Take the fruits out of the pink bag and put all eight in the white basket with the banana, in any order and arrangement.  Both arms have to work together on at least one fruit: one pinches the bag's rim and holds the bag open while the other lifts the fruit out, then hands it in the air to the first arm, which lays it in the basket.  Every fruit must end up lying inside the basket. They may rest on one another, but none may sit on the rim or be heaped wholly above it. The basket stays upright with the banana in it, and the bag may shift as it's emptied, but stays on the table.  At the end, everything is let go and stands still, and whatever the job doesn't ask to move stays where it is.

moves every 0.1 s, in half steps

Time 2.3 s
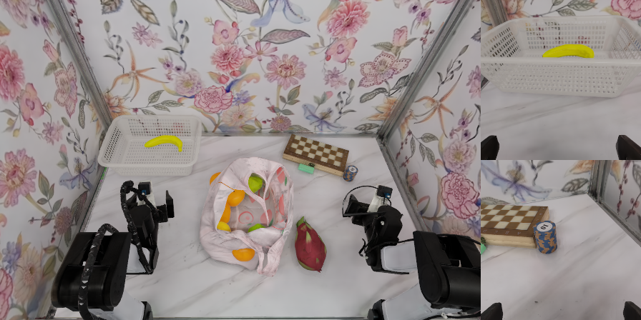C550 R607700379522531592597507475095 L430694380483520597599503517094

L529466489492502499500
L559432478484504498500
L582398471480504498500
L578398466472500497500
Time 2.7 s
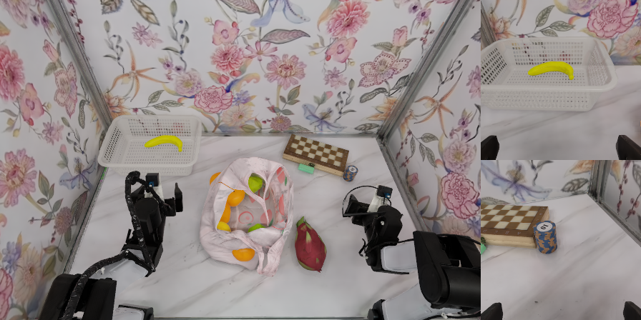C550 R607700379522531592597507475095 L440680378489518598599502511094

L573446456456494499500
L570480445445492504500
L563498442447492506500
L550498445455490507500
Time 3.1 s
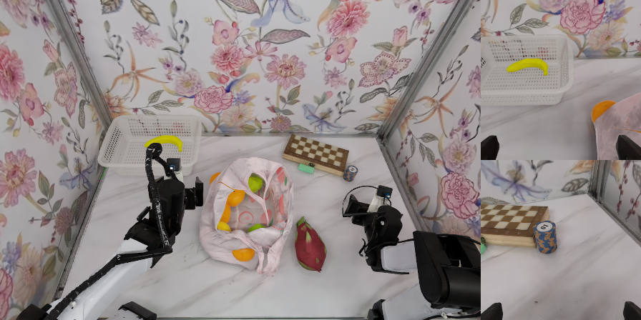C550 R607700379522531592597507475095 L459665373495534594600502504094

L542494448463488506500
L520502462473486505500
L526504465477488506500
L534502461479488504500
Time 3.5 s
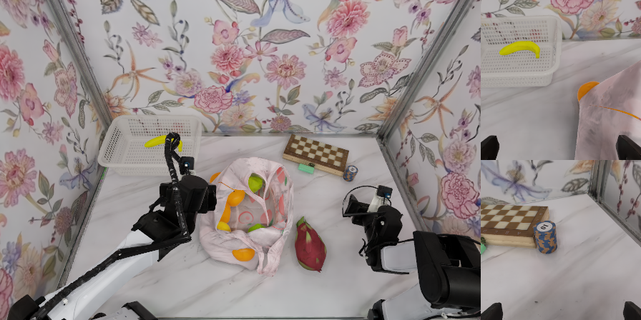C550 R607700379522531592597507475095 L467665367494546588600504505094

L557490460480492502500
L537486470486492500500
L531492469488490501500
L536500466486490502500
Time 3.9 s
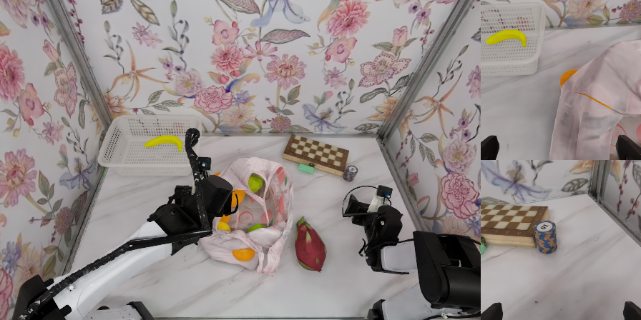C550 R607700379522531592597507475095 L478663363496553585600504503094

L556498462484492502500
L539496472488492503500
L533498471490490503500
L536498466488490503500
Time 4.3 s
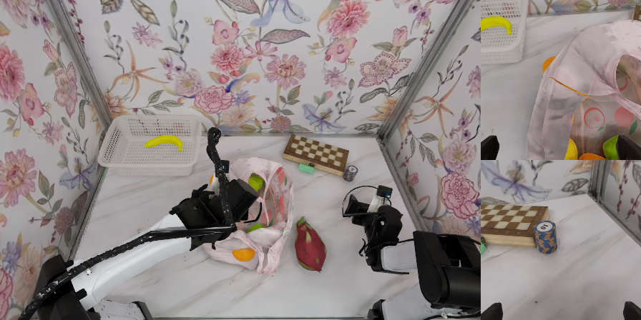C550 R607700379522531592597507475095 L489664358497560580600504501094

L556494462488492503500
L539496472490492503500
L533498471489492505500
L535498470489492505500
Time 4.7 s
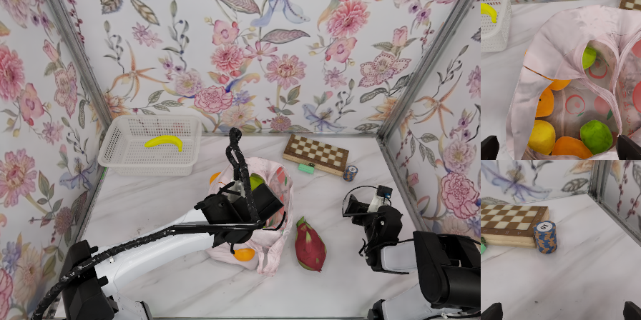C550 R607700379522531592597507475095 L498664354498565576600503501094

L554496464487494505500
L539498470489494505500
L535502470489494507500
L540502466485494506500
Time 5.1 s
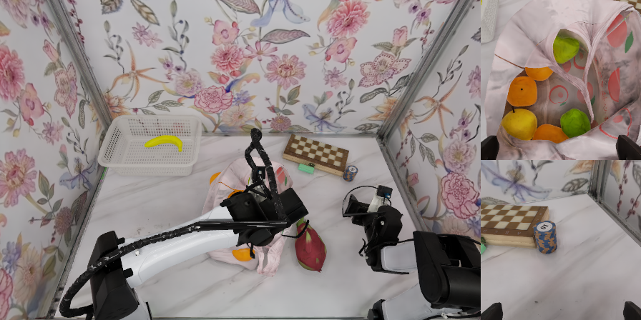C550 R607700379522531592597507475095 L510663349497569573600503501094

L559500460483498504500
L542504466485498504500
L534510463485498506500
L538510464483498506500
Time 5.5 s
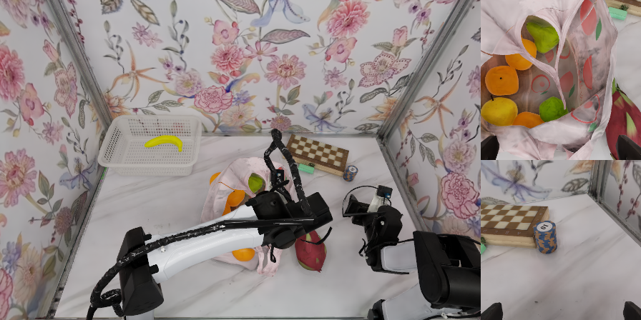C550 R607700379522531592597507475095 L519664345499573569600501500094

L559510458481500506500
L542512464485500506500
L536524466483498508500
L534530465483498508500
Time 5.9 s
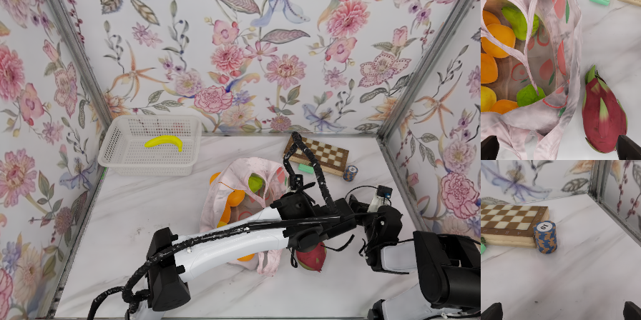C550 R607700379522531592597507475095 L531665340502578563600500498094

L552532461481500506500
L536532466485500506500
L530544467485500508500
L527552471485500508500
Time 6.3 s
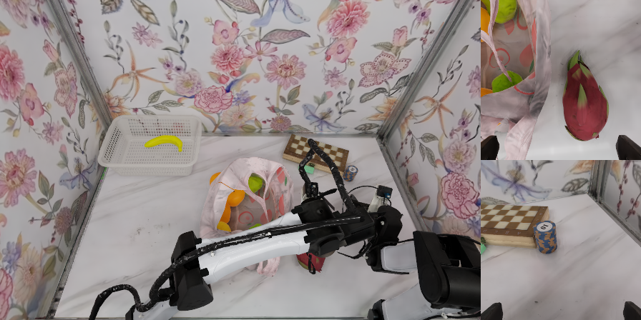C550 R607700379522531592597507475095 L541670336503582557600498497094

L537556472483500504500
L529550475487500505500
L523546476487500505500
L522536482490500503500
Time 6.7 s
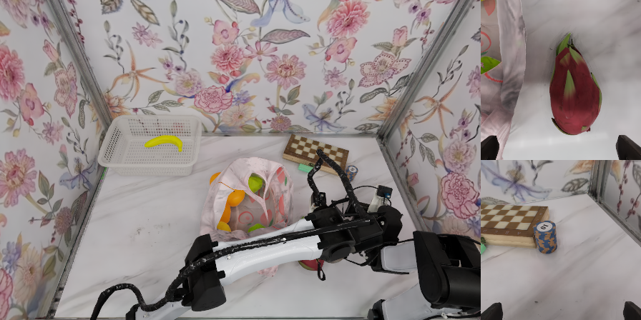C550 R607700379522531592597507475095 L546678333503586552600498496094

L524532484492500503500
L520532486492500503500
L512530485493500505500
L505526487493500505500
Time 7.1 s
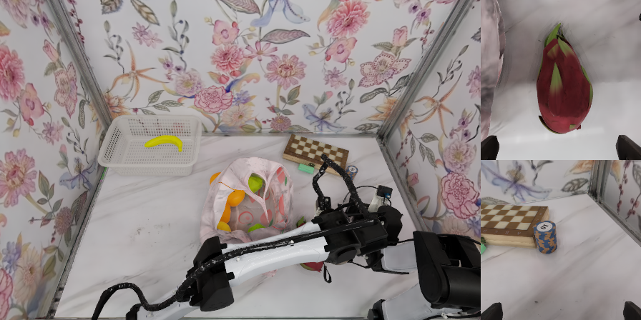C550 R607700379522531592597507475095 L550682331505587548600497495094

L505520490495500506500
L507520491495500506500
L507522491495500506500
L501524488495500508500
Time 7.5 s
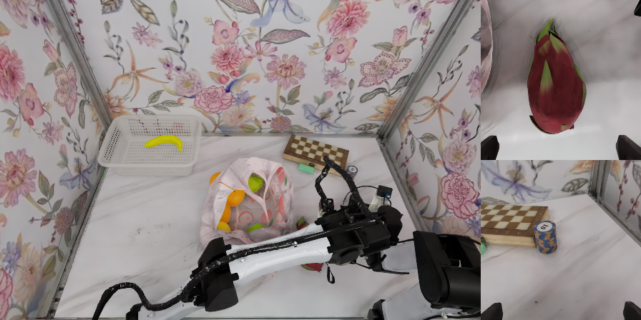C550 R607700379522531592597507475095 L553684331506588547600496495094

L495520489495500508500
L493514491497500508500
L493510493499498506500
L492510495499498506500
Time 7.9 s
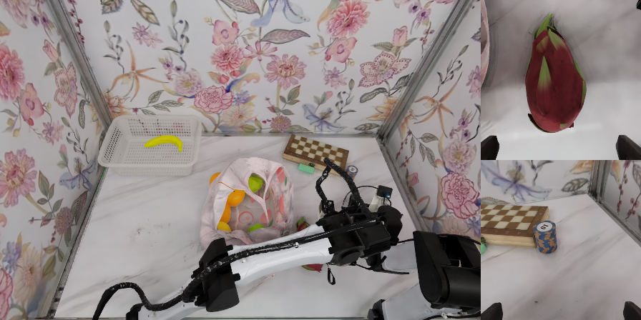C550 R607700379522531592597507475095 L553685330506589546600496495094

L492508495499498506500
L492508495499498508500
L490508495499500508500
L490506497499500506500
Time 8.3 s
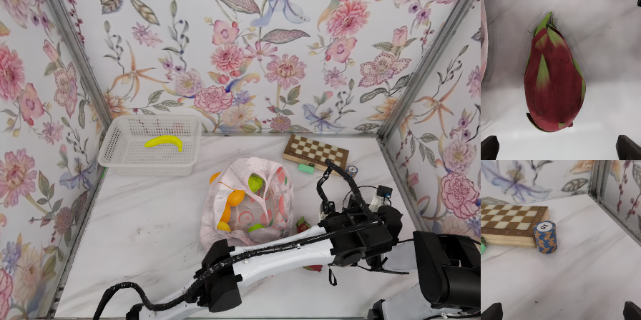C550 R607700379522531592597507475095 L554686330505589545600497495094

L488504499
L490502501
L494498501
L496492502
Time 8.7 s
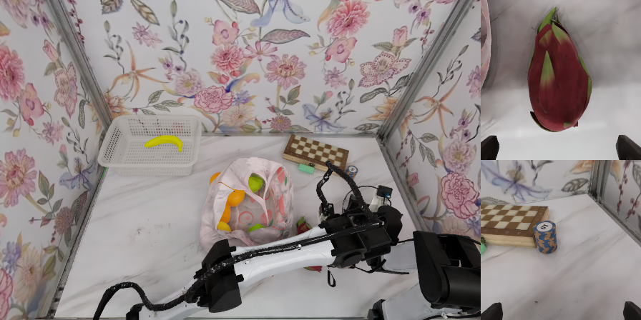C550 R607700379522531592597507475095 L553687329502589545600500495094

L498492502
L498492502
L500488502
L502486502
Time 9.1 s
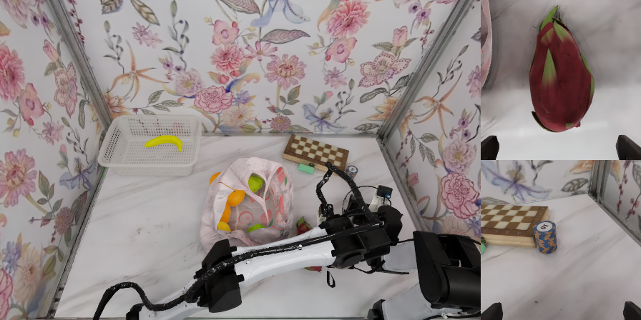C550 R607700379522531592597507475095 L552688329501589545600501495094

L502486502
L502486502
L503514508500498498500
L507538513500496500500
L509560513498494502500
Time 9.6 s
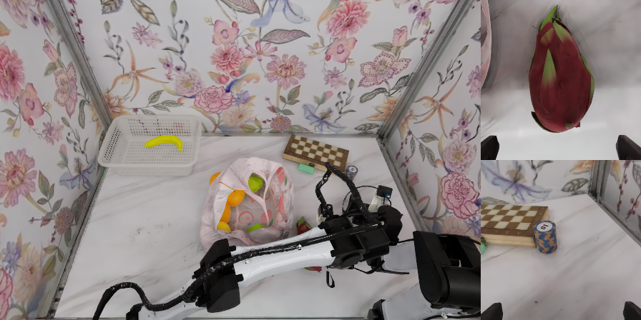C550 R607700379522531592597507475095 L552689329502589545600500495094

L509552511
L511550513
L508552515498494502500
L506554517498494502500
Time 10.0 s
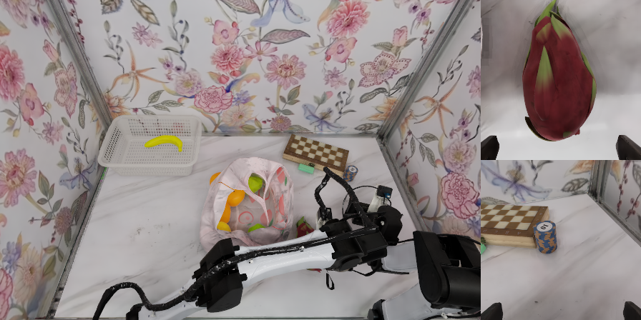C550 R607700379522531592597507475095 L553693330502589545600500497094

L506552517498494502500
L502558514497496506500
L505554513497496506500
L503556512495496506500
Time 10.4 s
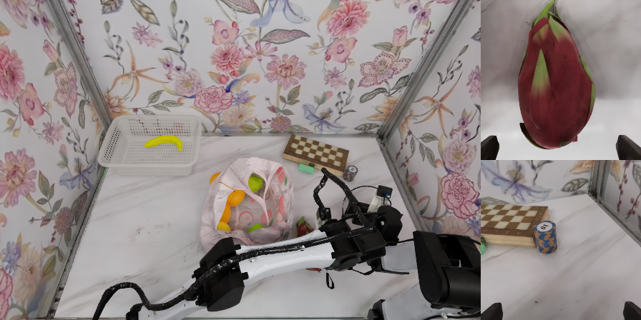C550 R607700379522531592597507475095 L554695331503589545600498498094

L501560512495496508500
L501564512495496508500
L499562510495496510500
L499560506495496510500
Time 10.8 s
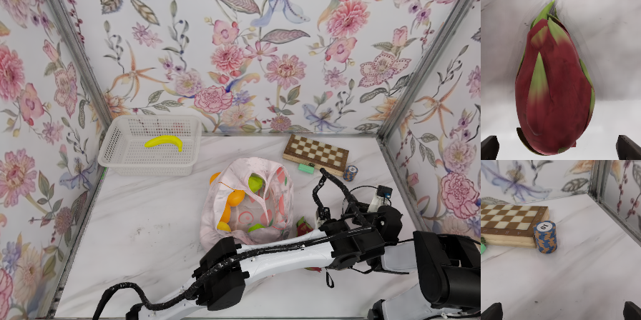C550 R607700379522531592597507475095 L554696332503589545600498499094

L497556506495498510500
L497550506495498508500
L497548506495498508500
L497546506495498508500
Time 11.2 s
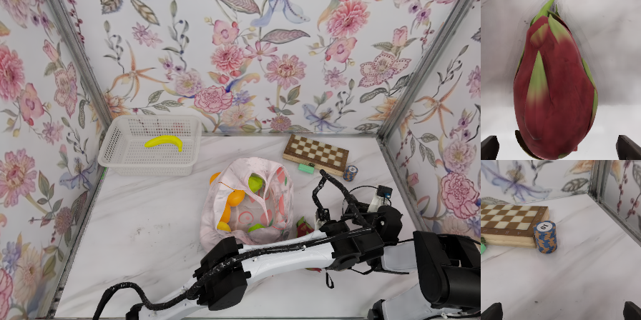C550 R607700379522531592597507475095 L554699332501589545600499499094

L498540504495498508500
L498532502495500506500
L500516498
hold
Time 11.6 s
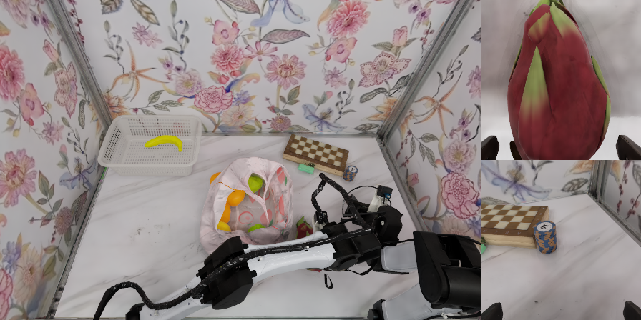C550 R607700379522531592597507475095 L554704333498590543600502500094

L502496500
L502496500
L500496500
L500496500
L500496500
L500496500
L500496500
L500496500
L500496500
L501512508
L500526516
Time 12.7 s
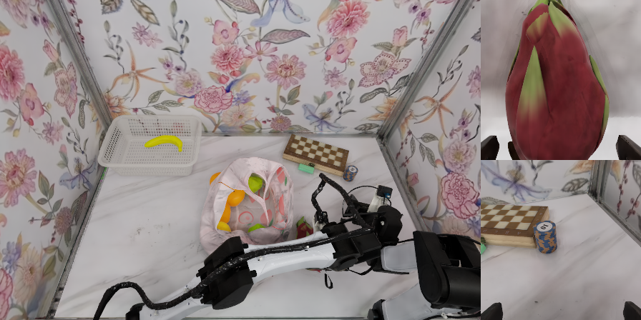C550 R607700379522531592597507475095 L554704333499590543600502500094

L500540520
L502544522
L506542521
L508544519
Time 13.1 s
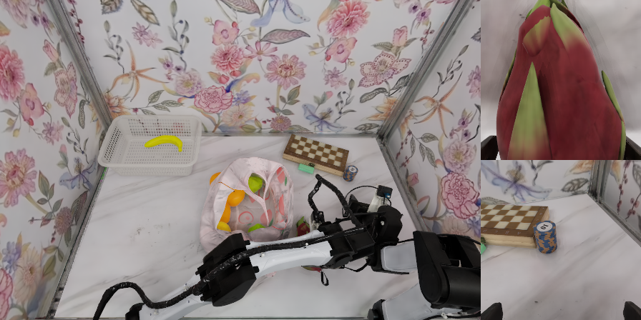C550 R607700379522531592597507475095 L553709336499590543600501500094

L505538513
L503528506
L504520504500500502495
L502520502500500502495
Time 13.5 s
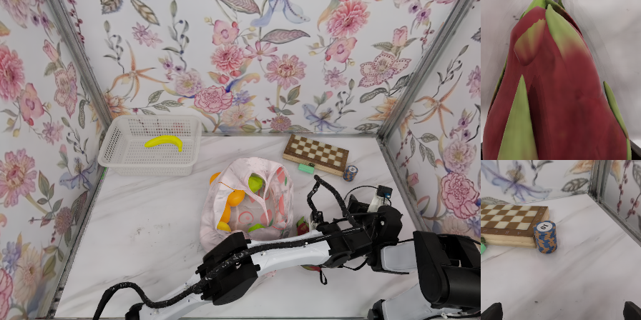C550 R607700379522531592597507475095 L554711337500590543600500500093

L500520500500500504490
L500516502500500502490
L500514500500500502490
L500514500500500502490
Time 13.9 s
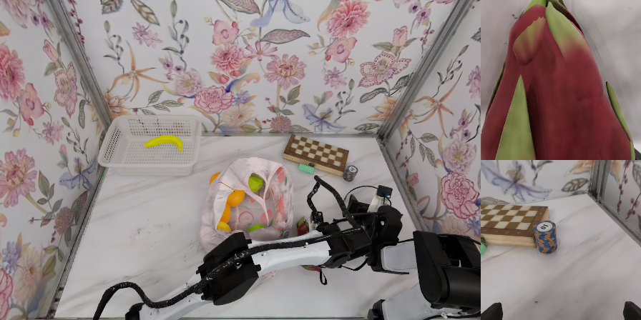C550 R607700379522531592597507475095 L554712337499590543600501500085

L500468500502506502490
L500420500504512502495
L498374500508516501495
L496344502510520499495
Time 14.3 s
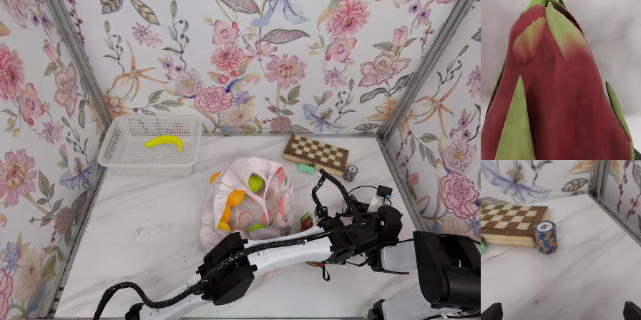C550 R607700379522531592597507475095 L555705338501590544600500497085

L477338504512522499505
L463334506516522498500
L448332513521522496500
L456360515519516494500
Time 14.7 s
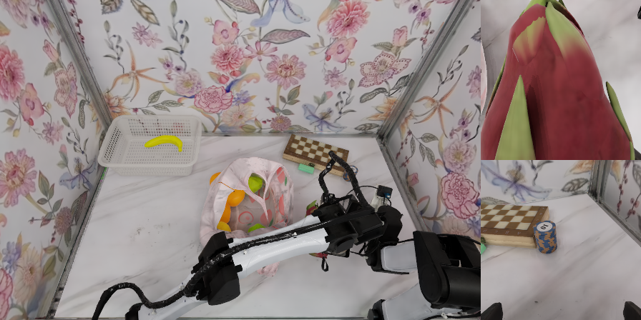C550 R607700379522531592597507475095 L554688338507589546599500486085

L455350523521516490500
L432366537517512496500
L408372548514510500500
L395394555512504499500
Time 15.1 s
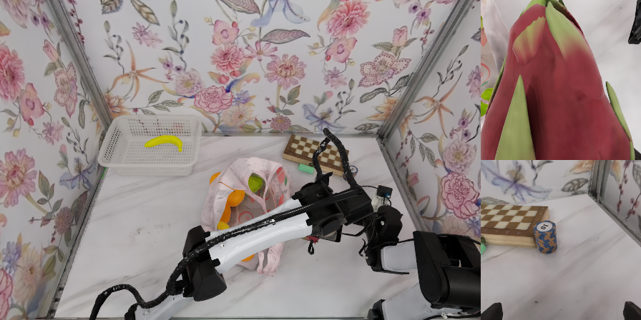C550 R607700379522531592597507475095 L546672343511586550598500479085

L394420549510500499500
L405446540508500499500
L445460524507502495500
L453464527507502493500
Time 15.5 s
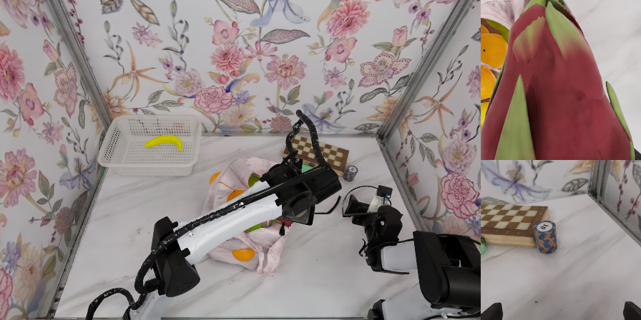C550 R607700379522531592597507475095 L529665351505586551598505482085

L448464531507500489500
L430466537507500491500
L445458528507500487500
L451454529510500485500
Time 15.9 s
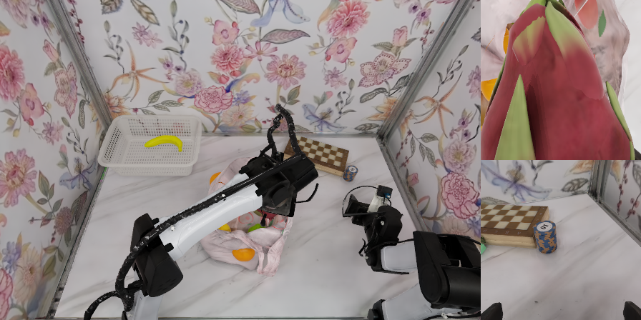C550 R607700379522531592597507475095 L518666356503586551599506484085

L451458529509502487500
L436466535507500489500
L448466531507500489500
L449464529509500489500
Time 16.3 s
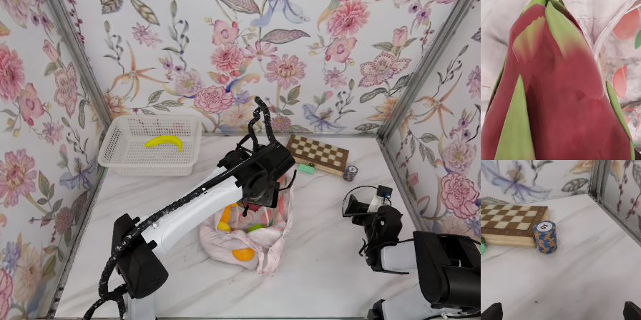C550 R607700379522531592597507475095 L507665362502586550599505487085

L449464529509502489500
L436466533509502489500
L449464529511500489500
L451462529511502489500
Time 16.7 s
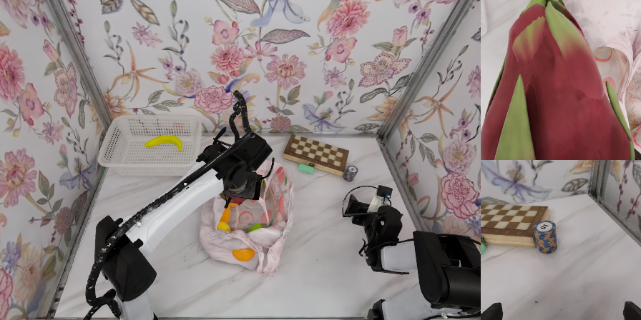C550 R607700379522531592597507475095 L497665367501587550599505490085

L450464531511502489500
L438468536511502489500
L451468529511502489500
L455464527511504489500
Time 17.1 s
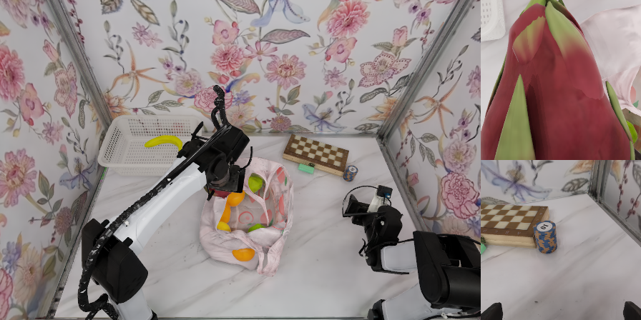C550 R607700379522531592597507475095 L486666372500587550600504492085

L454464531513504489500
L438466537513502491500
L451466529513502491500
L455464529513504491500
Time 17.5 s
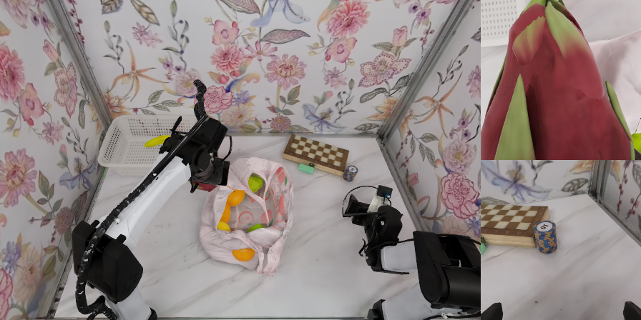C550 R607700379522531592597507475095 L476666377499587550600504495085

L452464531513504491500
L438466537513502491500
L452466531515502494500
L457466529515504494500
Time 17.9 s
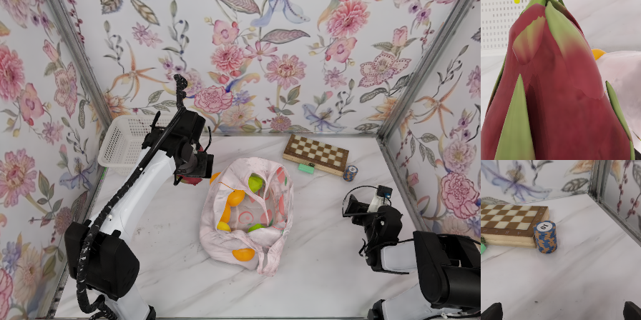C550 R607700379522531592597507475095 L466665382499587550600503498085

L454468533515506494500
L439468542513504493500
L452468535515502494500
L457470540515504496500
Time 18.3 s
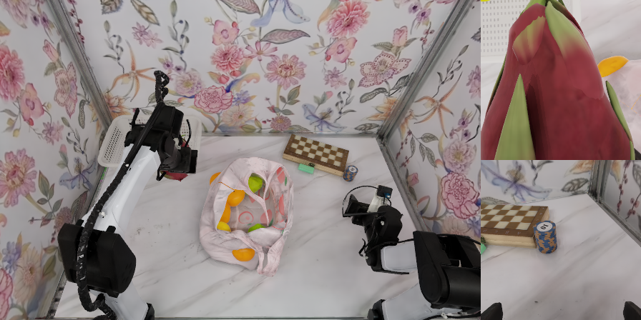C550 R607700379522531592597507475095 L454665386498587550600502500085

L459468546515504496500
L446470556515504496500
L455468547515502496500
L457466548517504496500
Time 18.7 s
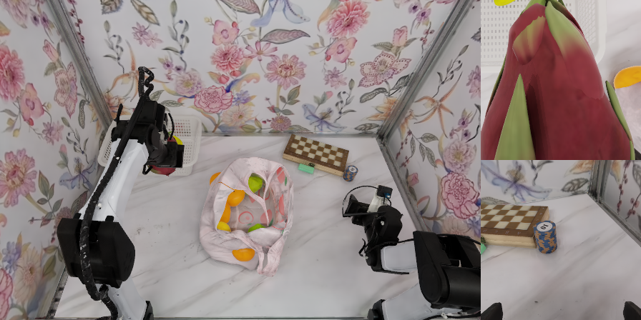C550 R607700379522531592597507475095 L444666391497587549600502502085

L457464548517504496500
L446464554517504496500
L453466547515502496500
L463468542514504498500
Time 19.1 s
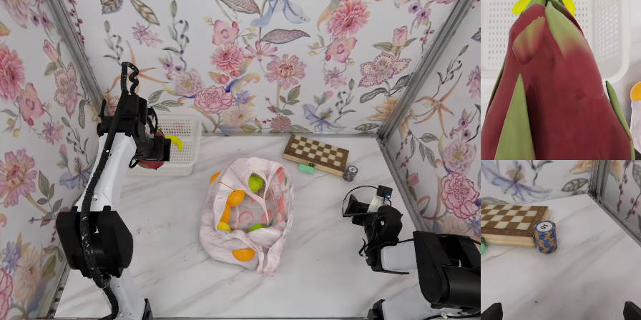C550 R607700379522531592597507475095 L434666397497586551600501505085

L476468536514506498500
L476468532514506498500
L477468530512504497500
L481470526512504497500
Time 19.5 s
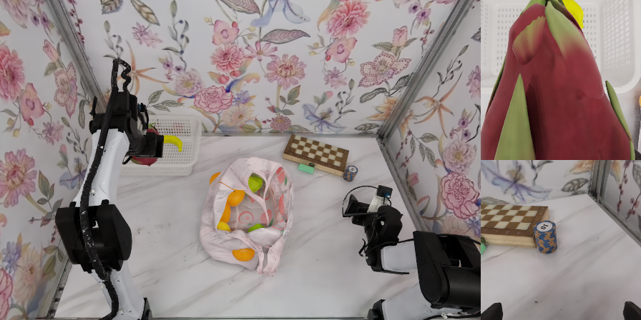C550 R607700379522531592597507475095 L429665400497586551600501505085

L489470525512504497500
L492472521510504497500
L492470521512504497500
L490470521512502497500
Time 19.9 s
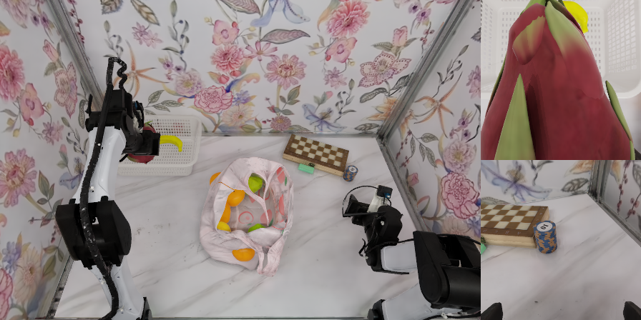C550 R607700379522531592597507475095 L427665401497586551600500505085

L490470519512502497500
L496470520512504497500
L500470516512504497500
L504470515510504499500
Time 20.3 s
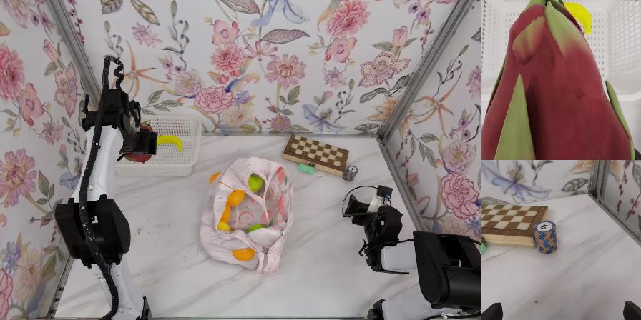C550 R607700379522531592597507475095 L424665402497586552600500505085

L507470513510504499500
L507470513510504499500
L507472513510504499500
L507474511510502497500
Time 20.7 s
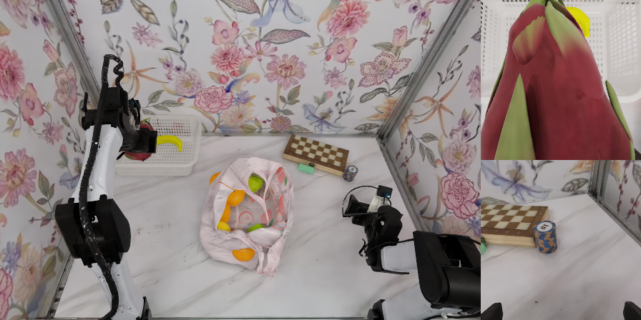C550 R607700379522531592597507475095 L425663403498585553600500504085

L505482509508502499500
L504490504
L502490504
L502492504
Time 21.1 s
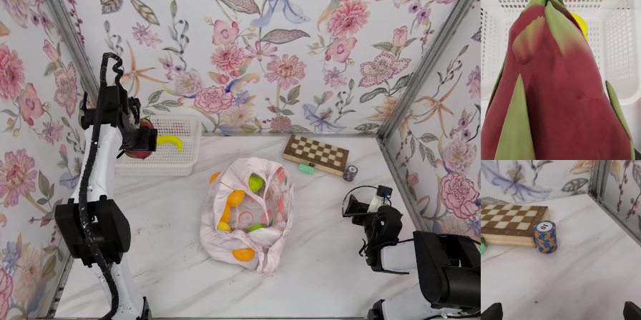C550 R607700379522531592597507475095 L425663404499584555600499504085

L502492502
L502494500
L502496498
L500496498
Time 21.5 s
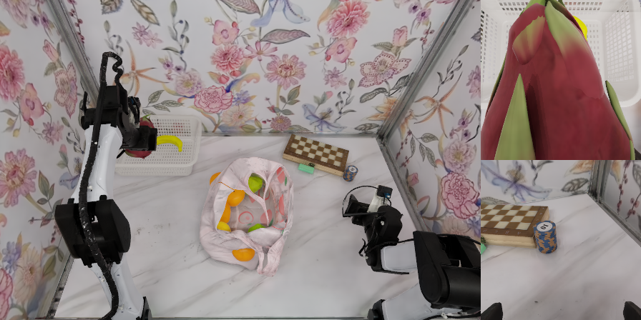C550 R607700379522531592597507475095 L425662404498583555600499504085

L500496496
L500498496
L500498496
L500498496
L500498496
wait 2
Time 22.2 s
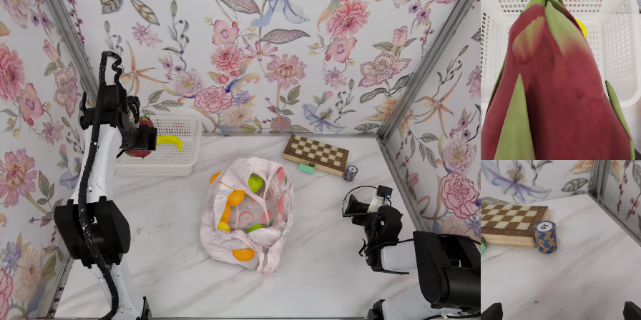C550 R607700379522531592597507475095 L425661404498583556600499504085

L498504498
L498504500
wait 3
L482514520496494502500
L461526540494490503500
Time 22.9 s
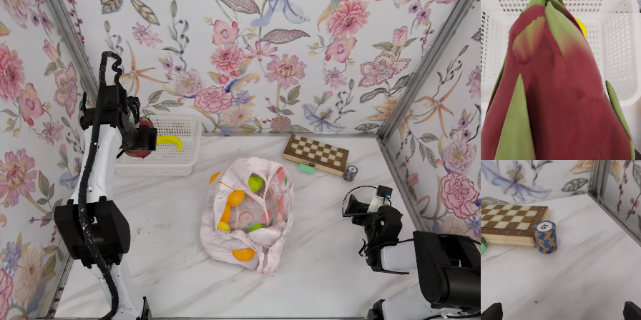C550 R607700379522531592597507475095 L425661405498583556600499504085

L443536558491486507500
L446544549489486505500
L441554544489484507500
L439552544493482507500
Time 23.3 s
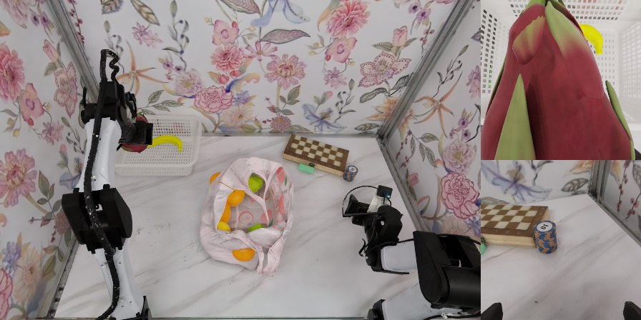C550 R607700379522531592597507475095 L418665413494583555600502508085

L431546557499480510500
L439542548501482508500
L436544551503480510500
L435544557505480511500
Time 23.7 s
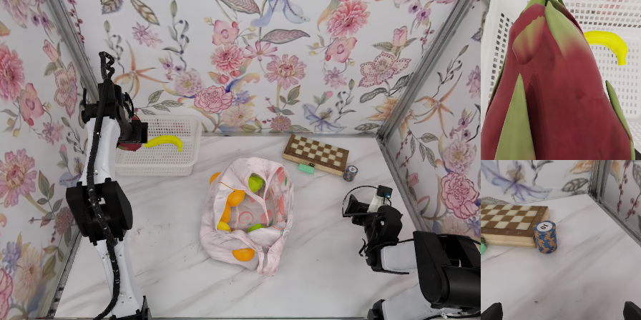C550 R607700379522531592597507475095 L411670419487583554599506515085

L428546571509478513500
L437542558507480509500
L443558546503482508500
L447568543499482506500
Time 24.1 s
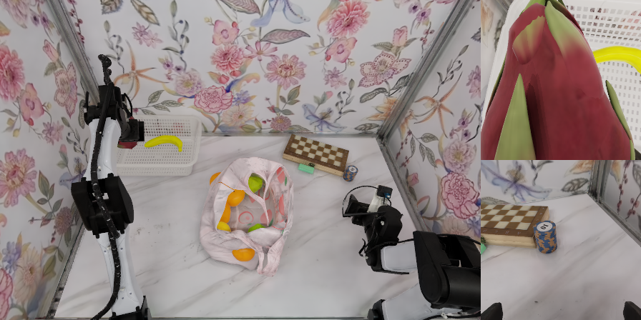C550 R607700379522531592597507475095 L404676426480581555597510521085

L446580549499482506500
L455570539500486504500
L467582525494488503500
L476584516492490501500
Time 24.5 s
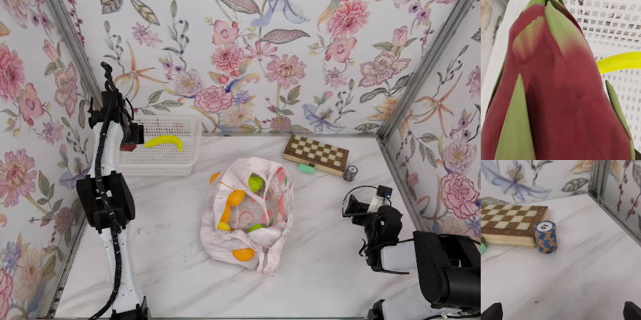C550 R607700379522531592597507475095 L401685431477581554596511525085

L478596514490492501500
L481602508486494498500
L483606504484494498500
L486594502486494498500
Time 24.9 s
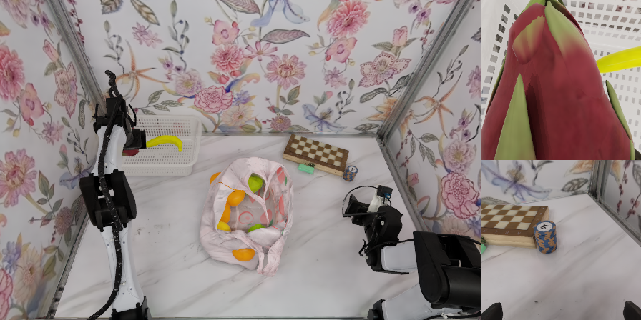C550 R607700379522531592597507475095 L400694433477583551596511525085

L486584502488494499500
L486578500490494499500
L486574500490494499500
L486568498490494499500
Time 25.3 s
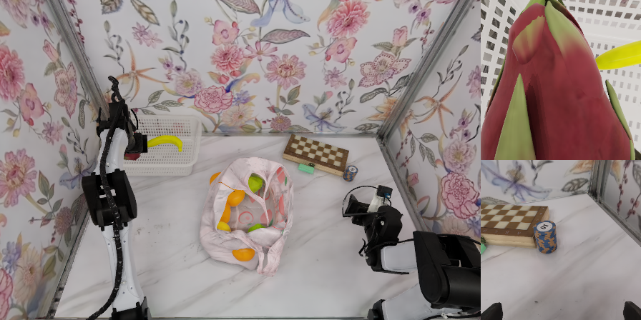C550 R607700379522531592597507475095 L400699433477584549596512525085

L486564500490494499500
L486562498490494499500
L486558498492494499500
L486552500492494499500
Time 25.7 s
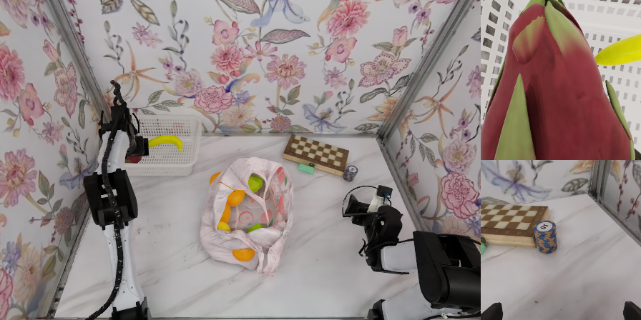C550 R607700379522531592597507475095 L400704433478586547596512524085

L486546500494494499500
L486546498494494499500
L486540498494494499500
L486536498490494499514
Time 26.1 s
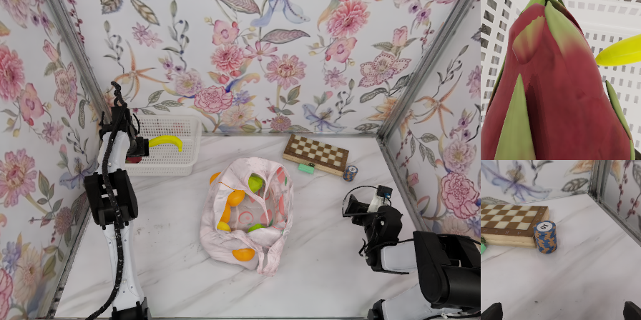C550 R607700379522531592597507475095 L400705433478586547596512524086

L486536497486494498509
L487536495486494498507
L490538483484494498500
L493536475484494498500
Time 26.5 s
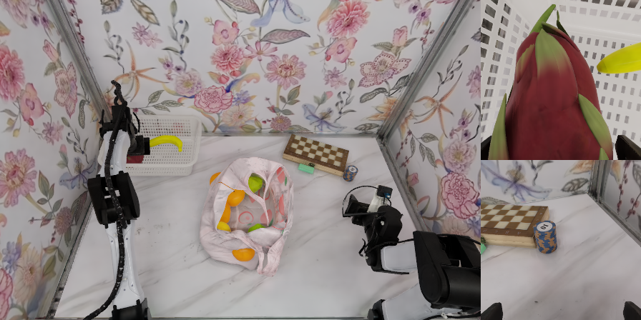C550 R607700379522531592597507475095 L399706435478586545596512525093

L492532481488494499500
L492530485490496499500
L493526489492496499500
L493520491494498499500
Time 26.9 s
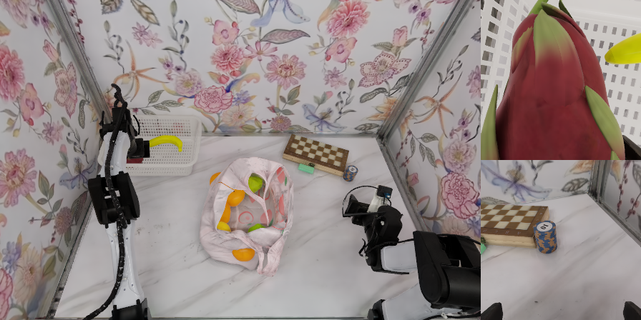C550 R607700379522531592597507475095 L399710433478588541596512526093

L496508496
hold
L502494502
L502494502
L502494502
L502494502
L502494502
L502494502
L502494502
L502494502
L502496502
L500454500510500503500
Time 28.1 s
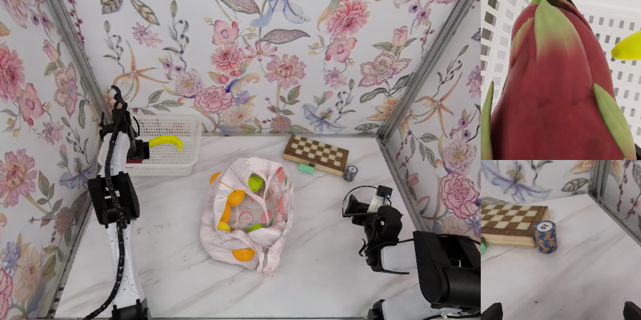C550 R607700379522531592597507475095 L398711432478589540596512526093

L500414498519500506500
L500364496527500507500
L499316506537500510500
L497344514533500510500
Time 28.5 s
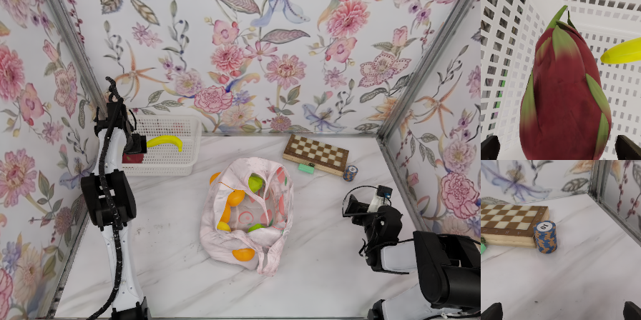C550 R607700379522531592597507475095 L398699431476586546596512527093

L517370488520502504500
L538392466506504501500
L560420446496508498495
L573434436494508495495
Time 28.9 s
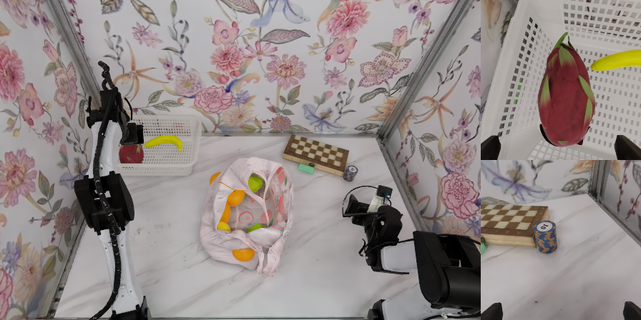C550 R607700379522531592597507475095 L401681427475582552596512527091

L584450431492510495500
L566470447492508495500
L562482448490506495495
L562488444487506493495
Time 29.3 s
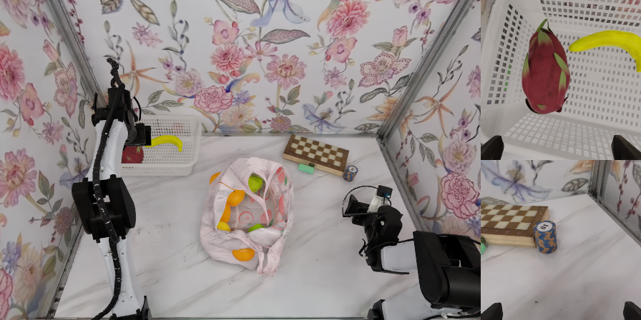C550 R607700379522531592597507475095 L411677419479584550597511522086

L572488431483508492500
L564480445487508493500
L567476441491508493495
L567480437491506493495
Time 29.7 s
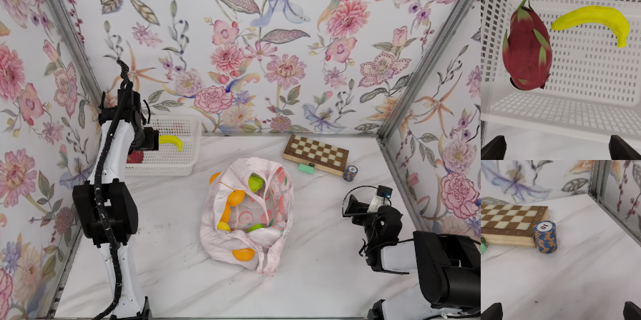C550 R607700379522531592597507475095 L420675412482587546598510518082

L576484428489508493500
L565482443493506493500
L563482442494506495500
L563484438496506496500
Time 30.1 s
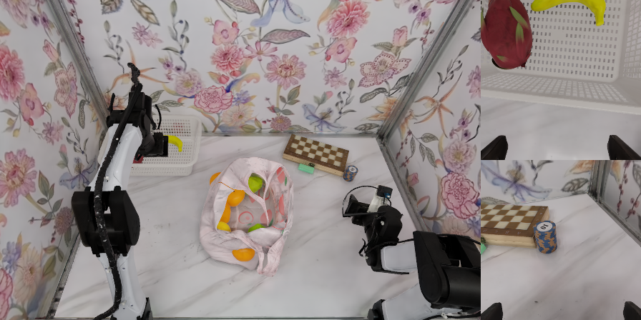C550 R607700379522531592597507475095 L430673403486589543599509514081

L572486431496506496500
L560482444498506496500
L556480448500504496495
L556482444498504496495
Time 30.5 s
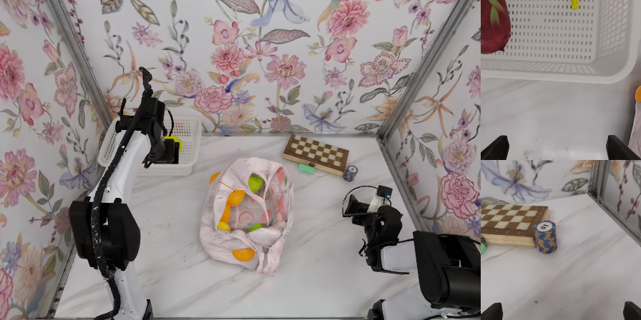C550 R607700379522531592597507475095 L439671396489589543599507510079

L563486434496504496494
L556486446
L554486444498504498494
L553490439498504498495
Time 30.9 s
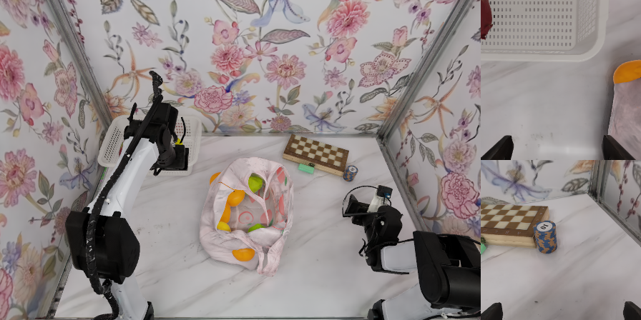C550 R607700379522531592597507475095 L449669388493590544600505507071

L562490430496504500500
L551488441
L548490443498502500500
L549496439496502500500
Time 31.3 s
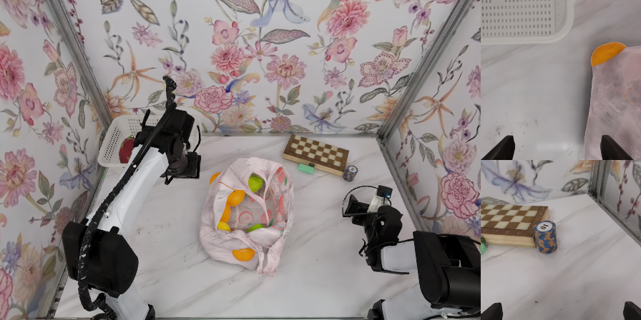C550 R607700379522531592597507475095 L459668380495590544600504503069

L556500430494504499500
L549498441
L545500440496502500495
L545504438498500500495
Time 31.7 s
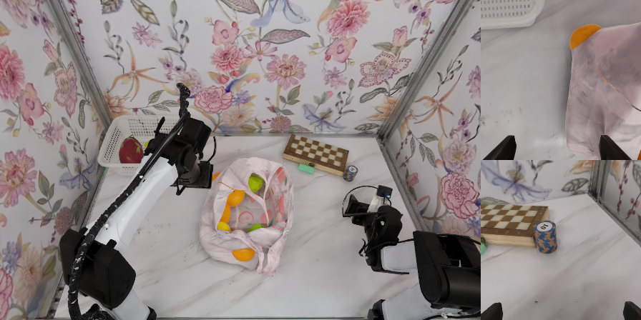C550 R607700379522531592597507475095 L469667372498590544600502499066

L552506431496502500500
L545502440
L533502451498500500500
L525504458
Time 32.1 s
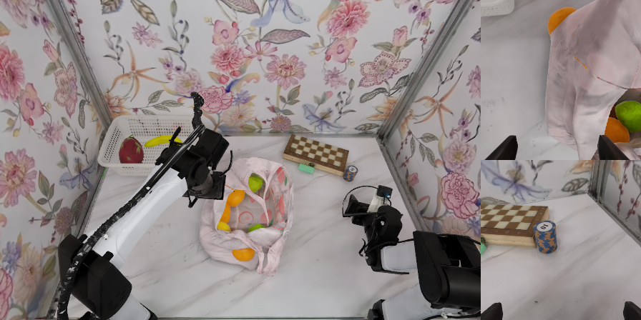C550 R607700379522531592597507475095 L478668364501590543600501496065

L523506458498500502500
L520504462
L514504467
L509502473
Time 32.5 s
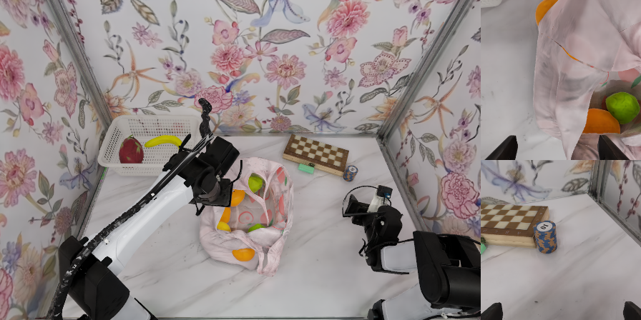C550 R607700379522531592597507475095 L482668360502590543600500494065

L507502477
L505502476498500504500
L505504476
L505504474
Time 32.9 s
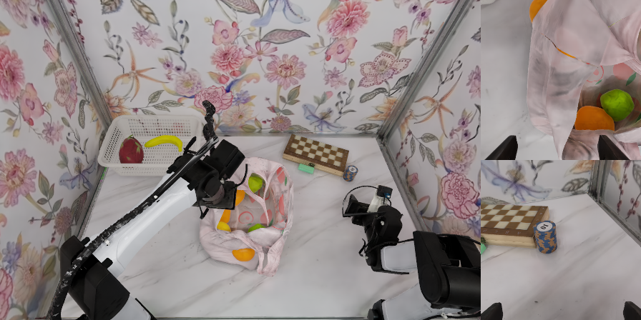C550 R607700379522531592597507475095 L485669358503590543600499494065

L500504478
L496502481
L492502485
L489502487
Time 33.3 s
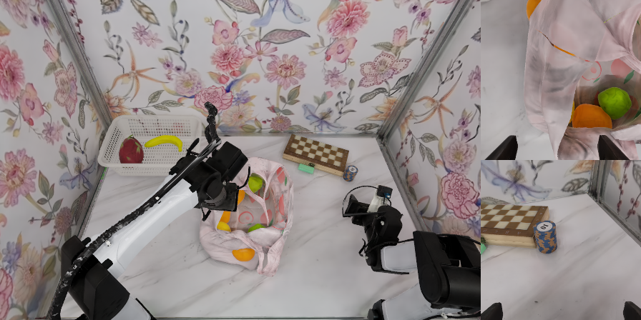C550 R607700379522531592597507475095 L486669357503590543600499494065

L491502487
L491502487
L493502489
L495500493
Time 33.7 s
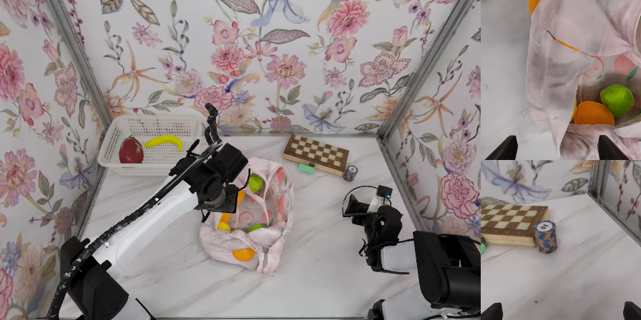C550 R607700379522531592597507475095 L485669356502591542600501494065

L496500496
hold
hold
hold
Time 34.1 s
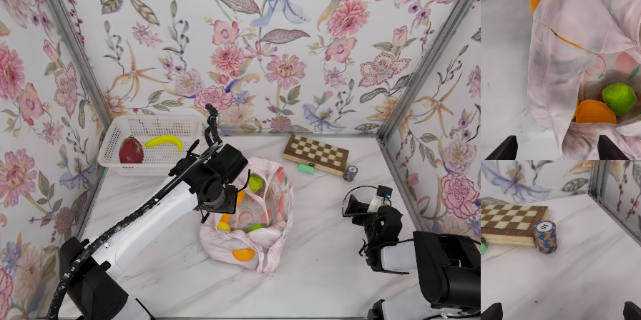C550 R607700379522531592597507475095 L484669355501591542600502495065

hold
R482476496494500501500 L500530500500502498495
R465454490488500503500 L500560498500502498495
R451430487481500504500 L502582498
R469450489483504504500 L511554507504502496500
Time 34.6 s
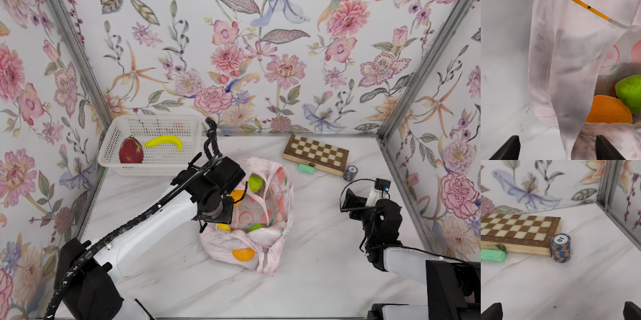C550 R600688379518530594597508479095 L482679353498592539600505494061

R474478481471506505500 L512540519507502493495
R471500471461508504500 L509532527509502491495
R457476469461506504500 L501546526507502493500
R472468477474508503500 L502534522507502495500
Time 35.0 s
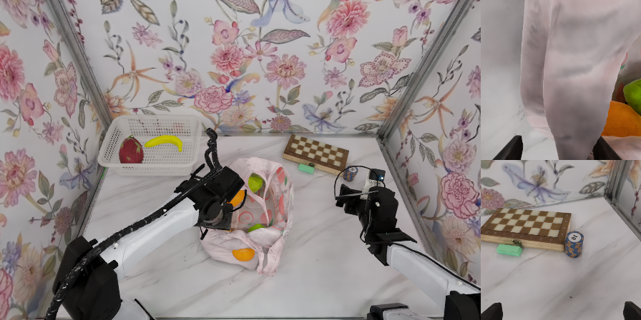C550 R594684378517540590597507479095 L482686353499592540600504494057

R477470473474510503500 L506514523507502493495
R475478469468510503500 L510496521507502493495
R459460467468508503500 L508494519505502492490
R475462473478508502500 L504496515503502494490
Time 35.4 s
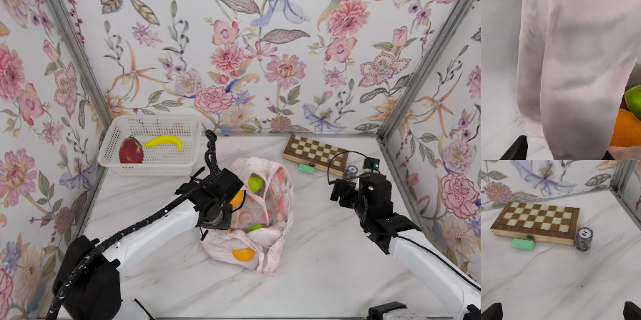C550 R586674377515550585597507478095 L482688355500591542600503494047

R473468467476510501500 L503498512502502496490
R468480462470510501500 L505498507500502496490
R450464462470508501500 L506500503500502498490
R469474472478508500500 L504500500500502498490
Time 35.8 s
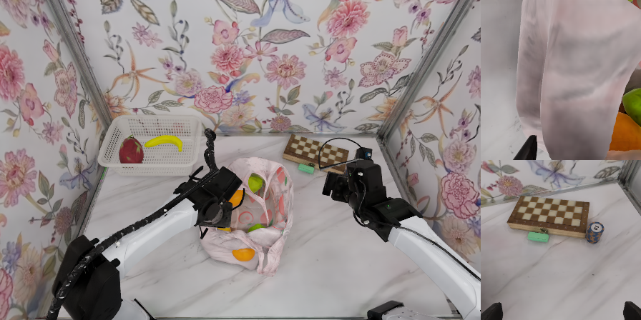C550 R578668374514557581597507478095 L483688356501590543600501494034

R469490467474510497495 L502500502500500500490
R462500462470510497495 L500500500500500500490
R438490461470508499492 L498502500498500500490
R461490468478510500494 L498502500498500500490
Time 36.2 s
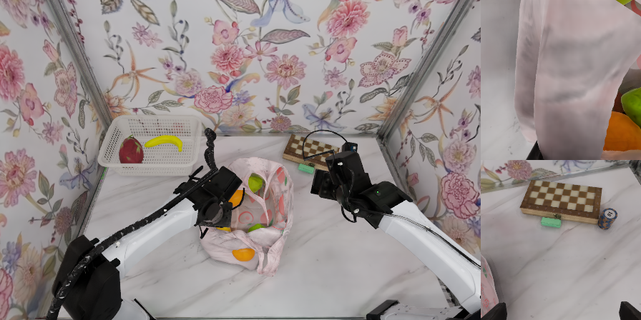C550 R566664371512567573598506479087 L483688356502590543600501493018

R468498464478512498490 L500500500500500500490
R462506462476512495490 L500500498500500500492
R440504461474510497493 L500500498500500500493
R459504469482510496500 L500500498500500500495
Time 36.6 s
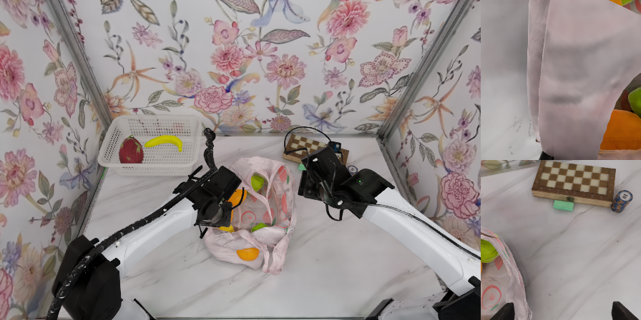C550 R555664368511575566597505478076 L483688356502591542600501493004

R467504468482512496490 L490500503499502494495
R463504466480512496495 L479498506499502488500
R441500465478510496494 L471496507498504482500
R459504469482508496500 L477498504500504486500
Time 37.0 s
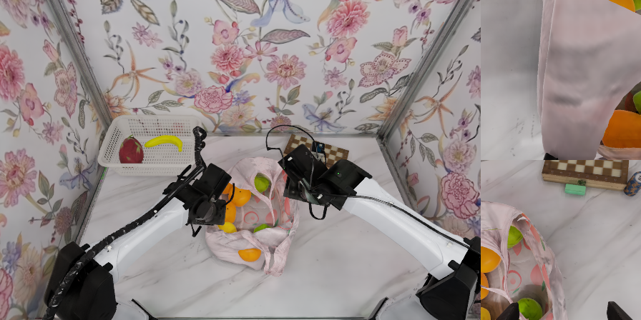C550 R545665365511580559597504476068 L479687357508590542600494494001

R463508466482508496495 L481500504498506486500
R460506463482508498490 L483502506498508484505
R436502463480506500491 L475500507498508480500
R453506469482504500495 L481502504498506484500
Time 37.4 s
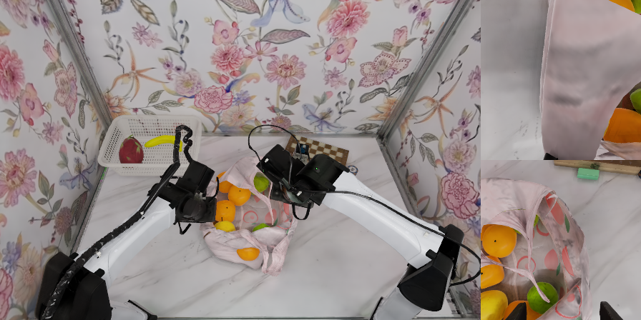C550 R534665362509584554597505475057 L475687358516590541599486493001

R459510465484506500490 L484502502498508484500
R458510463483506504495 L485500504498510482500
R436504463485504508494 L477500508498510480500
R451506469487502505500 L486500502500508484500
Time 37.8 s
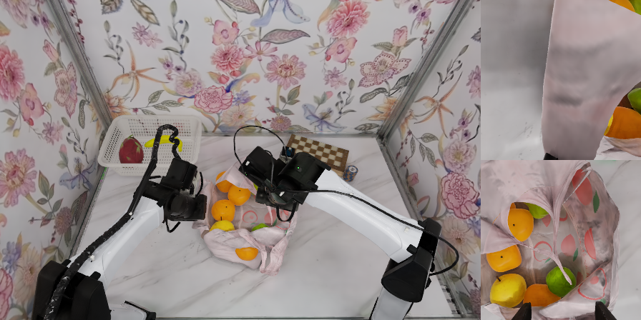C550 R524665358505587549596509475049 L470687360523589540597478493001

R453510469486502502495 L500500500501510490500
R451508467482504502490 L508500499503510494500
R431506464479502506491 L508498499502506496500
R453510467482502502495 L506498501
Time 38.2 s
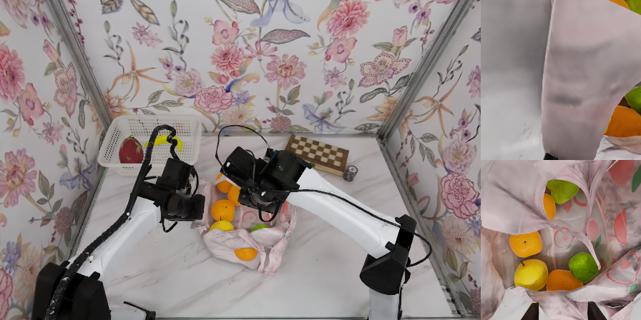C550 R512665355498590544596514475038 L470688360527588540596475490001

R480542480477502493500 L504498500
R499568492471502489500
R496586504467500488500
R499572506473500491500
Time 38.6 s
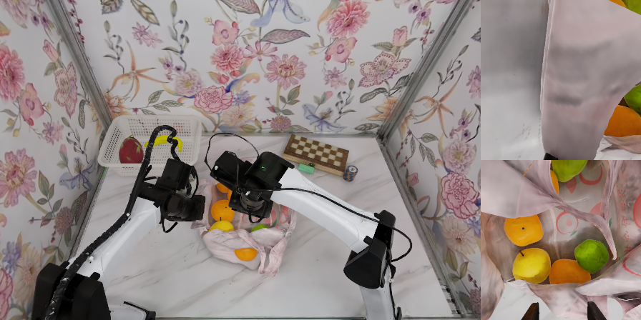C550 R508675354501595533596509473038 L471688359528588540596474489001

R499570506471500493504
R496570504468496495500
R493582505465496492500
R502590502461496492516
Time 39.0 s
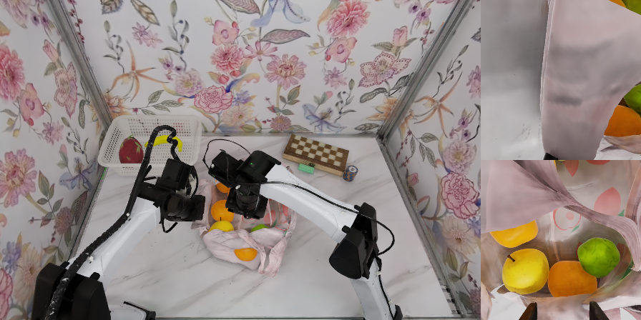C550 R506687357501598519596504471044 L471688359528588540596474489001

R509582495462494494516
R515564488466494498509
R516546486472496499500
R520542482476496497525
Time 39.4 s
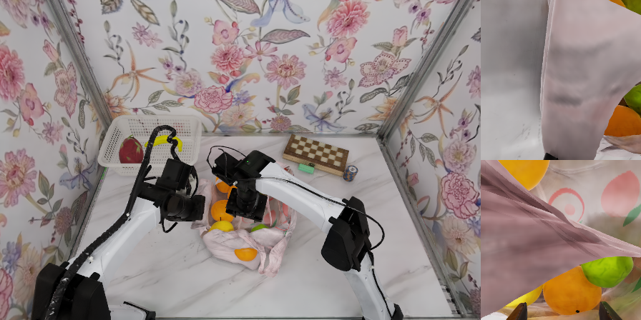C550 R506695357500600507596502471056 L471688359528588540596474489001

R524540482480496496525
R528538481483496494513
R528526485487496495500
R523514488490496497500
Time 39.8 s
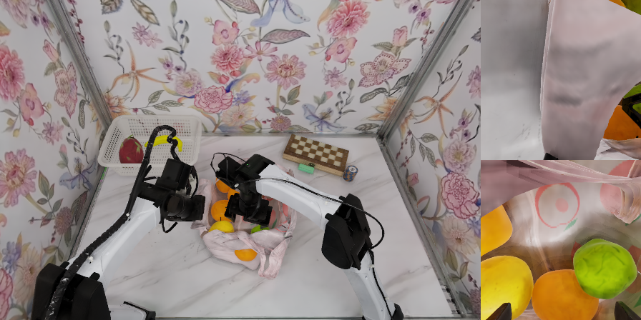C550 R508702355500600499596500472081 L471688359528587540596474489001

R523508488492498497500
R525506489492498497500
R525500489492498499500
R523492490494498499500
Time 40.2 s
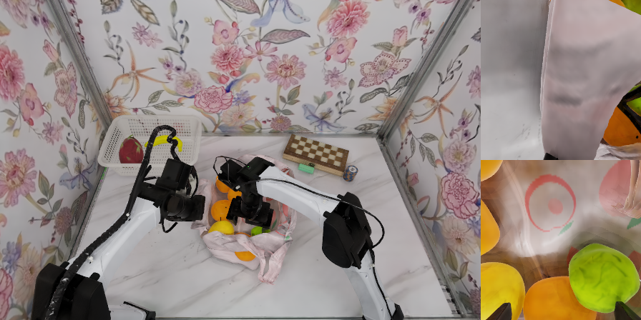C550 R510706355500600495596499472081 L471688359528587540596474489001

R519484490
R515480490
R515478488
R517480488
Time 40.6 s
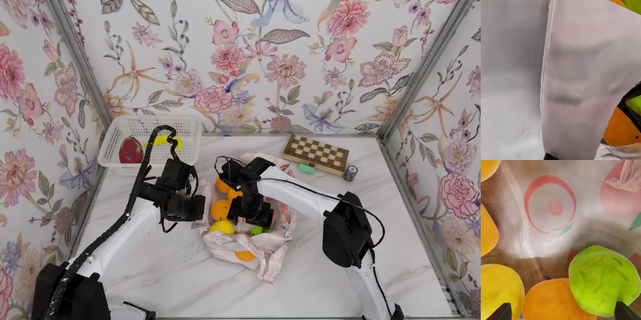C550 R510706355499600495596499472081 L471688359528587540596474489001

R517480488
R517482490
R515488492
R513498493
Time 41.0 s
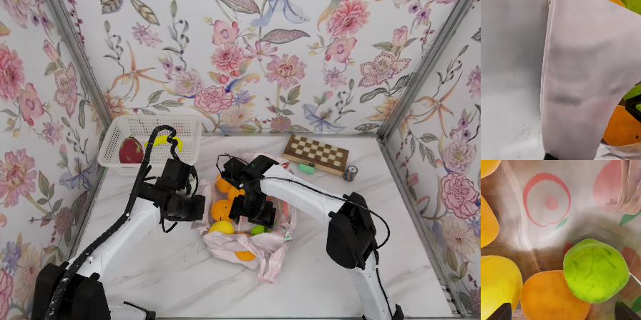C550 R511703354499600495596499473081 L471688359528587540596474489001

R509504495
R504504496
hold
hold
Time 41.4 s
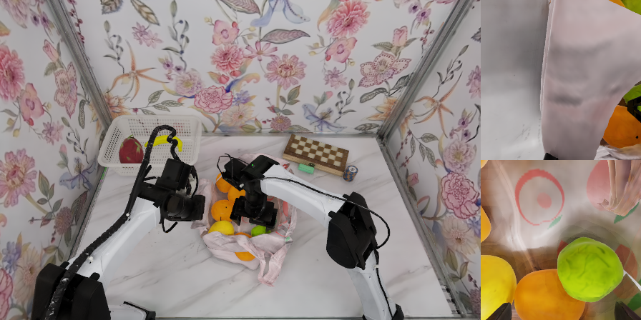C550 R512703354501600494596498473081 L471688360528587540596474489001

hold
hold
R518520498502500500505
R541540494500500500505
R541562496
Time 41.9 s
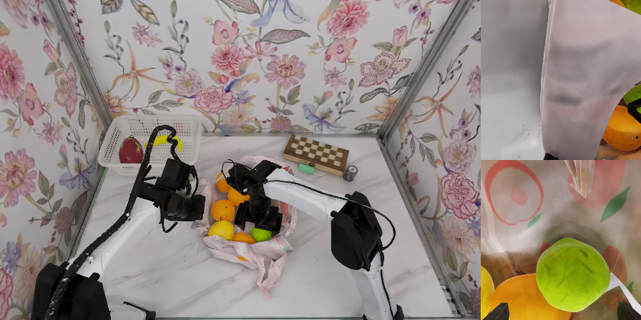C550 R518708351504599490596494473085 L471688360528587540596474489001

R521568510508500505500
R496562518509498509500
R486552519511498509500
R482528518511498509500
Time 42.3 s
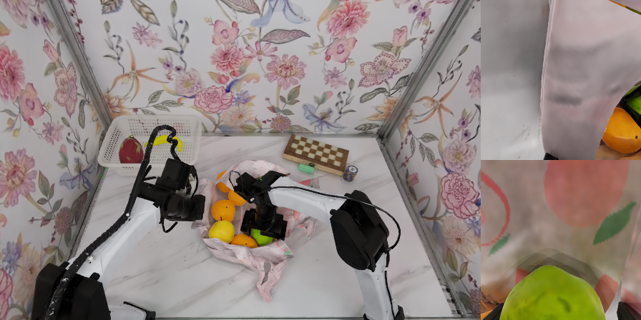C550 R521717351502600492596495473085 L471688360528587540596474489001

R488516515508498505500
R491510509504498502495
R493508509504498502495
R493508507504500500490
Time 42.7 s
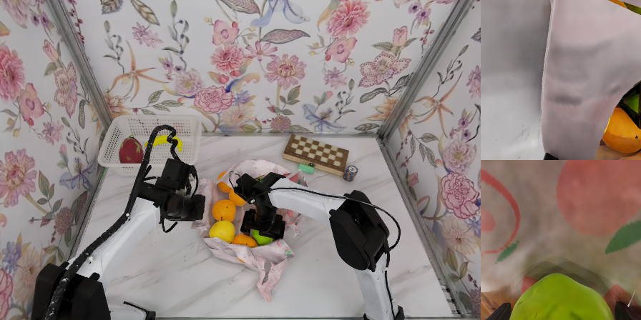C550 R520718351501600493596497473079 L471688360528587540596474489001

R495508508504500500490
R495506506502500500490
R495506506502500500490
R480464514502500500490
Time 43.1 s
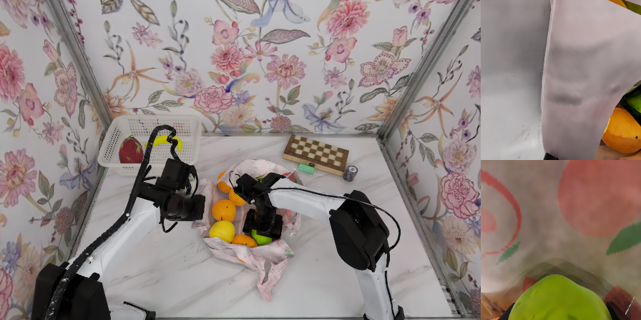C550 R520718352501600493596498473065 L471688360528587540596474489001

R465420522502500500490
R455392521512500497490
R463394506521502490490
R482414478526502479490
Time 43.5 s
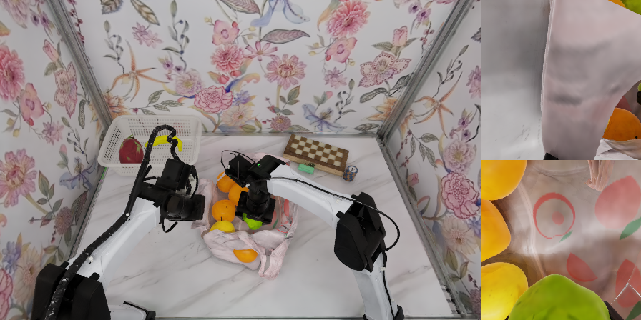C550 R512702358495600503596505474058 L471688360528587540596474489001

R489416473533502475495
R498396484540496480495
R507372495548492485495
R516360500551488491505
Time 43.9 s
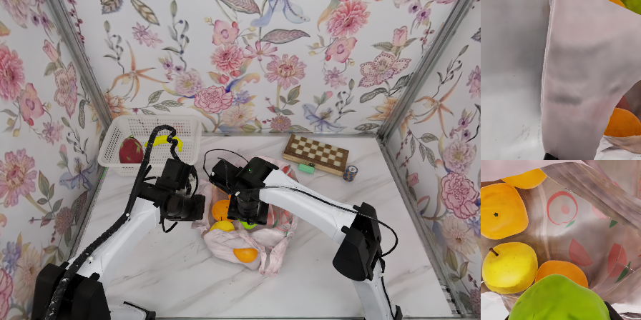C550 R508687353504598522598500481058 L471688360528587540596474489001

R518354500555486496500
R518356498555482496500
R514356500555480496500
R510398505539486494500
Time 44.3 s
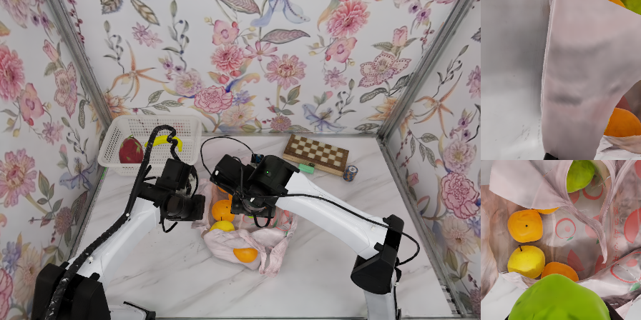C550 R509665352500590544599504490058 L471688360528587540596474489001

R507438509525492495500
R507474511515498494500
R505490509509500495500
R501492508508500497500
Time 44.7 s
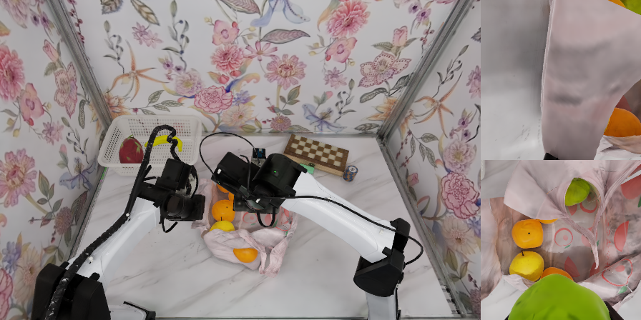C550 R511661352501587550600503493058 L471688360528587540596474489001

R499492506506500499500
R498492504
R496494504
R496494502
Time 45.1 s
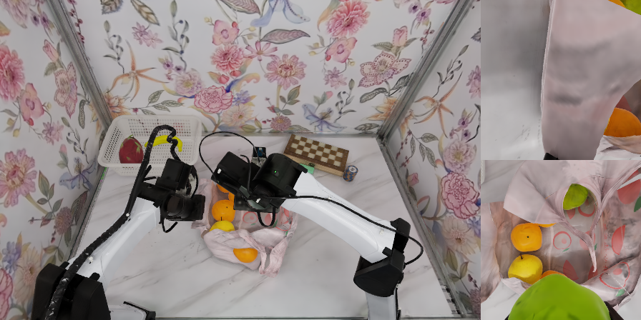C550 R511660353502586551600502493058 L471688360528587540596474489001

R496498500
hold
hold
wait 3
R495498506507496511500 L500498500498500500523
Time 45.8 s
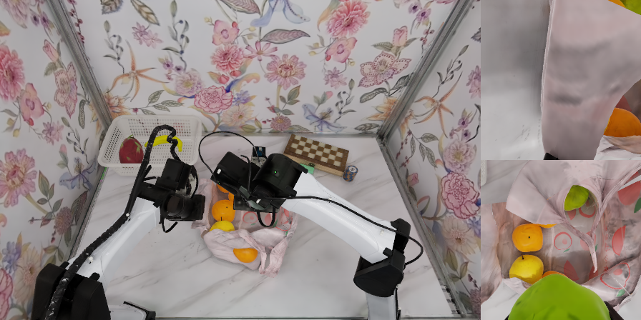C550 R510660353502585552600502493058 L471688360528587540596474489004

R495496510514492522500 L500494500498500500523
R495488511519488532500 L496476500496498498535
R488466519526486543500 L490460497493498493521
R478456522525486547500 L489440491485494488526
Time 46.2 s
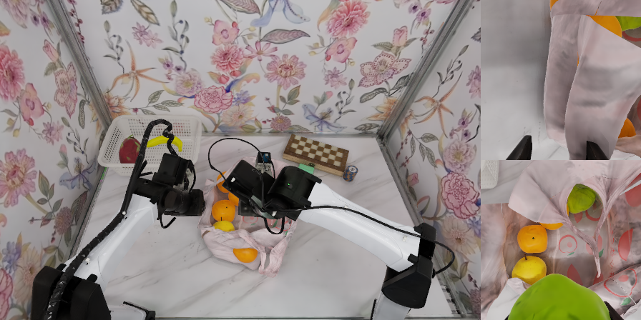C550 R512662352494583556600509498058 L470683361529586542596473490042

R473464525523488545500 L492430483478494483515
R471474525520488538500 L499430476472494481508
R473478523520488540500 L511446469463490474509
R475472523522486543500 L520464462453488469509
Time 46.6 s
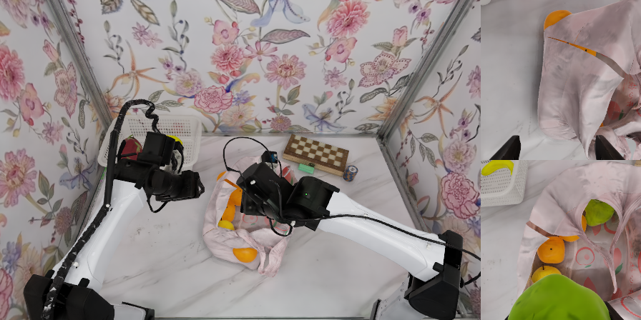C550 R510660355477574564597526505058 L468666363536583542593462497063

R477464524523484547500 L533468459448484464513
R475454523527482551500 L538462462446482462508
R471452523528482553500 L544454463446482460513
R470452521529480551500 L546452465446480458509
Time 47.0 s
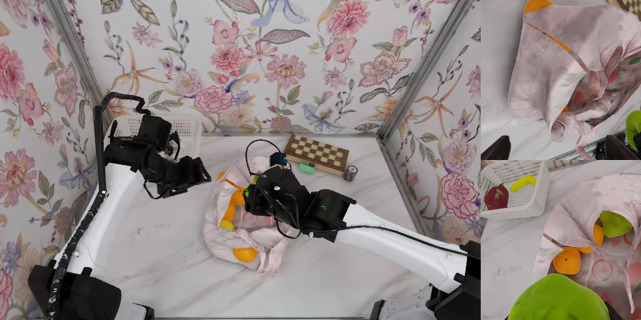C550 R510659357461562568590541513058 L473656361547582532584447512078

R468450521529480551500 L546454465446480458513
R470446521531480552500 L548456465444480458509
R472444519530480554500 L550460467444480458510
R474440517530480554500 L551466471446480458505
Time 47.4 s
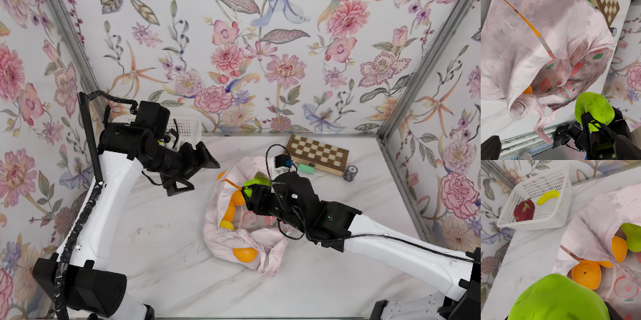C550 R508659359449549570582553522058 L478647359559577526572436528091

R477440512526482543500 L539484476455486467500
R479438510526484541500 L542490480457488469500
R483440506526484539500 L544492485461488472500
R489448505524484537500 L545492489463490474500
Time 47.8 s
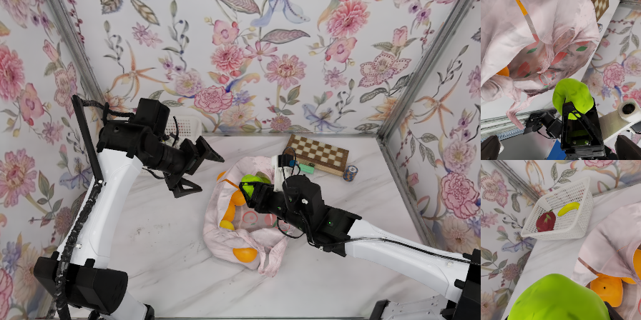C550 R506656361438533571570564531058 L483643357568570520557432546093

R492452503521486530500 L537496490470494479500
R490450501518488524500 L537498492474496481500
R492452497514490518500 L535500496476496481500
R494462497511492513500 L535502496478496482500
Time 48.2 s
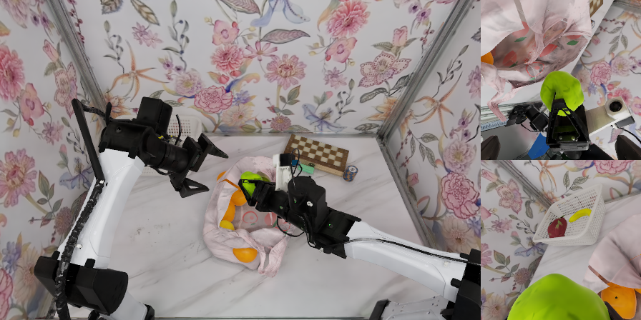C550 R505653362434526571565567536058 L487641356573566519549431553093

R498468498509494511500 L535504494478496482500
R498470498509494511500 L533506492476498483500
R500474498507496509500 L532504487478498483500
R500482496505496507500 L526502487481500488500
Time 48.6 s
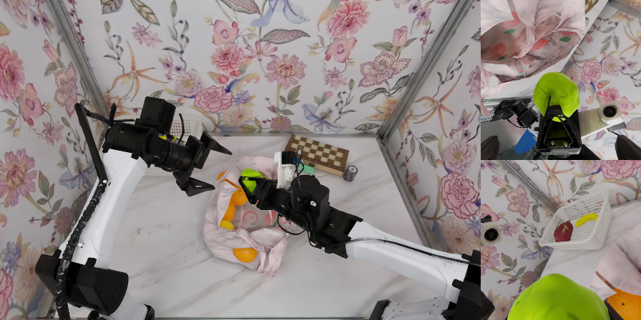C550 R505650362432521570561569539058 L490640357576562518542432559093

R500494498 L522506486485502490500
L518508486489504493500
R500506500 L514510485489506495500
R500506500 L514510485490506497500
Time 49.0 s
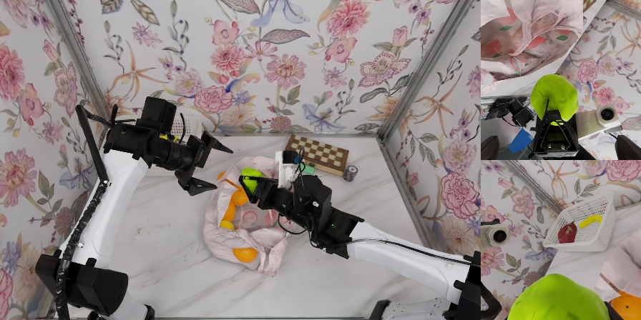C550 R505649362431519570560569540058 L491640357577561518540432561093

R500506500 L514510483490506497500
R500506500 L512512485490506497500
R500504500 L505510490492504499500
R500504500 L501506494494502499500
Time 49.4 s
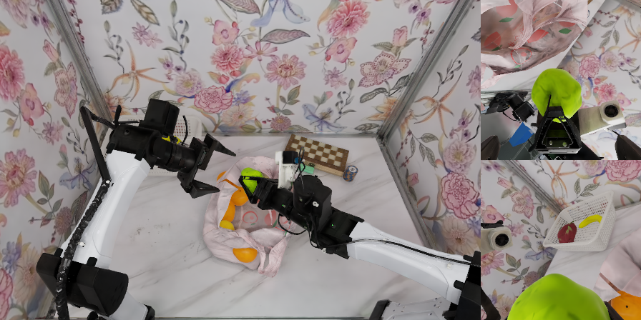C550 R505649362431519570560569540058 L492640355578560514541433562093

L500504498
hold
L500504502
R500504500 L500504504
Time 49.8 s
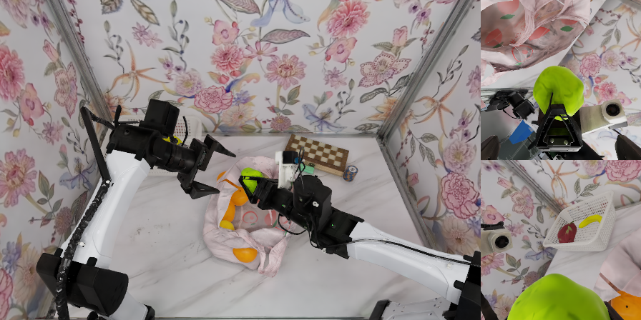C550 R505649362431519570560569540058 L492641355579560513541434563093

L500502504
L500502504
L500502504
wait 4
L526514503
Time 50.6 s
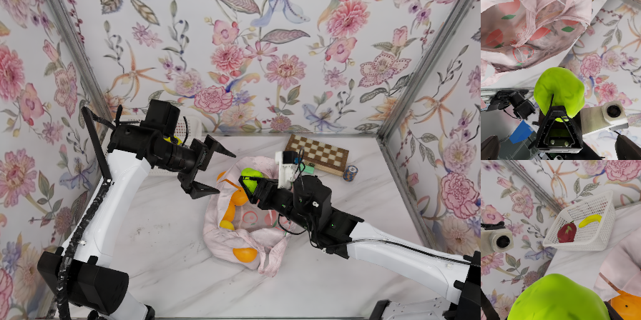C550 R505649362431519570560569540058 L492641355579561513541434563093

L552530504
L570544506
L553534510502494500500
L542518517506490499500
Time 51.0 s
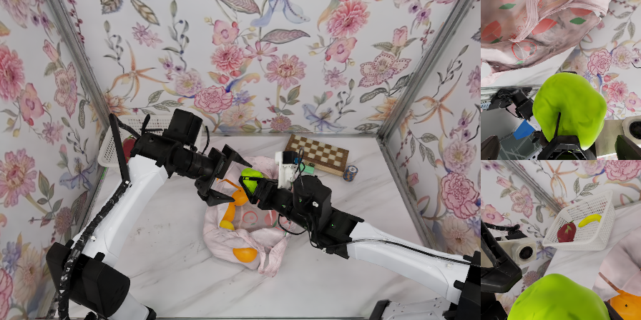C550 R505649362431520570560569540058 L502648354579561507544436563093

L536512520508488499500
L536514516508490499500
L533512512506492501500
L525508513506492501500
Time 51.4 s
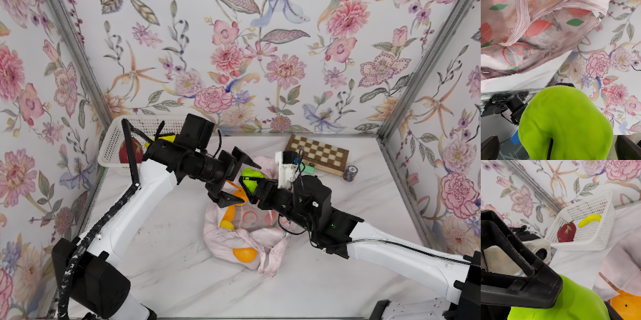C550 R505649362431520570560569540058 L508651354579561509543435562093

L519508512506492501500
L517512512504492500500
L515516512502492500500
L515514512502492500500
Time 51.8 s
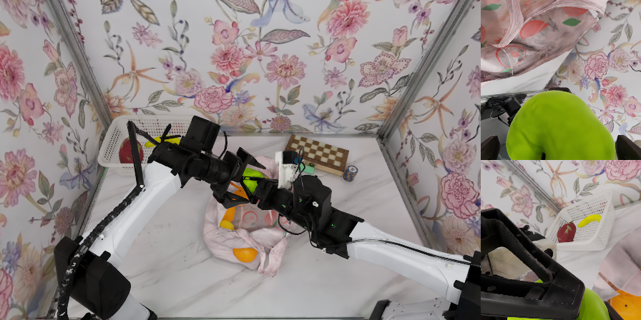C550 R505649362431520570560569540058 L511652355579561511542434562093

L515512510502494500500
L511510509502494502500
L505510509502494502500
L503512510500494502495
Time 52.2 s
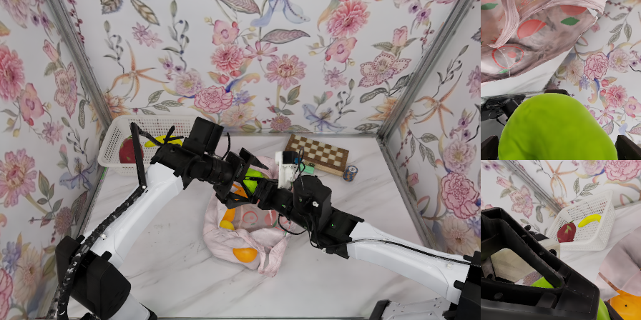C550 R505649362431520570560569540058 L512652355579560511542433562092

L503512510500494502495
L503512508500494502490
L503512508500494502490
L501510506500496502490
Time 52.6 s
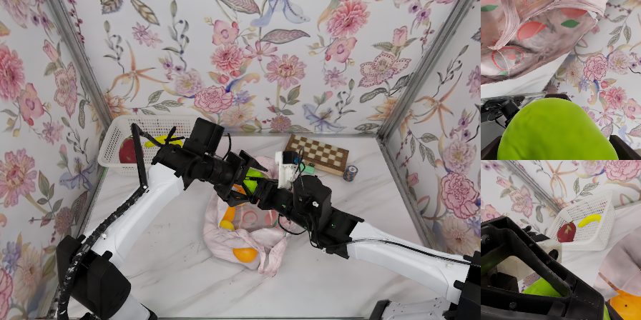C550 R505649362431520570560569540058 L513653355579561512542434562080

L501506506500496502490
L501506506500496502490
L502506504500498500490
L500506502500498500490
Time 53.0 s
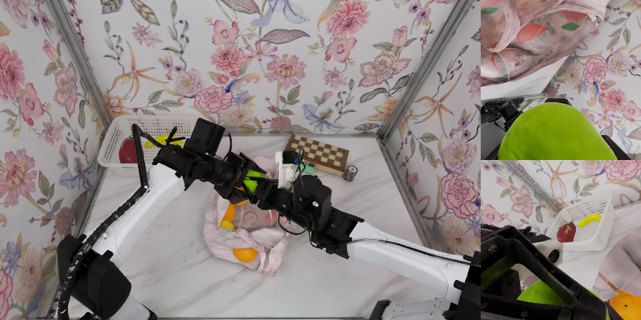C550 R505649362431520570560569540058 L513654356578561513541434563066

L500502502500500500490
L500498502502500500490
L498496500502500500490
L498496500502500500490
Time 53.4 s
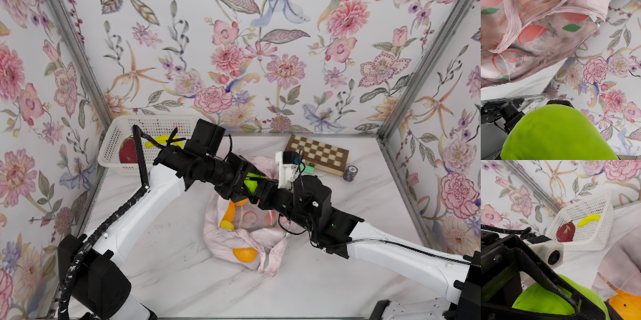C550 R505650362431520570561569540058 L513654356578561513541434563056

L498498500502500500490
L500498500502500500495
L500496500502500500495
L498498500502500500495
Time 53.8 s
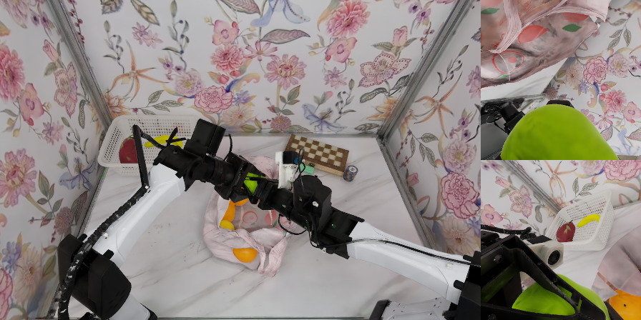C550 R505650362431520570561569540058 L513654356578561513541434563055

L500498500502500500505
hold
R500498498500500500525
R500498498500500500525
R500498498500500500516
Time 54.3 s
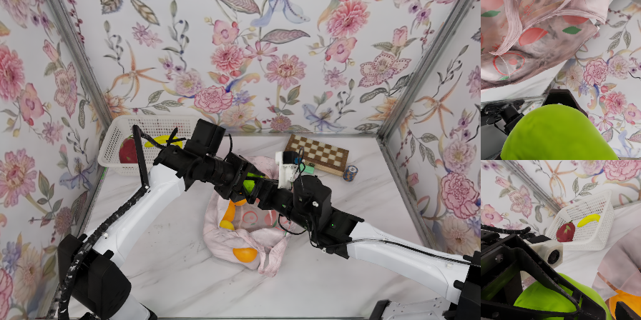C550 R505650362431520570561569540082 L513654356577562514541434563055

L500496498
R522494480 L473486505
R545490461 L446478512
R567486443 L424470516
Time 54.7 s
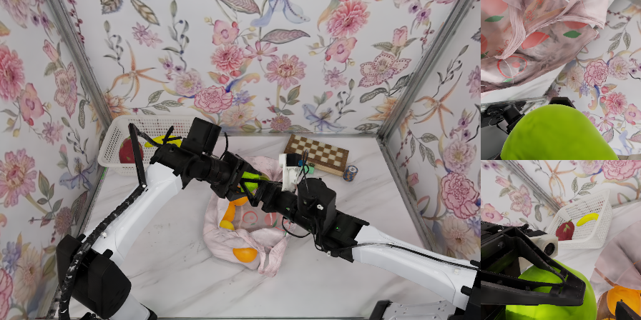C550 R507650360431520570561569540082 L510654357577562514542434563055

R556484452 L436468511
R545498471493504489500 L440484512501510506500
R538522486482506478500 L440500516504514515500
R535534494479506474500 L439510522504514517500
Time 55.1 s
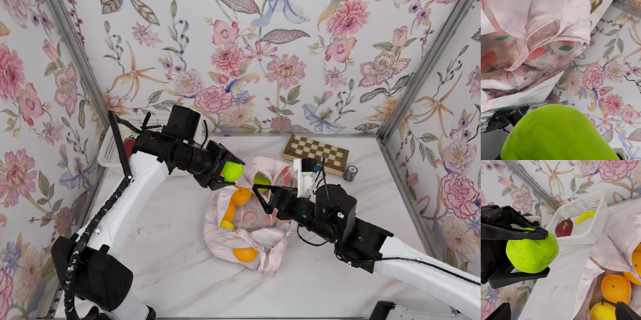C550 R515647354432521570561569539082 L500650362576563517543432559055

R540522498479508472496 L433524527508514523500
R544514505479510470500 L432532529509516529500
R540512504479510470500 L436530529511514529500
R541520509477510467500 L430534535513512532500
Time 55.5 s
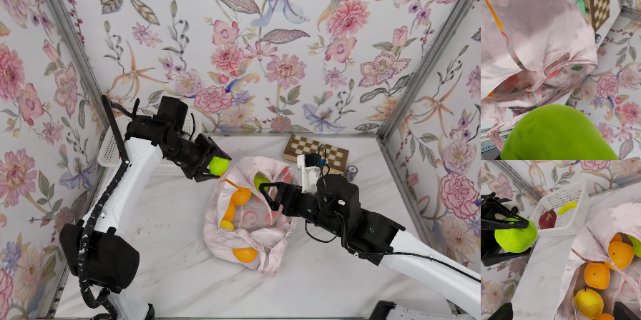C550 R519648354437535569570565531079 L490652369569570518554433551055

R543536511474512463500 L426538536512512534500
R543542511474512463500 L430534537513512532500
R543540509474512461495 L425534540513512532500
R547536509474510461495 L423536540512512534500
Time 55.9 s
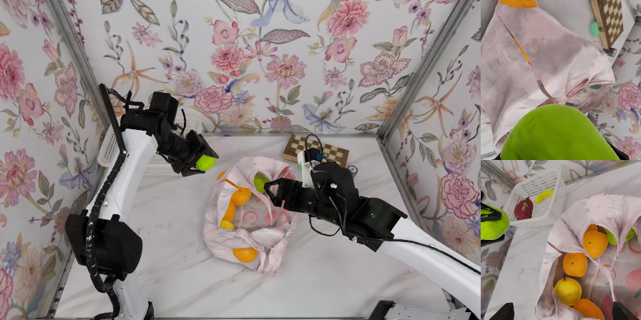C550 R524652357448554566581555519076 L479656377558578522567439541055

R545532509476510463500 L427532538513510532500
R549534509476510463500 L425534540513512532500
R550536505474510461500 L425536542514512534500
R548532505476510463500 L429532541513510532500
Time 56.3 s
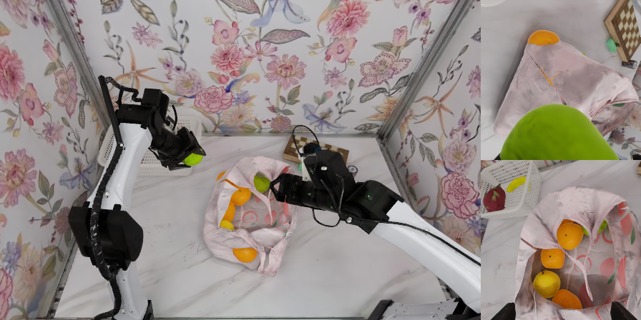C550 R529655359459568561589544510075 L468660385547584527578446532055

R550530505474510463495 L425534544513510532500
R552530504474510461495 L422532548516512534500
R550528503476510463500 L425530546515510532500
R552530502476510463495 L422530550517510532500
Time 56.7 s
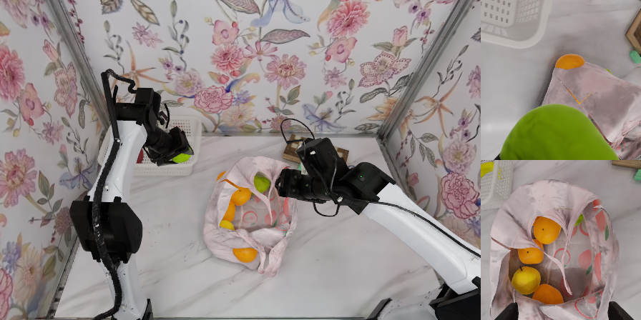C550 R534659361472579554595532502069 L458664391535588532587456524055

R556530500474510461495 L422530556519510532500
R554526502476510463500 L426526554519510530500
R543520497481508472500 L423528558519510532500
R535516490488504479500 L421530560518510534500
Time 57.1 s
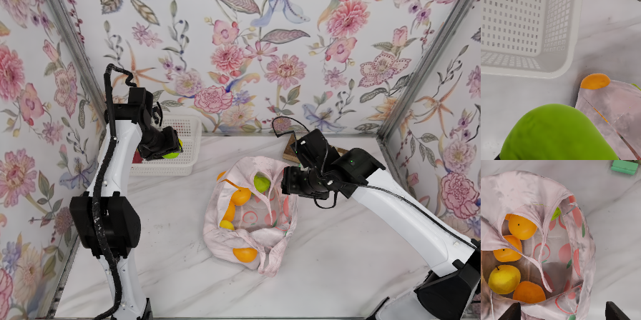C550 R538662363484587547598520496066 L448667399524589539593468515055

R527508489492502485500 L426528556517510530500
R523504494495502489500 L421528558519508532500
R519500496497502490500 L424528556519508532500
R516502498499502492500 L426530554519508530500
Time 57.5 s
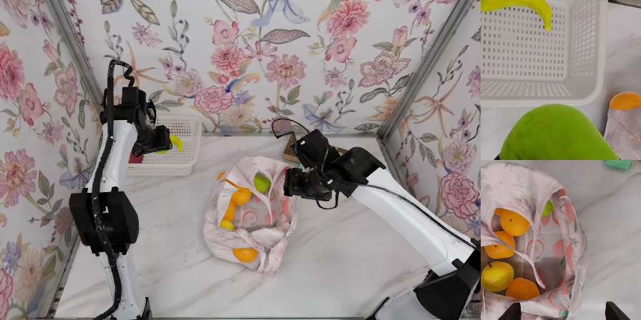C550 R540663362487588545598517495066 L440669406515588546597479508055

R512502499499502492500 L446532538510506521500
R508502499 L450532535508504519500
R504502500 L456530531506504517500
L457528528506504515500
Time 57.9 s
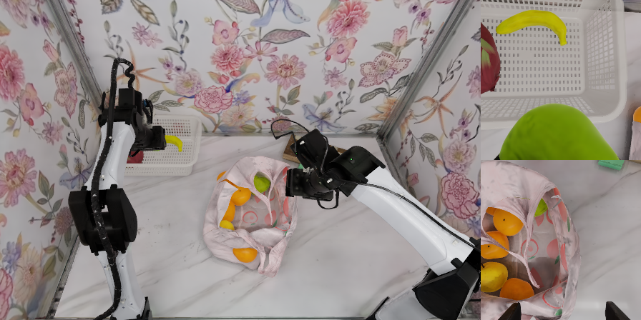C550 R541663362490589545599514494066 L433671411508585552599490502055

L459530526505502513500
L461528522503500510500
L466528520501500510500
L470526517501500508500
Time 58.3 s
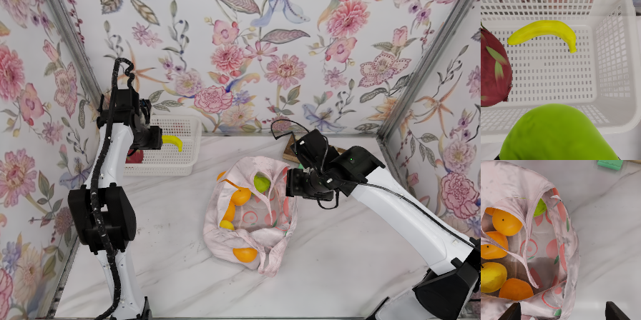C550 R541663362490589545599514494066 L430672414504583555600495500055

L470528515499500508500
L468528515499500508500
L472526513
L477524510
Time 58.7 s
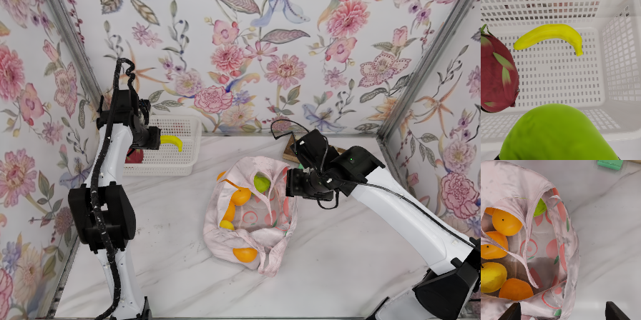C550 R541663362490589545599514494066 L428673416502583556600498498055

L481522506
L483518504
L483518504
L486516502
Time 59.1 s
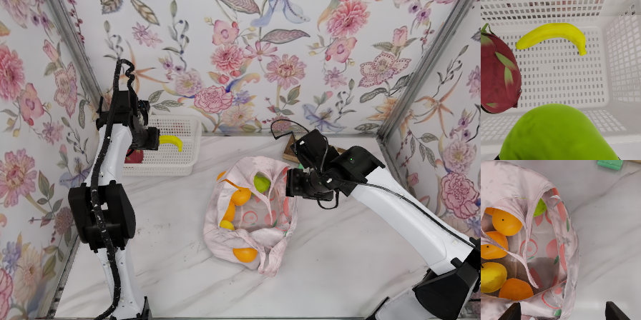C550 R541663362490589545599514494066 L426674416501583556600499499055

L492512501
L498504500
hold
hold
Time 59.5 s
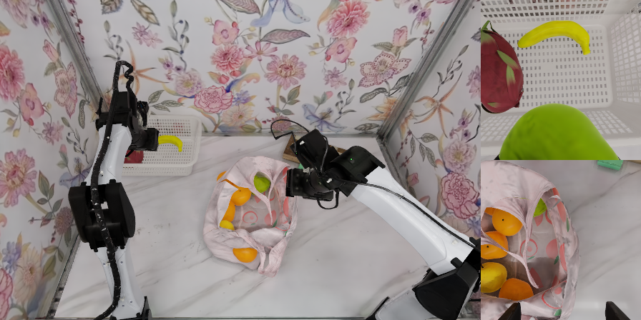C550 R541663362490589545599514494066 L426675417501583555600499500055

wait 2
R504522519499502508500 L518516518501504494500
R508546535497504514500 L532534538499506488500
R511562543494504515500 L543546549500508486500
R508564537497500514500 L552548558500512480500
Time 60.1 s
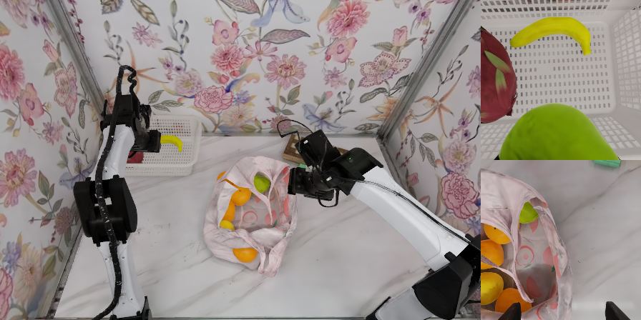C550 R544668366489589544598517490066 L426681420503584553600497499055

R501558532499496512500 L564536561504514478500
R499554526499494510500 L566520563507514477500
R501552524501494508495 L562526563508512479500
R504554523501494506495 L560536559506510481500
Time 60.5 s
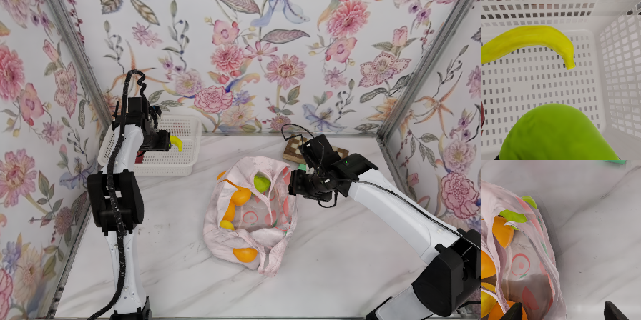C550 R546677370486589543597521489064 L432690428512584553599489494055

R506554517502494504494 L555542552504510482500
R503536512502496504490 L551548552503508486500
R497520508502496502490 L545548549505506489500
R493508505500496502490 L541544545505504492500
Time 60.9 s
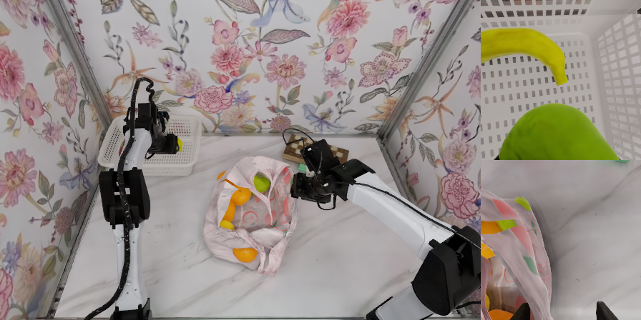C550 R547682373485588544597522490050 L438703436518584551598484491055

R496510500498496502490 L535524534505502492500
R498510498498496502490 L531516533507502495500
R498506498498496502490 L527510529507502495500
R498506496498496502490 L527510531507502495500
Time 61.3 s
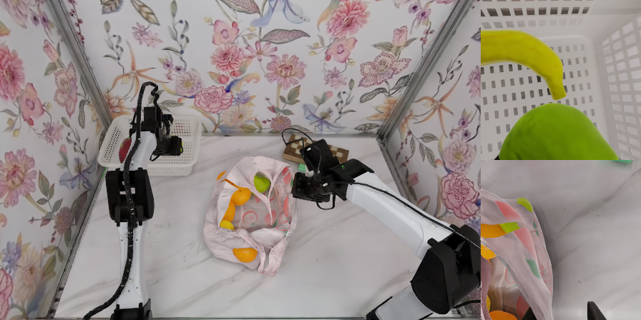C550 R546683373484588544597522491038 L440708439519584551598484491055

R500506496498498500490 L525514525505502494500
R500506496498498500490 L526514521505502494500
R502506496498500500490 L524508517504502496500
R502504496498500500490 L524504519504502496500
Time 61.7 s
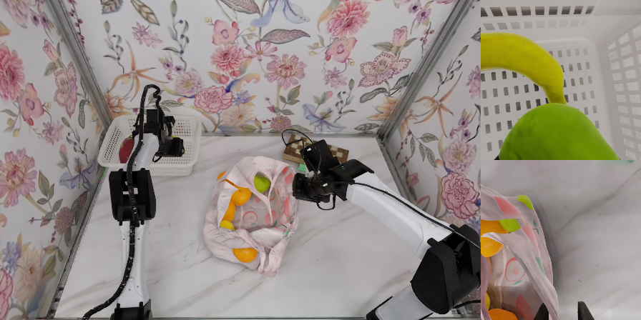C550 R546684373483589543597522492021 L441712442519583552598483491055

R502502498500500500490 L522506518
R500500500500500500490 L522508518
R500500500500500500492 L521506512
R500498500500500500494 L519500510
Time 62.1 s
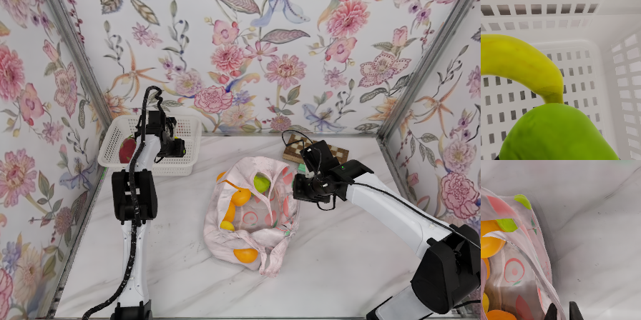C550 R546684373483589543597522492009 L441715443519583552598483490055

R500498500500500500495 L519492510
R500498500500500500495 L519492510502502496516
R500498500500500500495 L519492508502502496516
R500498500500500500495 L520494504502502496510
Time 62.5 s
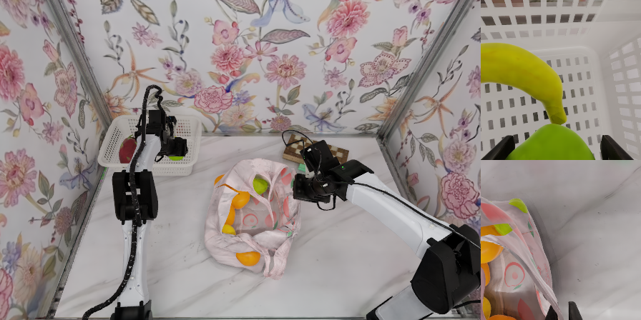C550 R546684373483589543597522492009 L442714444519582553598483490070

R500498500500500500505 L518498500
L512498499
L506500499
hold
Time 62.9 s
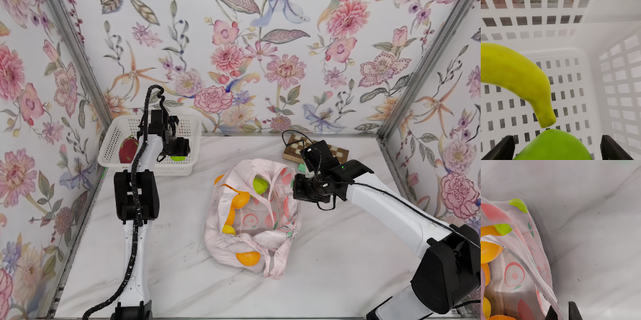C550 R546684373483589543597522492009 L444714444521582553598482489070

hold
hold
hold
hold
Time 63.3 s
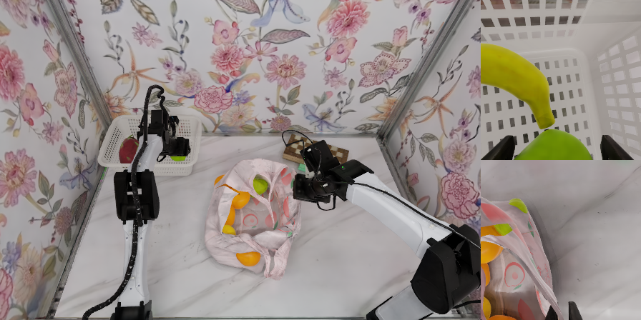C550 R546684373483589543597522492009 L444714444521582553598482489070

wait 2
L498496500
L500494500
L500494500
L500494502
L498494502
L500494502
R498502502 L493468487
R498506502 L489442475
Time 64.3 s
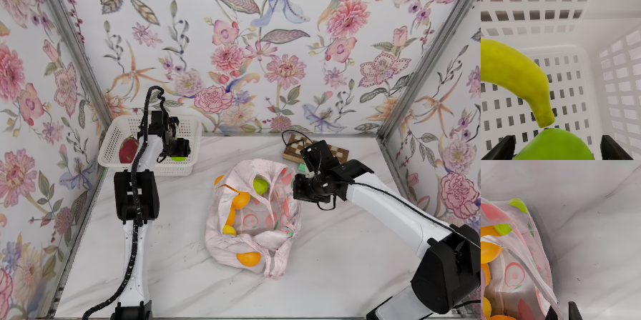C550 R546684373483589543597522492009 L444715444521582553598482489070

R498510502 L484416462
R500510502 L485410472
R500510502 L479400472506500501500
R498510500 L476408465
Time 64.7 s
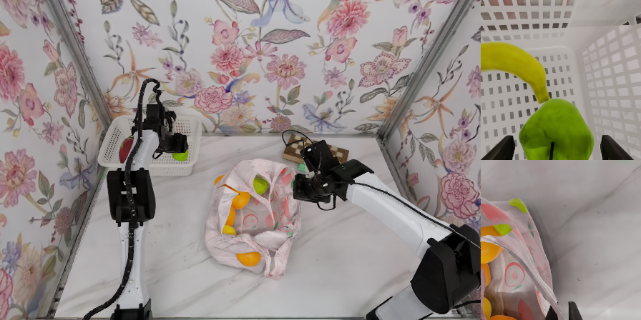C550 R546684373483589543597522492009 L443705440521582554598481489070

R498510500 L473414451
R500510502 L478434457
R500510500 L489432451
R500508500 L498432441496504502500
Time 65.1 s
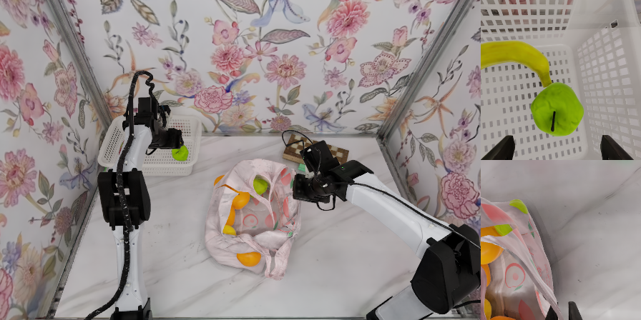C550 R546684373483589543597523492009 L441694435521582554598482490070

R500506498 L505426432496504504500
R502506496 L505434450
R503506494 L522446446498506504495
R503506494 L537462440493508505495
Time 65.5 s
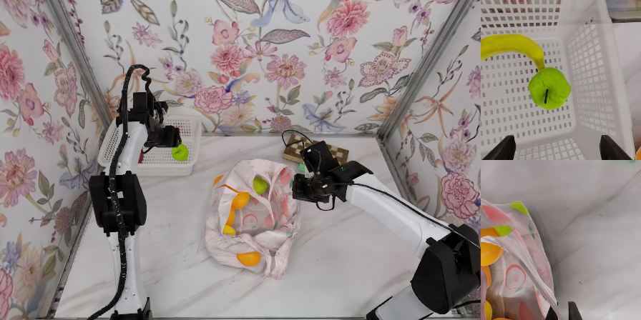C550 R546684373482588544597523492009 L441684428521582553598482489068

R503506494 L552472427489512507492
R503506494 L546474443491510507494
R503506494 L544468442495510508490
R503504494 L541468440495508510492
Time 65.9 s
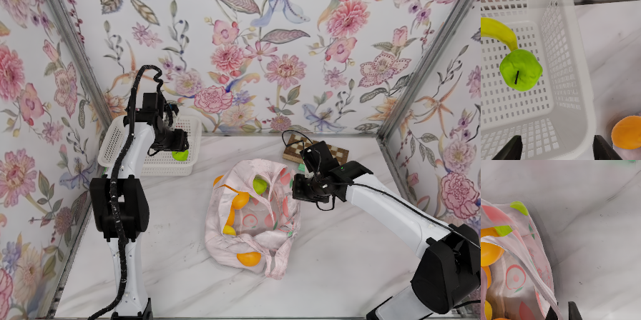C550 R546684373482588544597523492009 L451681418524585548597482484056

R505506494 L546470427491508511495
R505506494 L538470444495506510500
R505506494 L540472442495506510495
R503504494 L539476438493504509495
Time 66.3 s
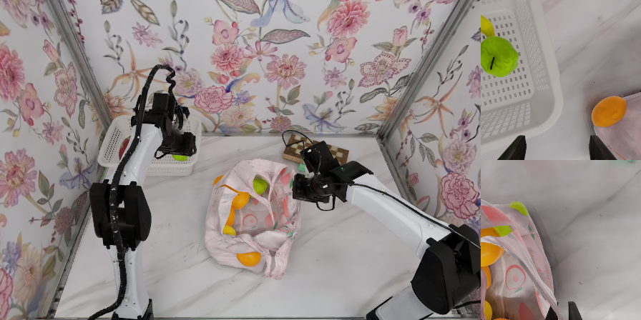C550 R546685373482588544597523492009 L459677411524586545596484479052

R502504496 L544476428489504509493
R502504496 L537476442491502507500
R502504496 L537474440493502507490
R502504496 L535476435491502509492
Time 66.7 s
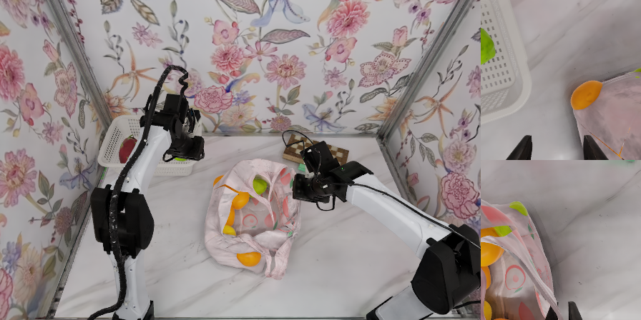C550 R546685373483588544597523492009 L468674402524588541596486475040

R502504496 L542476426489504509495
L535478439491502509500
L533478437491502509495
L533476435493502509495
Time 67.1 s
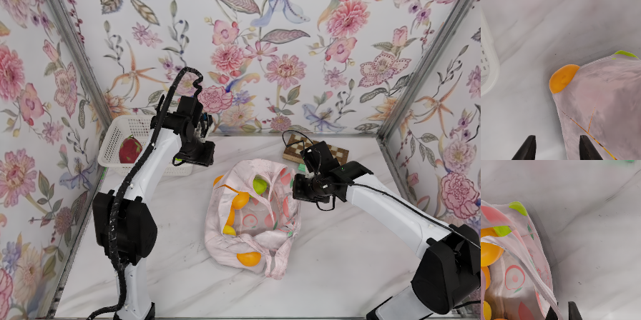C550 R546685373483588544597523492009 L476672394523590536595487471035

L540472428491502509494
L533472441495502508500
L531476439493502509491
L533476439493502509492
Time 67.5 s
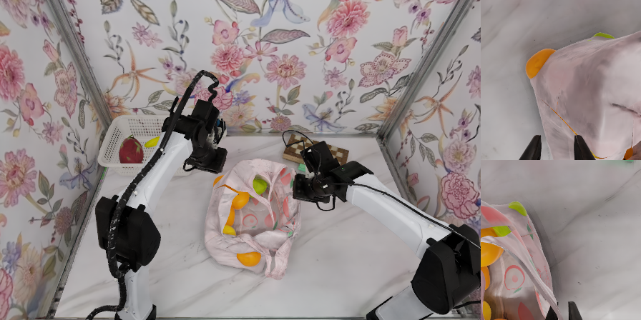C550 R546685373483588544597523492009 L484670385523592531594488467026

L540474432493502509495
L532472445497502508500
L532474443497502508500
L533478441497500508500
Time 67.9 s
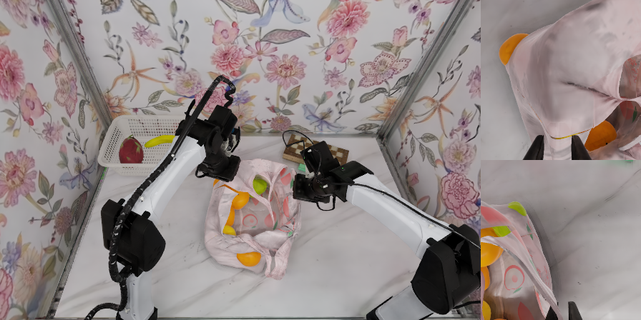C550 R546685373483588544597523492009 L493669376522594526592489464023

L539482434497502508500
L530482445499502508500
L528490447497502508495
L528500445495500510495
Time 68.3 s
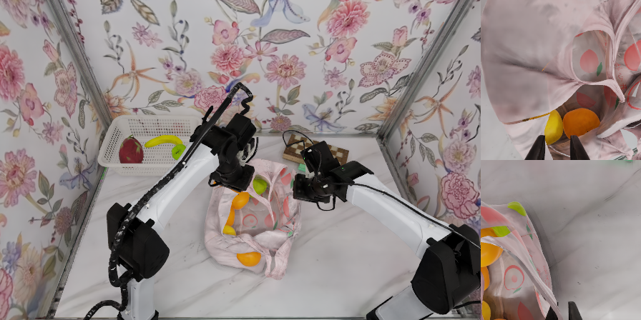C550 R546685373483588544597523492009 L501668368521595523591490460020

L537508440495502510500
L528508449495502510500
L510536465491498511500
L494562481486496515500
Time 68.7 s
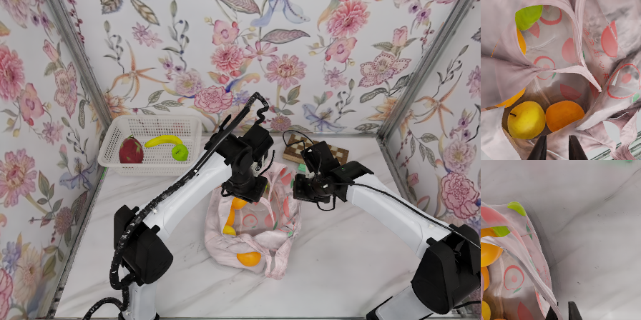C550 R546685373483588544597523492009 L508671360520596518589490457019

L491586487482494518500
L497564494487496513500
L496572502486492515511
L492584503482488518511
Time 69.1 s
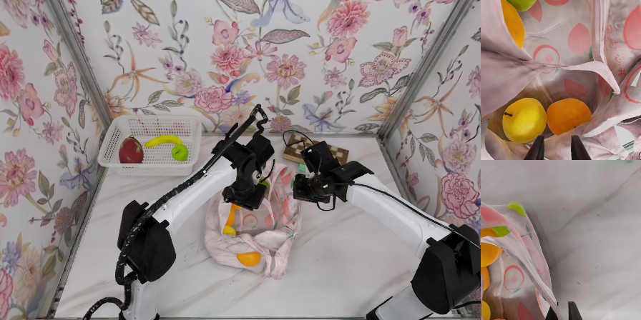C550 R546685373483588544597523492009 L507680359514598512591492459026

L490580503484486520507
L484580500481476526515
L478572496483468528515
L475558485483458524525
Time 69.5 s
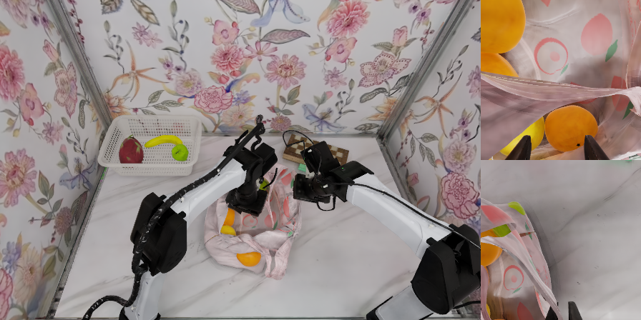C550 R547685373483588544597523491009 L507692360506600505595496470047

L476548477486450519517
L475538467488448515526
L478534465489452513517
L481520468493458509510
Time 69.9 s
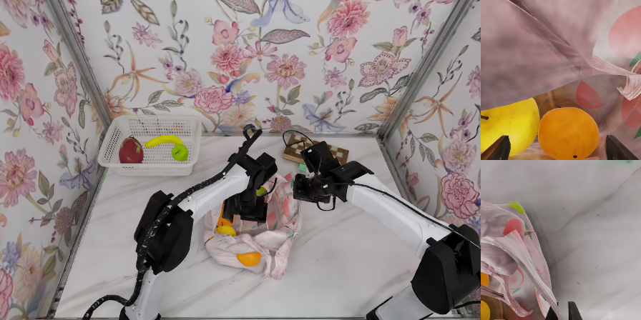C550 R547685373483588544597523491009 L504699355500600499600500492076

L488504479497470506500
L488498481497474506518
L490496481498476504517
L486500476496476504509
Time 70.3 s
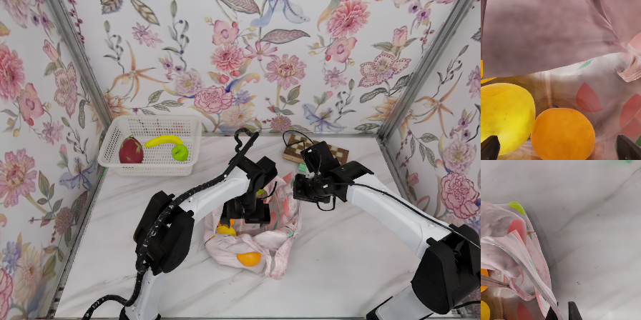C550 R547685373483588544597523491009 L504700353499600497600501505093

L485502472495476506500
L487500474495476506500
L488496481498484504500
L488492485500490504500
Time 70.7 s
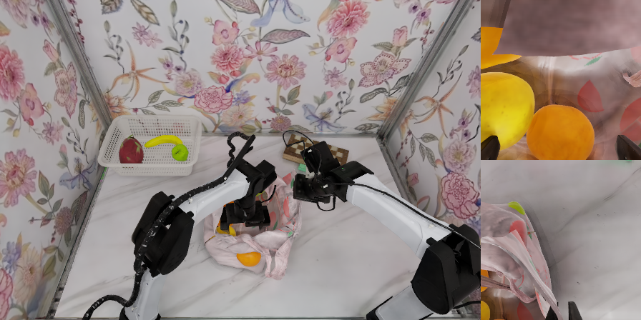C550 R547685373483588544597523491009 L504702351499600495599501515093

L487490487500494504500
L489490489500496504500
L487490489
L487492489
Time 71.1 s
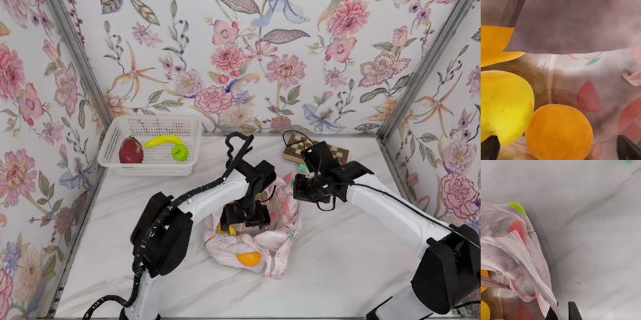C550 R547685373483588544597523491009 L504701351500600496599501516093

L487492489497500506500
L489496489497500506500
L489498493497500506500
L492500495
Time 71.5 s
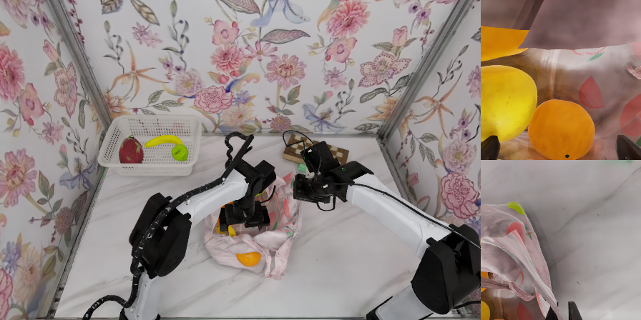C550 R547685373483588544597523491009 L503701350499600495599502517093

L492500497
L496500498
hold
hold
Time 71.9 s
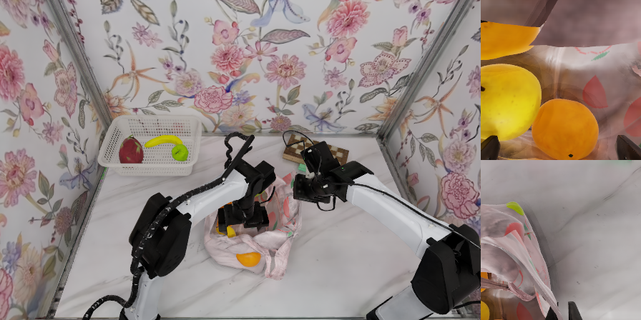C550 R547685373483588544597523491008 L502701350497600495599503517093

hold
hold
hold
L509508477500496498500
L517518452500492498500
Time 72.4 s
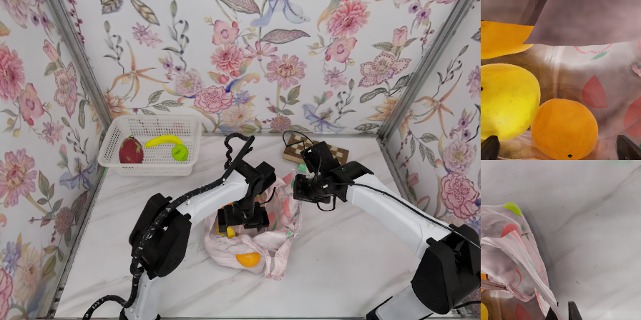C550 R547685373484589543597522491008 L502701348497600495598504517093

L521532434500490498500
R495492508 L527540435502488498500
R490480519510500505500 L524558464505488494500
R490474521513500507500 L519572490505490492500
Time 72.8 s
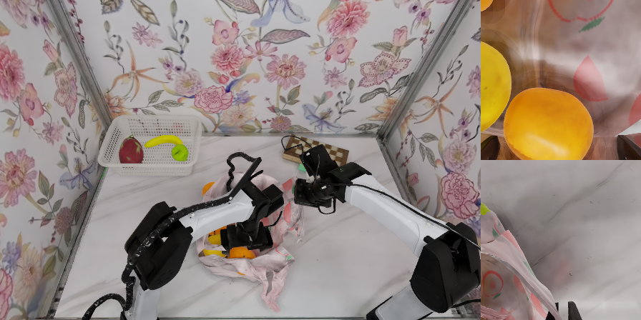C550 R548689370487591539598519490008 L503708335494600493598508519093

R490474521513500507500 L515568508505492492500
R490474521513500505500 L519558514505496490500
R490474519511500505500 L518540516505498490500
R492476517511500505500 L515532514503498494500
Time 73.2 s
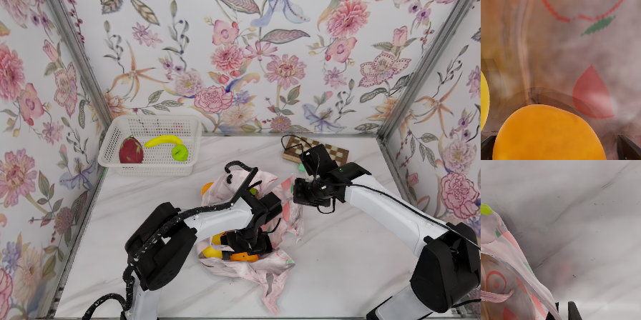C550 R547688371485590540597521491008 L504714335496600495598505522093

R494478515510502503500 L511526511500498496495
R499482512508502503500 L509524511500498498495
R501484510508502501500 L505524509500498498490
R503486508506502501500 L505524507498500500490
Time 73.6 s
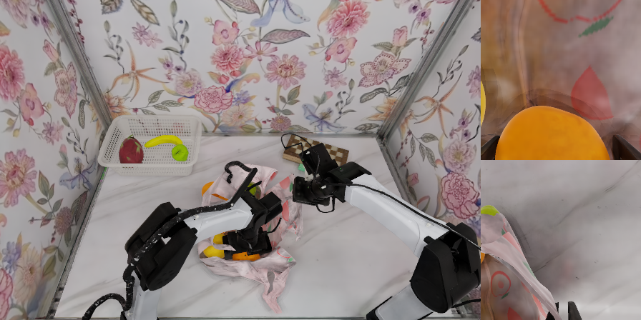C550 R546687372484590541597522492008 L505714336497600496597503522084

R503488508506502501500 L503524506498500500490
R503488508506502501500 L505522507498500500490
R503490508 L510478521498500500490
R503490506 L516434534498500500490
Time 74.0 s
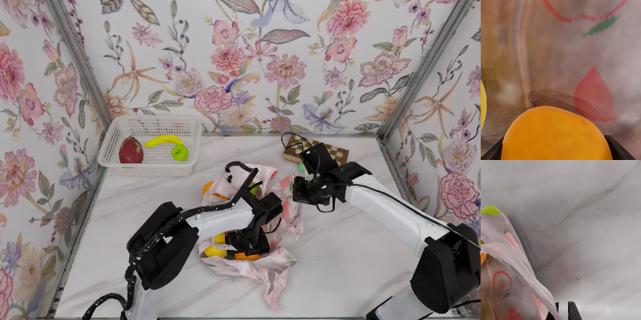C550 R546686372483589542597522492008 L505714337496600495597505522073

R501492506 L513404546502506498490
L505390549506514497495
R500508500 L484410536510530501495
R503514494494500499500 L469430527511540505495
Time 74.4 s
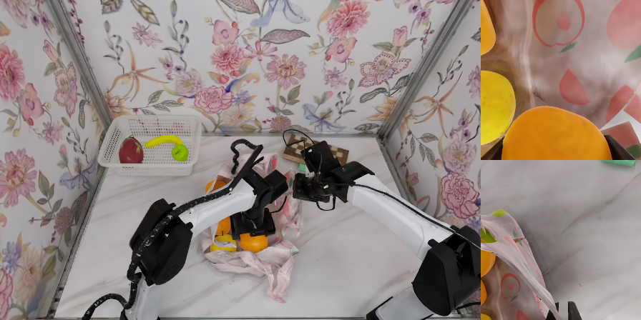C550 R546684374483587546597523492008 L509700345500600500599500516072

R503514492492500499500 L459444524515548506505
R503514492492500497500 L456436531520552504500
R501514490492500499500 L462422538526552499500
R501514490494500499500 L464418538528552499500
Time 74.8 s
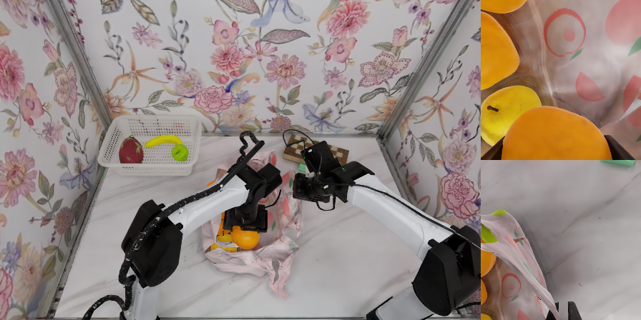C550 R546684374483587546597523492008 L504694349499600507600502494072

R501514492494500499500 L457392540532536497500
R501512492494500497500 L451370541535520496500
R501512492494500497500 L441352546539508494500
R501510494 L431346547541500494500
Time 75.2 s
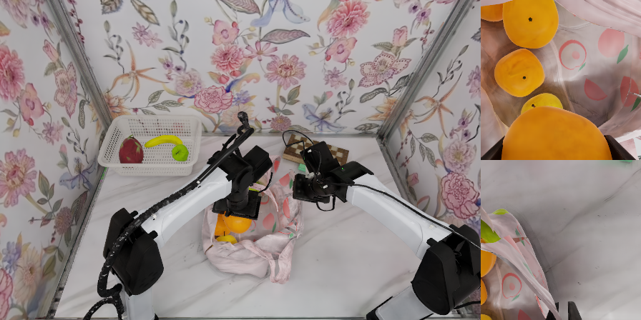C550 R546685373483588545597523491008 L498677355503598522599500485072

R502506496 L422382550534498498500
R502504496 L418420553526498499500
R500504496 L419448558520498502500
R500504496 L423468562518500502500
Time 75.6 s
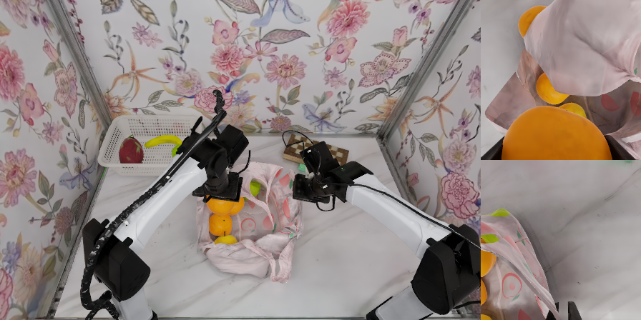C550 R546685373484588544597523491008 L485667362502595531599501489072

R502504496 L429478565518502500500
R502504496 L432482569520502498500
R502504496 L454484551519504496500
R502504496 L460486552519506496500
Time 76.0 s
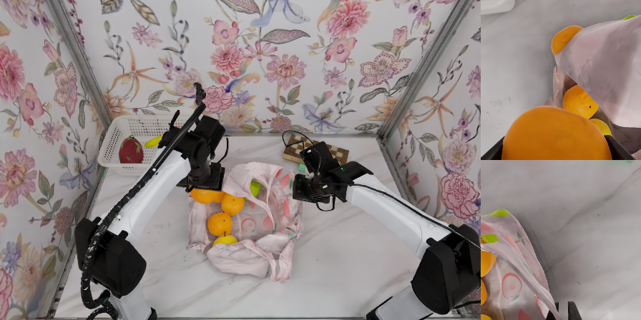C550 R546685373484588544597522491008 L475668370500594534600503493072

R502504498 L458486556519506494500
R502502498 L445486566519504494500
R500502498 L458484554517504494500
L462488556517506496500
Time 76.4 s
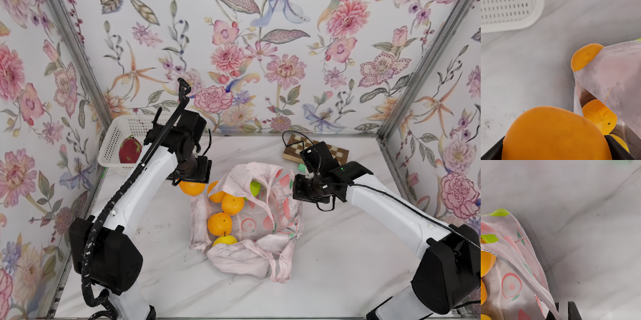C550 R546685373484588544597522491008 L466668378500592539600502494072

L459494560517506496500
L444502570517504496500
L457504560512502497500
L461508562512504497500
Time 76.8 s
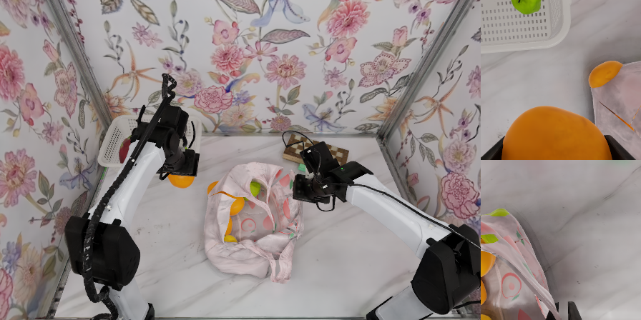C550 R546685373484588544597522491008 L457669385500591542600502496072

L461506566512506497500
L447504577515504496500
L457496566514504498500
L458488568519504496500
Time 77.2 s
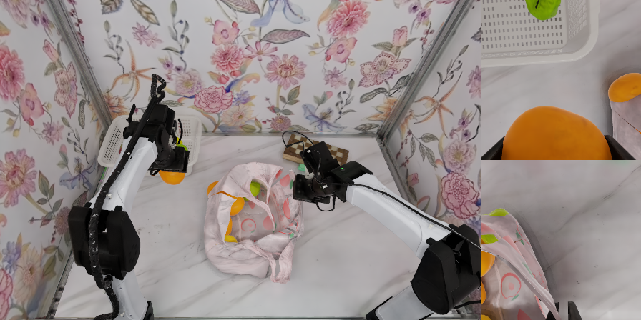C550 R547685373484588544597522491008 L449674391499591541600502498072

L458482574523506496500
L447484585523504496500
L454484571520502498500
L458486572520504498500
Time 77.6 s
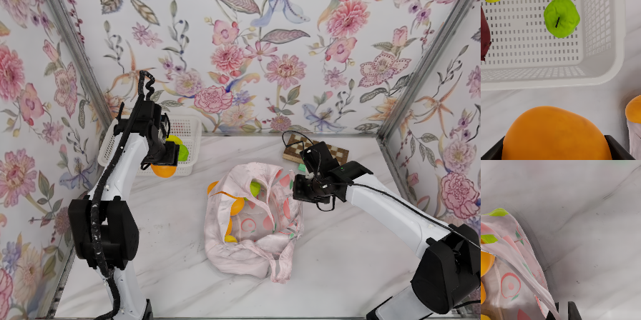C550 R547685373484589544597522491008 L441675399499589545600501500072

L456484572520504498500
L445484583522504498500
L452484571520502498500
L461486562518504498500
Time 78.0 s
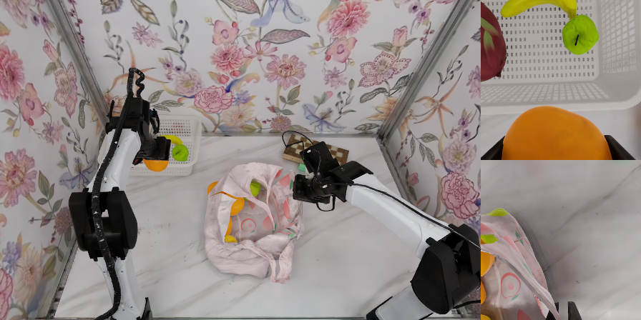C550 R547685373484589544597522491008 L433677406499588547600500501072

L470482555518506498500
L472478557518506498500
L470480553518504500500
L475480548516504500500
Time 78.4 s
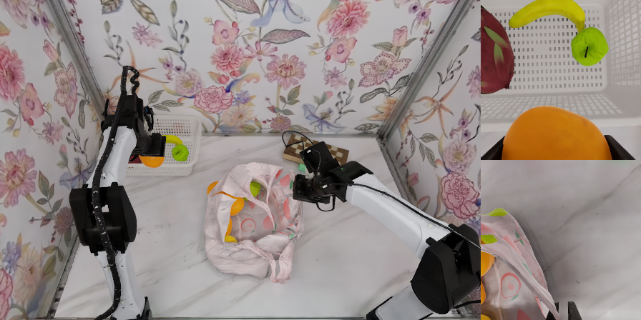C550 R547685373484589544597522491008 L429677411499587549600500502072

L480480540516504500500
L482480540516504500500
L482480538514504500500
L480480540514504500500
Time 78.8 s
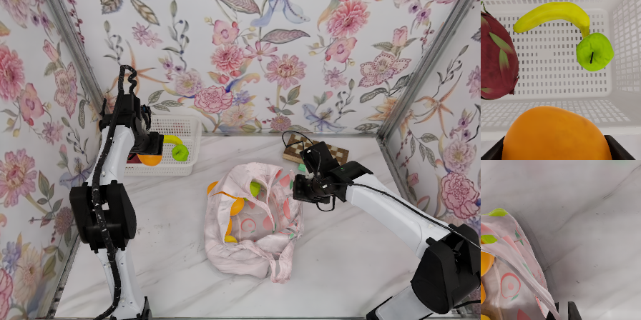C550 R547685373484589544597522491008 L427678413499586551600500502072

L480480538514504500500
L485482531514504500500
L489480525512504499500
L493480525512504499500
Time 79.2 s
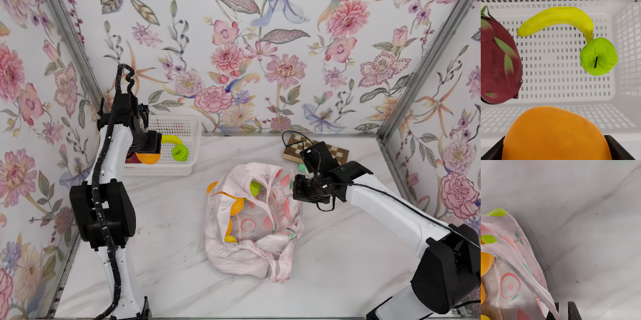C550 R547685373484589544597522491008 L425678414499586551600500502072

L493480525512504499500
L493480523512504499500
L493480523512504499500
L494482521512502499500
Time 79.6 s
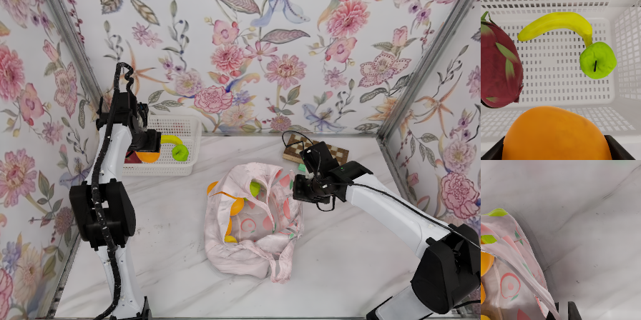C550 R547685373484589544597522491008 L425677416500585553600499501072

L496486516508502501500
L499494510
L502498504
hold
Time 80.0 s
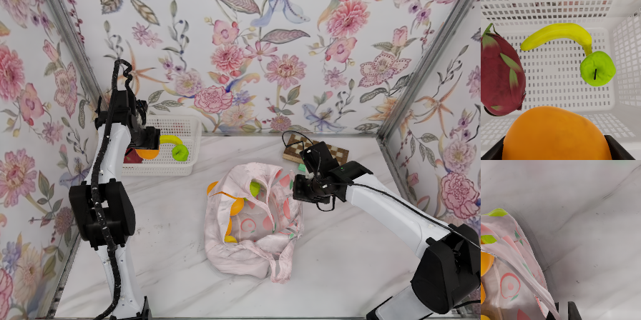C550 R547685373484589544597522491008 L425675418501583556600499500072

hold
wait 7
L505512527501490494500
L508522555503482490500
L510526574503476486500
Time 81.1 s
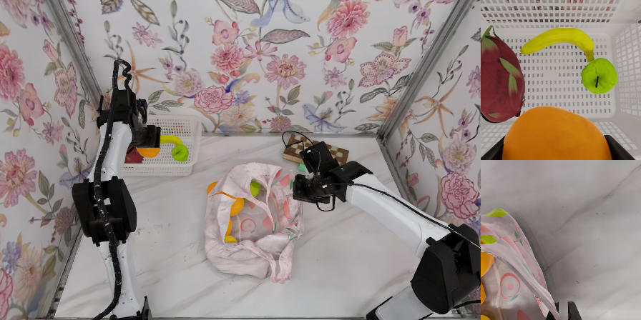C550 R547685373484589544597522491008 L424677421500583556600498503072

L513526580510472485500
L519518581514468483500
L515508570516470486500
L511504580522468486500
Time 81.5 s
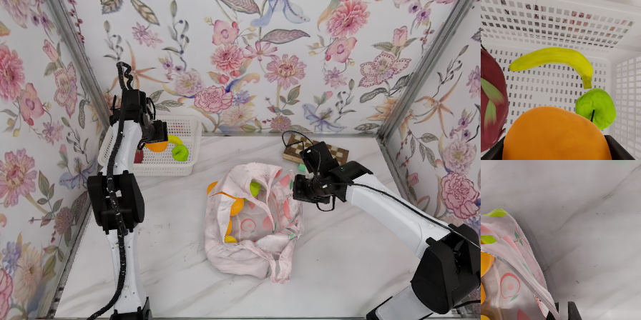C550 R547685373484589544597522491008 L427684434500581559598489516072

L509508583526468485500
L507504569524472486500
L509518567519474488500
L509528567515474488500
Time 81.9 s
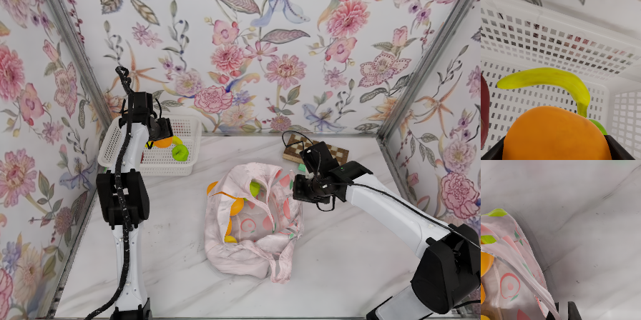C550 R547685373484589544597522491008 L428689443498576565595481526072

L507526561515478490500
L506548541507484493500
L502558520502488496500
L500558516502492498500
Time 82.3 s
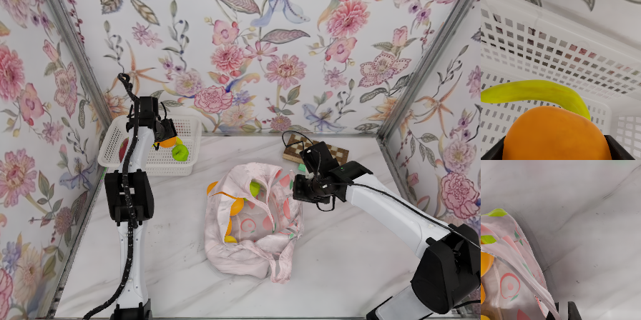C550 R547685373484589544597522491008 L429696448497575566592476531072

L501552512500494500500
L501546510498494500500
L501542508496496502500
L501542506494496501500
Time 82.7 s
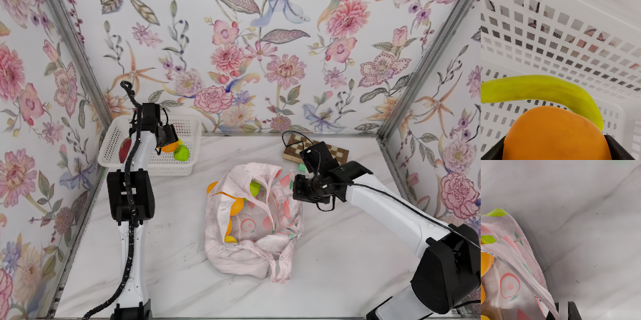C550 R547685373484589544597522491008 L429704449496576565591476533071

L502536504494496501500
L502524502496496502500
L502516500496496502500
L504512502
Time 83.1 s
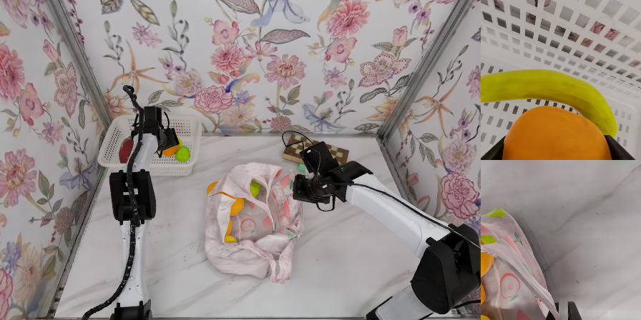C550 R547685373484589544597522491008 L429709449496578563591477534071

L502516502496498502500
L502522500494498501500
L502522498494498501500
L503520494494498501500
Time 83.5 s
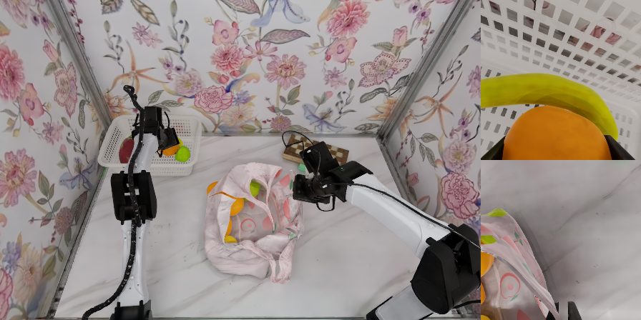C550 R547685373484589544597522491008 L429710450496578563591477534071

L503518492494496501500
L503520492494496501514
L503520492494498501512
L503520492494498501508
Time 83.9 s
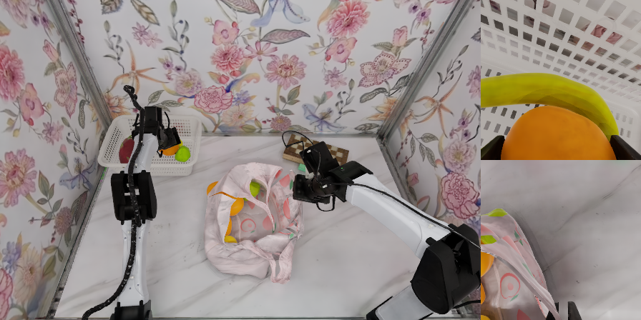C550 R547685373484589544597522491008 L429710450496578563591477534083

L503518492494498501500
L501516494494498501500
L499512494
hold
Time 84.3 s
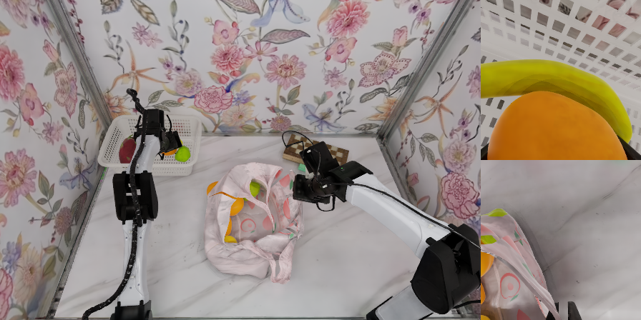C550 R547685373484589544597522491008 L429714448495580559591479535083

L498486504
L499480508
L499480508
L499484506
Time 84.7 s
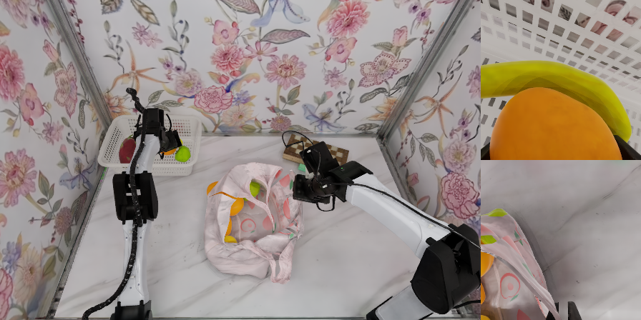C550 R547685373484589544597522491008 L429713449495580559591479536083

L500494502
L500496502
L500496502
L500496502
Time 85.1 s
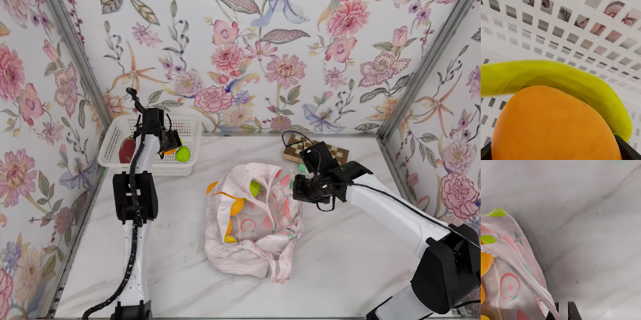C550 R547685373484589544597522491008 L429713449495580560591479536083

L500496502
L500496502
L500496502
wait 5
L502454500510500501500
L502412500520500500500
L502364500524500501500
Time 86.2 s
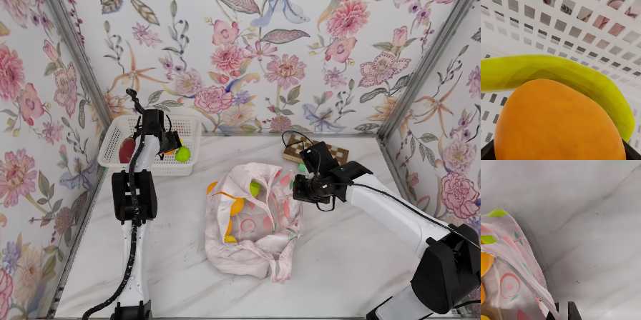C550 R547685373484589544597522491008 L429714448495580560591479536083

L503312508532500501500
L503340512528500501495
L525364477514508502495
L547392441498516504500
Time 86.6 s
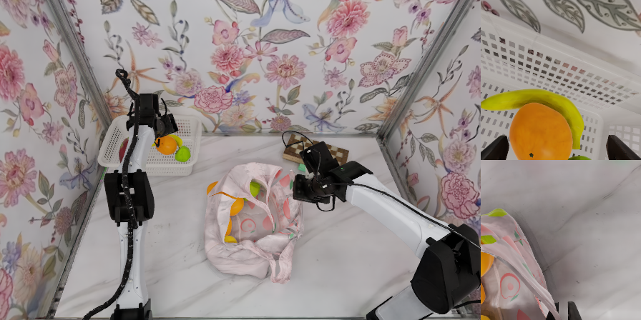C550 R547685373484589544597522491008 L429689449495571570591475532079

L561426418487522505492
L570446411483526506495
L570468411481528508495
L550484431483522506500
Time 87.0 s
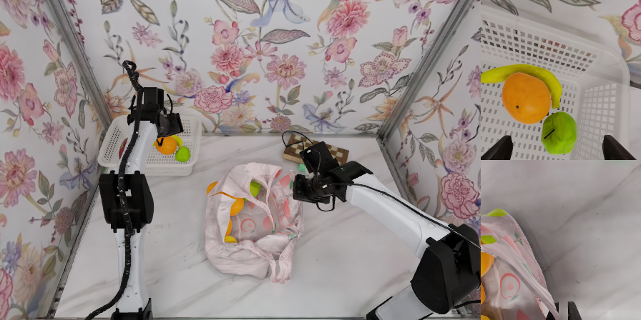C550 R547685373484589544597522491008 L439680438500575566595479523072

L548490431481522506495
L548488425481522506492
L558482414479524508493
L550476427483522506500
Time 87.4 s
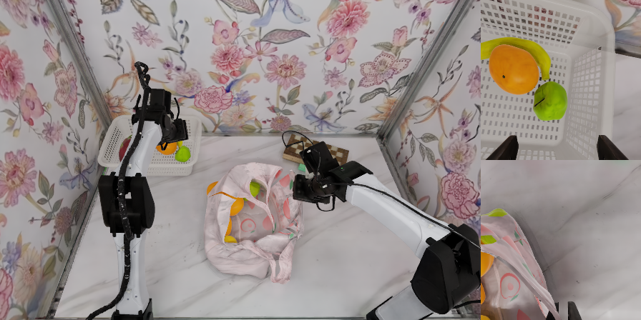C550 R547685373484589544597522491008 L447680429504580559597483516064

L550472427485522506492
L549480421483522506495
L552484411479524506500
L546484425483522504500
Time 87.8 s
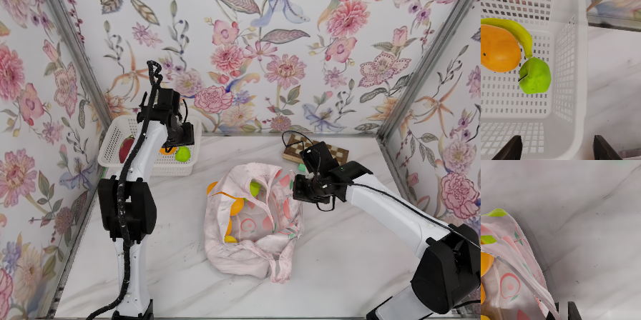C550 R547685373484589544597522491008 L455676420508584554599486507058

L547482423485522504495
L547484419485522506495
L552482409485524506492
L544482424489522505495
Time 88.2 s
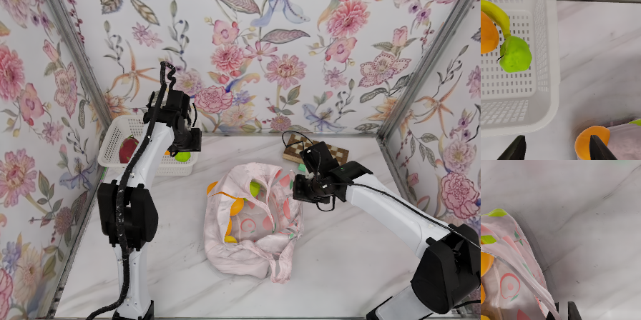C550 R547685373484589544597522491008 L463674411511587548599488498051

L543482422489522505490
L543484422489522505492
L548484413487522505500
L542486424489520505500
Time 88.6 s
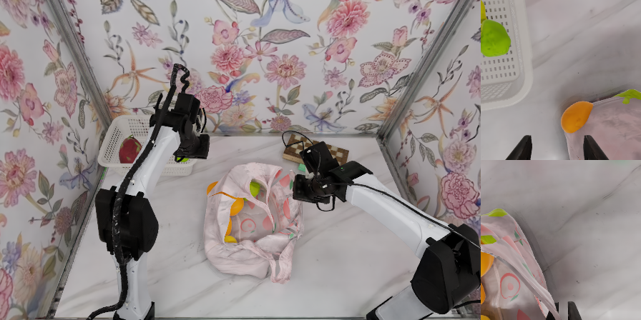C550 R547685373484589544597522491008 L469672403514588544599490490042

L543484422489520505495
L541486420489522505495
L546486410487524507494
L538488424489520507500
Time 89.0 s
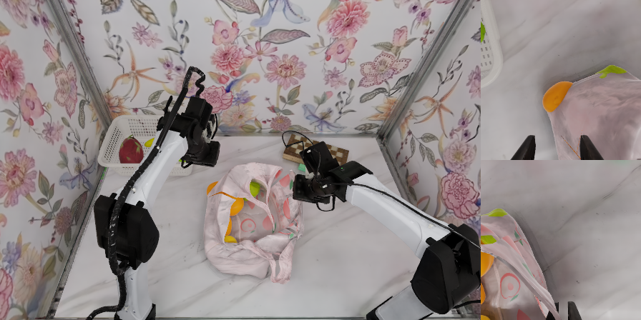C550 R547685373484589544597522491008 L479669392517590540597491478036

L536486423489520507491
L537490420487520507492
L542490410487522507495
L533492421489518507500
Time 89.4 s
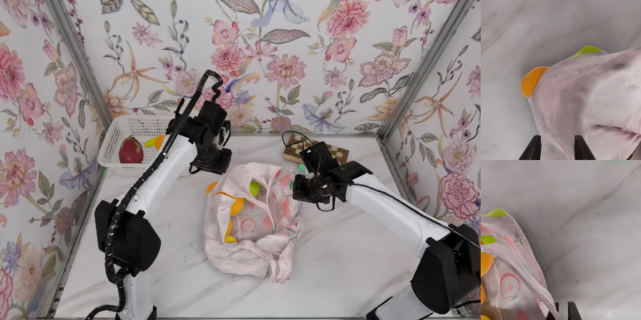C550 R547685373484589544597522491008 L486667384519591536595491470028

L531494421489518507495
L531496419487518509495
L538498412487520509500
L530498423489518509500
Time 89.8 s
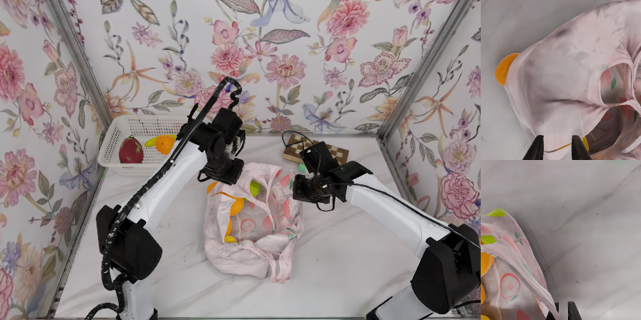C550 R547685373484589544597522491008 L496666373522593530591492458024

L528500425489516507500
L527504422489516509500
L534508413487518509500
L526506424489514509500
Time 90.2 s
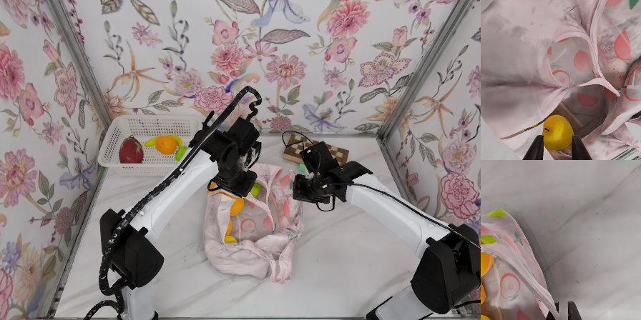C550 R547685373484589544597522491008 L504667363523594524586492449024

L522520430487514509500
L519532432485512510500
L524546426483514512500
L518532444487512511500
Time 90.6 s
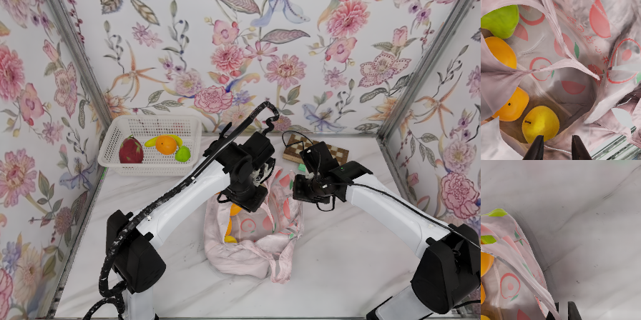C550 R547685373484589544597522491008 L509671354521596517581493442024

L504550464485506510500
L492570485483500512500
L487596491478498518500
L491582493480498514500
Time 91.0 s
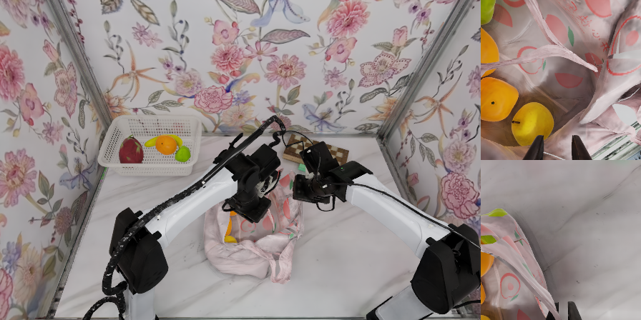C550 R547685373484589544597522491008 L510680351516598511580493441024

L482584496486496521521
L470586497489496529521
L466580496491496531512
L453570489495496530526
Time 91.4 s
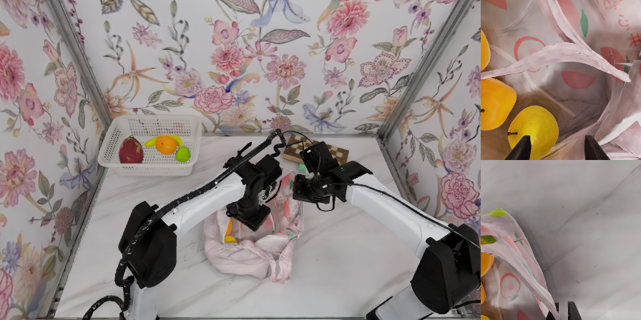C550 R547685373484589544597522491008 L508691351508599507581498442050

L442554480499496524526
L438538475502496518514
L456512483505498511500
L465494488507498507525
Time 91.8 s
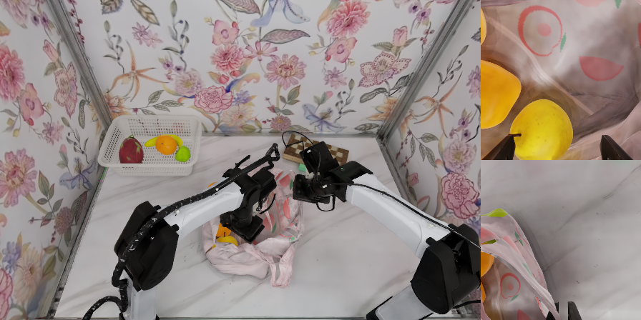C550 R547685373484589544597522491008 L502698348500600507582504442075

L467496488505498507525
L462504484503498508514
L462506482501498510500
L466504484501498508500
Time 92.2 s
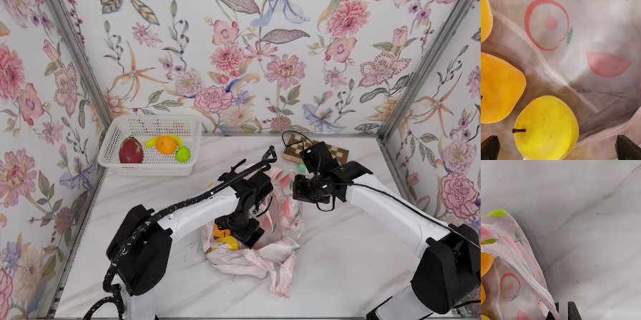C550 R547685373484589544597522491008 L500699347500600509582506443093

L466502484501498508500
L466502484501500508500
L466502484501500510500
L469500487499500508500
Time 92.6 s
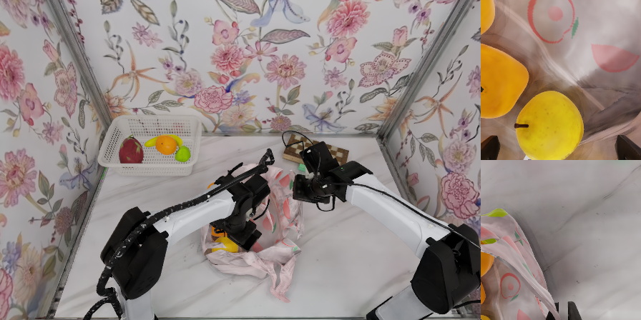C550 R547685373484589544597522491008 L497700346499599510582507443093

L475500489499500508500
L477498489499500508500
L479498492499500508500
L477498489497500508500
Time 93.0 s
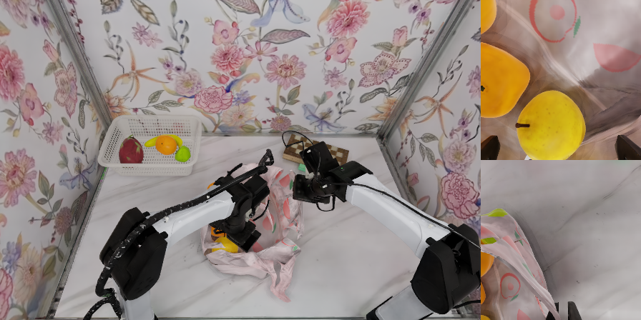C550 R547685373484589544597522491008 L497700346499599511582508443093

L477498489497500508500
L479498490497500508500
L483498492497498506500
L489498495
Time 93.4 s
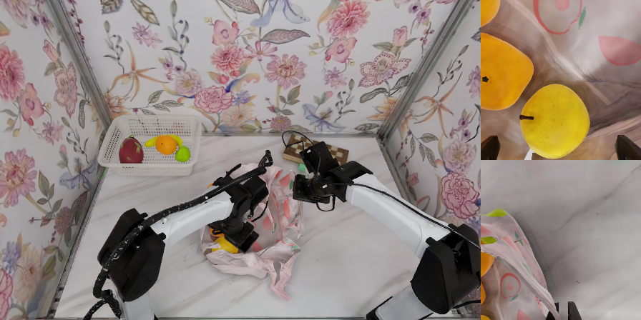C550 R547685373484589544597522491008 L495699345496599511582509443093

L492500497
L496500498
hold
hold
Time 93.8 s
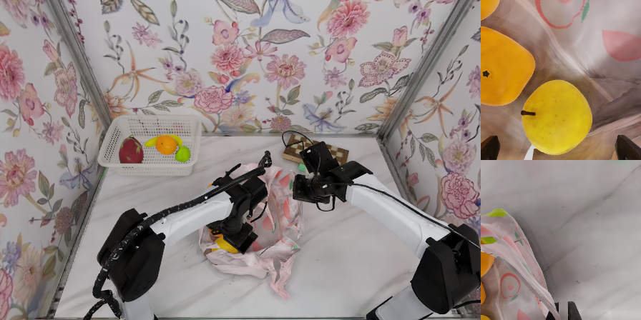C550 R547685373484589544597522491008 L494699344495599510582510443093

hold
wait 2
L489524493
L475548485
L477570487
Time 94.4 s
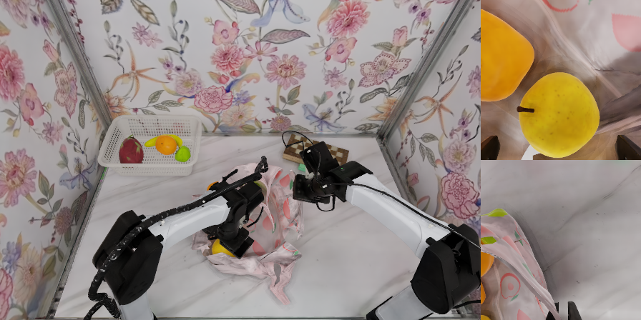C550 R547685373484589544597522491008 L490704341493599508582510443093

L492576499
L507566511505502494500
L513556513507502495500
L512538515505502494500
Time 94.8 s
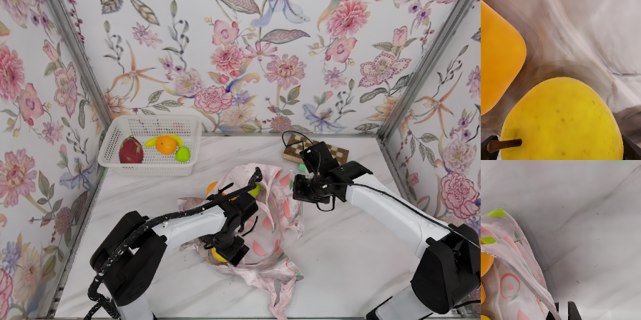C550 R547685373484589544597522491008 L489712341495599510582510444093

L511528511
L509522509500504500495
L506522505498504502495
L504522502498504502490
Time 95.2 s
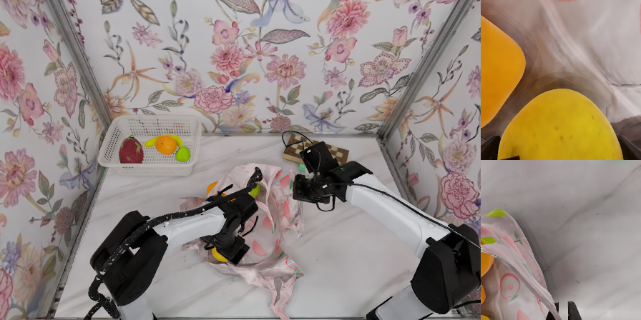C550 R547685373484589544597522491008 L490713342497599511583509444089

L502520500498504504490
L502520500496502504490
L500520500496502504490
L515476508496502504490
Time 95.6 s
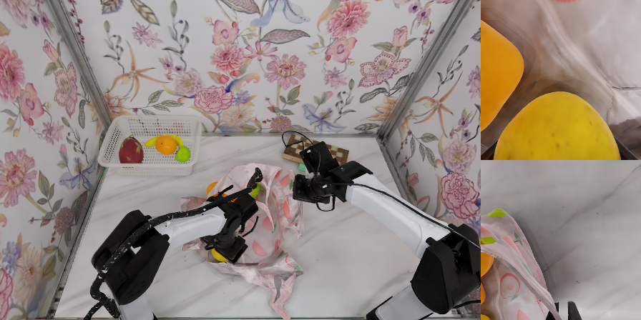C550 R547685373484589544597522491008 L490714342497599511582509444075

L533430516498502502490
L548388525501502494490
L556368526502502486490
L537368514502500484490
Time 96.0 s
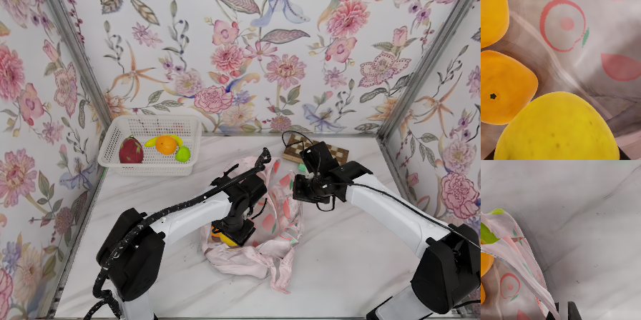C550 R547685373484589544597522491008 L496700348500599515583508444067

L522370504502498480490
L492372497508490481495
L468360497514484479495
L445354510522476478495
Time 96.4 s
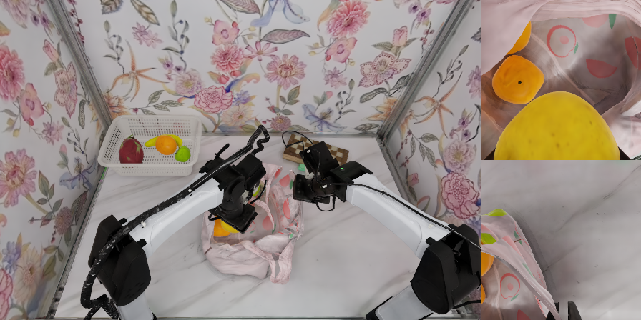C550 R547685373484589544597522491008 L498683350507598518584504446067

L433356525529470477505
L429400541524472482500
L432440551517478490500
L437466560513482493500
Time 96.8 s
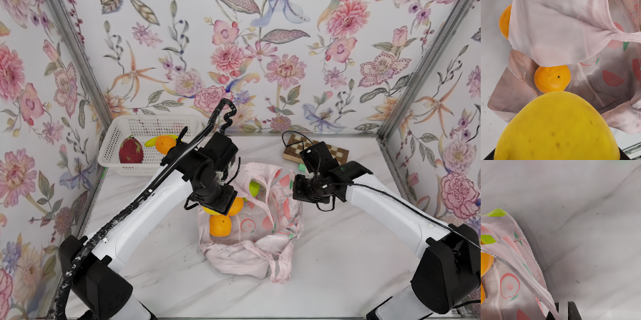C550 R547685373484589544597522491008 L484666356511595530593501462067

L443480566515488496500
L448484571515492494500
L454488575517494492500
L476490558515498492500
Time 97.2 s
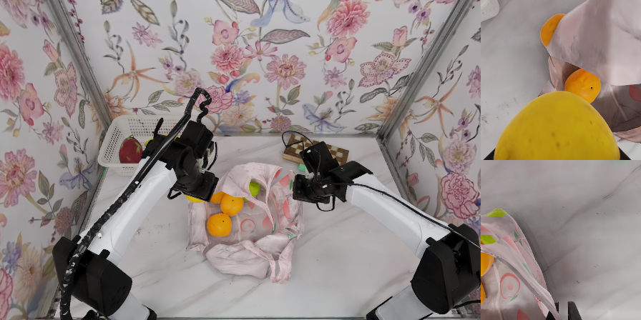C550 R547685373484589544597522491008 L472666365508593535596503471067

L477498560513500493500
L475504564511500493500
L460508576511496493500
L473504559511498493500
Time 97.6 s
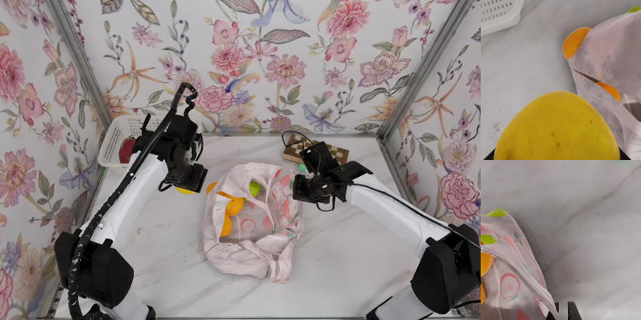C550 R547685373484589544597522491008 L465667372507592537597503475067

L475500562513498493500
L473496565515498492500
L459502578515494492500
L473496565515496494500
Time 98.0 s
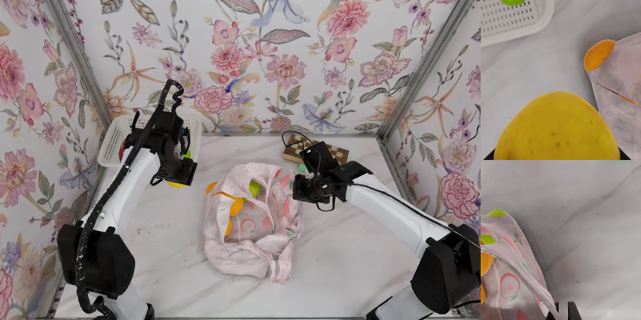C550 R547685373484589544597522491008 L456671380505592539598503481067

L477490568517498494500
L474484574519498492500
L458486588521494492500
L468484573519496492500
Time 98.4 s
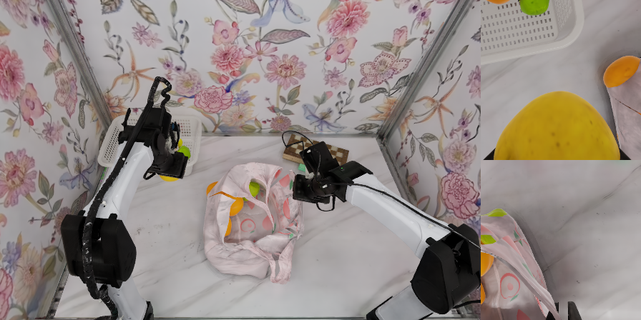C550 R547685373484589544597522491008 L449673388503591541599503486067

L472484573519498494500
L470482577521498494500
L458482590523496492500
L468482573521496494500
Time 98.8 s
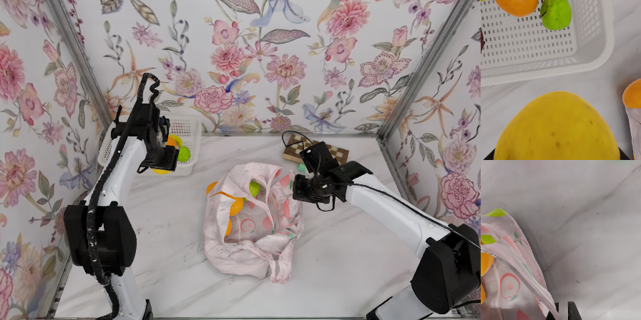C550 R547685373484589544597522491008 L441675396502590544600502491067

L468484573519496494500
L470482577521496494500
L460482588523496494500
L466484573519496496500
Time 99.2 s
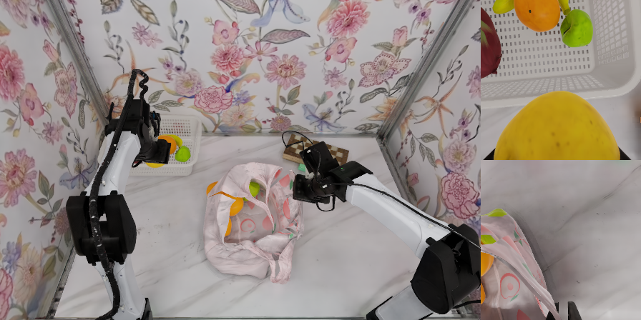C550 R547685373484589544597522491008 L434677404500588547600502496067

L473482565519498496500
L481478560519500496500
L482476558519500496500
L482478554517500496500
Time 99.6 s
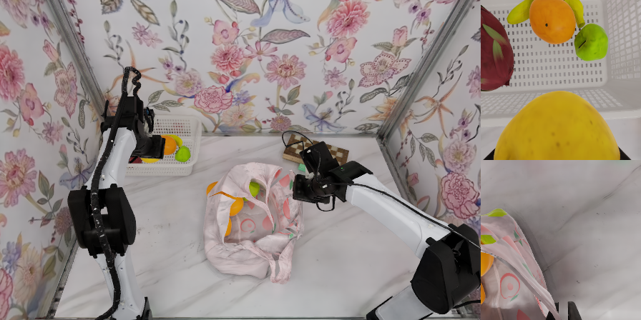C550 R547685373484589544597522491008 L429677409499587549600501499067

L485480549517500496500
L491480545517500496500
L493480542515502496500
L493478542515502496500
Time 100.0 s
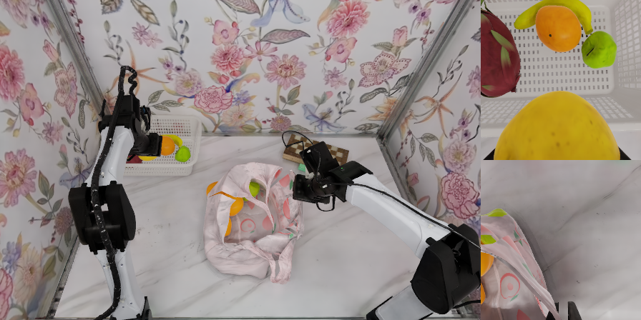C550 R547685373484589544597522491008 L426678412499586550600501501067

L493478542515502496500
L492480537514502498500
L496480534514502498500
L501480530512502497500
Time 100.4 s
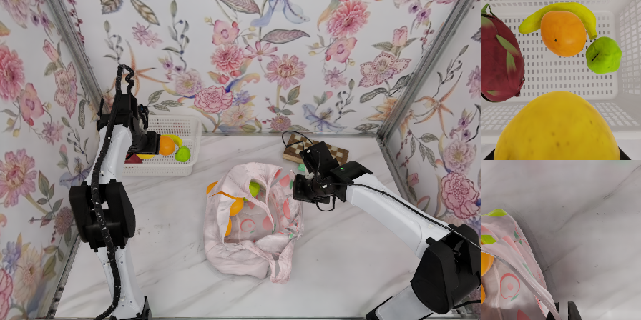C550 R547685373484589544597522491008 L425678414499586551600500502067

L505478529514504498500
L505478529514504498500
L505478527512504497500
L505480525512504497500
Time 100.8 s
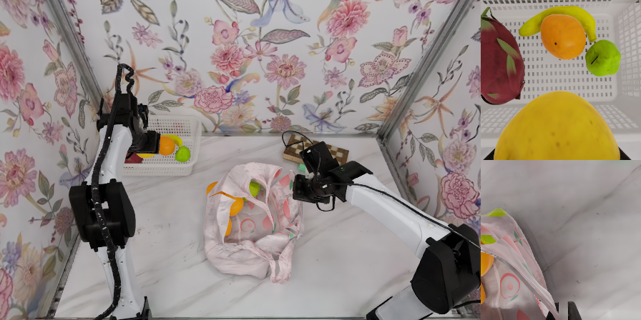C550 R547685373484589544597522491008 L425677415499585552600500502067

L504480523510502497500
L502488516508502499500
L501492510
L500498504
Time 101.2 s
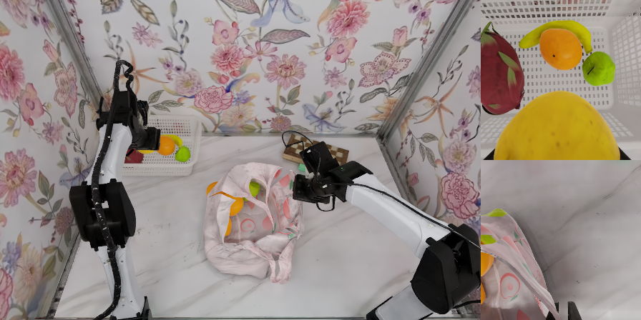C550 R547685373484589544597522491008 L425675417500583556600499501067

hold
hold
hold
L501522510486492500500
L502540520472486499500
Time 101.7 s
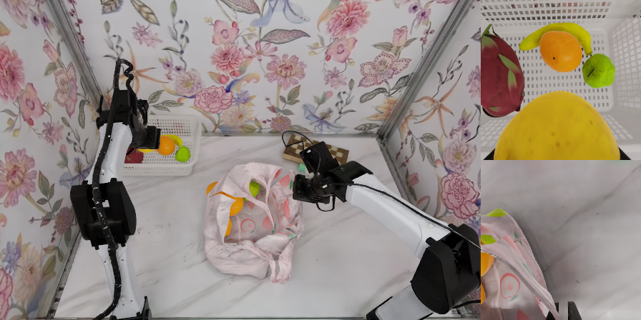C550 R547685373484589544597522491008 L425675418500583556600499501067

L501568526468482499500
L503594510464478498500
L509600491466480500500
L511590495474486501500
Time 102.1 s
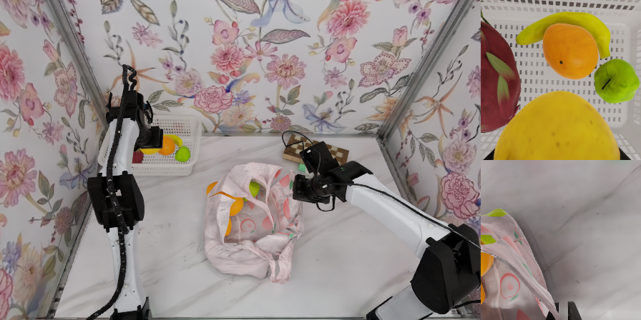C550 R547685373484589544597522491008 L424689426497590544600498509067

L510580501480490502500
L505570507486492502500
L504556504490494503500
L506548501490496503500
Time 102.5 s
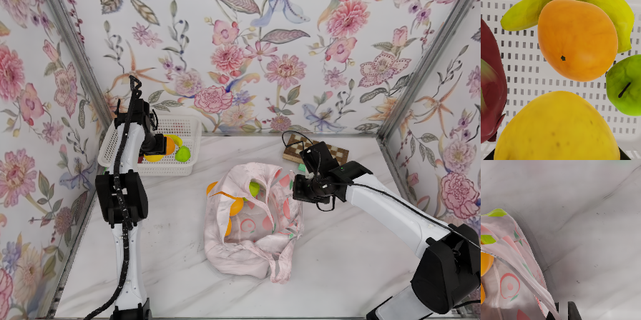C550 R547685373484589544597522491008 L424700427497592538599499512067

L506540505494496503500
L506540505494496503500
L506536503494498503500
L508530503494498503500
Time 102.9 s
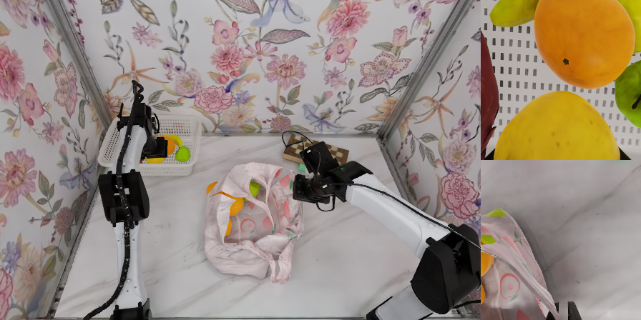C550 R547685373484589544597522491008 L424705428497593536599499512067

L508522503496498504500
L508520501496498504500
L508522497494498503500
L508524497494498503500
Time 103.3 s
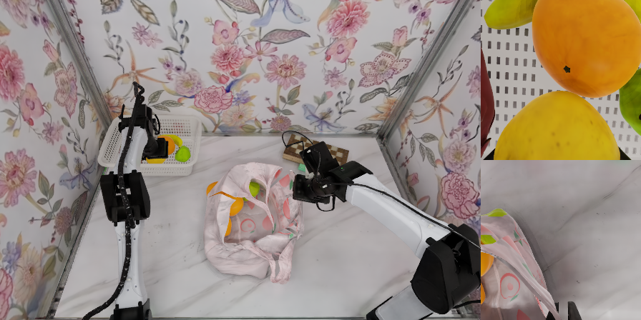C550 R547685373484589544597522491008 L423708430497593536599499512067

L508522497494498503500
L509516493494498503500
L509508495496498504500
L509504493496498504516
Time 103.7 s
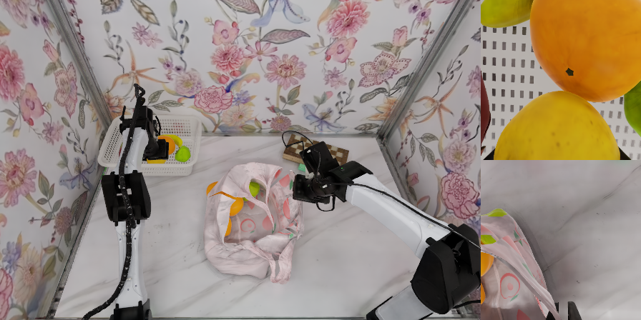C550 R547685373484589544597522491008 L423709430497593535599499512067

L509504493496498504516
L509504493496498504511
L509506493
L505506492
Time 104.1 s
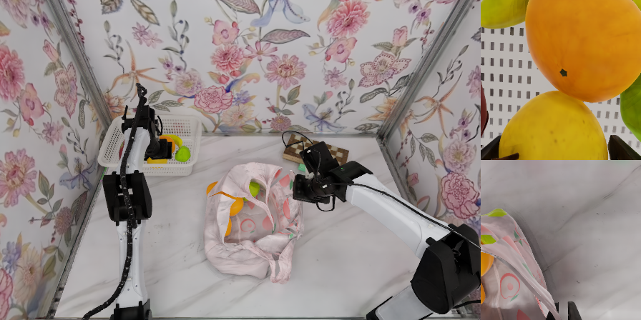C550 R547685373484589544597522491008 L424709430495593535599500512082

L501506492
L499506494
L498504496
L498504498
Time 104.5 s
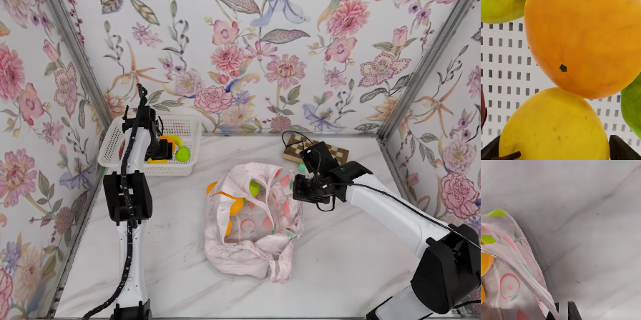C550 R547685373484589544597522491008 L425710429495594534599501513082

L498504498
hold
hold
hold
L499458488504500498500
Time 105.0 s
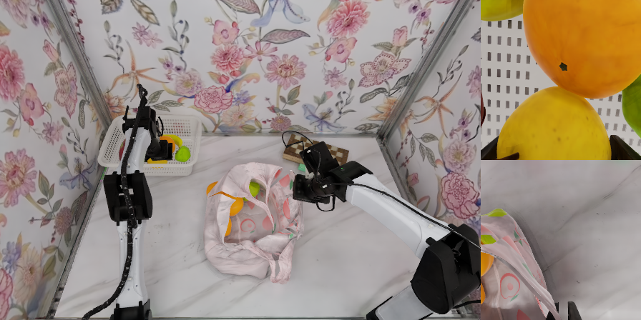C550 R547685373484589544597522491008 L425710429495594534599501513082

L503416476510500499500
L506370464512500499500
L508320467518500500500
L506342481520500500495
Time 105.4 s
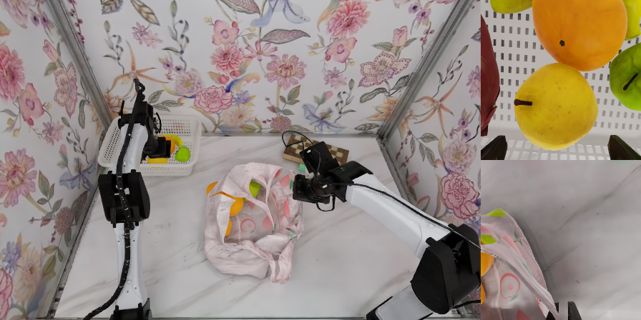C550 R547685373484589544597522491008 L425698425495593535599501513081

L529366457512506499495
L552394429500512498500
L571418417494518497490
L581428422496520498495
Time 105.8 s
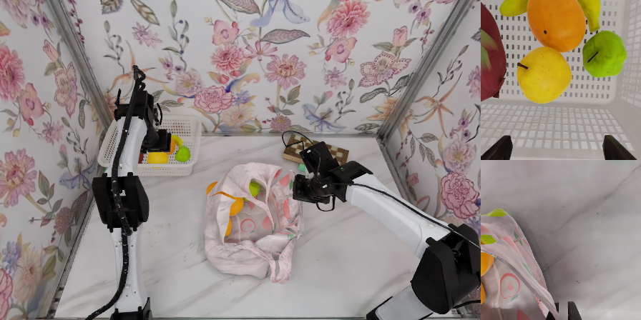C550 R547685373484589544597522491008 L432685417496593536600501508072

L578442426496520498495
L554456446498516498500
L552460449498516498495
L554460444498518496491
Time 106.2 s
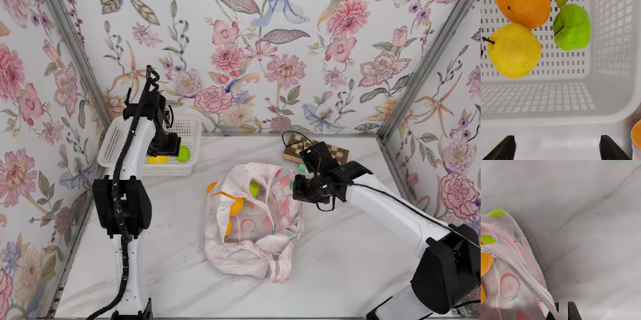C550 R547685373484589544597522491008 L441682409499595532600501501066

L566456433496520496492
L558454444500518496500
L560450446502518496491
L559456440500518496495
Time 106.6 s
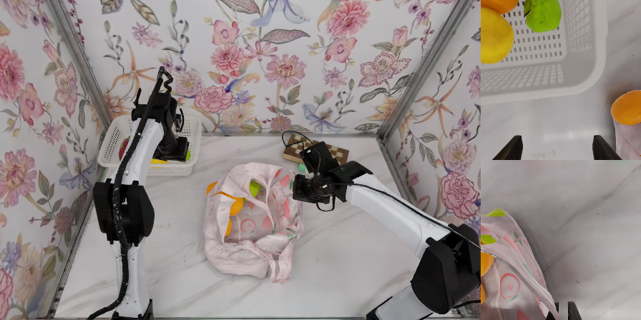C550 R547685373484589544597522491008 L449679403501595530600500494057

L564458430500518496495
L555460442500516496500
L555458442503516494495
L555458442503514494491
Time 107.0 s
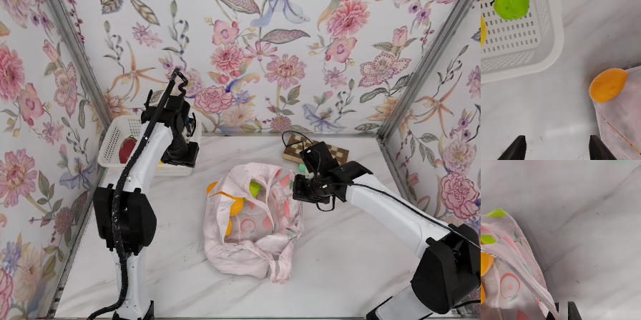C550 R547685373484589544597522491008 L458676396504596528599500485051

L564460430501516494492
L554462444501514494500
L555462442501514494491
L553464437501512494495
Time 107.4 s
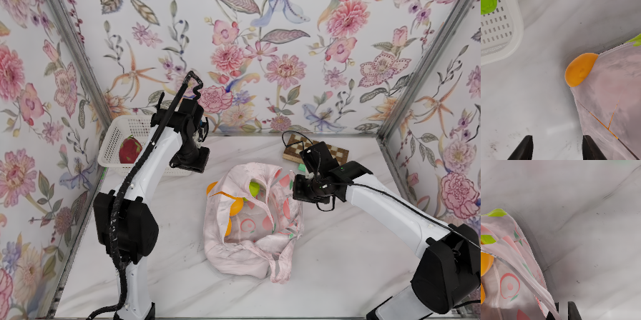C550 R547685373484589544597522491008 L468673388507596527597499476039

L560464428499514494495
L549464439501512494500
L549464441501512494495
L549468437499512494491
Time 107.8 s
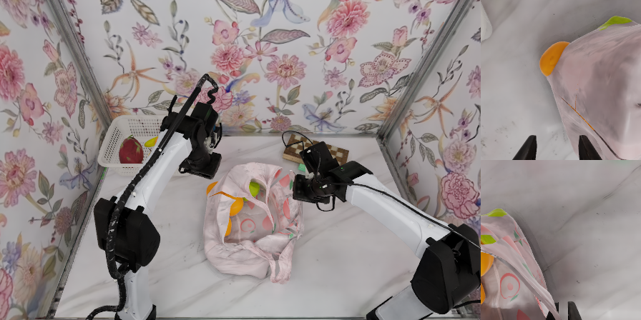C550 R547685373484589544597522491008 L477670380510596526595499469033

L558468428497514494492
L547472437499512494500
L547474435499512494494
L548476433499510494495
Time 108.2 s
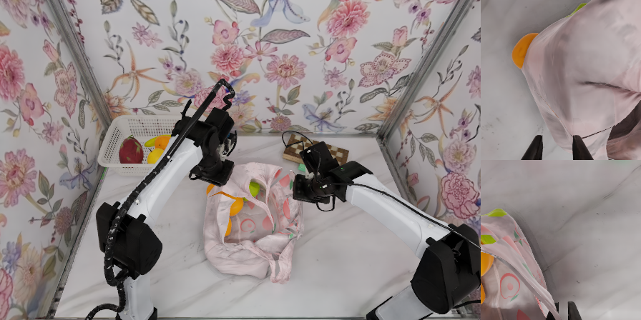C550 R547685373484589544597522491008 L487669373512596524592497462024

L556476428497512494500
L545478438499510494500
L543482440499510494500
L545486436499510494500
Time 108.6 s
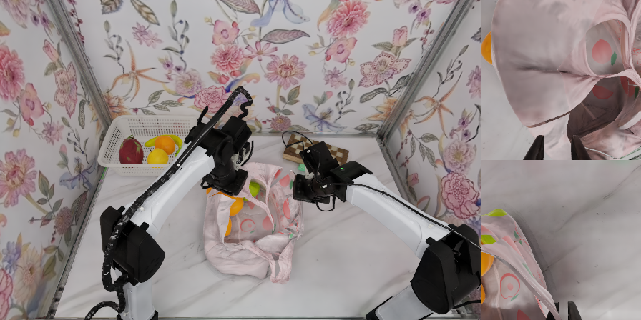C550 R547685373484589544597522491008 L496669364514597521590496456023

L556488430499514494500
L544486442499512494500
L540500450501510494500
L539516452501508492500
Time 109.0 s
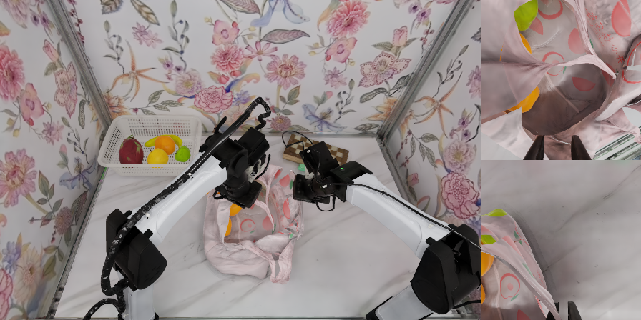C550 R547685373484589544597522491008 L504671356516597518586495449023

L544528448501510492500
L536542464503508490500
L522550486507504489500
L508560501509500487500
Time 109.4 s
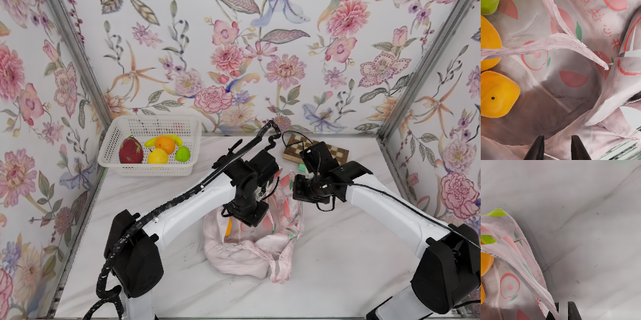C550 R547685373484589544597522491008 L508683349515598514583496445023

L509534509512498485500
L502530514515498490521
L492530519519496494521
L480538516518494500512
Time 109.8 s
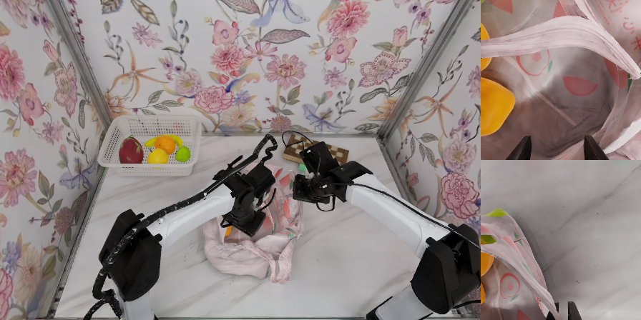C550 R547685373484589544597522491008 L507693349514598516584497445043

L462536514519492508524
L450528515523488511524
L430516515525484513533
L422506518525482515520
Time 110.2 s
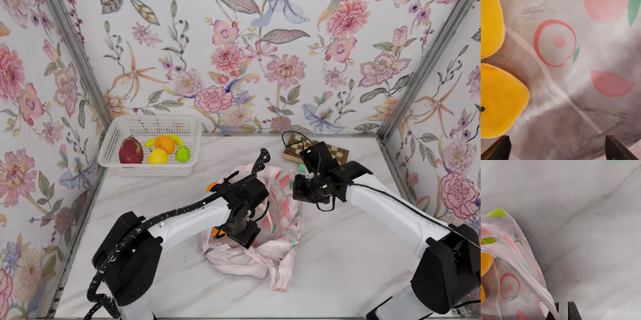C550 R547685373484589544597522491008 L498701349505597523586507449081

L436496519521484512511
L441492526519486512508
L445490524515488510508
L445488524513488509505
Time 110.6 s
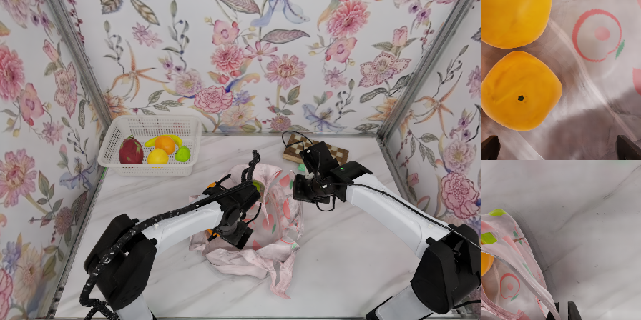C550 R547685373484589544597522491008 L491703351498596528588516454093

L449486521513490509500
L458486516511494507500
L463488510509496507500
L465486510510496505500
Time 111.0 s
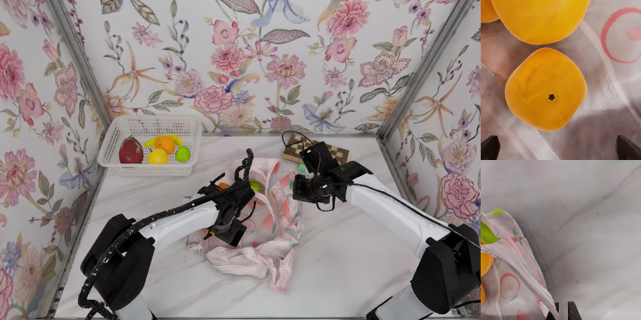C550 R547685373484589544597522491008 L486703354492595531589521459093

L467486510510496505500
L467486508508496505500
L469486509508496505500
L473486507508498505500
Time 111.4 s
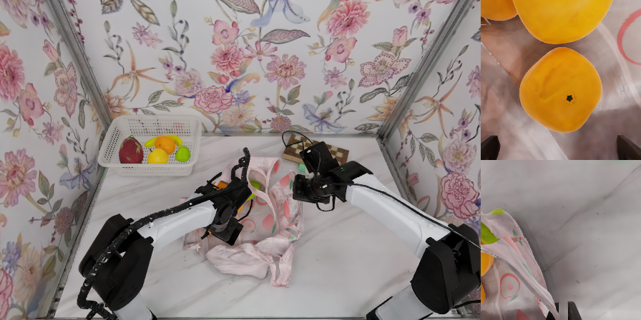C550 R547685373484589544597522491008 L483703355489594532589523461093

L477488504506500505500
L482486502506500503500
L484486500
L486486500
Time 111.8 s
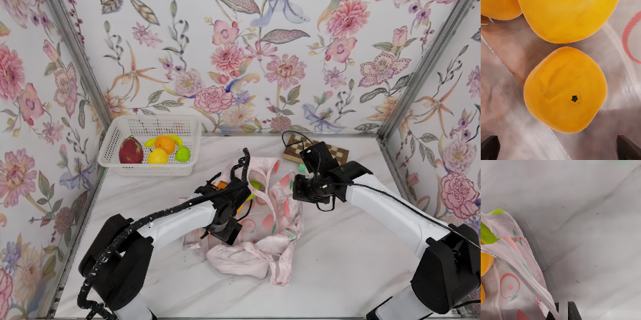C550 R547685373484589544597522491008 L482703355489594533589524461093

L486486500
L488488501
L492492501
L494500499
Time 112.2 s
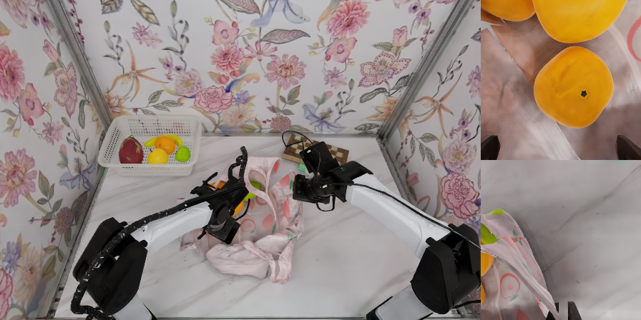C550 R547685373484589544597522491008 L481701356489593535589525462093

hold
hold
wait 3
L512518519
L522536539
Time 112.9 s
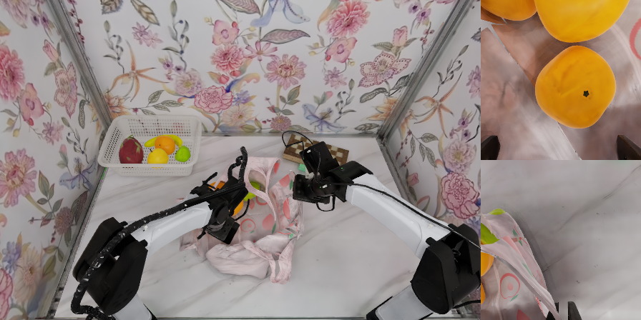C550 R547685373484589544597522491008 L480702356488593535589526462093

L527562547
L531576550
L528564541
L523554531505502494500
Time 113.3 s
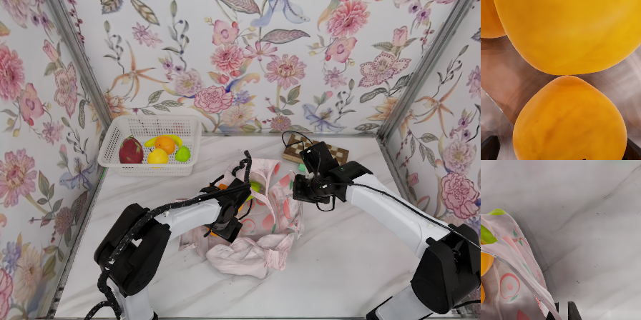C550 R547685373484589544597522491008 L483712362487593534589527462093

L516536520
L511524511
L509520509498500498495
L506522505498500500495
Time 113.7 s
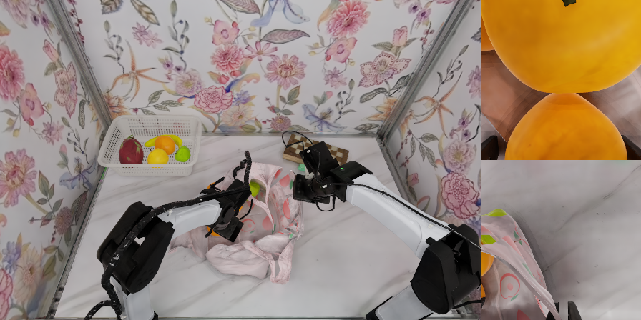C550 R547685373484589544597522491008 L484713363488592536589526463091

L506522503498500500490
L506522503496500500490
L504522500496500500490
L502522498494502501490
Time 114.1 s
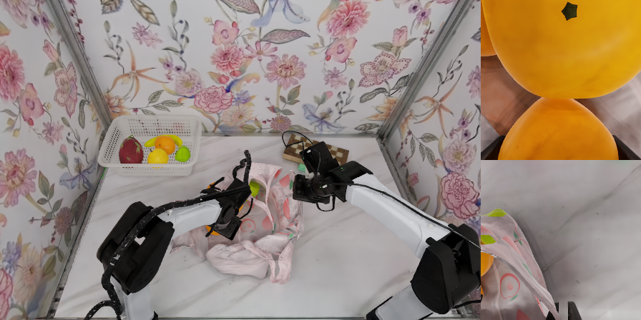C550 R547685373484589544597522491008 L484713364489592537589526463077

L496488479485506488490
L488452460477510475490
L492420443472512465490
L500396430472514461490
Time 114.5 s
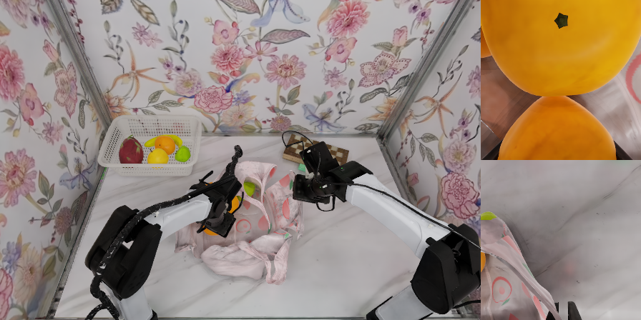C550 R547685373484589543597522491008 L481708361498596529591514460069

L534384423481516470490
L563380422490516479495
L549364441502504484495
L521352452507494487495
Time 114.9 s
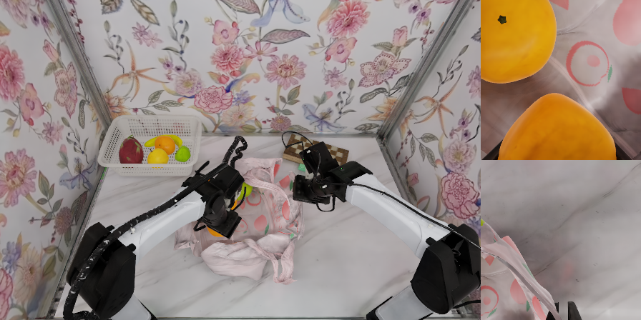C550 R547685373484589543597522491008 L488694353509596525588504453069

L483342474509482487505
L463340486511478489500
L440366514513476491500
L419392538515474494500
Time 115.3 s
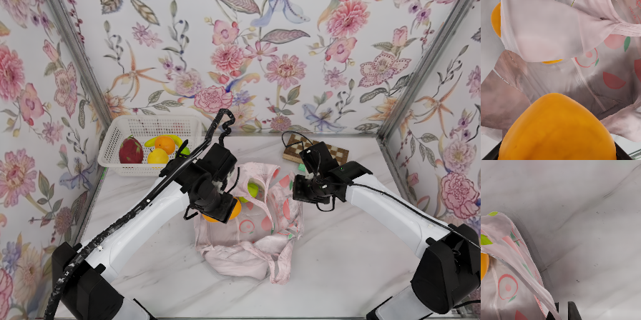C550 R546685373484589543597522491008 L485671353513594533592501460069

L414438551511478495500
L427466557510486497500
L443484558510494497500
L473484543511500495500
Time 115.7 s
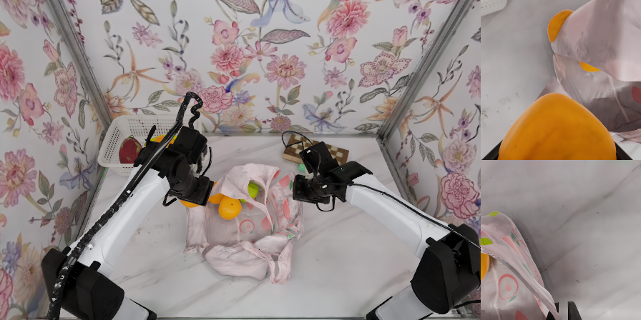C550 R546685373484589543597522491008 L468666362507593537597503476069

L478488554513500493500
L475490562513500493500
L464492577515498492500
L477490562513500493500
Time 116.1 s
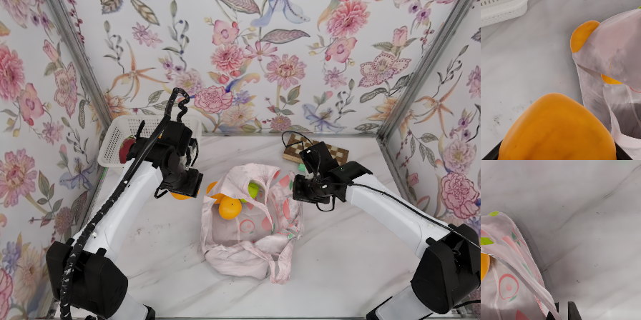C550 R546685373484589543597522491008 L461669370505592538598503480069

L481484564515502492500
L479480568517500492500
L465480583519498492500
L477480566519498492500
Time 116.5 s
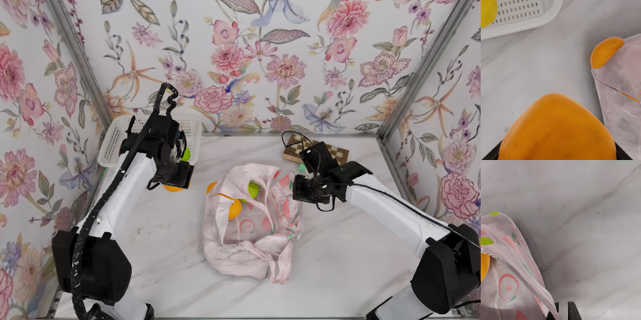C550 R546685373484589543597522491008 L455671377504592540599503483069

L479480568519500492500
L476478572519500492500
L465482585519498492500
L476480570517500494500
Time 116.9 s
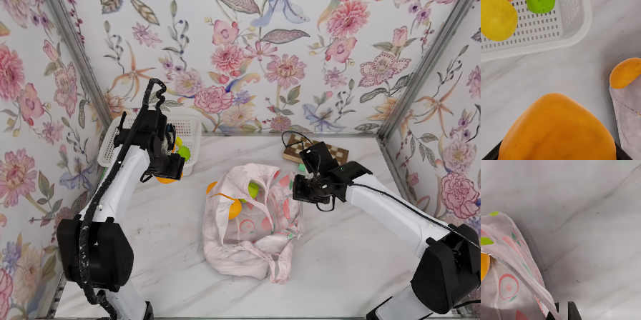C550 R546685373484589543597522491008 L446673387503590543599502488069

L477480568519500494500
L474476574519500494500
L462478586521496494500
L472478571519498494500
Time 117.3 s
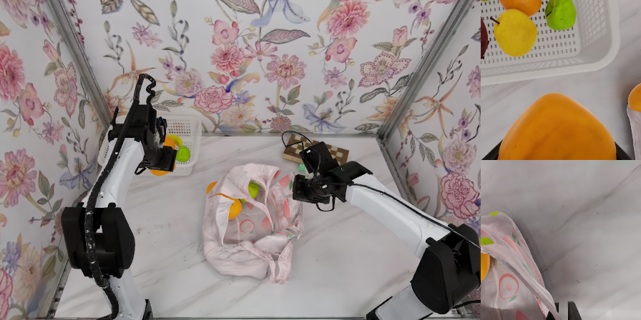C550 R546685373484589543597522491008 L439675396502589545600502493069

L474482570519498494500
L474478574519498494500
L465478585521496494500
L472478571519498496500
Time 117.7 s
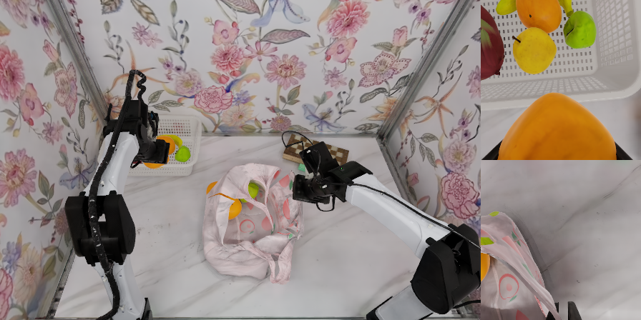C550 R546685373484589543597522491008 L433677404500588548600501497069

L477480560517500496500
L486474555517502496500
L486472555517502496500
L486476551517500496500
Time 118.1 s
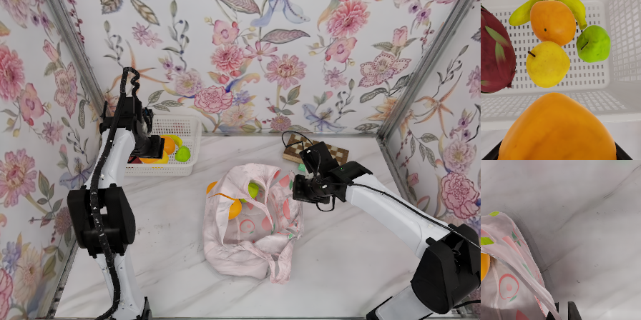C550 R546685373484589543597522491008 L429678409499587550600501499069

L491476543515502496500
L496476540515502496500
L498474538515502496500
L498474536515502496500
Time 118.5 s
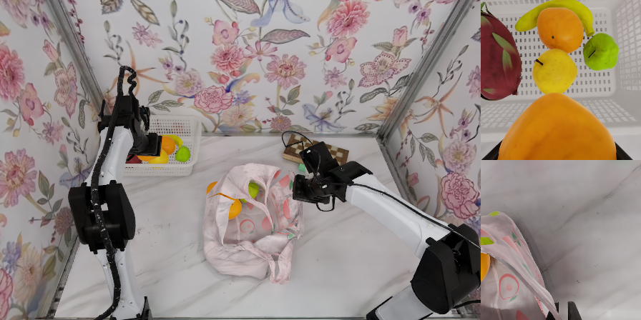C550 R546685373484589543597522491008 L426679413499586551600501501069

L498474536512502497500
L496474536514502498500
L501474530512502497500
L504476523510502497500
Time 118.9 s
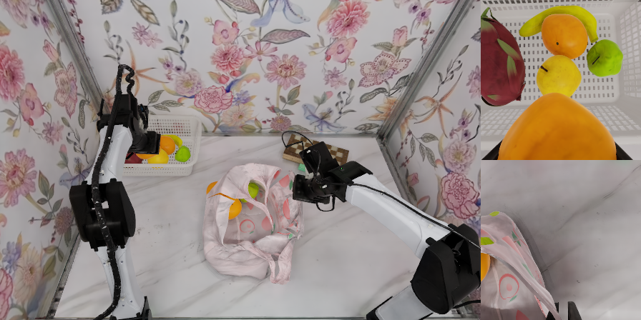C550 R546685373484589543597522491008 L424679415498586552600501502069

L506474521510504497500
L506476519510504497500
L506476517510504497500
L506476517510504497500
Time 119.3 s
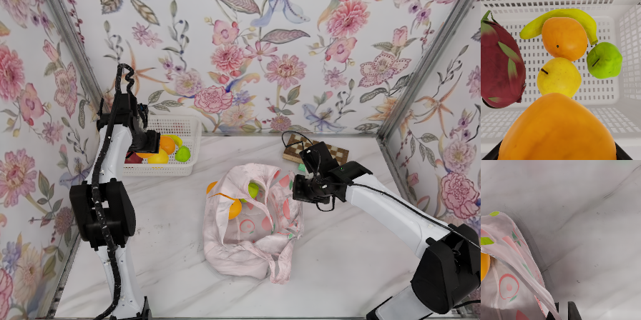C550 R546685373484589543597522491008 L424678416499585552600501502069

L506478517508504497500
L505484513508502497500
L503492508
hold
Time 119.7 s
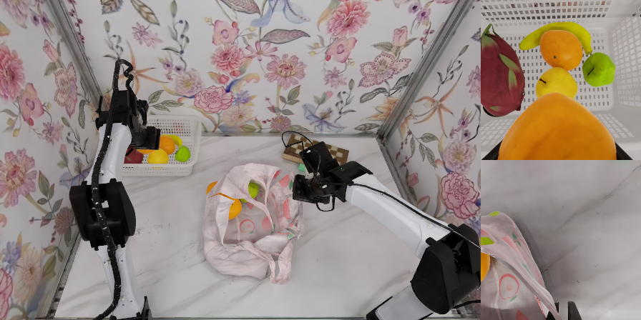C550 R546685373484589543597522491008 L425675418501583556600499500069

hold
L500504496
L500504496
L500506496
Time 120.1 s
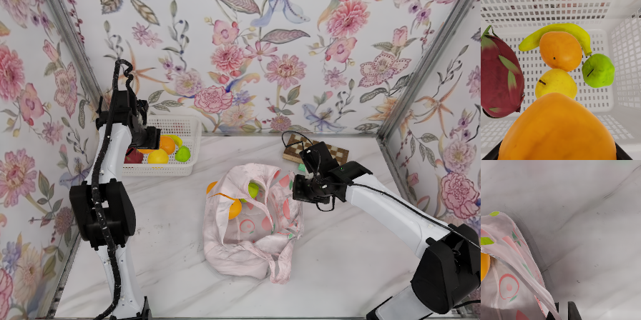C550 R546685373484589543597522491008 L425675418501583556600499500069

L500502496
hold
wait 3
L511502525504504504500
L524508553509510509500
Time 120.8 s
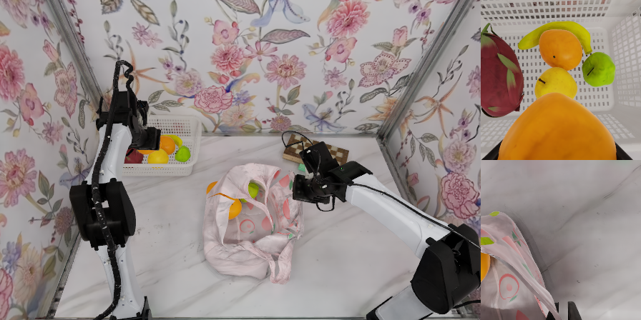C550 R546685373484589543597522491008 L425676419501583556600499500069

L534510574513514513500
L541516589516518516500
L546514594518518518500
L542508591518518518500
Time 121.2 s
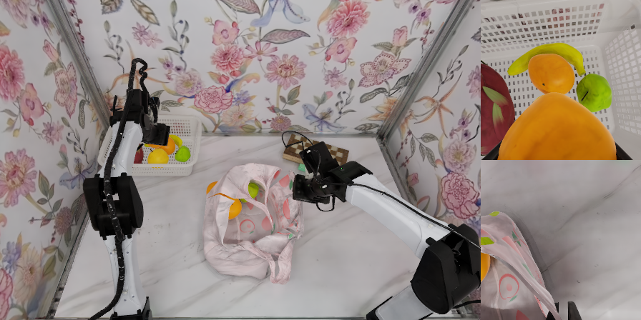C550 R546685373484589543597522491008 L431679430502579561600504492069

L540504595524518519500
L538504593528518519500
L535506582528516519500
L537510586530516519500
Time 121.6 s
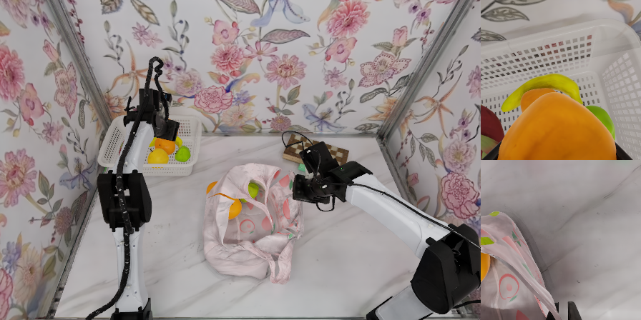C550 R546685373484589543597522491008 L436682442502573568598512485069

L540512593532518522500
L540512593530518521500
L534534574522512517500
L524552553515508512500
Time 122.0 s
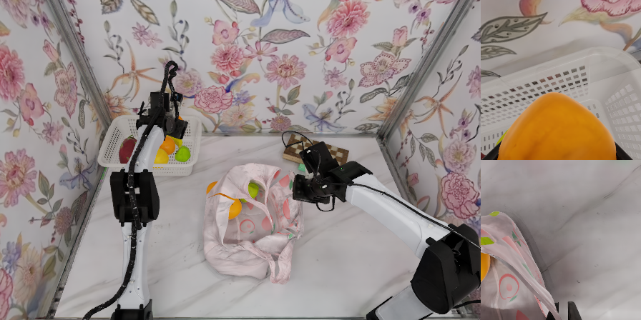C550 R546685373484589543597522491008 L441687453503566575596520479069

L518560538509504509500
L513550530505502507500
L512554521501502506500
L513552513498502504500
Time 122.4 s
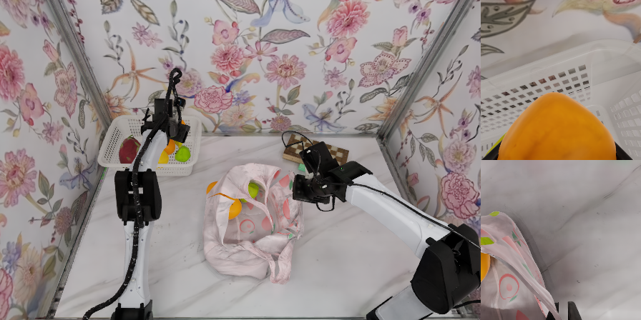C550 R546685373484589543597522491008 L442694456502565576595522479069

L513546511498502504500
L513546507496502504500
L513546507496502504500
L513540507
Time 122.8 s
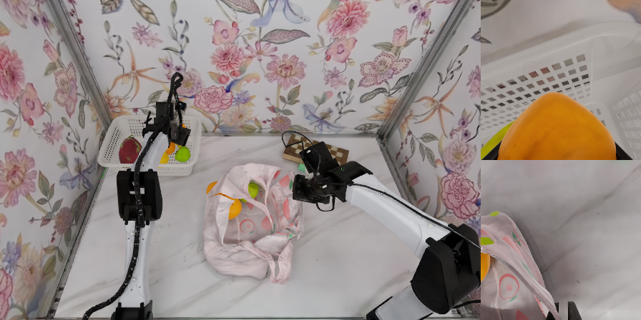C550 R546685373484589543597522491008 L442699456502566575595521478069

L513534507498502504500
L511538505
L511542505496502504500
L512544503494502503500
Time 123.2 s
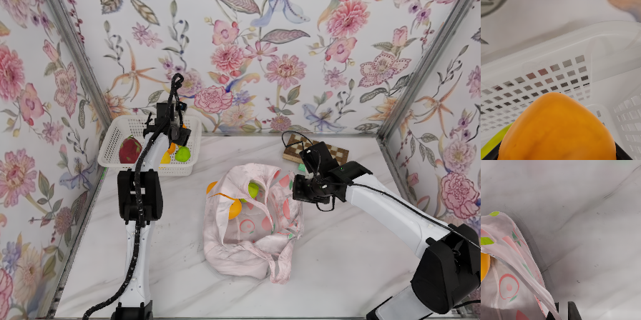C550 R546685373484589543597522491008 L442700457502566575595522478069

L512542501494502503500
L510538501493502505500
L508534499494502503514
L506532501494500503513
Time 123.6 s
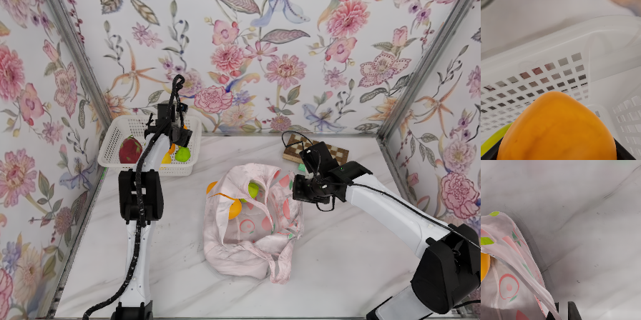C550 R546685373484589543597522491008 L443701457502566575595522478077

L506530501494500503508
L508526501496500504500
L506516501
L506504501
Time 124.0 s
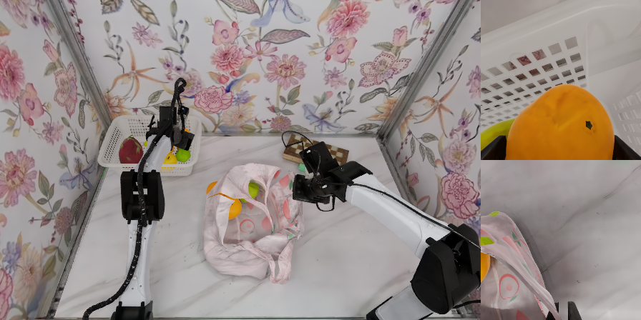C550 R546685373484589543597522491008 L443705457502568573595522477081

L504498500
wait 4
L502452502508500501500
L500404502516500500500
L509366487516502500500
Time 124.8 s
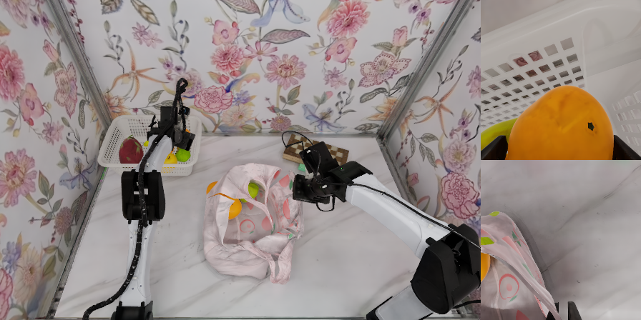C550 R546685373484589543597522491008 L443704457501568573595523477081

L519326472514502498500
L517340474514502498495
L529368457506502497495
L535410439496502498493
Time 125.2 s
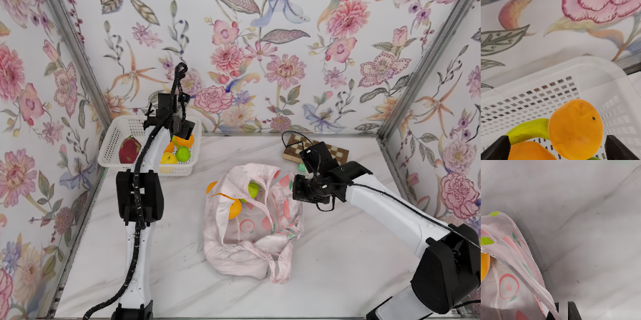C550 R546685373484589543597522491008 L446687455502564577594524477077

L541442418484502496495
L533460433486502497500
L532460429487500495492
L530460425485500494495
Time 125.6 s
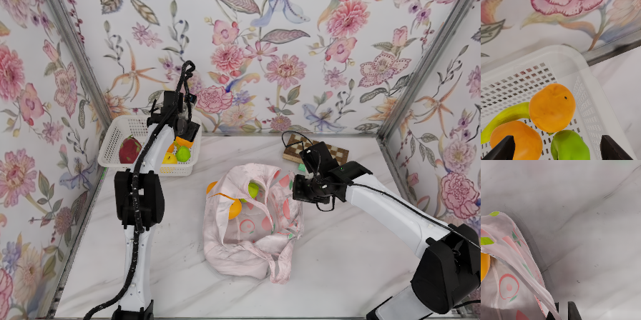C550 R546685373484589543597522491008 L453683445505570571594522472068

L536460409481500494500
L532454429489500495500
L534454425489500495495
L533458421486498497495
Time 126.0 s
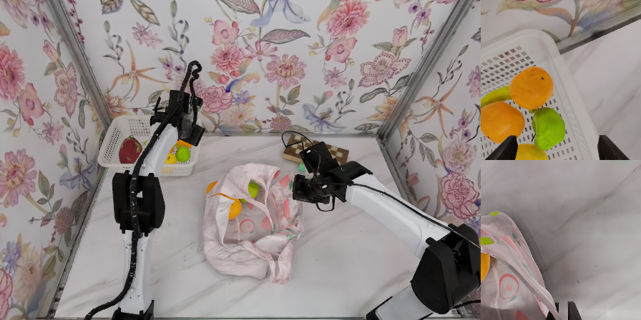C550 R546685373484589543597522491008 L459680435507576565593519469064

L536462409482498496493
L528464425486498497500
L529462423487498495491
L527464418487498495492
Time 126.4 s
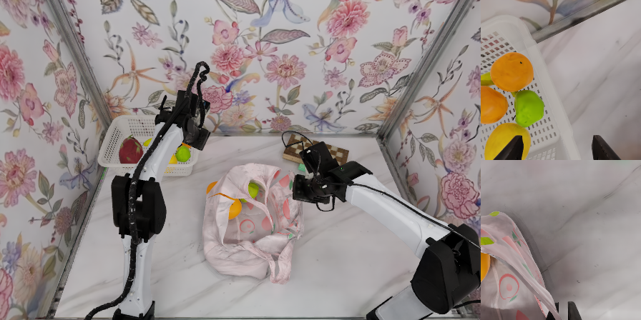C550 R546685373484589543597522491008 L465678426508580559593516466054

L532466405484498496495
L527466422488498497500
L529464423490498495495
L527466418489496495495
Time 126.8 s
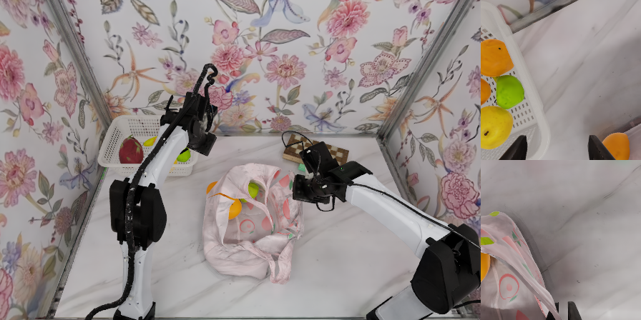C550 R546685373484589543597522491008 L472675416510584554592513463049

L530470407484496496495
L524468424488498497500
L527468420489498495491
L525472414488496497492
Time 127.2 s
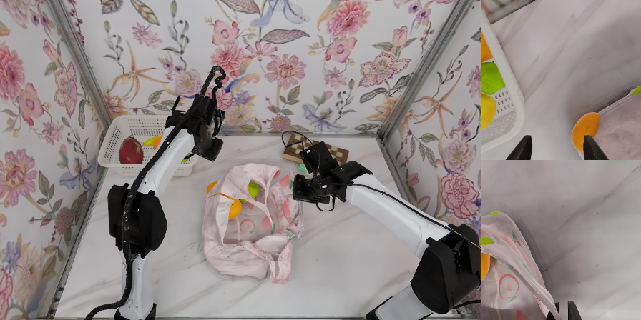C550 R546685373484589543597522491008 L478673406511586549591510461040

L531472403484496496500
L525472422488498497500
L523470422489498495495
L521474416486496497495
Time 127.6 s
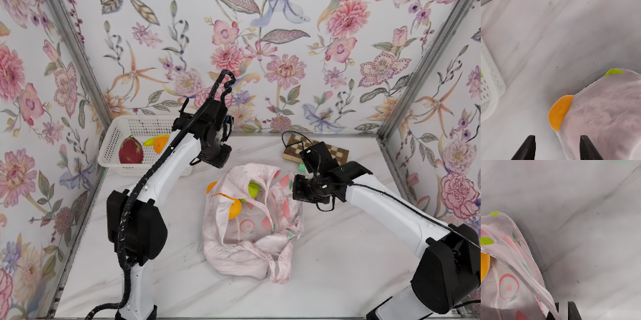C550 R546685373484589543597522491008 L484671396513589545591508459035

L526472404484496496495
L521474418488496497500
L521476416486496497491
L517480413484496496492
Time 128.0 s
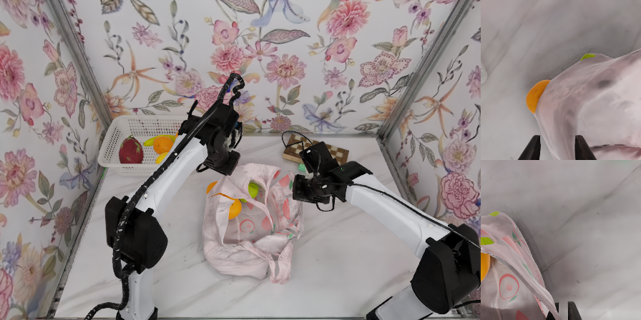C550 R546685373484589543597522491008 L491668386514591540590505457027

L524480404482496498495
L517482419486496497500
L519484416486496497500
L517486413484496496500
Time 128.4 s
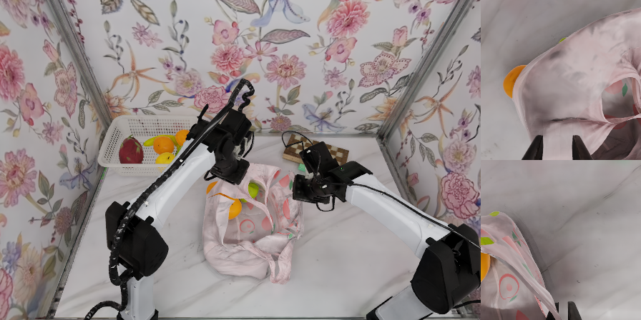C550 R546685373484589543597522491008 L497667376515593535590502456025

L524488404482496496500
L519488420486498497500
L517494417484496496495
L517498415484496496495
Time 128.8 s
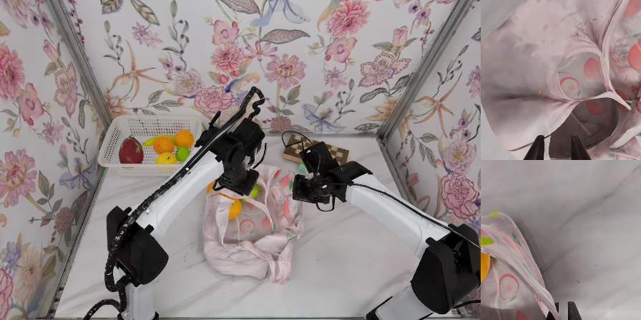C550 R546685373484589543597522491008 L503668366516594530589499454022

L522500404482496496500
L517496419484496496500
L509516433486496497500
L504538442488494497500
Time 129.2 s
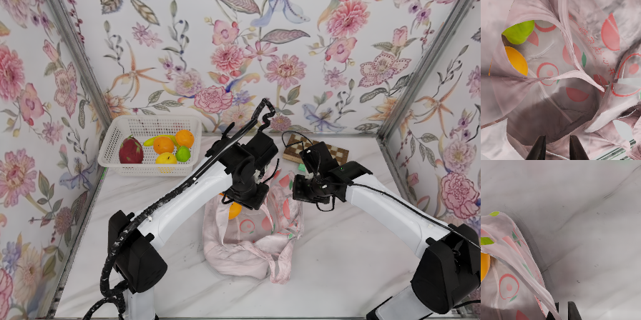C550 R546685373484589543597522491008 L508671356516596523588496453021

L504554442490494497500
L506560460497496494505
L502562482501494492505
L496566500505494490500
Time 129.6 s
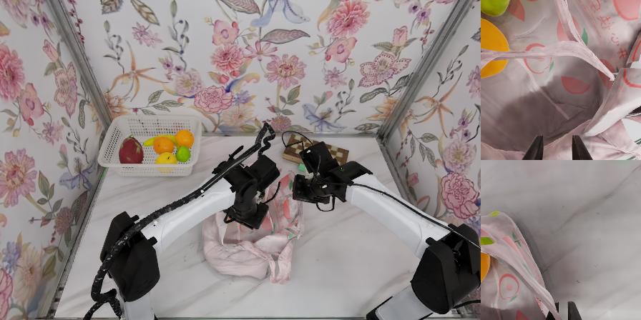C550 R546685373484589543597522491008 L508685349514597519588497453025

L498538504505494490500
L485534508511492495525
L472536513514490502525
L461542510513488505513
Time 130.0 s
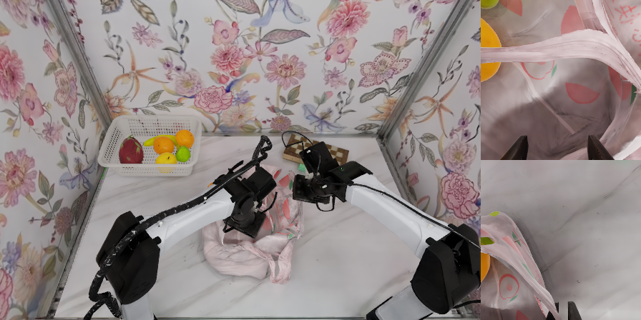C550 R546685373484589543597522491008 L506694350513597521589498454049

L445540508516484504524
L435530507519480496524
L432522517523474490530
L439514528528470487518
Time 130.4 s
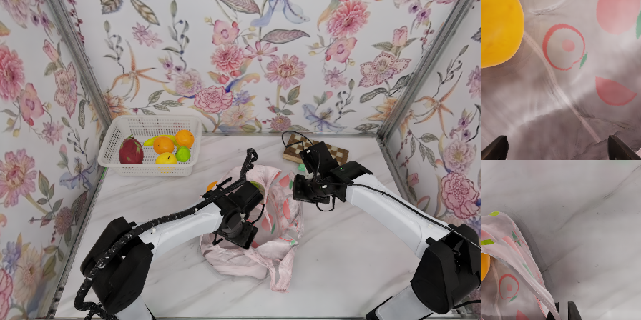C550 R546685373484589543597522491008 L498702349510596526591502458080

L463510546532466487512
L478508552532466487500
L488502553529468489500
L489500549525470491500
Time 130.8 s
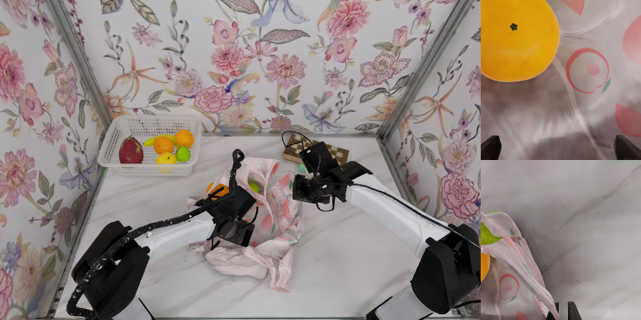C550 R546685373484589543597522491008 L495705354511591540595502470091

L486500541521472492500
L484504534517476496500
L481512528512478497500
L479514524510480499500
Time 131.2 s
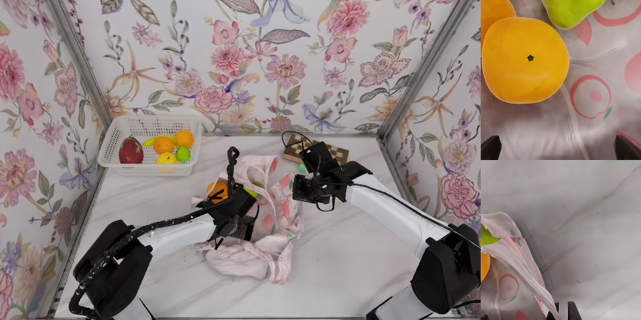C550 R546685373484589543597522491008 L496704360511586550598500479091

L478514522508480499500
L480512522508480499500
L478510516506484501500
L479510508504486500500
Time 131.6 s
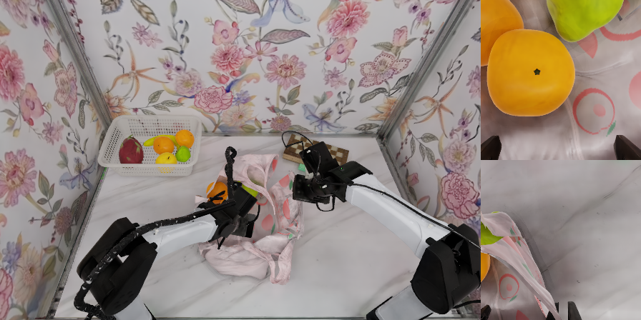C550 R546685373484589543597522491008 L496705362509584554599500484091

L477508504502490502500
L478510502500490502500
L478510500498492502500
L478510500498492504500
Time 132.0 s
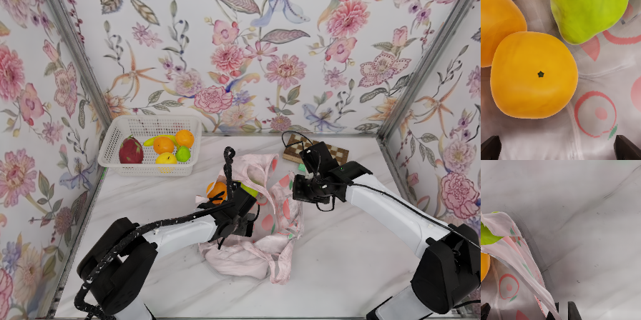C550 R546685373484589543597522491008 L495705363508583555599499486091

L480508498498494504500
L486504497
L490504495
L494502497
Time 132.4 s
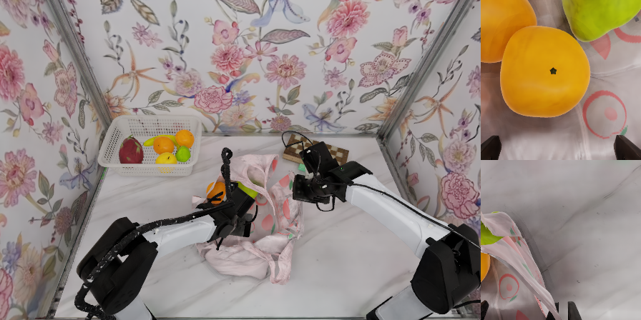C550 R546685373484589543597522491008 L493706363506583555599500488091

hold
hold
hold
hold
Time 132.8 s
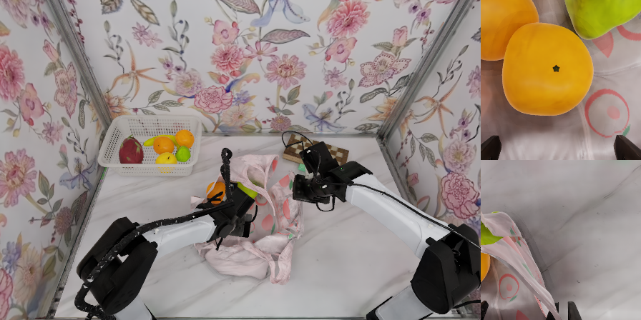C550 R546685373484589543597522491008 L493706362506584554599501488091

L502496500
L502496500
L502496500
L502496500
L502496500
L501510526510486501500
L498524552518472504500
L500538576520470504500
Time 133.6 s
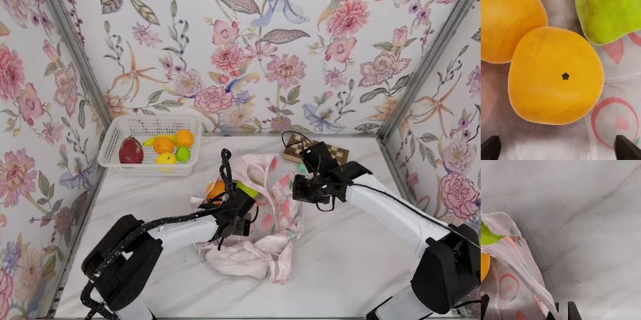C550 R546685373484589543597522491008 L492709365500583556600504495091

L502542589518474502500
L505522583518482498500
L510508574517488496500
L514504560513494495500
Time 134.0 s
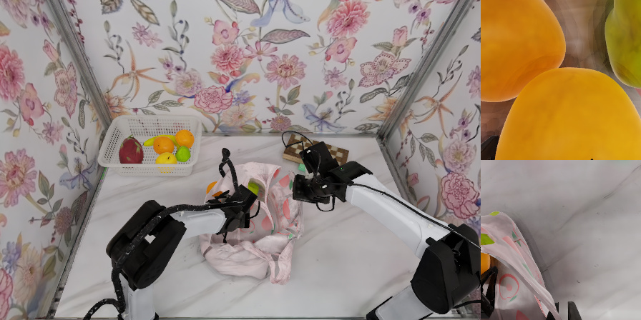C550 R546685373484589543597522491008 L491715375493580560600506504091

L513502544509498495500
L509502527506500497500
L508500517504500498495
L511502513504502498495
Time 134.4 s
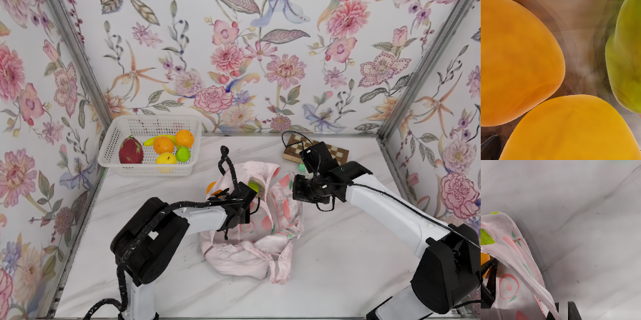C550 R546685373484589543597522491008 L491715378493578562600504506088

L511504513502502500490
L509504513502502500490
L507502511502502500490
L505500509502502500490
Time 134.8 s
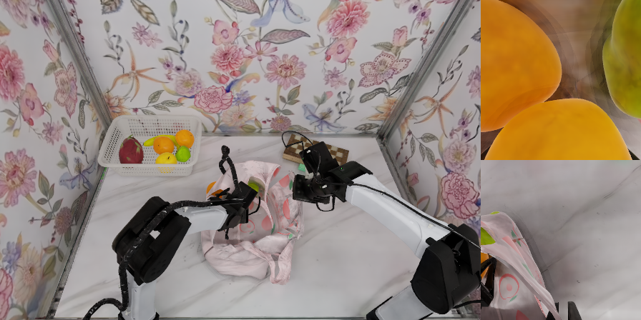C550 R546685373484589543597522491008 L491716378493578562600504506075

L506478466494510497490
L504456426486520497490
L502432388478528496490
L503418365475534493490
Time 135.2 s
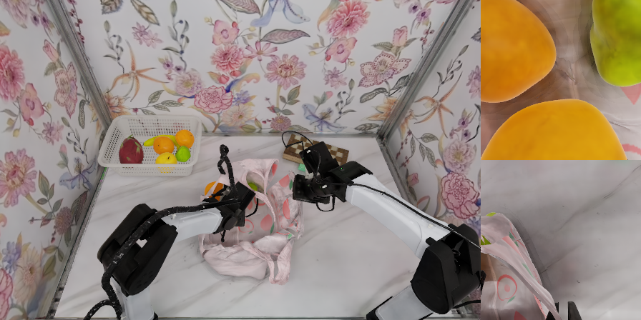C550 R546685373484589543597522491008 L491708371499580559600502499063

L500422371468540497490
L485440378461544506490
L476448389457544511495
L477434401459546512495
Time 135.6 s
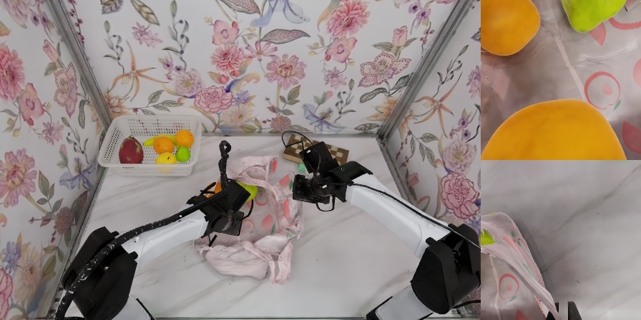C550 R546685373484589543597522491008 L490696357508588547598502480062

L474402423469528507495
L462380440479510504505
L452370457486496502500
L446370464486488502500
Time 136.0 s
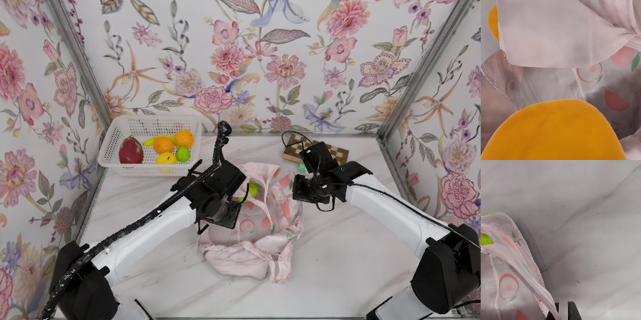C550 R546685373484589543597522491008 L487676354510590542597501475062

L427394490488484503500
L412416513490484503500
L412468529489488505500
L428502536491496505500
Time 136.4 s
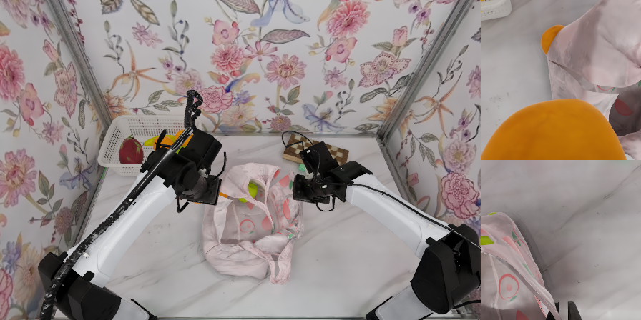C550 R546685373484589543597522491008 L474662360505590544599501487062

L445522540492502503500
L471518529494506499500
L474514537500506496500
L473510547503506494500
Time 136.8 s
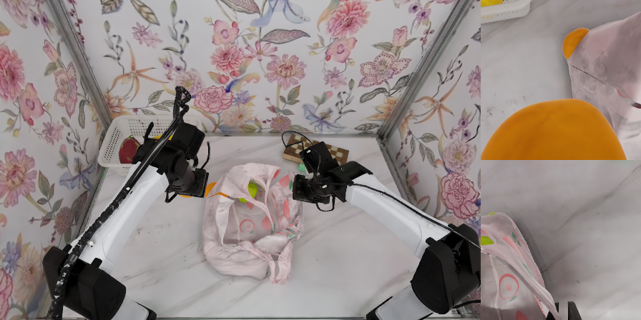C550 R546685373484589543597522491008 L465664366502591542599503489062

L461512560505502494500
L477512546503504494500
L481508548507506495500
L478502556509506493500
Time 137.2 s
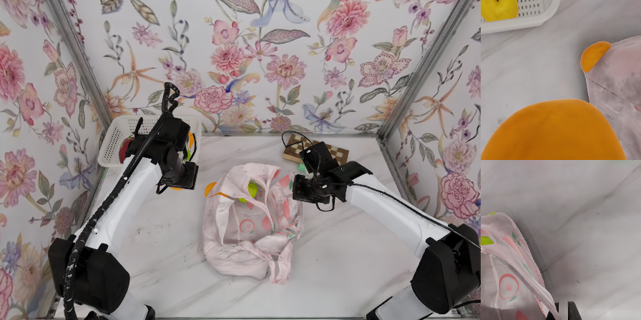C550 R546685373484589543597522491008 L459667373501590543600503491062

L462504568509502493500
L476502554509504493500
L480502554509504493500
L478498558511506493500
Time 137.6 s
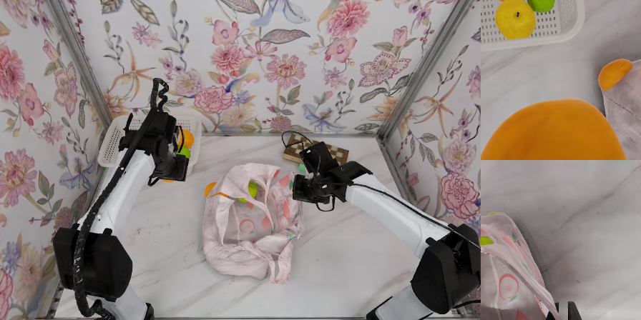C550 R546685373484589543597522491008 L451669383500589545600503494062

L464502573511502493500
L476502558509502493500
L478500556509504493500
L477498560511504493500
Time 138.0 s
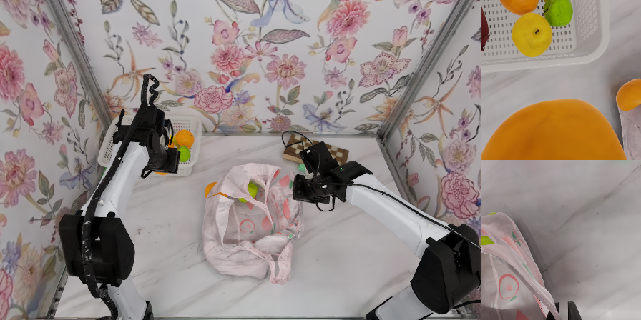C550 R546685373484589543597522491008 L443672391499588547600503496062

L464498573513502491500
L474498556511502493500
L476500556509504493500
L477498560511504493500
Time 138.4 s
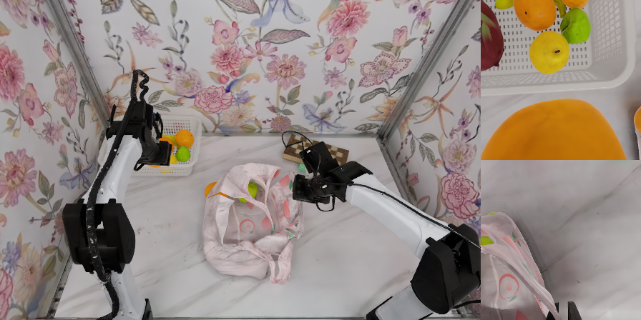C550 R546685373484589543597522491008 L437673399498587549600503499062

L470498571513502493500
L476502556511502493500
L483500548509504493500
L489496543509506493500
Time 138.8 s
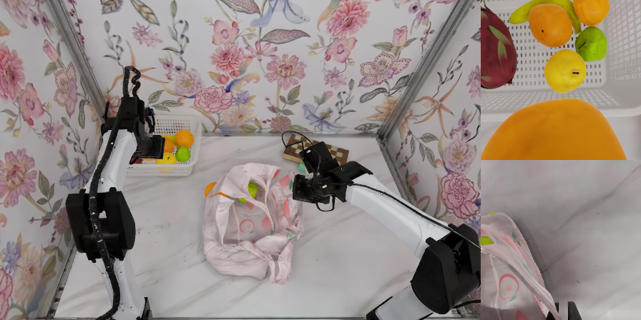C550 R546685373484589543597522491008 L430675408497586552600502501062

L489492543509504493500
L490496537507504493500
L495498530507504495500
L499498524505504494500
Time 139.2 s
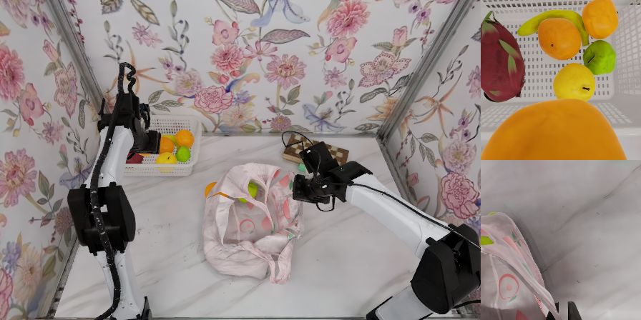C550 R546685373484589543597522491008 L426675413497585553600502502062

L502498522505504494500
L502496522507504493500
L500498520505504492500
L500498520505504492500
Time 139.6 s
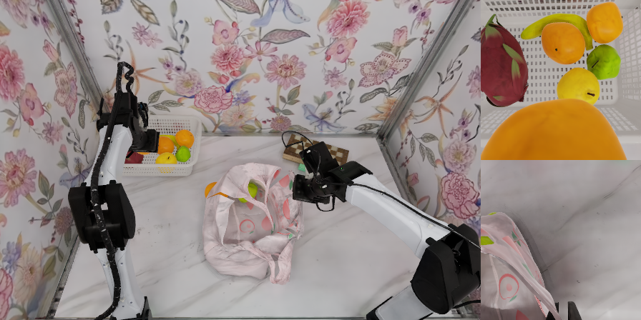C550 R546685373484589543597522491008 L424676415497584554600502503062

L504496519505504494500
L509496513505506494500
L513494509505506494500
L513494507505506494500
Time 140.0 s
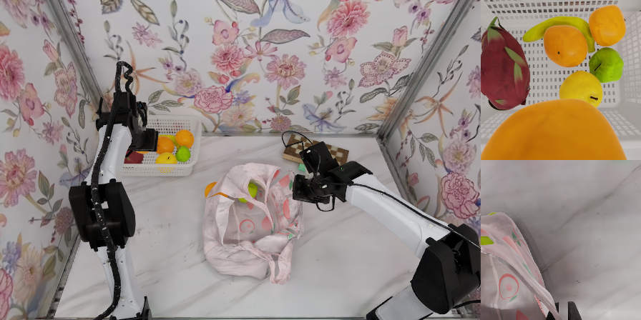C550 R546685373484589543597522491008 L424676416497584554600502503062

L513494507505504494500
L513494507503504494500
L511494507503504494500
L510496505502504496500
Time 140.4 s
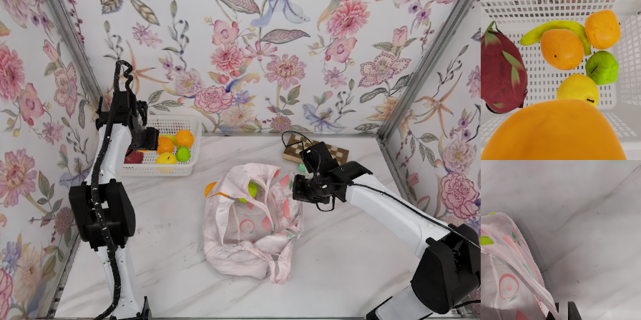C550 R546685373484589543597522491008 L425675417499583556600500501062

L506500503
hold
hold
hold
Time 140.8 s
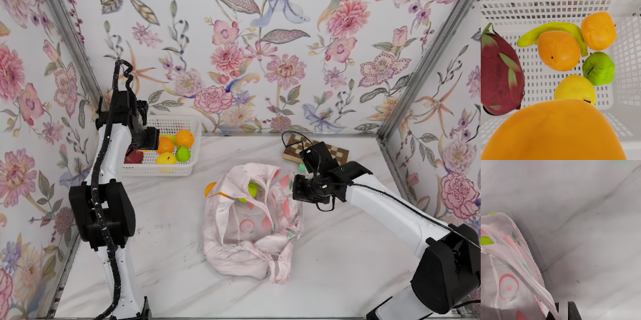C550 R546685373484589543597522491008 L425675417500583556600499500062

hold
L520510520501494506500
L540518539503488512500
L556524554504482517500
L548514541504484515500
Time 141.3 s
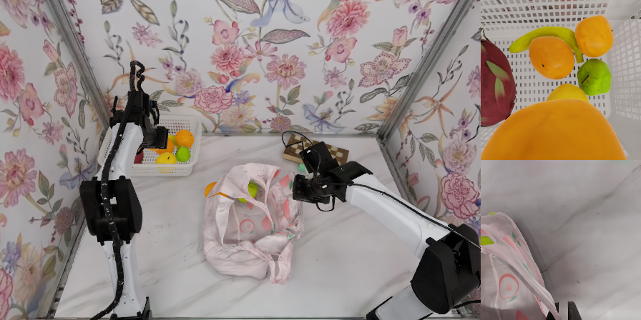C550 R546685373484589543597522491008 L432679423496583556600504501062

L536514542506480517500
L523514547508474519500
L524518561512470523500
L520542560508476519500
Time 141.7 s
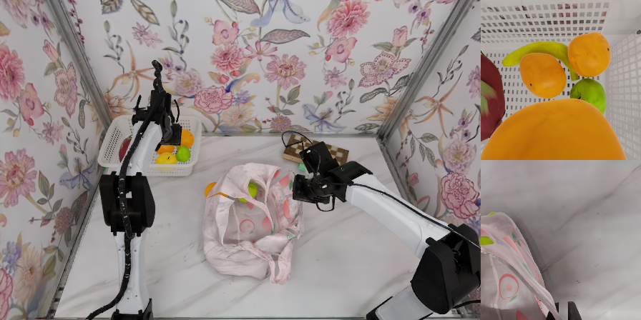C550 R546685373484589543597522491008 L437682430487581558599510508062

L512558554505482513500
L493560548503486508500
L482536534503486506500
L479524530506488505500
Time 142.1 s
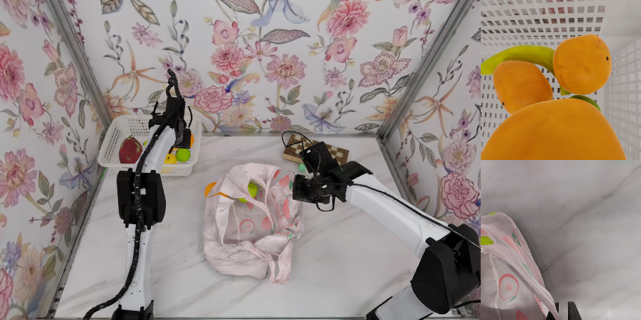C550 R546685373484589543597522491008 L442694438482581556598515510062

L477514526508490505500
L475516525506490503500
L476522521504490504500
L476520520504492504500
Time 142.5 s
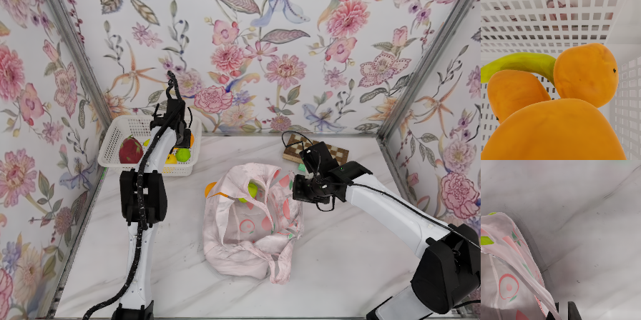C550 R546685373484589543597522491008 L441698441481580558598515512062

L479516512502492504500
L481510512504492504500
L480508514504494502500
L479510512504494504500
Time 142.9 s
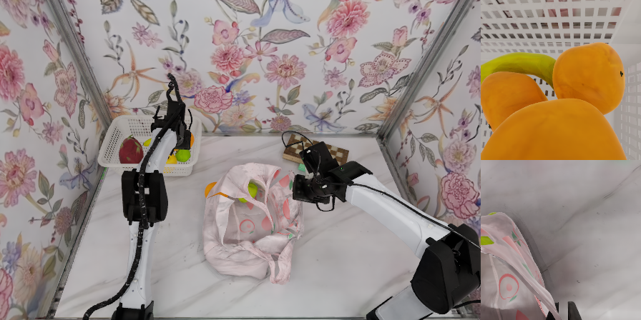C550 R546685373484589543597522491008 L441701443481579558598515512062

L479510512502494504500
L481506508502494504500
L483502506502494504500
L486500500500494504524
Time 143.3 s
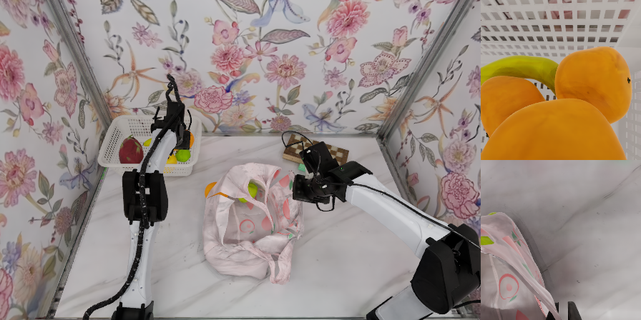C550 R546685373484589543597522491008 L440702444481579558598515513066

L486498500502494504524
L486500498500494504516
L484502496500494504500
L486502497500494504500
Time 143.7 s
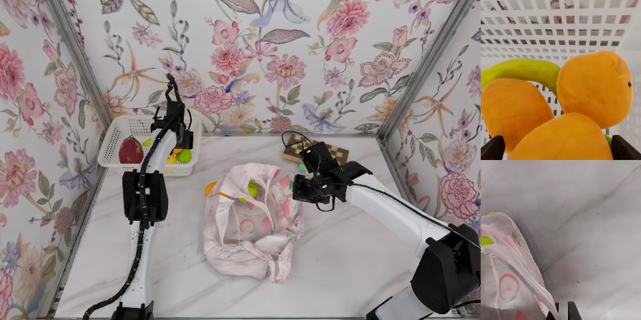C550 R546685373484589543597522491008 L439702444480578559598515514085

L488502497
L492504495
L496504496
L498502496
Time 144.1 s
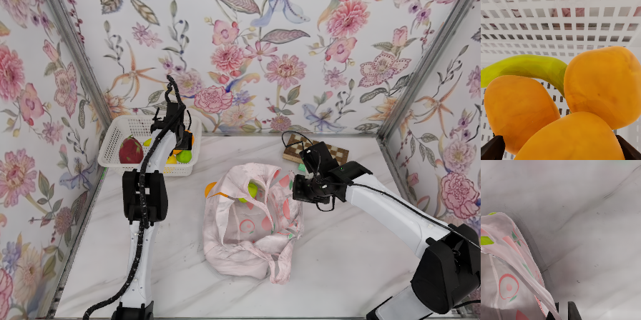C550 R546685373484589543597522491008 L438703444477579557597517515085

L500494500
L502492500
L502492500
L502492500
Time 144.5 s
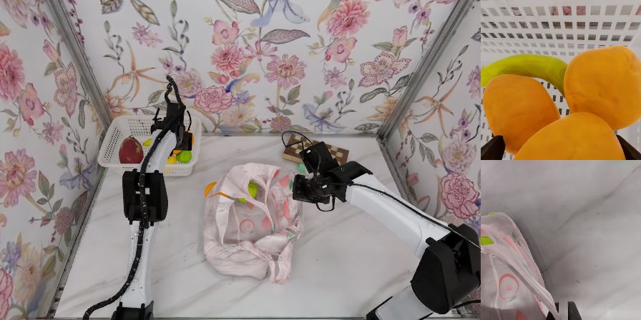C550 R546685373484589543597522491008 L438703444477579557597517515085

L500490500
L502490500
L500492500
L502492500
L502492500
L500492500
L509452477
L517412452
L532380427500502498500
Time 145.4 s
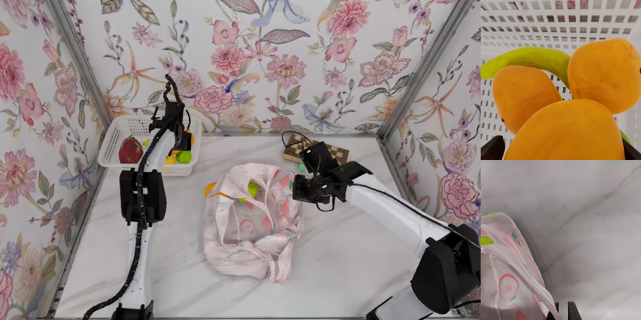C550 R546685373484589543597522491008 L438698440477579556597517516085

L543364420
L557398420498508498495
L565448419488512497495
L565490419480514498491
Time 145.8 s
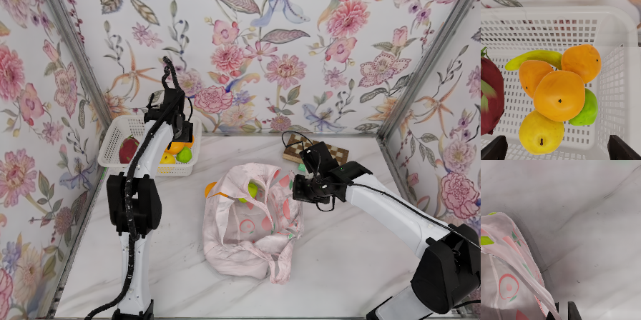C550 R546685373484589543597522491008 L444677430480577561598515514081

L547514439480510498494
L551512439482512496490
L557498436485514494490
L566488425485516492493
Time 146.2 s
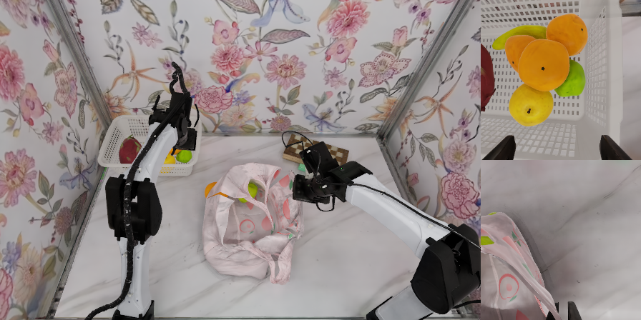C550 R546685373484589543597522491008 L450678420483582554598516508067

L559484440491514493500
L559488438489514493490
L557494434487514493495
L565498425483516492495
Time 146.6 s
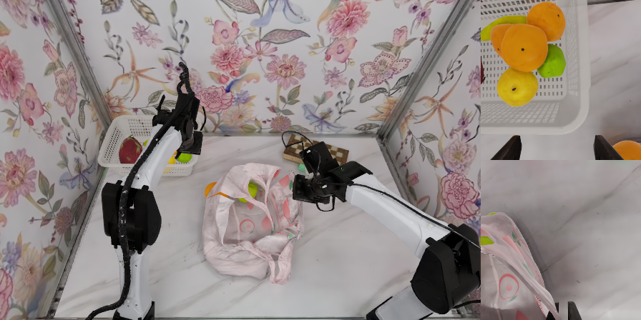C550 R546685373484589543597522491008 L458674411488584553599513501059

L557498438487514495500
L557494436487514495495
L558494432485514494490
L563496420483514494491
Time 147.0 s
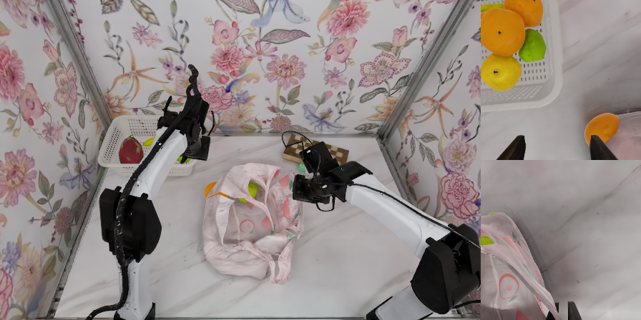C550 R546685373484589543597522491008 L466671403493586550599511494051

L553498433485512494495
L552498431485512494490
L554498427483512494495
L559498418481514494494
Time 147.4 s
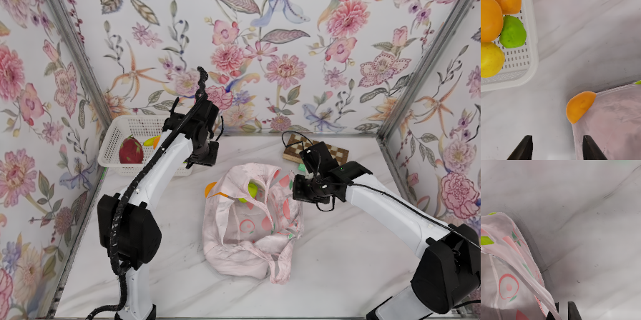C550 R546685373484589543597522491008 L473669394498589546599509489041

L552500431485514494500
L550500429482512496495
L550500425482512496490
L559498418480514496491
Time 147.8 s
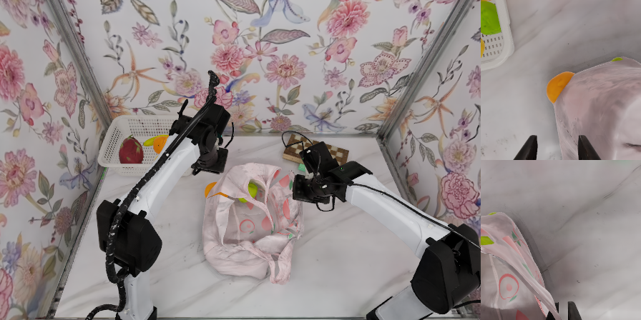C550 R546685373484589543597522491008 L481667385502591542598506482032

L550496431485512494500
L548494429485512494492
L550496427485512494495
L557498418483514494500
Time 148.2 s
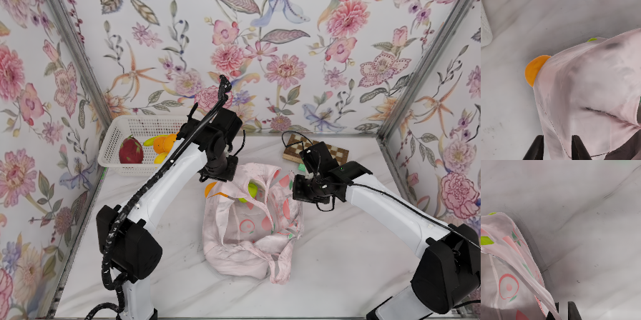C550 R546685373484589543597522491008 L487666377505592538597504477024

L550500431484512496500
L548506429484512496500
L548510427484512496500
L555510417482512496500
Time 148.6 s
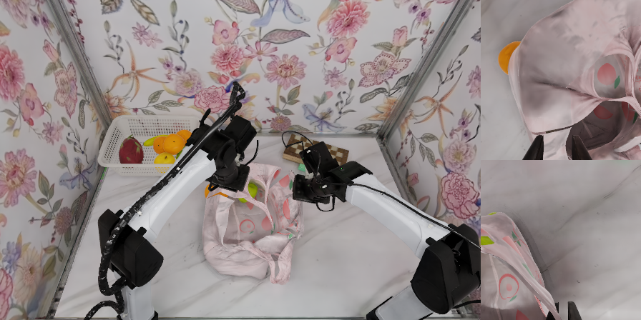C550 R546685373484589543597522491008 L496665367510594533595500470024

L546510429484512496500
L542522432484510496495
L542534430482512498495
L551542423482514496500
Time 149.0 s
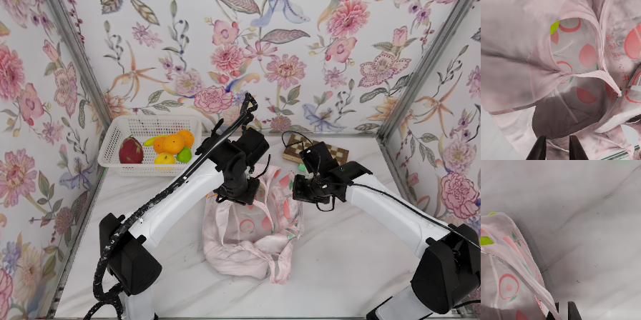C550 R546685373484589543597522491008 L501667358513595528594497466020

L547530441486512497500
L530548463492506495500
L518566484496502496500
L511590487
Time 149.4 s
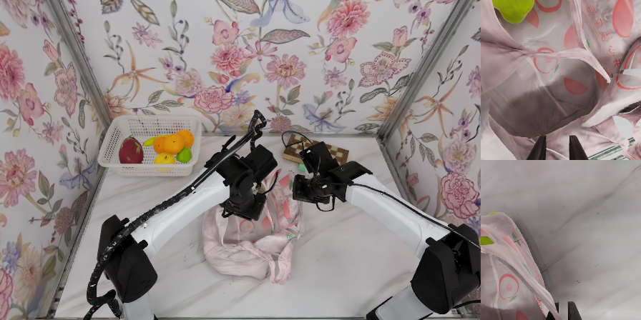C550 R546685373484589543597522491008 L506674351515596522592495461020

L519564494
L514560503504500496519
L505562509508500499519
L493576505508500505511
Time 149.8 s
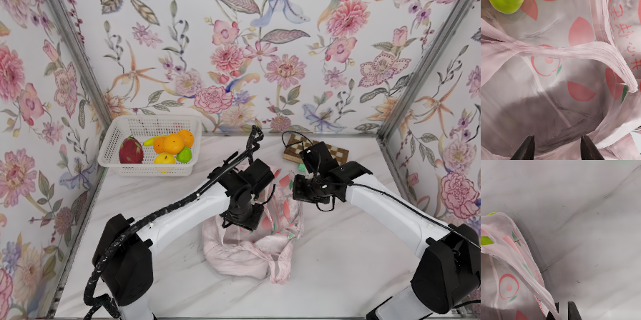C550 R546685373484589543597522491008 L505686351514596522593495462038

L477576506509494507524
L465566510515488506524
L471542509514490503513
L464530512516484498525
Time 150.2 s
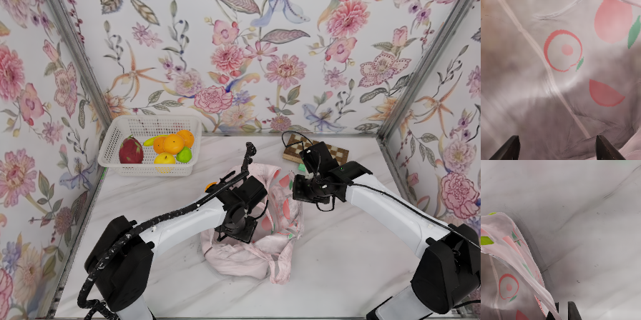C550 R546685373484589543597522491008 L499698349508596525594501465061

L456528517519480494525
L444532532523470496518
L450528551526464497505
L466520577532460497500
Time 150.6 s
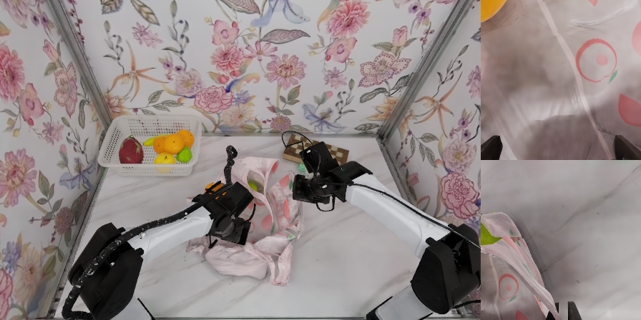C550 R546685373484589543597522491008 L491702353506593537598502480089

L468518587534456498500
L479512566526468499500
L477520562522470500500
L476528556518472504500
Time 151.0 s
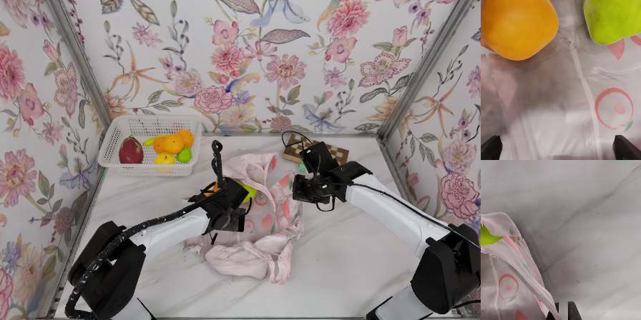C550 R546685373484589543597522491008 L488701362503586551600500495089

L472532553515472506500
L478528538511478505500
L482526532510482505500
L483526528508484505500
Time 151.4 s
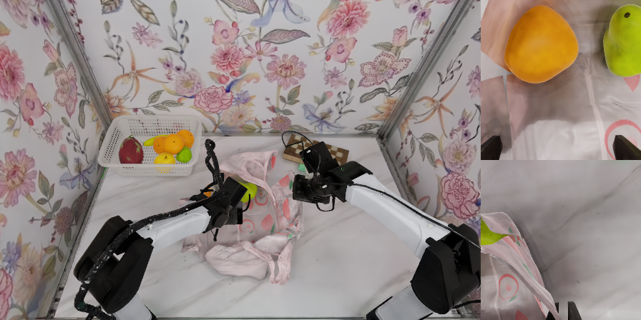C550 R546685373484589543597522491008 L485702369497581558600499507089

L481528528507484507500
L481528524505486507500
L484528520505486507500
L484528518503488506500
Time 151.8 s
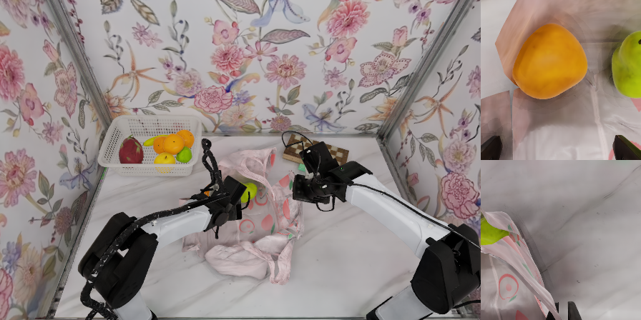C550 R546685373484589543597522491008 L484703373494579562599498513089

L482530518503488506500
L482528516501488506500
L485528510501490508500
L487528505499494508500
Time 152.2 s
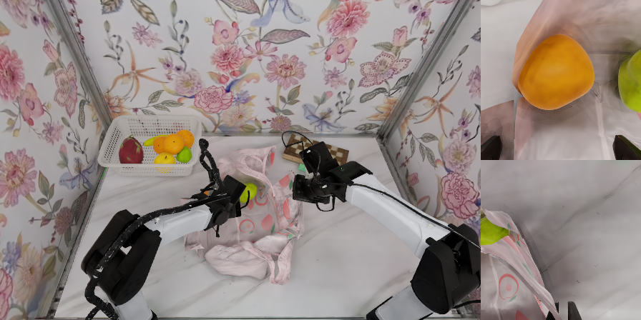C550 R546685373484589543597522491008 L483703375491577564598497517089

L490526503497496508500
L492526499495498508500
L490528497495498508500
L490528499495498508500
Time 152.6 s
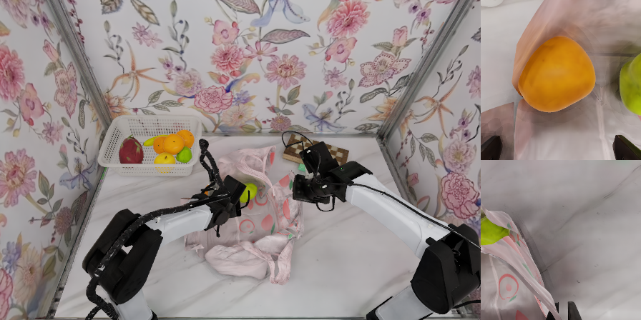C550 R546685373484589543597522491008 L482704375490577564598498518089

L492524497495498508500
L494514497
L496506498
hold
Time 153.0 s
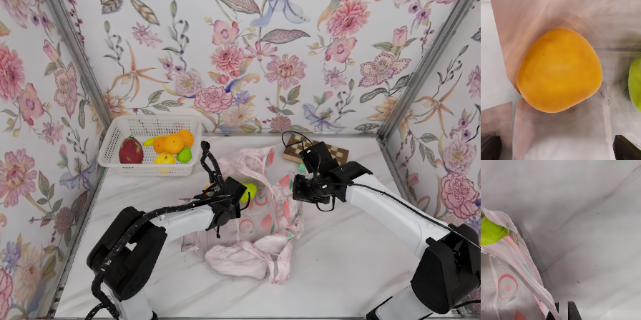C550 R546685373484589543597522491008 L482706375488577563598500519089

hold
hold
hold
L499516524508488503500
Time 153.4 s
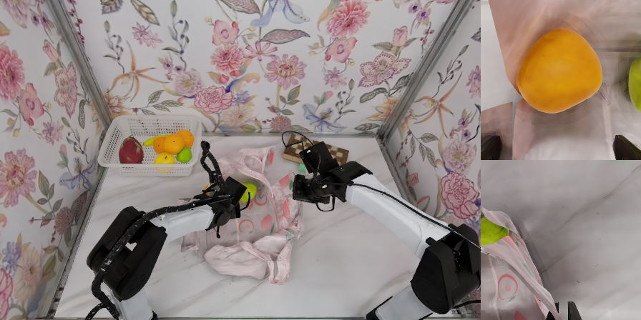C550 R546685373484589543597522491008 L481706375487577563598500519089

L499530550518474504500
L501526548518476504500
L499520562516482500500
L494510574515488496500
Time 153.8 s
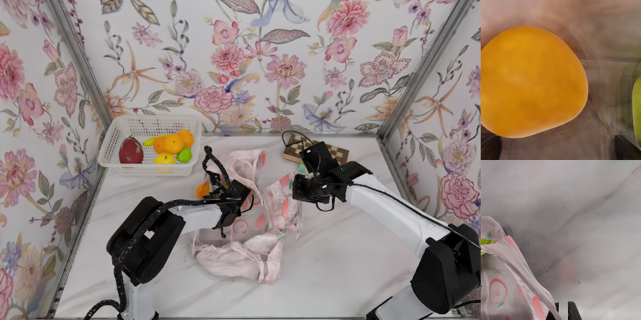C550 R546685373484588544597523491008 L480713381478573564596504529089

L494504576515490496500
R502502498 L491506567510494497500
R502502496 L488508553
R504504496 L488506537
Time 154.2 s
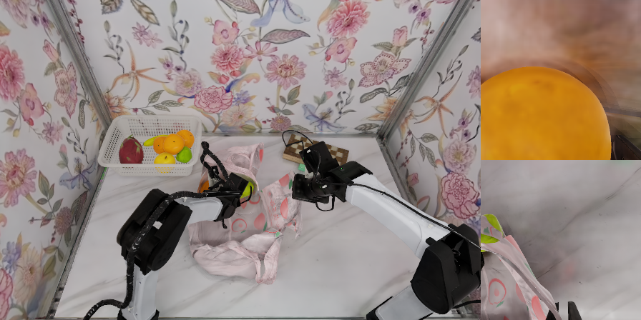C550 R546685373483588544597523491008 L479715390477570567594500533089

R504504496 L491502523
R504504496 L497502512500502500495
R505504494 L499504512500502500495
R504504496 L499502512500502500490
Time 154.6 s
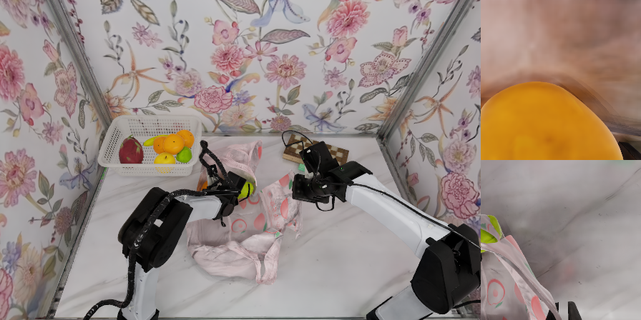C550 R546685373483588544597523491008 L478716391476570567594500533084

R504502496 L503500508500502500490
R502502496 L503498506500502500490
R502502496 L505496507500502498490
L514482481494508497490
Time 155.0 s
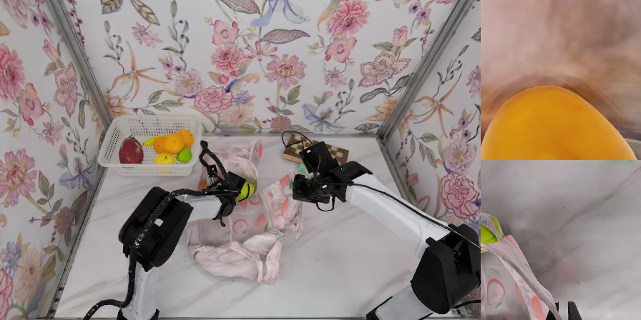C550 R546685373484588544597522491008 L478716392476570567594501533071

L521468456490512495490
L530456431487516495490
L527454435489514493490
R498496504 L534450427489516493490
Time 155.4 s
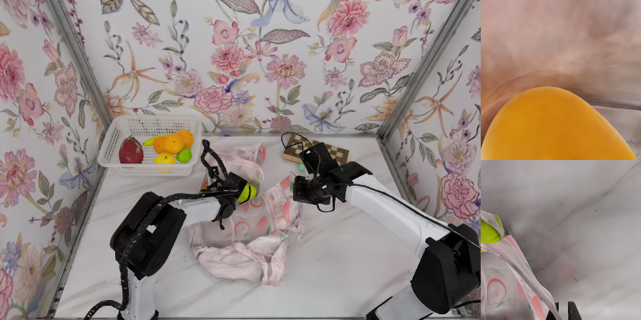C550 R547686372485589542597521491008 L480712385479574564596503528063

R495494506 L531454421485516492495
R495494506 L530454407483518492495
R495494506 L524460424487514493495
R497496506 L521460422483522492505
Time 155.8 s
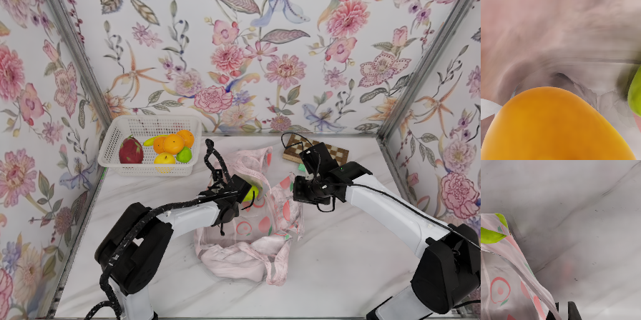C550 R547686372485589542597521491008 L483706376485577561598503521063

R497494506 L519462416476530495500
R495494506 L516468423478528496500
R496496504 L521462418476536497500
R498496504 L520462410474540499500
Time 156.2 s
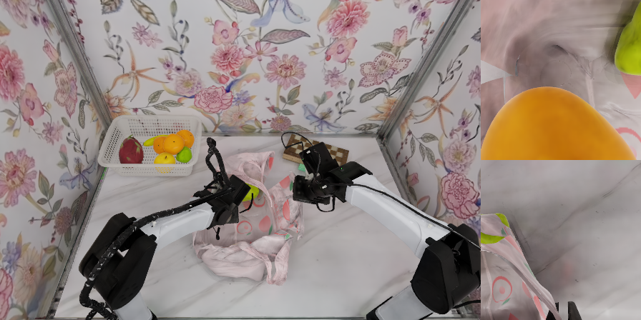C550 R547686372485589543597521492008 L484702368492583555599503511063

R498496502 L519468422478536500500
R498498502 L519456418476540497500
L519450414474542497500
L513418417476536495500
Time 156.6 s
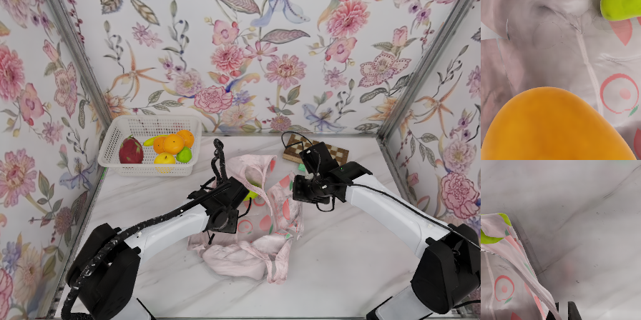C550 R546685373484589543597522491008 L485697357499590543600505492063

L508388426481528492500
L492362447489512493500
L476352459492500495500
L454362481492492499500
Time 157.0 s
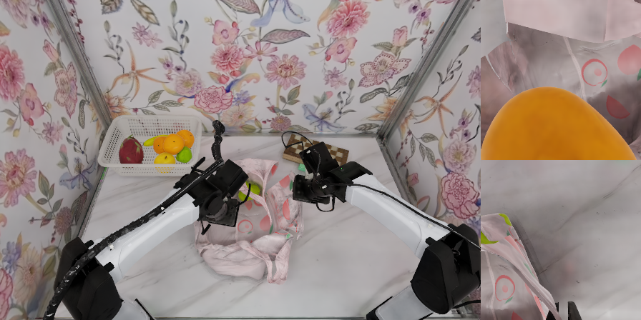C550 R546685373484589543597522491008 L486677354504591541599501487063

L434374497492486499500
L422422516494488501500
L427470526494494503500
L438504534494502503500
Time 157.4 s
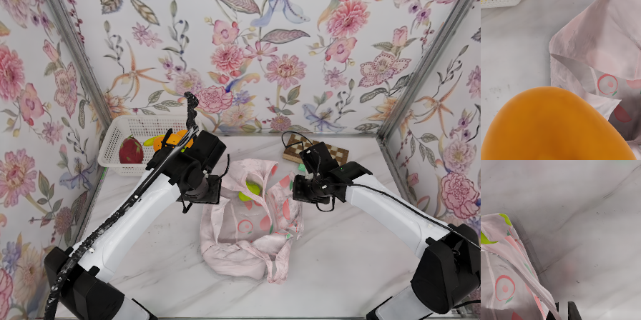C550 R546685373484589543597522491008 L473664359500591542600502498063

L465506526496508500500
L474502535502510496500
L475500546507510495500
L465504563509508493500
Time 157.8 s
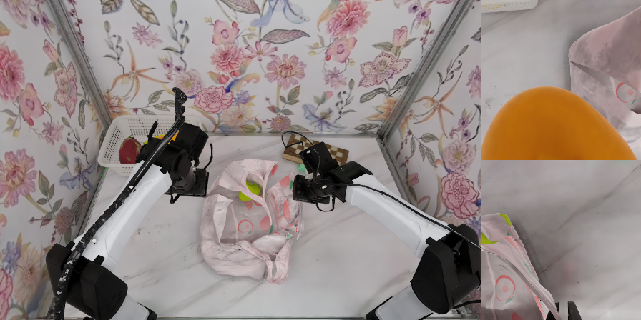C550 R546685373484589543597522491008 L464665366498591540600503499063

L476502552509508495500
L480502554511510493500
L480500558511510493500
L466502569513508493500
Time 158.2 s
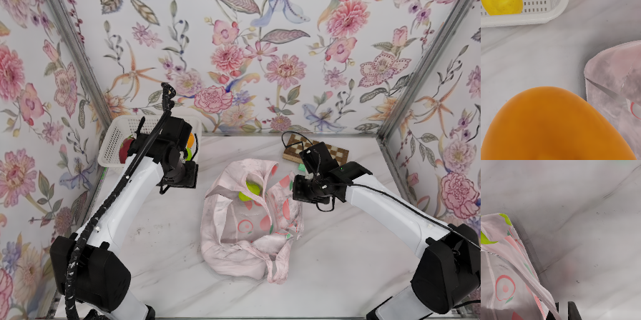C550 R546685373484589543597522491008 L457668374497591542600503500063

L478500556511508493500
L481494560513508493500
L479488566515508492500
L468488577517506492500
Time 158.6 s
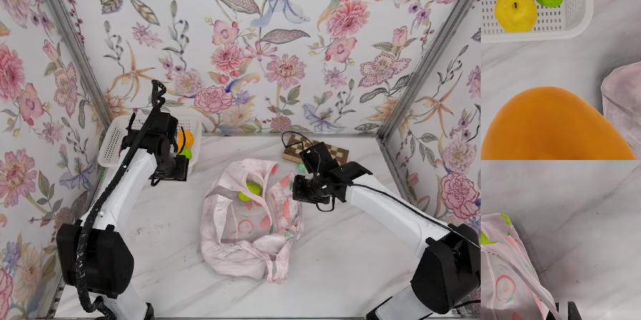C550 R546685373484589543597522491008 L449672383497590542600503501063

L477486562517508494500
L481484562517508494500
L481482568519510494500
L469484581519508492500
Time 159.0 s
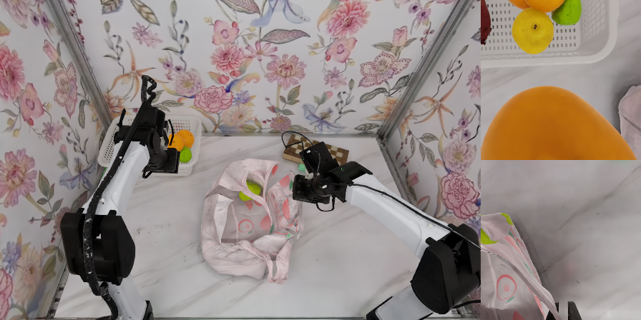C550 R546685373484589544597522491008 L442673392497589545600503501063

L477486566517506494500
L479486566517506494500
L478484570517508494500
L469482579519508494500
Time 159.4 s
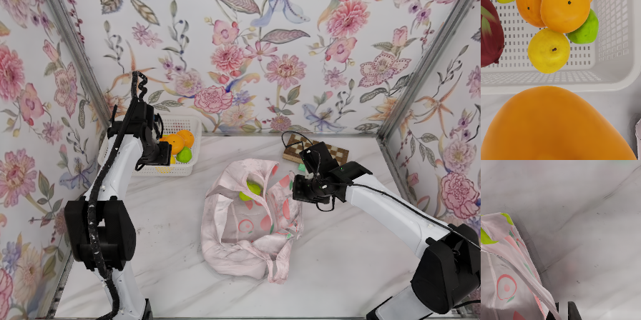C550 R546685373484589544597522491008 L436675399497588547600502502063

L475484566517506494500
L484484557515508494500
L493480549515508494500
L495478550517508494500
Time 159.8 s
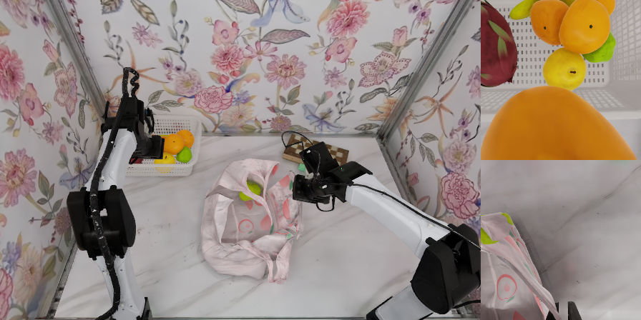C550 R546685373484589544597522491008 L429677408497587550600502503063

L495482544515506496500
L498482538513506495500
L502478536513508495500
L503476532513506495500
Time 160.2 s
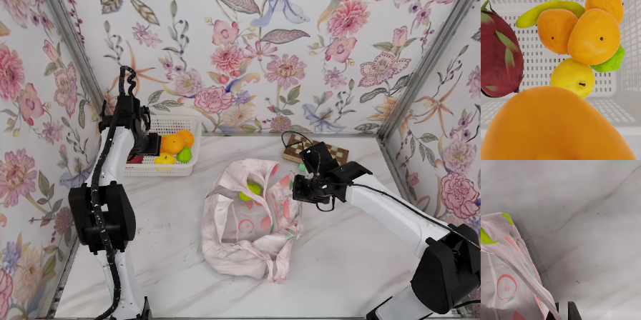C550 R546685373484589544597522491008 L426678412497586551600502503063

L503476528513506495500
L505478527513506495500
L505480527511506495500
L507480525511506495500
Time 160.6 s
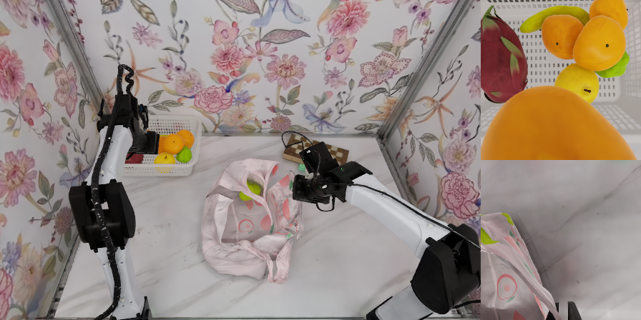C550 R546685373484589544597522491008 L424678415497586552600502504063

L510478521511506495500
L514478516511506495500
L515478514511506495500
L515478514511506495500
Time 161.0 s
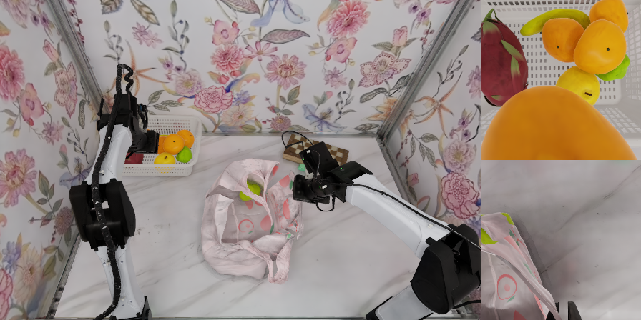C550 R546685373484589544597522491008 L424678415497585552600501503063

L513478513509506495500
L511480509508504497500
L507484507506504499500
L504496500
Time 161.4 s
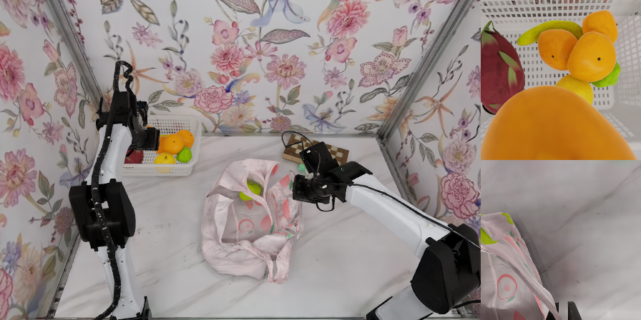C550 R546685373484589544597522491008 L425676417500583556600499501063

L502498498
hold
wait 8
L485508523508492501500
L469518547516486502500
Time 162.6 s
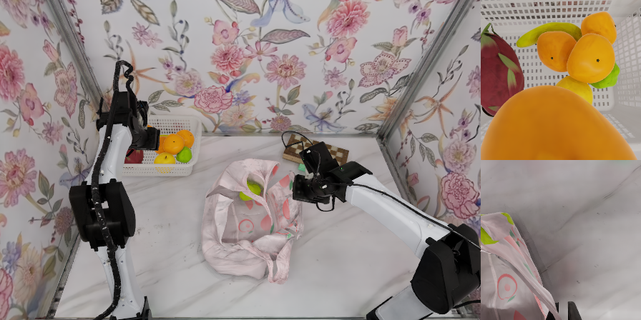C550 R546685373484589544597522491008 L425676418500583556600499500063

L461522560520482502500
L448532575524476501500
L441546584524474501500
L441556582522474500500
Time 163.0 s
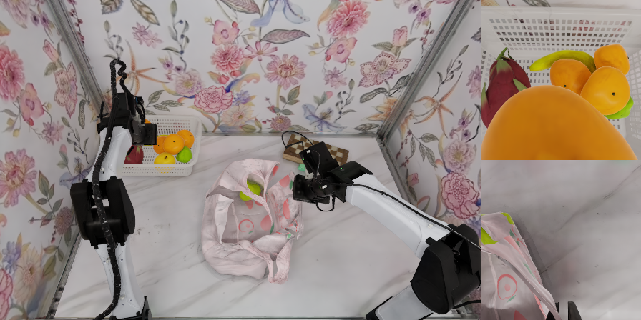C550 R546685373484589544597522491008 L420677427495574567600499508063

L445562583520476500500
L449562583518476500500
L453556577518480500500
L459558578514484502500
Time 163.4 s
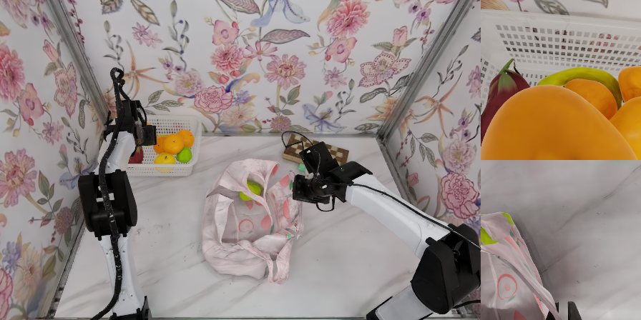C550 R546685373484589544597522491008 L415687437490570570599499515063

L464552577512488501500
L466544575510490501500
L472536553508492501500
L475538542504492500500
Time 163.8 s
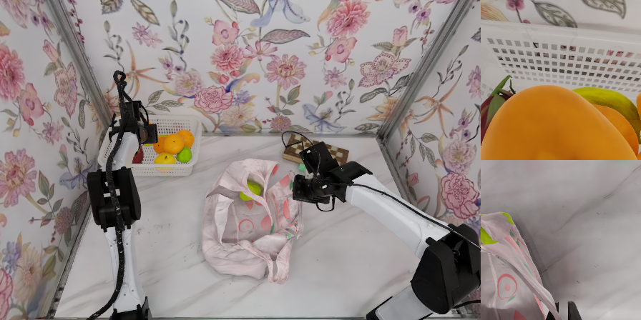C550 R546685373484589544597522491008 L413693446489568573599498516063

L476538534502492500500
L476538538502492500500
L479542530500492500500
L480544522498492500500
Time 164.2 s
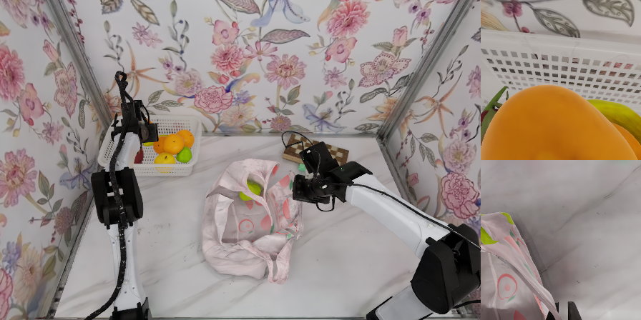C550 R546685373484589544597522491008 L412696451488566574599499517063

L480542516498492498500
L480538516498492498500
L480536516498492498500
L480536518498494500500
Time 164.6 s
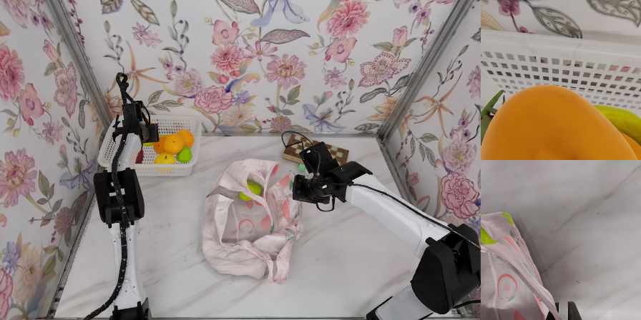C550 R546685373484589544597522491008 L412698453488565575599498517063

L481538512496494500500
L483536508496494500500
L484534502494494499500
L484532502496494500521
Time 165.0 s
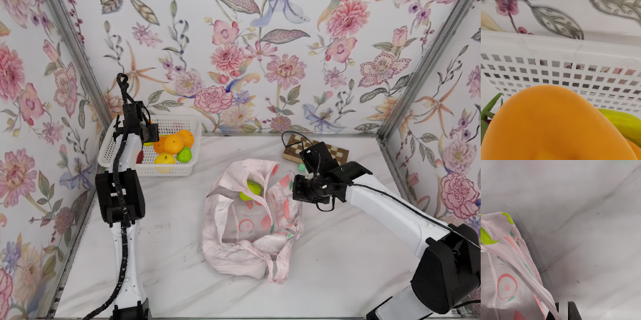C550 R546685373484589544597522491008 L411699454488565575599498517067

L484528502496494500521
L484528502496494500513
L486528500496494500500
L490522499496496500500
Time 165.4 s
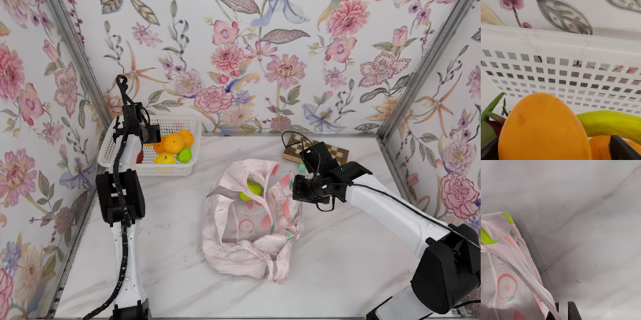C550 R546685373484589544597522491008 L410702455487566574598499519083

L496512498
hold
hold
hold
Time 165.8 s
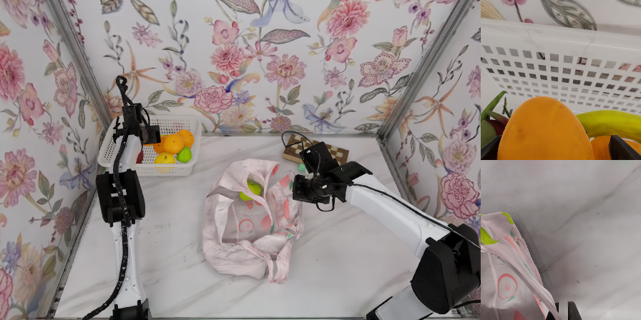C550 R546685373484589544597522491008 L409702454486566574598499520083

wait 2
L508466467
L513430435
L522396404
L530364395
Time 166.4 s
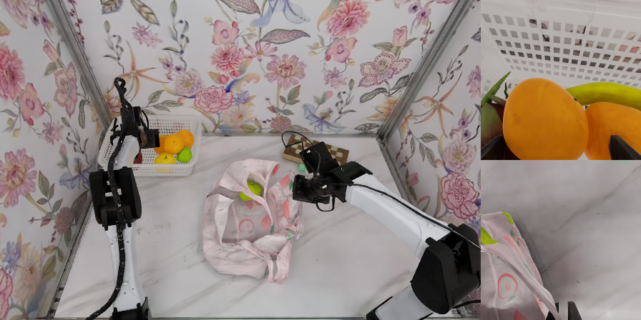C550 R546685373484589544597522491008 L411699444486570570598499520083

L523378434510500501495
L536398448508506501495
L548430449502512502495
L564454432492516501500
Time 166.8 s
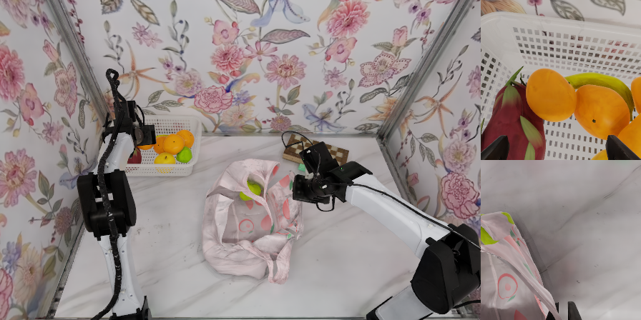C550 R546685373484589544597522491008 L413687435486570570598499520078

L563456442494516501500
L570444447498518502492
L573444443498520502495
L582452432494522503495
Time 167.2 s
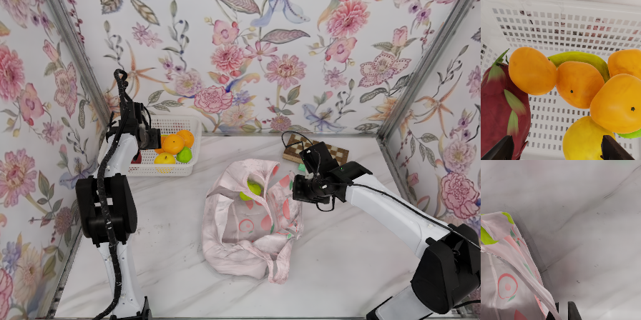C550 R546685373484589544597522491008 L421683428490573567599500515071

L571456443496522504500
L573458441494522503495
L571460437494522501492
L580462428492524501494
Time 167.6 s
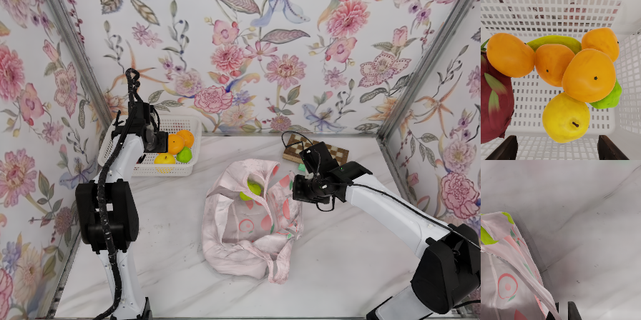C550 R546685373484589544597522491008 L430681421494577564600501507064

L571462437494522501500
L571460439494522501492
L571464435492522501495
L581466424490524501495
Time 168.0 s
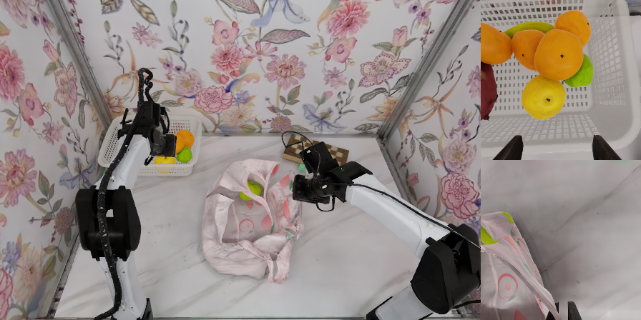C550 R546685373484589544597522491008 L440678414499580560600502499057

L570468433492520499500
L568466431492520499495
L566468429492520499492
L575470422490522501493
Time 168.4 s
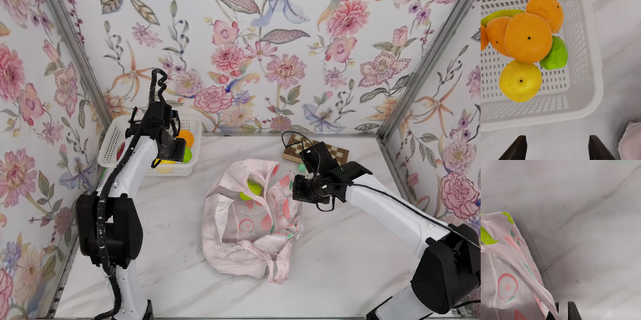C550 R546685373484589544597522491008 L450675406503583555600502491049

L566472431492520499500
L564470430492520499492
L562470428490518499495
L571468421488520499495
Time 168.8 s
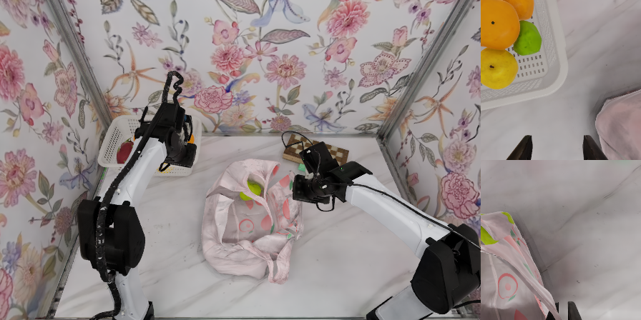C550 R546685373484589544597522491008 L459674398507587549598502482042

L562466432492518499500
L562458432494516497495
L562452432496516498492
L568448425494518497493
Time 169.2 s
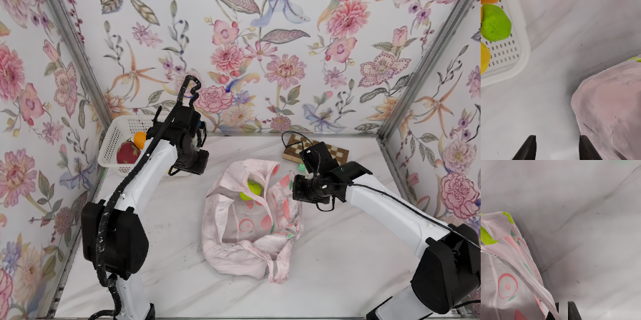C550 R546685373484589544597522491008 L468674391510590543597501475035

L559452436496516498500
L555456434494514497492
L556462430492514497495
L563462422492516497495
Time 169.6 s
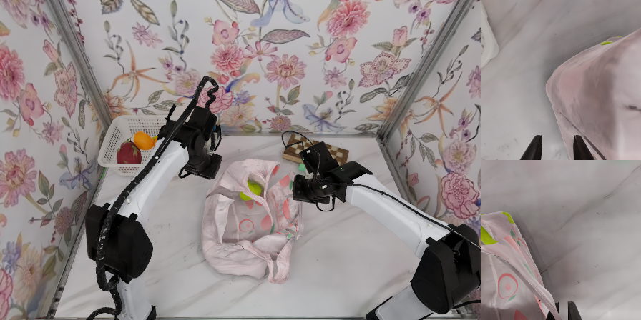C550 R546685373484589544597522491008 L479670382513592537594500466027

L556464432494516495500
L554470431492514497495
L554472429492514497500
L563472424490516497500
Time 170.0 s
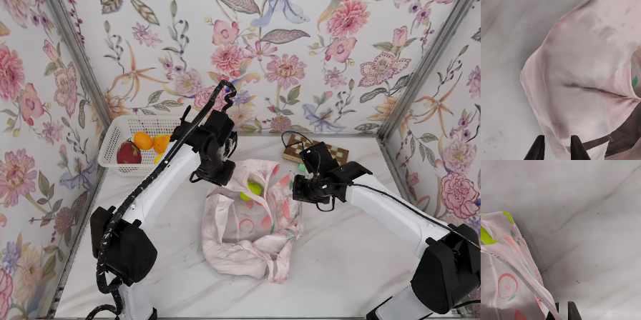C550 R546685373484589544597522491008 L489668374515594532591499459022

L555480434490514497500
L553488433488514497500
L555500434486514498500
L564506426484516498500
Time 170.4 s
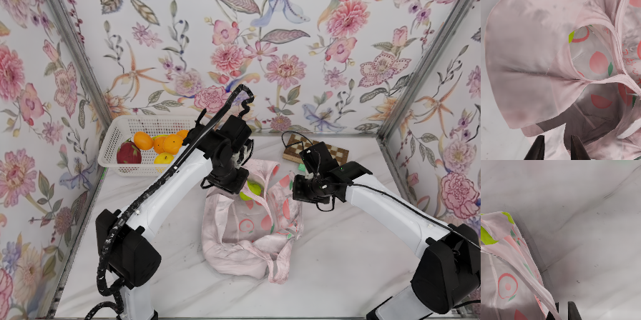C550 R546685373484589544597522491008 L496666367517594528589498454022

L557506436486516498500
L544528446488512497500
L535548456490510497500
L535570456490510497500
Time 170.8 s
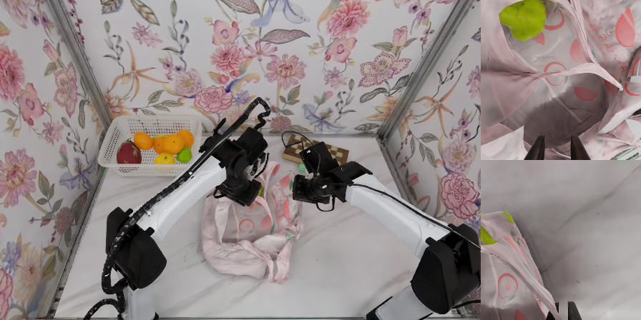C550 R546685373484589544597522491008 L504674359517597520585496448022

L526574467496508496507
L518568482505506492507
L506564497509502491505
L508532501511502489500
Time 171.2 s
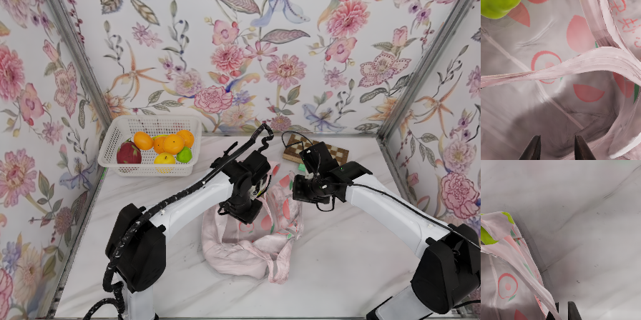C550 R546685373484589544597522491008 L505690356514598515584496446028

L495526506517500492525
L481530508521498496525
L472532503520498500514
L457528503521498496526
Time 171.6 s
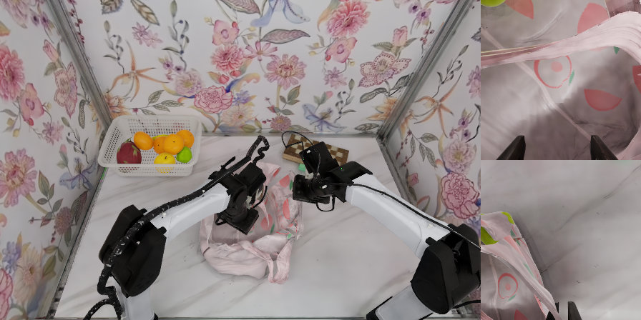C550 R546685373484589544597522491008 L502699355513597519585499447059

L447522508523498490525
L447516526532496483526
L461510546539496478513
L492504574545498475509
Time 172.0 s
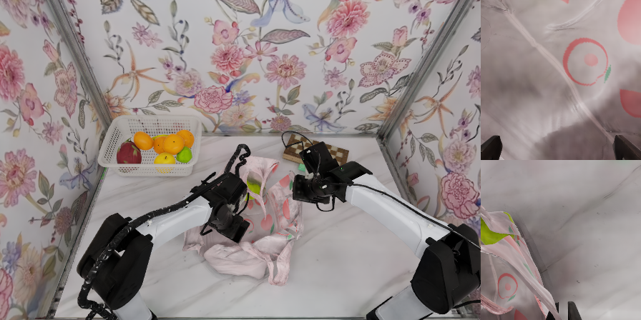C550 R546685373484589544597522491008 L492706358516594529588500452090

L509498585547498475500
L519488587545498475500
L517486564534500482500
L514492552528500487500
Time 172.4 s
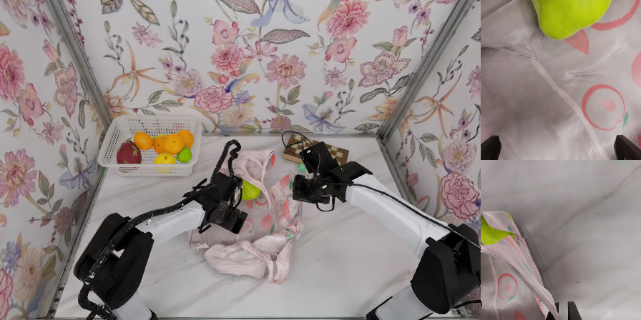C550 R546685373484589544597522491008 L493705368524586545589499455091

L511498543523502490500
L506504537521502492500
L501504530519500492500
L501502526517500494500
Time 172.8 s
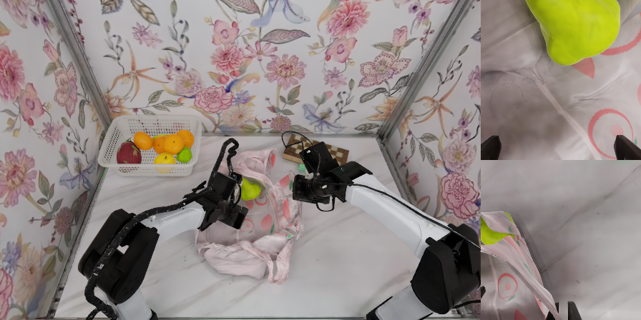C550 R546685373484589544597522491008 L494706373527581551590498456091

L503500525517502494500
L504500523515502496500
L500500520515502496500
L500500518513500495500
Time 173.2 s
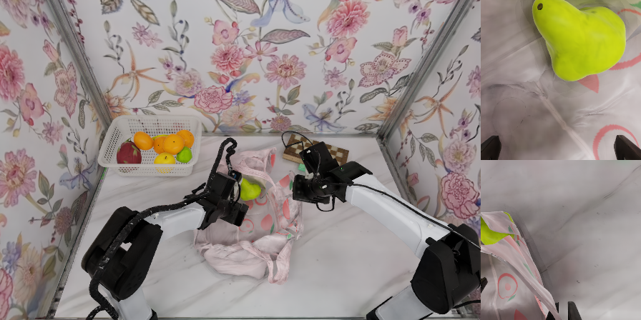C550 R546685373484589544597522491008 L495707377529577556590498457091

L499500512510502497500
L499500506508502499500
L498500500506502499500
hold
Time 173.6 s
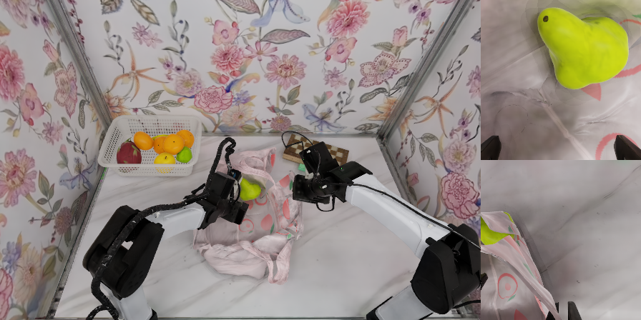C550 R546685373484589544597522491008 L495707379530576558590498457091

L496502496
L496500498
L498498498
L500492500
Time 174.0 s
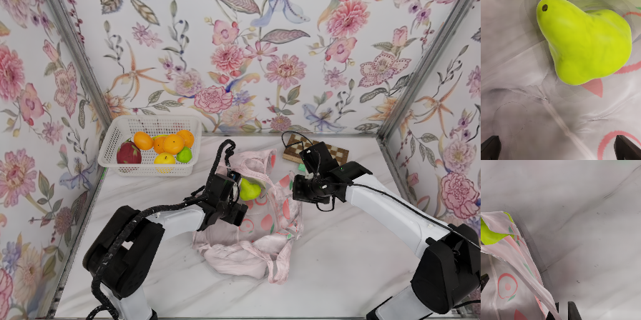C550 R546685373484589544597522491008 L495708378530576558590498456091

L500492502
L500492500
L500492500
L500492500
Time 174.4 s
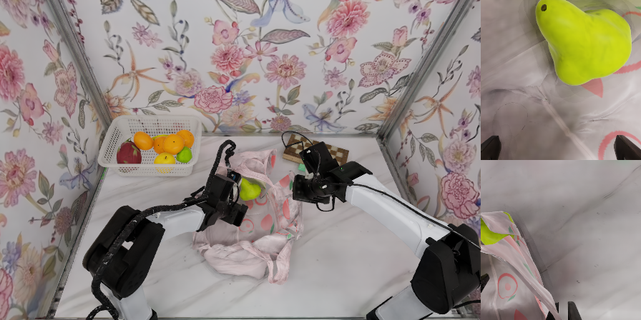C550 R546685373484589544597522491008 L495708378530575559590499456091

L500492500
L500492500
L500494500
hold
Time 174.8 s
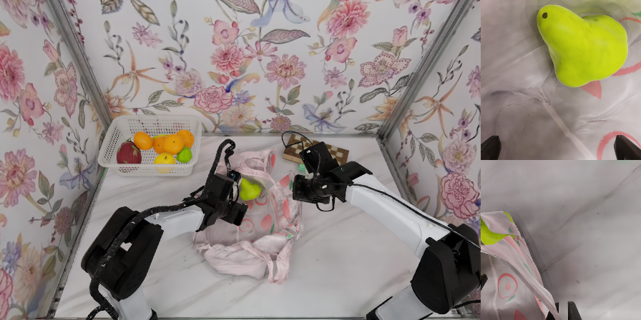C550 R546685373484589544597522491008 L495707378530575559590498456091

hold
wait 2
L517506510502488498500
L536512520507476495500
L555518530509466491500
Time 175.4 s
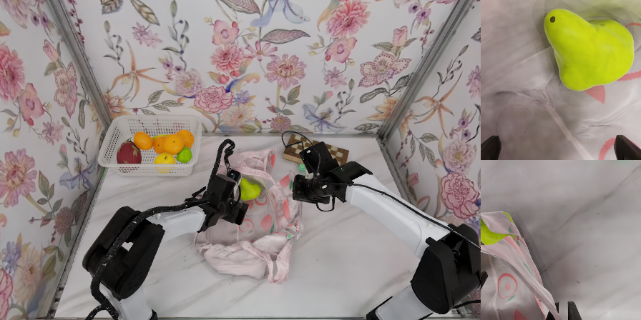C550 R546685373484589544597522491008 L495707379528574561592499460091

L568522538509462489500
L565518545512456485500
L559512551514454483500
L551516566511464487500
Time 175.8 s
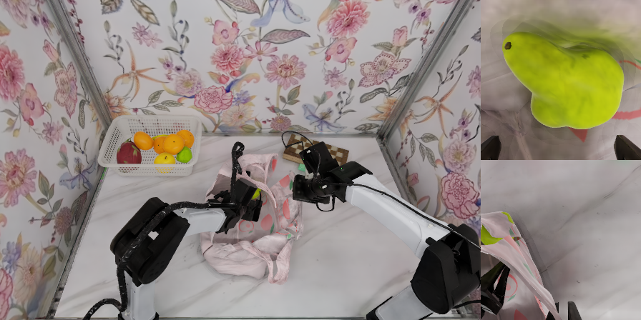C550 R546685373484589544597522491008 L504711383520570568597497475091

L544522579507476491500
L532524574505486494500
L524522561502492496500
L510520537500494498500
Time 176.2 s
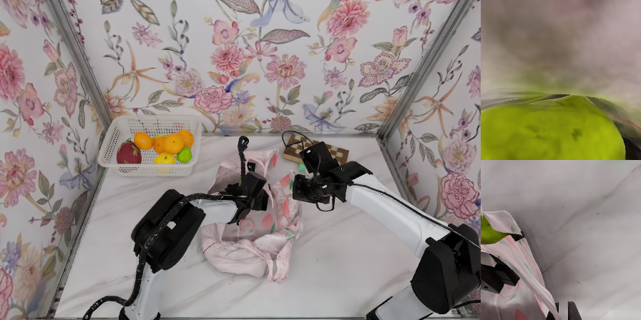C550 R546685373484589544597522490008 L510712394516567573598494484091

L508522519
L507524507498498500495
L509522507498498500495
L507522507498498500490
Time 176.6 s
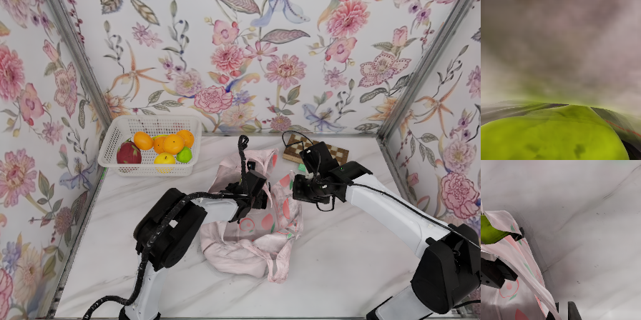C550 R546685373484589544597522490008 L510713395516567573599494484086

L507522507498498500490
L509518507498498500490
L509518507498498500490
L492506481492504503490
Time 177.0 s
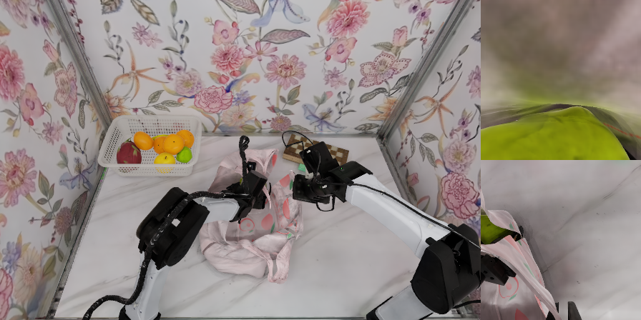C550 R546685373484589544597522491008 L511714395515567572599494484071

L475488453487510507490
L459476429481516510490
L463474434481516510490
L463468432481518510490
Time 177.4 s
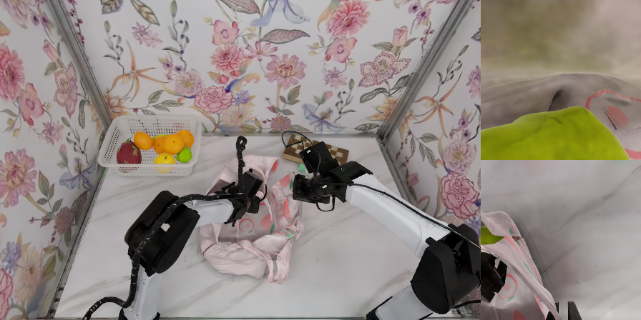C550 R546685373484589544597522491008 L507712389516572568598496482061

L460470425479520510490
L449472410474522513490
L460476427479520510495
L464472428479520510495
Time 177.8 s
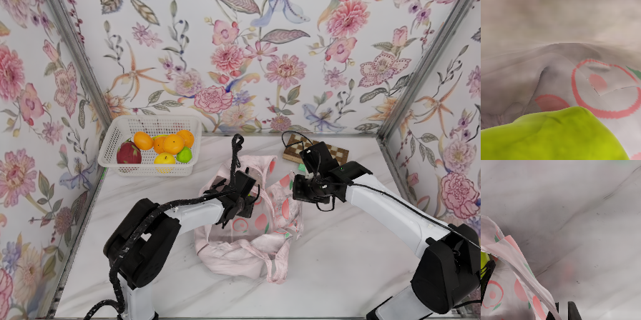C550 R546685373484589544597522491008 L502706380518578560597498474060

L460474419477522512495
L454470406472524513505
L462474423479520510500
L456462409474524513500
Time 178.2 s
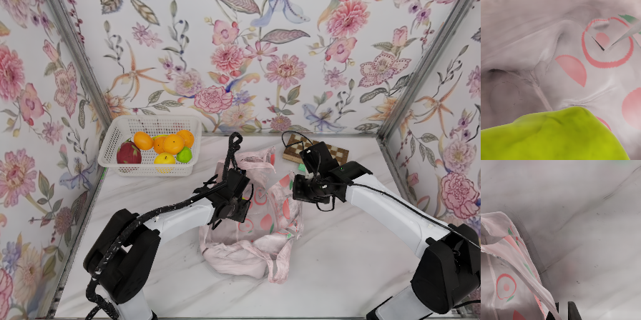C550 R546685373484589544597522491008 L497701372519583552594499467060

L446456388466528516500
L436428384466524516500
L437396397468518515500
L443374429479506510500
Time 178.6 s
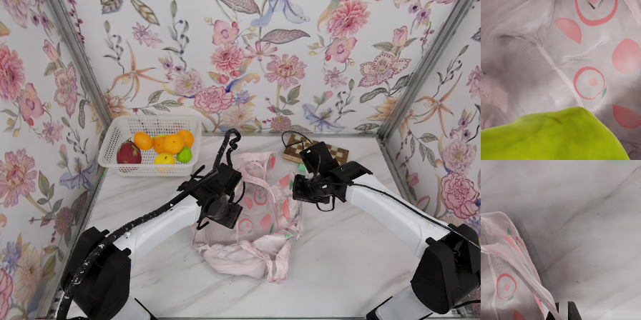C550 R546685373484589544597522491008 L491691361518589541591501459060

L445368448483498506500
L433376465483490506500
L424384476483486506500
L420424497487486505500
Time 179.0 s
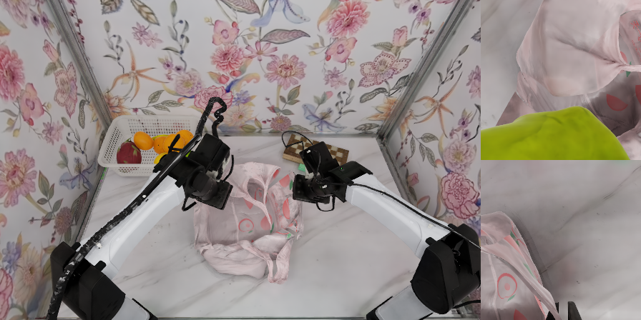C550 R546685373484589544597522491008 L482665362516589543594500466060

L420472511487488507500
L425510522487492507500
L455516511489498505500
L463508522496502500500
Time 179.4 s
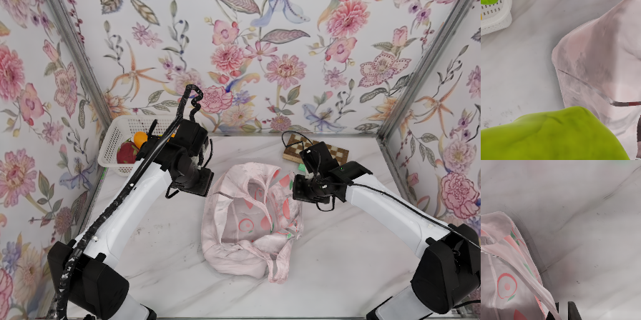C550 R546685373484589544597522491008 L470664367509591541597502475060

L462504532500502498500
L450508551502498496500
L465506543
L471504545506502497500
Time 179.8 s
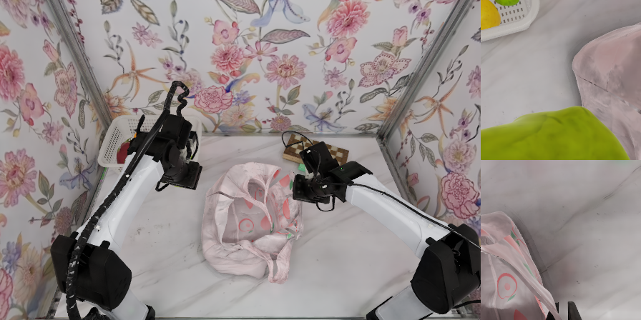C550 R546685373484589544597522491008 L462667374506591541598502480060

L469502549509502495500
L455502562509498495500
L467500547507500495500
L473500549509502495500
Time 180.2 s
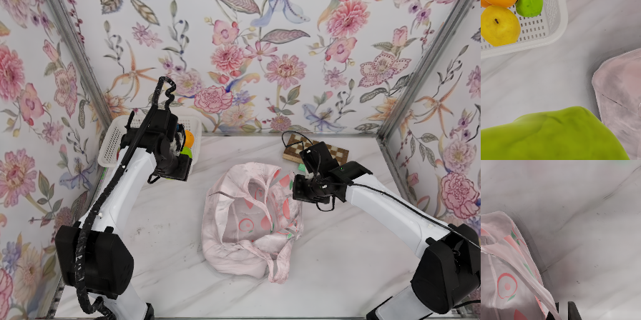C550 R546685373484589544597522491008 L454669383505590544599502485060

L470500551509502495500
L457502564511498495500
L469500549509500495500
L471502549509500495500
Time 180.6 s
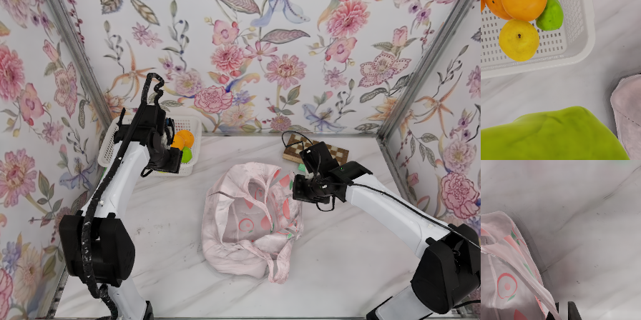C550 R546685373484589544597522491008 L447671390503588547599502489060

L470498553509500495500
L457500566511498495500
L466502551506500497500
L469504549506500497500
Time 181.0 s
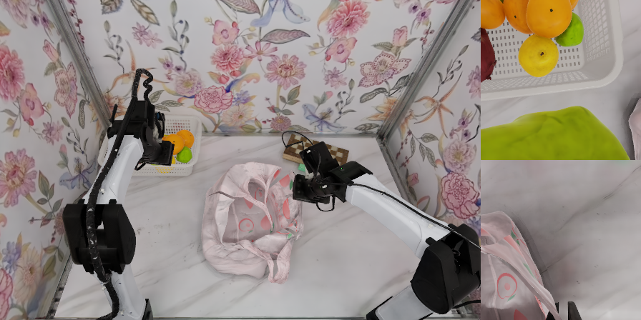C550 R546685373484589544597522491008 L439673400501587549600502494060

L468500553509500495500
L461500560511498495500
L467502549509498495500
L473502541507500495500
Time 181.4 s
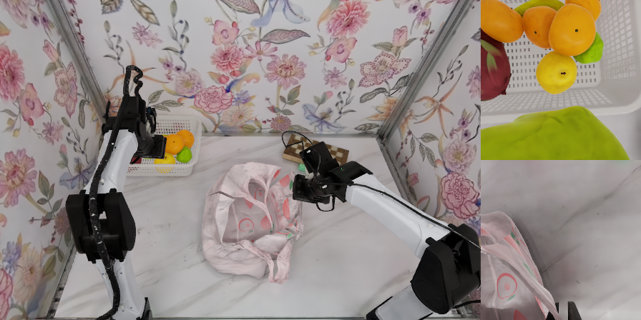C550 R546685373484589544597522491008 L432675408499585552600501499060

L482498536507502495500
L484496536506502497500
L485496531506502497500
L489498525504504496500
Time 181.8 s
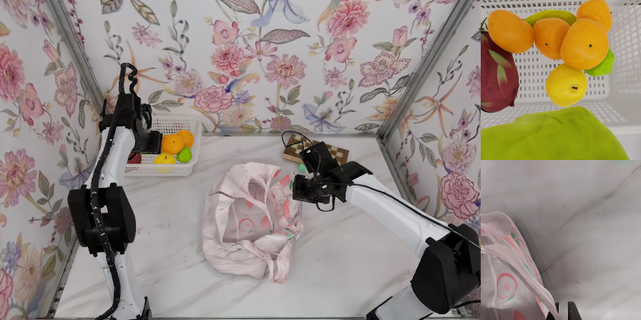C550 R546685373484589544597522491008 L428675413498584554600501501060

L492498519504504496500
L494496517504504496500
L496496516502504496500
L496496518502504496500
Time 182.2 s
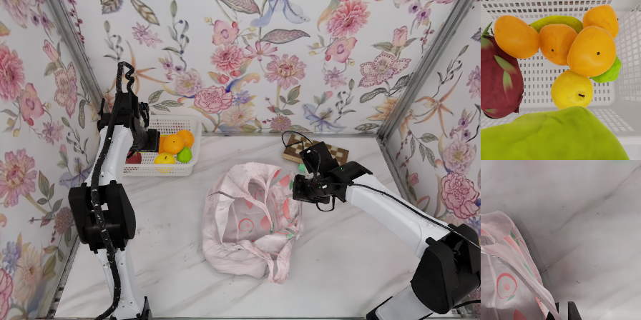C550 R546685373484589544597522491008 L426676415498584555600501502060

L496498516
L499500508
L504500502500504496500
L506498499500506496500
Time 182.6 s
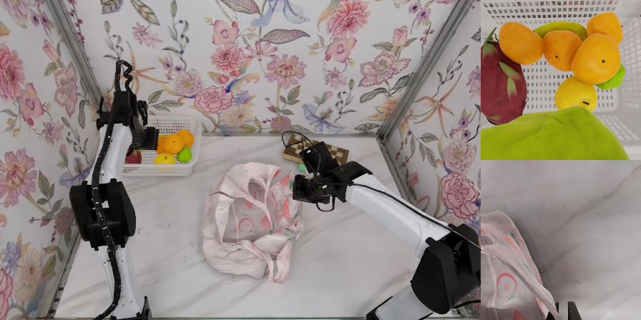C550 R546685373484589544597522491008 L424676418498583556600501503060

L508498497500506496500
L508498497500506496500
L508498497500506496500
L506498497
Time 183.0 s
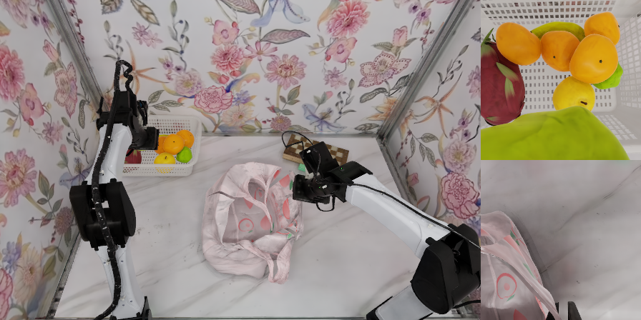C550 R546685373484589544597522491008 L425676418499583556600500502060

L504500496
L502500496
hold
hold
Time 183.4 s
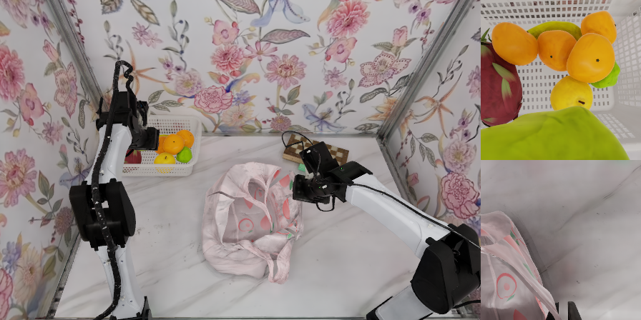C550 R546685373484589544597522491008 L425676418501583556600499500060

hold
L500494498
L500492500
L500492500
L500492500
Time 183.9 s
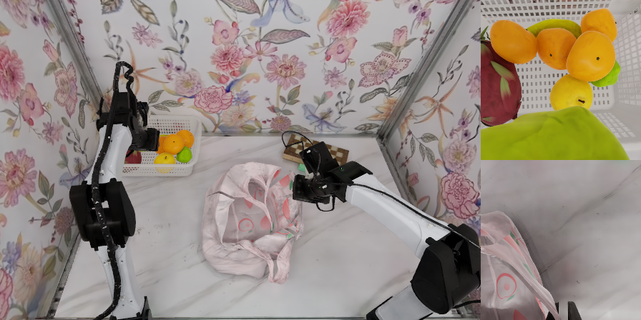C550 R546685373484589544597522491008 L425677417501583555600499500060

R500498498500500500530 L478508514495494491500
R502498498500500500530 L459524530488488483500
R502498498500500500518 L454530535486488480500
L462570534480488478500
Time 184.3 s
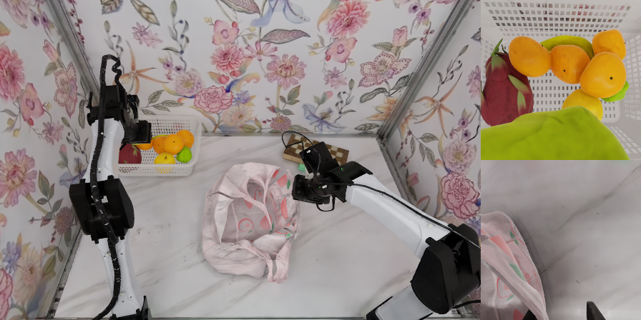C550 R546685373484589544597522491037 L419674423502582558600495504060

L480600522473490475500
L494592521476494477500
R506470485500498502506 L502592522482496484500
R511444473500498502506 L508590519485496488500
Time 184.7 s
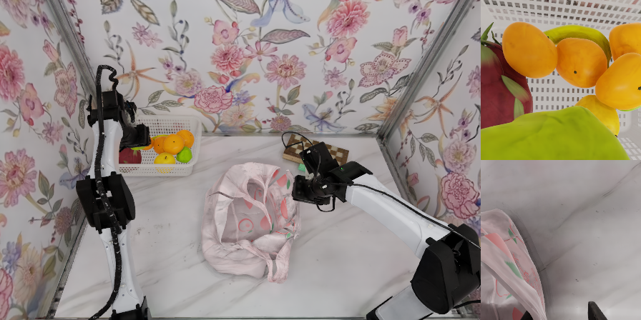C550 R547685372485589542597521491040 L415687427507586550599487508060

R514418461 L511592525491498493500
R509422475506498503500 L510576523493498493500
R519422472506500503508 L513586528494498495500
R530430467502500500508 L515594530494498495500
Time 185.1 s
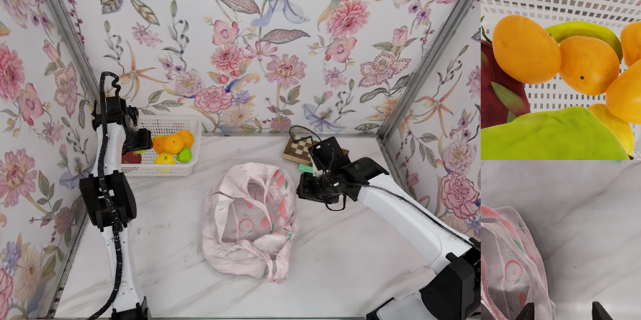C550 R549675367484589543597522491047 L415694430507587550599486510060

R536428464 L518602534494500495500
R529434473 L517592528492500495500
R533444477502498500507 L518572516492500495500
R534460480500496500507 L517542510
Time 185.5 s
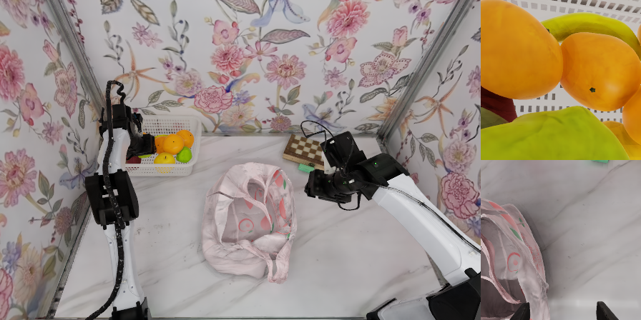C550 R553668363484589543597523490052 L415703433509587548598485510060

R534464484 L509526507
R530464485 L510526505
R521462488506494501500 L510528503
R517466492506494501500 L510528503
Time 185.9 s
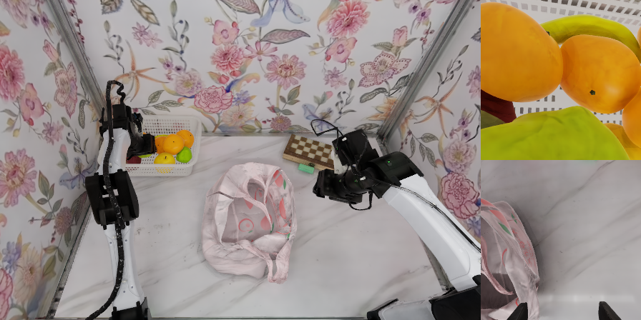C550 R559665361484590541597522489055 L415704434509587549598484510060

R515468494506496501500 L510526503
R515468496506496501500 L508522501
R515468496506496501500 L504512500
R515466496506496501500
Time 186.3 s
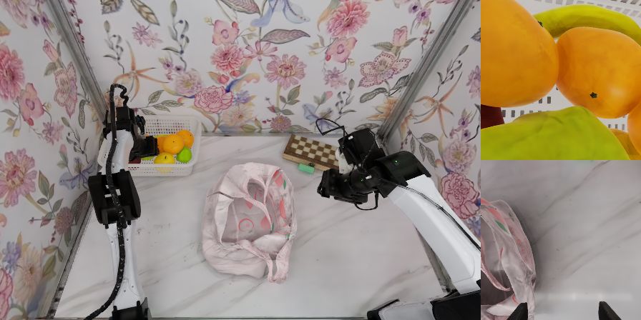C550 R561664360485590541597522489055 L417707434510588547598484510060

R508470497508496501500 L498496500500500502519
R504474498508496501500 L498496498500500502519
R502478500506496501500 L496500496498500502512
R502480502506496501500 L496502496
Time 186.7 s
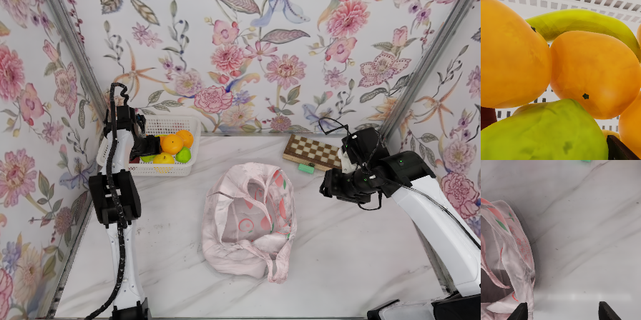C550 R562662359484590541597522490055 L417706435510587548598484510077

R500482502506496501500 L496502496
R500484504506496503500 L498504496
R500488502 L498506496
R500492502 L500506498
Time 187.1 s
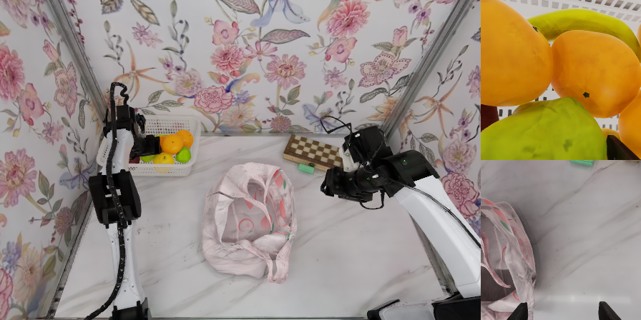C550 R562660359484589543597522491055 L417706434509588547598484510077

R500496502 L500506498
L500504498
L500504498
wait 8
L496464481
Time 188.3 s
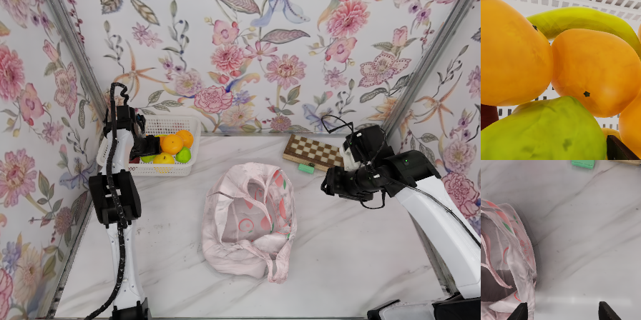C550 R562660360483588544597523492055 L417706434509588547598484510077

L492426465
L491388451502500500500
L488350440506500501500
L487364450508500501500
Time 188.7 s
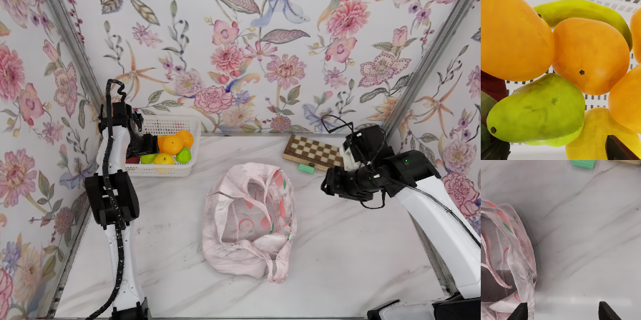C550 R562660360483588544597523492055 L417701430510589544598484510077

L493356453513500505500
L501356452515502510500
L512348445517504514500
L518334442520506518500
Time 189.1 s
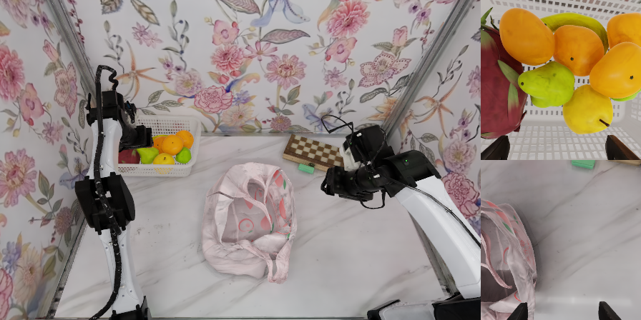C550 R562660360483588544597523492055 L416682422506588548599488509077

L523332440522506522500
L531338441521506524500
L525384454516506518500
L513422471513502511500
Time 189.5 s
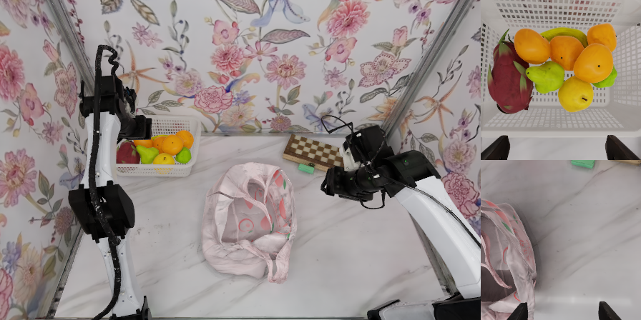C550 R562660360483588544597523492055 L420664416500585553600496505077

L502450484510500505500
L499462490508500503500
L499462490510500503500
L501460492510500503500
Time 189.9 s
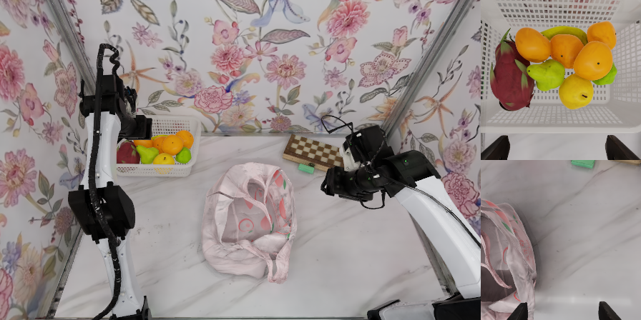C550 R562660360483588544597523492055 L420663415499585553600498505077

L501460494510500501500
L500464496510500501500
L500474500508500501500
L502484502
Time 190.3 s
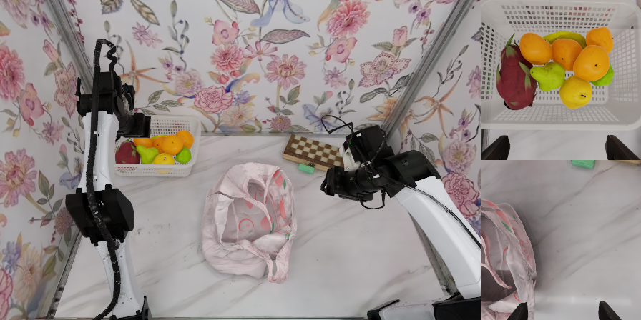C550 R562660360483588544597523492055 L420658414498583556600499505077

L500494504
L499500506
L500502504
hold
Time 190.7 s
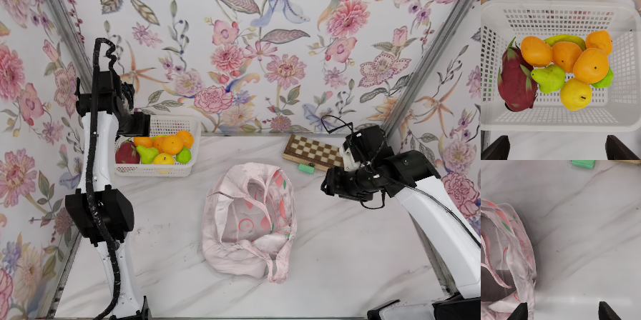C550 R562660360483588544597523492055 L420658414498582557600499505077

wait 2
L500504500
L500504498
L500504498
L500504498
L500504498
L500504498
L500504498
L500504498
L500504498
L500504498
L502504498
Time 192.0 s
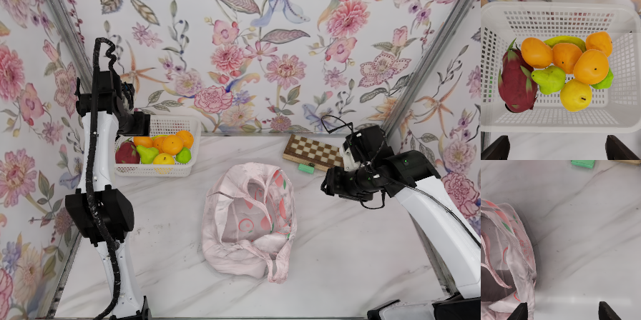C550 R562660360483588544597523492055 L420658414498582558600499505077

hold
hold
hold
hold
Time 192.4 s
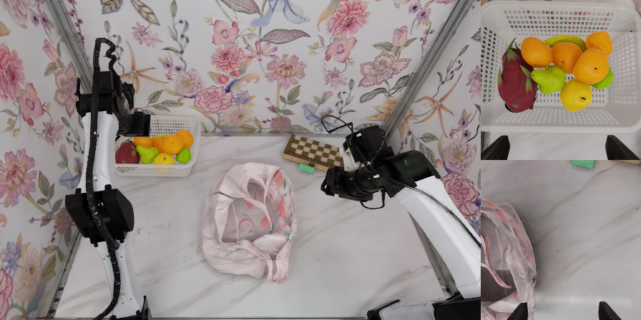C550 R562660360483588544597523492055 L420658414498582557600499505077

done
